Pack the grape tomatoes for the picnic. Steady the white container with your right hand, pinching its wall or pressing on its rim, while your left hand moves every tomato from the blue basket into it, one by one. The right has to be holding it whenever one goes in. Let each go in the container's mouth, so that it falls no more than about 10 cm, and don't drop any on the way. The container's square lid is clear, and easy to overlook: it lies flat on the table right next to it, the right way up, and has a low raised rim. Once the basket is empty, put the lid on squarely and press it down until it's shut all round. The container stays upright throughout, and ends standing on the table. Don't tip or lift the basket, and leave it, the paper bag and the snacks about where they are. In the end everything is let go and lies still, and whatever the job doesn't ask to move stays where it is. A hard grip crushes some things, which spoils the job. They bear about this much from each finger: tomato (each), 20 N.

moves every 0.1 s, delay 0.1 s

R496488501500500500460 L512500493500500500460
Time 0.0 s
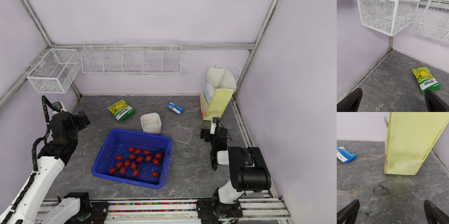C550 R566701389504537593600494498093 L392654369458533585588491547093

R493475502499499500460 L525500485500500500460
R483467504497498500460 L534500478500499500466
R473463508497497500472 L531501473500496500486
R465477507493497501481 L525503471499493500492
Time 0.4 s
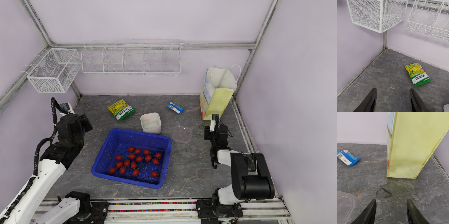C550 R561691390501535594600494501031 L405652366465531588591490540041

R464493504489498501495 L522504471498492501500
R465500503487499501500 L520504471494493501500
R465499504488499501500 L519499471491494501500
R464499506489499500500 L519495472486497500500
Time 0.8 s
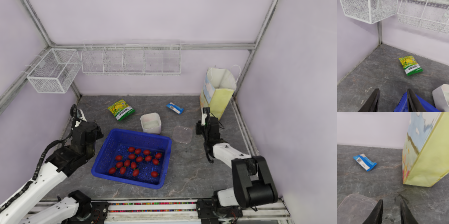C550 R547687393495542590600495508026 L418655358467536587592492538040

R464504506489499500500 L520497471481500500500
R463507506489499500500 L519502470477502501500
R464506506490500500500 L519507468474503502500
R463504507490500500500 L521510467473505502500
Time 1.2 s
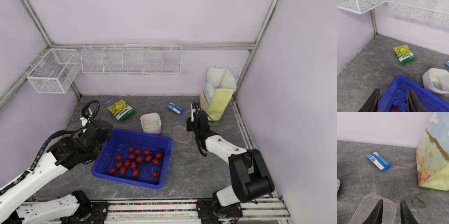C550 R533687395490550586599496514026 L430652352474552581594496533040

R463503507491499500500 L522511466472506502500
R463503507491499500500 L522512466471507502500
R463505506491499500500 L523512466471508501500
R462506506491499500500 L523514466471508501500
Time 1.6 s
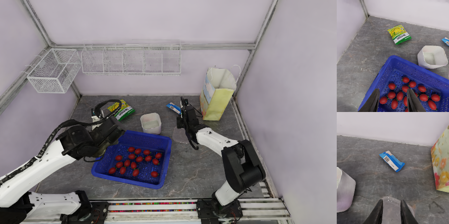C550 R520687398486556582598498518026 L441654345482571568597502524040

R461506506491499500500 L524516466472509501500
R462506506491499500500 L524519467472510501500
R462506506491498499500 L524522468472510501500
R462507506491498499500 L523525470472510501500
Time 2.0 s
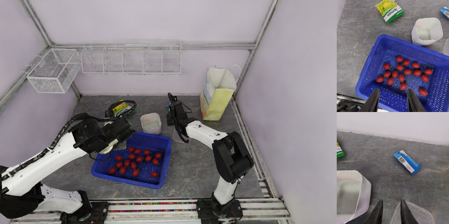C550 R506687401481561577597501523026 L451659337491587549599503513040

R462509505490498499500 L522527472472511501500
R462514504491499499500 L519531474472512500500
R463518503492499499500 L517533476473513500500
R477517500494500498500 L513534480474513499500
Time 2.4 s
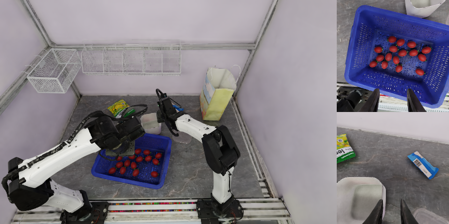C550 R492689404478566572596503527026 L460668331497596526600503501040

R490512499496501498500 L508535484476512500500
R500505499498502498500 L505532487479511501500
L502520490486508501500
L500516492490506501500
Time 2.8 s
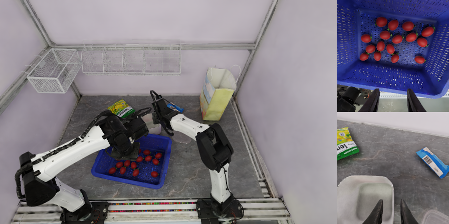C550 R490692403478568570596503527026 L463677328500600507600500492040

L497514493493504501500
L495516494494503502500
L495514495495502503500
R500503499 L495512496496502503500
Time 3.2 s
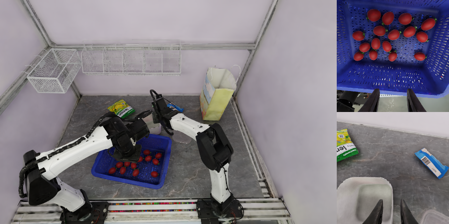C550 R490691404480568571597502526026 L464681327502600503599499488040

R499504499 L495511496496501503500
R499502499 L494512496495501503500
L494512496495501503500
L494509497496501503500
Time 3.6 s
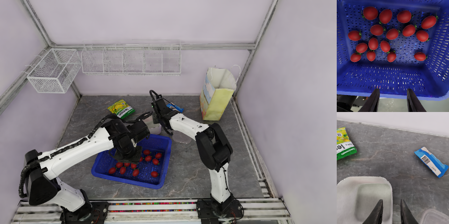C550 R490692404480569570597502525026 L464684327503600502599497488040

L493507496496501504500
L493505496497500504500
L492504496497500505500
L492504496496500505500
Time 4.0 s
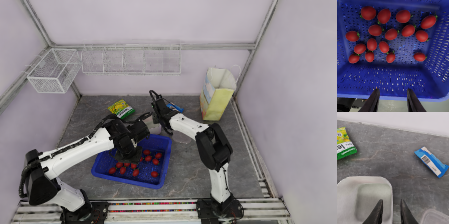C550 R490692404480569570597502525026 L464684327504600502599497487040

L492504496496500505500
L492503496497500504500
L493501496498500503500
L495500497
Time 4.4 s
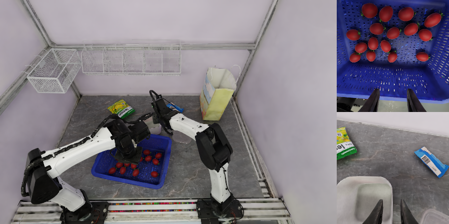C550 R490692404480569570597502525026 L463685326501600499599499487040

L496500498
L498500499
hold
hold
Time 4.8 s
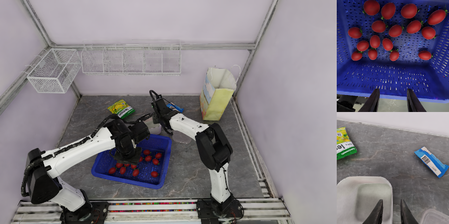C550 R490692404480569570597502525026 L462686326499600498599500487040

hold
R499505500501500501500 L501512501
R499510499503501501500 L502523502
R499516499504501501500 L503533503
R500520498504501501500 L506534506502500497500
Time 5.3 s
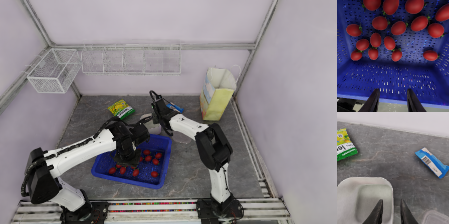C550 R490694403480568571597502526026 L461692324496600496599503487040

R500512500504501501500 L509523508503500496500
R500510503504502501500 L510521509504500496500
R500510503503502501500 L511520509504500496500
R501514502 L508523507503500497500
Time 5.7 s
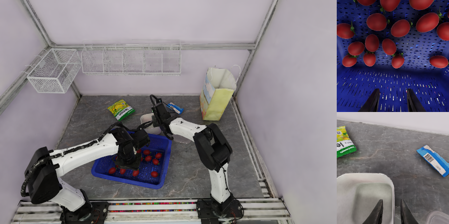C550 R489697403479565573597503525026 L461700324498600497599502487040

R503515500 L507517507502500498500
R503512500 L508514507502500497500
R503509500 L508512507502500497500
R503508500 L506513505
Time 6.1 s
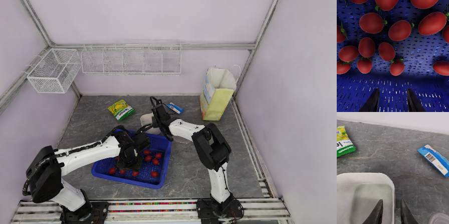C550 R489699403479564574597503525026 L461704325498600497599501487040

R503509499 L506512505
R503510499 L506512504
R503510499 L506511504
R503511499 L505511504
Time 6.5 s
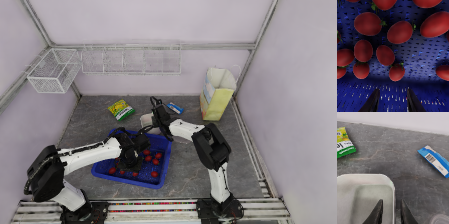C550 R489699404479564574597503525026 L461708325499600497599501487040

R503510499 L505509504
R502506499499500499495 L505506504
R501501500500500500495 L505504504
R501500500500500500494 L505503503
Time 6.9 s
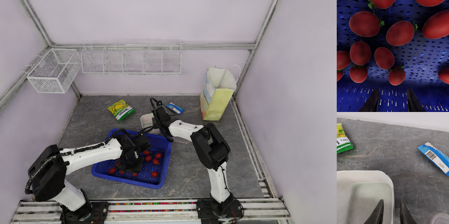C550 R489701403480565573597502525022 L461709325499600498599501487040

R501500500500500500494 L504503503
R501500500500500500494 L504503503
R501500500500500500494 L503502502
R501500500500500500494 L502501501
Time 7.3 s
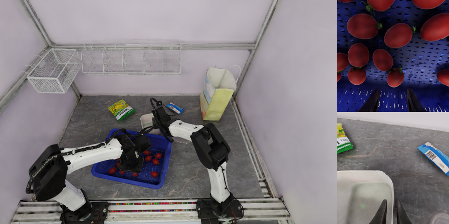C550 R490702403480565573597502525013 L462710326499600498599500487040

R501500501500500500495
R501499501500500500495
R500499501500500500495
R500499500500500500495
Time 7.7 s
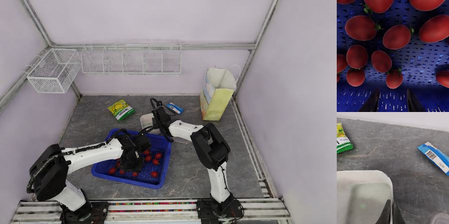C550 R490701403480564574597502525003 L462710326500600498599500487040

hold
hold
hold
R500500500500500500507
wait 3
L501507501
L501512501
L501513501
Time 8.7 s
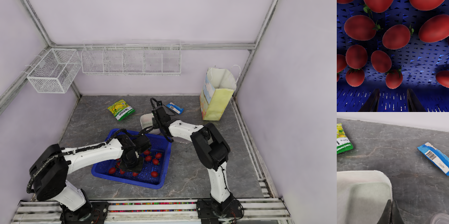C550 R490701403480564574597502525003 L462711326500600498599500487040

L502513501
L503511502
L503511502
L502511502
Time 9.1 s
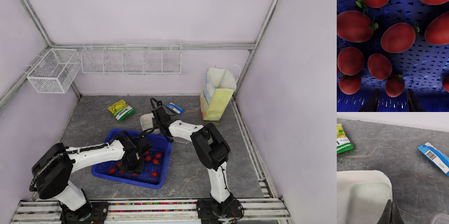C550 R490701403480564574597502525003 L462715325499600498599500487040

L502510502
L502510502
L502508502
L502506502
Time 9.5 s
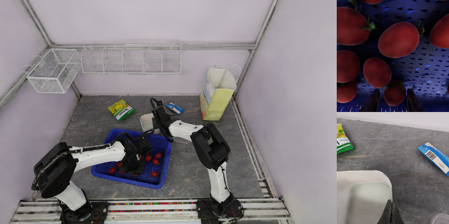C550 R490701403480564574597502525003 L462718325500600498599500487040

L502504502
L501503502501500500495
L501503501501500500495
L500503500500500501494
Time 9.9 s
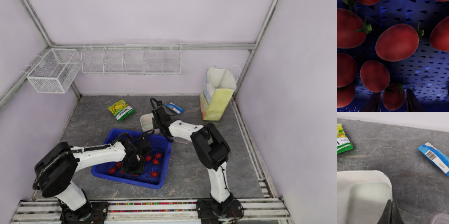C550 R490701403480564574597502525003 L463718326500600498599500487036

L500502501500500501494
L500501501500500501494
L501500501501500500494
hold
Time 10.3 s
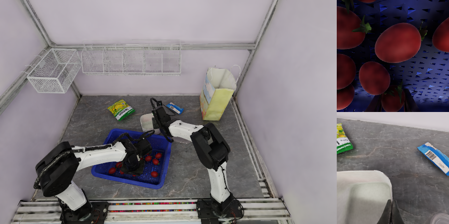C550 R490701403480564574597502525003 L463719326500600498599500487029

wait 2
L500486501
L500473502500499500507
L500460503499491497500
L501450505498484494500
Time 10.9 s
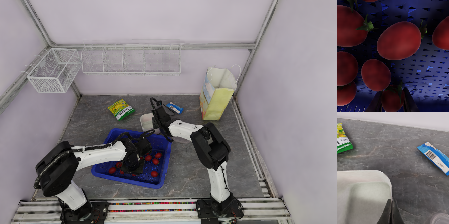C550 R490701403480564574597502525003 L463715326499600497599501488029

L498447507497478492500
L497449506495475491500
L497453509493474491500
L498456511493474491500
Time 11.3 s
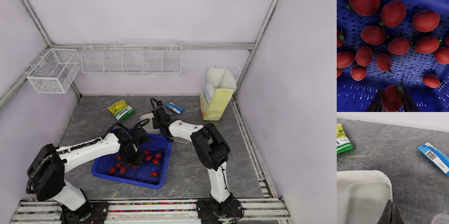C550 R490701403480564574597502525003 L463702331508600497599493511029

L501459517493473490500
L503463521493474490500
L504471526492474490500
L506479529491474491500
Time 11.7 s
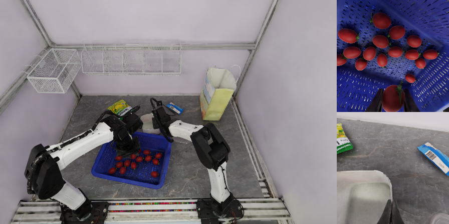C550 R490701403480564574597502525003 L463690341518598498592484537029

L508487531491475491500
L510489532492475490500
L512491534493474489500
L513492536493474488500
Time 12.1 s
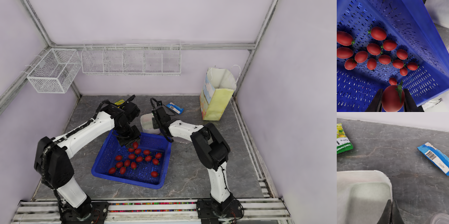C550 R490701403480564574597502525003 L464689353525597497578482560029

L516492539494474488500
L517492541495474488500
L518492541495474488500
L518492542495473487500
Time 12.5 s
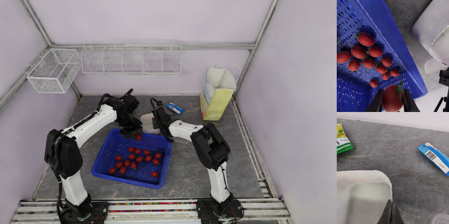C550 R490701403480564574597502525003 L467689365533594500559480578029

L519493542495473487500
L519494542496473487500
L520496542497480490500
L520498543498486492500
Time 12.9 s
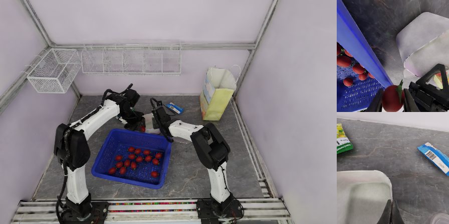C550 R490701403480564574597502525003 L471690378540592505536479591029

L519504543499492494500
L516509537498495495500
L510508523498497496500
L508509515498499497500
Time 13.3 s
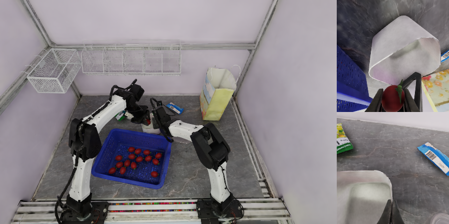C550 R490701403480564574597502525003 L477694391542591508529478593029

L507509509498499497500
L508509511499500497500
L508510510499500497500
L507505509500500496500
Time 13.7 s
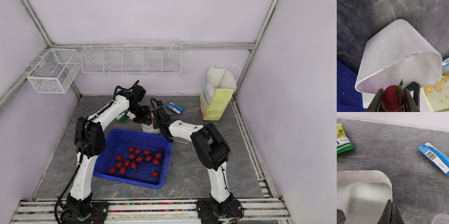C550 R490701403480564574597502525003 L477699393541591507529480594029

L506503507501500496500
L506501505501500496500
L505504504501500496500
L504507502500500497500
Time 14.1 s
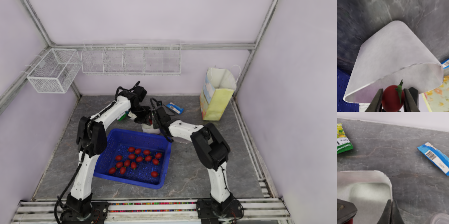C550 R490701403480564574597502525003 L478700395542591508529478593029

L504510500499500497500
L504508501499500497500
L503505501499500497500
L503503500499500497500
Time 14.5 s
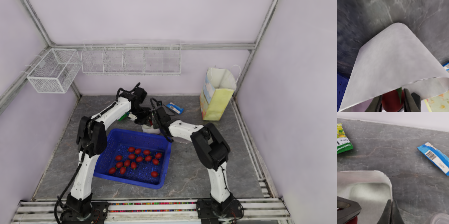C550 R490701403480564574597502525003 L478702395542591508529478593029

L503503499498500497500
L503503499498500497500
L503502499498500497500
L502502499498500498500
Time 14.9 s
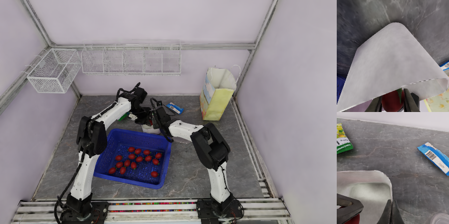C550 R490701403480564574597502525003 L479703395542590509529478593029

L502502499
L501503499
hold
hold
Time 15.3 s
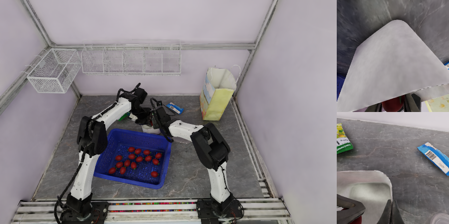C550 R490701403480564574597502525003 L479703395544590507529479593029

hold
hold
hold
L500499501500500500514
L500498501500500500514
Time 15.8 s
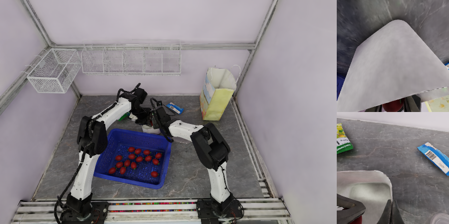C550 R490701403480564574597502525003 L479703395544590507528479593033

L500497501500500500509
L500496501
L499481498
L497468495
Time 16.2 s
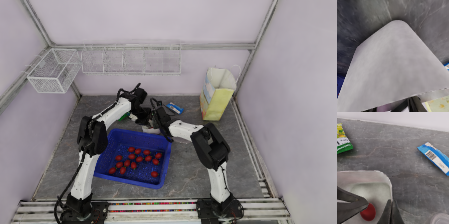C550 R490701403480564574597502525003 L479703395544590507528479594042

L493459487
L489457478
L483460466
L480457460
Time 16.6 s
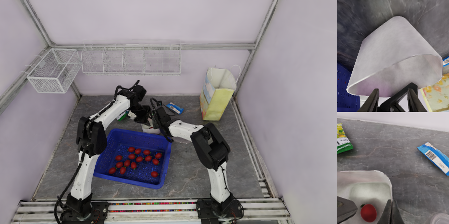C550 R490701403480564574597502525003 L477696391543590505528481594042

L478461456503505501500
L478467457504510502500
L478477457504517504500
L476484455503521507500
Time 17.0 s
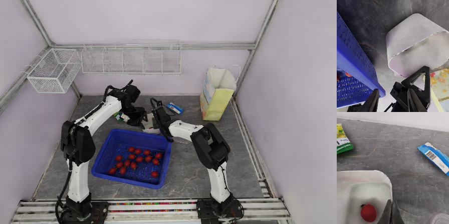C550 R490701403480564574597502525003 L471687379542590504534480592042

L475488454503524508500
L473489452504525509500
L473489451504526509500
L473490450505527509500
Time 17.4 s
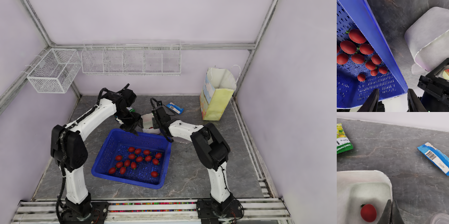C550 R490701403480564574597502525003 L465686366537593496553483583042

L473493451505527509500
L472497451504527510500
L473501452504528510500
L474504453504528510500
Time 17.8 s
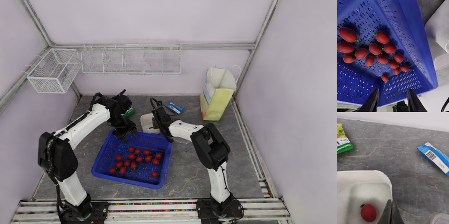C550 R490701403480564574597502525003 L458686353529595490572486568042

L473509454504528510500
L474512457505527510500
L476519462505527509500
L478524468506527509500
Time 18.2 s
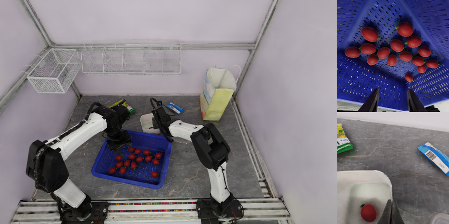C550 R490701403480564574597502525003 L452692338518597484587492548042

L483527478506526508500
L487526486507524507500
L491522493507520505500
L493512498507515504500
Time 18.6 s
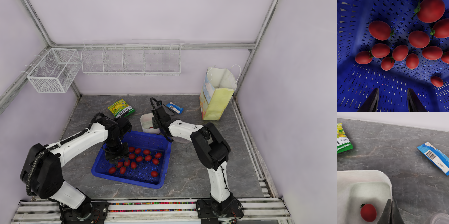C550 R490701403480564574597502525003 L448702331507598481596498528042

L495509501507511502500
L496508501506508502500
L495510499504507502500
L496509498504506502500
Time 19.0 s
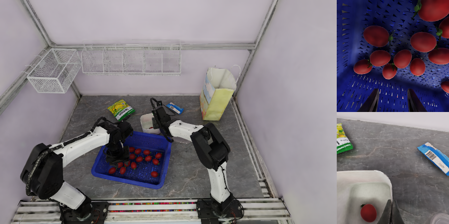C550 R490701403480564574597502525003 L447706331505599484598499522042

L496508499503506502500
L496508498503505502500
L496508498503505502500
L495509498502505503500
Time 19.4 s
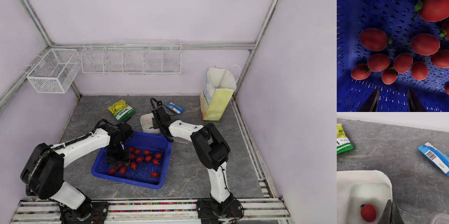C550 R490701403480564574597502525003 L447708331505599485598498520042

L495506498502505503500
L496504498502504503500
L496503497501504503500
L495502496501503503500
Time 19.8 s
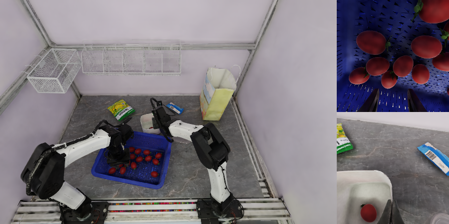C550 R490701403480564574597502525003 L447709331505599486598498518042

L495502496501503503500
L495502496500503503500
L495500497500503502500
L497499499
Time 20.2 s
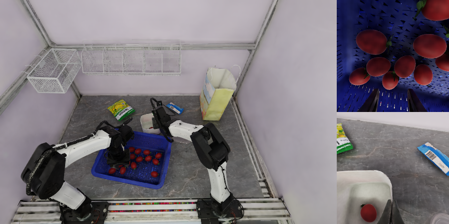C550 R490701403480564574597502525003 L447710331503599486599499517042

L497499499
L498499498
L499499498
L499498498
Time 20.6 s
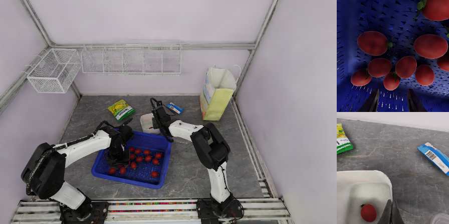C550 R490701403480564574597502525003 L446710331502599486599500515042

L500498499
hold
hold
hold
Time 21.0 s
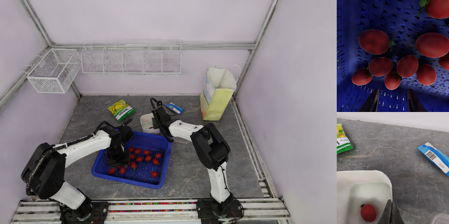C550 R490701403480564574597502525003 L446710330502599486599500515042

hold
L501506499
L501512498
L501513498
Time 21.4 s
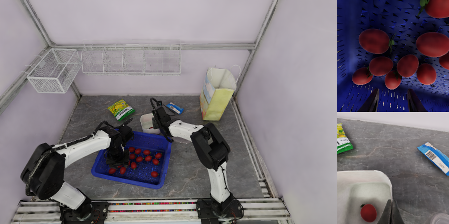C550 R490701403480564574597502525003 L445711329501599485599501515042

L503513500
L505512503
L505513503
L504512503
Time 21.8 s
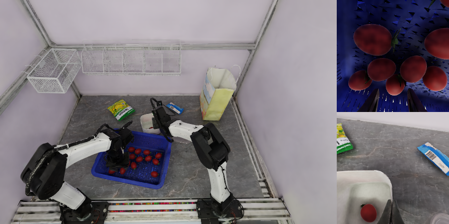C550 R490701403480564574597502525003 L445714328502599485599501515042

L504513502
L503514502
L503513501
L503511502
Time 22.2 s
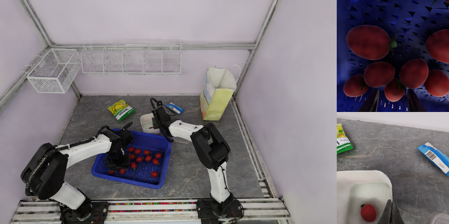C550 R490701403480564574597502525003 L445716328502599486599500514042

L503509502
L503508502500499501495
L502508501500499501495
L502508500499499501494
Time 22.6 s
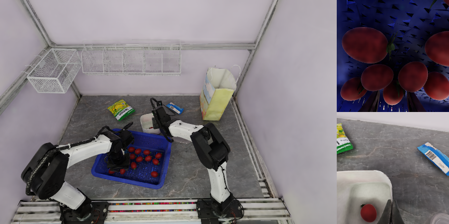C550 R490701403480564574597502525003 L446717329503599487599499514037

L500507501499498501494
L500504501500499500494
L500501501500499500494
L500500501500500500494
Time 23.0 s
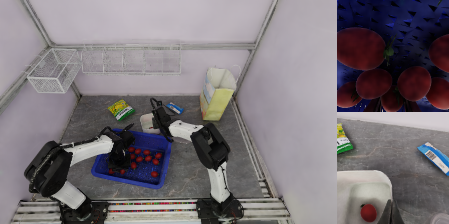C550 R490701403480564574597502525003 L446719329502599486599500515029

hold
hold
hold
L500485501
L501471501
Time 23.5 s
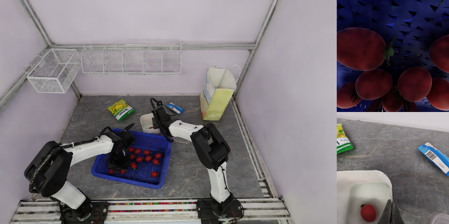C550 R490701403480564574597502525003 L446719329502599486599500515027

L501457504502498498500
L501449506504496496500
L500447508505495496500
L499448510504494496500
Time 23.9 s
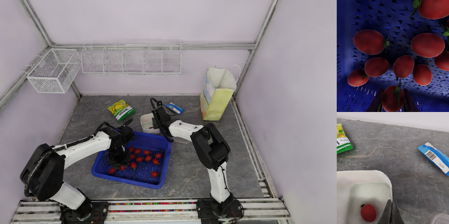C550 R490701403480564574597502525003 L448707332505599490599497517027

L501453515503493496500
L502455519502493496500
L504460524502494495500
L507466528502494495500
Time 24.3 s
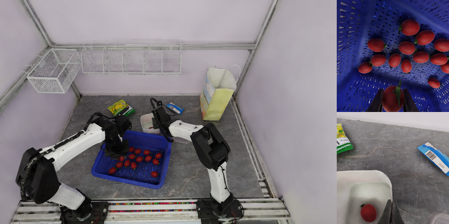C550 R490701403480564574597502525003 L449693340509600497597492523027

L509476531501494496500
L511480533501494495500
L513483536502494495500
L515484538503494494500
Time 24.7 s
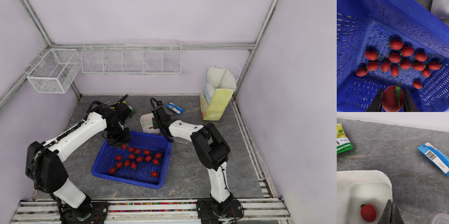C550 R490701403480564574597502525003 L452687352512599500595489529027

L517487539504494494500
L518490540504494494500
L519493541504494493500
L520494543504494493500
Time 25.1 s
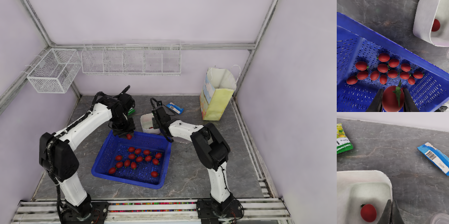C550 R490701403480564574597502525003 L457685364515599504593484533027

L521495544505493493500
L522496545506493493500
L523498545506493492500
L523499545506493492500
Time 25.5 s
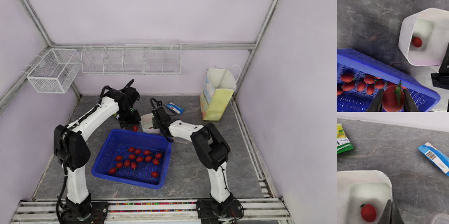C550 R490701403480564574597502525003 L463686377518598509590480538027

L523502545506493492500
L523504544507493492500
L523510543507494493500
L522512540507494493500
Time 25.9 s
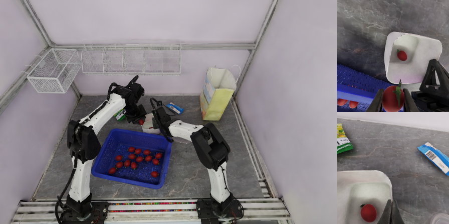C550 R490701403480564574597502525003 L469690389522597514587474543027

L517508531506495494500
L515509524505496494500
L513508520506497494500
L514508519506497494500
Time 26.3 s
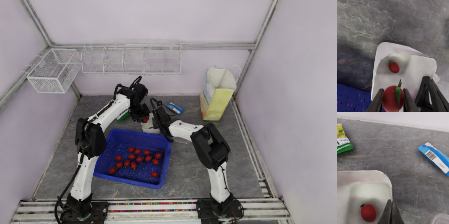C550 R490701403480564574597502525003 L472696396523596518584471546027

L512512517505498494500
L510511512503498496500
L508512509502499497500
L507511506502500497500
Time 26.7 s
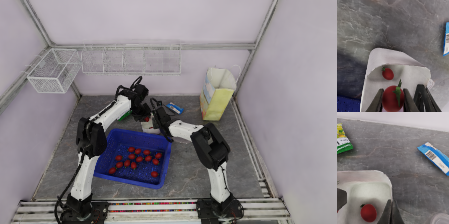C550 R490701403480564574597502525003 L473698399525594521582467548027

L506511505502500497500
L505511504
L506507506502501497500
L506506506502501497500
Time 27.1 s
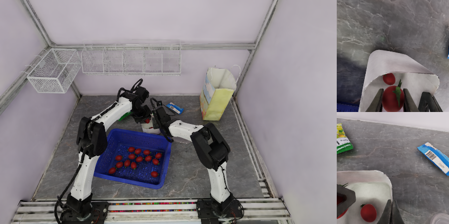C550 R490701403480564574597502525003 L473703399525594521581468548027

L506504506502501497500
L506504504
L505504503
L505504502
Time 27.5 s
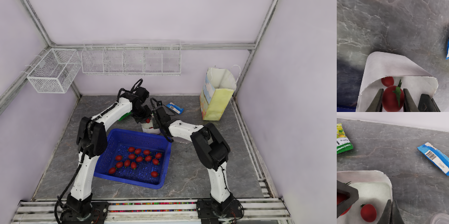C550 R490701403480564574597502525003 L474703400526594522581466548027

L504504502
L504504502
L504503502
L503502501
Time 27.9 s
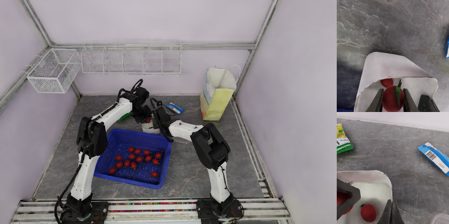C550 R490701403480564574597502525003 L475703400527594523581465547027

L502501500
hold
hold
L499500500500500500509
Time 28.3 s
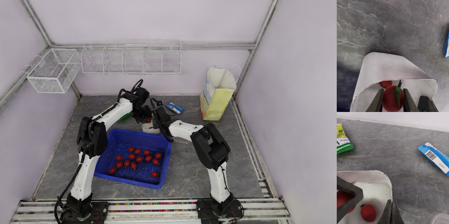C550 R490701403480564574597502525003 L475704400528593523581464547027

L499499500500500501509
L500499500500500501506
L500498500
L497483498
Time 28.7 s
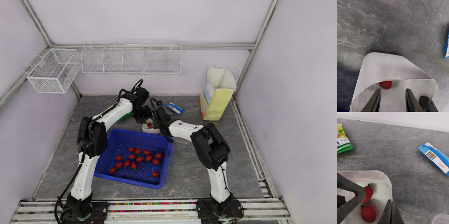C550 R490701403480564574597502525003 L475704400528593522581465547036

L495468495
L492459487500498503500
L489455478499497504500
L483459466498496506500
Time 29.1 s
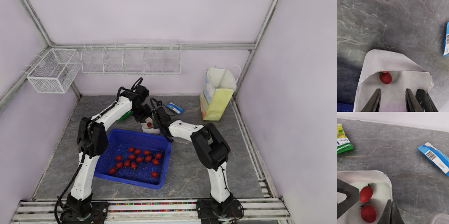C550 R490701403480564574597502525003 L474700398526595520581468549036

L481456459500496506500
L479460455501496506500
L479468454501495506500
L479477455500495507500
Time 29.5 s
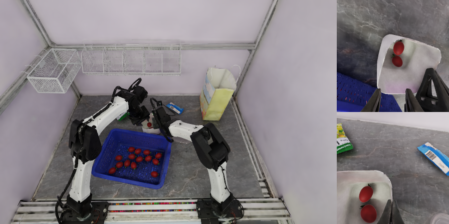C550 R490701403480564574597502525003 L470692385520596517582473551036

L480484455500494507500
L481486455500494507500
L481486455501494507500
L483485457502494507500
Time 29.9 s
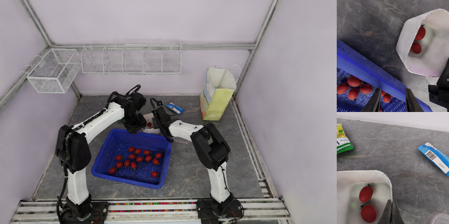C550 R490701403480564574597502525003 L466692370513598514582482555036

L483487457502494507500
L484491456501494507500
L484495456501493508500
L485499456500493508500
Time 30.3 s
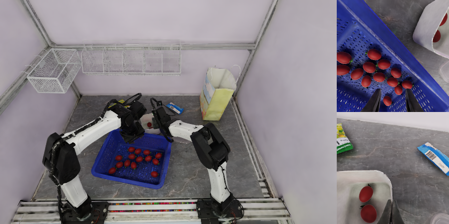C550 R490701403480564574597502525003 L463692356507599512581488557036

L486502457501493508500
L486508460501493507500
L486512463501493507500
L489506478502493505500
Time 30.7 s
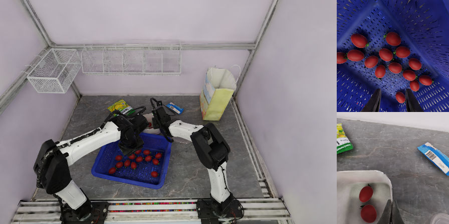C550 R490701403480564574597502525003 L461697342498600508580497560036

L492508486503493504500
L494510491504494503500
L493514489503495504500
L495507493503497503500
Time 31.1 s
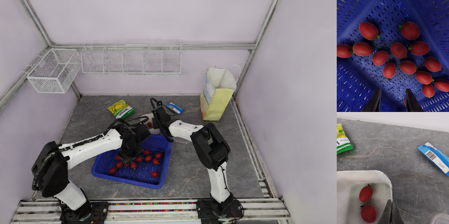C550 R490701403480564574597502525003 L460704336493600506578501563036

L496504499504497501500
L496505501504497501500
L494507500503498502500
L495506500503498502500
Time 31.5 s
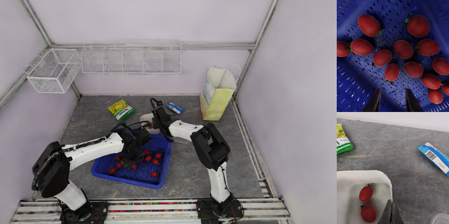C550 R490701403480564574597502525003 L460707335493600507577501564036

L495505501503499502500
L495506500502499503500
L494507500502499503500
L494507499502499503500
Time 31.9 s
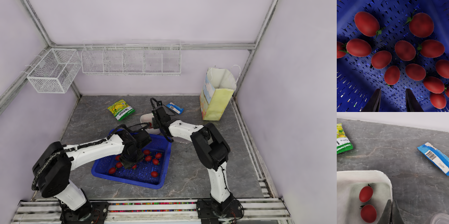C550 R490701403480564574597502525003 L460709335494599508576500565036

L494505499501499503500
L495501500501499503500
L495499501502499503500
L495498500502499503500
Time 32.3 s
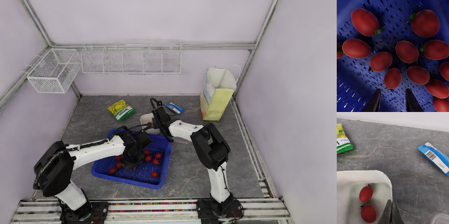C550 R490701403480564574597502525003 L460711335493599508576500565036

L494497500502499503500
L494497500501499503500
L494497500
L495497499
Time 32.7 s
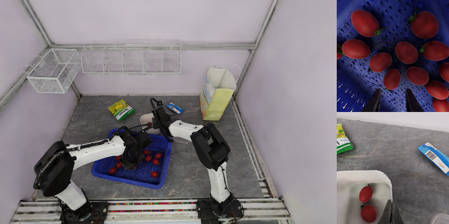C550 R490701403480564574597502525003 L460711335492599509576500565036

L496498499
L498498499
L499498500
L500498500
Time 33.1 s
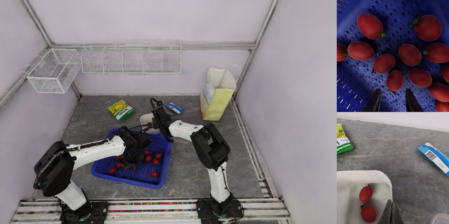C550 R490701403480564574597502525003 L459711335490599508575502566036

L501498500
L501498501
L501498501
L502498501
L502498501
L502498501
L501498501
L501498501
L502498501
L502498500
L501499501
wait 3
L501506501
L501512502
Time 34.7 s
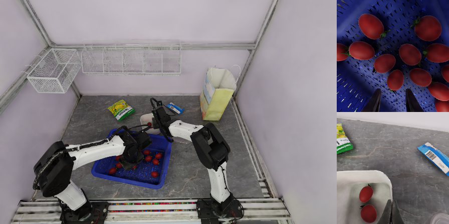C550 R490701403480564574597502525003 L459710335490599509575502566036

L501512502
L499516501
L497520499
L495522497
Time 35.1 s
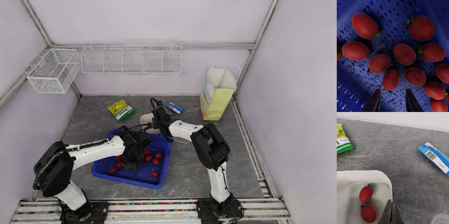C550 R490701403480564574597502525003 L460711336493599511576498566036

L494523497498501502500
L494523498498501503500
L494523498498501503500
L495520499498500503500
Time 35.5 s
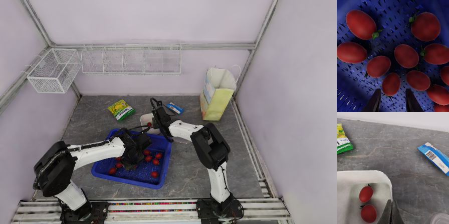C550 R490701403480564574597502525003 L460714336493599511576498565036

L494518498498500503500
L494516498497500503500
L493516498497500503495
L493516497497500503495
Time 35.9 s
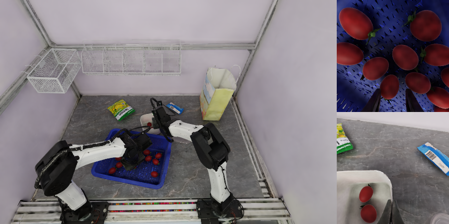C550 R490701403480564574597502525003 L460715336493599512576497565034

L493516497497500503494
L495513497498500503494
L497507498499500502495
L497504498
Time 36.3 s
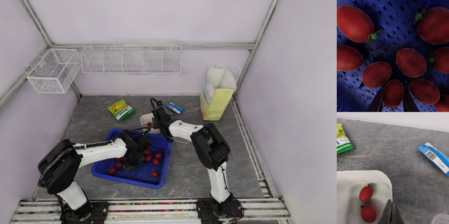C550 R490701403480564574597502525003 L459718336492599510576500565027

L497504498
L497503499
L497503499
L497503498
L497489499
L496476499499500500500
L493462503499502497500
L492450507500503493500
L493442514502504489500
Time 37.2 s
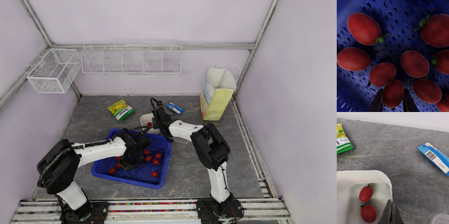C550 R490701403480564574597502525003 L456713337491599508576501565027

L493442516502505487500
L492448518500507487500
L492452520500508487500
L496455525500508487500
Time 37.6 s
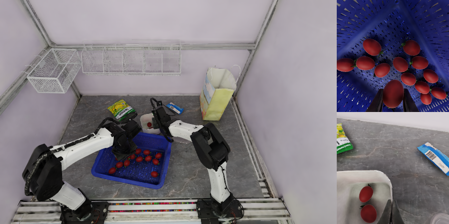C550 R490701403480564574597502525003 L452700345502600509576492564027

L499457528501509486500
L503461532501509486500
L506469534500509487500
L511476536500509487500
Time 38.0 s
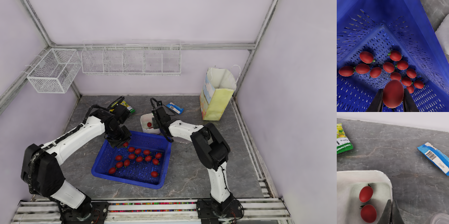C550 R490701403480564574597502525003 L450690356514598510577482561027

L515478537501509486500
L520479538501509486500
L524480538502508485500
L528483538502508485500
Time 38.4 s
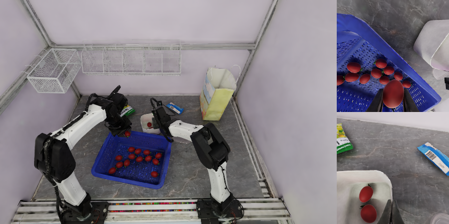C550 R490701403480564574597502525003 L453687370524597508578475557027

L530485536502507485500
L533487536502507485500
L534489535502506485500
L536493532502505487500
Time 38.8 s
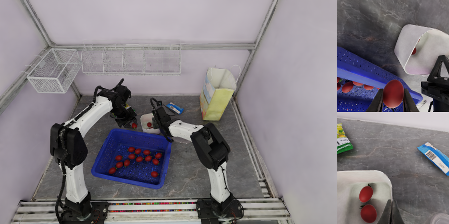C550 R490701403480564574597502525003 L461688382535593507578467553027

L536496531502504489500
L537502527502503492500
L536505523502502494500
L529501514502501495500
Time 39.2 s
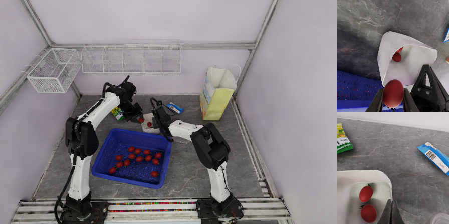C550 R490701403480564574597502525003 L468693392540591506577463551027

L527501509502501495500
L523500508503500495500
L523501509504500495500
L521501510504499495500
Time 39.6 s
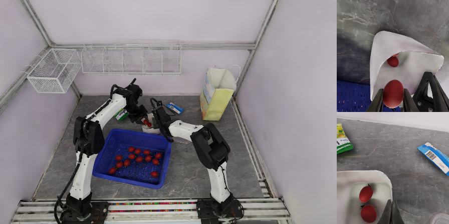C550 R490701403480564574597502525003 L473698393540592504578464551027

L518499507503500495500
L515500505503500496500
L512501503502500496500
L512503502501500496500
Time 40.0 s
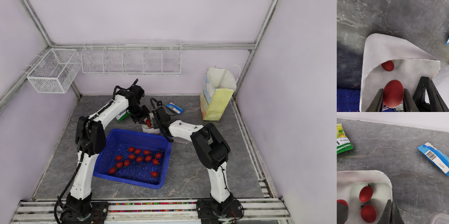C550 R490701403480564574597502525003 L475700394541591506577462550027

L512503501501500496500
L513502501501500496500
L513503501501500497500
L513500501501500497500
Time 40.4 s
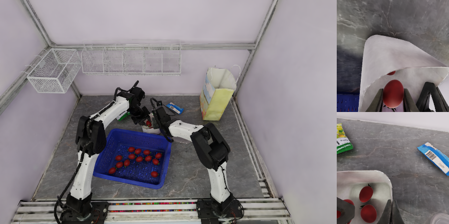C550 R490701403480564574597502525003 L475703394541591506577462551027

L512498501502500497500
L510497501501500497500
L508496501501500497500
L508493501501500497500
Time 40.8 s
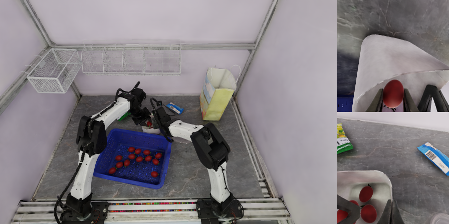C550 R490701403480564574597502525003 L476704394541591506577462550027

L508493501501500497500
L508494501501500497500
L507494501501500497500
L505494501
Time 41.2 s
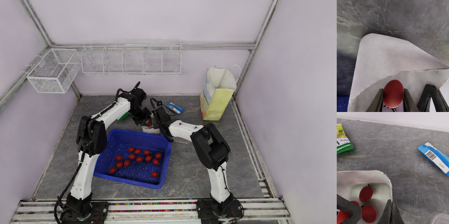C550 R490701403480564574597502525003 L478704394542590506577461551027

L503495502
L501495502
L500496502
L500496502
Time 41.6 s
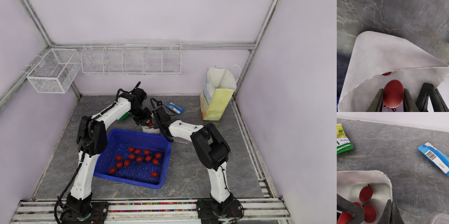C550 R490701403480564574597502525003 L478704394544590506576460551027

L500496502
L500497501
L499498501
hold
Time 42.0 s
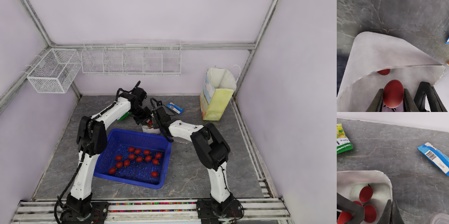C550 R490701403480564574597502525003 L479703395544590507576459550027

hold
L500500499500500500514
L500499499500500500514
L500498499500500500509
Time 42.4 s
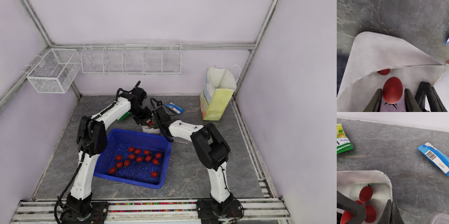C550 R490701403480564574597502525003 L479703395544590507576459550040

L499498499
L497484500
L494470500
L490460497
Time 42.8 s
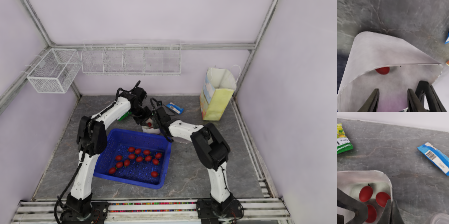C550 R490701403480564574597502525003 L479699395544589508576458550041

L485462491
L475475478497501502500
L469479470497501502500
L467481465500507503500
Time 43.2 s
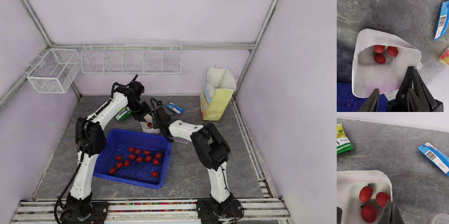C550 R490701403480564574597502525003 L475692392544590507576459551041

L470484465503514504500
L473491466505521506500
L474498465505525508500
L473501464505527509500
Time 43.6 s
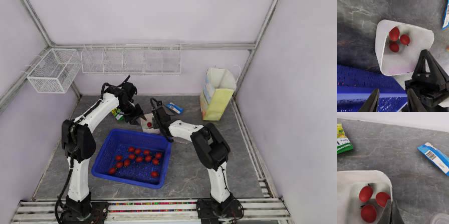C550 R490701403480564574597502525003 L467687382542591503584460538041

L472500464506527510500
L472498463506527510500
L472498463506527511500
L474500462506528511500
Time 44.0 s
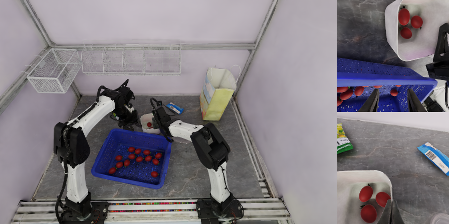C550 R490701403480564574597502525003 L461687372535594497593466514041

L476503460506528511500
L479506459506528511500
L481506459506529511500
L484508461506529511500
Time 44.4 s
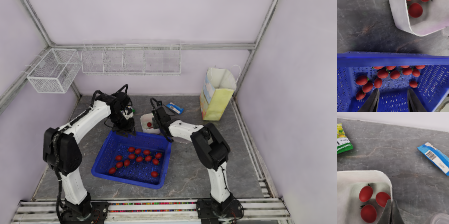C550 R490701403480564574597502525003 L455689361526596494596474488041

L485510463506528511500
L485514464506528511500
L486517467507528510500
L488520470507527510500
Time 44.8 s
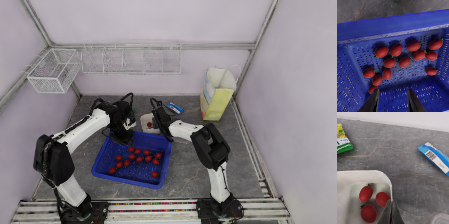C550 R490701403480564574597502525003 L453693348515598492591483461041

L489523474507527510500
L491526481507526509500
L491526487507523508500
L492522492507519507500
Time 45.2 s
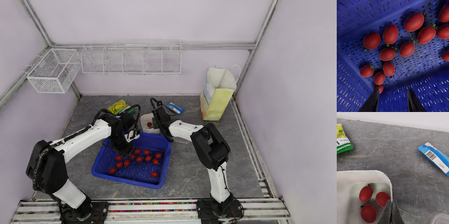C550 R490701403480564574597502525003 L451700340506600492579490439041

L494518497506514505500
L495514499505510504500
L495513500504507503500
L494512499503505503500
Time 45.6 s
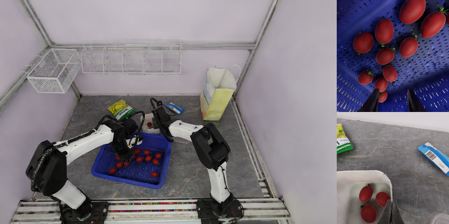C550 R490701403480564574597502525003 L451705339503600496572495431041

L494512498502505503500
L494512497502504503500
L494513496501504503500
L494513496501504503500
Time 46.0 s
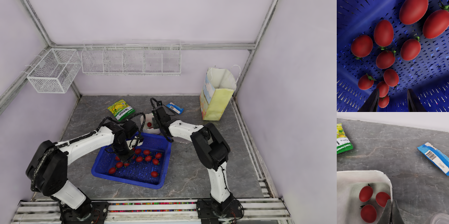C550 R490701403480564574597502525003 L451708339502600497570497429041

L494509496501503503500
L494507496500502503500
L494506496500502503500
L494505496500502503500
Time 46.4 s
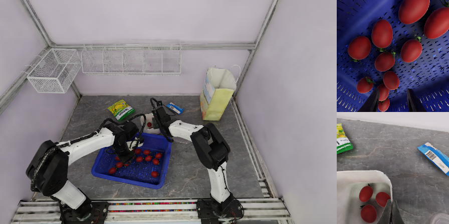C550 R490701403480564574597502525003 L451709339502600498569497428041

L494505496500502503500
L493505495499502503500
L494504495
L496502497
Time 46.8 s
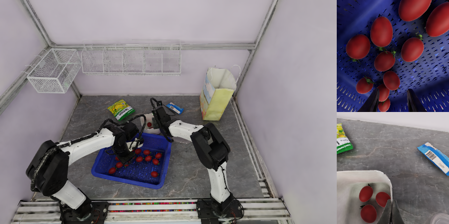C550 R490701403480564574597502525003 L450710338500600498568498427041

L498501499
hold
hold
hold
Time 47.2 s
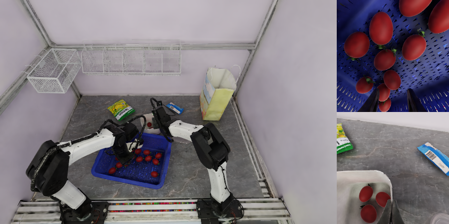C550 R490701403480564574597502525003 L449710338500600498568499426041

L499506501
L499511502
L499512502
L501513503
L501513503
L501514503
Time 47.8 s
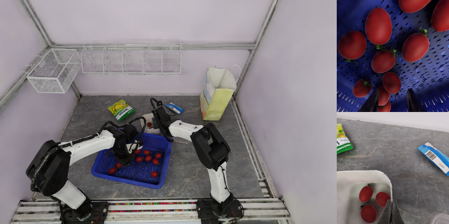C550 R490701403480564574597502525003 L449713338500600498567499426041

L501514502
L501513503
L501513503
L501511503
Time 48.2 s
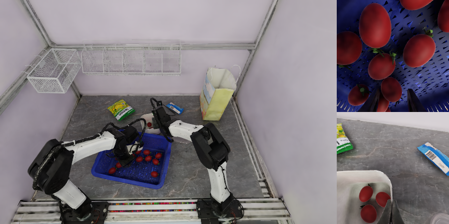C550 R490701403480564574597502525003 L449716338500600498567499426041

L501509503
L501507502
L500506502500499500495
L500506501499499500495
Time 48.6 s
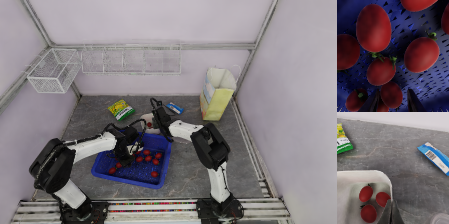C550 R490701403480564574597502525003 L449717338500600499567499426039

L500505501499499500494
L500504501499499500494
L500504501499499500494
L500502501500499500494
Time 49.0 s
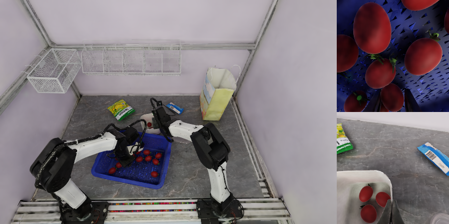C550 R490701403480564574597502525003 L449718338500600498567499426031

L500501501500499500495
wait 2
L500487501
L500473501500499500507
L501459502500493497500
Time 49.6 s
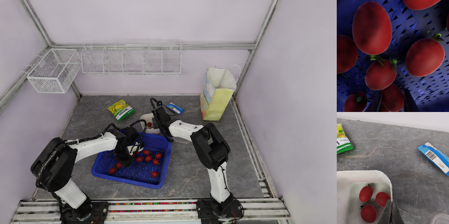C550 R490701403480564574597502525003 L449718338499600497567499426029

L503448504500487493500
L503443505500482490500
L505442504499480489500
L507445504497480488500
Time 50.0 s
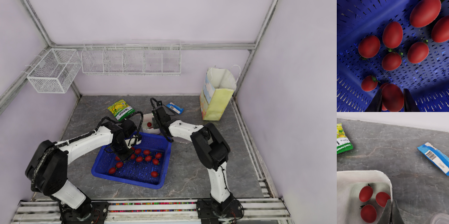C550 R490701403480564574597502525003 L450704342506600500577495437029

L509447505497480488500
L511450509497479487500
L513451512497479487500
L516456517496479487500
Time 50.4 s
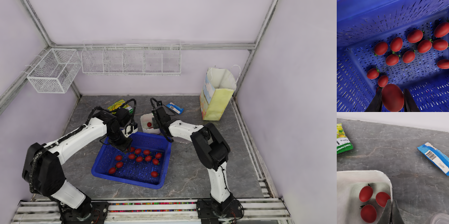C550 R490701403480564574597502525003 L452690348517599502587486454029

L518462521495479487500
L520471524495479488500
L521474527495479488500
L523477530496479487500
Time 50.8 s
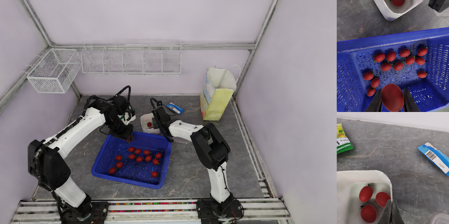C550 R490701403480564574597502525003 L457682357526596504593476473029

L523478534497478487500
L524483535497478486500
L525485537498478486500
L526487539498478486500
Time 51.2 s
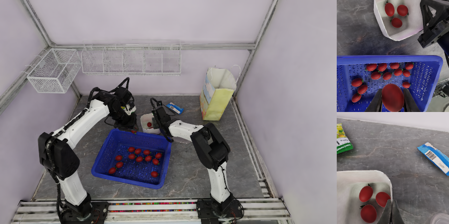C550 R490701403480564574597502525003 L463679368534594507594466495029

L526488542499478486500
L527489544500478485500
L526491544501478485500
L526495544501480486500
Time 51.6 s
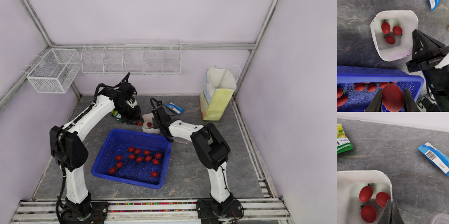C550 R490701403480564574597502525003 L469680381541590513589457516029

L526497544502481487500
L525504543502487489500
L524509540503492492500
L521516534503497494500
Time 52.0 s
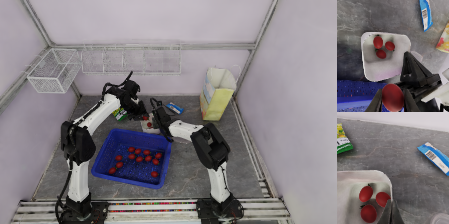C550 R490701403480564574597502525003 L475685393545587519582451530029

L518520528504499495500
L514511518504500496500
L512509514505500496500
L510510510504500496500
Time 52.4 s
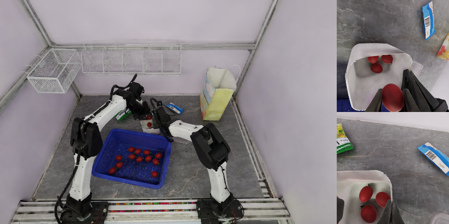C550 R490701403480564574597502525003 L478693399546587520581450531029

L509514508503501497500
L508514507502501497500
L508509506502501497500
L508508504502501497500
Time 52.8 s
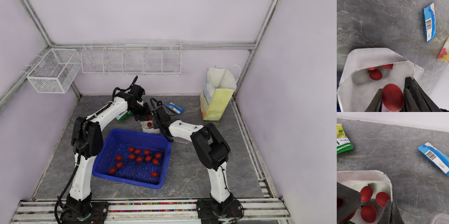C550 R490701403480564574597502525003 L478698400546586521581449531029

L507506503502501498500
L506507503
L506507503
L506508502
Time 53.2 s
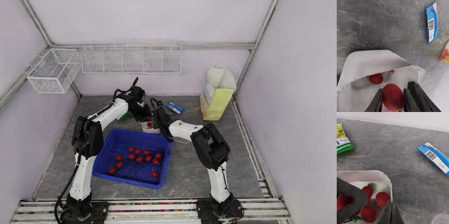C550 R490701403480564574597502525003 L479700400547586522580449530029

L506509502
L506506502
L506503502
L506500502
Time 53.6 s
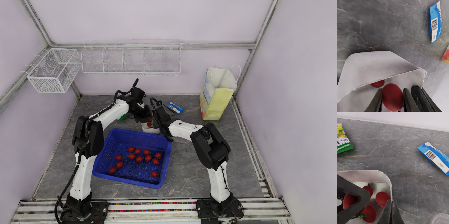C550 R490701403480564574597502525003 L479702401547586522580449530029

L505500501
L505500501
L505500500
L505500500
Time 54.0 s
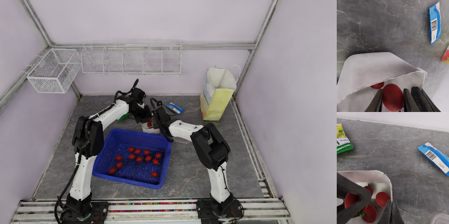C550 R490701403480564574597502525003 L479702401547585522580448530029

L504500500
L503500499
L502500499
hold
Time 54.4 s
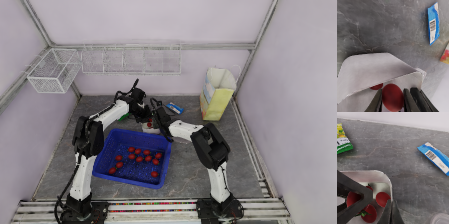C550 R490701403480564574597502525003 L479702401548585522580447529029

hold
L500500500500500500514
L500500500500500500514
L500499500500500500509
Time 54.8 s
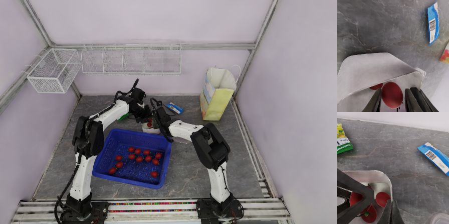C550 R490701403480564574597502525003 L480702401548585522580447529042

L500498500
L498484499
L496470498500501501500
L490459492501504504500
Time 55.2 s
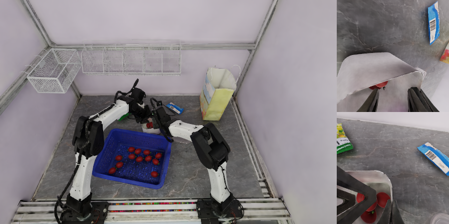C550 R490701403480564574597502525003 L479701401547585521580448530042

L486452487502507507500
L479460474502510510500
L473462466502511512500
L468464461504512512500
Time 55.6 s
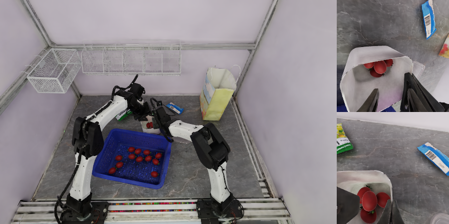C550 R490701403480564574597502525003 L477693396544588517585453524042

L465466459505513512500
L464474458505513513500
L464480460505513513500
L464485460505512514500
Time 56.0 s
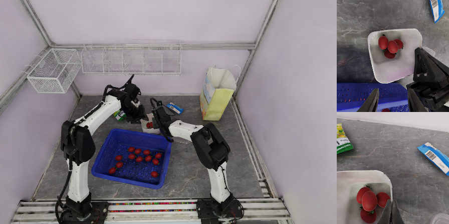C550 R490701403480564574597502525003 L469688384537592513591461513042

L465487461505512513500
L466486461506512513500
L467486461506513513500
L468487460506513513500
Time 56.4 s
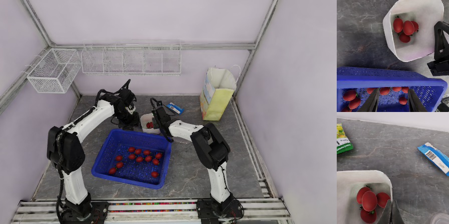C550 R490701403480564574597502525003 L460687372529595511596471502042

L469488460506513513500
L470492459506513513500
L472494458506513513500
L474498458505513513500
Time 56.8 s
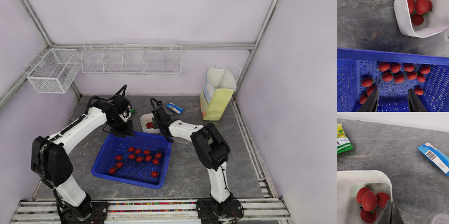C550 R490701403480564574597502525003 L452687359520597511598481490042

L474500460505513513500
L475506462505512513500
L475510463505512514500
L478516468506512513500
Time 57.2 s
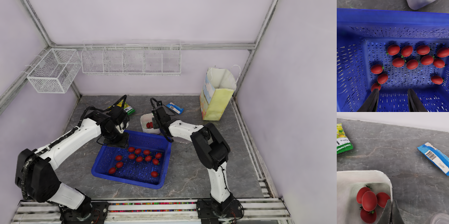C550 R490701403480564574597502525003 L446692345510599509597492478042

L480519473507512513500
L484522482507511512500
L488520490507510510500
L491516497507508508500
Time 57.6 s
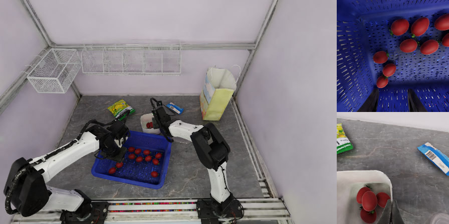C550 R490701403480564574597502525003 L442701336500600509594503467042

L493507502507506506500
L494504504507504504500
L495504505506503503500
L495506503505502503500
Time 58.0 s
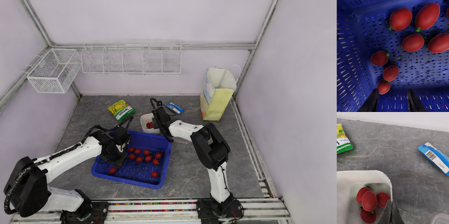C550 R490701403480564574597502525003 L441706335497599512593507463042

L495505502504502503500
L496504502504502503500
L495504502504502503500
L495505501503502503500
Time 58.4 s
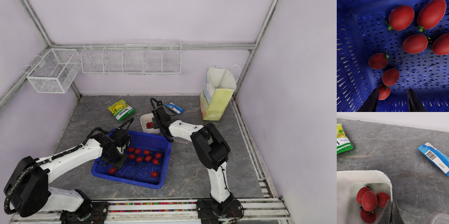C550 R490701403480564574597502525003 L441709335496599513592508462042

L495505501503502503500
L495502502503502503500
L495500501502502503500
L495498501502502503500
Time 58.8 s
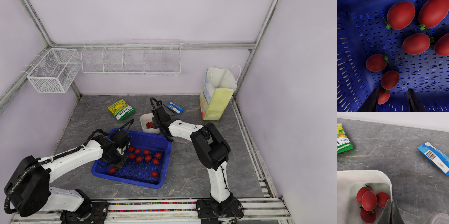C550 R490701403480564574597502525003 L441711335497599514592509462042

L495498501502501503500
L494498500502501503500
L494498500501501503500
L495498500501501503500
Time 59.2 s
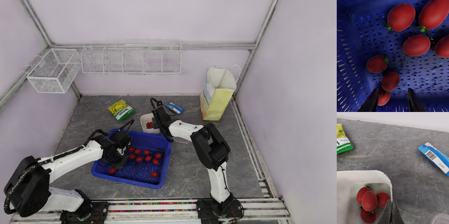C550 R490701403480564574597502525003 L441711335496599515592510462042

L496497500
L497498499
L499498499
L500498499
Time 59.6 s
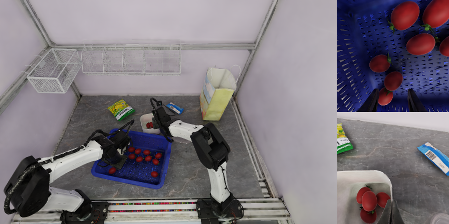C550 R490701403480564574597502525003 L440711335494599515591512461042

L500498500
L501498500
L501498501
hold
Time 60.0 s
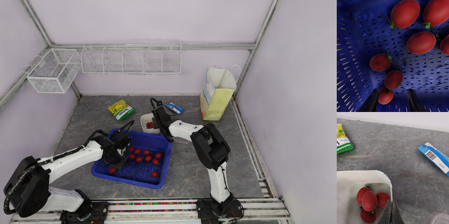C550 R490701403480564574597502525003 L440710335494599515591512461042

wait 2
L500506502
L499512502
L499513502
L499515501
L500515503
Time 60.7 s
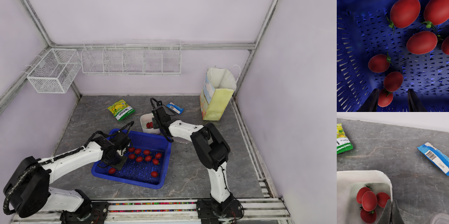C550 R490701403480564574597502525003 L440712335494599516591512460042

L500515504
L499516503
L499516503
L499516502
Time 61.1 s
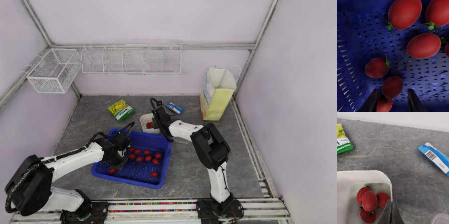C550 R490701403480564574597502525003 L440715336495598517591512460042

L499514502
L499511502
L499509501
L498509500499500500495
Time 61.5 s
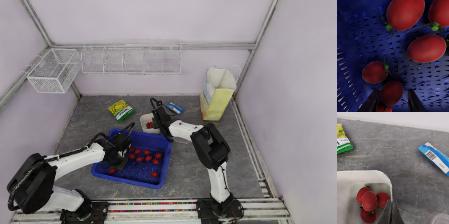C550 R490701403480564574597502525003 L440716336495598517591512460042

L498509500498500501495
L497509499498500501494
L498508500498499501494
L498507500498499500494
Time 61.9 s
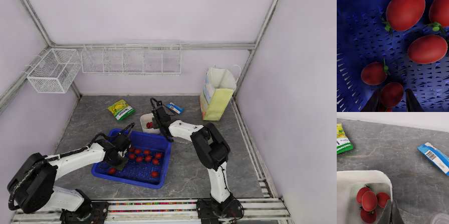C550 R490701403480564574597502525003 L440717336495598517591512460034

L498506499499499500494
L499504499499500500495
L499503498
L499503498
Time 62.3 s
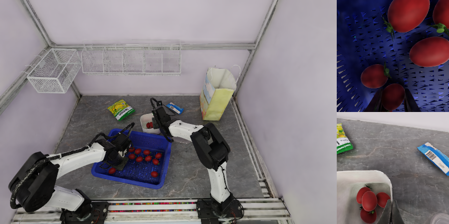C550 R490701403480564574597502525003 L440718337495598517591512460031

L499503498
L499489498498499500507
L499475498
L501461500497494496500
L504450503497490491500
L508445507497487488500
L509447506495485487500
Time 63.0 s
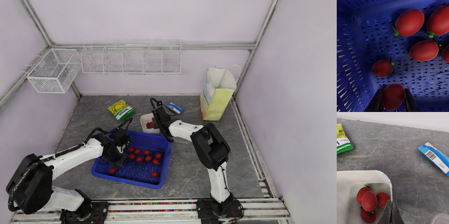C550 R490701403480564574597502525003 L440707339498599515594507467031

L512452508493485487500
L514456511492485487500
L518463516492485487500
L521468519491485487500
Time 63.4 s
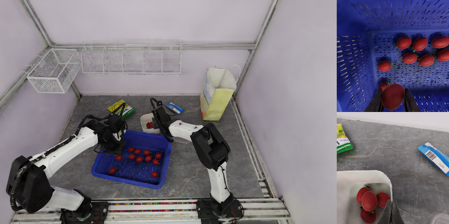C550 R490701403480564574597502525003 L444693346508599512598494481031

L524473523492484486500
L525475527492484486500
L527480529493484485500
L528483531493484485500
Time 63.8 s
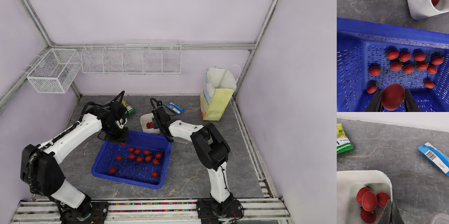C550 R490701403480564574597502525003 L450687356518598508598482496031

L529487532493483485500
L530488534493483485500
L530491535494483485500
L530492535494483485500
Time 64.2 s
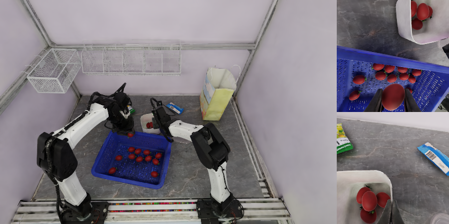C550 R490701403480564574597502525003 L458686368529596506595471513031

L530494536494483484500
L531494539495483484500
L531497539496487486500
L531499539498490489500
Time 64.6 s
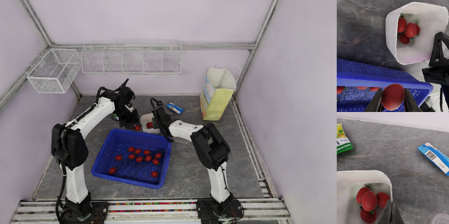C550 R490701403480564574597502525003 L465688379538592505588462529031

L530504538499494492500
L528507534499496494500
L522505523500498496500
L517508514499499497500
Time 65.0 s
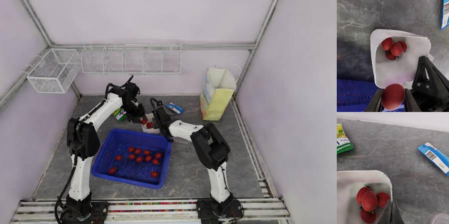C550 R490701403480564574597502525003 L472693392542591507584459534031

L514508510500500497500
L515508511501500497500
L515509510500500497500
L514503508501500497500
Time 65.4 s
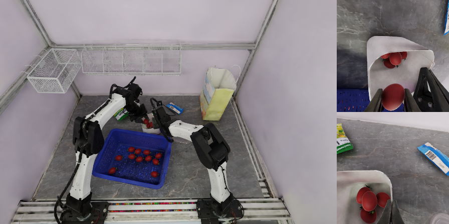C550 R490701403480564574597502525003 L473698394541591506584460535031

L512501506502500496500
L511499504502500496500
L511502503501500497500
L509504500
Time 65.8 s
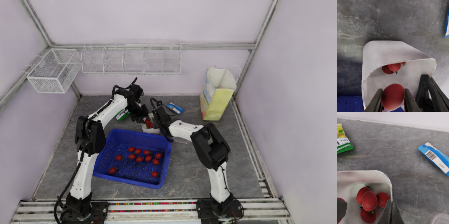C550 R490701403480564574597502525003 L474699396542591507584458535031

L509507499
L509510498
L509508498
L508504499
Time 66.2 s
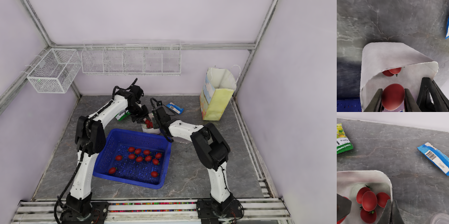C550 R490701403480564574597502525003 L474701396542591507584458535031

L508502499
L508502499
L508502498
L508502498
L507502498
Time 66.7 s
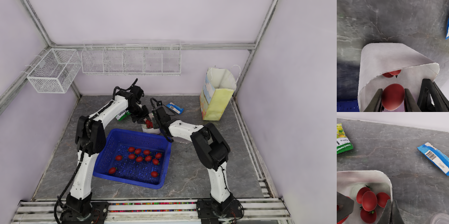C550 R490701403480564574597502525003 L475702396542590507584458535031

L505500499
L503499500
L501498501
L500498501
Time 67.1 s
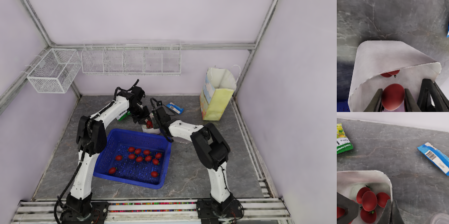C550 R490701403480564574597502525003 L476702396543590506583457535031

L500498501
L500498501
hold
hold
L500498501
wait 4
L500499500501500500514
L499499500501500500509
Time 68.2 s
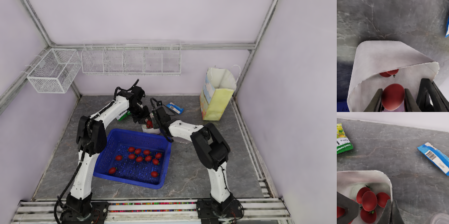C550 R490701403480564574597502525003 L476702396544590507583457535035

hold
L499498499
L497486497501503500500
L494474495502506501500
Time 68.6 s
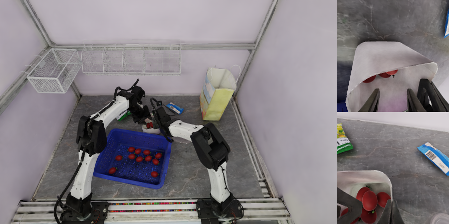C550 R490701403480564574597502525003 L476702396544590507583457535040

L489466489505513502500
L486465482507519504500
L482472472507523505500
L478471468509525505500
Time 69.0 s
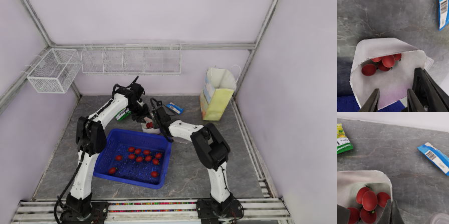C550 R490701403480564574597502525003 L475696393543590504588458521040

L475472466511526505500
L473477465512527505500
L473483467512527506500
L473489467512527506500
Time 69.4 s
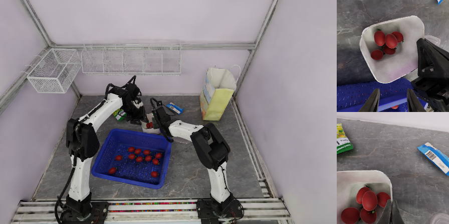C550 R490701403480564574597502525003 L469690383541591502591459495040

L475491468513527506500
L475492468513527506500
L477492470514527505500
L478493471514527505500
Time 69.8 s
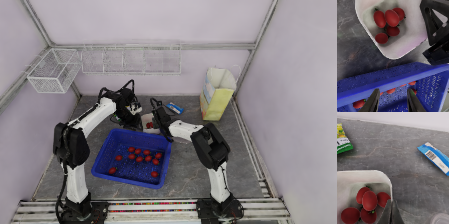C550 R490701403480564574597502525003 L463689371536593499588465469040

L480496470514527505500
L481498470514527505500
L484502469514527505500
L485505470514527505500
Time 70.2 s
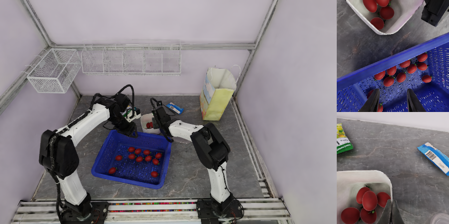C550 R490701403480564574597502525003 L457690361533594500579473445040

L488510472514528505500
L490514473514528505500
L492519477514528505500
L493522481514527505500
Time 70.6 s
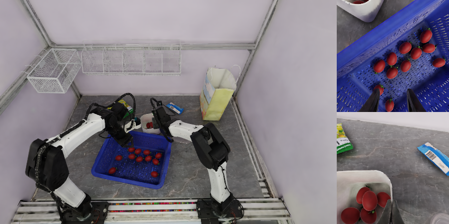C550 R490701403480564574597502525003 L454695351529596501563482425040

L495523488514526504500
L496522493513524503500
L497517497512520502500
L498514500510515502500
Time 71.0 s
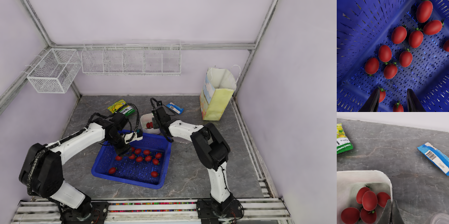C550 R490701403480564574597502525003 L452704346526597502545490411040

L499510501509511501500
L499508501507508501500
L498508500505506501500
L498507500504505501500
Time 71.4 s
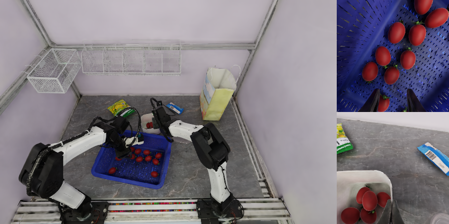C550 R490701403480564574597502525003 L453707347525597505537495407040

L498508499504505501500
L497510497503504501500
L497509496502504501500
L497506497501503501500
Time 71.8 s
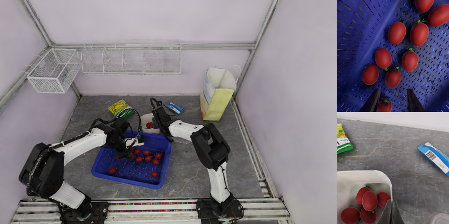C550 R490701403480564574597502525003 L453710347525597506534497406040

L498503498
L498503497
L497503497
L497503496
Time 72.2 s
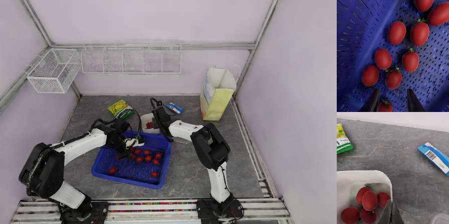C550 R490701403480564574597502525003 L453710347526596507533498406040

L497503496
L497502497
hold
hold
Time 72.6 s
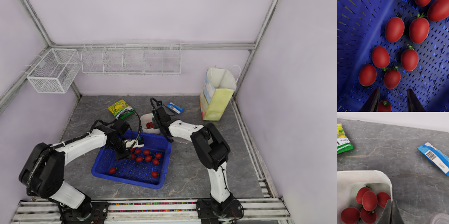C550 R490701403480564574597502525003 L452711347525597506532498405040

hold
L503505501
L506510501
L506511502
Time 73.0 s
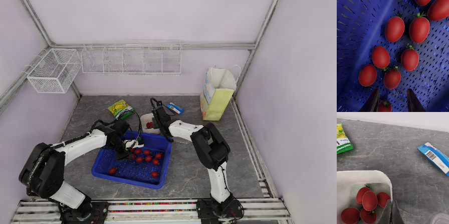C550 R490701403480564574597502525003 L452711346525597507532499405040

L506513503
L504515503
L504515502
L503514501
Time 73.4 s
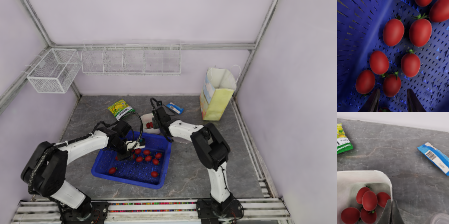C550 R490701403480564574597502525003 L454714347525597507531499405040

L504513502
L504513502
L503512502
L502509501
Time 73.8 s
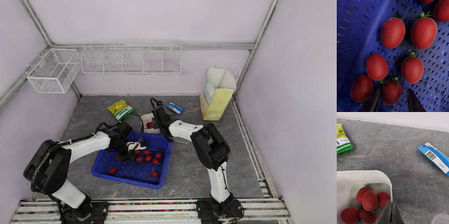C550 R490701403480564574597502525003 L454717347525597507531499405040

L501507501
L501506500499498500495
L501507500499498500495
L501507499498498501494
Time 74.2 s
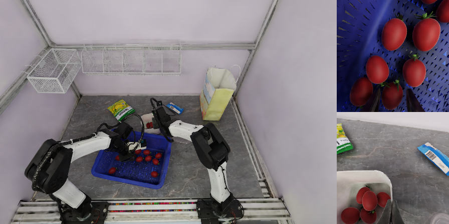C550 R490701403480564574597502525003 L455718347525596508531500405035

L501505500498498501494
L500504500499499500494
L500502500499499500494
hold
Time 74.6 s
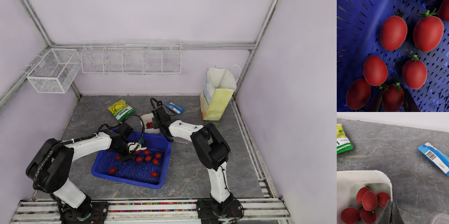C550 R490701403480564574597502525003 L455718347525597508532499405028

hold
hold
hold
hold
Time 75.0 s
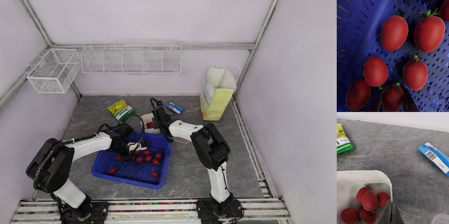C550 R490701403480564574597502525003 L455719347525597507532499405028

L500487500499499500500
L500474500499498499500
L500460503499494497500
L501449506499490495500
L501443508500487493500
L500442508499485492500
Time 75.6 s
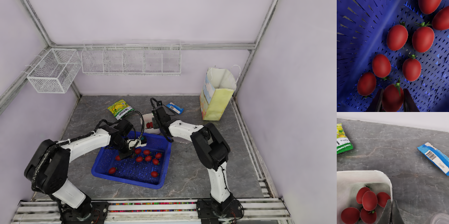C550 R490701403480564574597502525003 L455709349526596508539497408028

L499446510497484492500
L500448511496484492500
L502451517496484492500
L504456521496485493500
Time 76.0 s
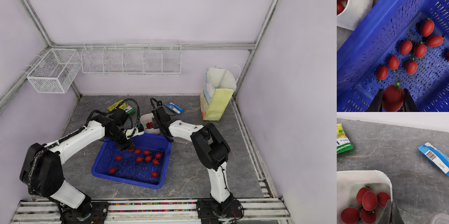C550 R490701403480564574597502525003 L455694355530595511553493415028

L508467526495485493500
L509475529494485493500
L511483532494484493500
L513486535495484492500
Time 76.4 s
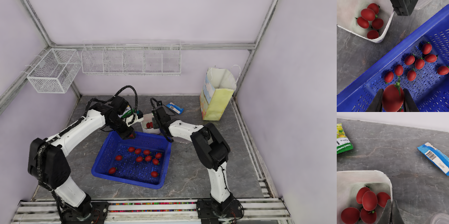C550 R490701403480564574597502525003 L458687365533594512565487425028

L516489537496484492500
L517491538497484492500
L518493539498484492500
L518494539498484492500
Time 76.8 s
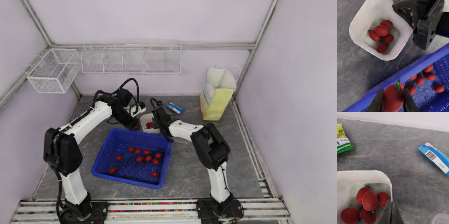C550 R490701403480564574597502525003 L464687377536592513575480437028

L519497540499486492500
L520499542500488493500
L520504540501492494500
L519506537502495496500
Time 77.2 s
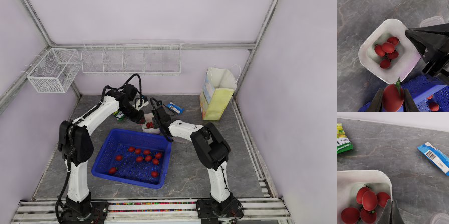C550 R490701403480564574597502525003 L469690390538591515581475447028

L514502525502498497500
L512504519502499497500
L510504514503500497500
L510505513503500497500
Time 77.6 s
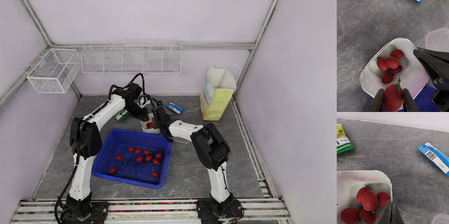C550 R490701403480564574597502525003 L472696396538591515583474450028

L510505514503501497500
L509501512503501497500
L508499510504501497500
L507497508504501497500
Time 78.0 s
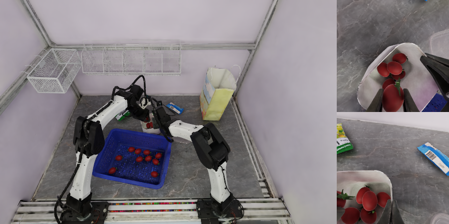C550 R490701403480564574597502525003 L473700398537592515583474451028

L506498507504501497500
L506501505503501498500
L505505503502501498500
L504507502
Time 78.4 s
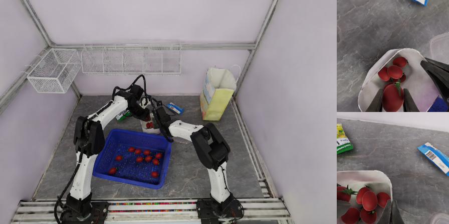C550 R490701403480564574597502525003 L473700399538591517583474450028

L504505501
L504502502
L504499502
L504499501
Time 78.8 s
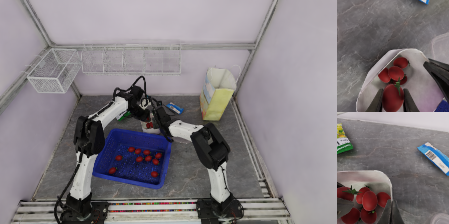C550 R490701403480564574597502525003 L473702399539591517583474450028

L504500501
L504500501
L503500500
L503500500
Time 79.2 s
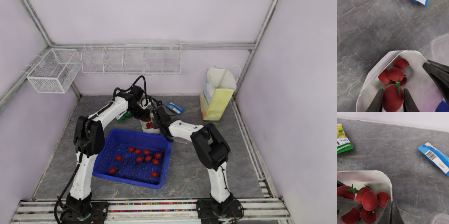C550 R490701403480564574597502525003 L474702400539590518582474450028

L502501499
hold
hold
hold
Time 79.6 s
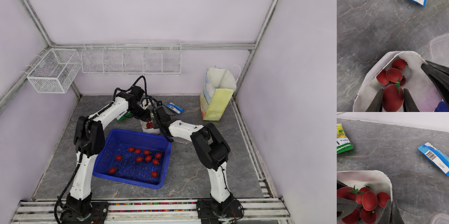C550 R490701403480564574597502525003 L475702400540590518582473449028

hold
L499499500500500500511
L499499500500500500511
L499498500500500500507
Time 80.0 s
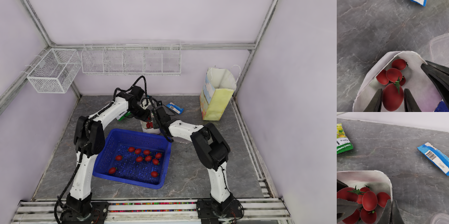C550 R490701403480564574597502525003 L475702400540590518582473449038

L499498500
L496484497501501501500
L492471494
L486463484503504502500
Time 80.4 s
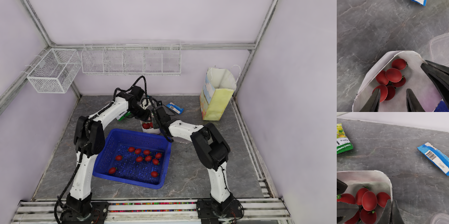C550 R490701403480564574597502525003 L474702398539591516582473450038

L482456476506506502500
L479455466508508502500
L476457462509508502500
L477465462509508502500
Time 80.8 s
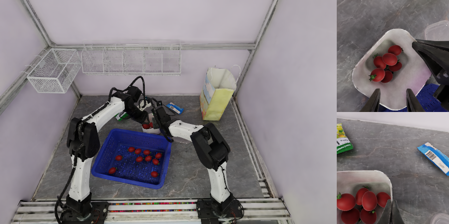C550 R490701403480564574597502525003 L470695388539591514579475444038

L478473464510508502500
L479480464510508503500
L481482464510508503500
L485483464511508503500
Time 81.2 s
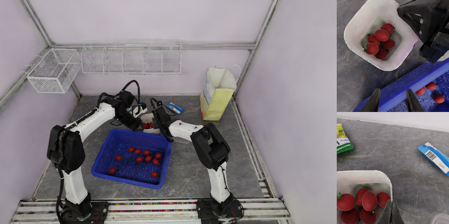C550 R490701403480564574597502525003 L463692374538592514575478437038

L487484464512508503500
L491488463512508503500
L495491463511508503500
L498497465511508503500
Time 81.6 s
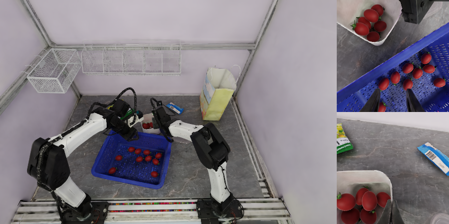C550 R490701403480564574597502525003 L461691360537592516570484430038

L500502466511508503500
L501509469511507503500
L502513473511506502500
L502505488510503501500
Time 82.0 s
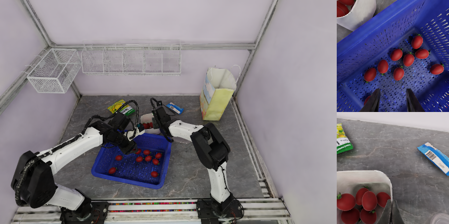C550 R490701403480564574597502525003 L461697346535592516562489423038

L502507496510502501500
L503507501510502500500
L502512498509502500500
L502504500508502500500
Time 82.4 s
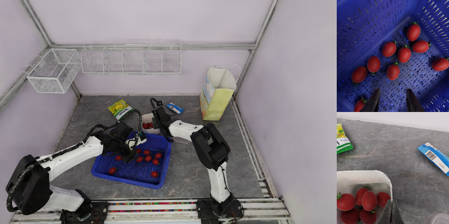C550 R490701403480564574597502525003 L462704341534593517559493420038

L502500506509501499500
L502498509509500498500
L500502507507500499500
L500501505506500499500
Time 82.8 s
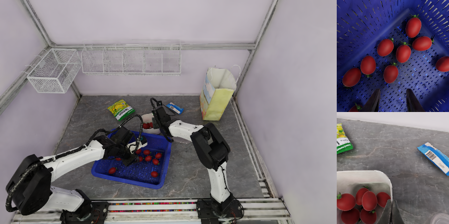C550 R490701403480564574597502525003 L462708341534592518558495419038

L501500506506500499500
L500501506506501500500
L500502505505501500500
L500503505505501501500
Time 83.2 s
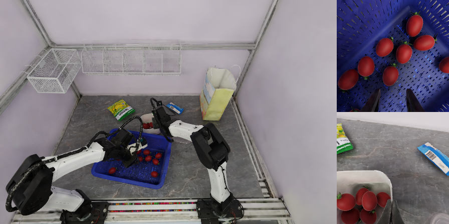C550 R490701403480564574597502525003 L462710341535591520558496418038

L499502505505500501500
L499500504504500501500
L499498505504500501500
L499497505503500501500
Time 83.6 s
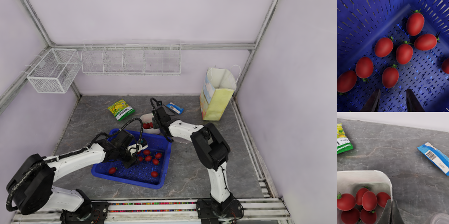C550 R490701403480564574597502525003 L463711341535591521557497418038

L498497504503500501500
L498497504503500501500
L499497504
L499497503
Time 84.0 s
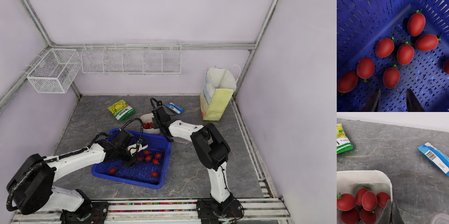C550 R490701403480564574597502525003 L462711341534591522557498418038

L500497502
L500497501
L500497501
L501497501
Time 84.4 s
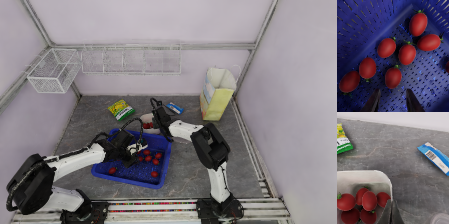C550 R490701403480564574597502525003 L462711342534591523557499418038

L501497501
L501497501
L501497501
L501498500
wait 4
L503506502
L506511504
L507514505
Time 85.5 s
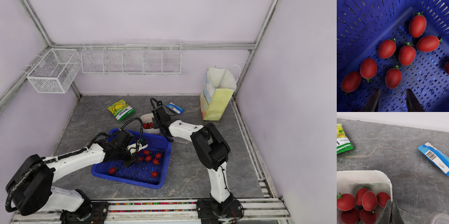C550 R490701403480564574597502525003 L463710342535590524557500418038

L506518504
L504519502
L503518502
L502518500
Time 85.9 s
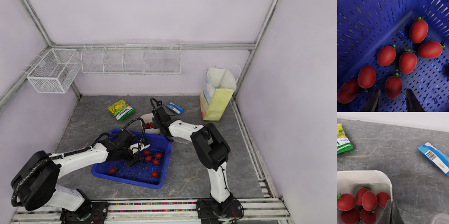C550 R490701403480564574597502525003 L465713344536590525556500417038

L501518500
L500518500498498501500
L499516499498498502500
L498515498498498502500
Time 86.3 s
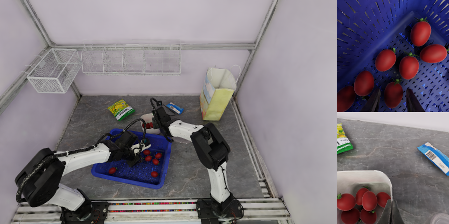C550 R490701403480564574597502525003 L466715345536590525556500417038

L498513498497499502500
L497513497497499502495
L497512497497499502495
L497511497497499502494
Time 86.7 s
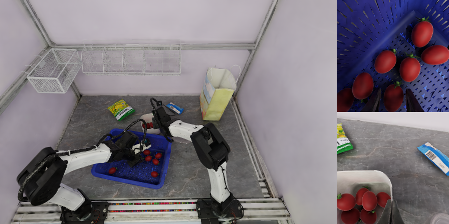C550 R490701403480564574597502525003 L467716345536590525556501417034

L497511497497499502494
L497511497497499502494
L497510497497499502500
L496508496498499501500
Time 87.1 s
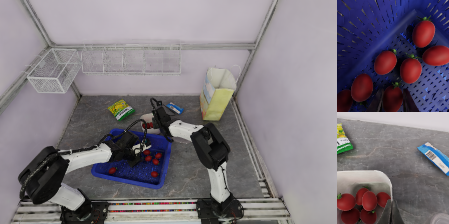C550 R490701403480564574597502525003 L467717345536590525556500417027

L496507496
L496507496
L496506495497500502500
L496505495497500502500
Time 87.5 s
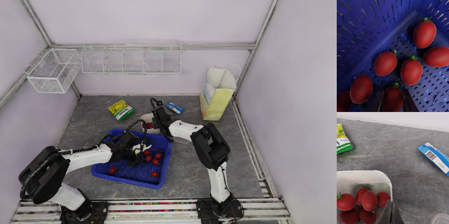C550 R490701403480564574597502525003 L467717346537589526557500418027

L496504495497500502500
L497503495
L497503496
L497503496
L497502496
L498502496
L498502496
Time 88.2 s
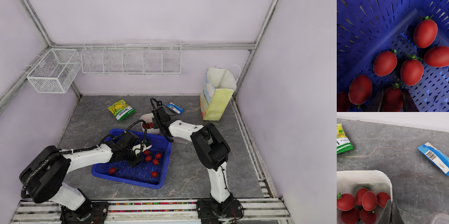C550 R490701403480564574597502525003 L467718345536590525557500418027

L498502497
L499501498
hold
hold
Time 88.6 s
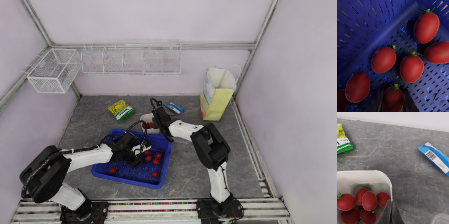C550 R490701403480564574597502525003 L466719344535591523557499418027

L502498502
L502498502
L502498502
L502498502
L502498502
L502497502
L502497502
L502498502
L502498502
L502499502
hold
L501499501
L502499501
L502499501
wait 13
L500498501
hold
L500499501
hold
hold
hold
hold
hold
hold
hold
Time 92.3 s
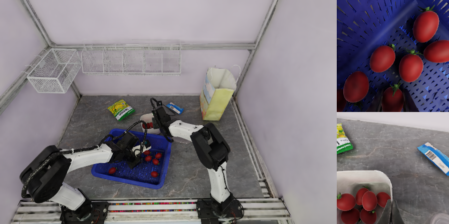C550 R490701403480564574597502525003 L466719344535591523557499418027

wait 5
L497491498501500500512
L493482496501500500512
L490474493501500500507
L489469492
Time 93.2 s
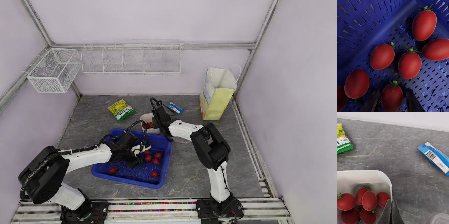C550 R490701403480564574597502525003 L465716343535591523557499418038

L491477495
L494486498
L497491501
L499492503
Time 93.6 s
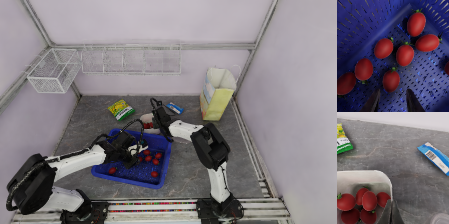C550 R490701403480564574597502525003 L463713341534591522557499418038

L501491504
L502491505
L501494503
L501496502
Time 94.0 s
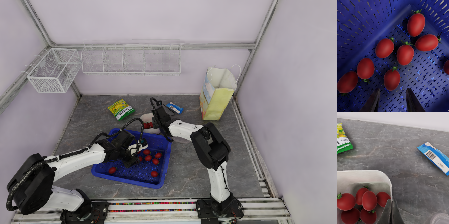C550 R490701403480564574597502525003 L463711342535591523557499418038

hold
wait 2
L502507502
L503512503
L503514504
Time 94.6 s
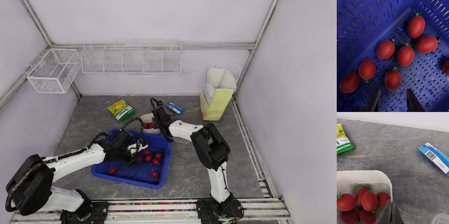C550 R490701403480564574597502525003 L463710342535590524557500418038

L503519503
L502521501
L502522500
L501521498
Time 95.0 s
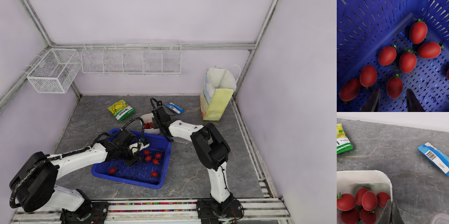C550 R490701403480564574597502525003 L465712344536590525557500418038

L501522497498500502500
L501522497497500502500
L499520496497500502500
L498518495497499502500
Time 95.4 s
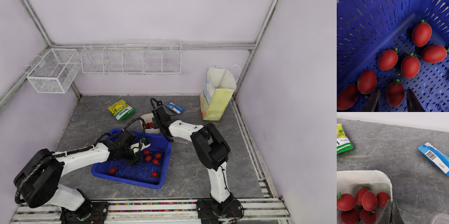C550 R490701403480564574597502525003 L466715345536590525557500418038

L498516494
L498516494498500502495
L497516494497500502495
L496517493497500503494
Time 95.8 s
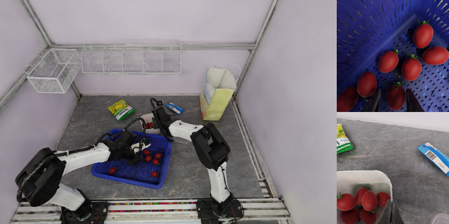C550 R490701403480564574597502525003 L466715346537589526557501418034

L496516493497499503494
L496516493497499503494
L495514494497499503494
L496509495498499502500
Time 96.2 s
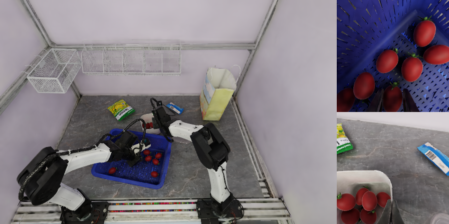C550 R490701403480564574597502525003 L466717346536590525557500418026

L496507495498499502500
L496507495498499502500
L496507495498500502500
L496493495497498502500
L495479495496497502500
L494465498492491500500
L493453502490485497500
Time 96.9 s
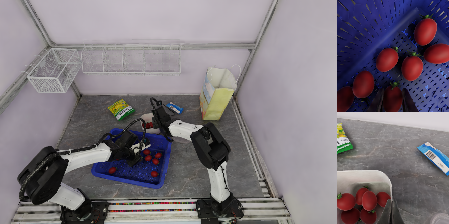C550 R490701403480564574597502525003 L465715344534592522559498419026

L494445509490480494500
L493444511489477493500
L491448513487476493500
L491451515486476493500
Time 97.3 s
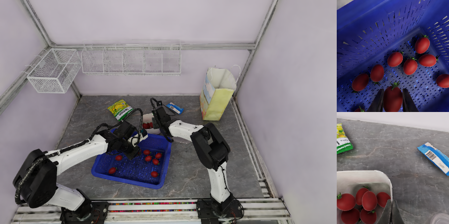C550 R490701403480564574597502525003 L464700349534592521573488433026

L493456520485476494500
L495462522484476494500
L498470525483476494500
L499473527483476494500
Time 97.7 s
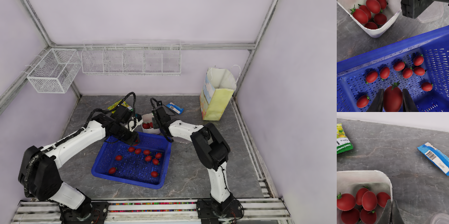C550 R490701403480564574597502525003 L464688359535592519586477455026

L503476531483477493500
L507478533484477493500
L509483533484476493500
L511485533484476493500
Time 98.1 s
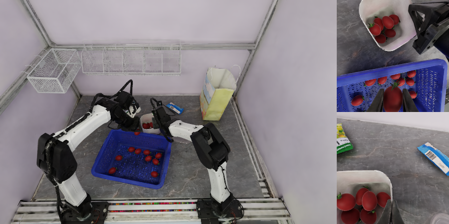C550 R490701403480564574597502525003 L466683372536592514592467479026

L512489533484476493500
L513492534485475493500
L514500531484475494500
L515506529484475494500
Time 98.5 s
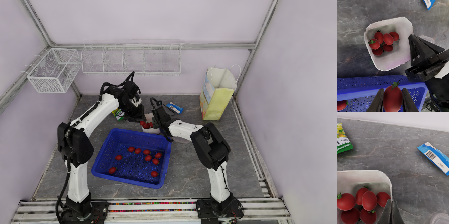C550 R490701403480564574597502525003 L472682386539591512592460505026

L514516523484475494500
L512523517484475494500
L507516509488481495500
L507512509491483494500
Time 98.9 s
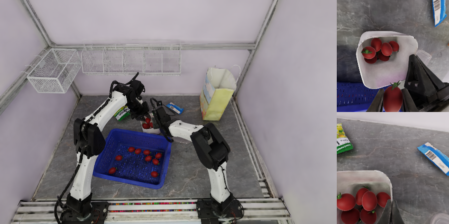C550 R490701403480564574597502525003 L476691392540592506586461532026

L508509509494485494500
L508510508495486494500
L506516505494488496500
L504512503495491497500
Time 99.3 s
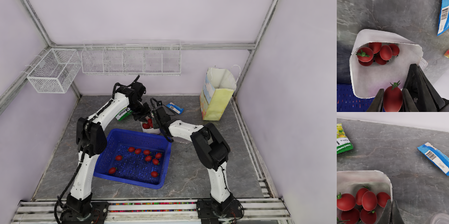C550 R490701403480564574597502525003 L478695393542590507580459545026

L504509503497494498500
L503509502499497498500
L502510501
L502510500
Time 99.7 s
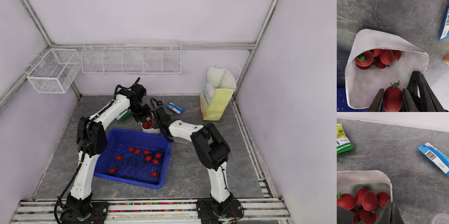C550 R490701403480564574597502525003 L478699394543590507577460549026

L502506501
L503505502
L502503501
L501499501
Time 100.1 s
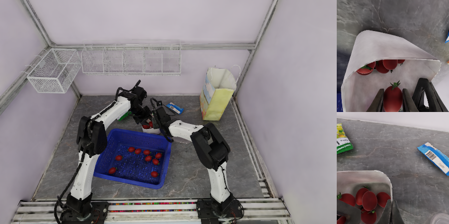C550 R490701403480564574597502525003 L478702394543590507577459549026

L500498500
L500498499
L500497499
L500496499
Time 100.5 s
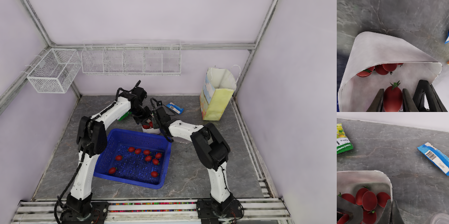C550 R490701403480564574597502525003 L479702395543590507577459549026

L500496499
L501496499
L500496499
L500497500
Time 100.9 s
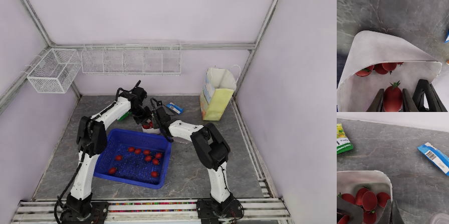C550 R490701403480564574597502525003 L479702394544590507576459550026

L500497500
L500497500
L500497501
L500497501
L501497501
L501497501
L500497501
L500497501
L500497501
L501497501
L500497501
L500497501
L500498501
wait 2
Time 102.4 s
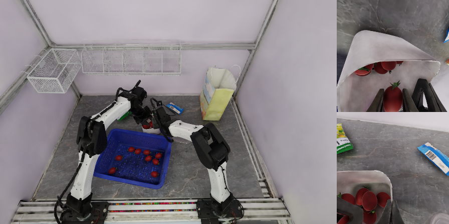C550 R490701403480564574597502525003 L479701395544589507576458549026

L500499500500500500516
L500499499499500500516
L500499500500500500510
L500499499
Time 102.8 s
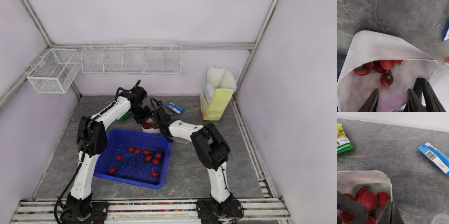C550 R490701403480564574597502525003 L479700395544589508576458549042

L499486498
L499472498
L497459496
L496457493
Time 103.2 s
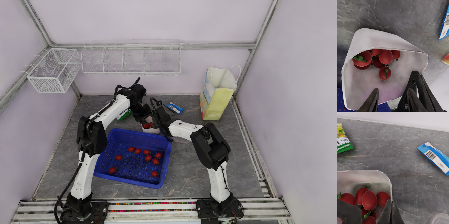C550 R490701403480564574597502525003 L479692396545589510576456548042

L491466484496500502500
L487470477494500503500
L482478470495499506500
L479479464497498508500
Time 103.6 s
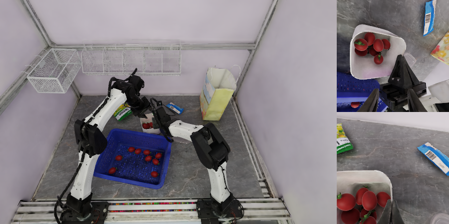C550 R490701403480564574597502525003 L478680392545589509576457549042

L474483460501495513500
L470489461505493517500
L471499462506492520500
L471506467508491522500
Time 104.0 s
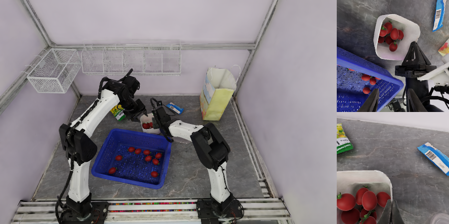C550 R490701403480564574597502525003 L470674377534593511579465551042

L470510472509490523500
L468510474510489523500
L467510475510489523500
L466511474511489523500
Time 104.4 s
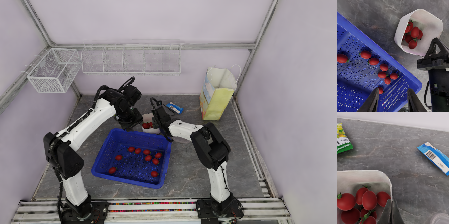C550 R490701403480564574597502525003 L463675365514597519581478554042

L465514474511488524500
L465518474511488524500
L466522476511488524500
L466525478511488524500
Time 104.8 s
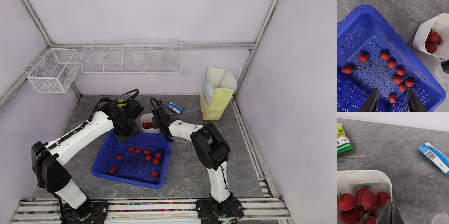C550 R490701403480564574597502525003 L456680354492596527580490558042

L469528481511488524500
L471531484512488524500
L474534487513488524500
L475537490513489524500
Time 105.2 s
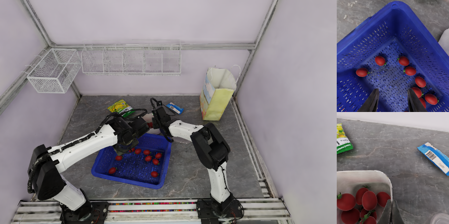C550 R490701403480564574597502525003 L450689345471590531576502565042

L481526497511491519500
L483528501510492519500
L485527502509493518500
L485529499508494519500
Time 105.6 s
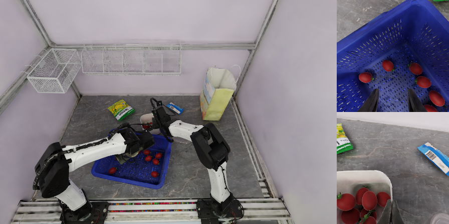C550 R490701403480564574597502525003 L447697344456583536570507571042

L486522499505496516500
L487518501505497512500
L487515501504499510500
L487517500503500510500
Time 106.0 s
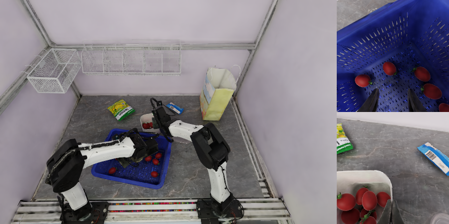C550 R490701403480564574597502525003 L446703343449578537566508574042

L488517499501500511500
L489516499501500510500
L489514499501501510500
L488514499501501510500
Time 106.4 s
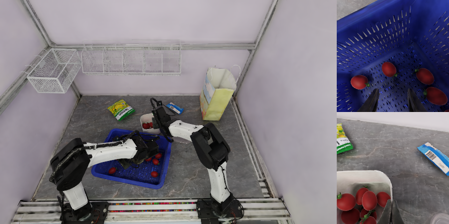C550 R490701403480564574597502525003 L446706343448577537565508575042

L487514499501501511500
L488512499500501510500
L487509498500501510500
L487506498500502509500
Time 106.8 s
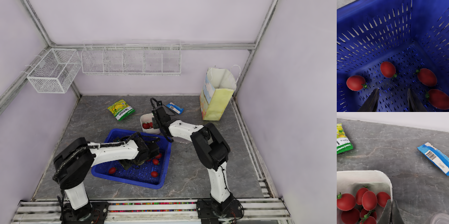C550 R490701403480564574597502525003 L446709344447576537565508576042

L487505498500502510500
L487505497500502510500
L487504498500502510500
L488504498499501509500
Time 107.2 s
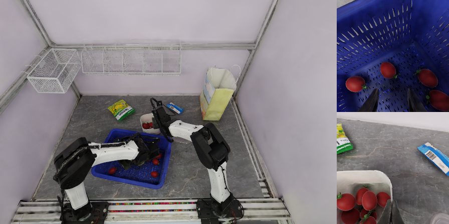C550 R490701403480564574597502525003 L445710343445574538565510575042

L492502498499501506500
L495500499499501504500
L496499498
L498499498
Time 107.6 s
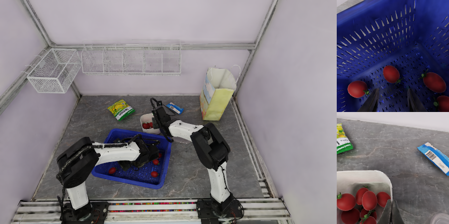C550 R490701403480564574597502525003 L443710343442572538565513575042

L499500498
L500500499
hold
hold
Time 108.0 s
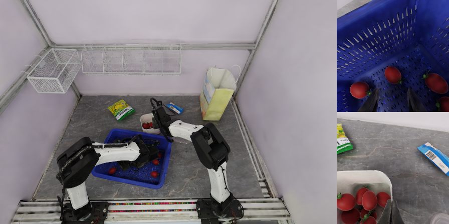C550 R490701403480564574597502525003 L443710343441571538565514575042

L495507503
L490512506
L488515508
L492512511
L497510512503500496500
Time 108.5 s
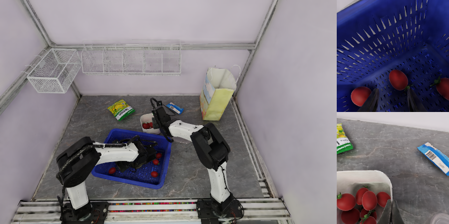C550 R490701403480564574597502525003 L438714343439571536565518574042

L499508512503501496500
L499508511503501497500
L499507511502500497500
L499506510502500497500
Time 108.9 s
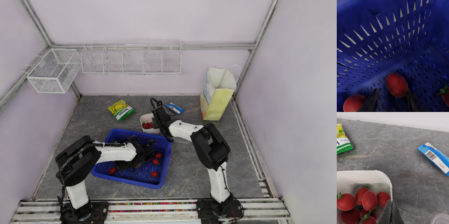C550 R490701403480564574597502525003 L437716344440571537565517574042

L499507510502500497500
L499506508502500498500
L500504508502501498500
L501503507502501498500
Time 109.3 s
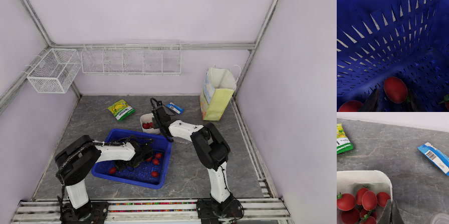C550 R490701403480564574597502525003 L436717345441572537565516574042

L501503507502500498495
L502502506502500498495
L502501506502500498494
L502501506502500498494
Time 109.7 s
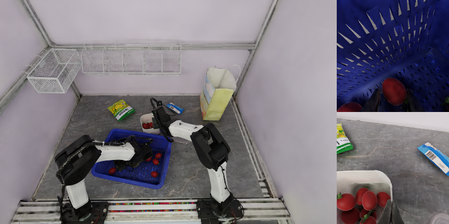C550 R490701403480564574597502525003 L436718346441572537565516574036

L502501506502500498494
L501501505502500499494
L501501503
L501501502
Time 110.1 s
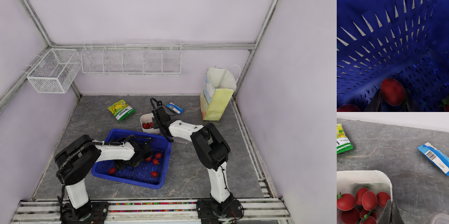C550 R490701403480564574597502525003 L436718347442572538566514574031

hold
L501500500500500499507
hold
hold
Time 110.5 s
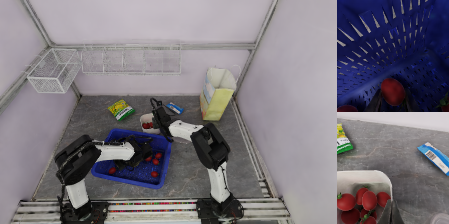C550 R490701403480564574597502525003 L436718347442572538566514574031

L500486500
L500472500499501499500
L501458503498508497500
L504447507498515494500
L506444511497520492500
L508447513495523492500
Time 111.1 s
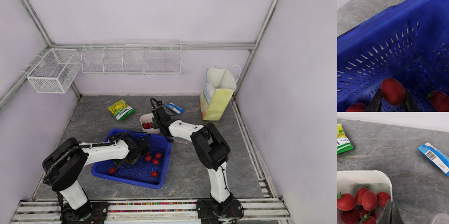C550 R490701403480564574597502525003 L436706349449574544573510567031

L513454518493524493500
L517458522493526493500
L523463527493527492500
L527465530494527490500
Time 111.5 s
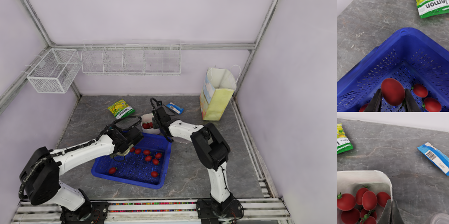C550 R490701403480564574597502525003 L438694355463579548586510550031

L533468535496528489500
L536471537497528488500
L539477539497529488500
L542483540496529488500
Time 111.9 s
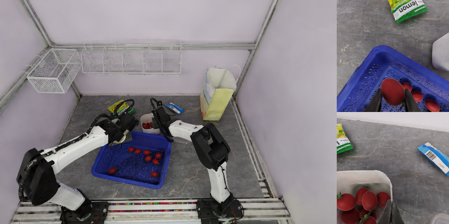C550 R490701403480564574597502525003 L444687365480585549595505529031

L544487540497529487500
L546487540498529486500
L547486540499529486500
L549485540500528485500
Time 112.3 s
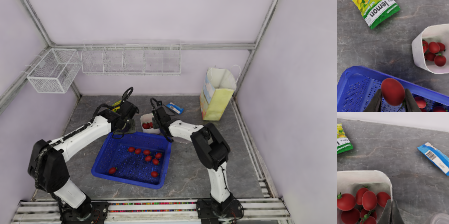C550 R490701403480564574597502525003 L452687376499589545600498506031

L549486540500528485500
L549488538500528485500
L548491537500528485500
L547494534499528485500
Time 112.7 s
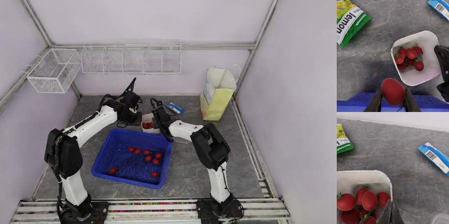C550 R490701403480564574597502525003 L463688389518590540598488483031

L546500531499528485500
L543503527499527485500
L534500517499521488500
L529501510500519489500
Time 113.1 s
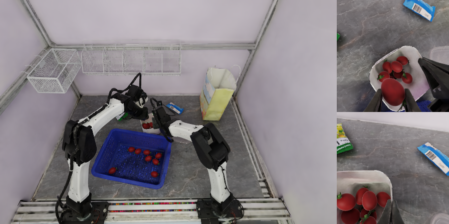C550 R490701403480564574597502525003 L472694398533590530591479464031

L525501507501517489500
L523501508501516489500
L521502510502514489500
L519496509503511490500
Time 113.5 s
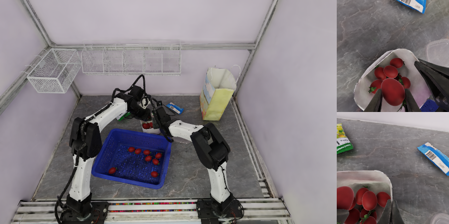C550 R490701403480564574597502525003 L475699399540589522585474454031

L517493507503508491500
L517491507504505491500
L516492508505504492500
L515495508505503492500
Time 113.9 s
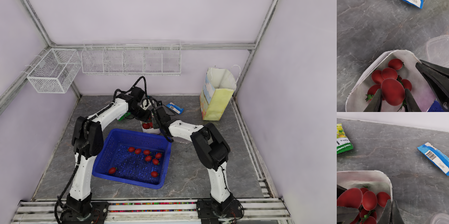C550 R490701403480564574597502525003 L476701399542588520582472451031

L514499507504503493500
L513502504502503493500
L513499504502503493500
L513497504502503494500
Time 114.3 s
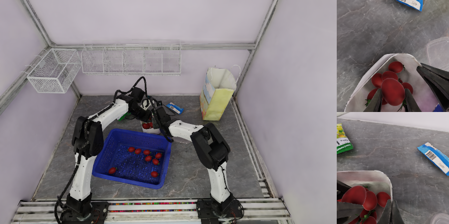C550 R490701403480564574597502525003 L477702399543588521582472450031

L513496504502503494500
L512496504502503494500
L512495504502503494500
L512494504502503494500
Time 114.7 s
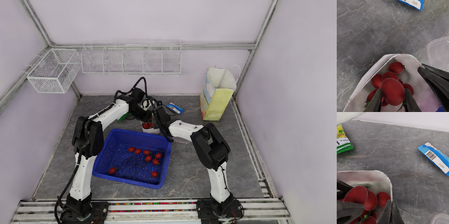C550 R490701403480564574597502525003 L477703400544588521582471450031

L511495503502503495500
L508495502502502496500
L506494502502501497500
L504495501
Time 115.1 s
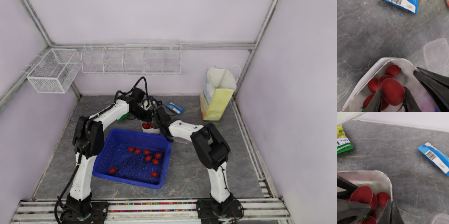C550 R490701403480564574597502525003 L479702400547585521580469448031

L502497500
L500497500
L499498500
L499498500
L499498500
L499498500
hold
L500498500
hold
hold
L499498500
L499498500
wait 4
L499498500500500500514
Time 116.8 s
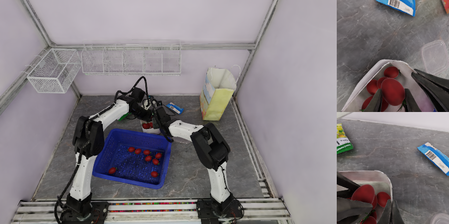C550 R490701403480564574597502525003 L480702401548585521579468448031

L500498500500500500509
L500497500
L500496500
L497482501
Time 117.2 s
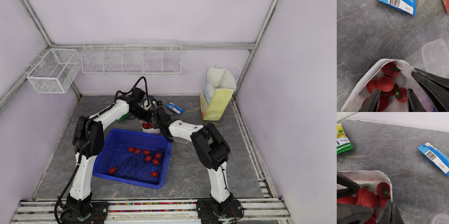C550 R490701403480564574597502525003 L479702400548585521579468448040

L494468501
L487459496
L479459489
L470466479
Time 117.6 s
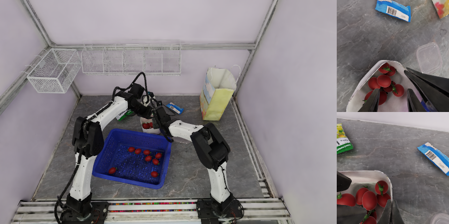C550 R490701403480564574597502525003 L478693400548585522580469448040

L467469475
L467478468501507502500
L467487464503513504500
L469495462504518506500
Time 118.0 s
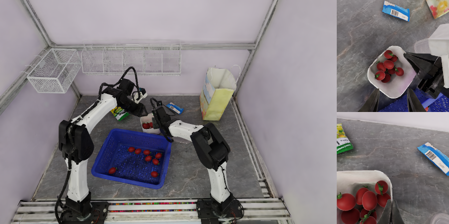C550 R490701403480564574597502525003 L467682393547585524579472446040

L470498462505520506500
L471499461506521506500
L472500459507522506500
L475501458508522506500
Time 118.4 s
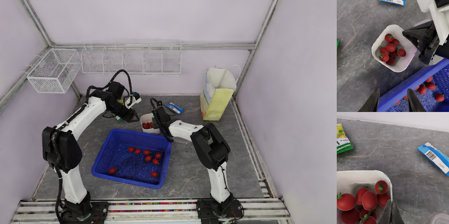C550 R490701403480564574597502525003 L457680382545587521570480432040

L477502457508523506500
L481509457508522506500
L483517458507522506500
L488528463507522506500
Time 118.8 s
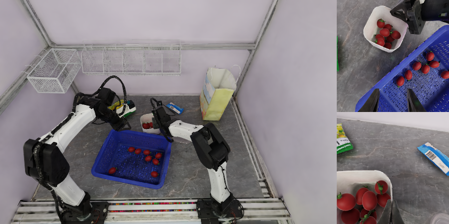C550 R490701403480564574597502525003 L450680368544588519556490418040

L493535470508522506500
L497541478509521506500
L501543483510521506500
L502530493509515504500
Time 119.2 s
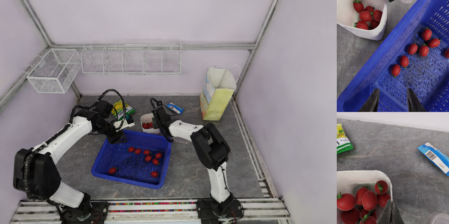C550 R490701403480564574597502525003 L447692358542590516540497409040

L504527497509515503500
L503525500509513503500
L503529496508513504500
L502522496505510503500
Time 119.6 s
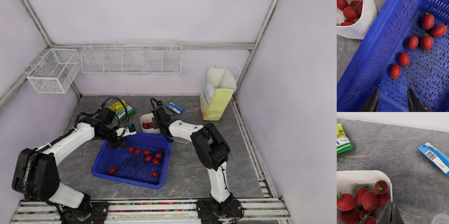C550 R490701403480564574597502525003 L448700357541590516528505404040

L501519498504508502500
L501517500504505501500
L500521497502504501500
L499521496500504502500
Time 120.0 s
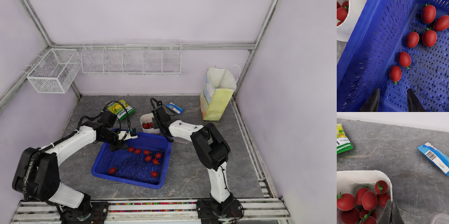C550 R490701403480564574597502525003 L448703357541589519523510403040

L500519497500504501500
L500519497500504501500
L500523495498503502500
L500524494497503502500
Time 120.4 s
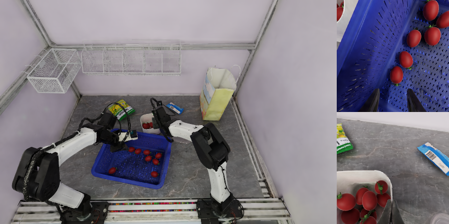C550 R490701403480564574597502525003 L448705358541589520521512403040

L500521494497503502500
L499518493497502501500
L499515493497502501500
L499514493497502501500
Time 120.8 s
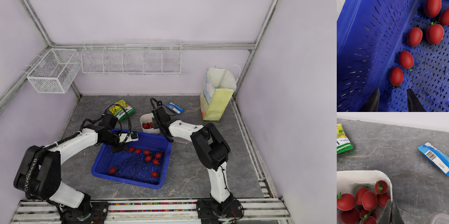C550 R490701403480564574597502525003 L449707358541589520520513403040

L499514493497502501500
L499514493497501501500
L499512493497501501500
L500508496
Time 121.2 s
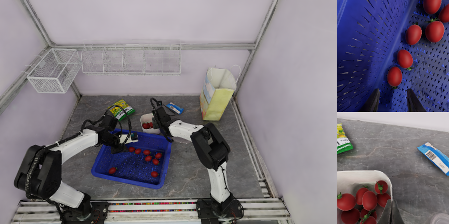C550 R490701403480564574597502525003 L448710357540590518519511403040

L500503499
L501500500
hold
hold
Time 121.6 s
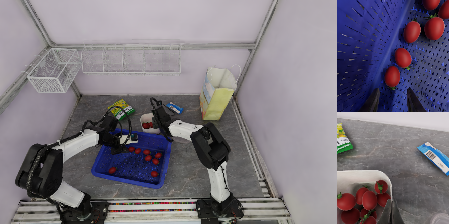C550 R490701403480564574597502525003 L448710356540590518519511402040

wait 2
L504507501
L507512503
L508514504
L506513505
L505509506
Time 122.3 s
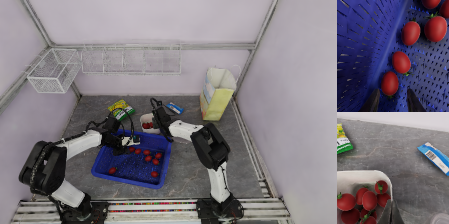C550 R490701403480564574597502525003 L451714356540590516517510402040

L504508506
L503508505
L503508505
L503508504
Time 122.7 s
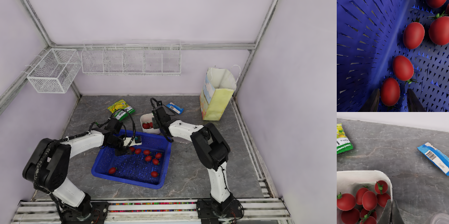C550 R490701403480564574597502525003 L452717357541590517517510402040

L502506504
L500504503
L499503503
L499502502500498501495
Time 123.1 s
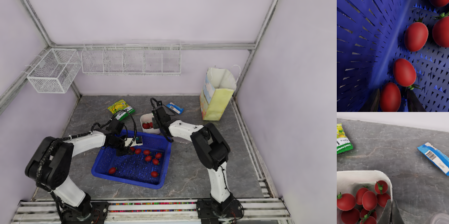C550 R490701403480564574597502525003 L453718358541590517517511402040

L499502502499498501495
L499502501499498501494
L499501502499498501494
L499500502500498500494
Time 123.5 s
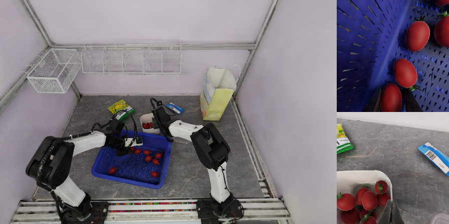C550 R490701403480564574597502525003 L453719358540590517518510402031

L500499502500499500494
L500499502500499500495
hold
hold
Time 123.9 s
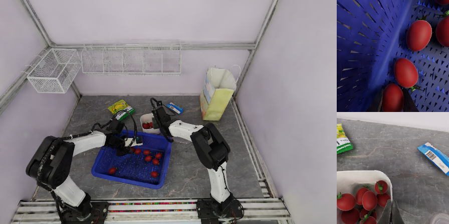C550 R490701403480564574597502525003 L453719358540590517519510402027

L500499502
hold
L500499502
L500499501
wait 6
L501485501500498499500
L501472501499496499500
L501459501496490498500
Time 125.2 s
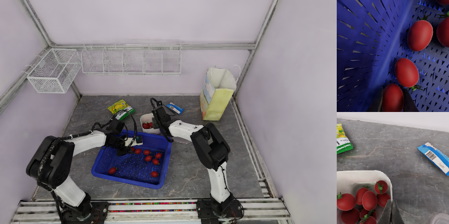C550 R490701403480564574597502525003 L453717359539591516520509402027

L501450499494484497500
L500448497491479497500
L500451494489477497500
L500454493487476497500
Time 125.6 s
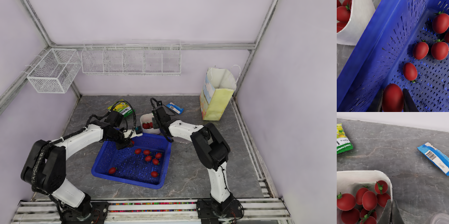C550 R490701403480564574597502525003 L454702362539590519536504407027

L500456493486475497500
L502456498487474497500
L505458502487474497500
L511472510486474497500
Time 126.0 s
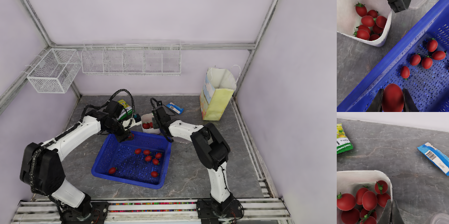C550 R490701403480564574597502525003 L456686365538590521557495418027

L516489518484474498500
L519505523483474498500
L520509525484474498500
L521509527486474498500
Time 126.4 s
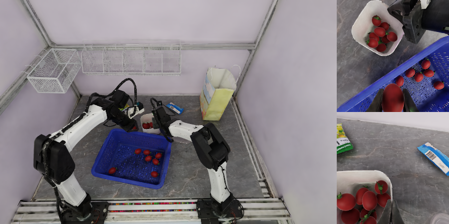C550 R490701403480564574597502525003 L463684373536592517574483435027

L522507529488474498500
L522511529489474497500
L519516526488475498500
L512515516491481499500
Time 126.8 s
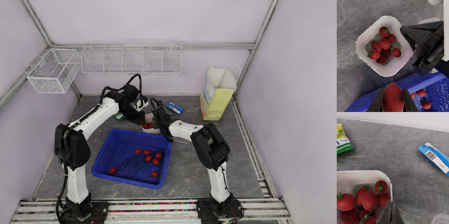C550 R490701403480564574597502525003 L471687384535592516587475457027

L508517511492483499500
L505517506493485499500
L506517508494486498500
L507517510496488498500
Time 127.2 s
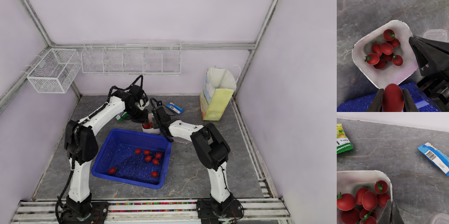C550 R490701403480564574597502525003 L473692387533593514592471473027

L506512508498491499500
L505509506499494499500
L504507505500497499500
L503509504
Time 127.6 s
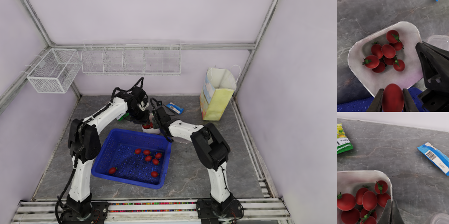C550 R490701403480564574597502525003 L474695388533593514593470481027

L502511503
L502514502500499500500
L501517500
L500517499
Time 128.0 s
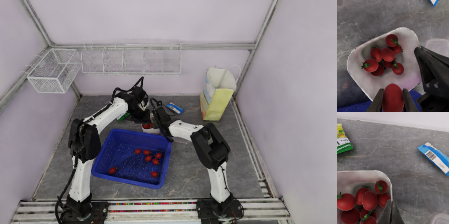C550 R490701403480564574597502525003 L475696390534593516593469481027

L500514498
L500512498
L499511498
L499511497
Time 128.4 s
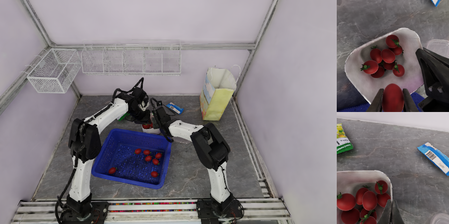C550 R490701403480564574597502525003 L475697390534593516593469481027

L499511497
L499510497
L500506499
L500502500
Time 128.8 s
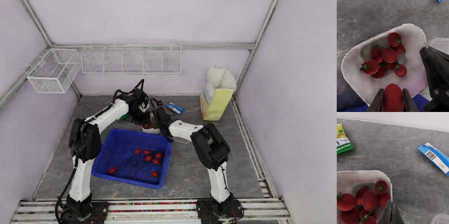C550 R490701403480564574597502525003 L475700389533593514593470482027

hold
hold
hold
L500499500500499500513
L500498500500499500513
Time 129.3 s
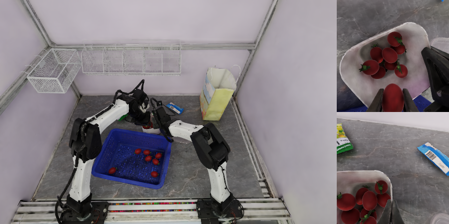C550 R490701403480564574597502525003 L475700389533593514594470482031

L500498500500500500508
L500497500
L497483500
L493469500
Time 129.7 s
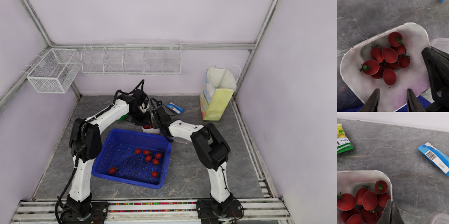C550 R490701403480564574597502525003 L474700389533594514594470482039

L487459496
L482457491
L474466478502503501500
L468464471506505501500
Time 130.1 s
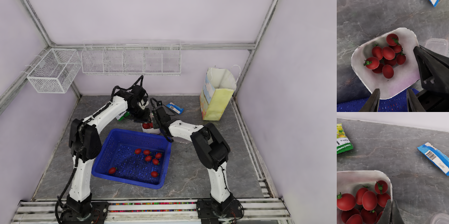C550 R490701403480564574597502525003 L472693388531594512594471483039

L468465465513509500500
L471471466519513500500
L475482469522516500500
L479489472524517501500
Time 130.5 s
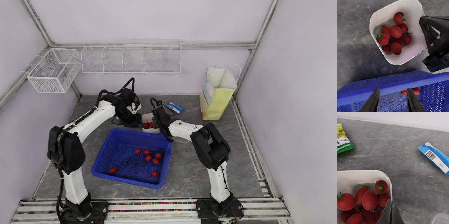C550 R490701403480564574597502525003 L462688373531593517592474471039

L484494475526517501500
L487496476527517501500
L494499477527517500500
L499502479528518500500
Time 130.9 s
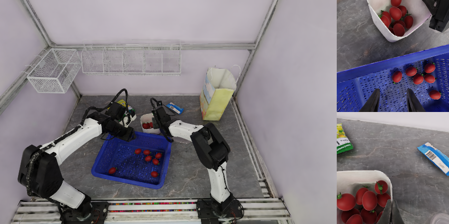C550 R490701403480564574597502525003 L455692360533590529587483454039

L505508482527518500500
L507513485527517500500
L509514493527516500500
L509511499525514499500
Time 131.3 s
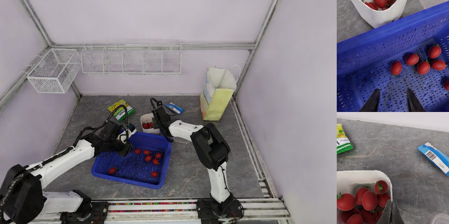C550 R490701403480564574597502525003 L455702350536585538577495437039

L510505506523512498500
L509494511519508497500
L508492512516506497500
L507492511514504497500
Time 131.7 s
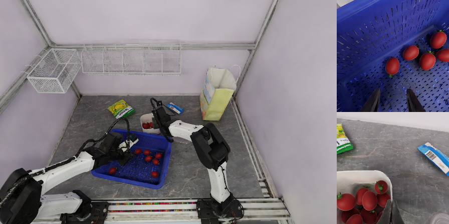C550 R490701403480564574597502525003 L456707349539580545571504430039

L505497507512504497500
L504499505510504498500
L504498506509503498500
L504498506508503498500
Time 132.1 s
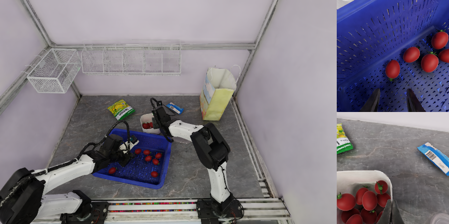C550 R490701403480564574597502525003 L456709349541577549570508429039

L504500505507503498500
L503502504506503499500
L503500504506503499500
L504496504505502498500
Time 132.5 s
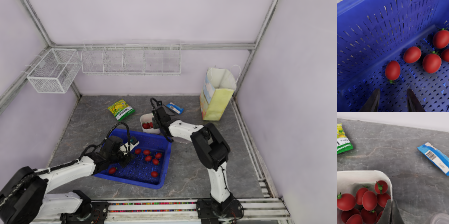C550 R490701403480564574597502525003 L456712349542576550569510428039

L503494504505502498500
L503494504504502498500
L503495503504502499500
L502495502503502499500
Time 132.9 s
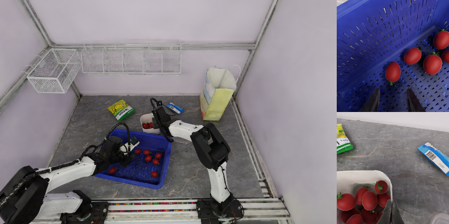C550 R490701403480564574597502525003 L457711350542575551568511428039

L502496501
L501497501
L501497500
L501497500
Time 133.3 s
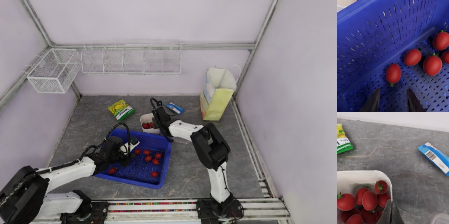C550 R490701403480564574597502525003 L457711350543574552567512427039

L501498500
L501498500
L501498500
hold
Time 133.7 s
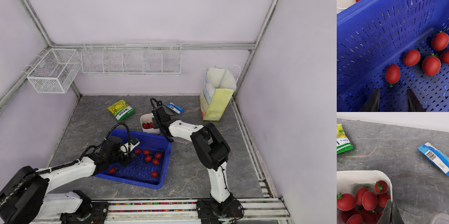C550 R490701403480564574597502525003 L457710350544574552567512427039

hold
hold
hold
L504507505
L507512509
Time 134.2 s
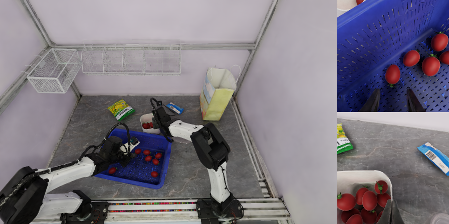C550 R490701403480564574597502525003 L458710351544573552567512427039

L509516512
L508515511
L509508512
L509504512
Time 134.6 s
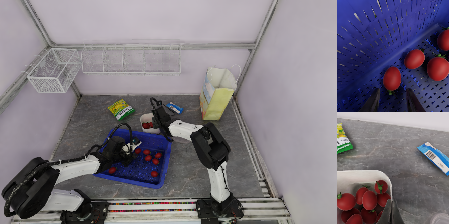C550 R490701403480564574597502525003 L459716352543575551567512426039

L509504512
L509503511
L508503512
L509502513
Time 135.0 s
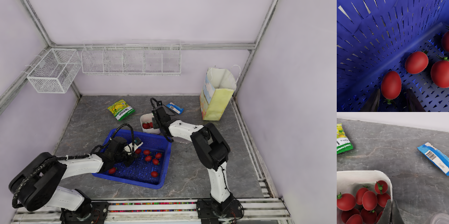C550 R490701403480564574597502525003 L460718353544575550566511426039

L508500512
L507498511
L505498509
L504498508501498499495
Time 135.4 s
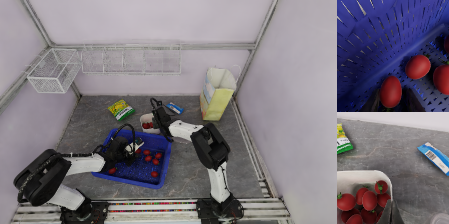C550 R490701403480564574597502525003 L461719355544574551566512426039

L504498508501498499495
L504498508501498500494
L503499506501498500494
L501499505501499500494
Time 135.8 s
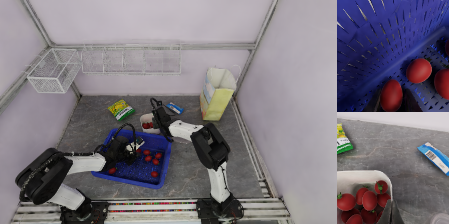C550 R490701403480564574597502525003 L463719356544573552567512426031

L499500502500499500494
hold
hold
hold
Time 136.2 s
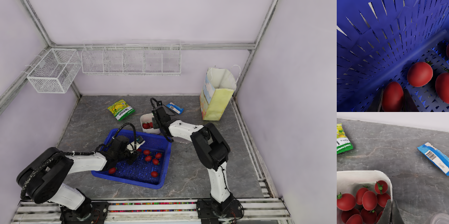C550 R490701403480564574597502525003 L463719357544573552567512427027

hold
L500487500499499500500
L500473500
L499460500496496499500
L498452499493493498500
L497455496489491498500
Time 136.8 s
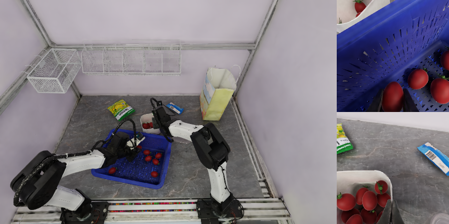C550 R490701403480564574597502525003 L464707360544572554570510429027

L494463492485490499500
L492468491483489500500
L492468491483489500500
L493467497484489500500
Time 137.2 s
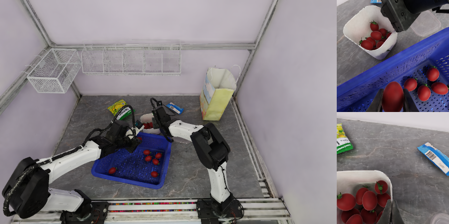C550 R490701403480564574597502525003 L466692362542575551576500435027

L495468502484489500500
L498484513484489500500
L499501522482489500500
L499513527482489500500
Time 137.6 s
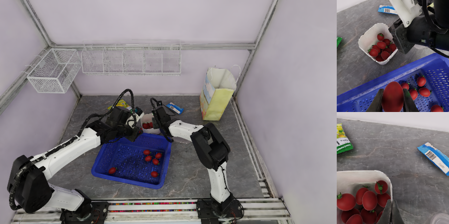C550 R490701403480564574597502525003 L468681369539579548583493444027

L501514529483490499500
L505509530485490498500
L507506532486490497500
L507509532486490496500
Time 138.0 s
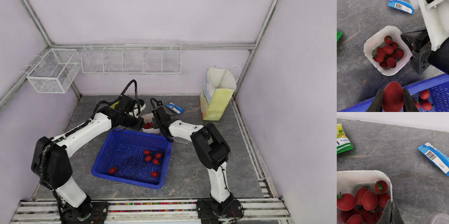C550 R490701403480564574597502525003 L470683382535584542588485456027

L506513531485490496500
L505519529485490497500
L504521526485491497500
L502518513487493498500
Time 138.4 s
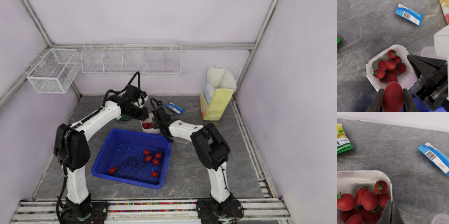C550 R490701403480564574597502525003 L473687396534586537592478467027

L500519507488494498500
L499519503489495498500
L500519505490495498500
L499520505491496499500
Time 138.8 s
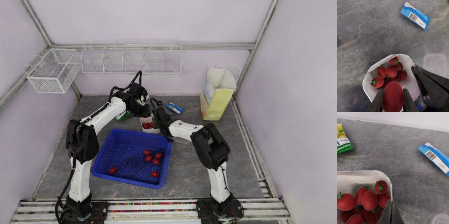C550 R490701403480564574597502525003 L474691401534588533593474475027

L498516501492497499500
L498514497494498499500
L498512496495499499500
L498513496496500500500
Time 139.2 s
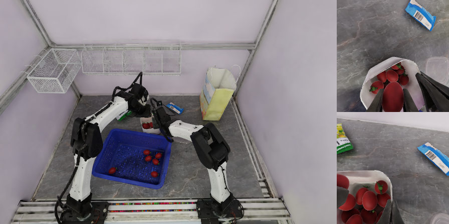C550 R490701403480564574597502525003 L474695402533589530594472478027

L498516497496500500500
L498519497496500500500
L497522496496500500500
L497521495495500500500
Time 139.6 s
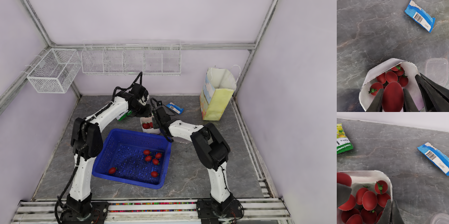C550 R490701403480564574597502525003 L475695403534589531594472478027

L496518494495500500500
L497514495496500500500
L496513495496500500500
L496513494495500501500
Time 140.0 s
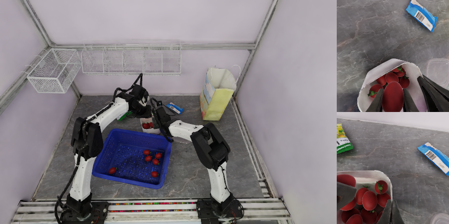C550 R490701403480564574597502525003 L475697403534589531593472478027

L496513493495500501500
L496512494496500501500
L497510494496500501500
L498505496
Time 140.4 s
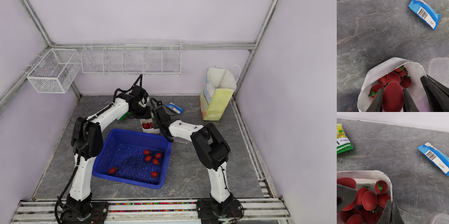C550 R490701403480564574597502525003 L474700402533590528594472479027

hold
hold
hold
hold
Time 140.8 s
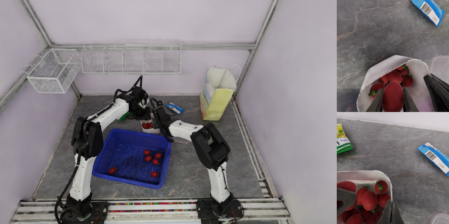C550 R490701403480564574597502525003 L474700401533590527594472480027

L500498501
L501498501
L501498501
L501498501
L501498502
L501498501
L501498501
L501498502
L501498501
L501498501
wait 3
L500499501501500500512
L500498501501500500512
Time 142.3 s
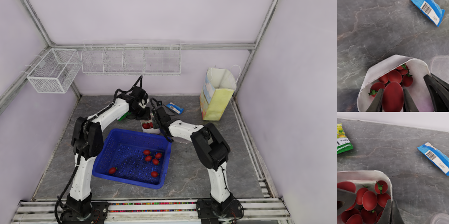C550 R490701403480564574597502525003 L474700401533590527594472480031

L500498501501500500508
L500497501
L500483500
L500469500501502500500
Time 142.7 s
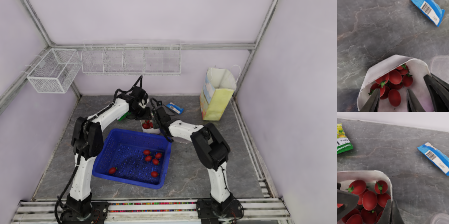C550 R490701403480564574597502525003 L474700401533590527594471480039

L500459498503509498500
L500460494504516497500
L497467485504522497500
L497465481505526496500
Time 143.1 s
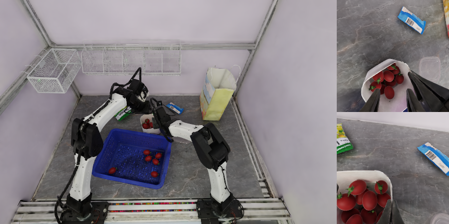C550 R490701403480564574597502525003 L475687403539587529590470469039

L499463473507528495500
L502457467510529493500
L503462458512530492500
L503473452511530492500
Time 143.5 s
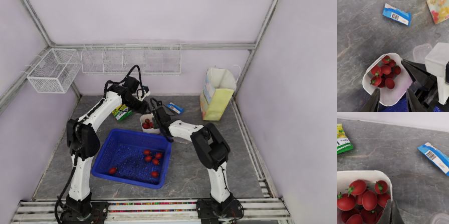C550 R490701403480564574597502525003 L474680396549584523579469447039

L504484452511530492500
L505489456512529491500
L506490457512529491500
L506488457513529490500
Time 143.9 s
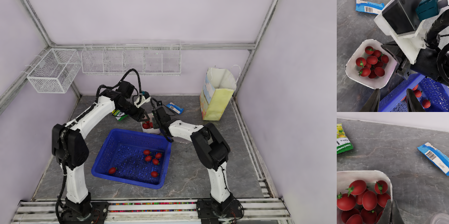C550 R490701403480564574597502525003 L474679381558580514560468427039

L506485457514530490500
L506486455514530489500
L506487453513530489500
L507490451512530489500
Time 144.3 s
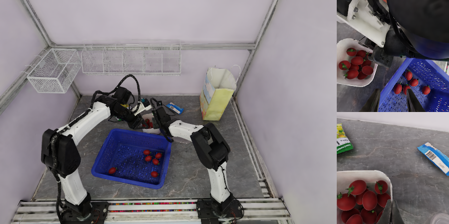C550 R490701403480564574597502525003 L475678370566575505538473411039

L506492451512530490500
L505494450512530490500
L506496447511531490500
L505499446510531490500
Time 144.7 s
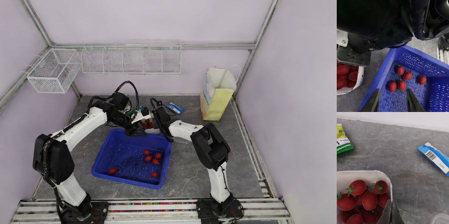C550 R490701403480564574597502525003 L475678359571570496512482402039

L504503446509530490500
L503506447509530490500
L502510448509530489500
L502512450509530489500
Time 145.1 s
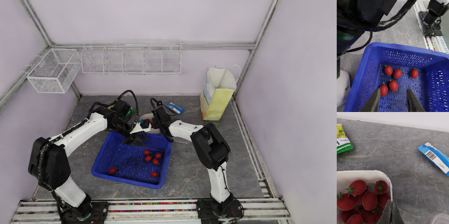C550 R490701403480564574597502525003 L477682347572567482484491402039

L501518453506522491500
L501521456503515492500
L501525462502509493500
L503526470502505493500
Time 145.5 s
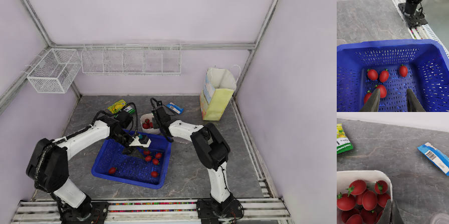C550 R490701403480564574597502525003 L476691335570566472467495406039

L504516481502503494500
L504516486501502494500
L504514490501501494500
L502519487499501495500
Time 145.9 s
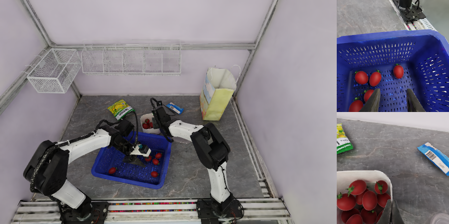C550 R490701403480564574597502525003 L477699332571565473465499406039

L501513487498501496500
L502511490498501496500
L501511490497501497500
L500514488496502498500
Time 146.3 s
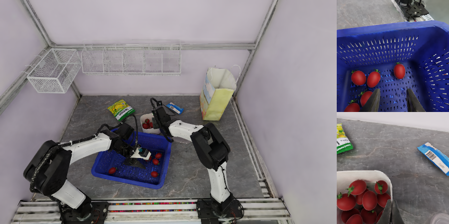C550 R490701403480564574597502525003 L477703331572564475465503406039

L500514487495502498500
L499513487495502498500
L499512487495502498500
L499511487495502498500
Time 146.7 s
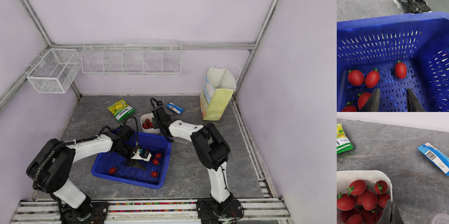C550 R490701403480564574597502525003 L477707331572564475465502406039

L499511487495502498500
L499508486495502498500
L499505486495502498500
L498503486495502498500
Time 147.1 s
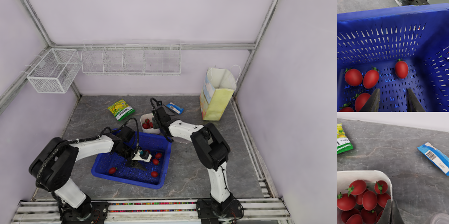C550 R490701403480564574597502525003 L478709331572564475465503406039

L498503486495502499500
L498503485495502499500
L498502487495501499500
L499500491497501499500
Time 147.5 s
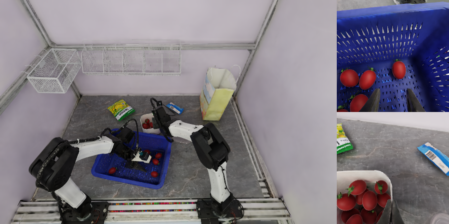C550 R490701403480564574597502525003 L477710329572563473464500407039

L500498496
L500498499
hold
hold
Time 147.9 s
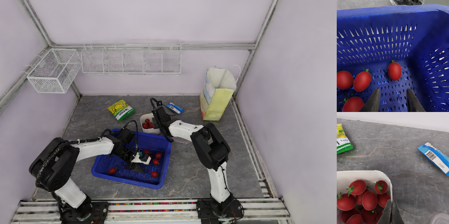C550 R490701403480564574597502525003 L477710328573562471464499407039

hold
L506504497
L513509494
L518513492
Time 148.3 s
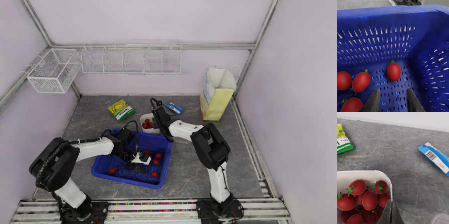C550 R490701403480564574597502525003 L479710326572562470463498407039

L518514496
L515514502501497500500
L513514505501496501500
L511513506502497501500
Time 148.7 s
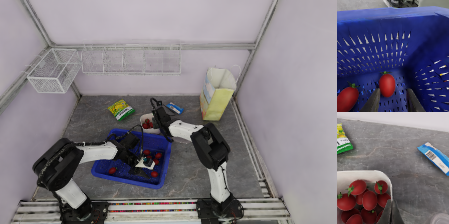C550 R490701403480564574597502525003 L483713323573561468462497408039

L509513505502497502500
L507513505503497502500
L506513505502497502500
L507514504502497503500
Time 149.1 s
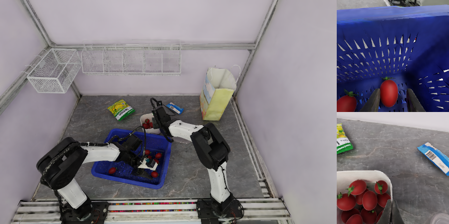C550 R490701403480564574597502525003 L486714322574560468462498408039

L505513505502497503500
L503511505502497503500
L501509507502497502500
L501509507502498502495
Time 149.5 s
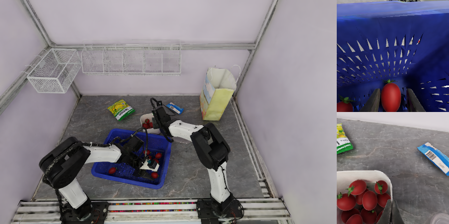C550 R490701403480564574597502525003 L487716322573560469462498407039

L501509506502498503495
L500509505502498503494
L500506505503498502494
L501503504502499501494
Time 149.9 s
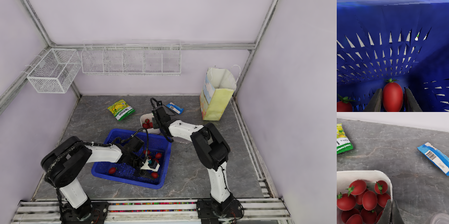C550 R490701403480564574597502525003 L487717323573562470464498407030

L500502502501499501494
L500502501
hold
hold
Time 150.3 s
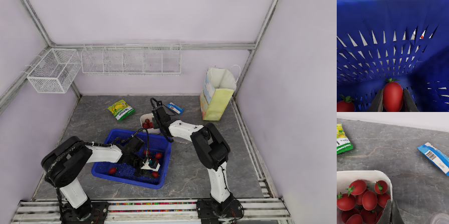C550 R490701403480564574597502525003 L488718323573562471464498407027

L499487501
L498473501
L494460503498495501500
L492448506497491501500
L488444509495487501500
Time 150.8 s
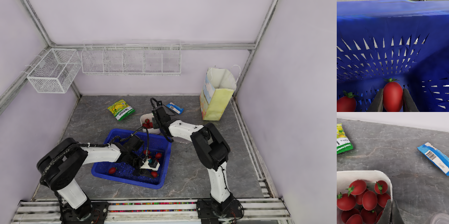C550 R490701403480564574597502525003 L486711322572564472467496406027

L483447512492484502500
L478453516490482504500
L476457517489482504500
L475460520489483504500
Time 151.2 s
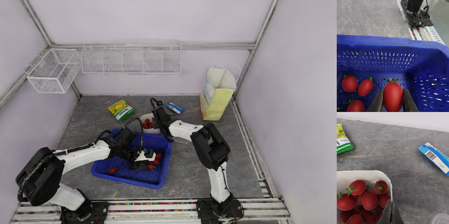C550 R490701403480564574597502525003 L481698328574565481484489402027

L474462522489483503500
L474465525490484503500
L475468527490484503500
L477471529491484503500
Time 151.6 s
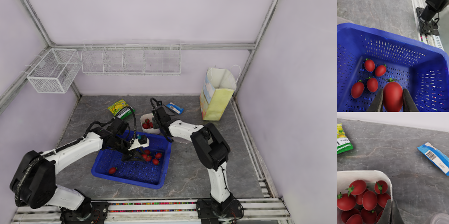C550 R490701403480564574597502525003 L473690338574566489503480402027

L478477532490484503500
L481484534489484504500
L483487537489484504500
L488488539490484503500
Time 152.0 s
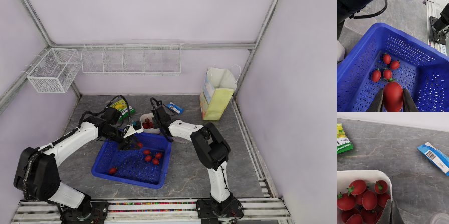C550 R490701403480564574597502525003 L467686350572569496521472406027

L491489540491484503500
L495490542491483503500
L497491543491482503500
L500491544491482503500
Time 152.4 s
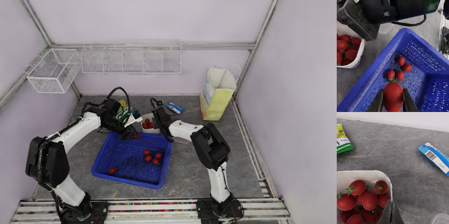C550 R490701403480564574597502525003 L466685363569572501537465414027

L502492545491481503500
L505492545491481503500
L506492544491481503500
L509492543492484503500
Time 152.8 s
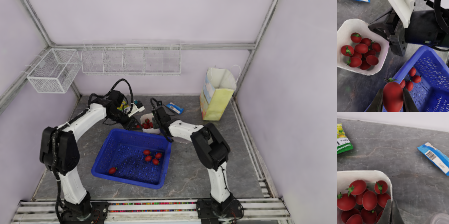C550 R490701403480564574597502525003 L467685379565576507554461425027

L511492542494486502500
L513495540496491501500
L515497537497495500500
L517508531498498500500
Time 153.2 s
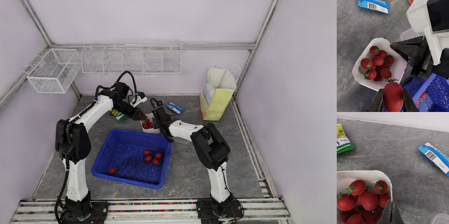C550 R490701403480564574597502525003 L471686394562577511563459434027

L516516523
L511514511
L512512508
L512507509
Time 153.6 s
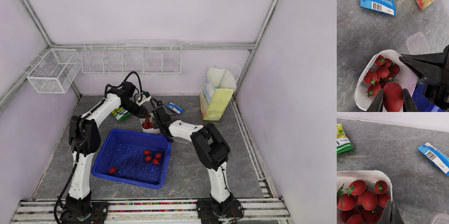C550 R490701403480564574597502525003 L475694398561579508564457436027

L513505510504500498500
L512507509503500498500
L508506507
L506507505
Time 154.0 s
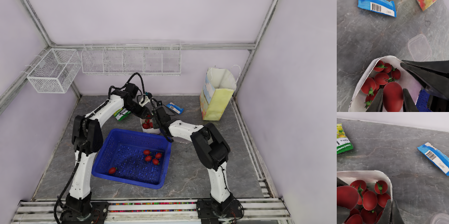C550 R490701403480564574597502525003 L478696400561578510564458435027

L504507504
L504507503
L504509501
L504511501
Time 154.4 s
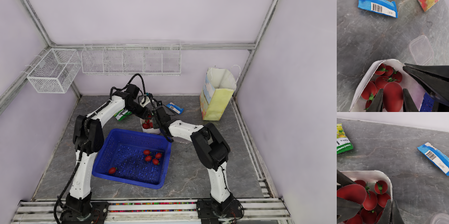C550 R490701403480564574597502525003 L479698401562578511564458435027

L504511501
L504507502
L503504502
L502501502
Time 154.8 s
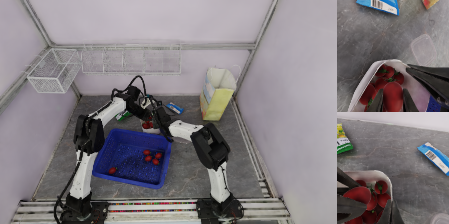C550 R490701403480564574597502525003 L479701401561578510564458435027

hold
hold
hold
L501500500500500499509
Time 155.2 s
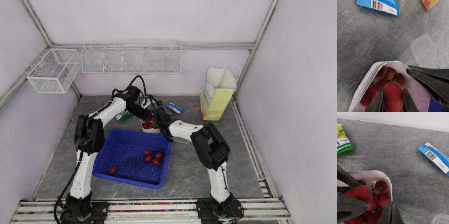C550 R490701403480564574597502525003 L479701401562578511564458435027

L501499500500500499509
L501498499500500499506
L501498499
L498483497
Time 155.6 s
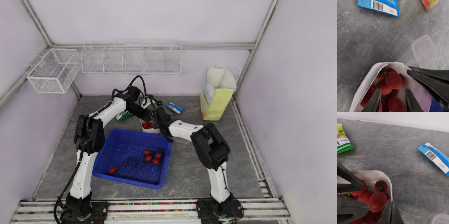C550 R490701403480564574597502525003 L480701401562578511564459435035

L495469497
L490457491
L488446487
L484450474
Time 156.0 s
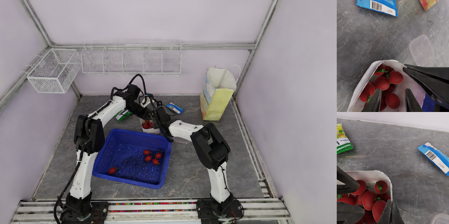C550 R490701403480564574597502525003 L479698399561579508564457436035

L479448467503501498500
L477456460508504498500
L478465458511506497500
L482476458515508497500
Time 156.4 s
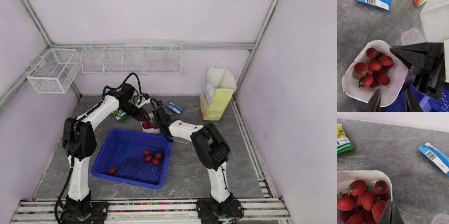C550 R490701403480564574597502525003 L473689387561579508563457435035

L485480462517509496500
L488480465520509496500
L490479467521510495500
L493481466521510495500
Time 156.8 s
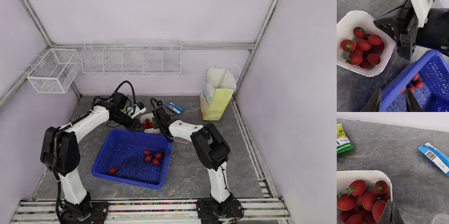C550 R490701403480564574597502525003 L468689372563577510558463427035

L496484466521510495500
L500489465521510495500
L502492465520510495500
L506497466520510495500
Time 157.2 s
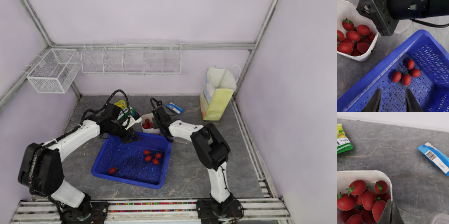C550 R490701403480564574597502525003 L465690358566574515551472418035

L507500469520510495500
L508507473520509496500
L509511478521509496500
L509514486521508496500
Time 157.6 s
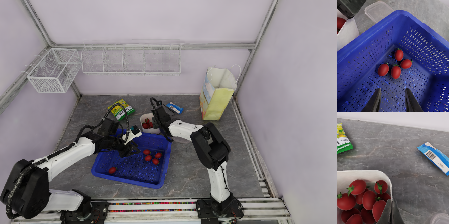C550 R490701403480564574597502525003 L467697344569570516541480411035

L507513495520506496500
L506508503519504496500
L506497509517503496500
L505495511515502497500
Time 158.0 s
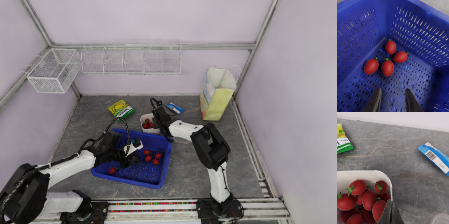C550 R490701403480564574597502525003 L468706339571568518535488407035

L504496511513501497500
L502502507510501498500
L502505506507501499500
L502504506507501500500
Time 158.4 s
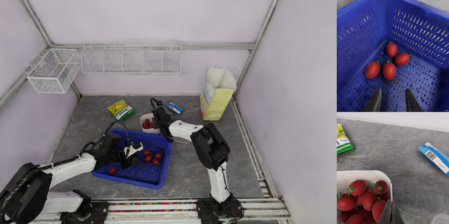C550 R490701403480564574597502525003 L468708340573565521534493406035

L502502506507501499500
L501502505507501499500
L501503505507501499500
L501500505506500500500
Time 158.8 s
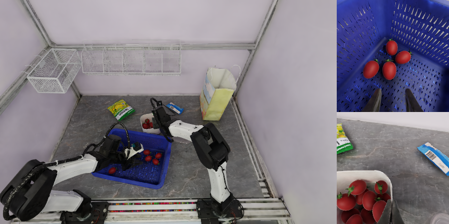C550 R490701403480564574597502525003 L468710340573564522533494406035

L501496506506500500500
L502494506506500500500
L501494506505500500500
L501495506505500500500
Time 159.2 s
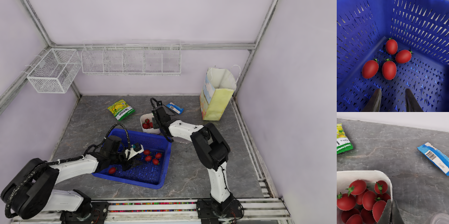C550 R490701403480564574597502525003 L469711340573564522533495406035

L500495506504500500500
L500495505504500500500
L500496504503500500500
L501496503
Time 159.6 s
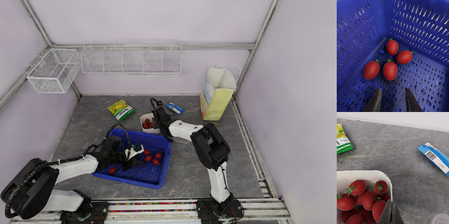C550 R490701403480564574597502525003 L469711341573564523532498405035

L500496503
L500496502
L501496502
L501496501
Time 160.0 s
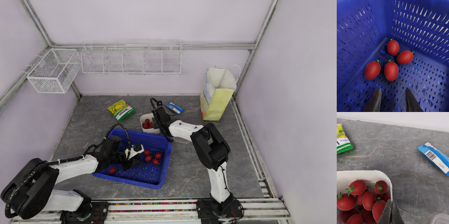C550 R490701403480564574597502525003 L469711341573564524532499405035

L501496501
L501497501
L501498501
hold
hold
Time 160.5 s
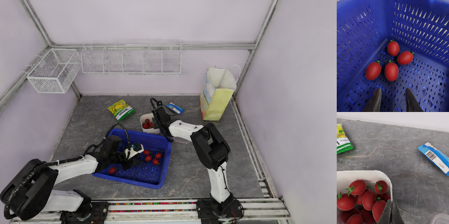C550 R490701403480564574597502525003 L469710341573563524532499405035

hold
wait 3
L506506501
L513511504
L517515506
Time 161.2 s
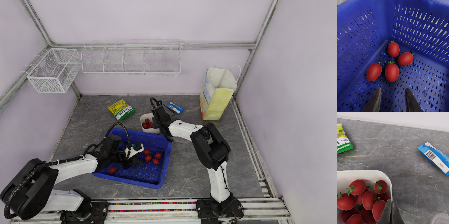C550 R490701403480564574597502525003 L470710342574563524531499405035

L517515508
L513510509
L512506510502497498500
L510506509502497498500
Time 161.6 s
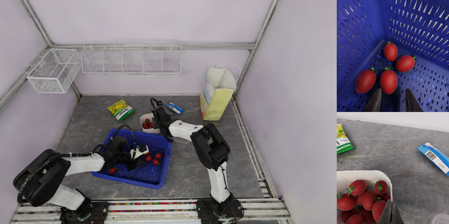C550 R490701403480564574597502525003 L475715343573564523531499405035

L509507507
L508507506
L508506506
L508507506
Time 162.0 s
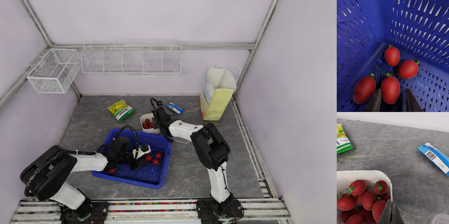C550 R490701403480564574597502525003 L477716344574563524531499405035

L506506505
L503506503
L502504502
L501504501499499501495
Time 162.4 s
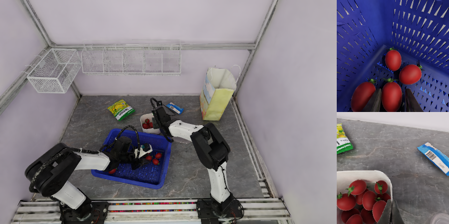C550 R490701403480564574597502525003 L478717345574562525532500405035

L501505501499499501495
L500506501499499501494
L499507499498499501494
L499504499499499501495
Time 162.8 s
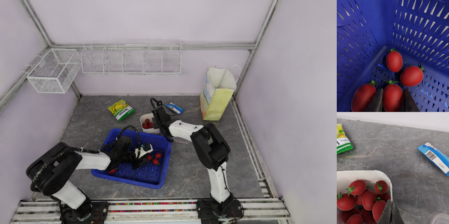C550 R490701403480564574597502525003 L479717345574563525532500405027

L499503499
L499503499
L499503499
L499503498
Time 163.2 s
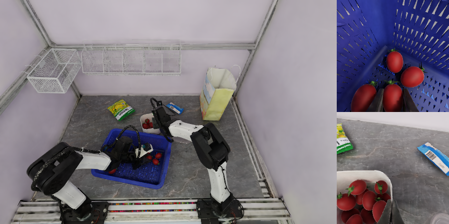C550 R490701403480564574597502525003 L479717346574563526533500406027

L499503499
L499503499
L498503498
L498502498
L498502498
L498502498
L498502498
L498502498
L498502498
L498502498
L499502498
L498502498
L499502498
L499502498
L499502499
L499502499
L499502498
L499502499
L498488499
L497475499498499500500
L495463501493493499500
L496455506490487497500
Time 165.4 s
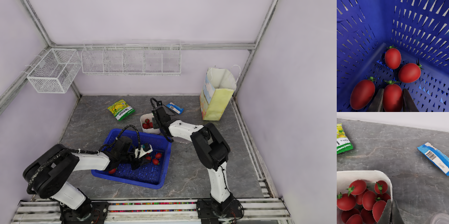C550 R490701403480564574597502525003 L477716343570567523534496406027

L497448512489482494500
L495447514487479493500
L491450514485478494500
L489452517485477494500
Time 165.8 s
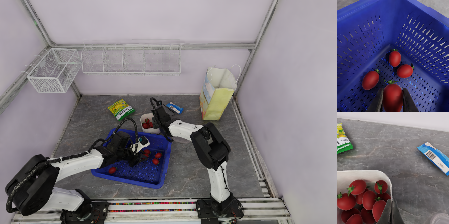C550 R490701403480564574597502525003 L474704344567570525551482416027

L488452519485477494500
L488452519485477493500
L488452521486477493500
L489452522486478493500
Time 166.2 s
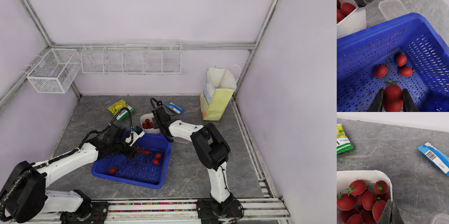C550 R490701403480564574597502525003 L469695348561575526568468435027

L490453525486478493500
L492455528486478494500
L495463532485478494500
L496468533484478495500
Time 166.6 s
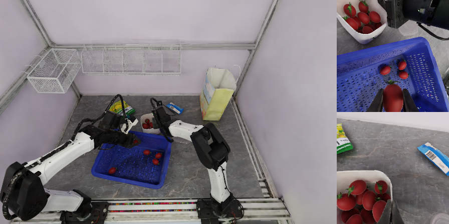C550 R490701403480564574597502525003 L466683355556578527580457457027

L498473536485477495500
L500474539486477495500
L504478541486477494500
L506481543486477494500
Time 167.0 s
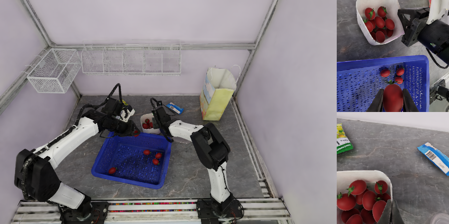C550 R490701403480564574597502525003 L465679365551583523586451485027

L508485543486477494500
L509487542486477495500
L511492541486477495500
L512495541486476495500
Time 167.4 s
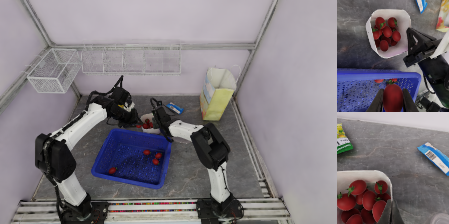C550 R490701403480564574597502525003 L468678377547586519586450513027

L512502538486476495500
L513507535486476495500
L515512530486476495500
L516516528486475496500
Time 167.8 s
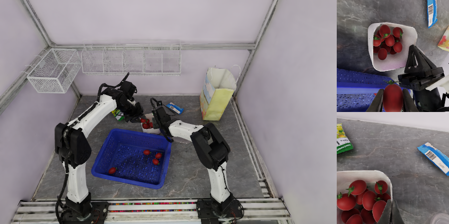C550 R490701403480564574597502525003 L471683387544589513580455540027

L518518524486476496500
L519519521486476495500
L516511515491482495500
L516509512493484495500
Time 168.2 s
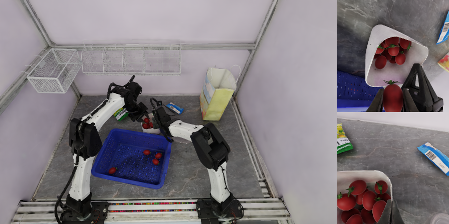C550 R490701403480564574597502525003 L474693391541591508568464564027

L516505512495486495500
L517506513496487495500
L516506513497489495500
L513505512499493495500
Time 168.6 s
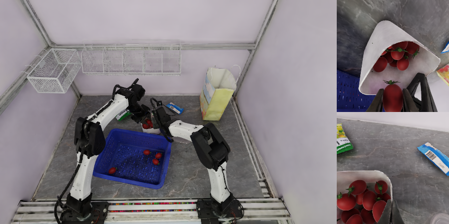C550 R490701403480564574597502525003 L477697391540591504559470575027

L512502513502496495500
L512500513504498494500
L512501513505498495500
L512504511504499495500
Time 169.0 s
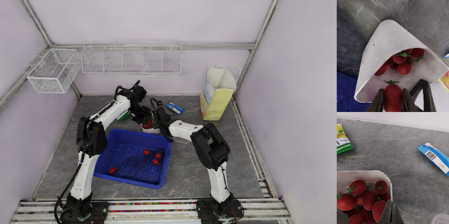C550 R490701403480564574597502525003 L477699392540591505557471577027

L512506509503499495500
L510503510503500496500
L509501510503500496500
L509500510503500496500
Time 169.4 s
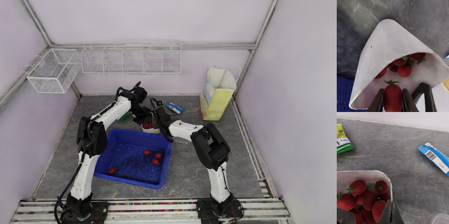C550 R490701403480564574597502525003 L478701392540591504556471578027

L509498510504500495500
L509497510504500495500
L509497510504500495500
L507498507503500496500
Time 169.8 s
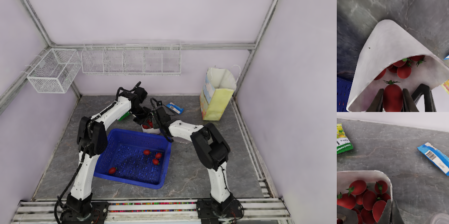C550 R490701403480564574597502525003 L479701393542591506556469577027

L505499505502500497500
L503500502
hold
L500502499
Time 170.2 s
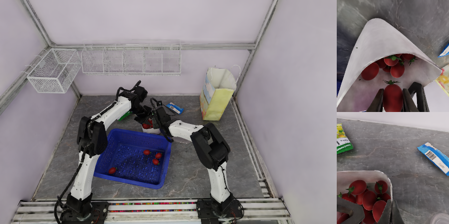C550 R490701403480564574597502525003 L480700395544589508555466576027

L499502498
L499502499
hold
hold
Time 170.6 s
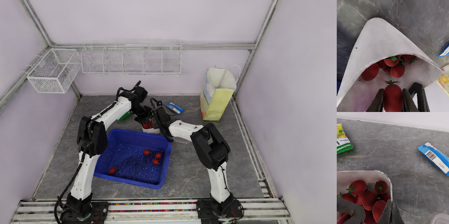C550 R490701403480564574597502525003 L480701394544589508555466577027

hold
L500499499500500501514
L500499500500500500514
L500498500500500500509
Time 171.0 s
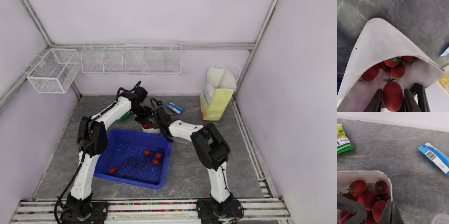C550 R490701403480564574597502525003 L480701394544589507555467577040

L500497501
L498483501
L497468500
L495455498
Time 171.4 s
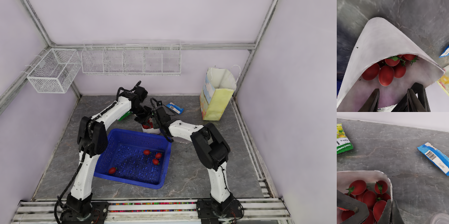C550 R490701403480564574597502525003 L480698395544589507555467577040

L492451494
L487456484
L485460477
L483466473503507503500
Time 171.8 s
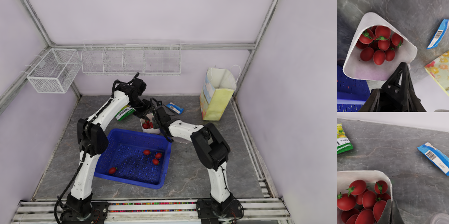C550 R490701403480564574597502525003 L479687393544590507555467577040

L484461475512513502500
L484459475520518501500
L486462478524521501500
L488470483526522501500
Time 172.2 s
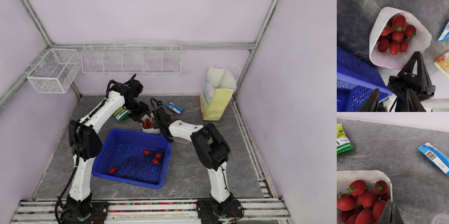C550 R490701403480564574597502525003 L474681383542590506565465567040

L489476486527523502500
L490482485527523502500
L491482485528523502500
L492482486528523501500
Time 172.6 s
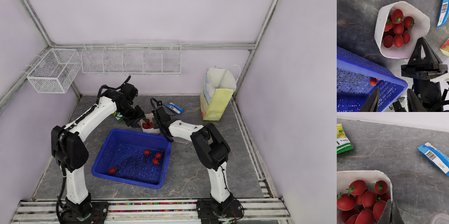C550 R490701403480564574597502525003 L471680375543589512578457545040

L493481487529523501500
L494484487529523501500
L494487487529523501500
L495489487529523501500
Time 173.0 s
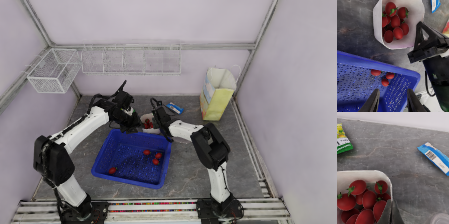C550 R490701403480564574597502525003 L468681367545587519586452519040

L496490489529523501500
L498492490529524501500
L499494491529524501500
L500497492529524500500
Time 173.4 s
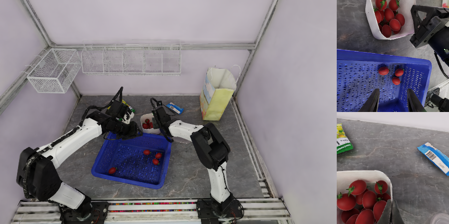C550 R490701403480564574597502525003 L466684360548584525588453491040

L501498492529523500500
L503499494530523499500
L505499496530524499500
L506499498530524499500
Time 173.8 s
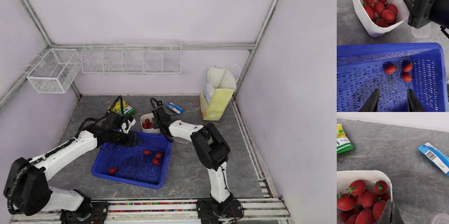C550 R490701403480564574597502525003 L464691354551581529584460464040

L507500500530525498500
L509501501530525498500
L509501501530525498500
L510500503530525498500
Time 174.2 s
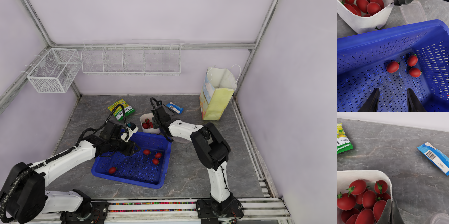C550 R490701403480564574597502525003 L464699350556577531574470440040

L509500505530525497500
L510500506530525497500
L509500508529523497500
L508497509524518497500
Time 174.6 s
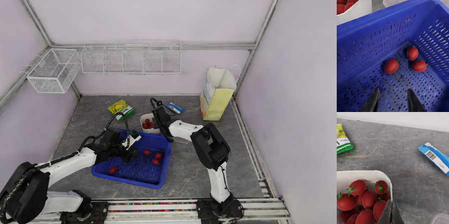C550 R490701403480564574597502525003 L465705348563571531558483420040

L507496509520513497500
L506495509516509496500
L505496508513507496500
L504498507511506497500
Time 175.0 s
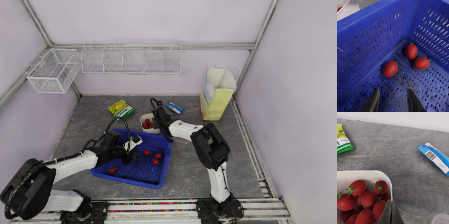C550 R490701403480564574597502525003 L466709348566568532550492414040

L504497507510505497500
L503497506509504497500
L503497506509504497500
L502495506508503497500
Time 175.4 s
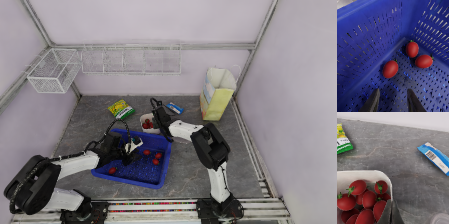C550 R490701403480564574597502525003 L466711348567567532547495412040

L503493506507503497500
L502491506507502497500
L502490505506502497500
L502491505506502497500
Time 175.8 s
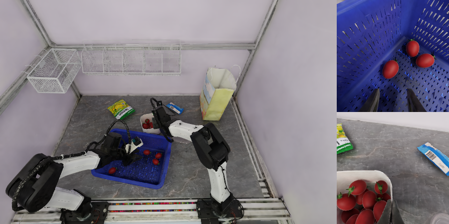C550 R490701403480564574597502525003 L466712349567567532546496411040

L502491505506501497500
L502492504505501497500
L501493502503501498500
L501494502
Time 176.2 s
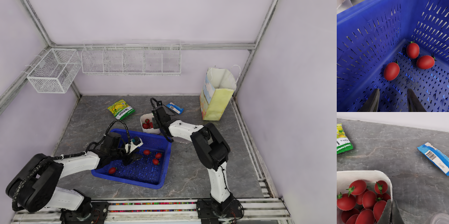C550 R490701403480564574597502525003 L466711350569564533545498411040

L501495501
L501496501
L501496501
L500498501
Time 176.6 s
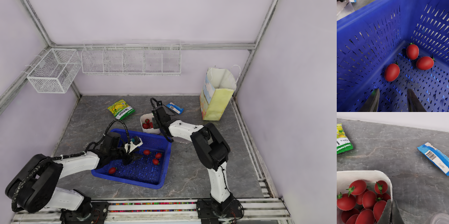C550 R490701403480564574597502525003 L467710350569564534545499411040

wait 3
L506505504
L511510507
L516515509
L516516511
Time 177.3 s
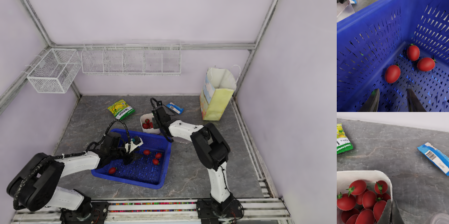C550 R490701403480564574597502525003 L468712350570564532544498410040

L514509513
L512504515503497499500
L511504514503497499500
L510506512502497500500
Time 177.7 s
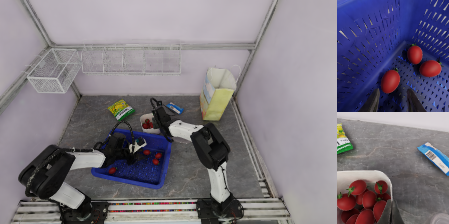C550 R490701403480564574597502525003 L471715352570563533543498410040

L509507510501497501500
L509506510
L509506510
L507506509
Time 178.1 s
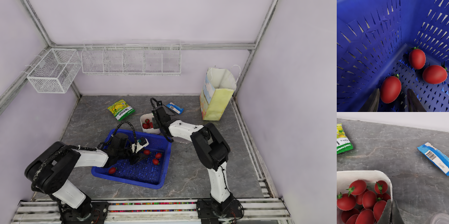C550 R490701403480564574597502525003 L474717353570563533543499410040

L504505508
L503504507
L503503506500498500495
L503504505499498501495
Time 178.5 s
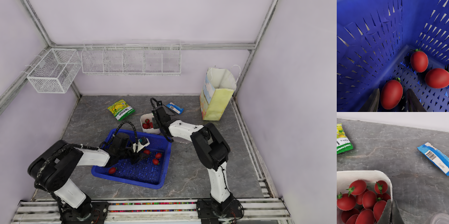C550 R490701403480564574597502525003 L474717354570563534544500410039

L503504505499498501494
L502504504499498501494
L500503502499498501494
L499502501500499500494
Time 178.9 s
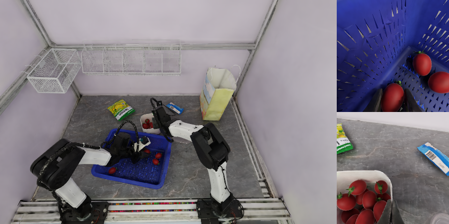C550 R490701403480564574597502525003 L475718355570563534545499411030

hold
hold
hold
hold
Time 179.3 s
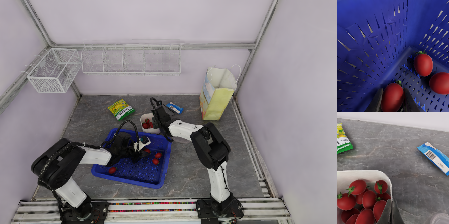C550 R490701403480564574597502525003 L475718355569563535545500411029

hold
L499501498
L500501498
L500501498
L499501499
L499502499
L499501499
L500502498
L500502498
L500501498
L499501498
L499501499
L499501499
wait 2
L500501499
L500501499
L499487499
L499473499
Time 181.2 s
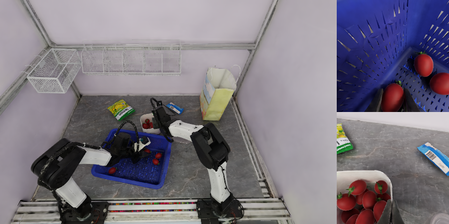C550 R490701403480564574597502525003 L475718355570563535545500411029

L498459499
L500447503
L500443506
L498445505
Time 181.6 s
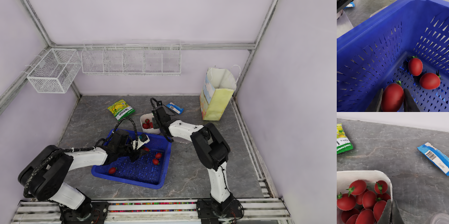C550 R490701403480564574597502525003 L475706355570563535545500411029

L495449503496497502500
L493450503492494503500
L493448504489491504500
L491449504486488505500
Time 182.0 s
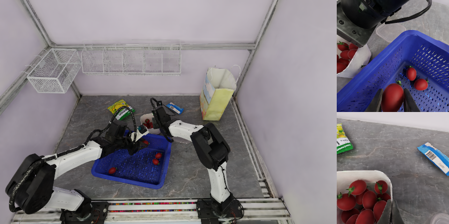C550 R490701403480564574597502525003 L475691357567565534548497412029

L489453507485486505500
L489456510484485506500
L490472520483484507500
L490488530481484507500
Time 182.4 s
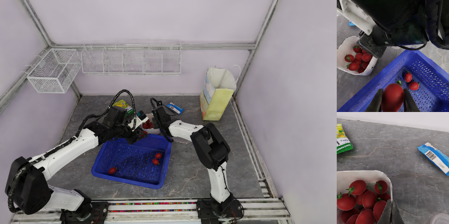C550 R490701403480564574597502525003 L474675362561571535558489419029

L489501536480483508500
L490504538481484507500
L493501539484484506500
L495499539485485506500
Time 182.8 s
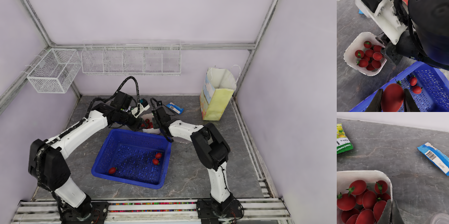C550 R490701403480564574597502525003 L473677376551581529571480432029

L496506536485485506500
L496515533485485506500
L496528523484484506500
L496532517484484506500
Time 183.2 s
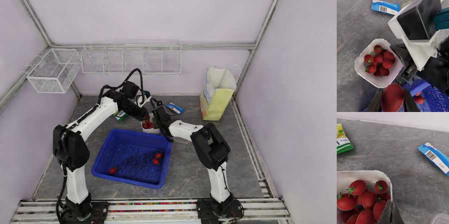C550 R490701403480564574597502525003 L475682388543587523580475445029

L496522510488488505500
L497518507491489504500
L498513504493490503500
L499513504494491503500
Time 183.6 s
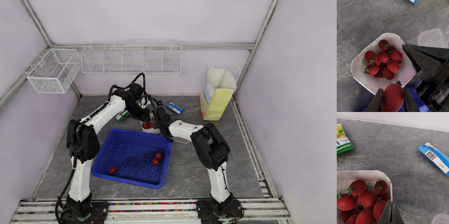C550 R490701403480564574597502525003 L474691390536592516586473457029

L500513505495492503500
L500508505496494502500
L499506504498496501500
L500503503500497501500
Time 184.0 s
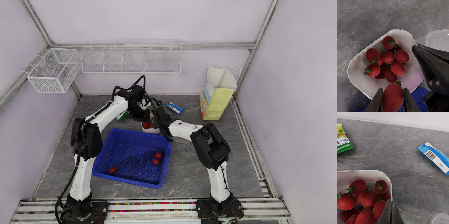C550 R490701403480564574597502525003 L474696391533593513589473464029

L500503503
L500506502
L499509502
L499510501
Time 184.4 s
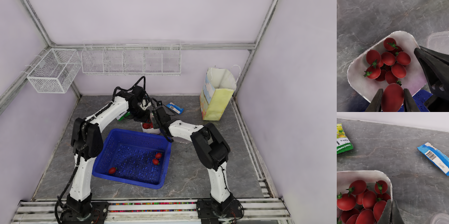C550 R490701403480564574597502525003 L474698392533593514590473464029

L500506502
L500504502
L500501502
hold
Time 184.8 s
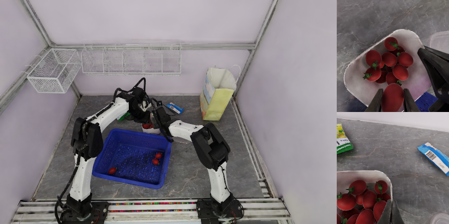C550 R490701403480564574597502525003 L474699392533593514590473465029

hold
hold
hold
hold
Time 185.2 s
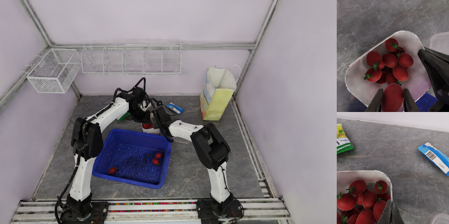C550 R490701403480564574597502525003 L474699392533593515590474465029

L500501499499500500510
L500500499499500500510
L500500499499500500507
L500499499
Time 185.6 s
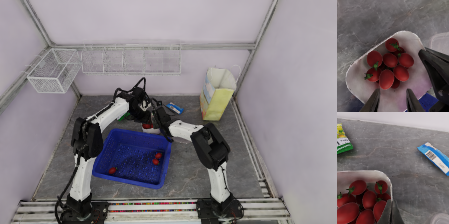C550 R490701403480564574597502525003 L474699392533593515590474465038

L497486496
L496472493499500501500
L490465484499499504500
L484462477499499506500
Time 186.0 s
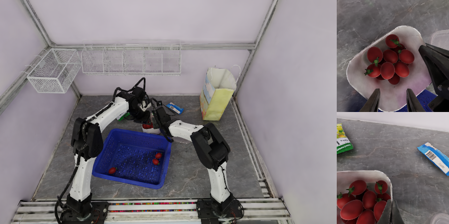C550 R490701403480564574597502525003 L473696391531594513591475466039

L478469466498499509500
L473469460498498509500
L471472457499498509500
L470477457499498510500
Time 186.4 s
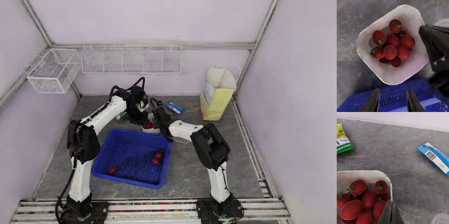C550 R490701403480564574597502525003 L468691381523597509593481468039

L471483459499498510500
L471487460499498510500
L471488460499498510500
L470487460499497510500
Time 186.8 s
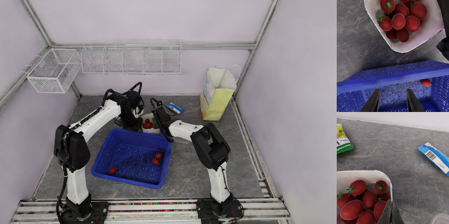C550 R490701403480564574597502525003 L460690368513599505595489469039

L470487461499497510500
L470489460499497510500
L470492460499498510500
L470494459498498511500
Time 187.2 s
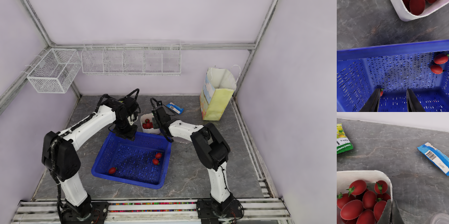C550 R490701403480564574597502525003 L453689356503600502596498471039

L470496459498498511500
L469498460498497511500
L469503460498497511500
L470505462498497511500
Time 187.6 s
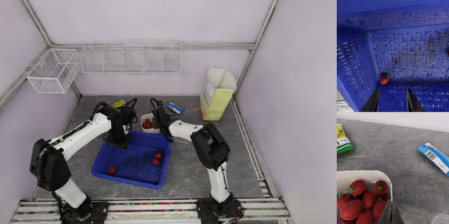C550 R490701403480564574597502525003 L445691344493600498596506472039

L472511464499497511500
L473515467499497511500
L477520474499497510500
L483520484501497509500
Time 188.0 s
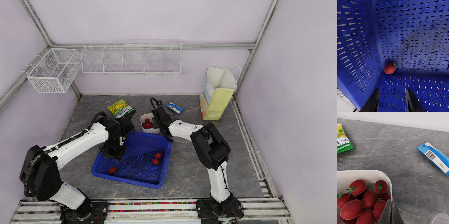C550 R490701403480564574597502525003 L438698332481598492595516472039

L488517491502498507500
L492509496503499504500
L494508499503499503500
L495508500502499502500
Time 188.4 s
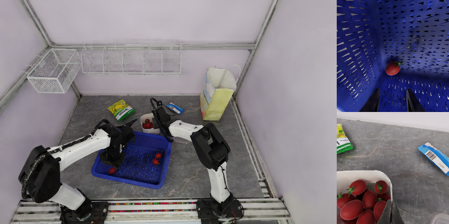C550 R490701403480564574597502525003 L436703329477597492594520473039

L495509499502499503500
L495509498
L495509498
L495509498
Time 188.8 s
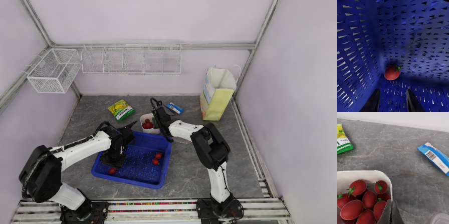C550 R490701403480564574597502525003 L436707329476597493594521474039

L495508498
L495507498500500503500
L495504499
L495502499
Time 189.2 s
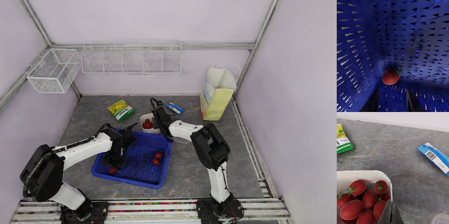C550 R490701403480564574597502525003 L436709329476597493594522474039

L495500498
L494499498
L494499497
L494499497
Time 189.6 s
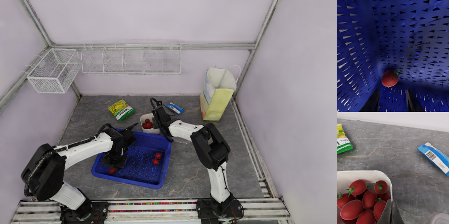C550 R490701403480564574597502525003 L436710330476597493594522474039

L494499497
L495498497
L497498497
L498498498
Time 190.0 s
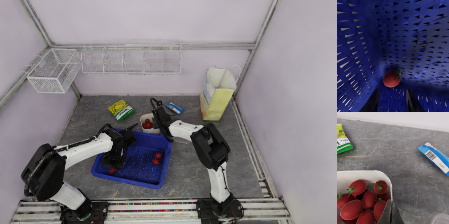C550 R490701403480564574597502525003 L435710329474596493594524474039

L499498498
L499499499
hold
hold
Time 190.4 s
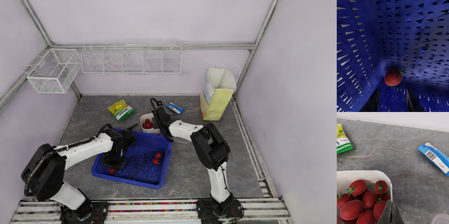C550 R490701403480564574597502525003 L434710329473596493593524474039

hold
L499506501
L498511502
L498512503
L500512505
L501512506
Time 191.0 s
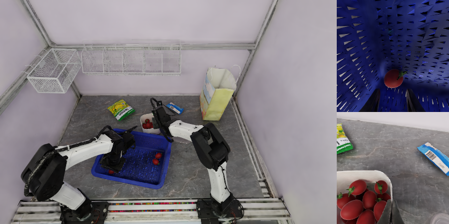C550 R490701403480564574597502525003 L433712327472596492593525474039

L500513506
L500512506
L500512506
L500513506
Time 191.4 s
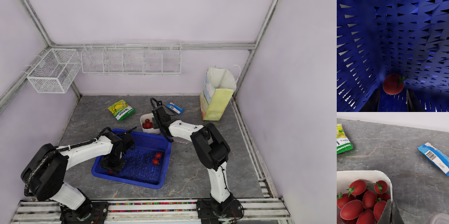C550 R490701403480564574597502525003 L432715327473596492594524474039

L501511505
L501509505
L501507505
L501507505500501499495
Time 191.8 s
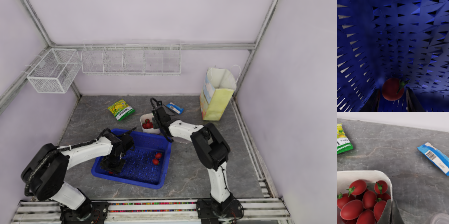C550 R490701403480564574597502525003 L432716327473596493594524474039

L501507504499500500495
L501506504499501500494
L501506503499501500494
L501505504500501499494
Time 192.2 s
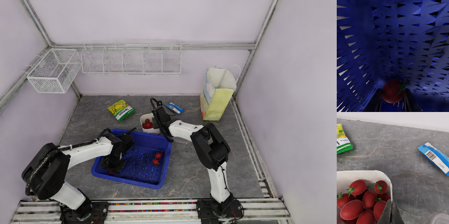C550 R490701403480564574597502525003 L432717328473596493594524474031

L501504504
L502503503
L502503503
L502503503501500499507
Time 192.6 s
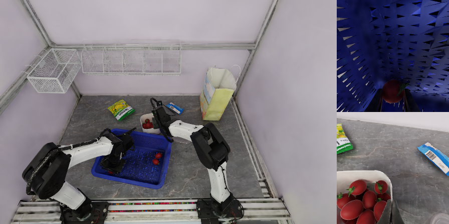C550 R490701403480564574597502525003 L432717328473596492593524473030

L502503503
L502490504
L502476504
L504463506502497494500
L506452508504495489500
L508448509504493485500
L511450509503494484500
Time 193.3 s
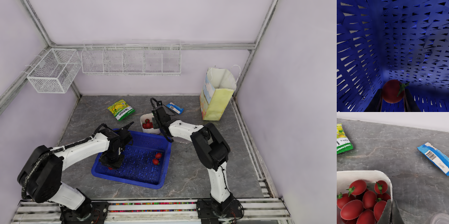C550 R490701403480564574597502525003 L433706332481598496596518479030

L516456513502494483500
L519461516502494482500
L523465521502494481500
L526469525503494481500
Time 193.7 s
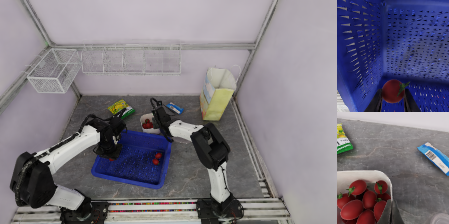C550 R490701403480564574597502525003 L437695339496600500599504488030

L530476529503495481500
L531481531503495481500
L533485535504494480500
L534485540506493479500
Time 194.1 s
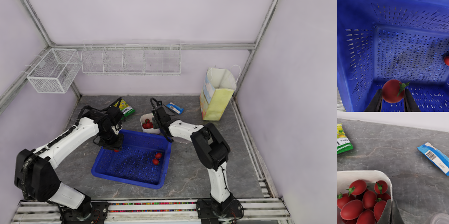C550 R490701403480564574597502525003 L443690348510599503599490493030

L536486543507492478500
L537487544507492478500
L538488545507492477500
L538488546508492477500
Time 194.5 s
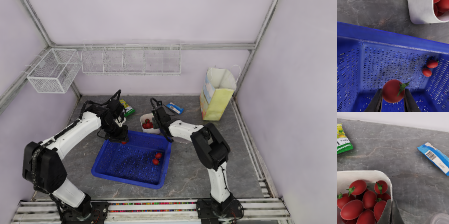C550 R490701403480564574597502525003 L451690359525596507597474500030

L538487548509492477500
L538486549509492477500
L539484550510492476500
L539484550510492476500
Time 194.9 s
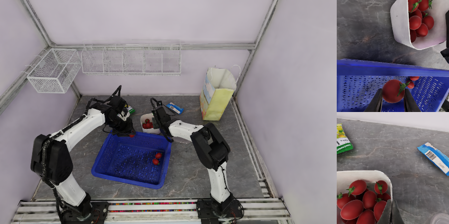C550 R490701403480564574597502525003 L458691370540591514591459507030

L538485551510493477500
L538487553510493479500
L537490554508495484500
L535492552506497489500
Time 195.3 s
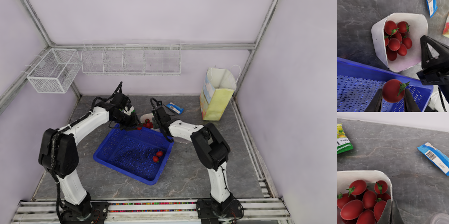C550 R490701403480564574597502525003 L467690382552582522582445511030

L534497550505499492500
R498500499 L531504544504500495500
L524502529503500496500
L522500523504500496500
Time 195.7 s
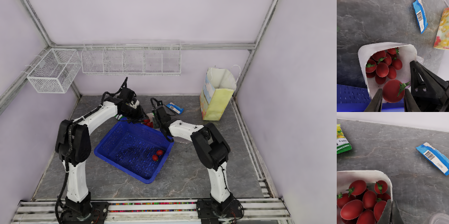C550 R490701404481564574597502524003 L473695396554581523580442513030

L520497520505501496500
L520497522506501496500
L518500521505501496500
L516497516505501496500
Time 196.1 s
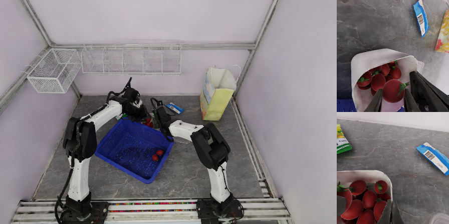C550 R490701404481564574597502524003 L476698400554581523580442513030

L514495513505501496500
L513494511505501496500
L513496510505501496500
L513499510505501496500
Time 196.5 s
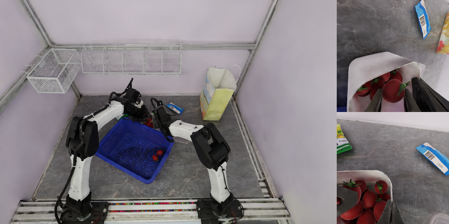C550 R490701404481564574597502524003 L476700401554580524580442513030

L512501509504501496500
L512503508504501497500
L511503506503501497500
L510502504502501497500
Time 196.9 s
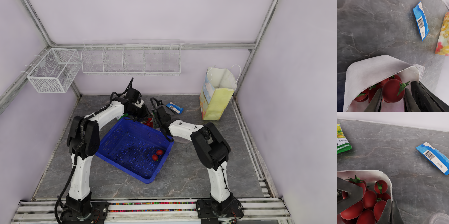C550 R490701404481564574597502524003 L477701403555579526580441512030

L509500503502501497500
L509500502501501497500
L509500502501501497500
L509500502501501497500
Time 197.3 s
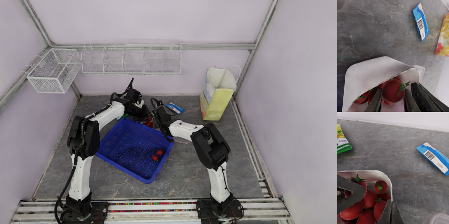C550 R490701404481564574597502524003 L477701403555579526580441512030

L509500501
L507499500
L504499500
L502499500
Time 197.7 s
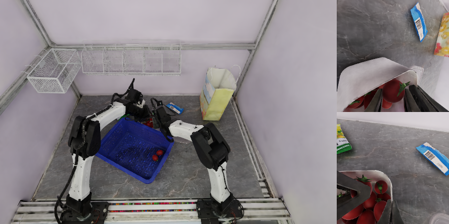C550 R490701404480564574597502524003 L479701403557578527579439511030

hold
hold
hold
L499500500500500500514
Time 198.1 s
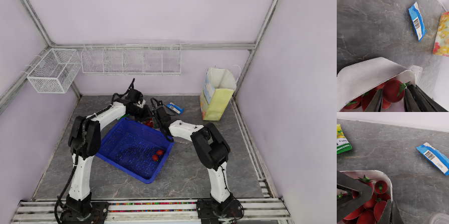C550 R490701404480564574597502524003 L480701403557577526578439510030

L499500500500500501513
L499499500500500501508
L499498499
L497484499
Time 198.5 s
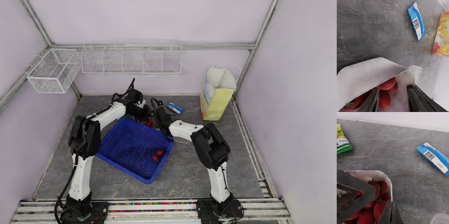C550 R490701404480564574597502524003 L480701403558577526578438510043

L495470497
L492457493501500503500
L491447490503500503500
L489443481505500505500
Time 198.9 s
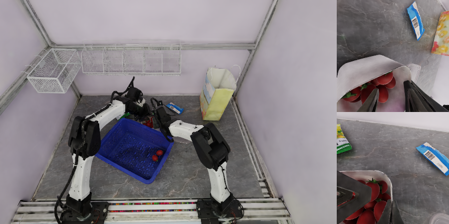C550 R490701404480564574597502524003 L479697402556579524579440512043

L487438475507500505500
L487438469509500505500
L489446462509500506500
L489464455507500507500
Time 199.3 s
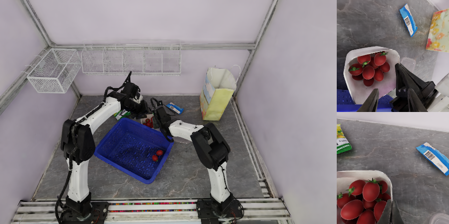C550 R490701404480564574597502524003 L477682394554579528581442509043

L490476454505499508500
L490483454505498507500
L491484456506497507500
L492484457507497506500
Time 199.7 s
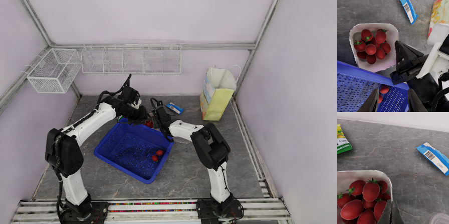C550 R490701404480564574597502524003 L476680378549583527585448507043

L495483460508497505500
L497486462509496505500
L498490463509496505500
L499494464509496505500
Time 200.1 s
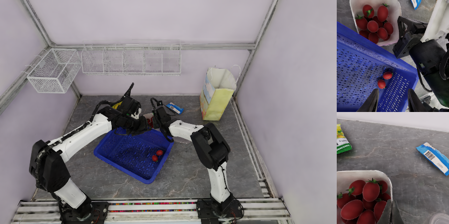C550 R490701404480564574597502524003 L478680363545585529588452504043

L500497466509495504500
L502501469509494504500
L503504471509494504500
L504509476509494504500
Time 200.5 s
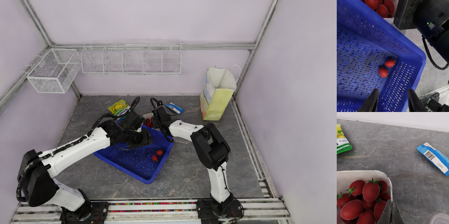C550 R490701404480564574597502524003 L481684348540586531591458501043

L504513480509494503500
L504518485509493503500
L504520489510493502500
L504519496510493501500
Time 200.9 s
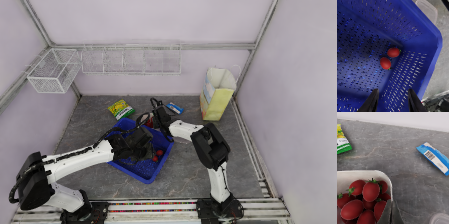C550 R490701404480564574597502524003 L483695338534588533593464500043

L503517502510494501500
L503514507509494501500
L501508508508495501500
L499507508506496500500
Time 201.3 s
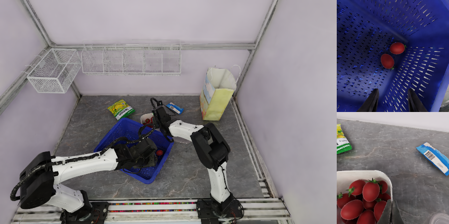C550 R490701404480564574597502524003 L485702336532587537594465501043

L498505508506496500500
L498507507505497500500
L498507506505497501500
L498506505505498501500
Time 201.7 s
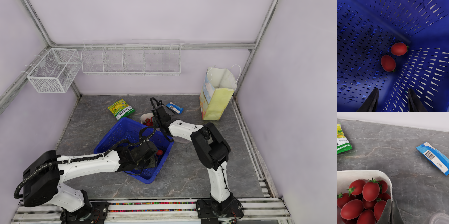C550 R490701404480564574597502524003 L485706337532586539594465501043

L498504505505498501500
L497504506504498501500
L497504506504497501500
L497503505504498501500
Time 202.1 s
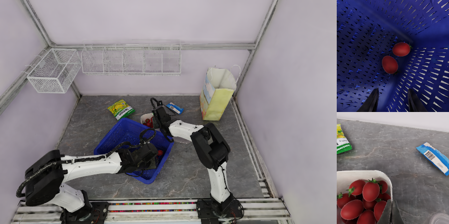C550 R490701404480564574597502524003 L485708337532586540594465501043

L496501504503498501500
L496498504503498501500
L496497504503498501500
L496497504503498501500
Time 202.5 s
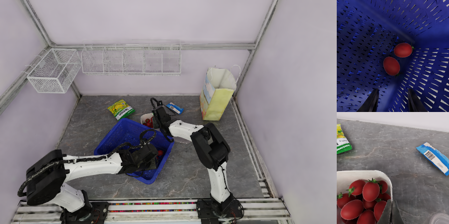C550 R490701404480564574597502524003 L485709337532586540594465501043

L496497504503498501500
L497497504503498501500
L497497503502499501500
L498497502
L499498501
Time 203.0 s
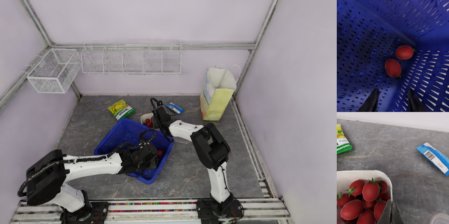C550 R490701404480564574597502524003 L485709338530585542594466502043

L499498500
L500498500
L500498499
L500498499
L500498499
hold
L500498500
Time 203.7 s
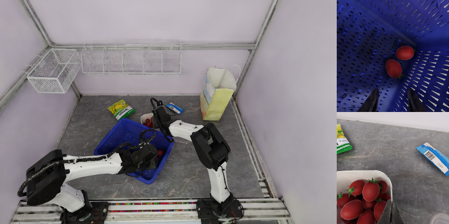C550 R490701404480564574597502524003 L484709338530585542594466502043

L501498500
hold
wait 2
L500485500
L499471501499502501500
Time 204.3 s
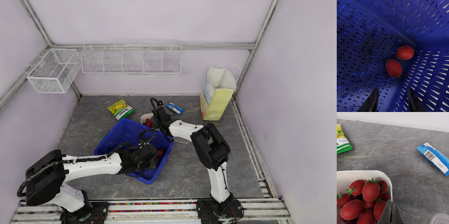C550 R490701404480564574597502524003 L484709338530586542594467502043

L495459504498504503500
L493454507496507505500
L481463507493510508500
L471473506491512511500
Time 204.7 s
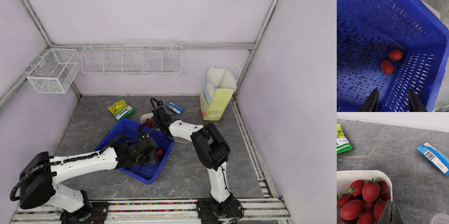C550 R490701404480564574597502524003 L484694341531586541594467499043

L464482505490513512500
L464484505490514511500
L464487506490515510500
L464488507490516509500
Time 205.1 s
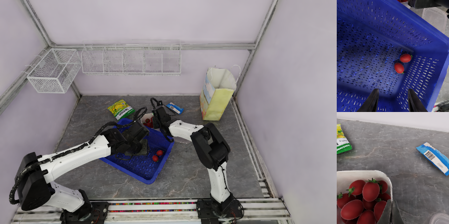C550 R490701404480564574597502524003 L472688346524592532597477493043

L463491508490516509500
L464494509490516509500
L464499510490516509500
L465504510489517509500
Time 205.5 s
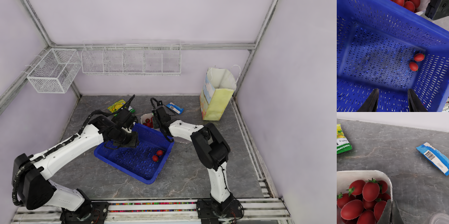C550 R490701404480564574597502524003 L459683351519595525598484485043

L465506510489516509500
L465505511489516509500
L466504512489516508500
L465505513489516508500
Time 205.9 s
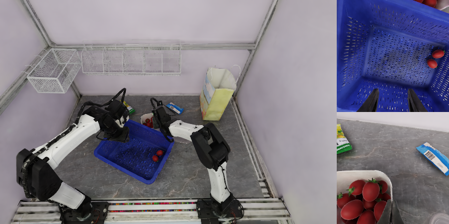C550 R490701404480564574597502524003 L446683356512598516597492476043

L465506513489516507500
L464507512489515507500
L476506506491512505500
L479506506492511504500
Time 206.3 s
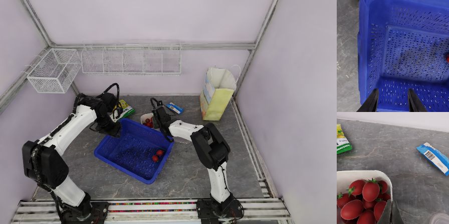C550 R490701404480564574597502524003 L434684362506600508594497466043

L480507506492511504500
L479507509493509504500
L482508507494507504500
L486509504494505503500
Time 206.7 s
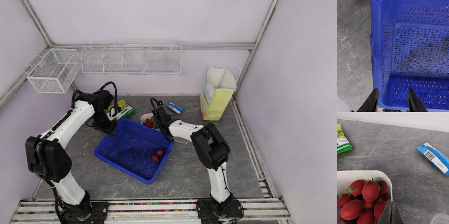C550 R490701404480564574597502524003 L428685364503600503591499459043

L490509503495504501500
L490510505495503501500
L490511505496502501500
L492511505496502500500
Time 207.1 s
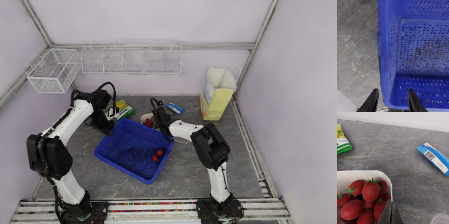C550 R490701404480564574597502524003 L425686365501600501590500456043

L492510505496502500500
L492511506497502500500
L494511506497501500500
L496509505
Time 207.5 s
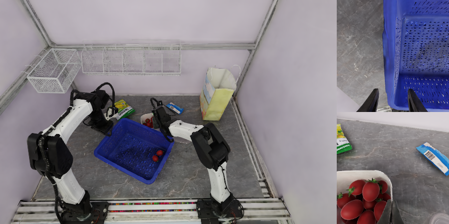C550 R490701404480564574597502524003 L423687365500600501589500455043

L498508503497501499500
L499508503497500499500
L499508503497500499500
L499508503497500499500
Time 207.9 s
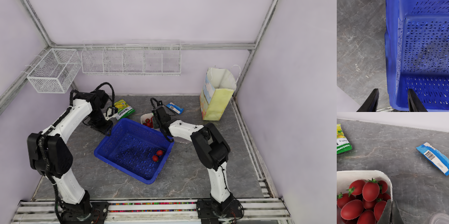C550 R490701404480564574597502524003 L423687366500600500589500454043

L500507503
L501502502
L501499502
L501498501
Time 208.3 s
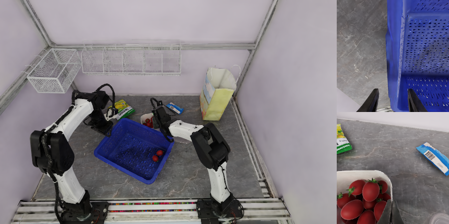C550 R490701404480564574597502524003 L422689366499600498589500454043

hold
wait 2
L501508500
L500515500
L500520499
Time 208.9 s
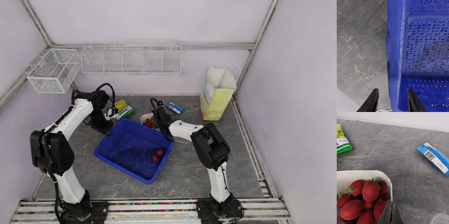C550 R490701404480564574597502524003 L422690367500600500589500454043

L499521497
L500518497
L500515498
L500515497
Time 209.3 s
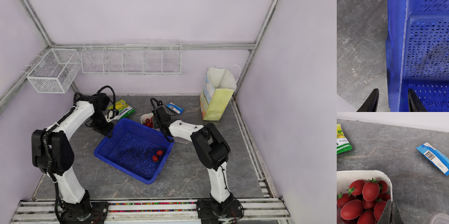C550 R490701404480564574597502524003 L422694367500600499589500454043

L500515497
L500512496
L500512496
L500512496
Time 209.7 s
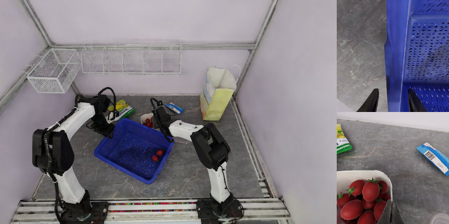C550 R490701404480564574597502524003 L422697368500600500589500454043

L499512495498500500495
L499510494497500500495
L499508494497500500494
L500507494497500500494
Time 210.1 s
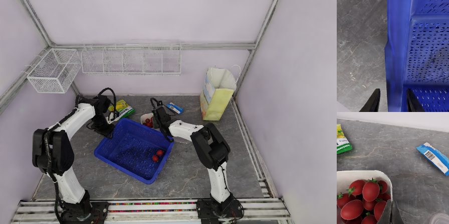C550 R490701404480564574597502524003 L422698368500600500589500454037

L500507494497500500494
L500507494497500500494
L500507495498500500494
L500505496498500501494
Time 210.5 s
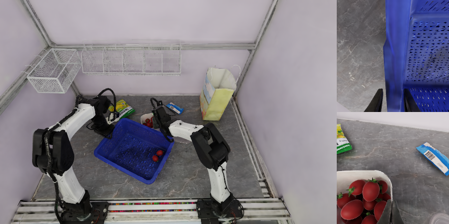C550 R490701404480564574597502524003 L422699367500600499589499454028

L500502498499500500494
L500501500500500501494
L499500500500500501494
L499500500500500501494
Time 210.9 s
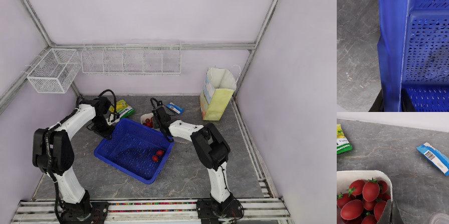C550 R490701404480564574597502524003 L422699366501600498589498454022

L499500500500500501495
L499500500500500501495
L500500500500500501507
hold
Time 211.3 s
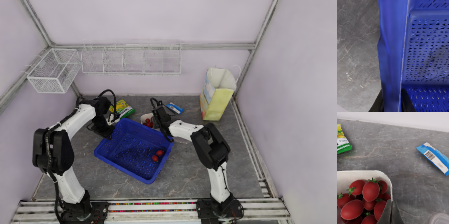C550 R490701404480564574597502524003 L422699366501600498589498454022

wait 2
L498500498
L498500495500498500500
L498500492
L498500489500497500500
L498500486500496500500
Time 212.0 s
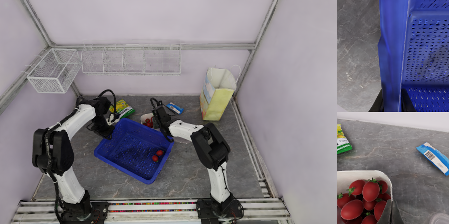C550 R490701404480564574597502524003 L422699366501600499590499455022

L498500483499496501500
L497500481498495501500
L497500480498495501500
L496500479498494501500
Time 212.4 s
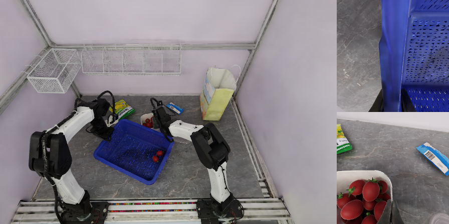C550 R490701404480564574597502524003 L422699363501600500591499459022

L496500478498494501500
L496500477498494501500
L496500477498494501500
L496499476498494501500
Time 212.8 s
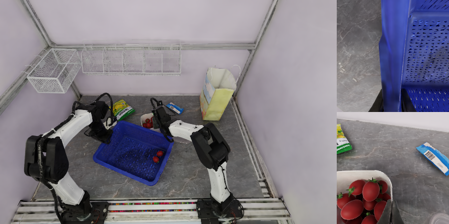C550 R490701404480564574597502524003 L422700359501600500593499464022

L496499477498494501500
L496499477498494501500
L497499477498494501500
L497499477498494501500
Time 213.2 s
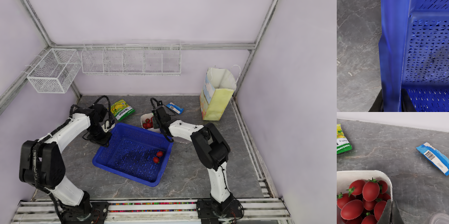C550 R490701404480564574597502524003 L421700354502600500595498469022

L497499477498494501500
L497498478498494501500
L497498480498495501500
L498498483498496501500
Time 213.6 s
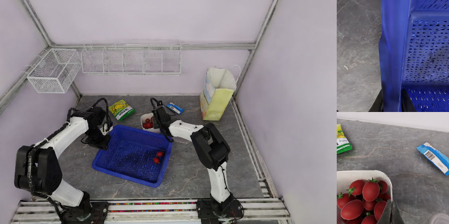C550 R490701404480564574597502524003 L421700350502600500597498474022

L498498483498497501500
L498498482498496501500
L498498484498497501500
L498498484498497501500
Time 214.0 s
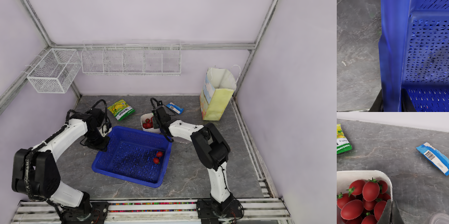C550 R490701404480564574597502524003 L421700348502600500597498477022

L499498484498497501500
L499498485498497501500
L499498487
L498498489
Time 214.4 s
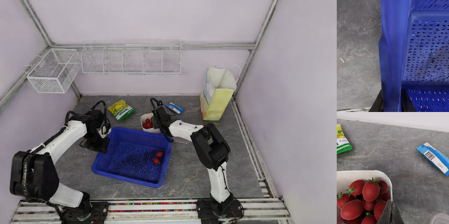C550 R490701404480564574597502524003 L421700347502600500598498478022

L498498489
L498498489
L498498491
L499498493
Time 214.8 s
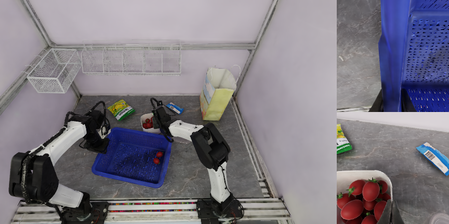C550 R490701404480564574597502524003 L421700345502600499598498480022

L499498496
L499498497
L499498499
L499498500
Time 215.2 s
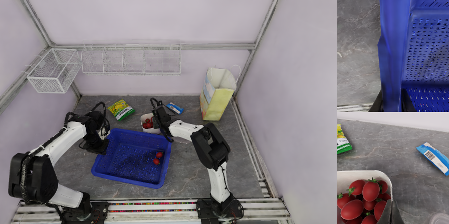C550 R490701404480564574597502524003 L420699343501600497598499481022

L500499502
L500499503
L500499503
L500499503
L500499503
L500499503
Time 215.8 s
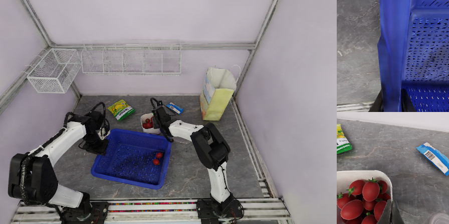C550 R490701404480564574597502524003 L420699343501600497598499480022

L500499503
L500499503
L500499503
L501499503
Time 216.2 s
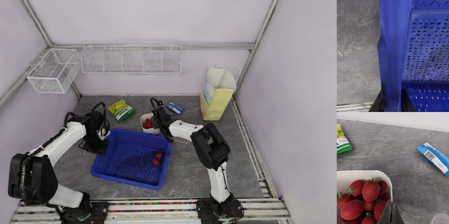C550 R490701404480564574597502524003 L420699343501600497598499480022

L501499503
L501499503
L500499503
L500499503
L501499502501500500515
L501499502501500500515
L501499502501500499509
L502499502
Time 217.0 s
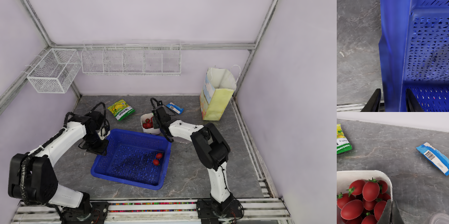C550 R490701404480564574597502524003 L420699343499600497598500478036

L503499502
L503499502
L502493502
L502488501
L501475500
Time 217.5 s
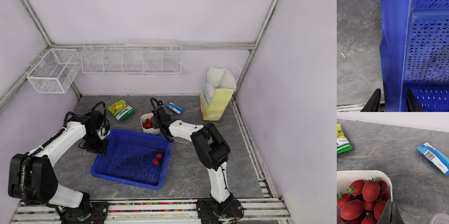C550 R490701404480564574597502524003 L420698345500600499598500478036

L501466496
L508467493498502499500
L516473489498505498500
L524487486498512495500
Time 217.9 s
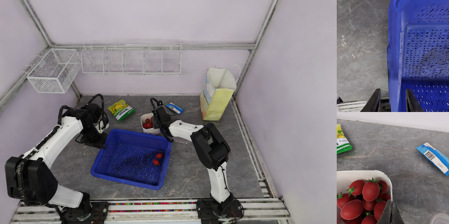C550 R490701404480564574597502524003 L422687347500600504597501475036

L529495487500517492500
L531499491502521490500
L533501494504523489500
L535504495505525489500
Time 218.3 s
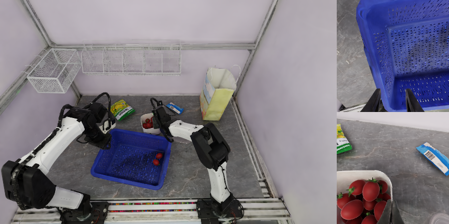C550 R490701404480564574597502524003 L431684345509599507591495458036

L536507496505525489500
L536507497505526488500
L536506498505526488500
L537505498506526488500
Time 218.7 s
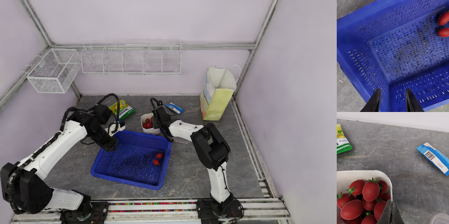C550 R490701404480564574597502524003 L440684344520597509577490437036

L538505497506527488500
L538507497506527487500
L537508497507527487500
L537511497507527487500
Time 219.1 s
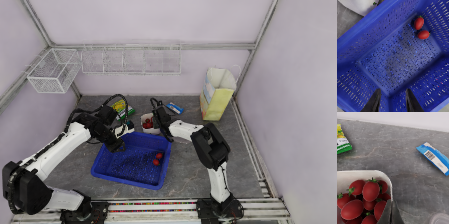C550 R490701404480564574597502524003 L451684344533594510557489418036

L538512497507527487500
L538514497506527487500
L538516497506528487500
L536521497505528487500
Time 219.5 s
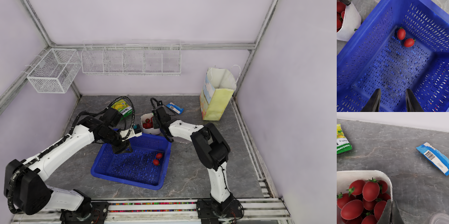C550 R490701404480564574597502524003 L460686344545589508533492406036

L535524496505528487500
L534526495506528487500
L533527494506529487500
L531528494506529487500
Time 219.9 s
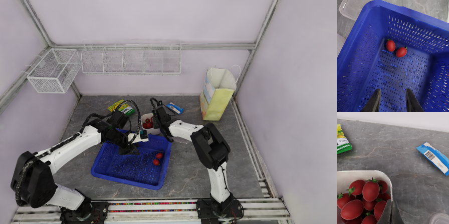C550 R490701404480564574597502524003 L469692344554584501507496400036

L529530494506529486500
L525531493506528486500
L522529491505526487500
L518524491504522488500
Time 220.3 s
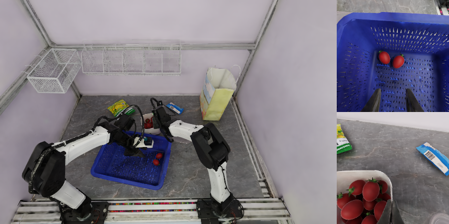C550 R490701404480564574597502524003 L475700344561579492482504402036

L514520491503516490500
L510519490501512492500
L508519489499509494500
L507519490497508495500
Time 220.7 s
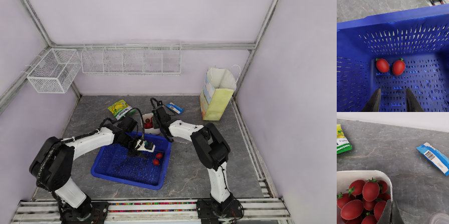C550 R490701404480564574597502524003 L478704344565575489471512405036

L506519490496507496500
L505519489496506497500
L504519489496505497500
L503517488495505497500
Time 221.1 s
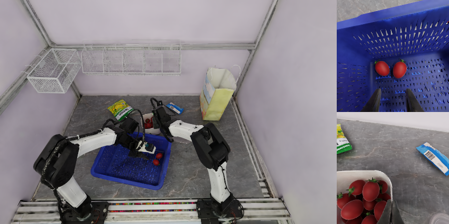C550 R490701404480564574597502524003 L480706344566574488467514407036

L502515488495504498500
L501513488494503498500
L501511488494502498500
L501511488494502498500
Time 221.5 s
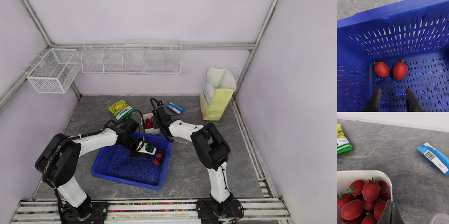C550 R490701404480564574597502524003 L480707345566574488466515407036

L500511488494502498500
L500510490494502499500
L501505494496501499500
L501501497
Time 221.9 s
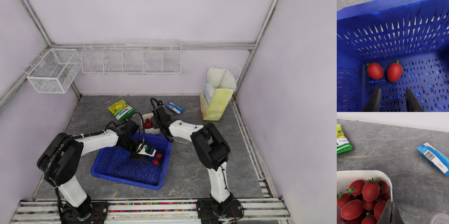C550 R490701404480564574597502524003 L480710342567573483465510407036

hold
hold
hold
hold
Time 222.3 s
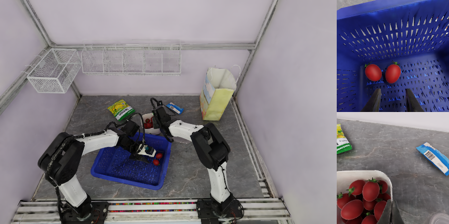C550 R490701404480564574597502524003 L480710341567572482464510407036

hold
L507506498
L512511496
L515515496
L513516499
L510514503
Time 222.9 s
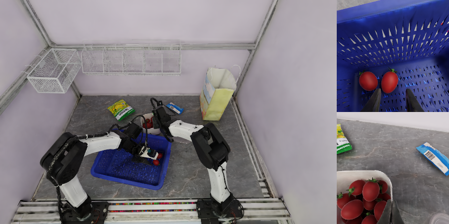C550 R490701404480564574597502524003 L484713338567571480462510408036

L509512504501498501500
L507511505502498502500
L506511504501498502500
L504512504501497503500
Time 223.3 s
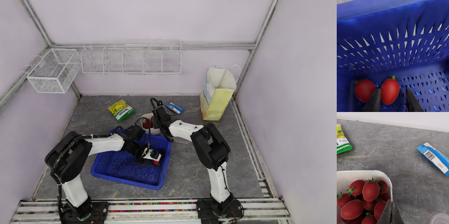C550 R490701404480564574597502524003 L487715338568570480462511408036

L504513503501497503500
L502512503501497503500
L501510504501497503500
L499508505501497503500
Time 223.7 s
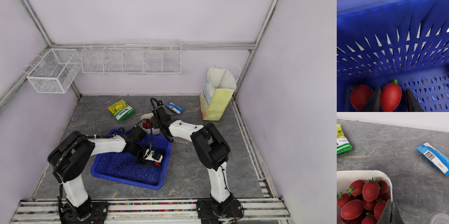C550 R490701404480564574597502524003 L489717338568570480462511408036

L499507506501497503495
L499507505501498503495
L498507504501498503494
L499505504501498503494
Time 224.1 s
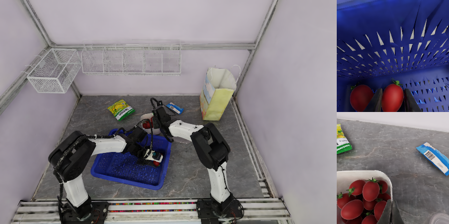C550 R490701404480564574597502524003 L489718338568571481463510408031

L499503503501499502494
L499502503
L499502503
L499502503
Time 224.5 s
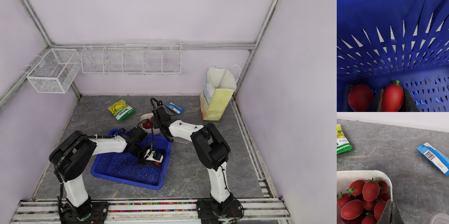C550 R490701404480564574597502524003 L489718338567572482464510407028

L499501503500499501507
L500501502
L500501502
L500501502
L496488503
L493474502
L488462502499494501500
L483450502498488501500
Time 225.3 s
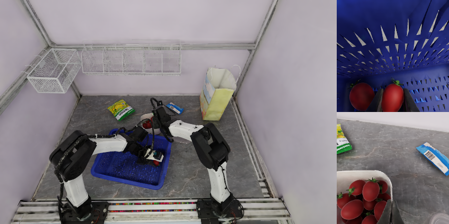C550 R490701404480564574597502524003 L487717339564575482465508407028

L482440503497483499500
L482439503496480499500
L482443503494479500500
L481446504493479501500
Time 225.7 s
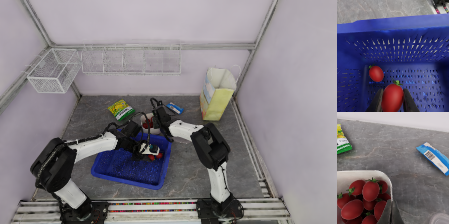C550 R490701404480564574597502524003 L481702341564577493483506402028

L482447506493478501500
L481447508493478500500
L481448511493478500500
L481450515493478500500
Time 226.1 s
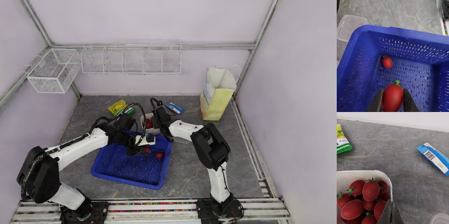C550 R490701404480564574597502524003 L476690346561579503505500400028

L482455520493478500500
L482460524493479500500
L484471529493479501500
L486481533492479501500
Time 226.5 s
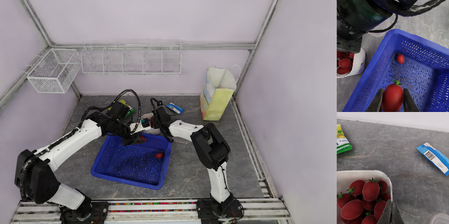C550 R490701404480564574597502524003 L471678356556581514528497404028

L489490535492479502500
L490492537493479501500
L493490540494479501500
L495489541495478500500
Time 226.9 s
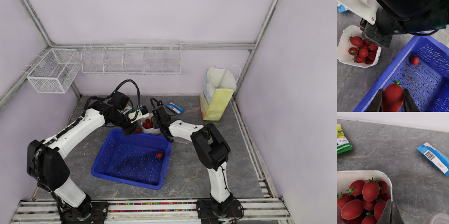C550 R490701404480564574597502524003 L467678369548586518549492413028

L498489542495478500500
L498490541495478500500
L499492541495478501500
L499495541495477501500
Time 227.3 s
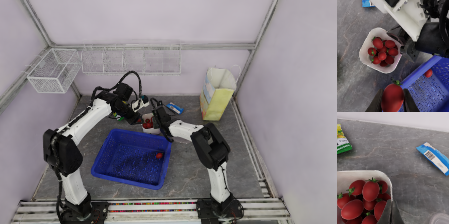C550 R490701404480564574597502524003 L467678384540589524567490426028

L500504537495477501500
L501513533494477501500
L503522525494477502500
L507525520495478501500
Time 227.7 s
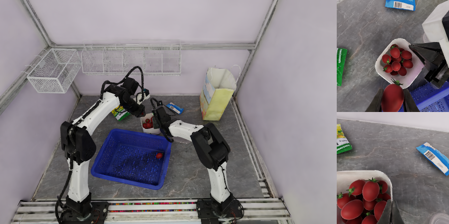C550 R490701404480564574597502524003 L467684397529592527582490444028

L506515511497483500500
L510510509500486499500
L512504509502488498500
L512504510503490497500
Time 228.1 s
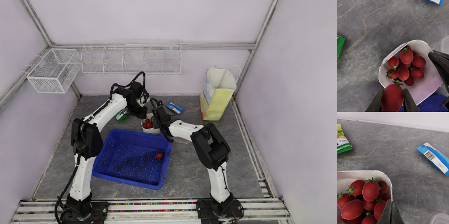C550 R490701404480564574597502524003 L468694398520595525591492458028

L511506509502491497500
L509502508502494497500
L508501506502496497500
L508500505502498496500
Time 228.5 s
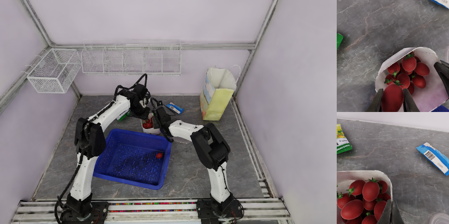C550 R490701404480564574597502524003 L469698400517595526593492465028

L508500504503499496500
L508502503503500496500
L507505501502501497500
L507505500501501497500
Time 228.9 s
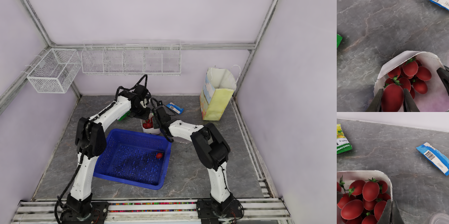C550 R490701404480564574597502524003 L469700401517595527594492467028

L508500501502501497500
L507499500501501497500
L506499499501501497500
L505499499500501497500
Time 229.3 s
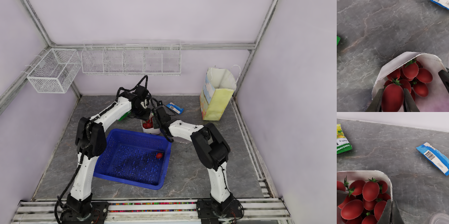C550 R490701404480564574597502524003 L470700401518594528594492466028

L505499499500501497500
L505498498500501497500
L505498499
L504498498
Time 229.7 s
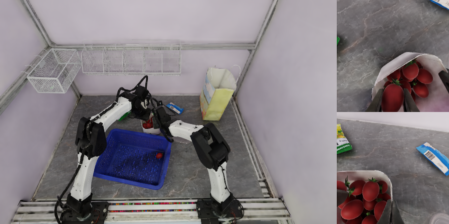C550 R490701404480564574597502524003 L470701401518594528594492467028

L504496499
L503497499
L502496499
L501496500
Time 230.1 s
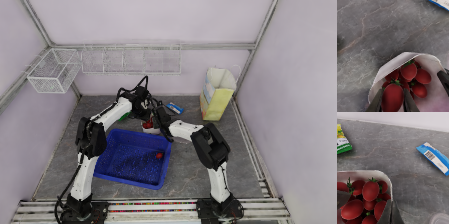C550 R490701404480564574597502524003 L471701401520594528594491466028

L500497500
L499497500
L499497500
L499497500
L499497500
L500497500
L500497500
L499497500
L499497500
L499498500
L500497500
L500497500
L499497500
L500497500
L500497500501500500514
L500498500501500500509
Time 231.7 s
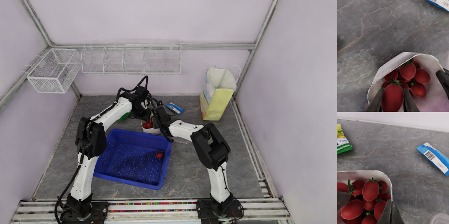C550 R490701404480564574597502524003 L471701401520594528594490466033

L500498500
L500499500
L499486499
L498473498501501500500
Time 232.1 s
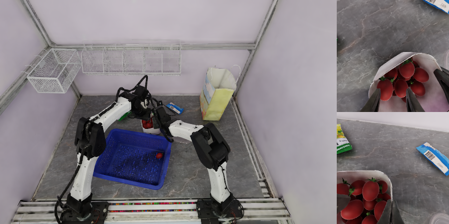C550 R490701404480564574597502524003 L471700401520594528594490466037

L497461493503504498500
L497452489506508497500
L496454479507510496500
L497461472506512496500
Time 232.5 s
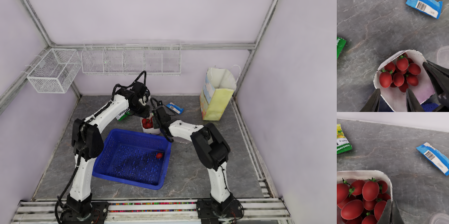C550 R490701404480564574597502524003 L470686398524591533592490462037

L499475466505513496500
L502483467506513496500
L504489466507513496500
L507489466508514495500
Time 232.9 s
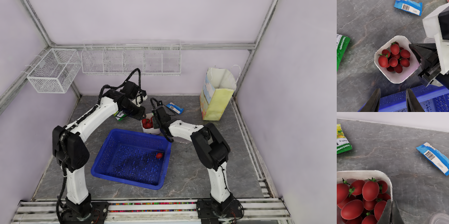C550 R490701404480564574597502524003 L468679385529589534587489452037

L509490466509514494500
L509491467509514493500
L510495466509513493500
L512497466509513493500
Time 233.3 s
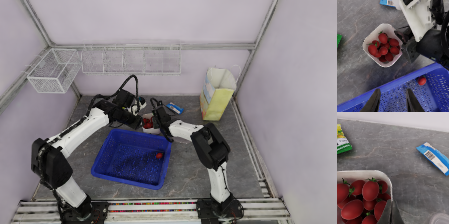C550 R490701404480564574597502524003 L468676371538585536580489441037

L513501467510513494500
L514503468510513494500
L515508470510513494500
L517511471509513493500
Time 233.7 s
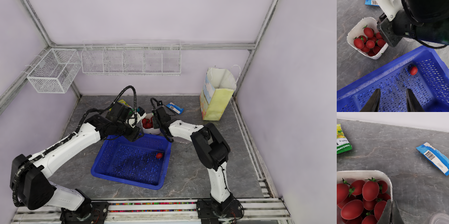C550 R490701404480564574597502524003 L470678358546581537572491431037

L518516475509512493500
L519520477510512493500
L520524483510512493500
L522526488511512492500
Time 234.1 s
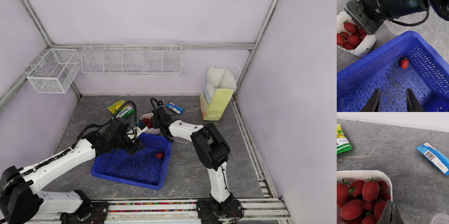C550 R490701404480564574597502524003 L472687346553577536563492423037

L524527496511512492500
L526528500512512491500
L523514505510510492500
L522515507509509493500
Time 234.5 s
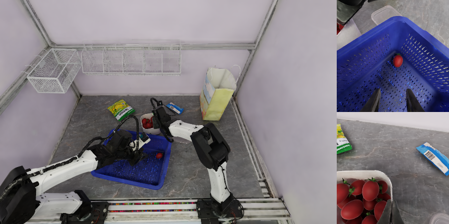C550 R490701404480564574597502524003 L476698343560572536555495417037

L521514509509509493500
L520520506508509494500
L516516504505508496500
L515511504504506496500
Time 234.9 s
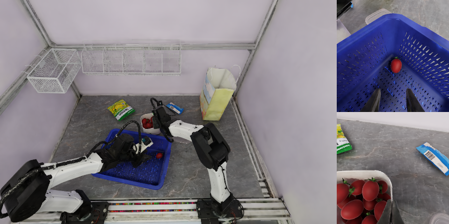C550 R490701404480564574597502524003 L479704344564568536550498414037

L513508505504505496500
L511512504503504497500
L509516502502504499500
L508514501501504499500
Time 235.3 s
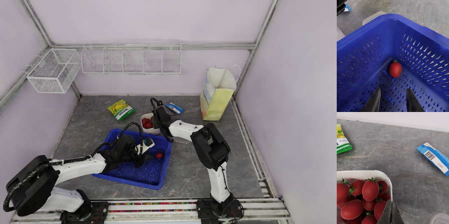C550 R490701404480564574597502524003 L481705345567565537549499413037

L508513501501504499500
L508513501501504499500
L507514501501503499500
L506512500501503499500
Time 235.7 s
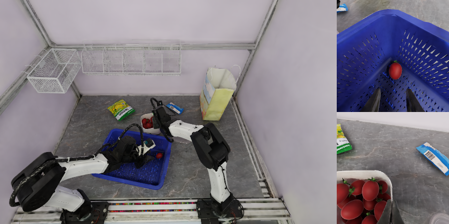C550 R490701404480564574597502524003 L482708345568564536548500412037

L505508500
L505506500
L505506500
L504507499
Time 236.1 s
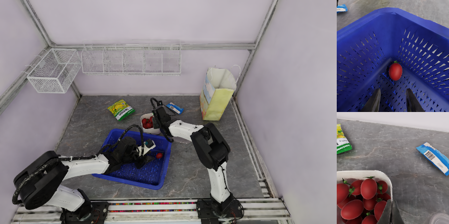C550 R490701404480564574597502524003 L483708346568563537548500412037

L504508499
L503507498
L502504499
hold
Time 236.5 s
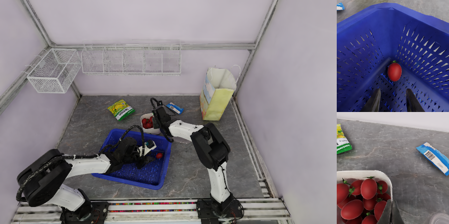C550 R490701404480564574597502524003 L483710345569563535546500411037

hold
hold
hold
hold
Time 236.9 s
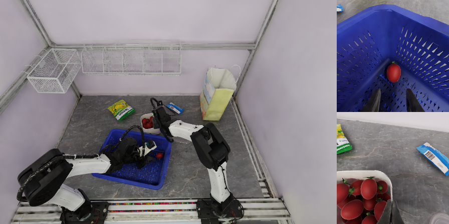C550 R490701404480564574597502524003 L484710345569563535545500411037

L505506503
L511511506
L516513509
L518508513
L518497517503498497500
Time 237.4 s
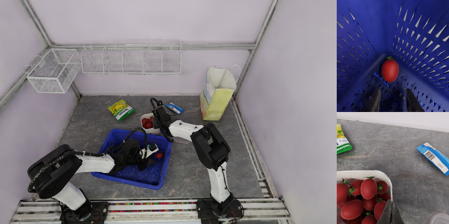C550 R490701404480564574597502524003 L486718344568567531543498410037

L517492519504497496500
L515492517504497497500
L513494515503497498500
L512495513502497498500
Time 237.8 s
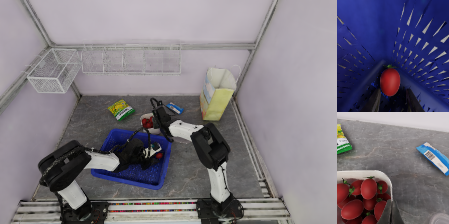C550 R490701404480564574597502524003 L489719347569565532543499410037

L511496513502497498500
L511496513502497498500
L509495512502497498500
L507495510502497499500
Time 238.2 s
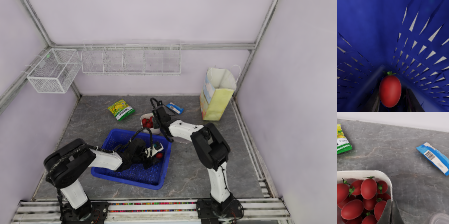C550 R490701404480564574597502524003 L492719348569565532543499410037

L505495509501497499500
L504496509501497499495
L504496509501497499495
L504496508501497499494
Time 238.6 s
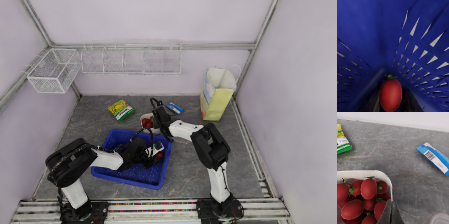C550 R490701404480564574597502524003 L492719349569564533543499410033

L503496507501497499494
L502496505500498500494
L501498503500499500495
hold
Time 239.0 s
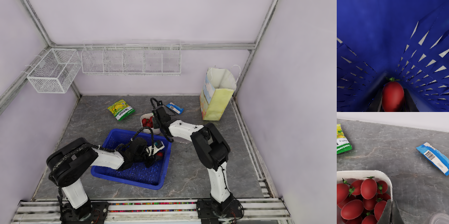C550 R490701404480564574597502524003 L493718351569563535545500411027

hold
L499502498
L499501499
L499501499
hold
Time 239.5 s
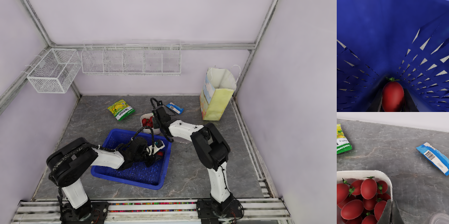C550 R490701404480564574597502524003 L493718351569564535545500411027

hold
hold
hold
L493489496
L486478493
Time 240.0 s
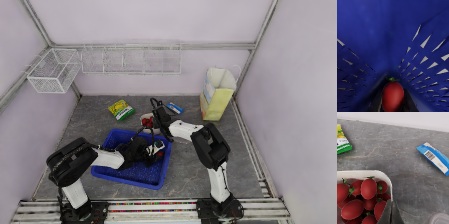C550 R490701404480564574597502524003 L493719350568564534545499411027

L477469489
L471464485
L464471483
L462478480498502502500
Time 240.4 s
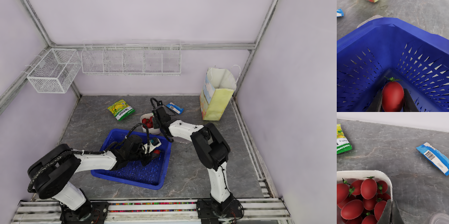C550 R490701404480564574597502524003 L487706349570561537547501412027

L462481481495500503500
L463481482493499504500
L465480487489496505500
L467477491486494506500
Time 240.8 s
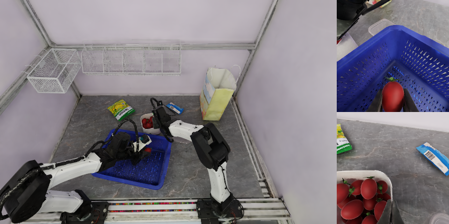C550 R490701404480564574597502524003 L476698346567563538550499413027

L474472502485492506500
L478470509484490505500
L481475516483489505500
L484483521481489506500
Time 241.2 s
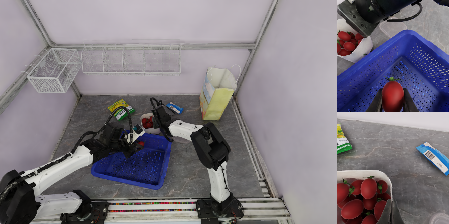C550 R490701404480564574597502524003 L470685352561570539559493420027

L489493525480489506500
L492496527480489506500
L496498529482489505500
L498498531483488505500
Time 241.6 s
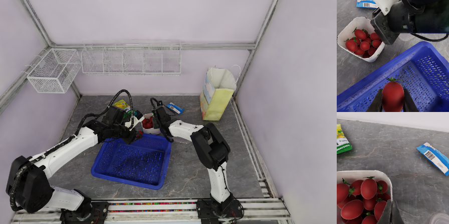C550 R490701404480564574597502524003 L468682364552579533569484429027

L499501533483487505500
L499504534483487505500
L499509534483486506500
L499514532483486506500
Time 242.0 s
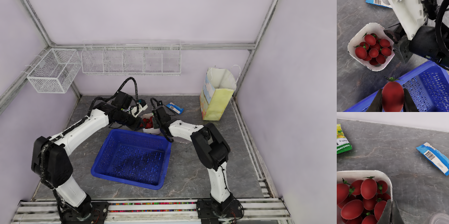C550 R490701404480564574597502524003 L471681378546584527577477440027

L500522527483486506500
L500527523484486506500
L497523512487489506500
L497523506488490505500
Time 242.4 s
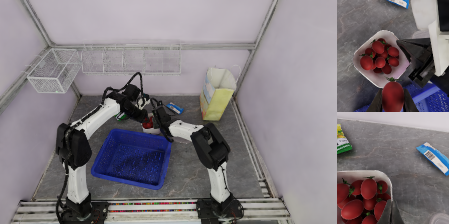C550 R490701404480564574597502524003 L474688388539590521584474453027

L498520503490491504500
L501519504491492504500
L501520503492493504500
L499515501494495503500
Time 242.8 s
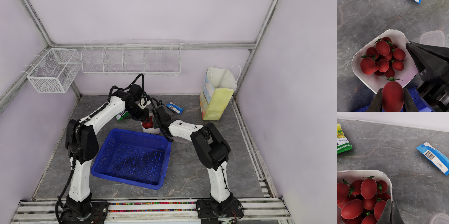C550 R490701404480564574597502524003 L474693391535592517588473462027

L498513498495497502500
L499510498497498502500
L500512499
L500514499
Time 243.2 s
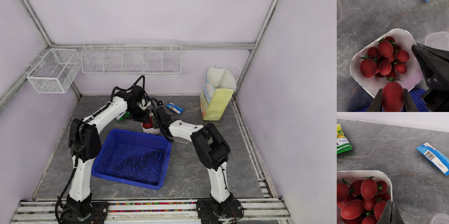C550 R490701404480564574597502524003 L474695391534593516590473465027

L501516499
L500518499
L499517497497500502500
L498516496497500502500
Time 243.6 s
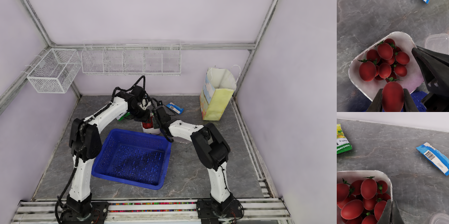C550 R490701404480564574597502524003 L475696392534592517590473464027

L498514495497500502500
L498513495497500502500
L498512495497500502500
L498511495497500502500
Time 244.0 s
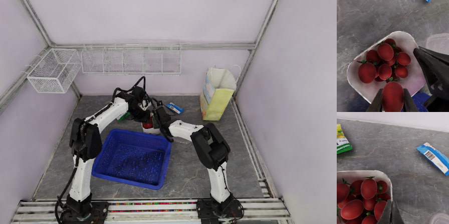C550 R490701404480564574597502524003 L475697392534593517590473465027

L498510495497500502500
L498508497
L499505498
L499502499
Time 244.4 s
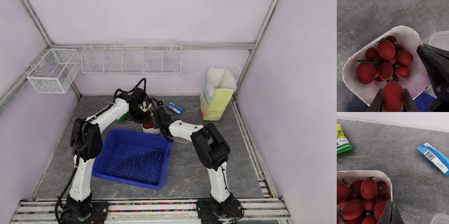C550 R490701404480564574597502524003 L474700391533593515590474465027

hold
hold
L499499499499500500513
L499499499499500500513
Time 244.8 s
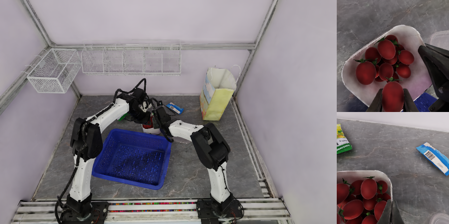C550 R490701404480564574597502524003 L474700391533593514590474465031

L500498499500500500509
L500497500
L500483501
L500469501
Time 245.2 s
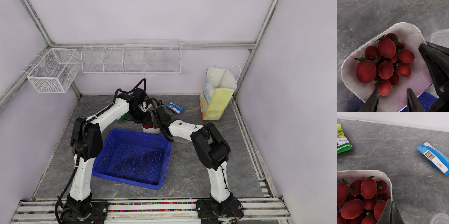C550 R490701404480564574597502524003 L474700390532594513590474465039

L498453490
L494445478
L493459475
L494464482
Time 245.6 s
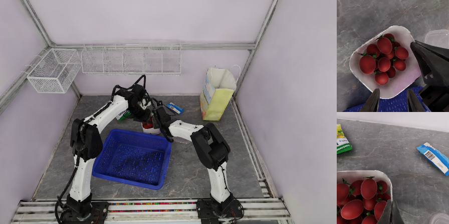C550 R490701404480564574597502524003 L473691387531594512590474466039

L497473491503499498500
L497482496502499498500
L498483498503499498500
L498483498503500498500
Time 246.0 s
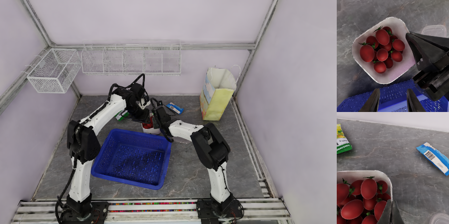C550 R490701404480564574597502524003 L473688385531594511590474466039

L499484498503500498500
L500486499503500498500
L500492500
hold
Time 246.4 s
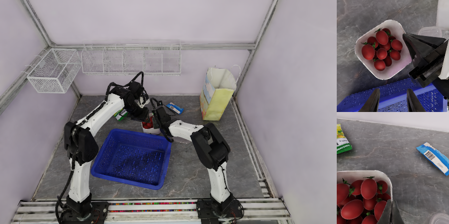C550 R490701404480564574597502524003 L473683385533593515590474465039

L501503501
L501503500
L501503500
L501503500
L501503501
L501502501
L501502501
L501502501
L501502501
L501502501
L501502500
L500502500
L500502500
L500502500
L500502500
R500500500500500500526 L487501495501499502500
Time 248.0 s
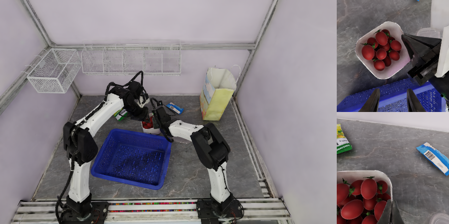C550 R490701404480564574597502524003 L473683385533593515590473465039

R500500500500500500526 L473499491502498503500
R501493500500500500515 L462495486504497504500
R502486501 L455480490508497504500
R504472501499502500500 L454473494512497504500
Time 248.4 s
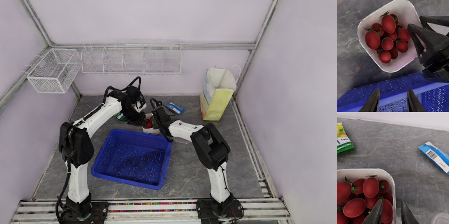C550 R490702402480566573597502525028 L464688379529595511592475469039

R505456502499503501500 L456476494512498504500
R518454498497506501500 L456483491510498505500
R532457493496509502500 L456487490509498506500
R544468488494511501500 L455487491509498506500
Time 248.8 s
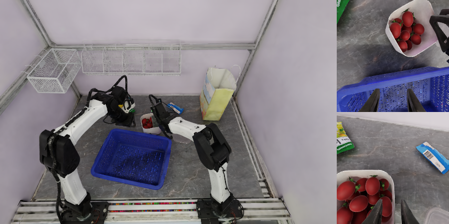C550 R491695401482569570597502523028 L451684375526595519594480471039

R550478487492512501500 L455485491509498506500
R552488485491513500500 L455485491509498507500
R552496482490512500500 L455485490509499507500
R551498481490512500500 L455487488509499507500
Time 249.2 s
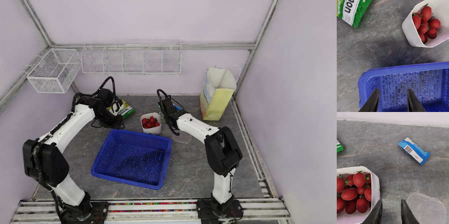C550 R505690398490575566599503512028 L438682372521595525596486474039

R550496481490512500500 L455487488508499507500
R549496482491512500500 L468489492507500506500
R548497482491511500500 L482490497505501505500
R547504481490511500500 L493494499504502503500
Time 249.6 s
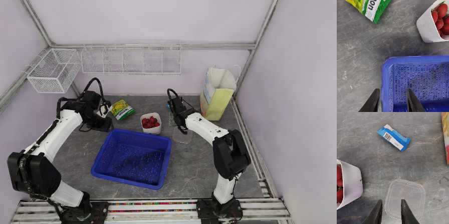C550 R520691393498581559600503501028 L428679368517594530597490476040

R546509481490511500500 L496495500503502503500
R541517482490511500500 L496495500503501502500
R537522483491511500500 L496494500503501502500
R529524487492511500500 L497494500503501502500
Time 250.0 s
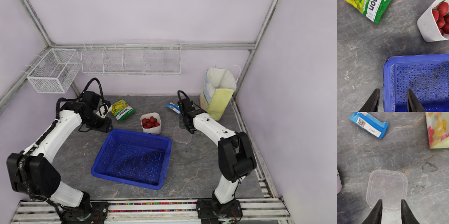C550 R532698388504587549599501490028 L427680368516594530596492474040

R522523491494510500500 L497495500
R516521495495509501500 L498498500
R511517497496506500500
R508518499497505500500
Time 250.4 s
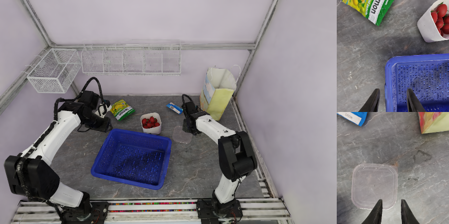C550 R537704386508590543599500483028 L427678368515593532596493473040

R507516501498504500500
R506516501499504500500
R506515502499504500500
R507514502499504500500
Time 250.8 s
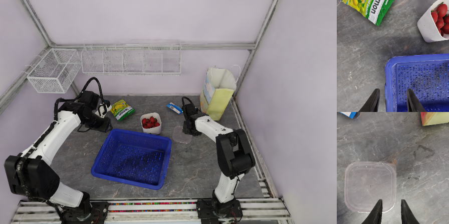C550 R537708385508591541598499482028 L427678368515593532596493473040

R506512502499504500500
R507512502499504500500
R507512501499504500500
R507510501500504500500
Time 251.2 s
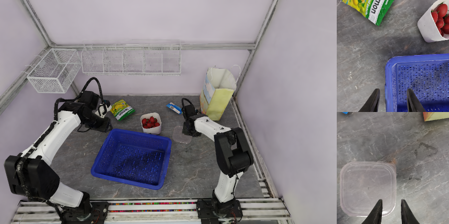C550 R538711385508591540598499480028 L427678368515593532596493473040

R506507501500503500500
R506505501
R506503502
R506504501
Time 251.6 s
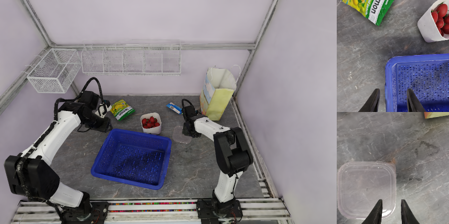C550 R538712385508591540598500480028 L427678368515593532596493473040

R506504501
R505504500
R504503499
R502501500
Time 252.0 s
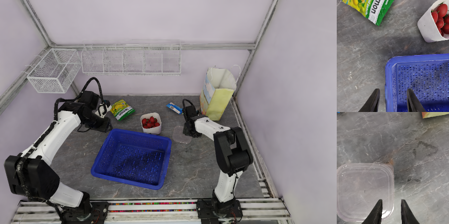C550 R539713385509591539598500478028 L427678368515593532596493473040

hold
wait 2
R500507501
R500513502500498499500
R500517502
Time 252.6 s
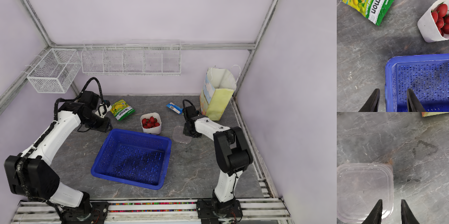C550 R539714386509591540598500478028 L427678368515593532596493473040

R500516501
R499512502
R499509502
R499508502
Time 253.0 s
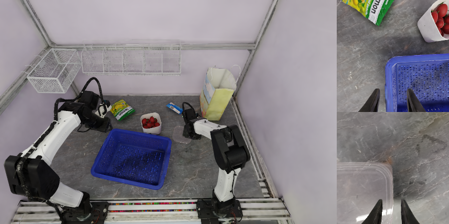C550 R539719386509592539598499478028 L427678368515593532596493473040

R499507501
R499506501
R499506501
R500505500
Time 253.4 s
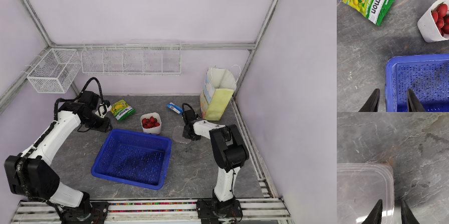C550 R539721386509591539598500478028 L427678368515593532596493473040

R500504500
R500503499
R500504498
R500504498499498499495
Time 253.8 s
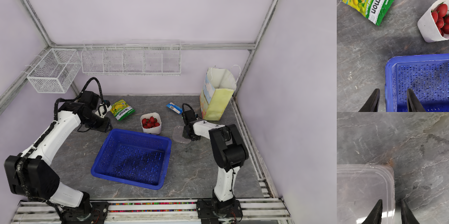C550 R539721387509591540598500478028 L427678368515593532596493473040

R501504498499498499495
R501504497499498499494
R501504496498498499494
R501504496498498499494
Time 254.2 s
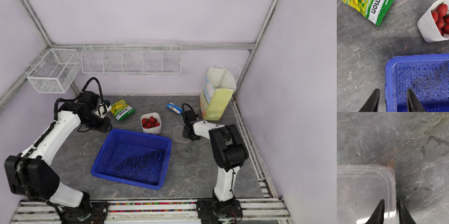C550 R538721387509591541598501478019 L427678368515593532596493473040

R501504495498498499494
R501504495498499499494
R501504495498499499494
R501504495498499500495
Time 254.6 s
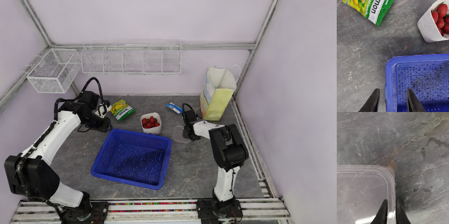C550 R539721387509590542598500479011 L427678368515593532596493473040

R500504495498499500495
R500504495497499500495
R500504494497500500495
R499504494497500500495
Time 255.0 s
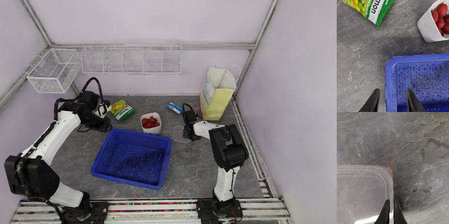C550 R539721387509590542598500479007 L427678368515593532596493473040

R499503495498500500495
R499503496498500500507
R499503496
R500503496
R500503496
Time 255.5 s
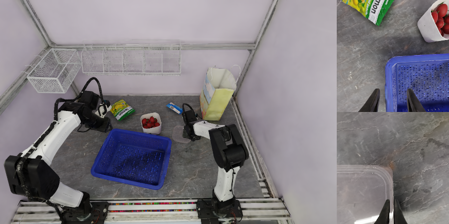C550 R539721387509590542598500480007 L427678368515593532596493473040

R500503496
R499503496
R499503496
R499503496
R499488496
R500473496
R500459496498499501500
R499446498499498501500
R497436504503495502500
R496430509506494502500
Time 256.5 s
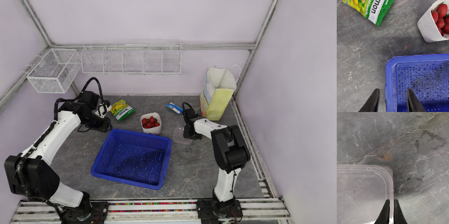C550 R539715384510593535598497482007 L427678368515593532596493473040

R495430509506492502500
R493432508505491502500
R487435509505490502500
R482438509505490502500
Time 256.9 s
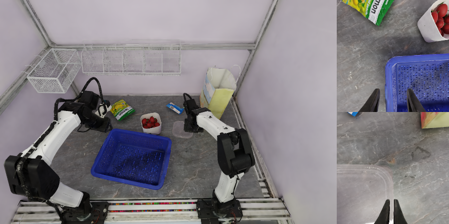C550 R538700386506593536599497490007 L427678368515593532596493473040

R473446511505490502500
R464456512505490502500
R456471513504490501500
R454484514502490501500
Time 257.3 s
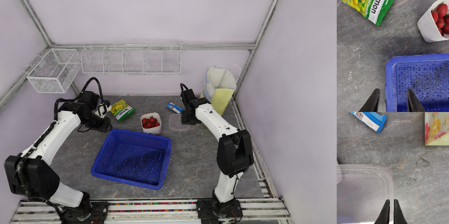C550 R529688389501592539600499500007 L427678368515593532596493473040

R455489516502491501500
R455486518503492502500
R454483519505492502500
R453483519505491503500
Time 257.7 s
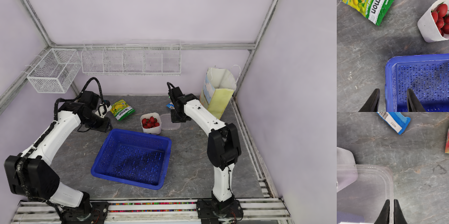C550 R516689393499593536599498510007 L427678368515593532596493473040

R453485518505491503500
R454488517504491503500
R468487513504494502500
R470489511504495502500
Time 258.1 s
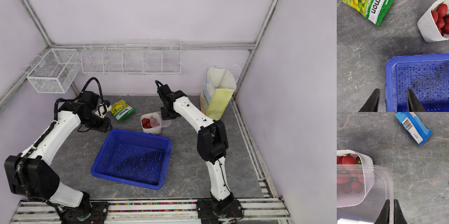C550 R502690398495593536598498519007 L427678368515593532596493473040

R473490510504495502500
R471490512505495503500
R476490510504496503500
R481492508504497503500
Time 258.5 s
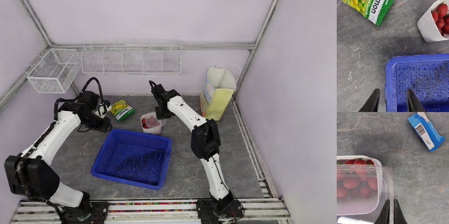C550 R496692399494593536597497523007 L427678368515593532596493473040

R485492508505498503500
R486493507505498504500
R484494508505498504500
R484496508505498504500
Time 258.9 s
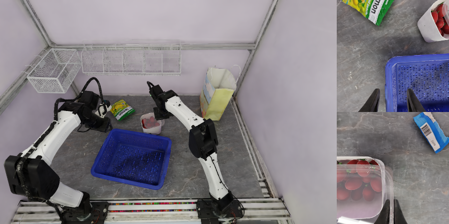C550 R495693400493593535597498525007 L427678368515593532596493473040

R484498508505498503500
R484498508505498503500
R485496508505498504500
R487494508505499504500
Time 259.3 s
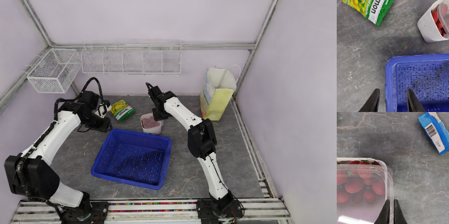C550 R493696400493593535597498526007 L427678368515593532596493473040

R488492507505499504500
R489491507505499503500
R489491506505499503500
R490491506505500503500
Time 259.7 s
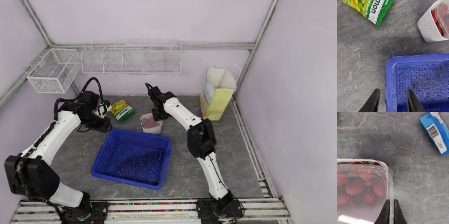C550 R493696401492593535596498526007 L427678368515593532596493473040

R490491506505500503500
R491491506504500503500
R494492505503500502500
R497493504
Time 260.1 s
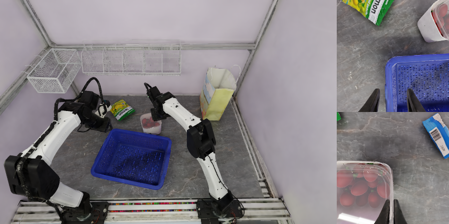C550 R491696401491592537596499527007 L427678368515593532596493473040

R499494504
R500496503
R500497502
R500498501
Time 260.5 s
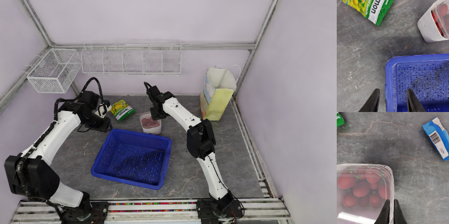C550 R490694402490592539596499527007 L427678368515593532596493473040

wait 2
R502502499
R502502499
R502501499
R502501499
R501501499
R501502499
R501501499
hold
R501501499
hold
R503505499
R504508499
R504510499500501499500
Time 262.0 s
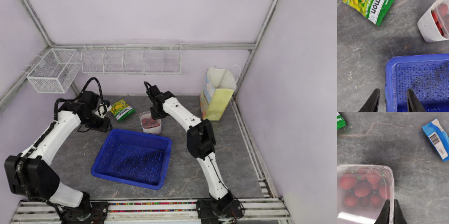C550 R490696402490592538596499527007 L427678368515593532596493473040

R502505501
R500501504503501501500
R501502504
R502503503
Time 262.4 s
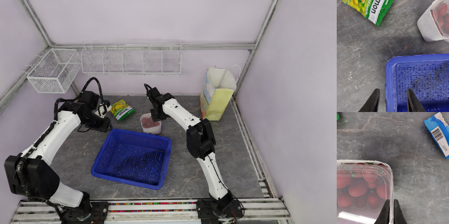C550 R490698402491592538596499527007 L427678368515593532596493473040

R503504501
R503505500
R503506499
R503507499
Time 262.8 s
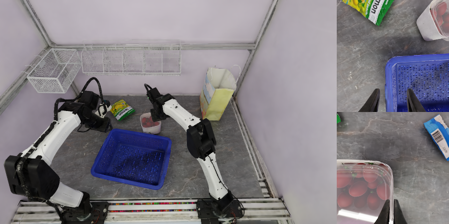C550 R490698402490591539596499527007 L427678368515593532596493473040

R504507499
R504507499
R504507498
R504507498
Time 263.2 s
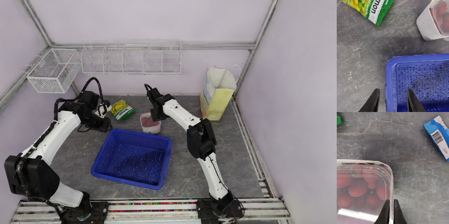C550 R490698402490591540596499527007 L427678368515593532596493473040

R504507498
R504507498
R504507498
R504507498
R503503499
R503500499
R503499499
R502497499
R502497500
R500497502499502500500
R499498504
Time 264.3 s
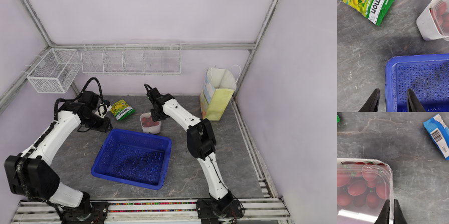C550 R490698402491592539596499526007 L427678368515593532596493473040

R499498505
R499499504501502500500
R499499504
R499499504
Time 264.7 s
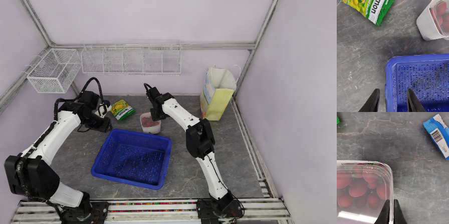C550 R490697402491592538597499525007 L427678368515593532596493473040

R499499505
R499499505
R499499504
R499500504
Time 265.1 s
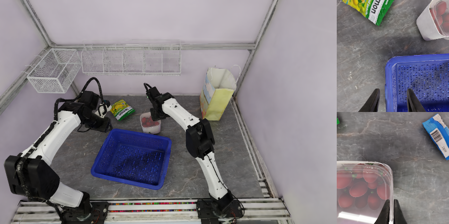C550 R490697403491592538597499525007 L427678368515593532596493473040

R500500504
R500500503
R500500503
R499499503
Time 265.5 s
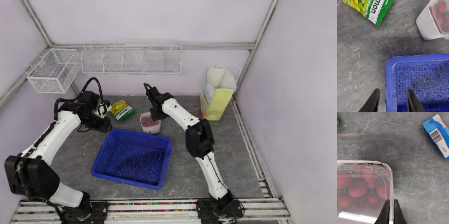C550 R490697403491592538597499524007 L427678368515593532596493473040

R499499502
R499499502
hold
hold
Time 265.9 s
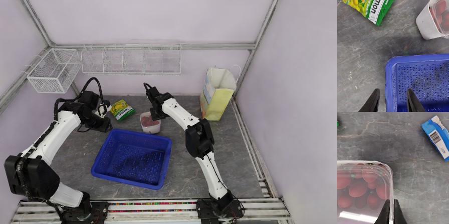C550 R490697403492592539597499524007 L427678368515593532596493473040

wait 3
R500498498
R500496497
R500493497
R500491498
R500490499
R500491499
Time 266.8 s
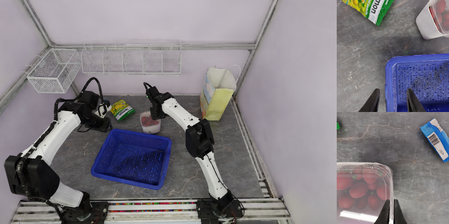C550 R489695405491591541597499523007 L427678368515593532596493473040

R501497498497499499500
R502501497496499499500
R503504496496499499500
R504505496496499499500
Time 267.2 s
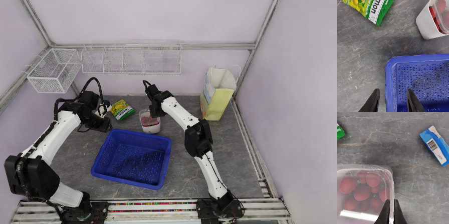C550 R488695406491590542597499523007 L427678368515593532596493473040

R503504495496499499500
R502504495497499499500
R502504494497499500500
R503503495497499500500
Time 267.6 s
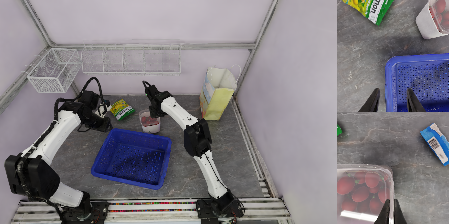C550 R488696406491591541597499523007 L427678368515593532596493473040

R503503495
R502502494497499500500
R502502494497499500500
R502502494497499500500
R502502494
R502501495
R501500495
R501498497
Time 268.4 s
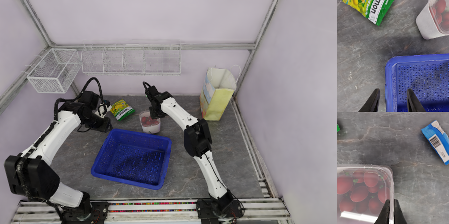C550 R489697405492591540597499524007 L427678368515593532596493473040

R501498498
R500497499
R500497499
R500497499
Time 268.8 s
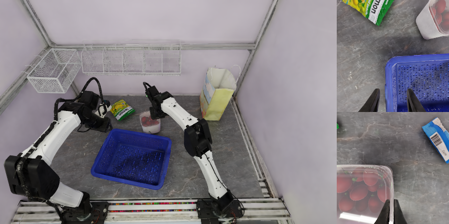C550 R489697405491592538597499524007 L427678368515593532596493473040

R500497499
R500497500
R500497500
R500497500
R500497499
R500497500
R500497500
R500497500
R500497500
R500497500
R500497500
R500497500
R500497500
R500496500
R500495501
R500495502
R500496504
R499497505
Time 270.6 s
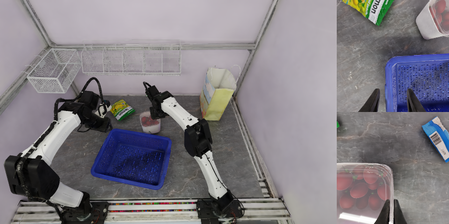C550 R489697404492592538597499524007 L427678368515593532596493473040

R499499506
R498502506
R498504506
R498505506
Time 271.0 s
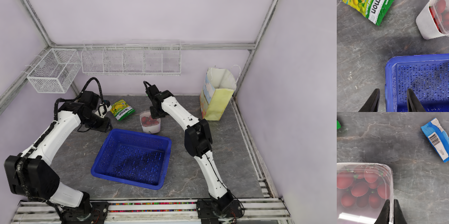C550 R490696404492592538597499525007 L427678368515593532596493473040

R498505506
R498506506
R498507506
R498507505
R498508505
R498508505
R498507505
R497505506
R497505506
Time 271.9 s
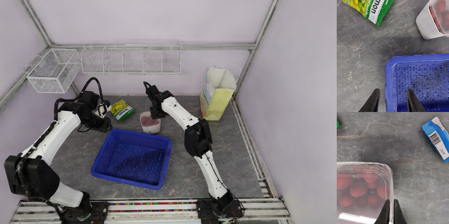C550 R490697404492592538597499525007 L427678368515593532596493473040

R498504505
R499505504
R500506502
R500505501
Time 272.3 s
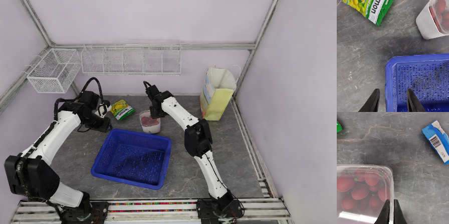C550 R489696406490591539597500524007 L427678368515593532596493473040

R500505500
R500505500
R500505500
R500504500
R500504500
R501504500
R501504500
R500502500
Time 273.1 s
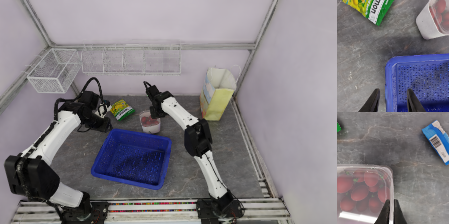C550 R489697406491592539597499524007 L427678368515593532596493473040

hold
hold
hold
hold
R500499500500500500514
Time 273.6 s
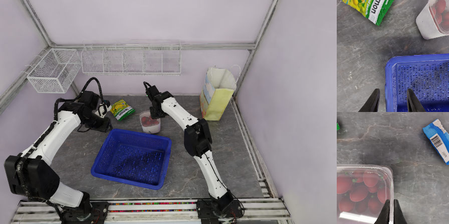C550 R489698406491592539597499524007 L427678368515593532596493473040

R501499500500500500513
R501499500500500500508
hold
hold
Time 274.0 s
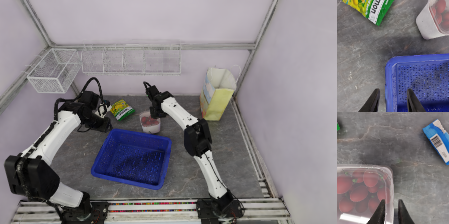C550 R489698406491592539597499524020 L427678368515593532596493473040

hold
R500495500
R500489500
R500483500502498500500
R501481499503497500500
R493485495504494500495
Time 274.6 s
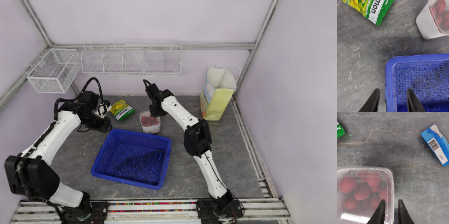C550 R489694406490591540597500525020 L427678368515593532596493473040

R485483494508491502495
R477484493511488503494
R471482492514487505495
R469476496515487506495
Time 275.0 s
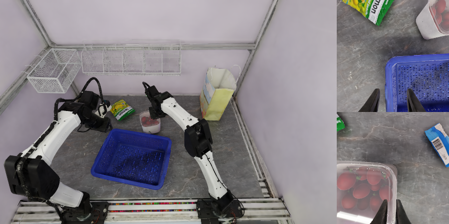C550 R486696404488590542595498531012 L427678368515593532596493473040

R471479498512490506495
R477481501510494505495
R482484501508496505495
R485488499506497503500
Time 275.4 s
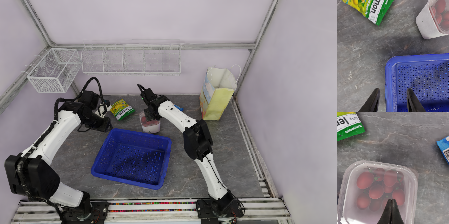C550 R479695404482587547593498538000 L427678368515593532596493473040

R489489498505498503500
R491491498504498502500
R492494498504499502500
R493497498503499501500
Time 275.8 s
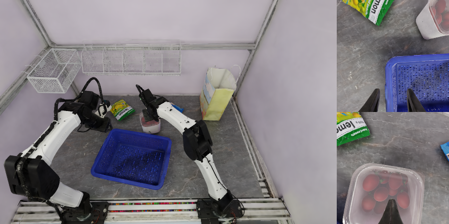C550 R477695403481586548592499539000 L427678368515593532596493473040

R493498498503499501500
R494496498503499501500
R495496499503499501500
R496496498503499501500
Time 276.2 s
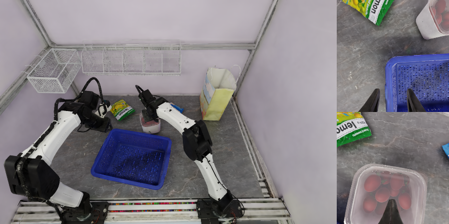C550 R477696403480586548592499539000 L427678368515593532596493473040

R496496498503499501500
R497495498503499501500
R496491499503499501500
R497488500503500502500
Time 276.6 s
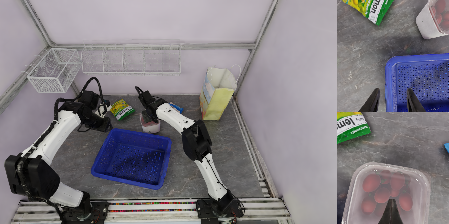C550 R476697403481585548592498539000 L427678368515593532596493473040

R499489499
R500490500
R501492501
R501496501
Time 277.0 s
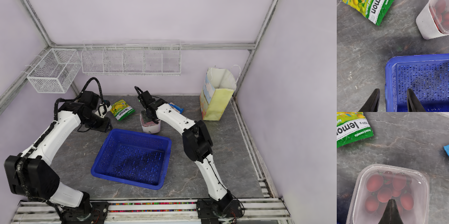C550 R476695403479584550592499540000 L427678368515593532596493473040

hold
R501502500
R501502500
R501502500
R501502500
R501502500
R501502500
R501502500
R501502500
R501502500
R501502500
R500502500
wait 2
R498502498
R496503496
R494506494
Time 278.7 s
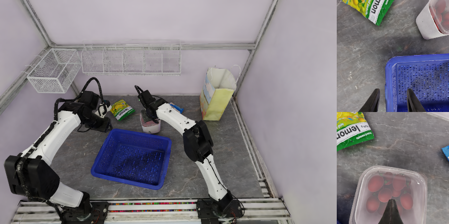C550 R476694403479584551592499539000 L427678368515593532596493473040

R492509492
R493510493
R493508496
R495506500
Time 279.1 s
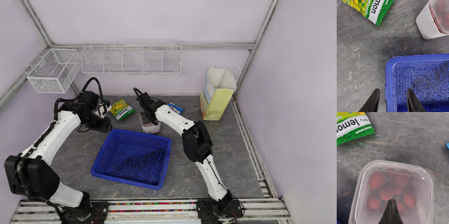C550 R475698400480585549592499539000 L427678368515593532596493473040

R496505501
R497507500
R498510497
R500512495
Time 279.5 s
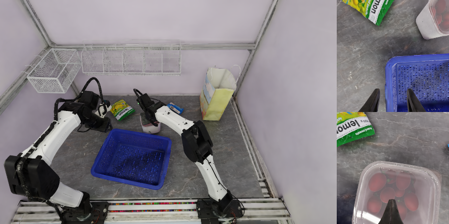C550 R474698401479584551592499539000 L427678368515593532596493474040

R501513494
R501512494
R501515493
R502518491497499498500
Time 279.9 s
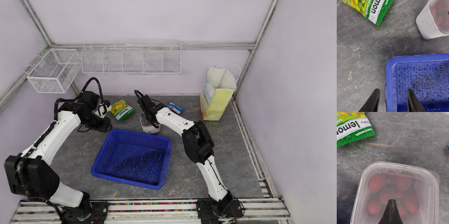C550 R474699401478582553592500539000 L427678368515593532596493474040

R503520490497499497500
R503520490496499497500
R503520490496499496500
R503520490495499496500
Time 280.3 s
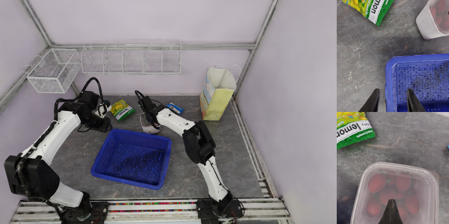C550 R474699401477581554592500539000 L427678368515593532596493474040

R503520490495499496500
R503520490494499496500
R503520490494499496500
R503520490494499496500
R503519491494499496500
R503518491495499496500
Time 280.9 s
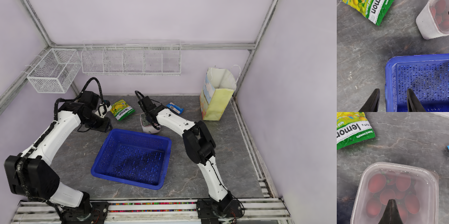C550 R474699401477581555592500538000 L427678368515593532596493474040

R502518492495499497500
R503521491495499497500
R503523490495499497500
R503526489494498497500
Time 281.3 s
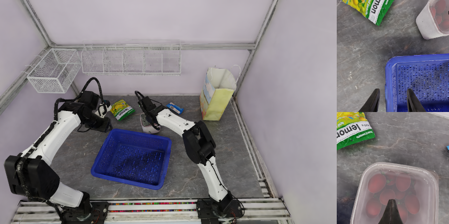C550 R474699401477580556592500538000 L427678368515593532596493474040

R504528488494498496500
R504531487493498496500
R504532486493499496500
R505532487492499495500
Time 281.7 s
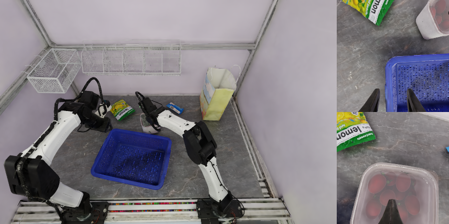C550 R474699401476578558592500538000 L427678368515593532596493474040

R505532487491498495500
R505532487491498494500
R505532487491498494500
R505532487491498494500
R505532487491498494500
R505532487491498494500
R505532487491498494500
R506539484491498494500
R507545482491498494500
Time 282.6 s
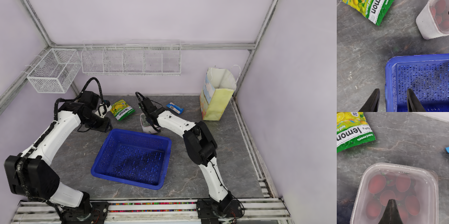C550 R474699401476577559593500538000 L427678368515593532596493474040

R507545482490498494500
R507550480489498494500
R508555479488498493500
R509558478487498492500
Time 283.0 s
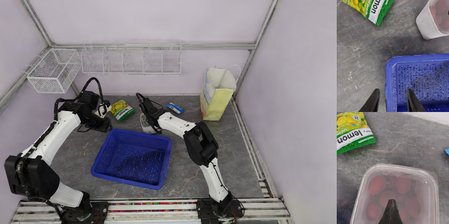C550 R474699401474574562593501537000 L427678368515593532596493474040

R509559477486498491500
R510562476485497491500
R511564474484497490500
R512567472483497490500
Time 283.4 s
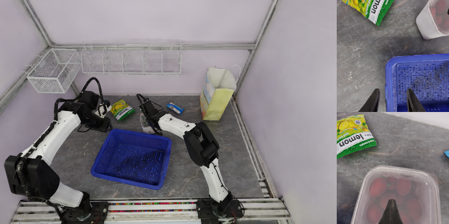C550 R474699402473572564593502537000 L427678368515593532596493474040

R512567472482497489500
R512567472482497489500
R513567471481497488500
R513567471481497488500
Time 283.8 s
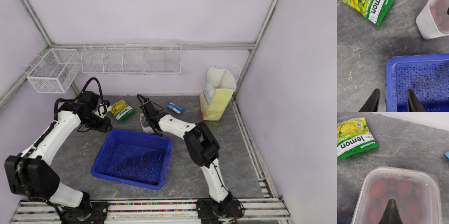C550 R473699402472570565593502537000 L427678368515593532596493474040

R513567471481497488500
R513567471480497488500
R514567471480497487500
R514567471480497487500
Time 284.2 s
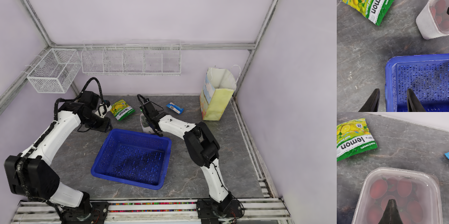C550 R473699402472570566593502537000 L427678368515593532596493474040

R514567471480497487500
R514567471480497487500
R514567471480497487500
R514567471480497487500
R514567471480497487500
R500500500500500500505
R500500500500500500505
R500502499499500500505
R500504497498499499505
R500498497
R500492497
R502478497
R503463497
R509453496500499500539
R513441496502499503539
R520434497505499505521
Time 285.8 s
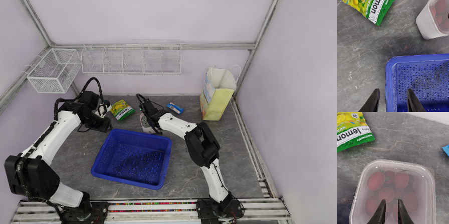C550 R477697398477577560593499537038 L427678368515593532596493474040

R524430498507499507500
R528440498507499507500
R528457497506499505500
R522470496504498504500
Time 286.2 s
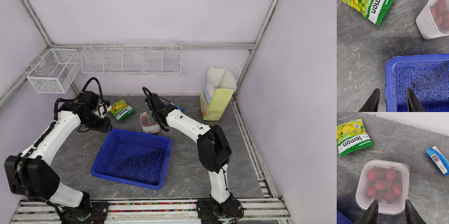C550 R486683396476575562594501535039 L427678368515593532596493474040

R513476499504497504500
R509476501505497504500
R507474502506498505500
R507472502507498505500
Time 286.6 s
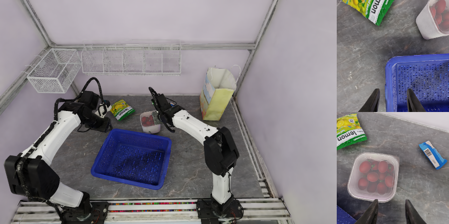C550 R492685394477577560593500536039 L427678368515593532596493474040

R506470504507498506500
R505470505508498506500
R504470506508498506500
R504471505508498506500
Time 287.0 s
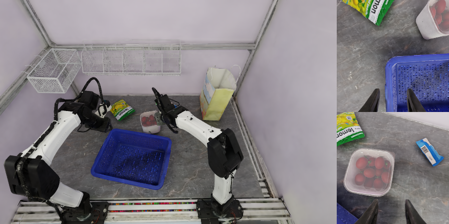C550 R495684392477577559593500536039 L427678368515593532596493474040

R501470507508498506500
R498470508508498506500
R496470509509498506500
R495471509508498506500
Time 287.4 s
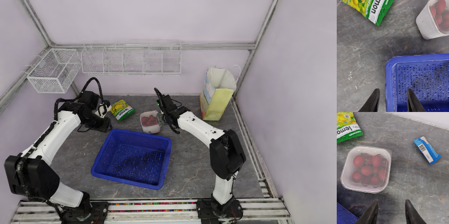C550 R497684392477577559593500536039 L427678368515593532596493474040

R495471509508498506500
R495471509508499506500
R495472509508499506500
R495477508507499505500
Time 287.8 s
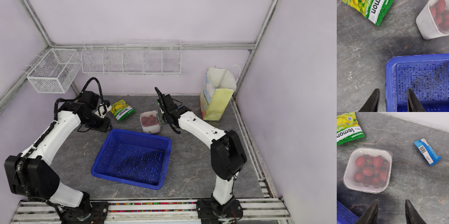C550 R497681392475575561593501537039 L427678368515593532596493474040

R496484507505499503500
R497492505503500502500
R499498502
hold
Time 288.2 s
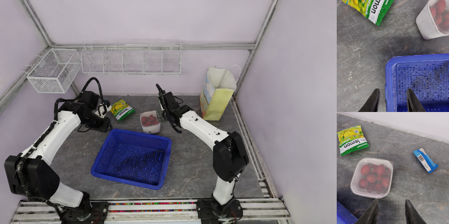C550 R496676394472571565593502537039 L427678368515593532596493474040

R500502499
R500503499
R501503499
R501503499
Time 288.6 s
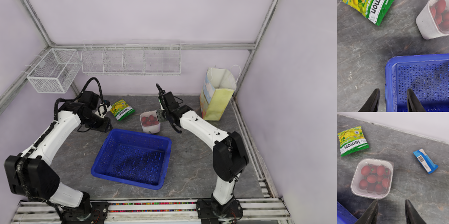C550 R496676394472571565593502537039 L427678368515593532596493474040

R500503499
R500503499
R500503499
R500503499
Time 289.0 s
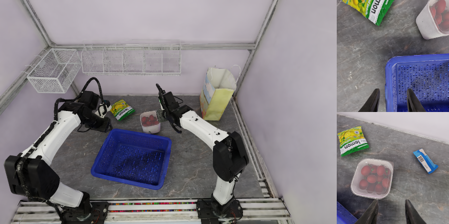C550 R496676394472571565593502537039 L427678368515593532596493474040

R500503499
R501503499
R501503499
R500503499
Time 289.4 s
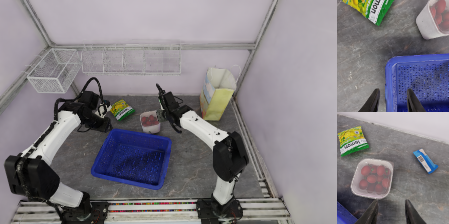C550 R496676394472571565593502537039 L427678368515593532596493474040

R500502499
hold
hold
hold
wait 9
done
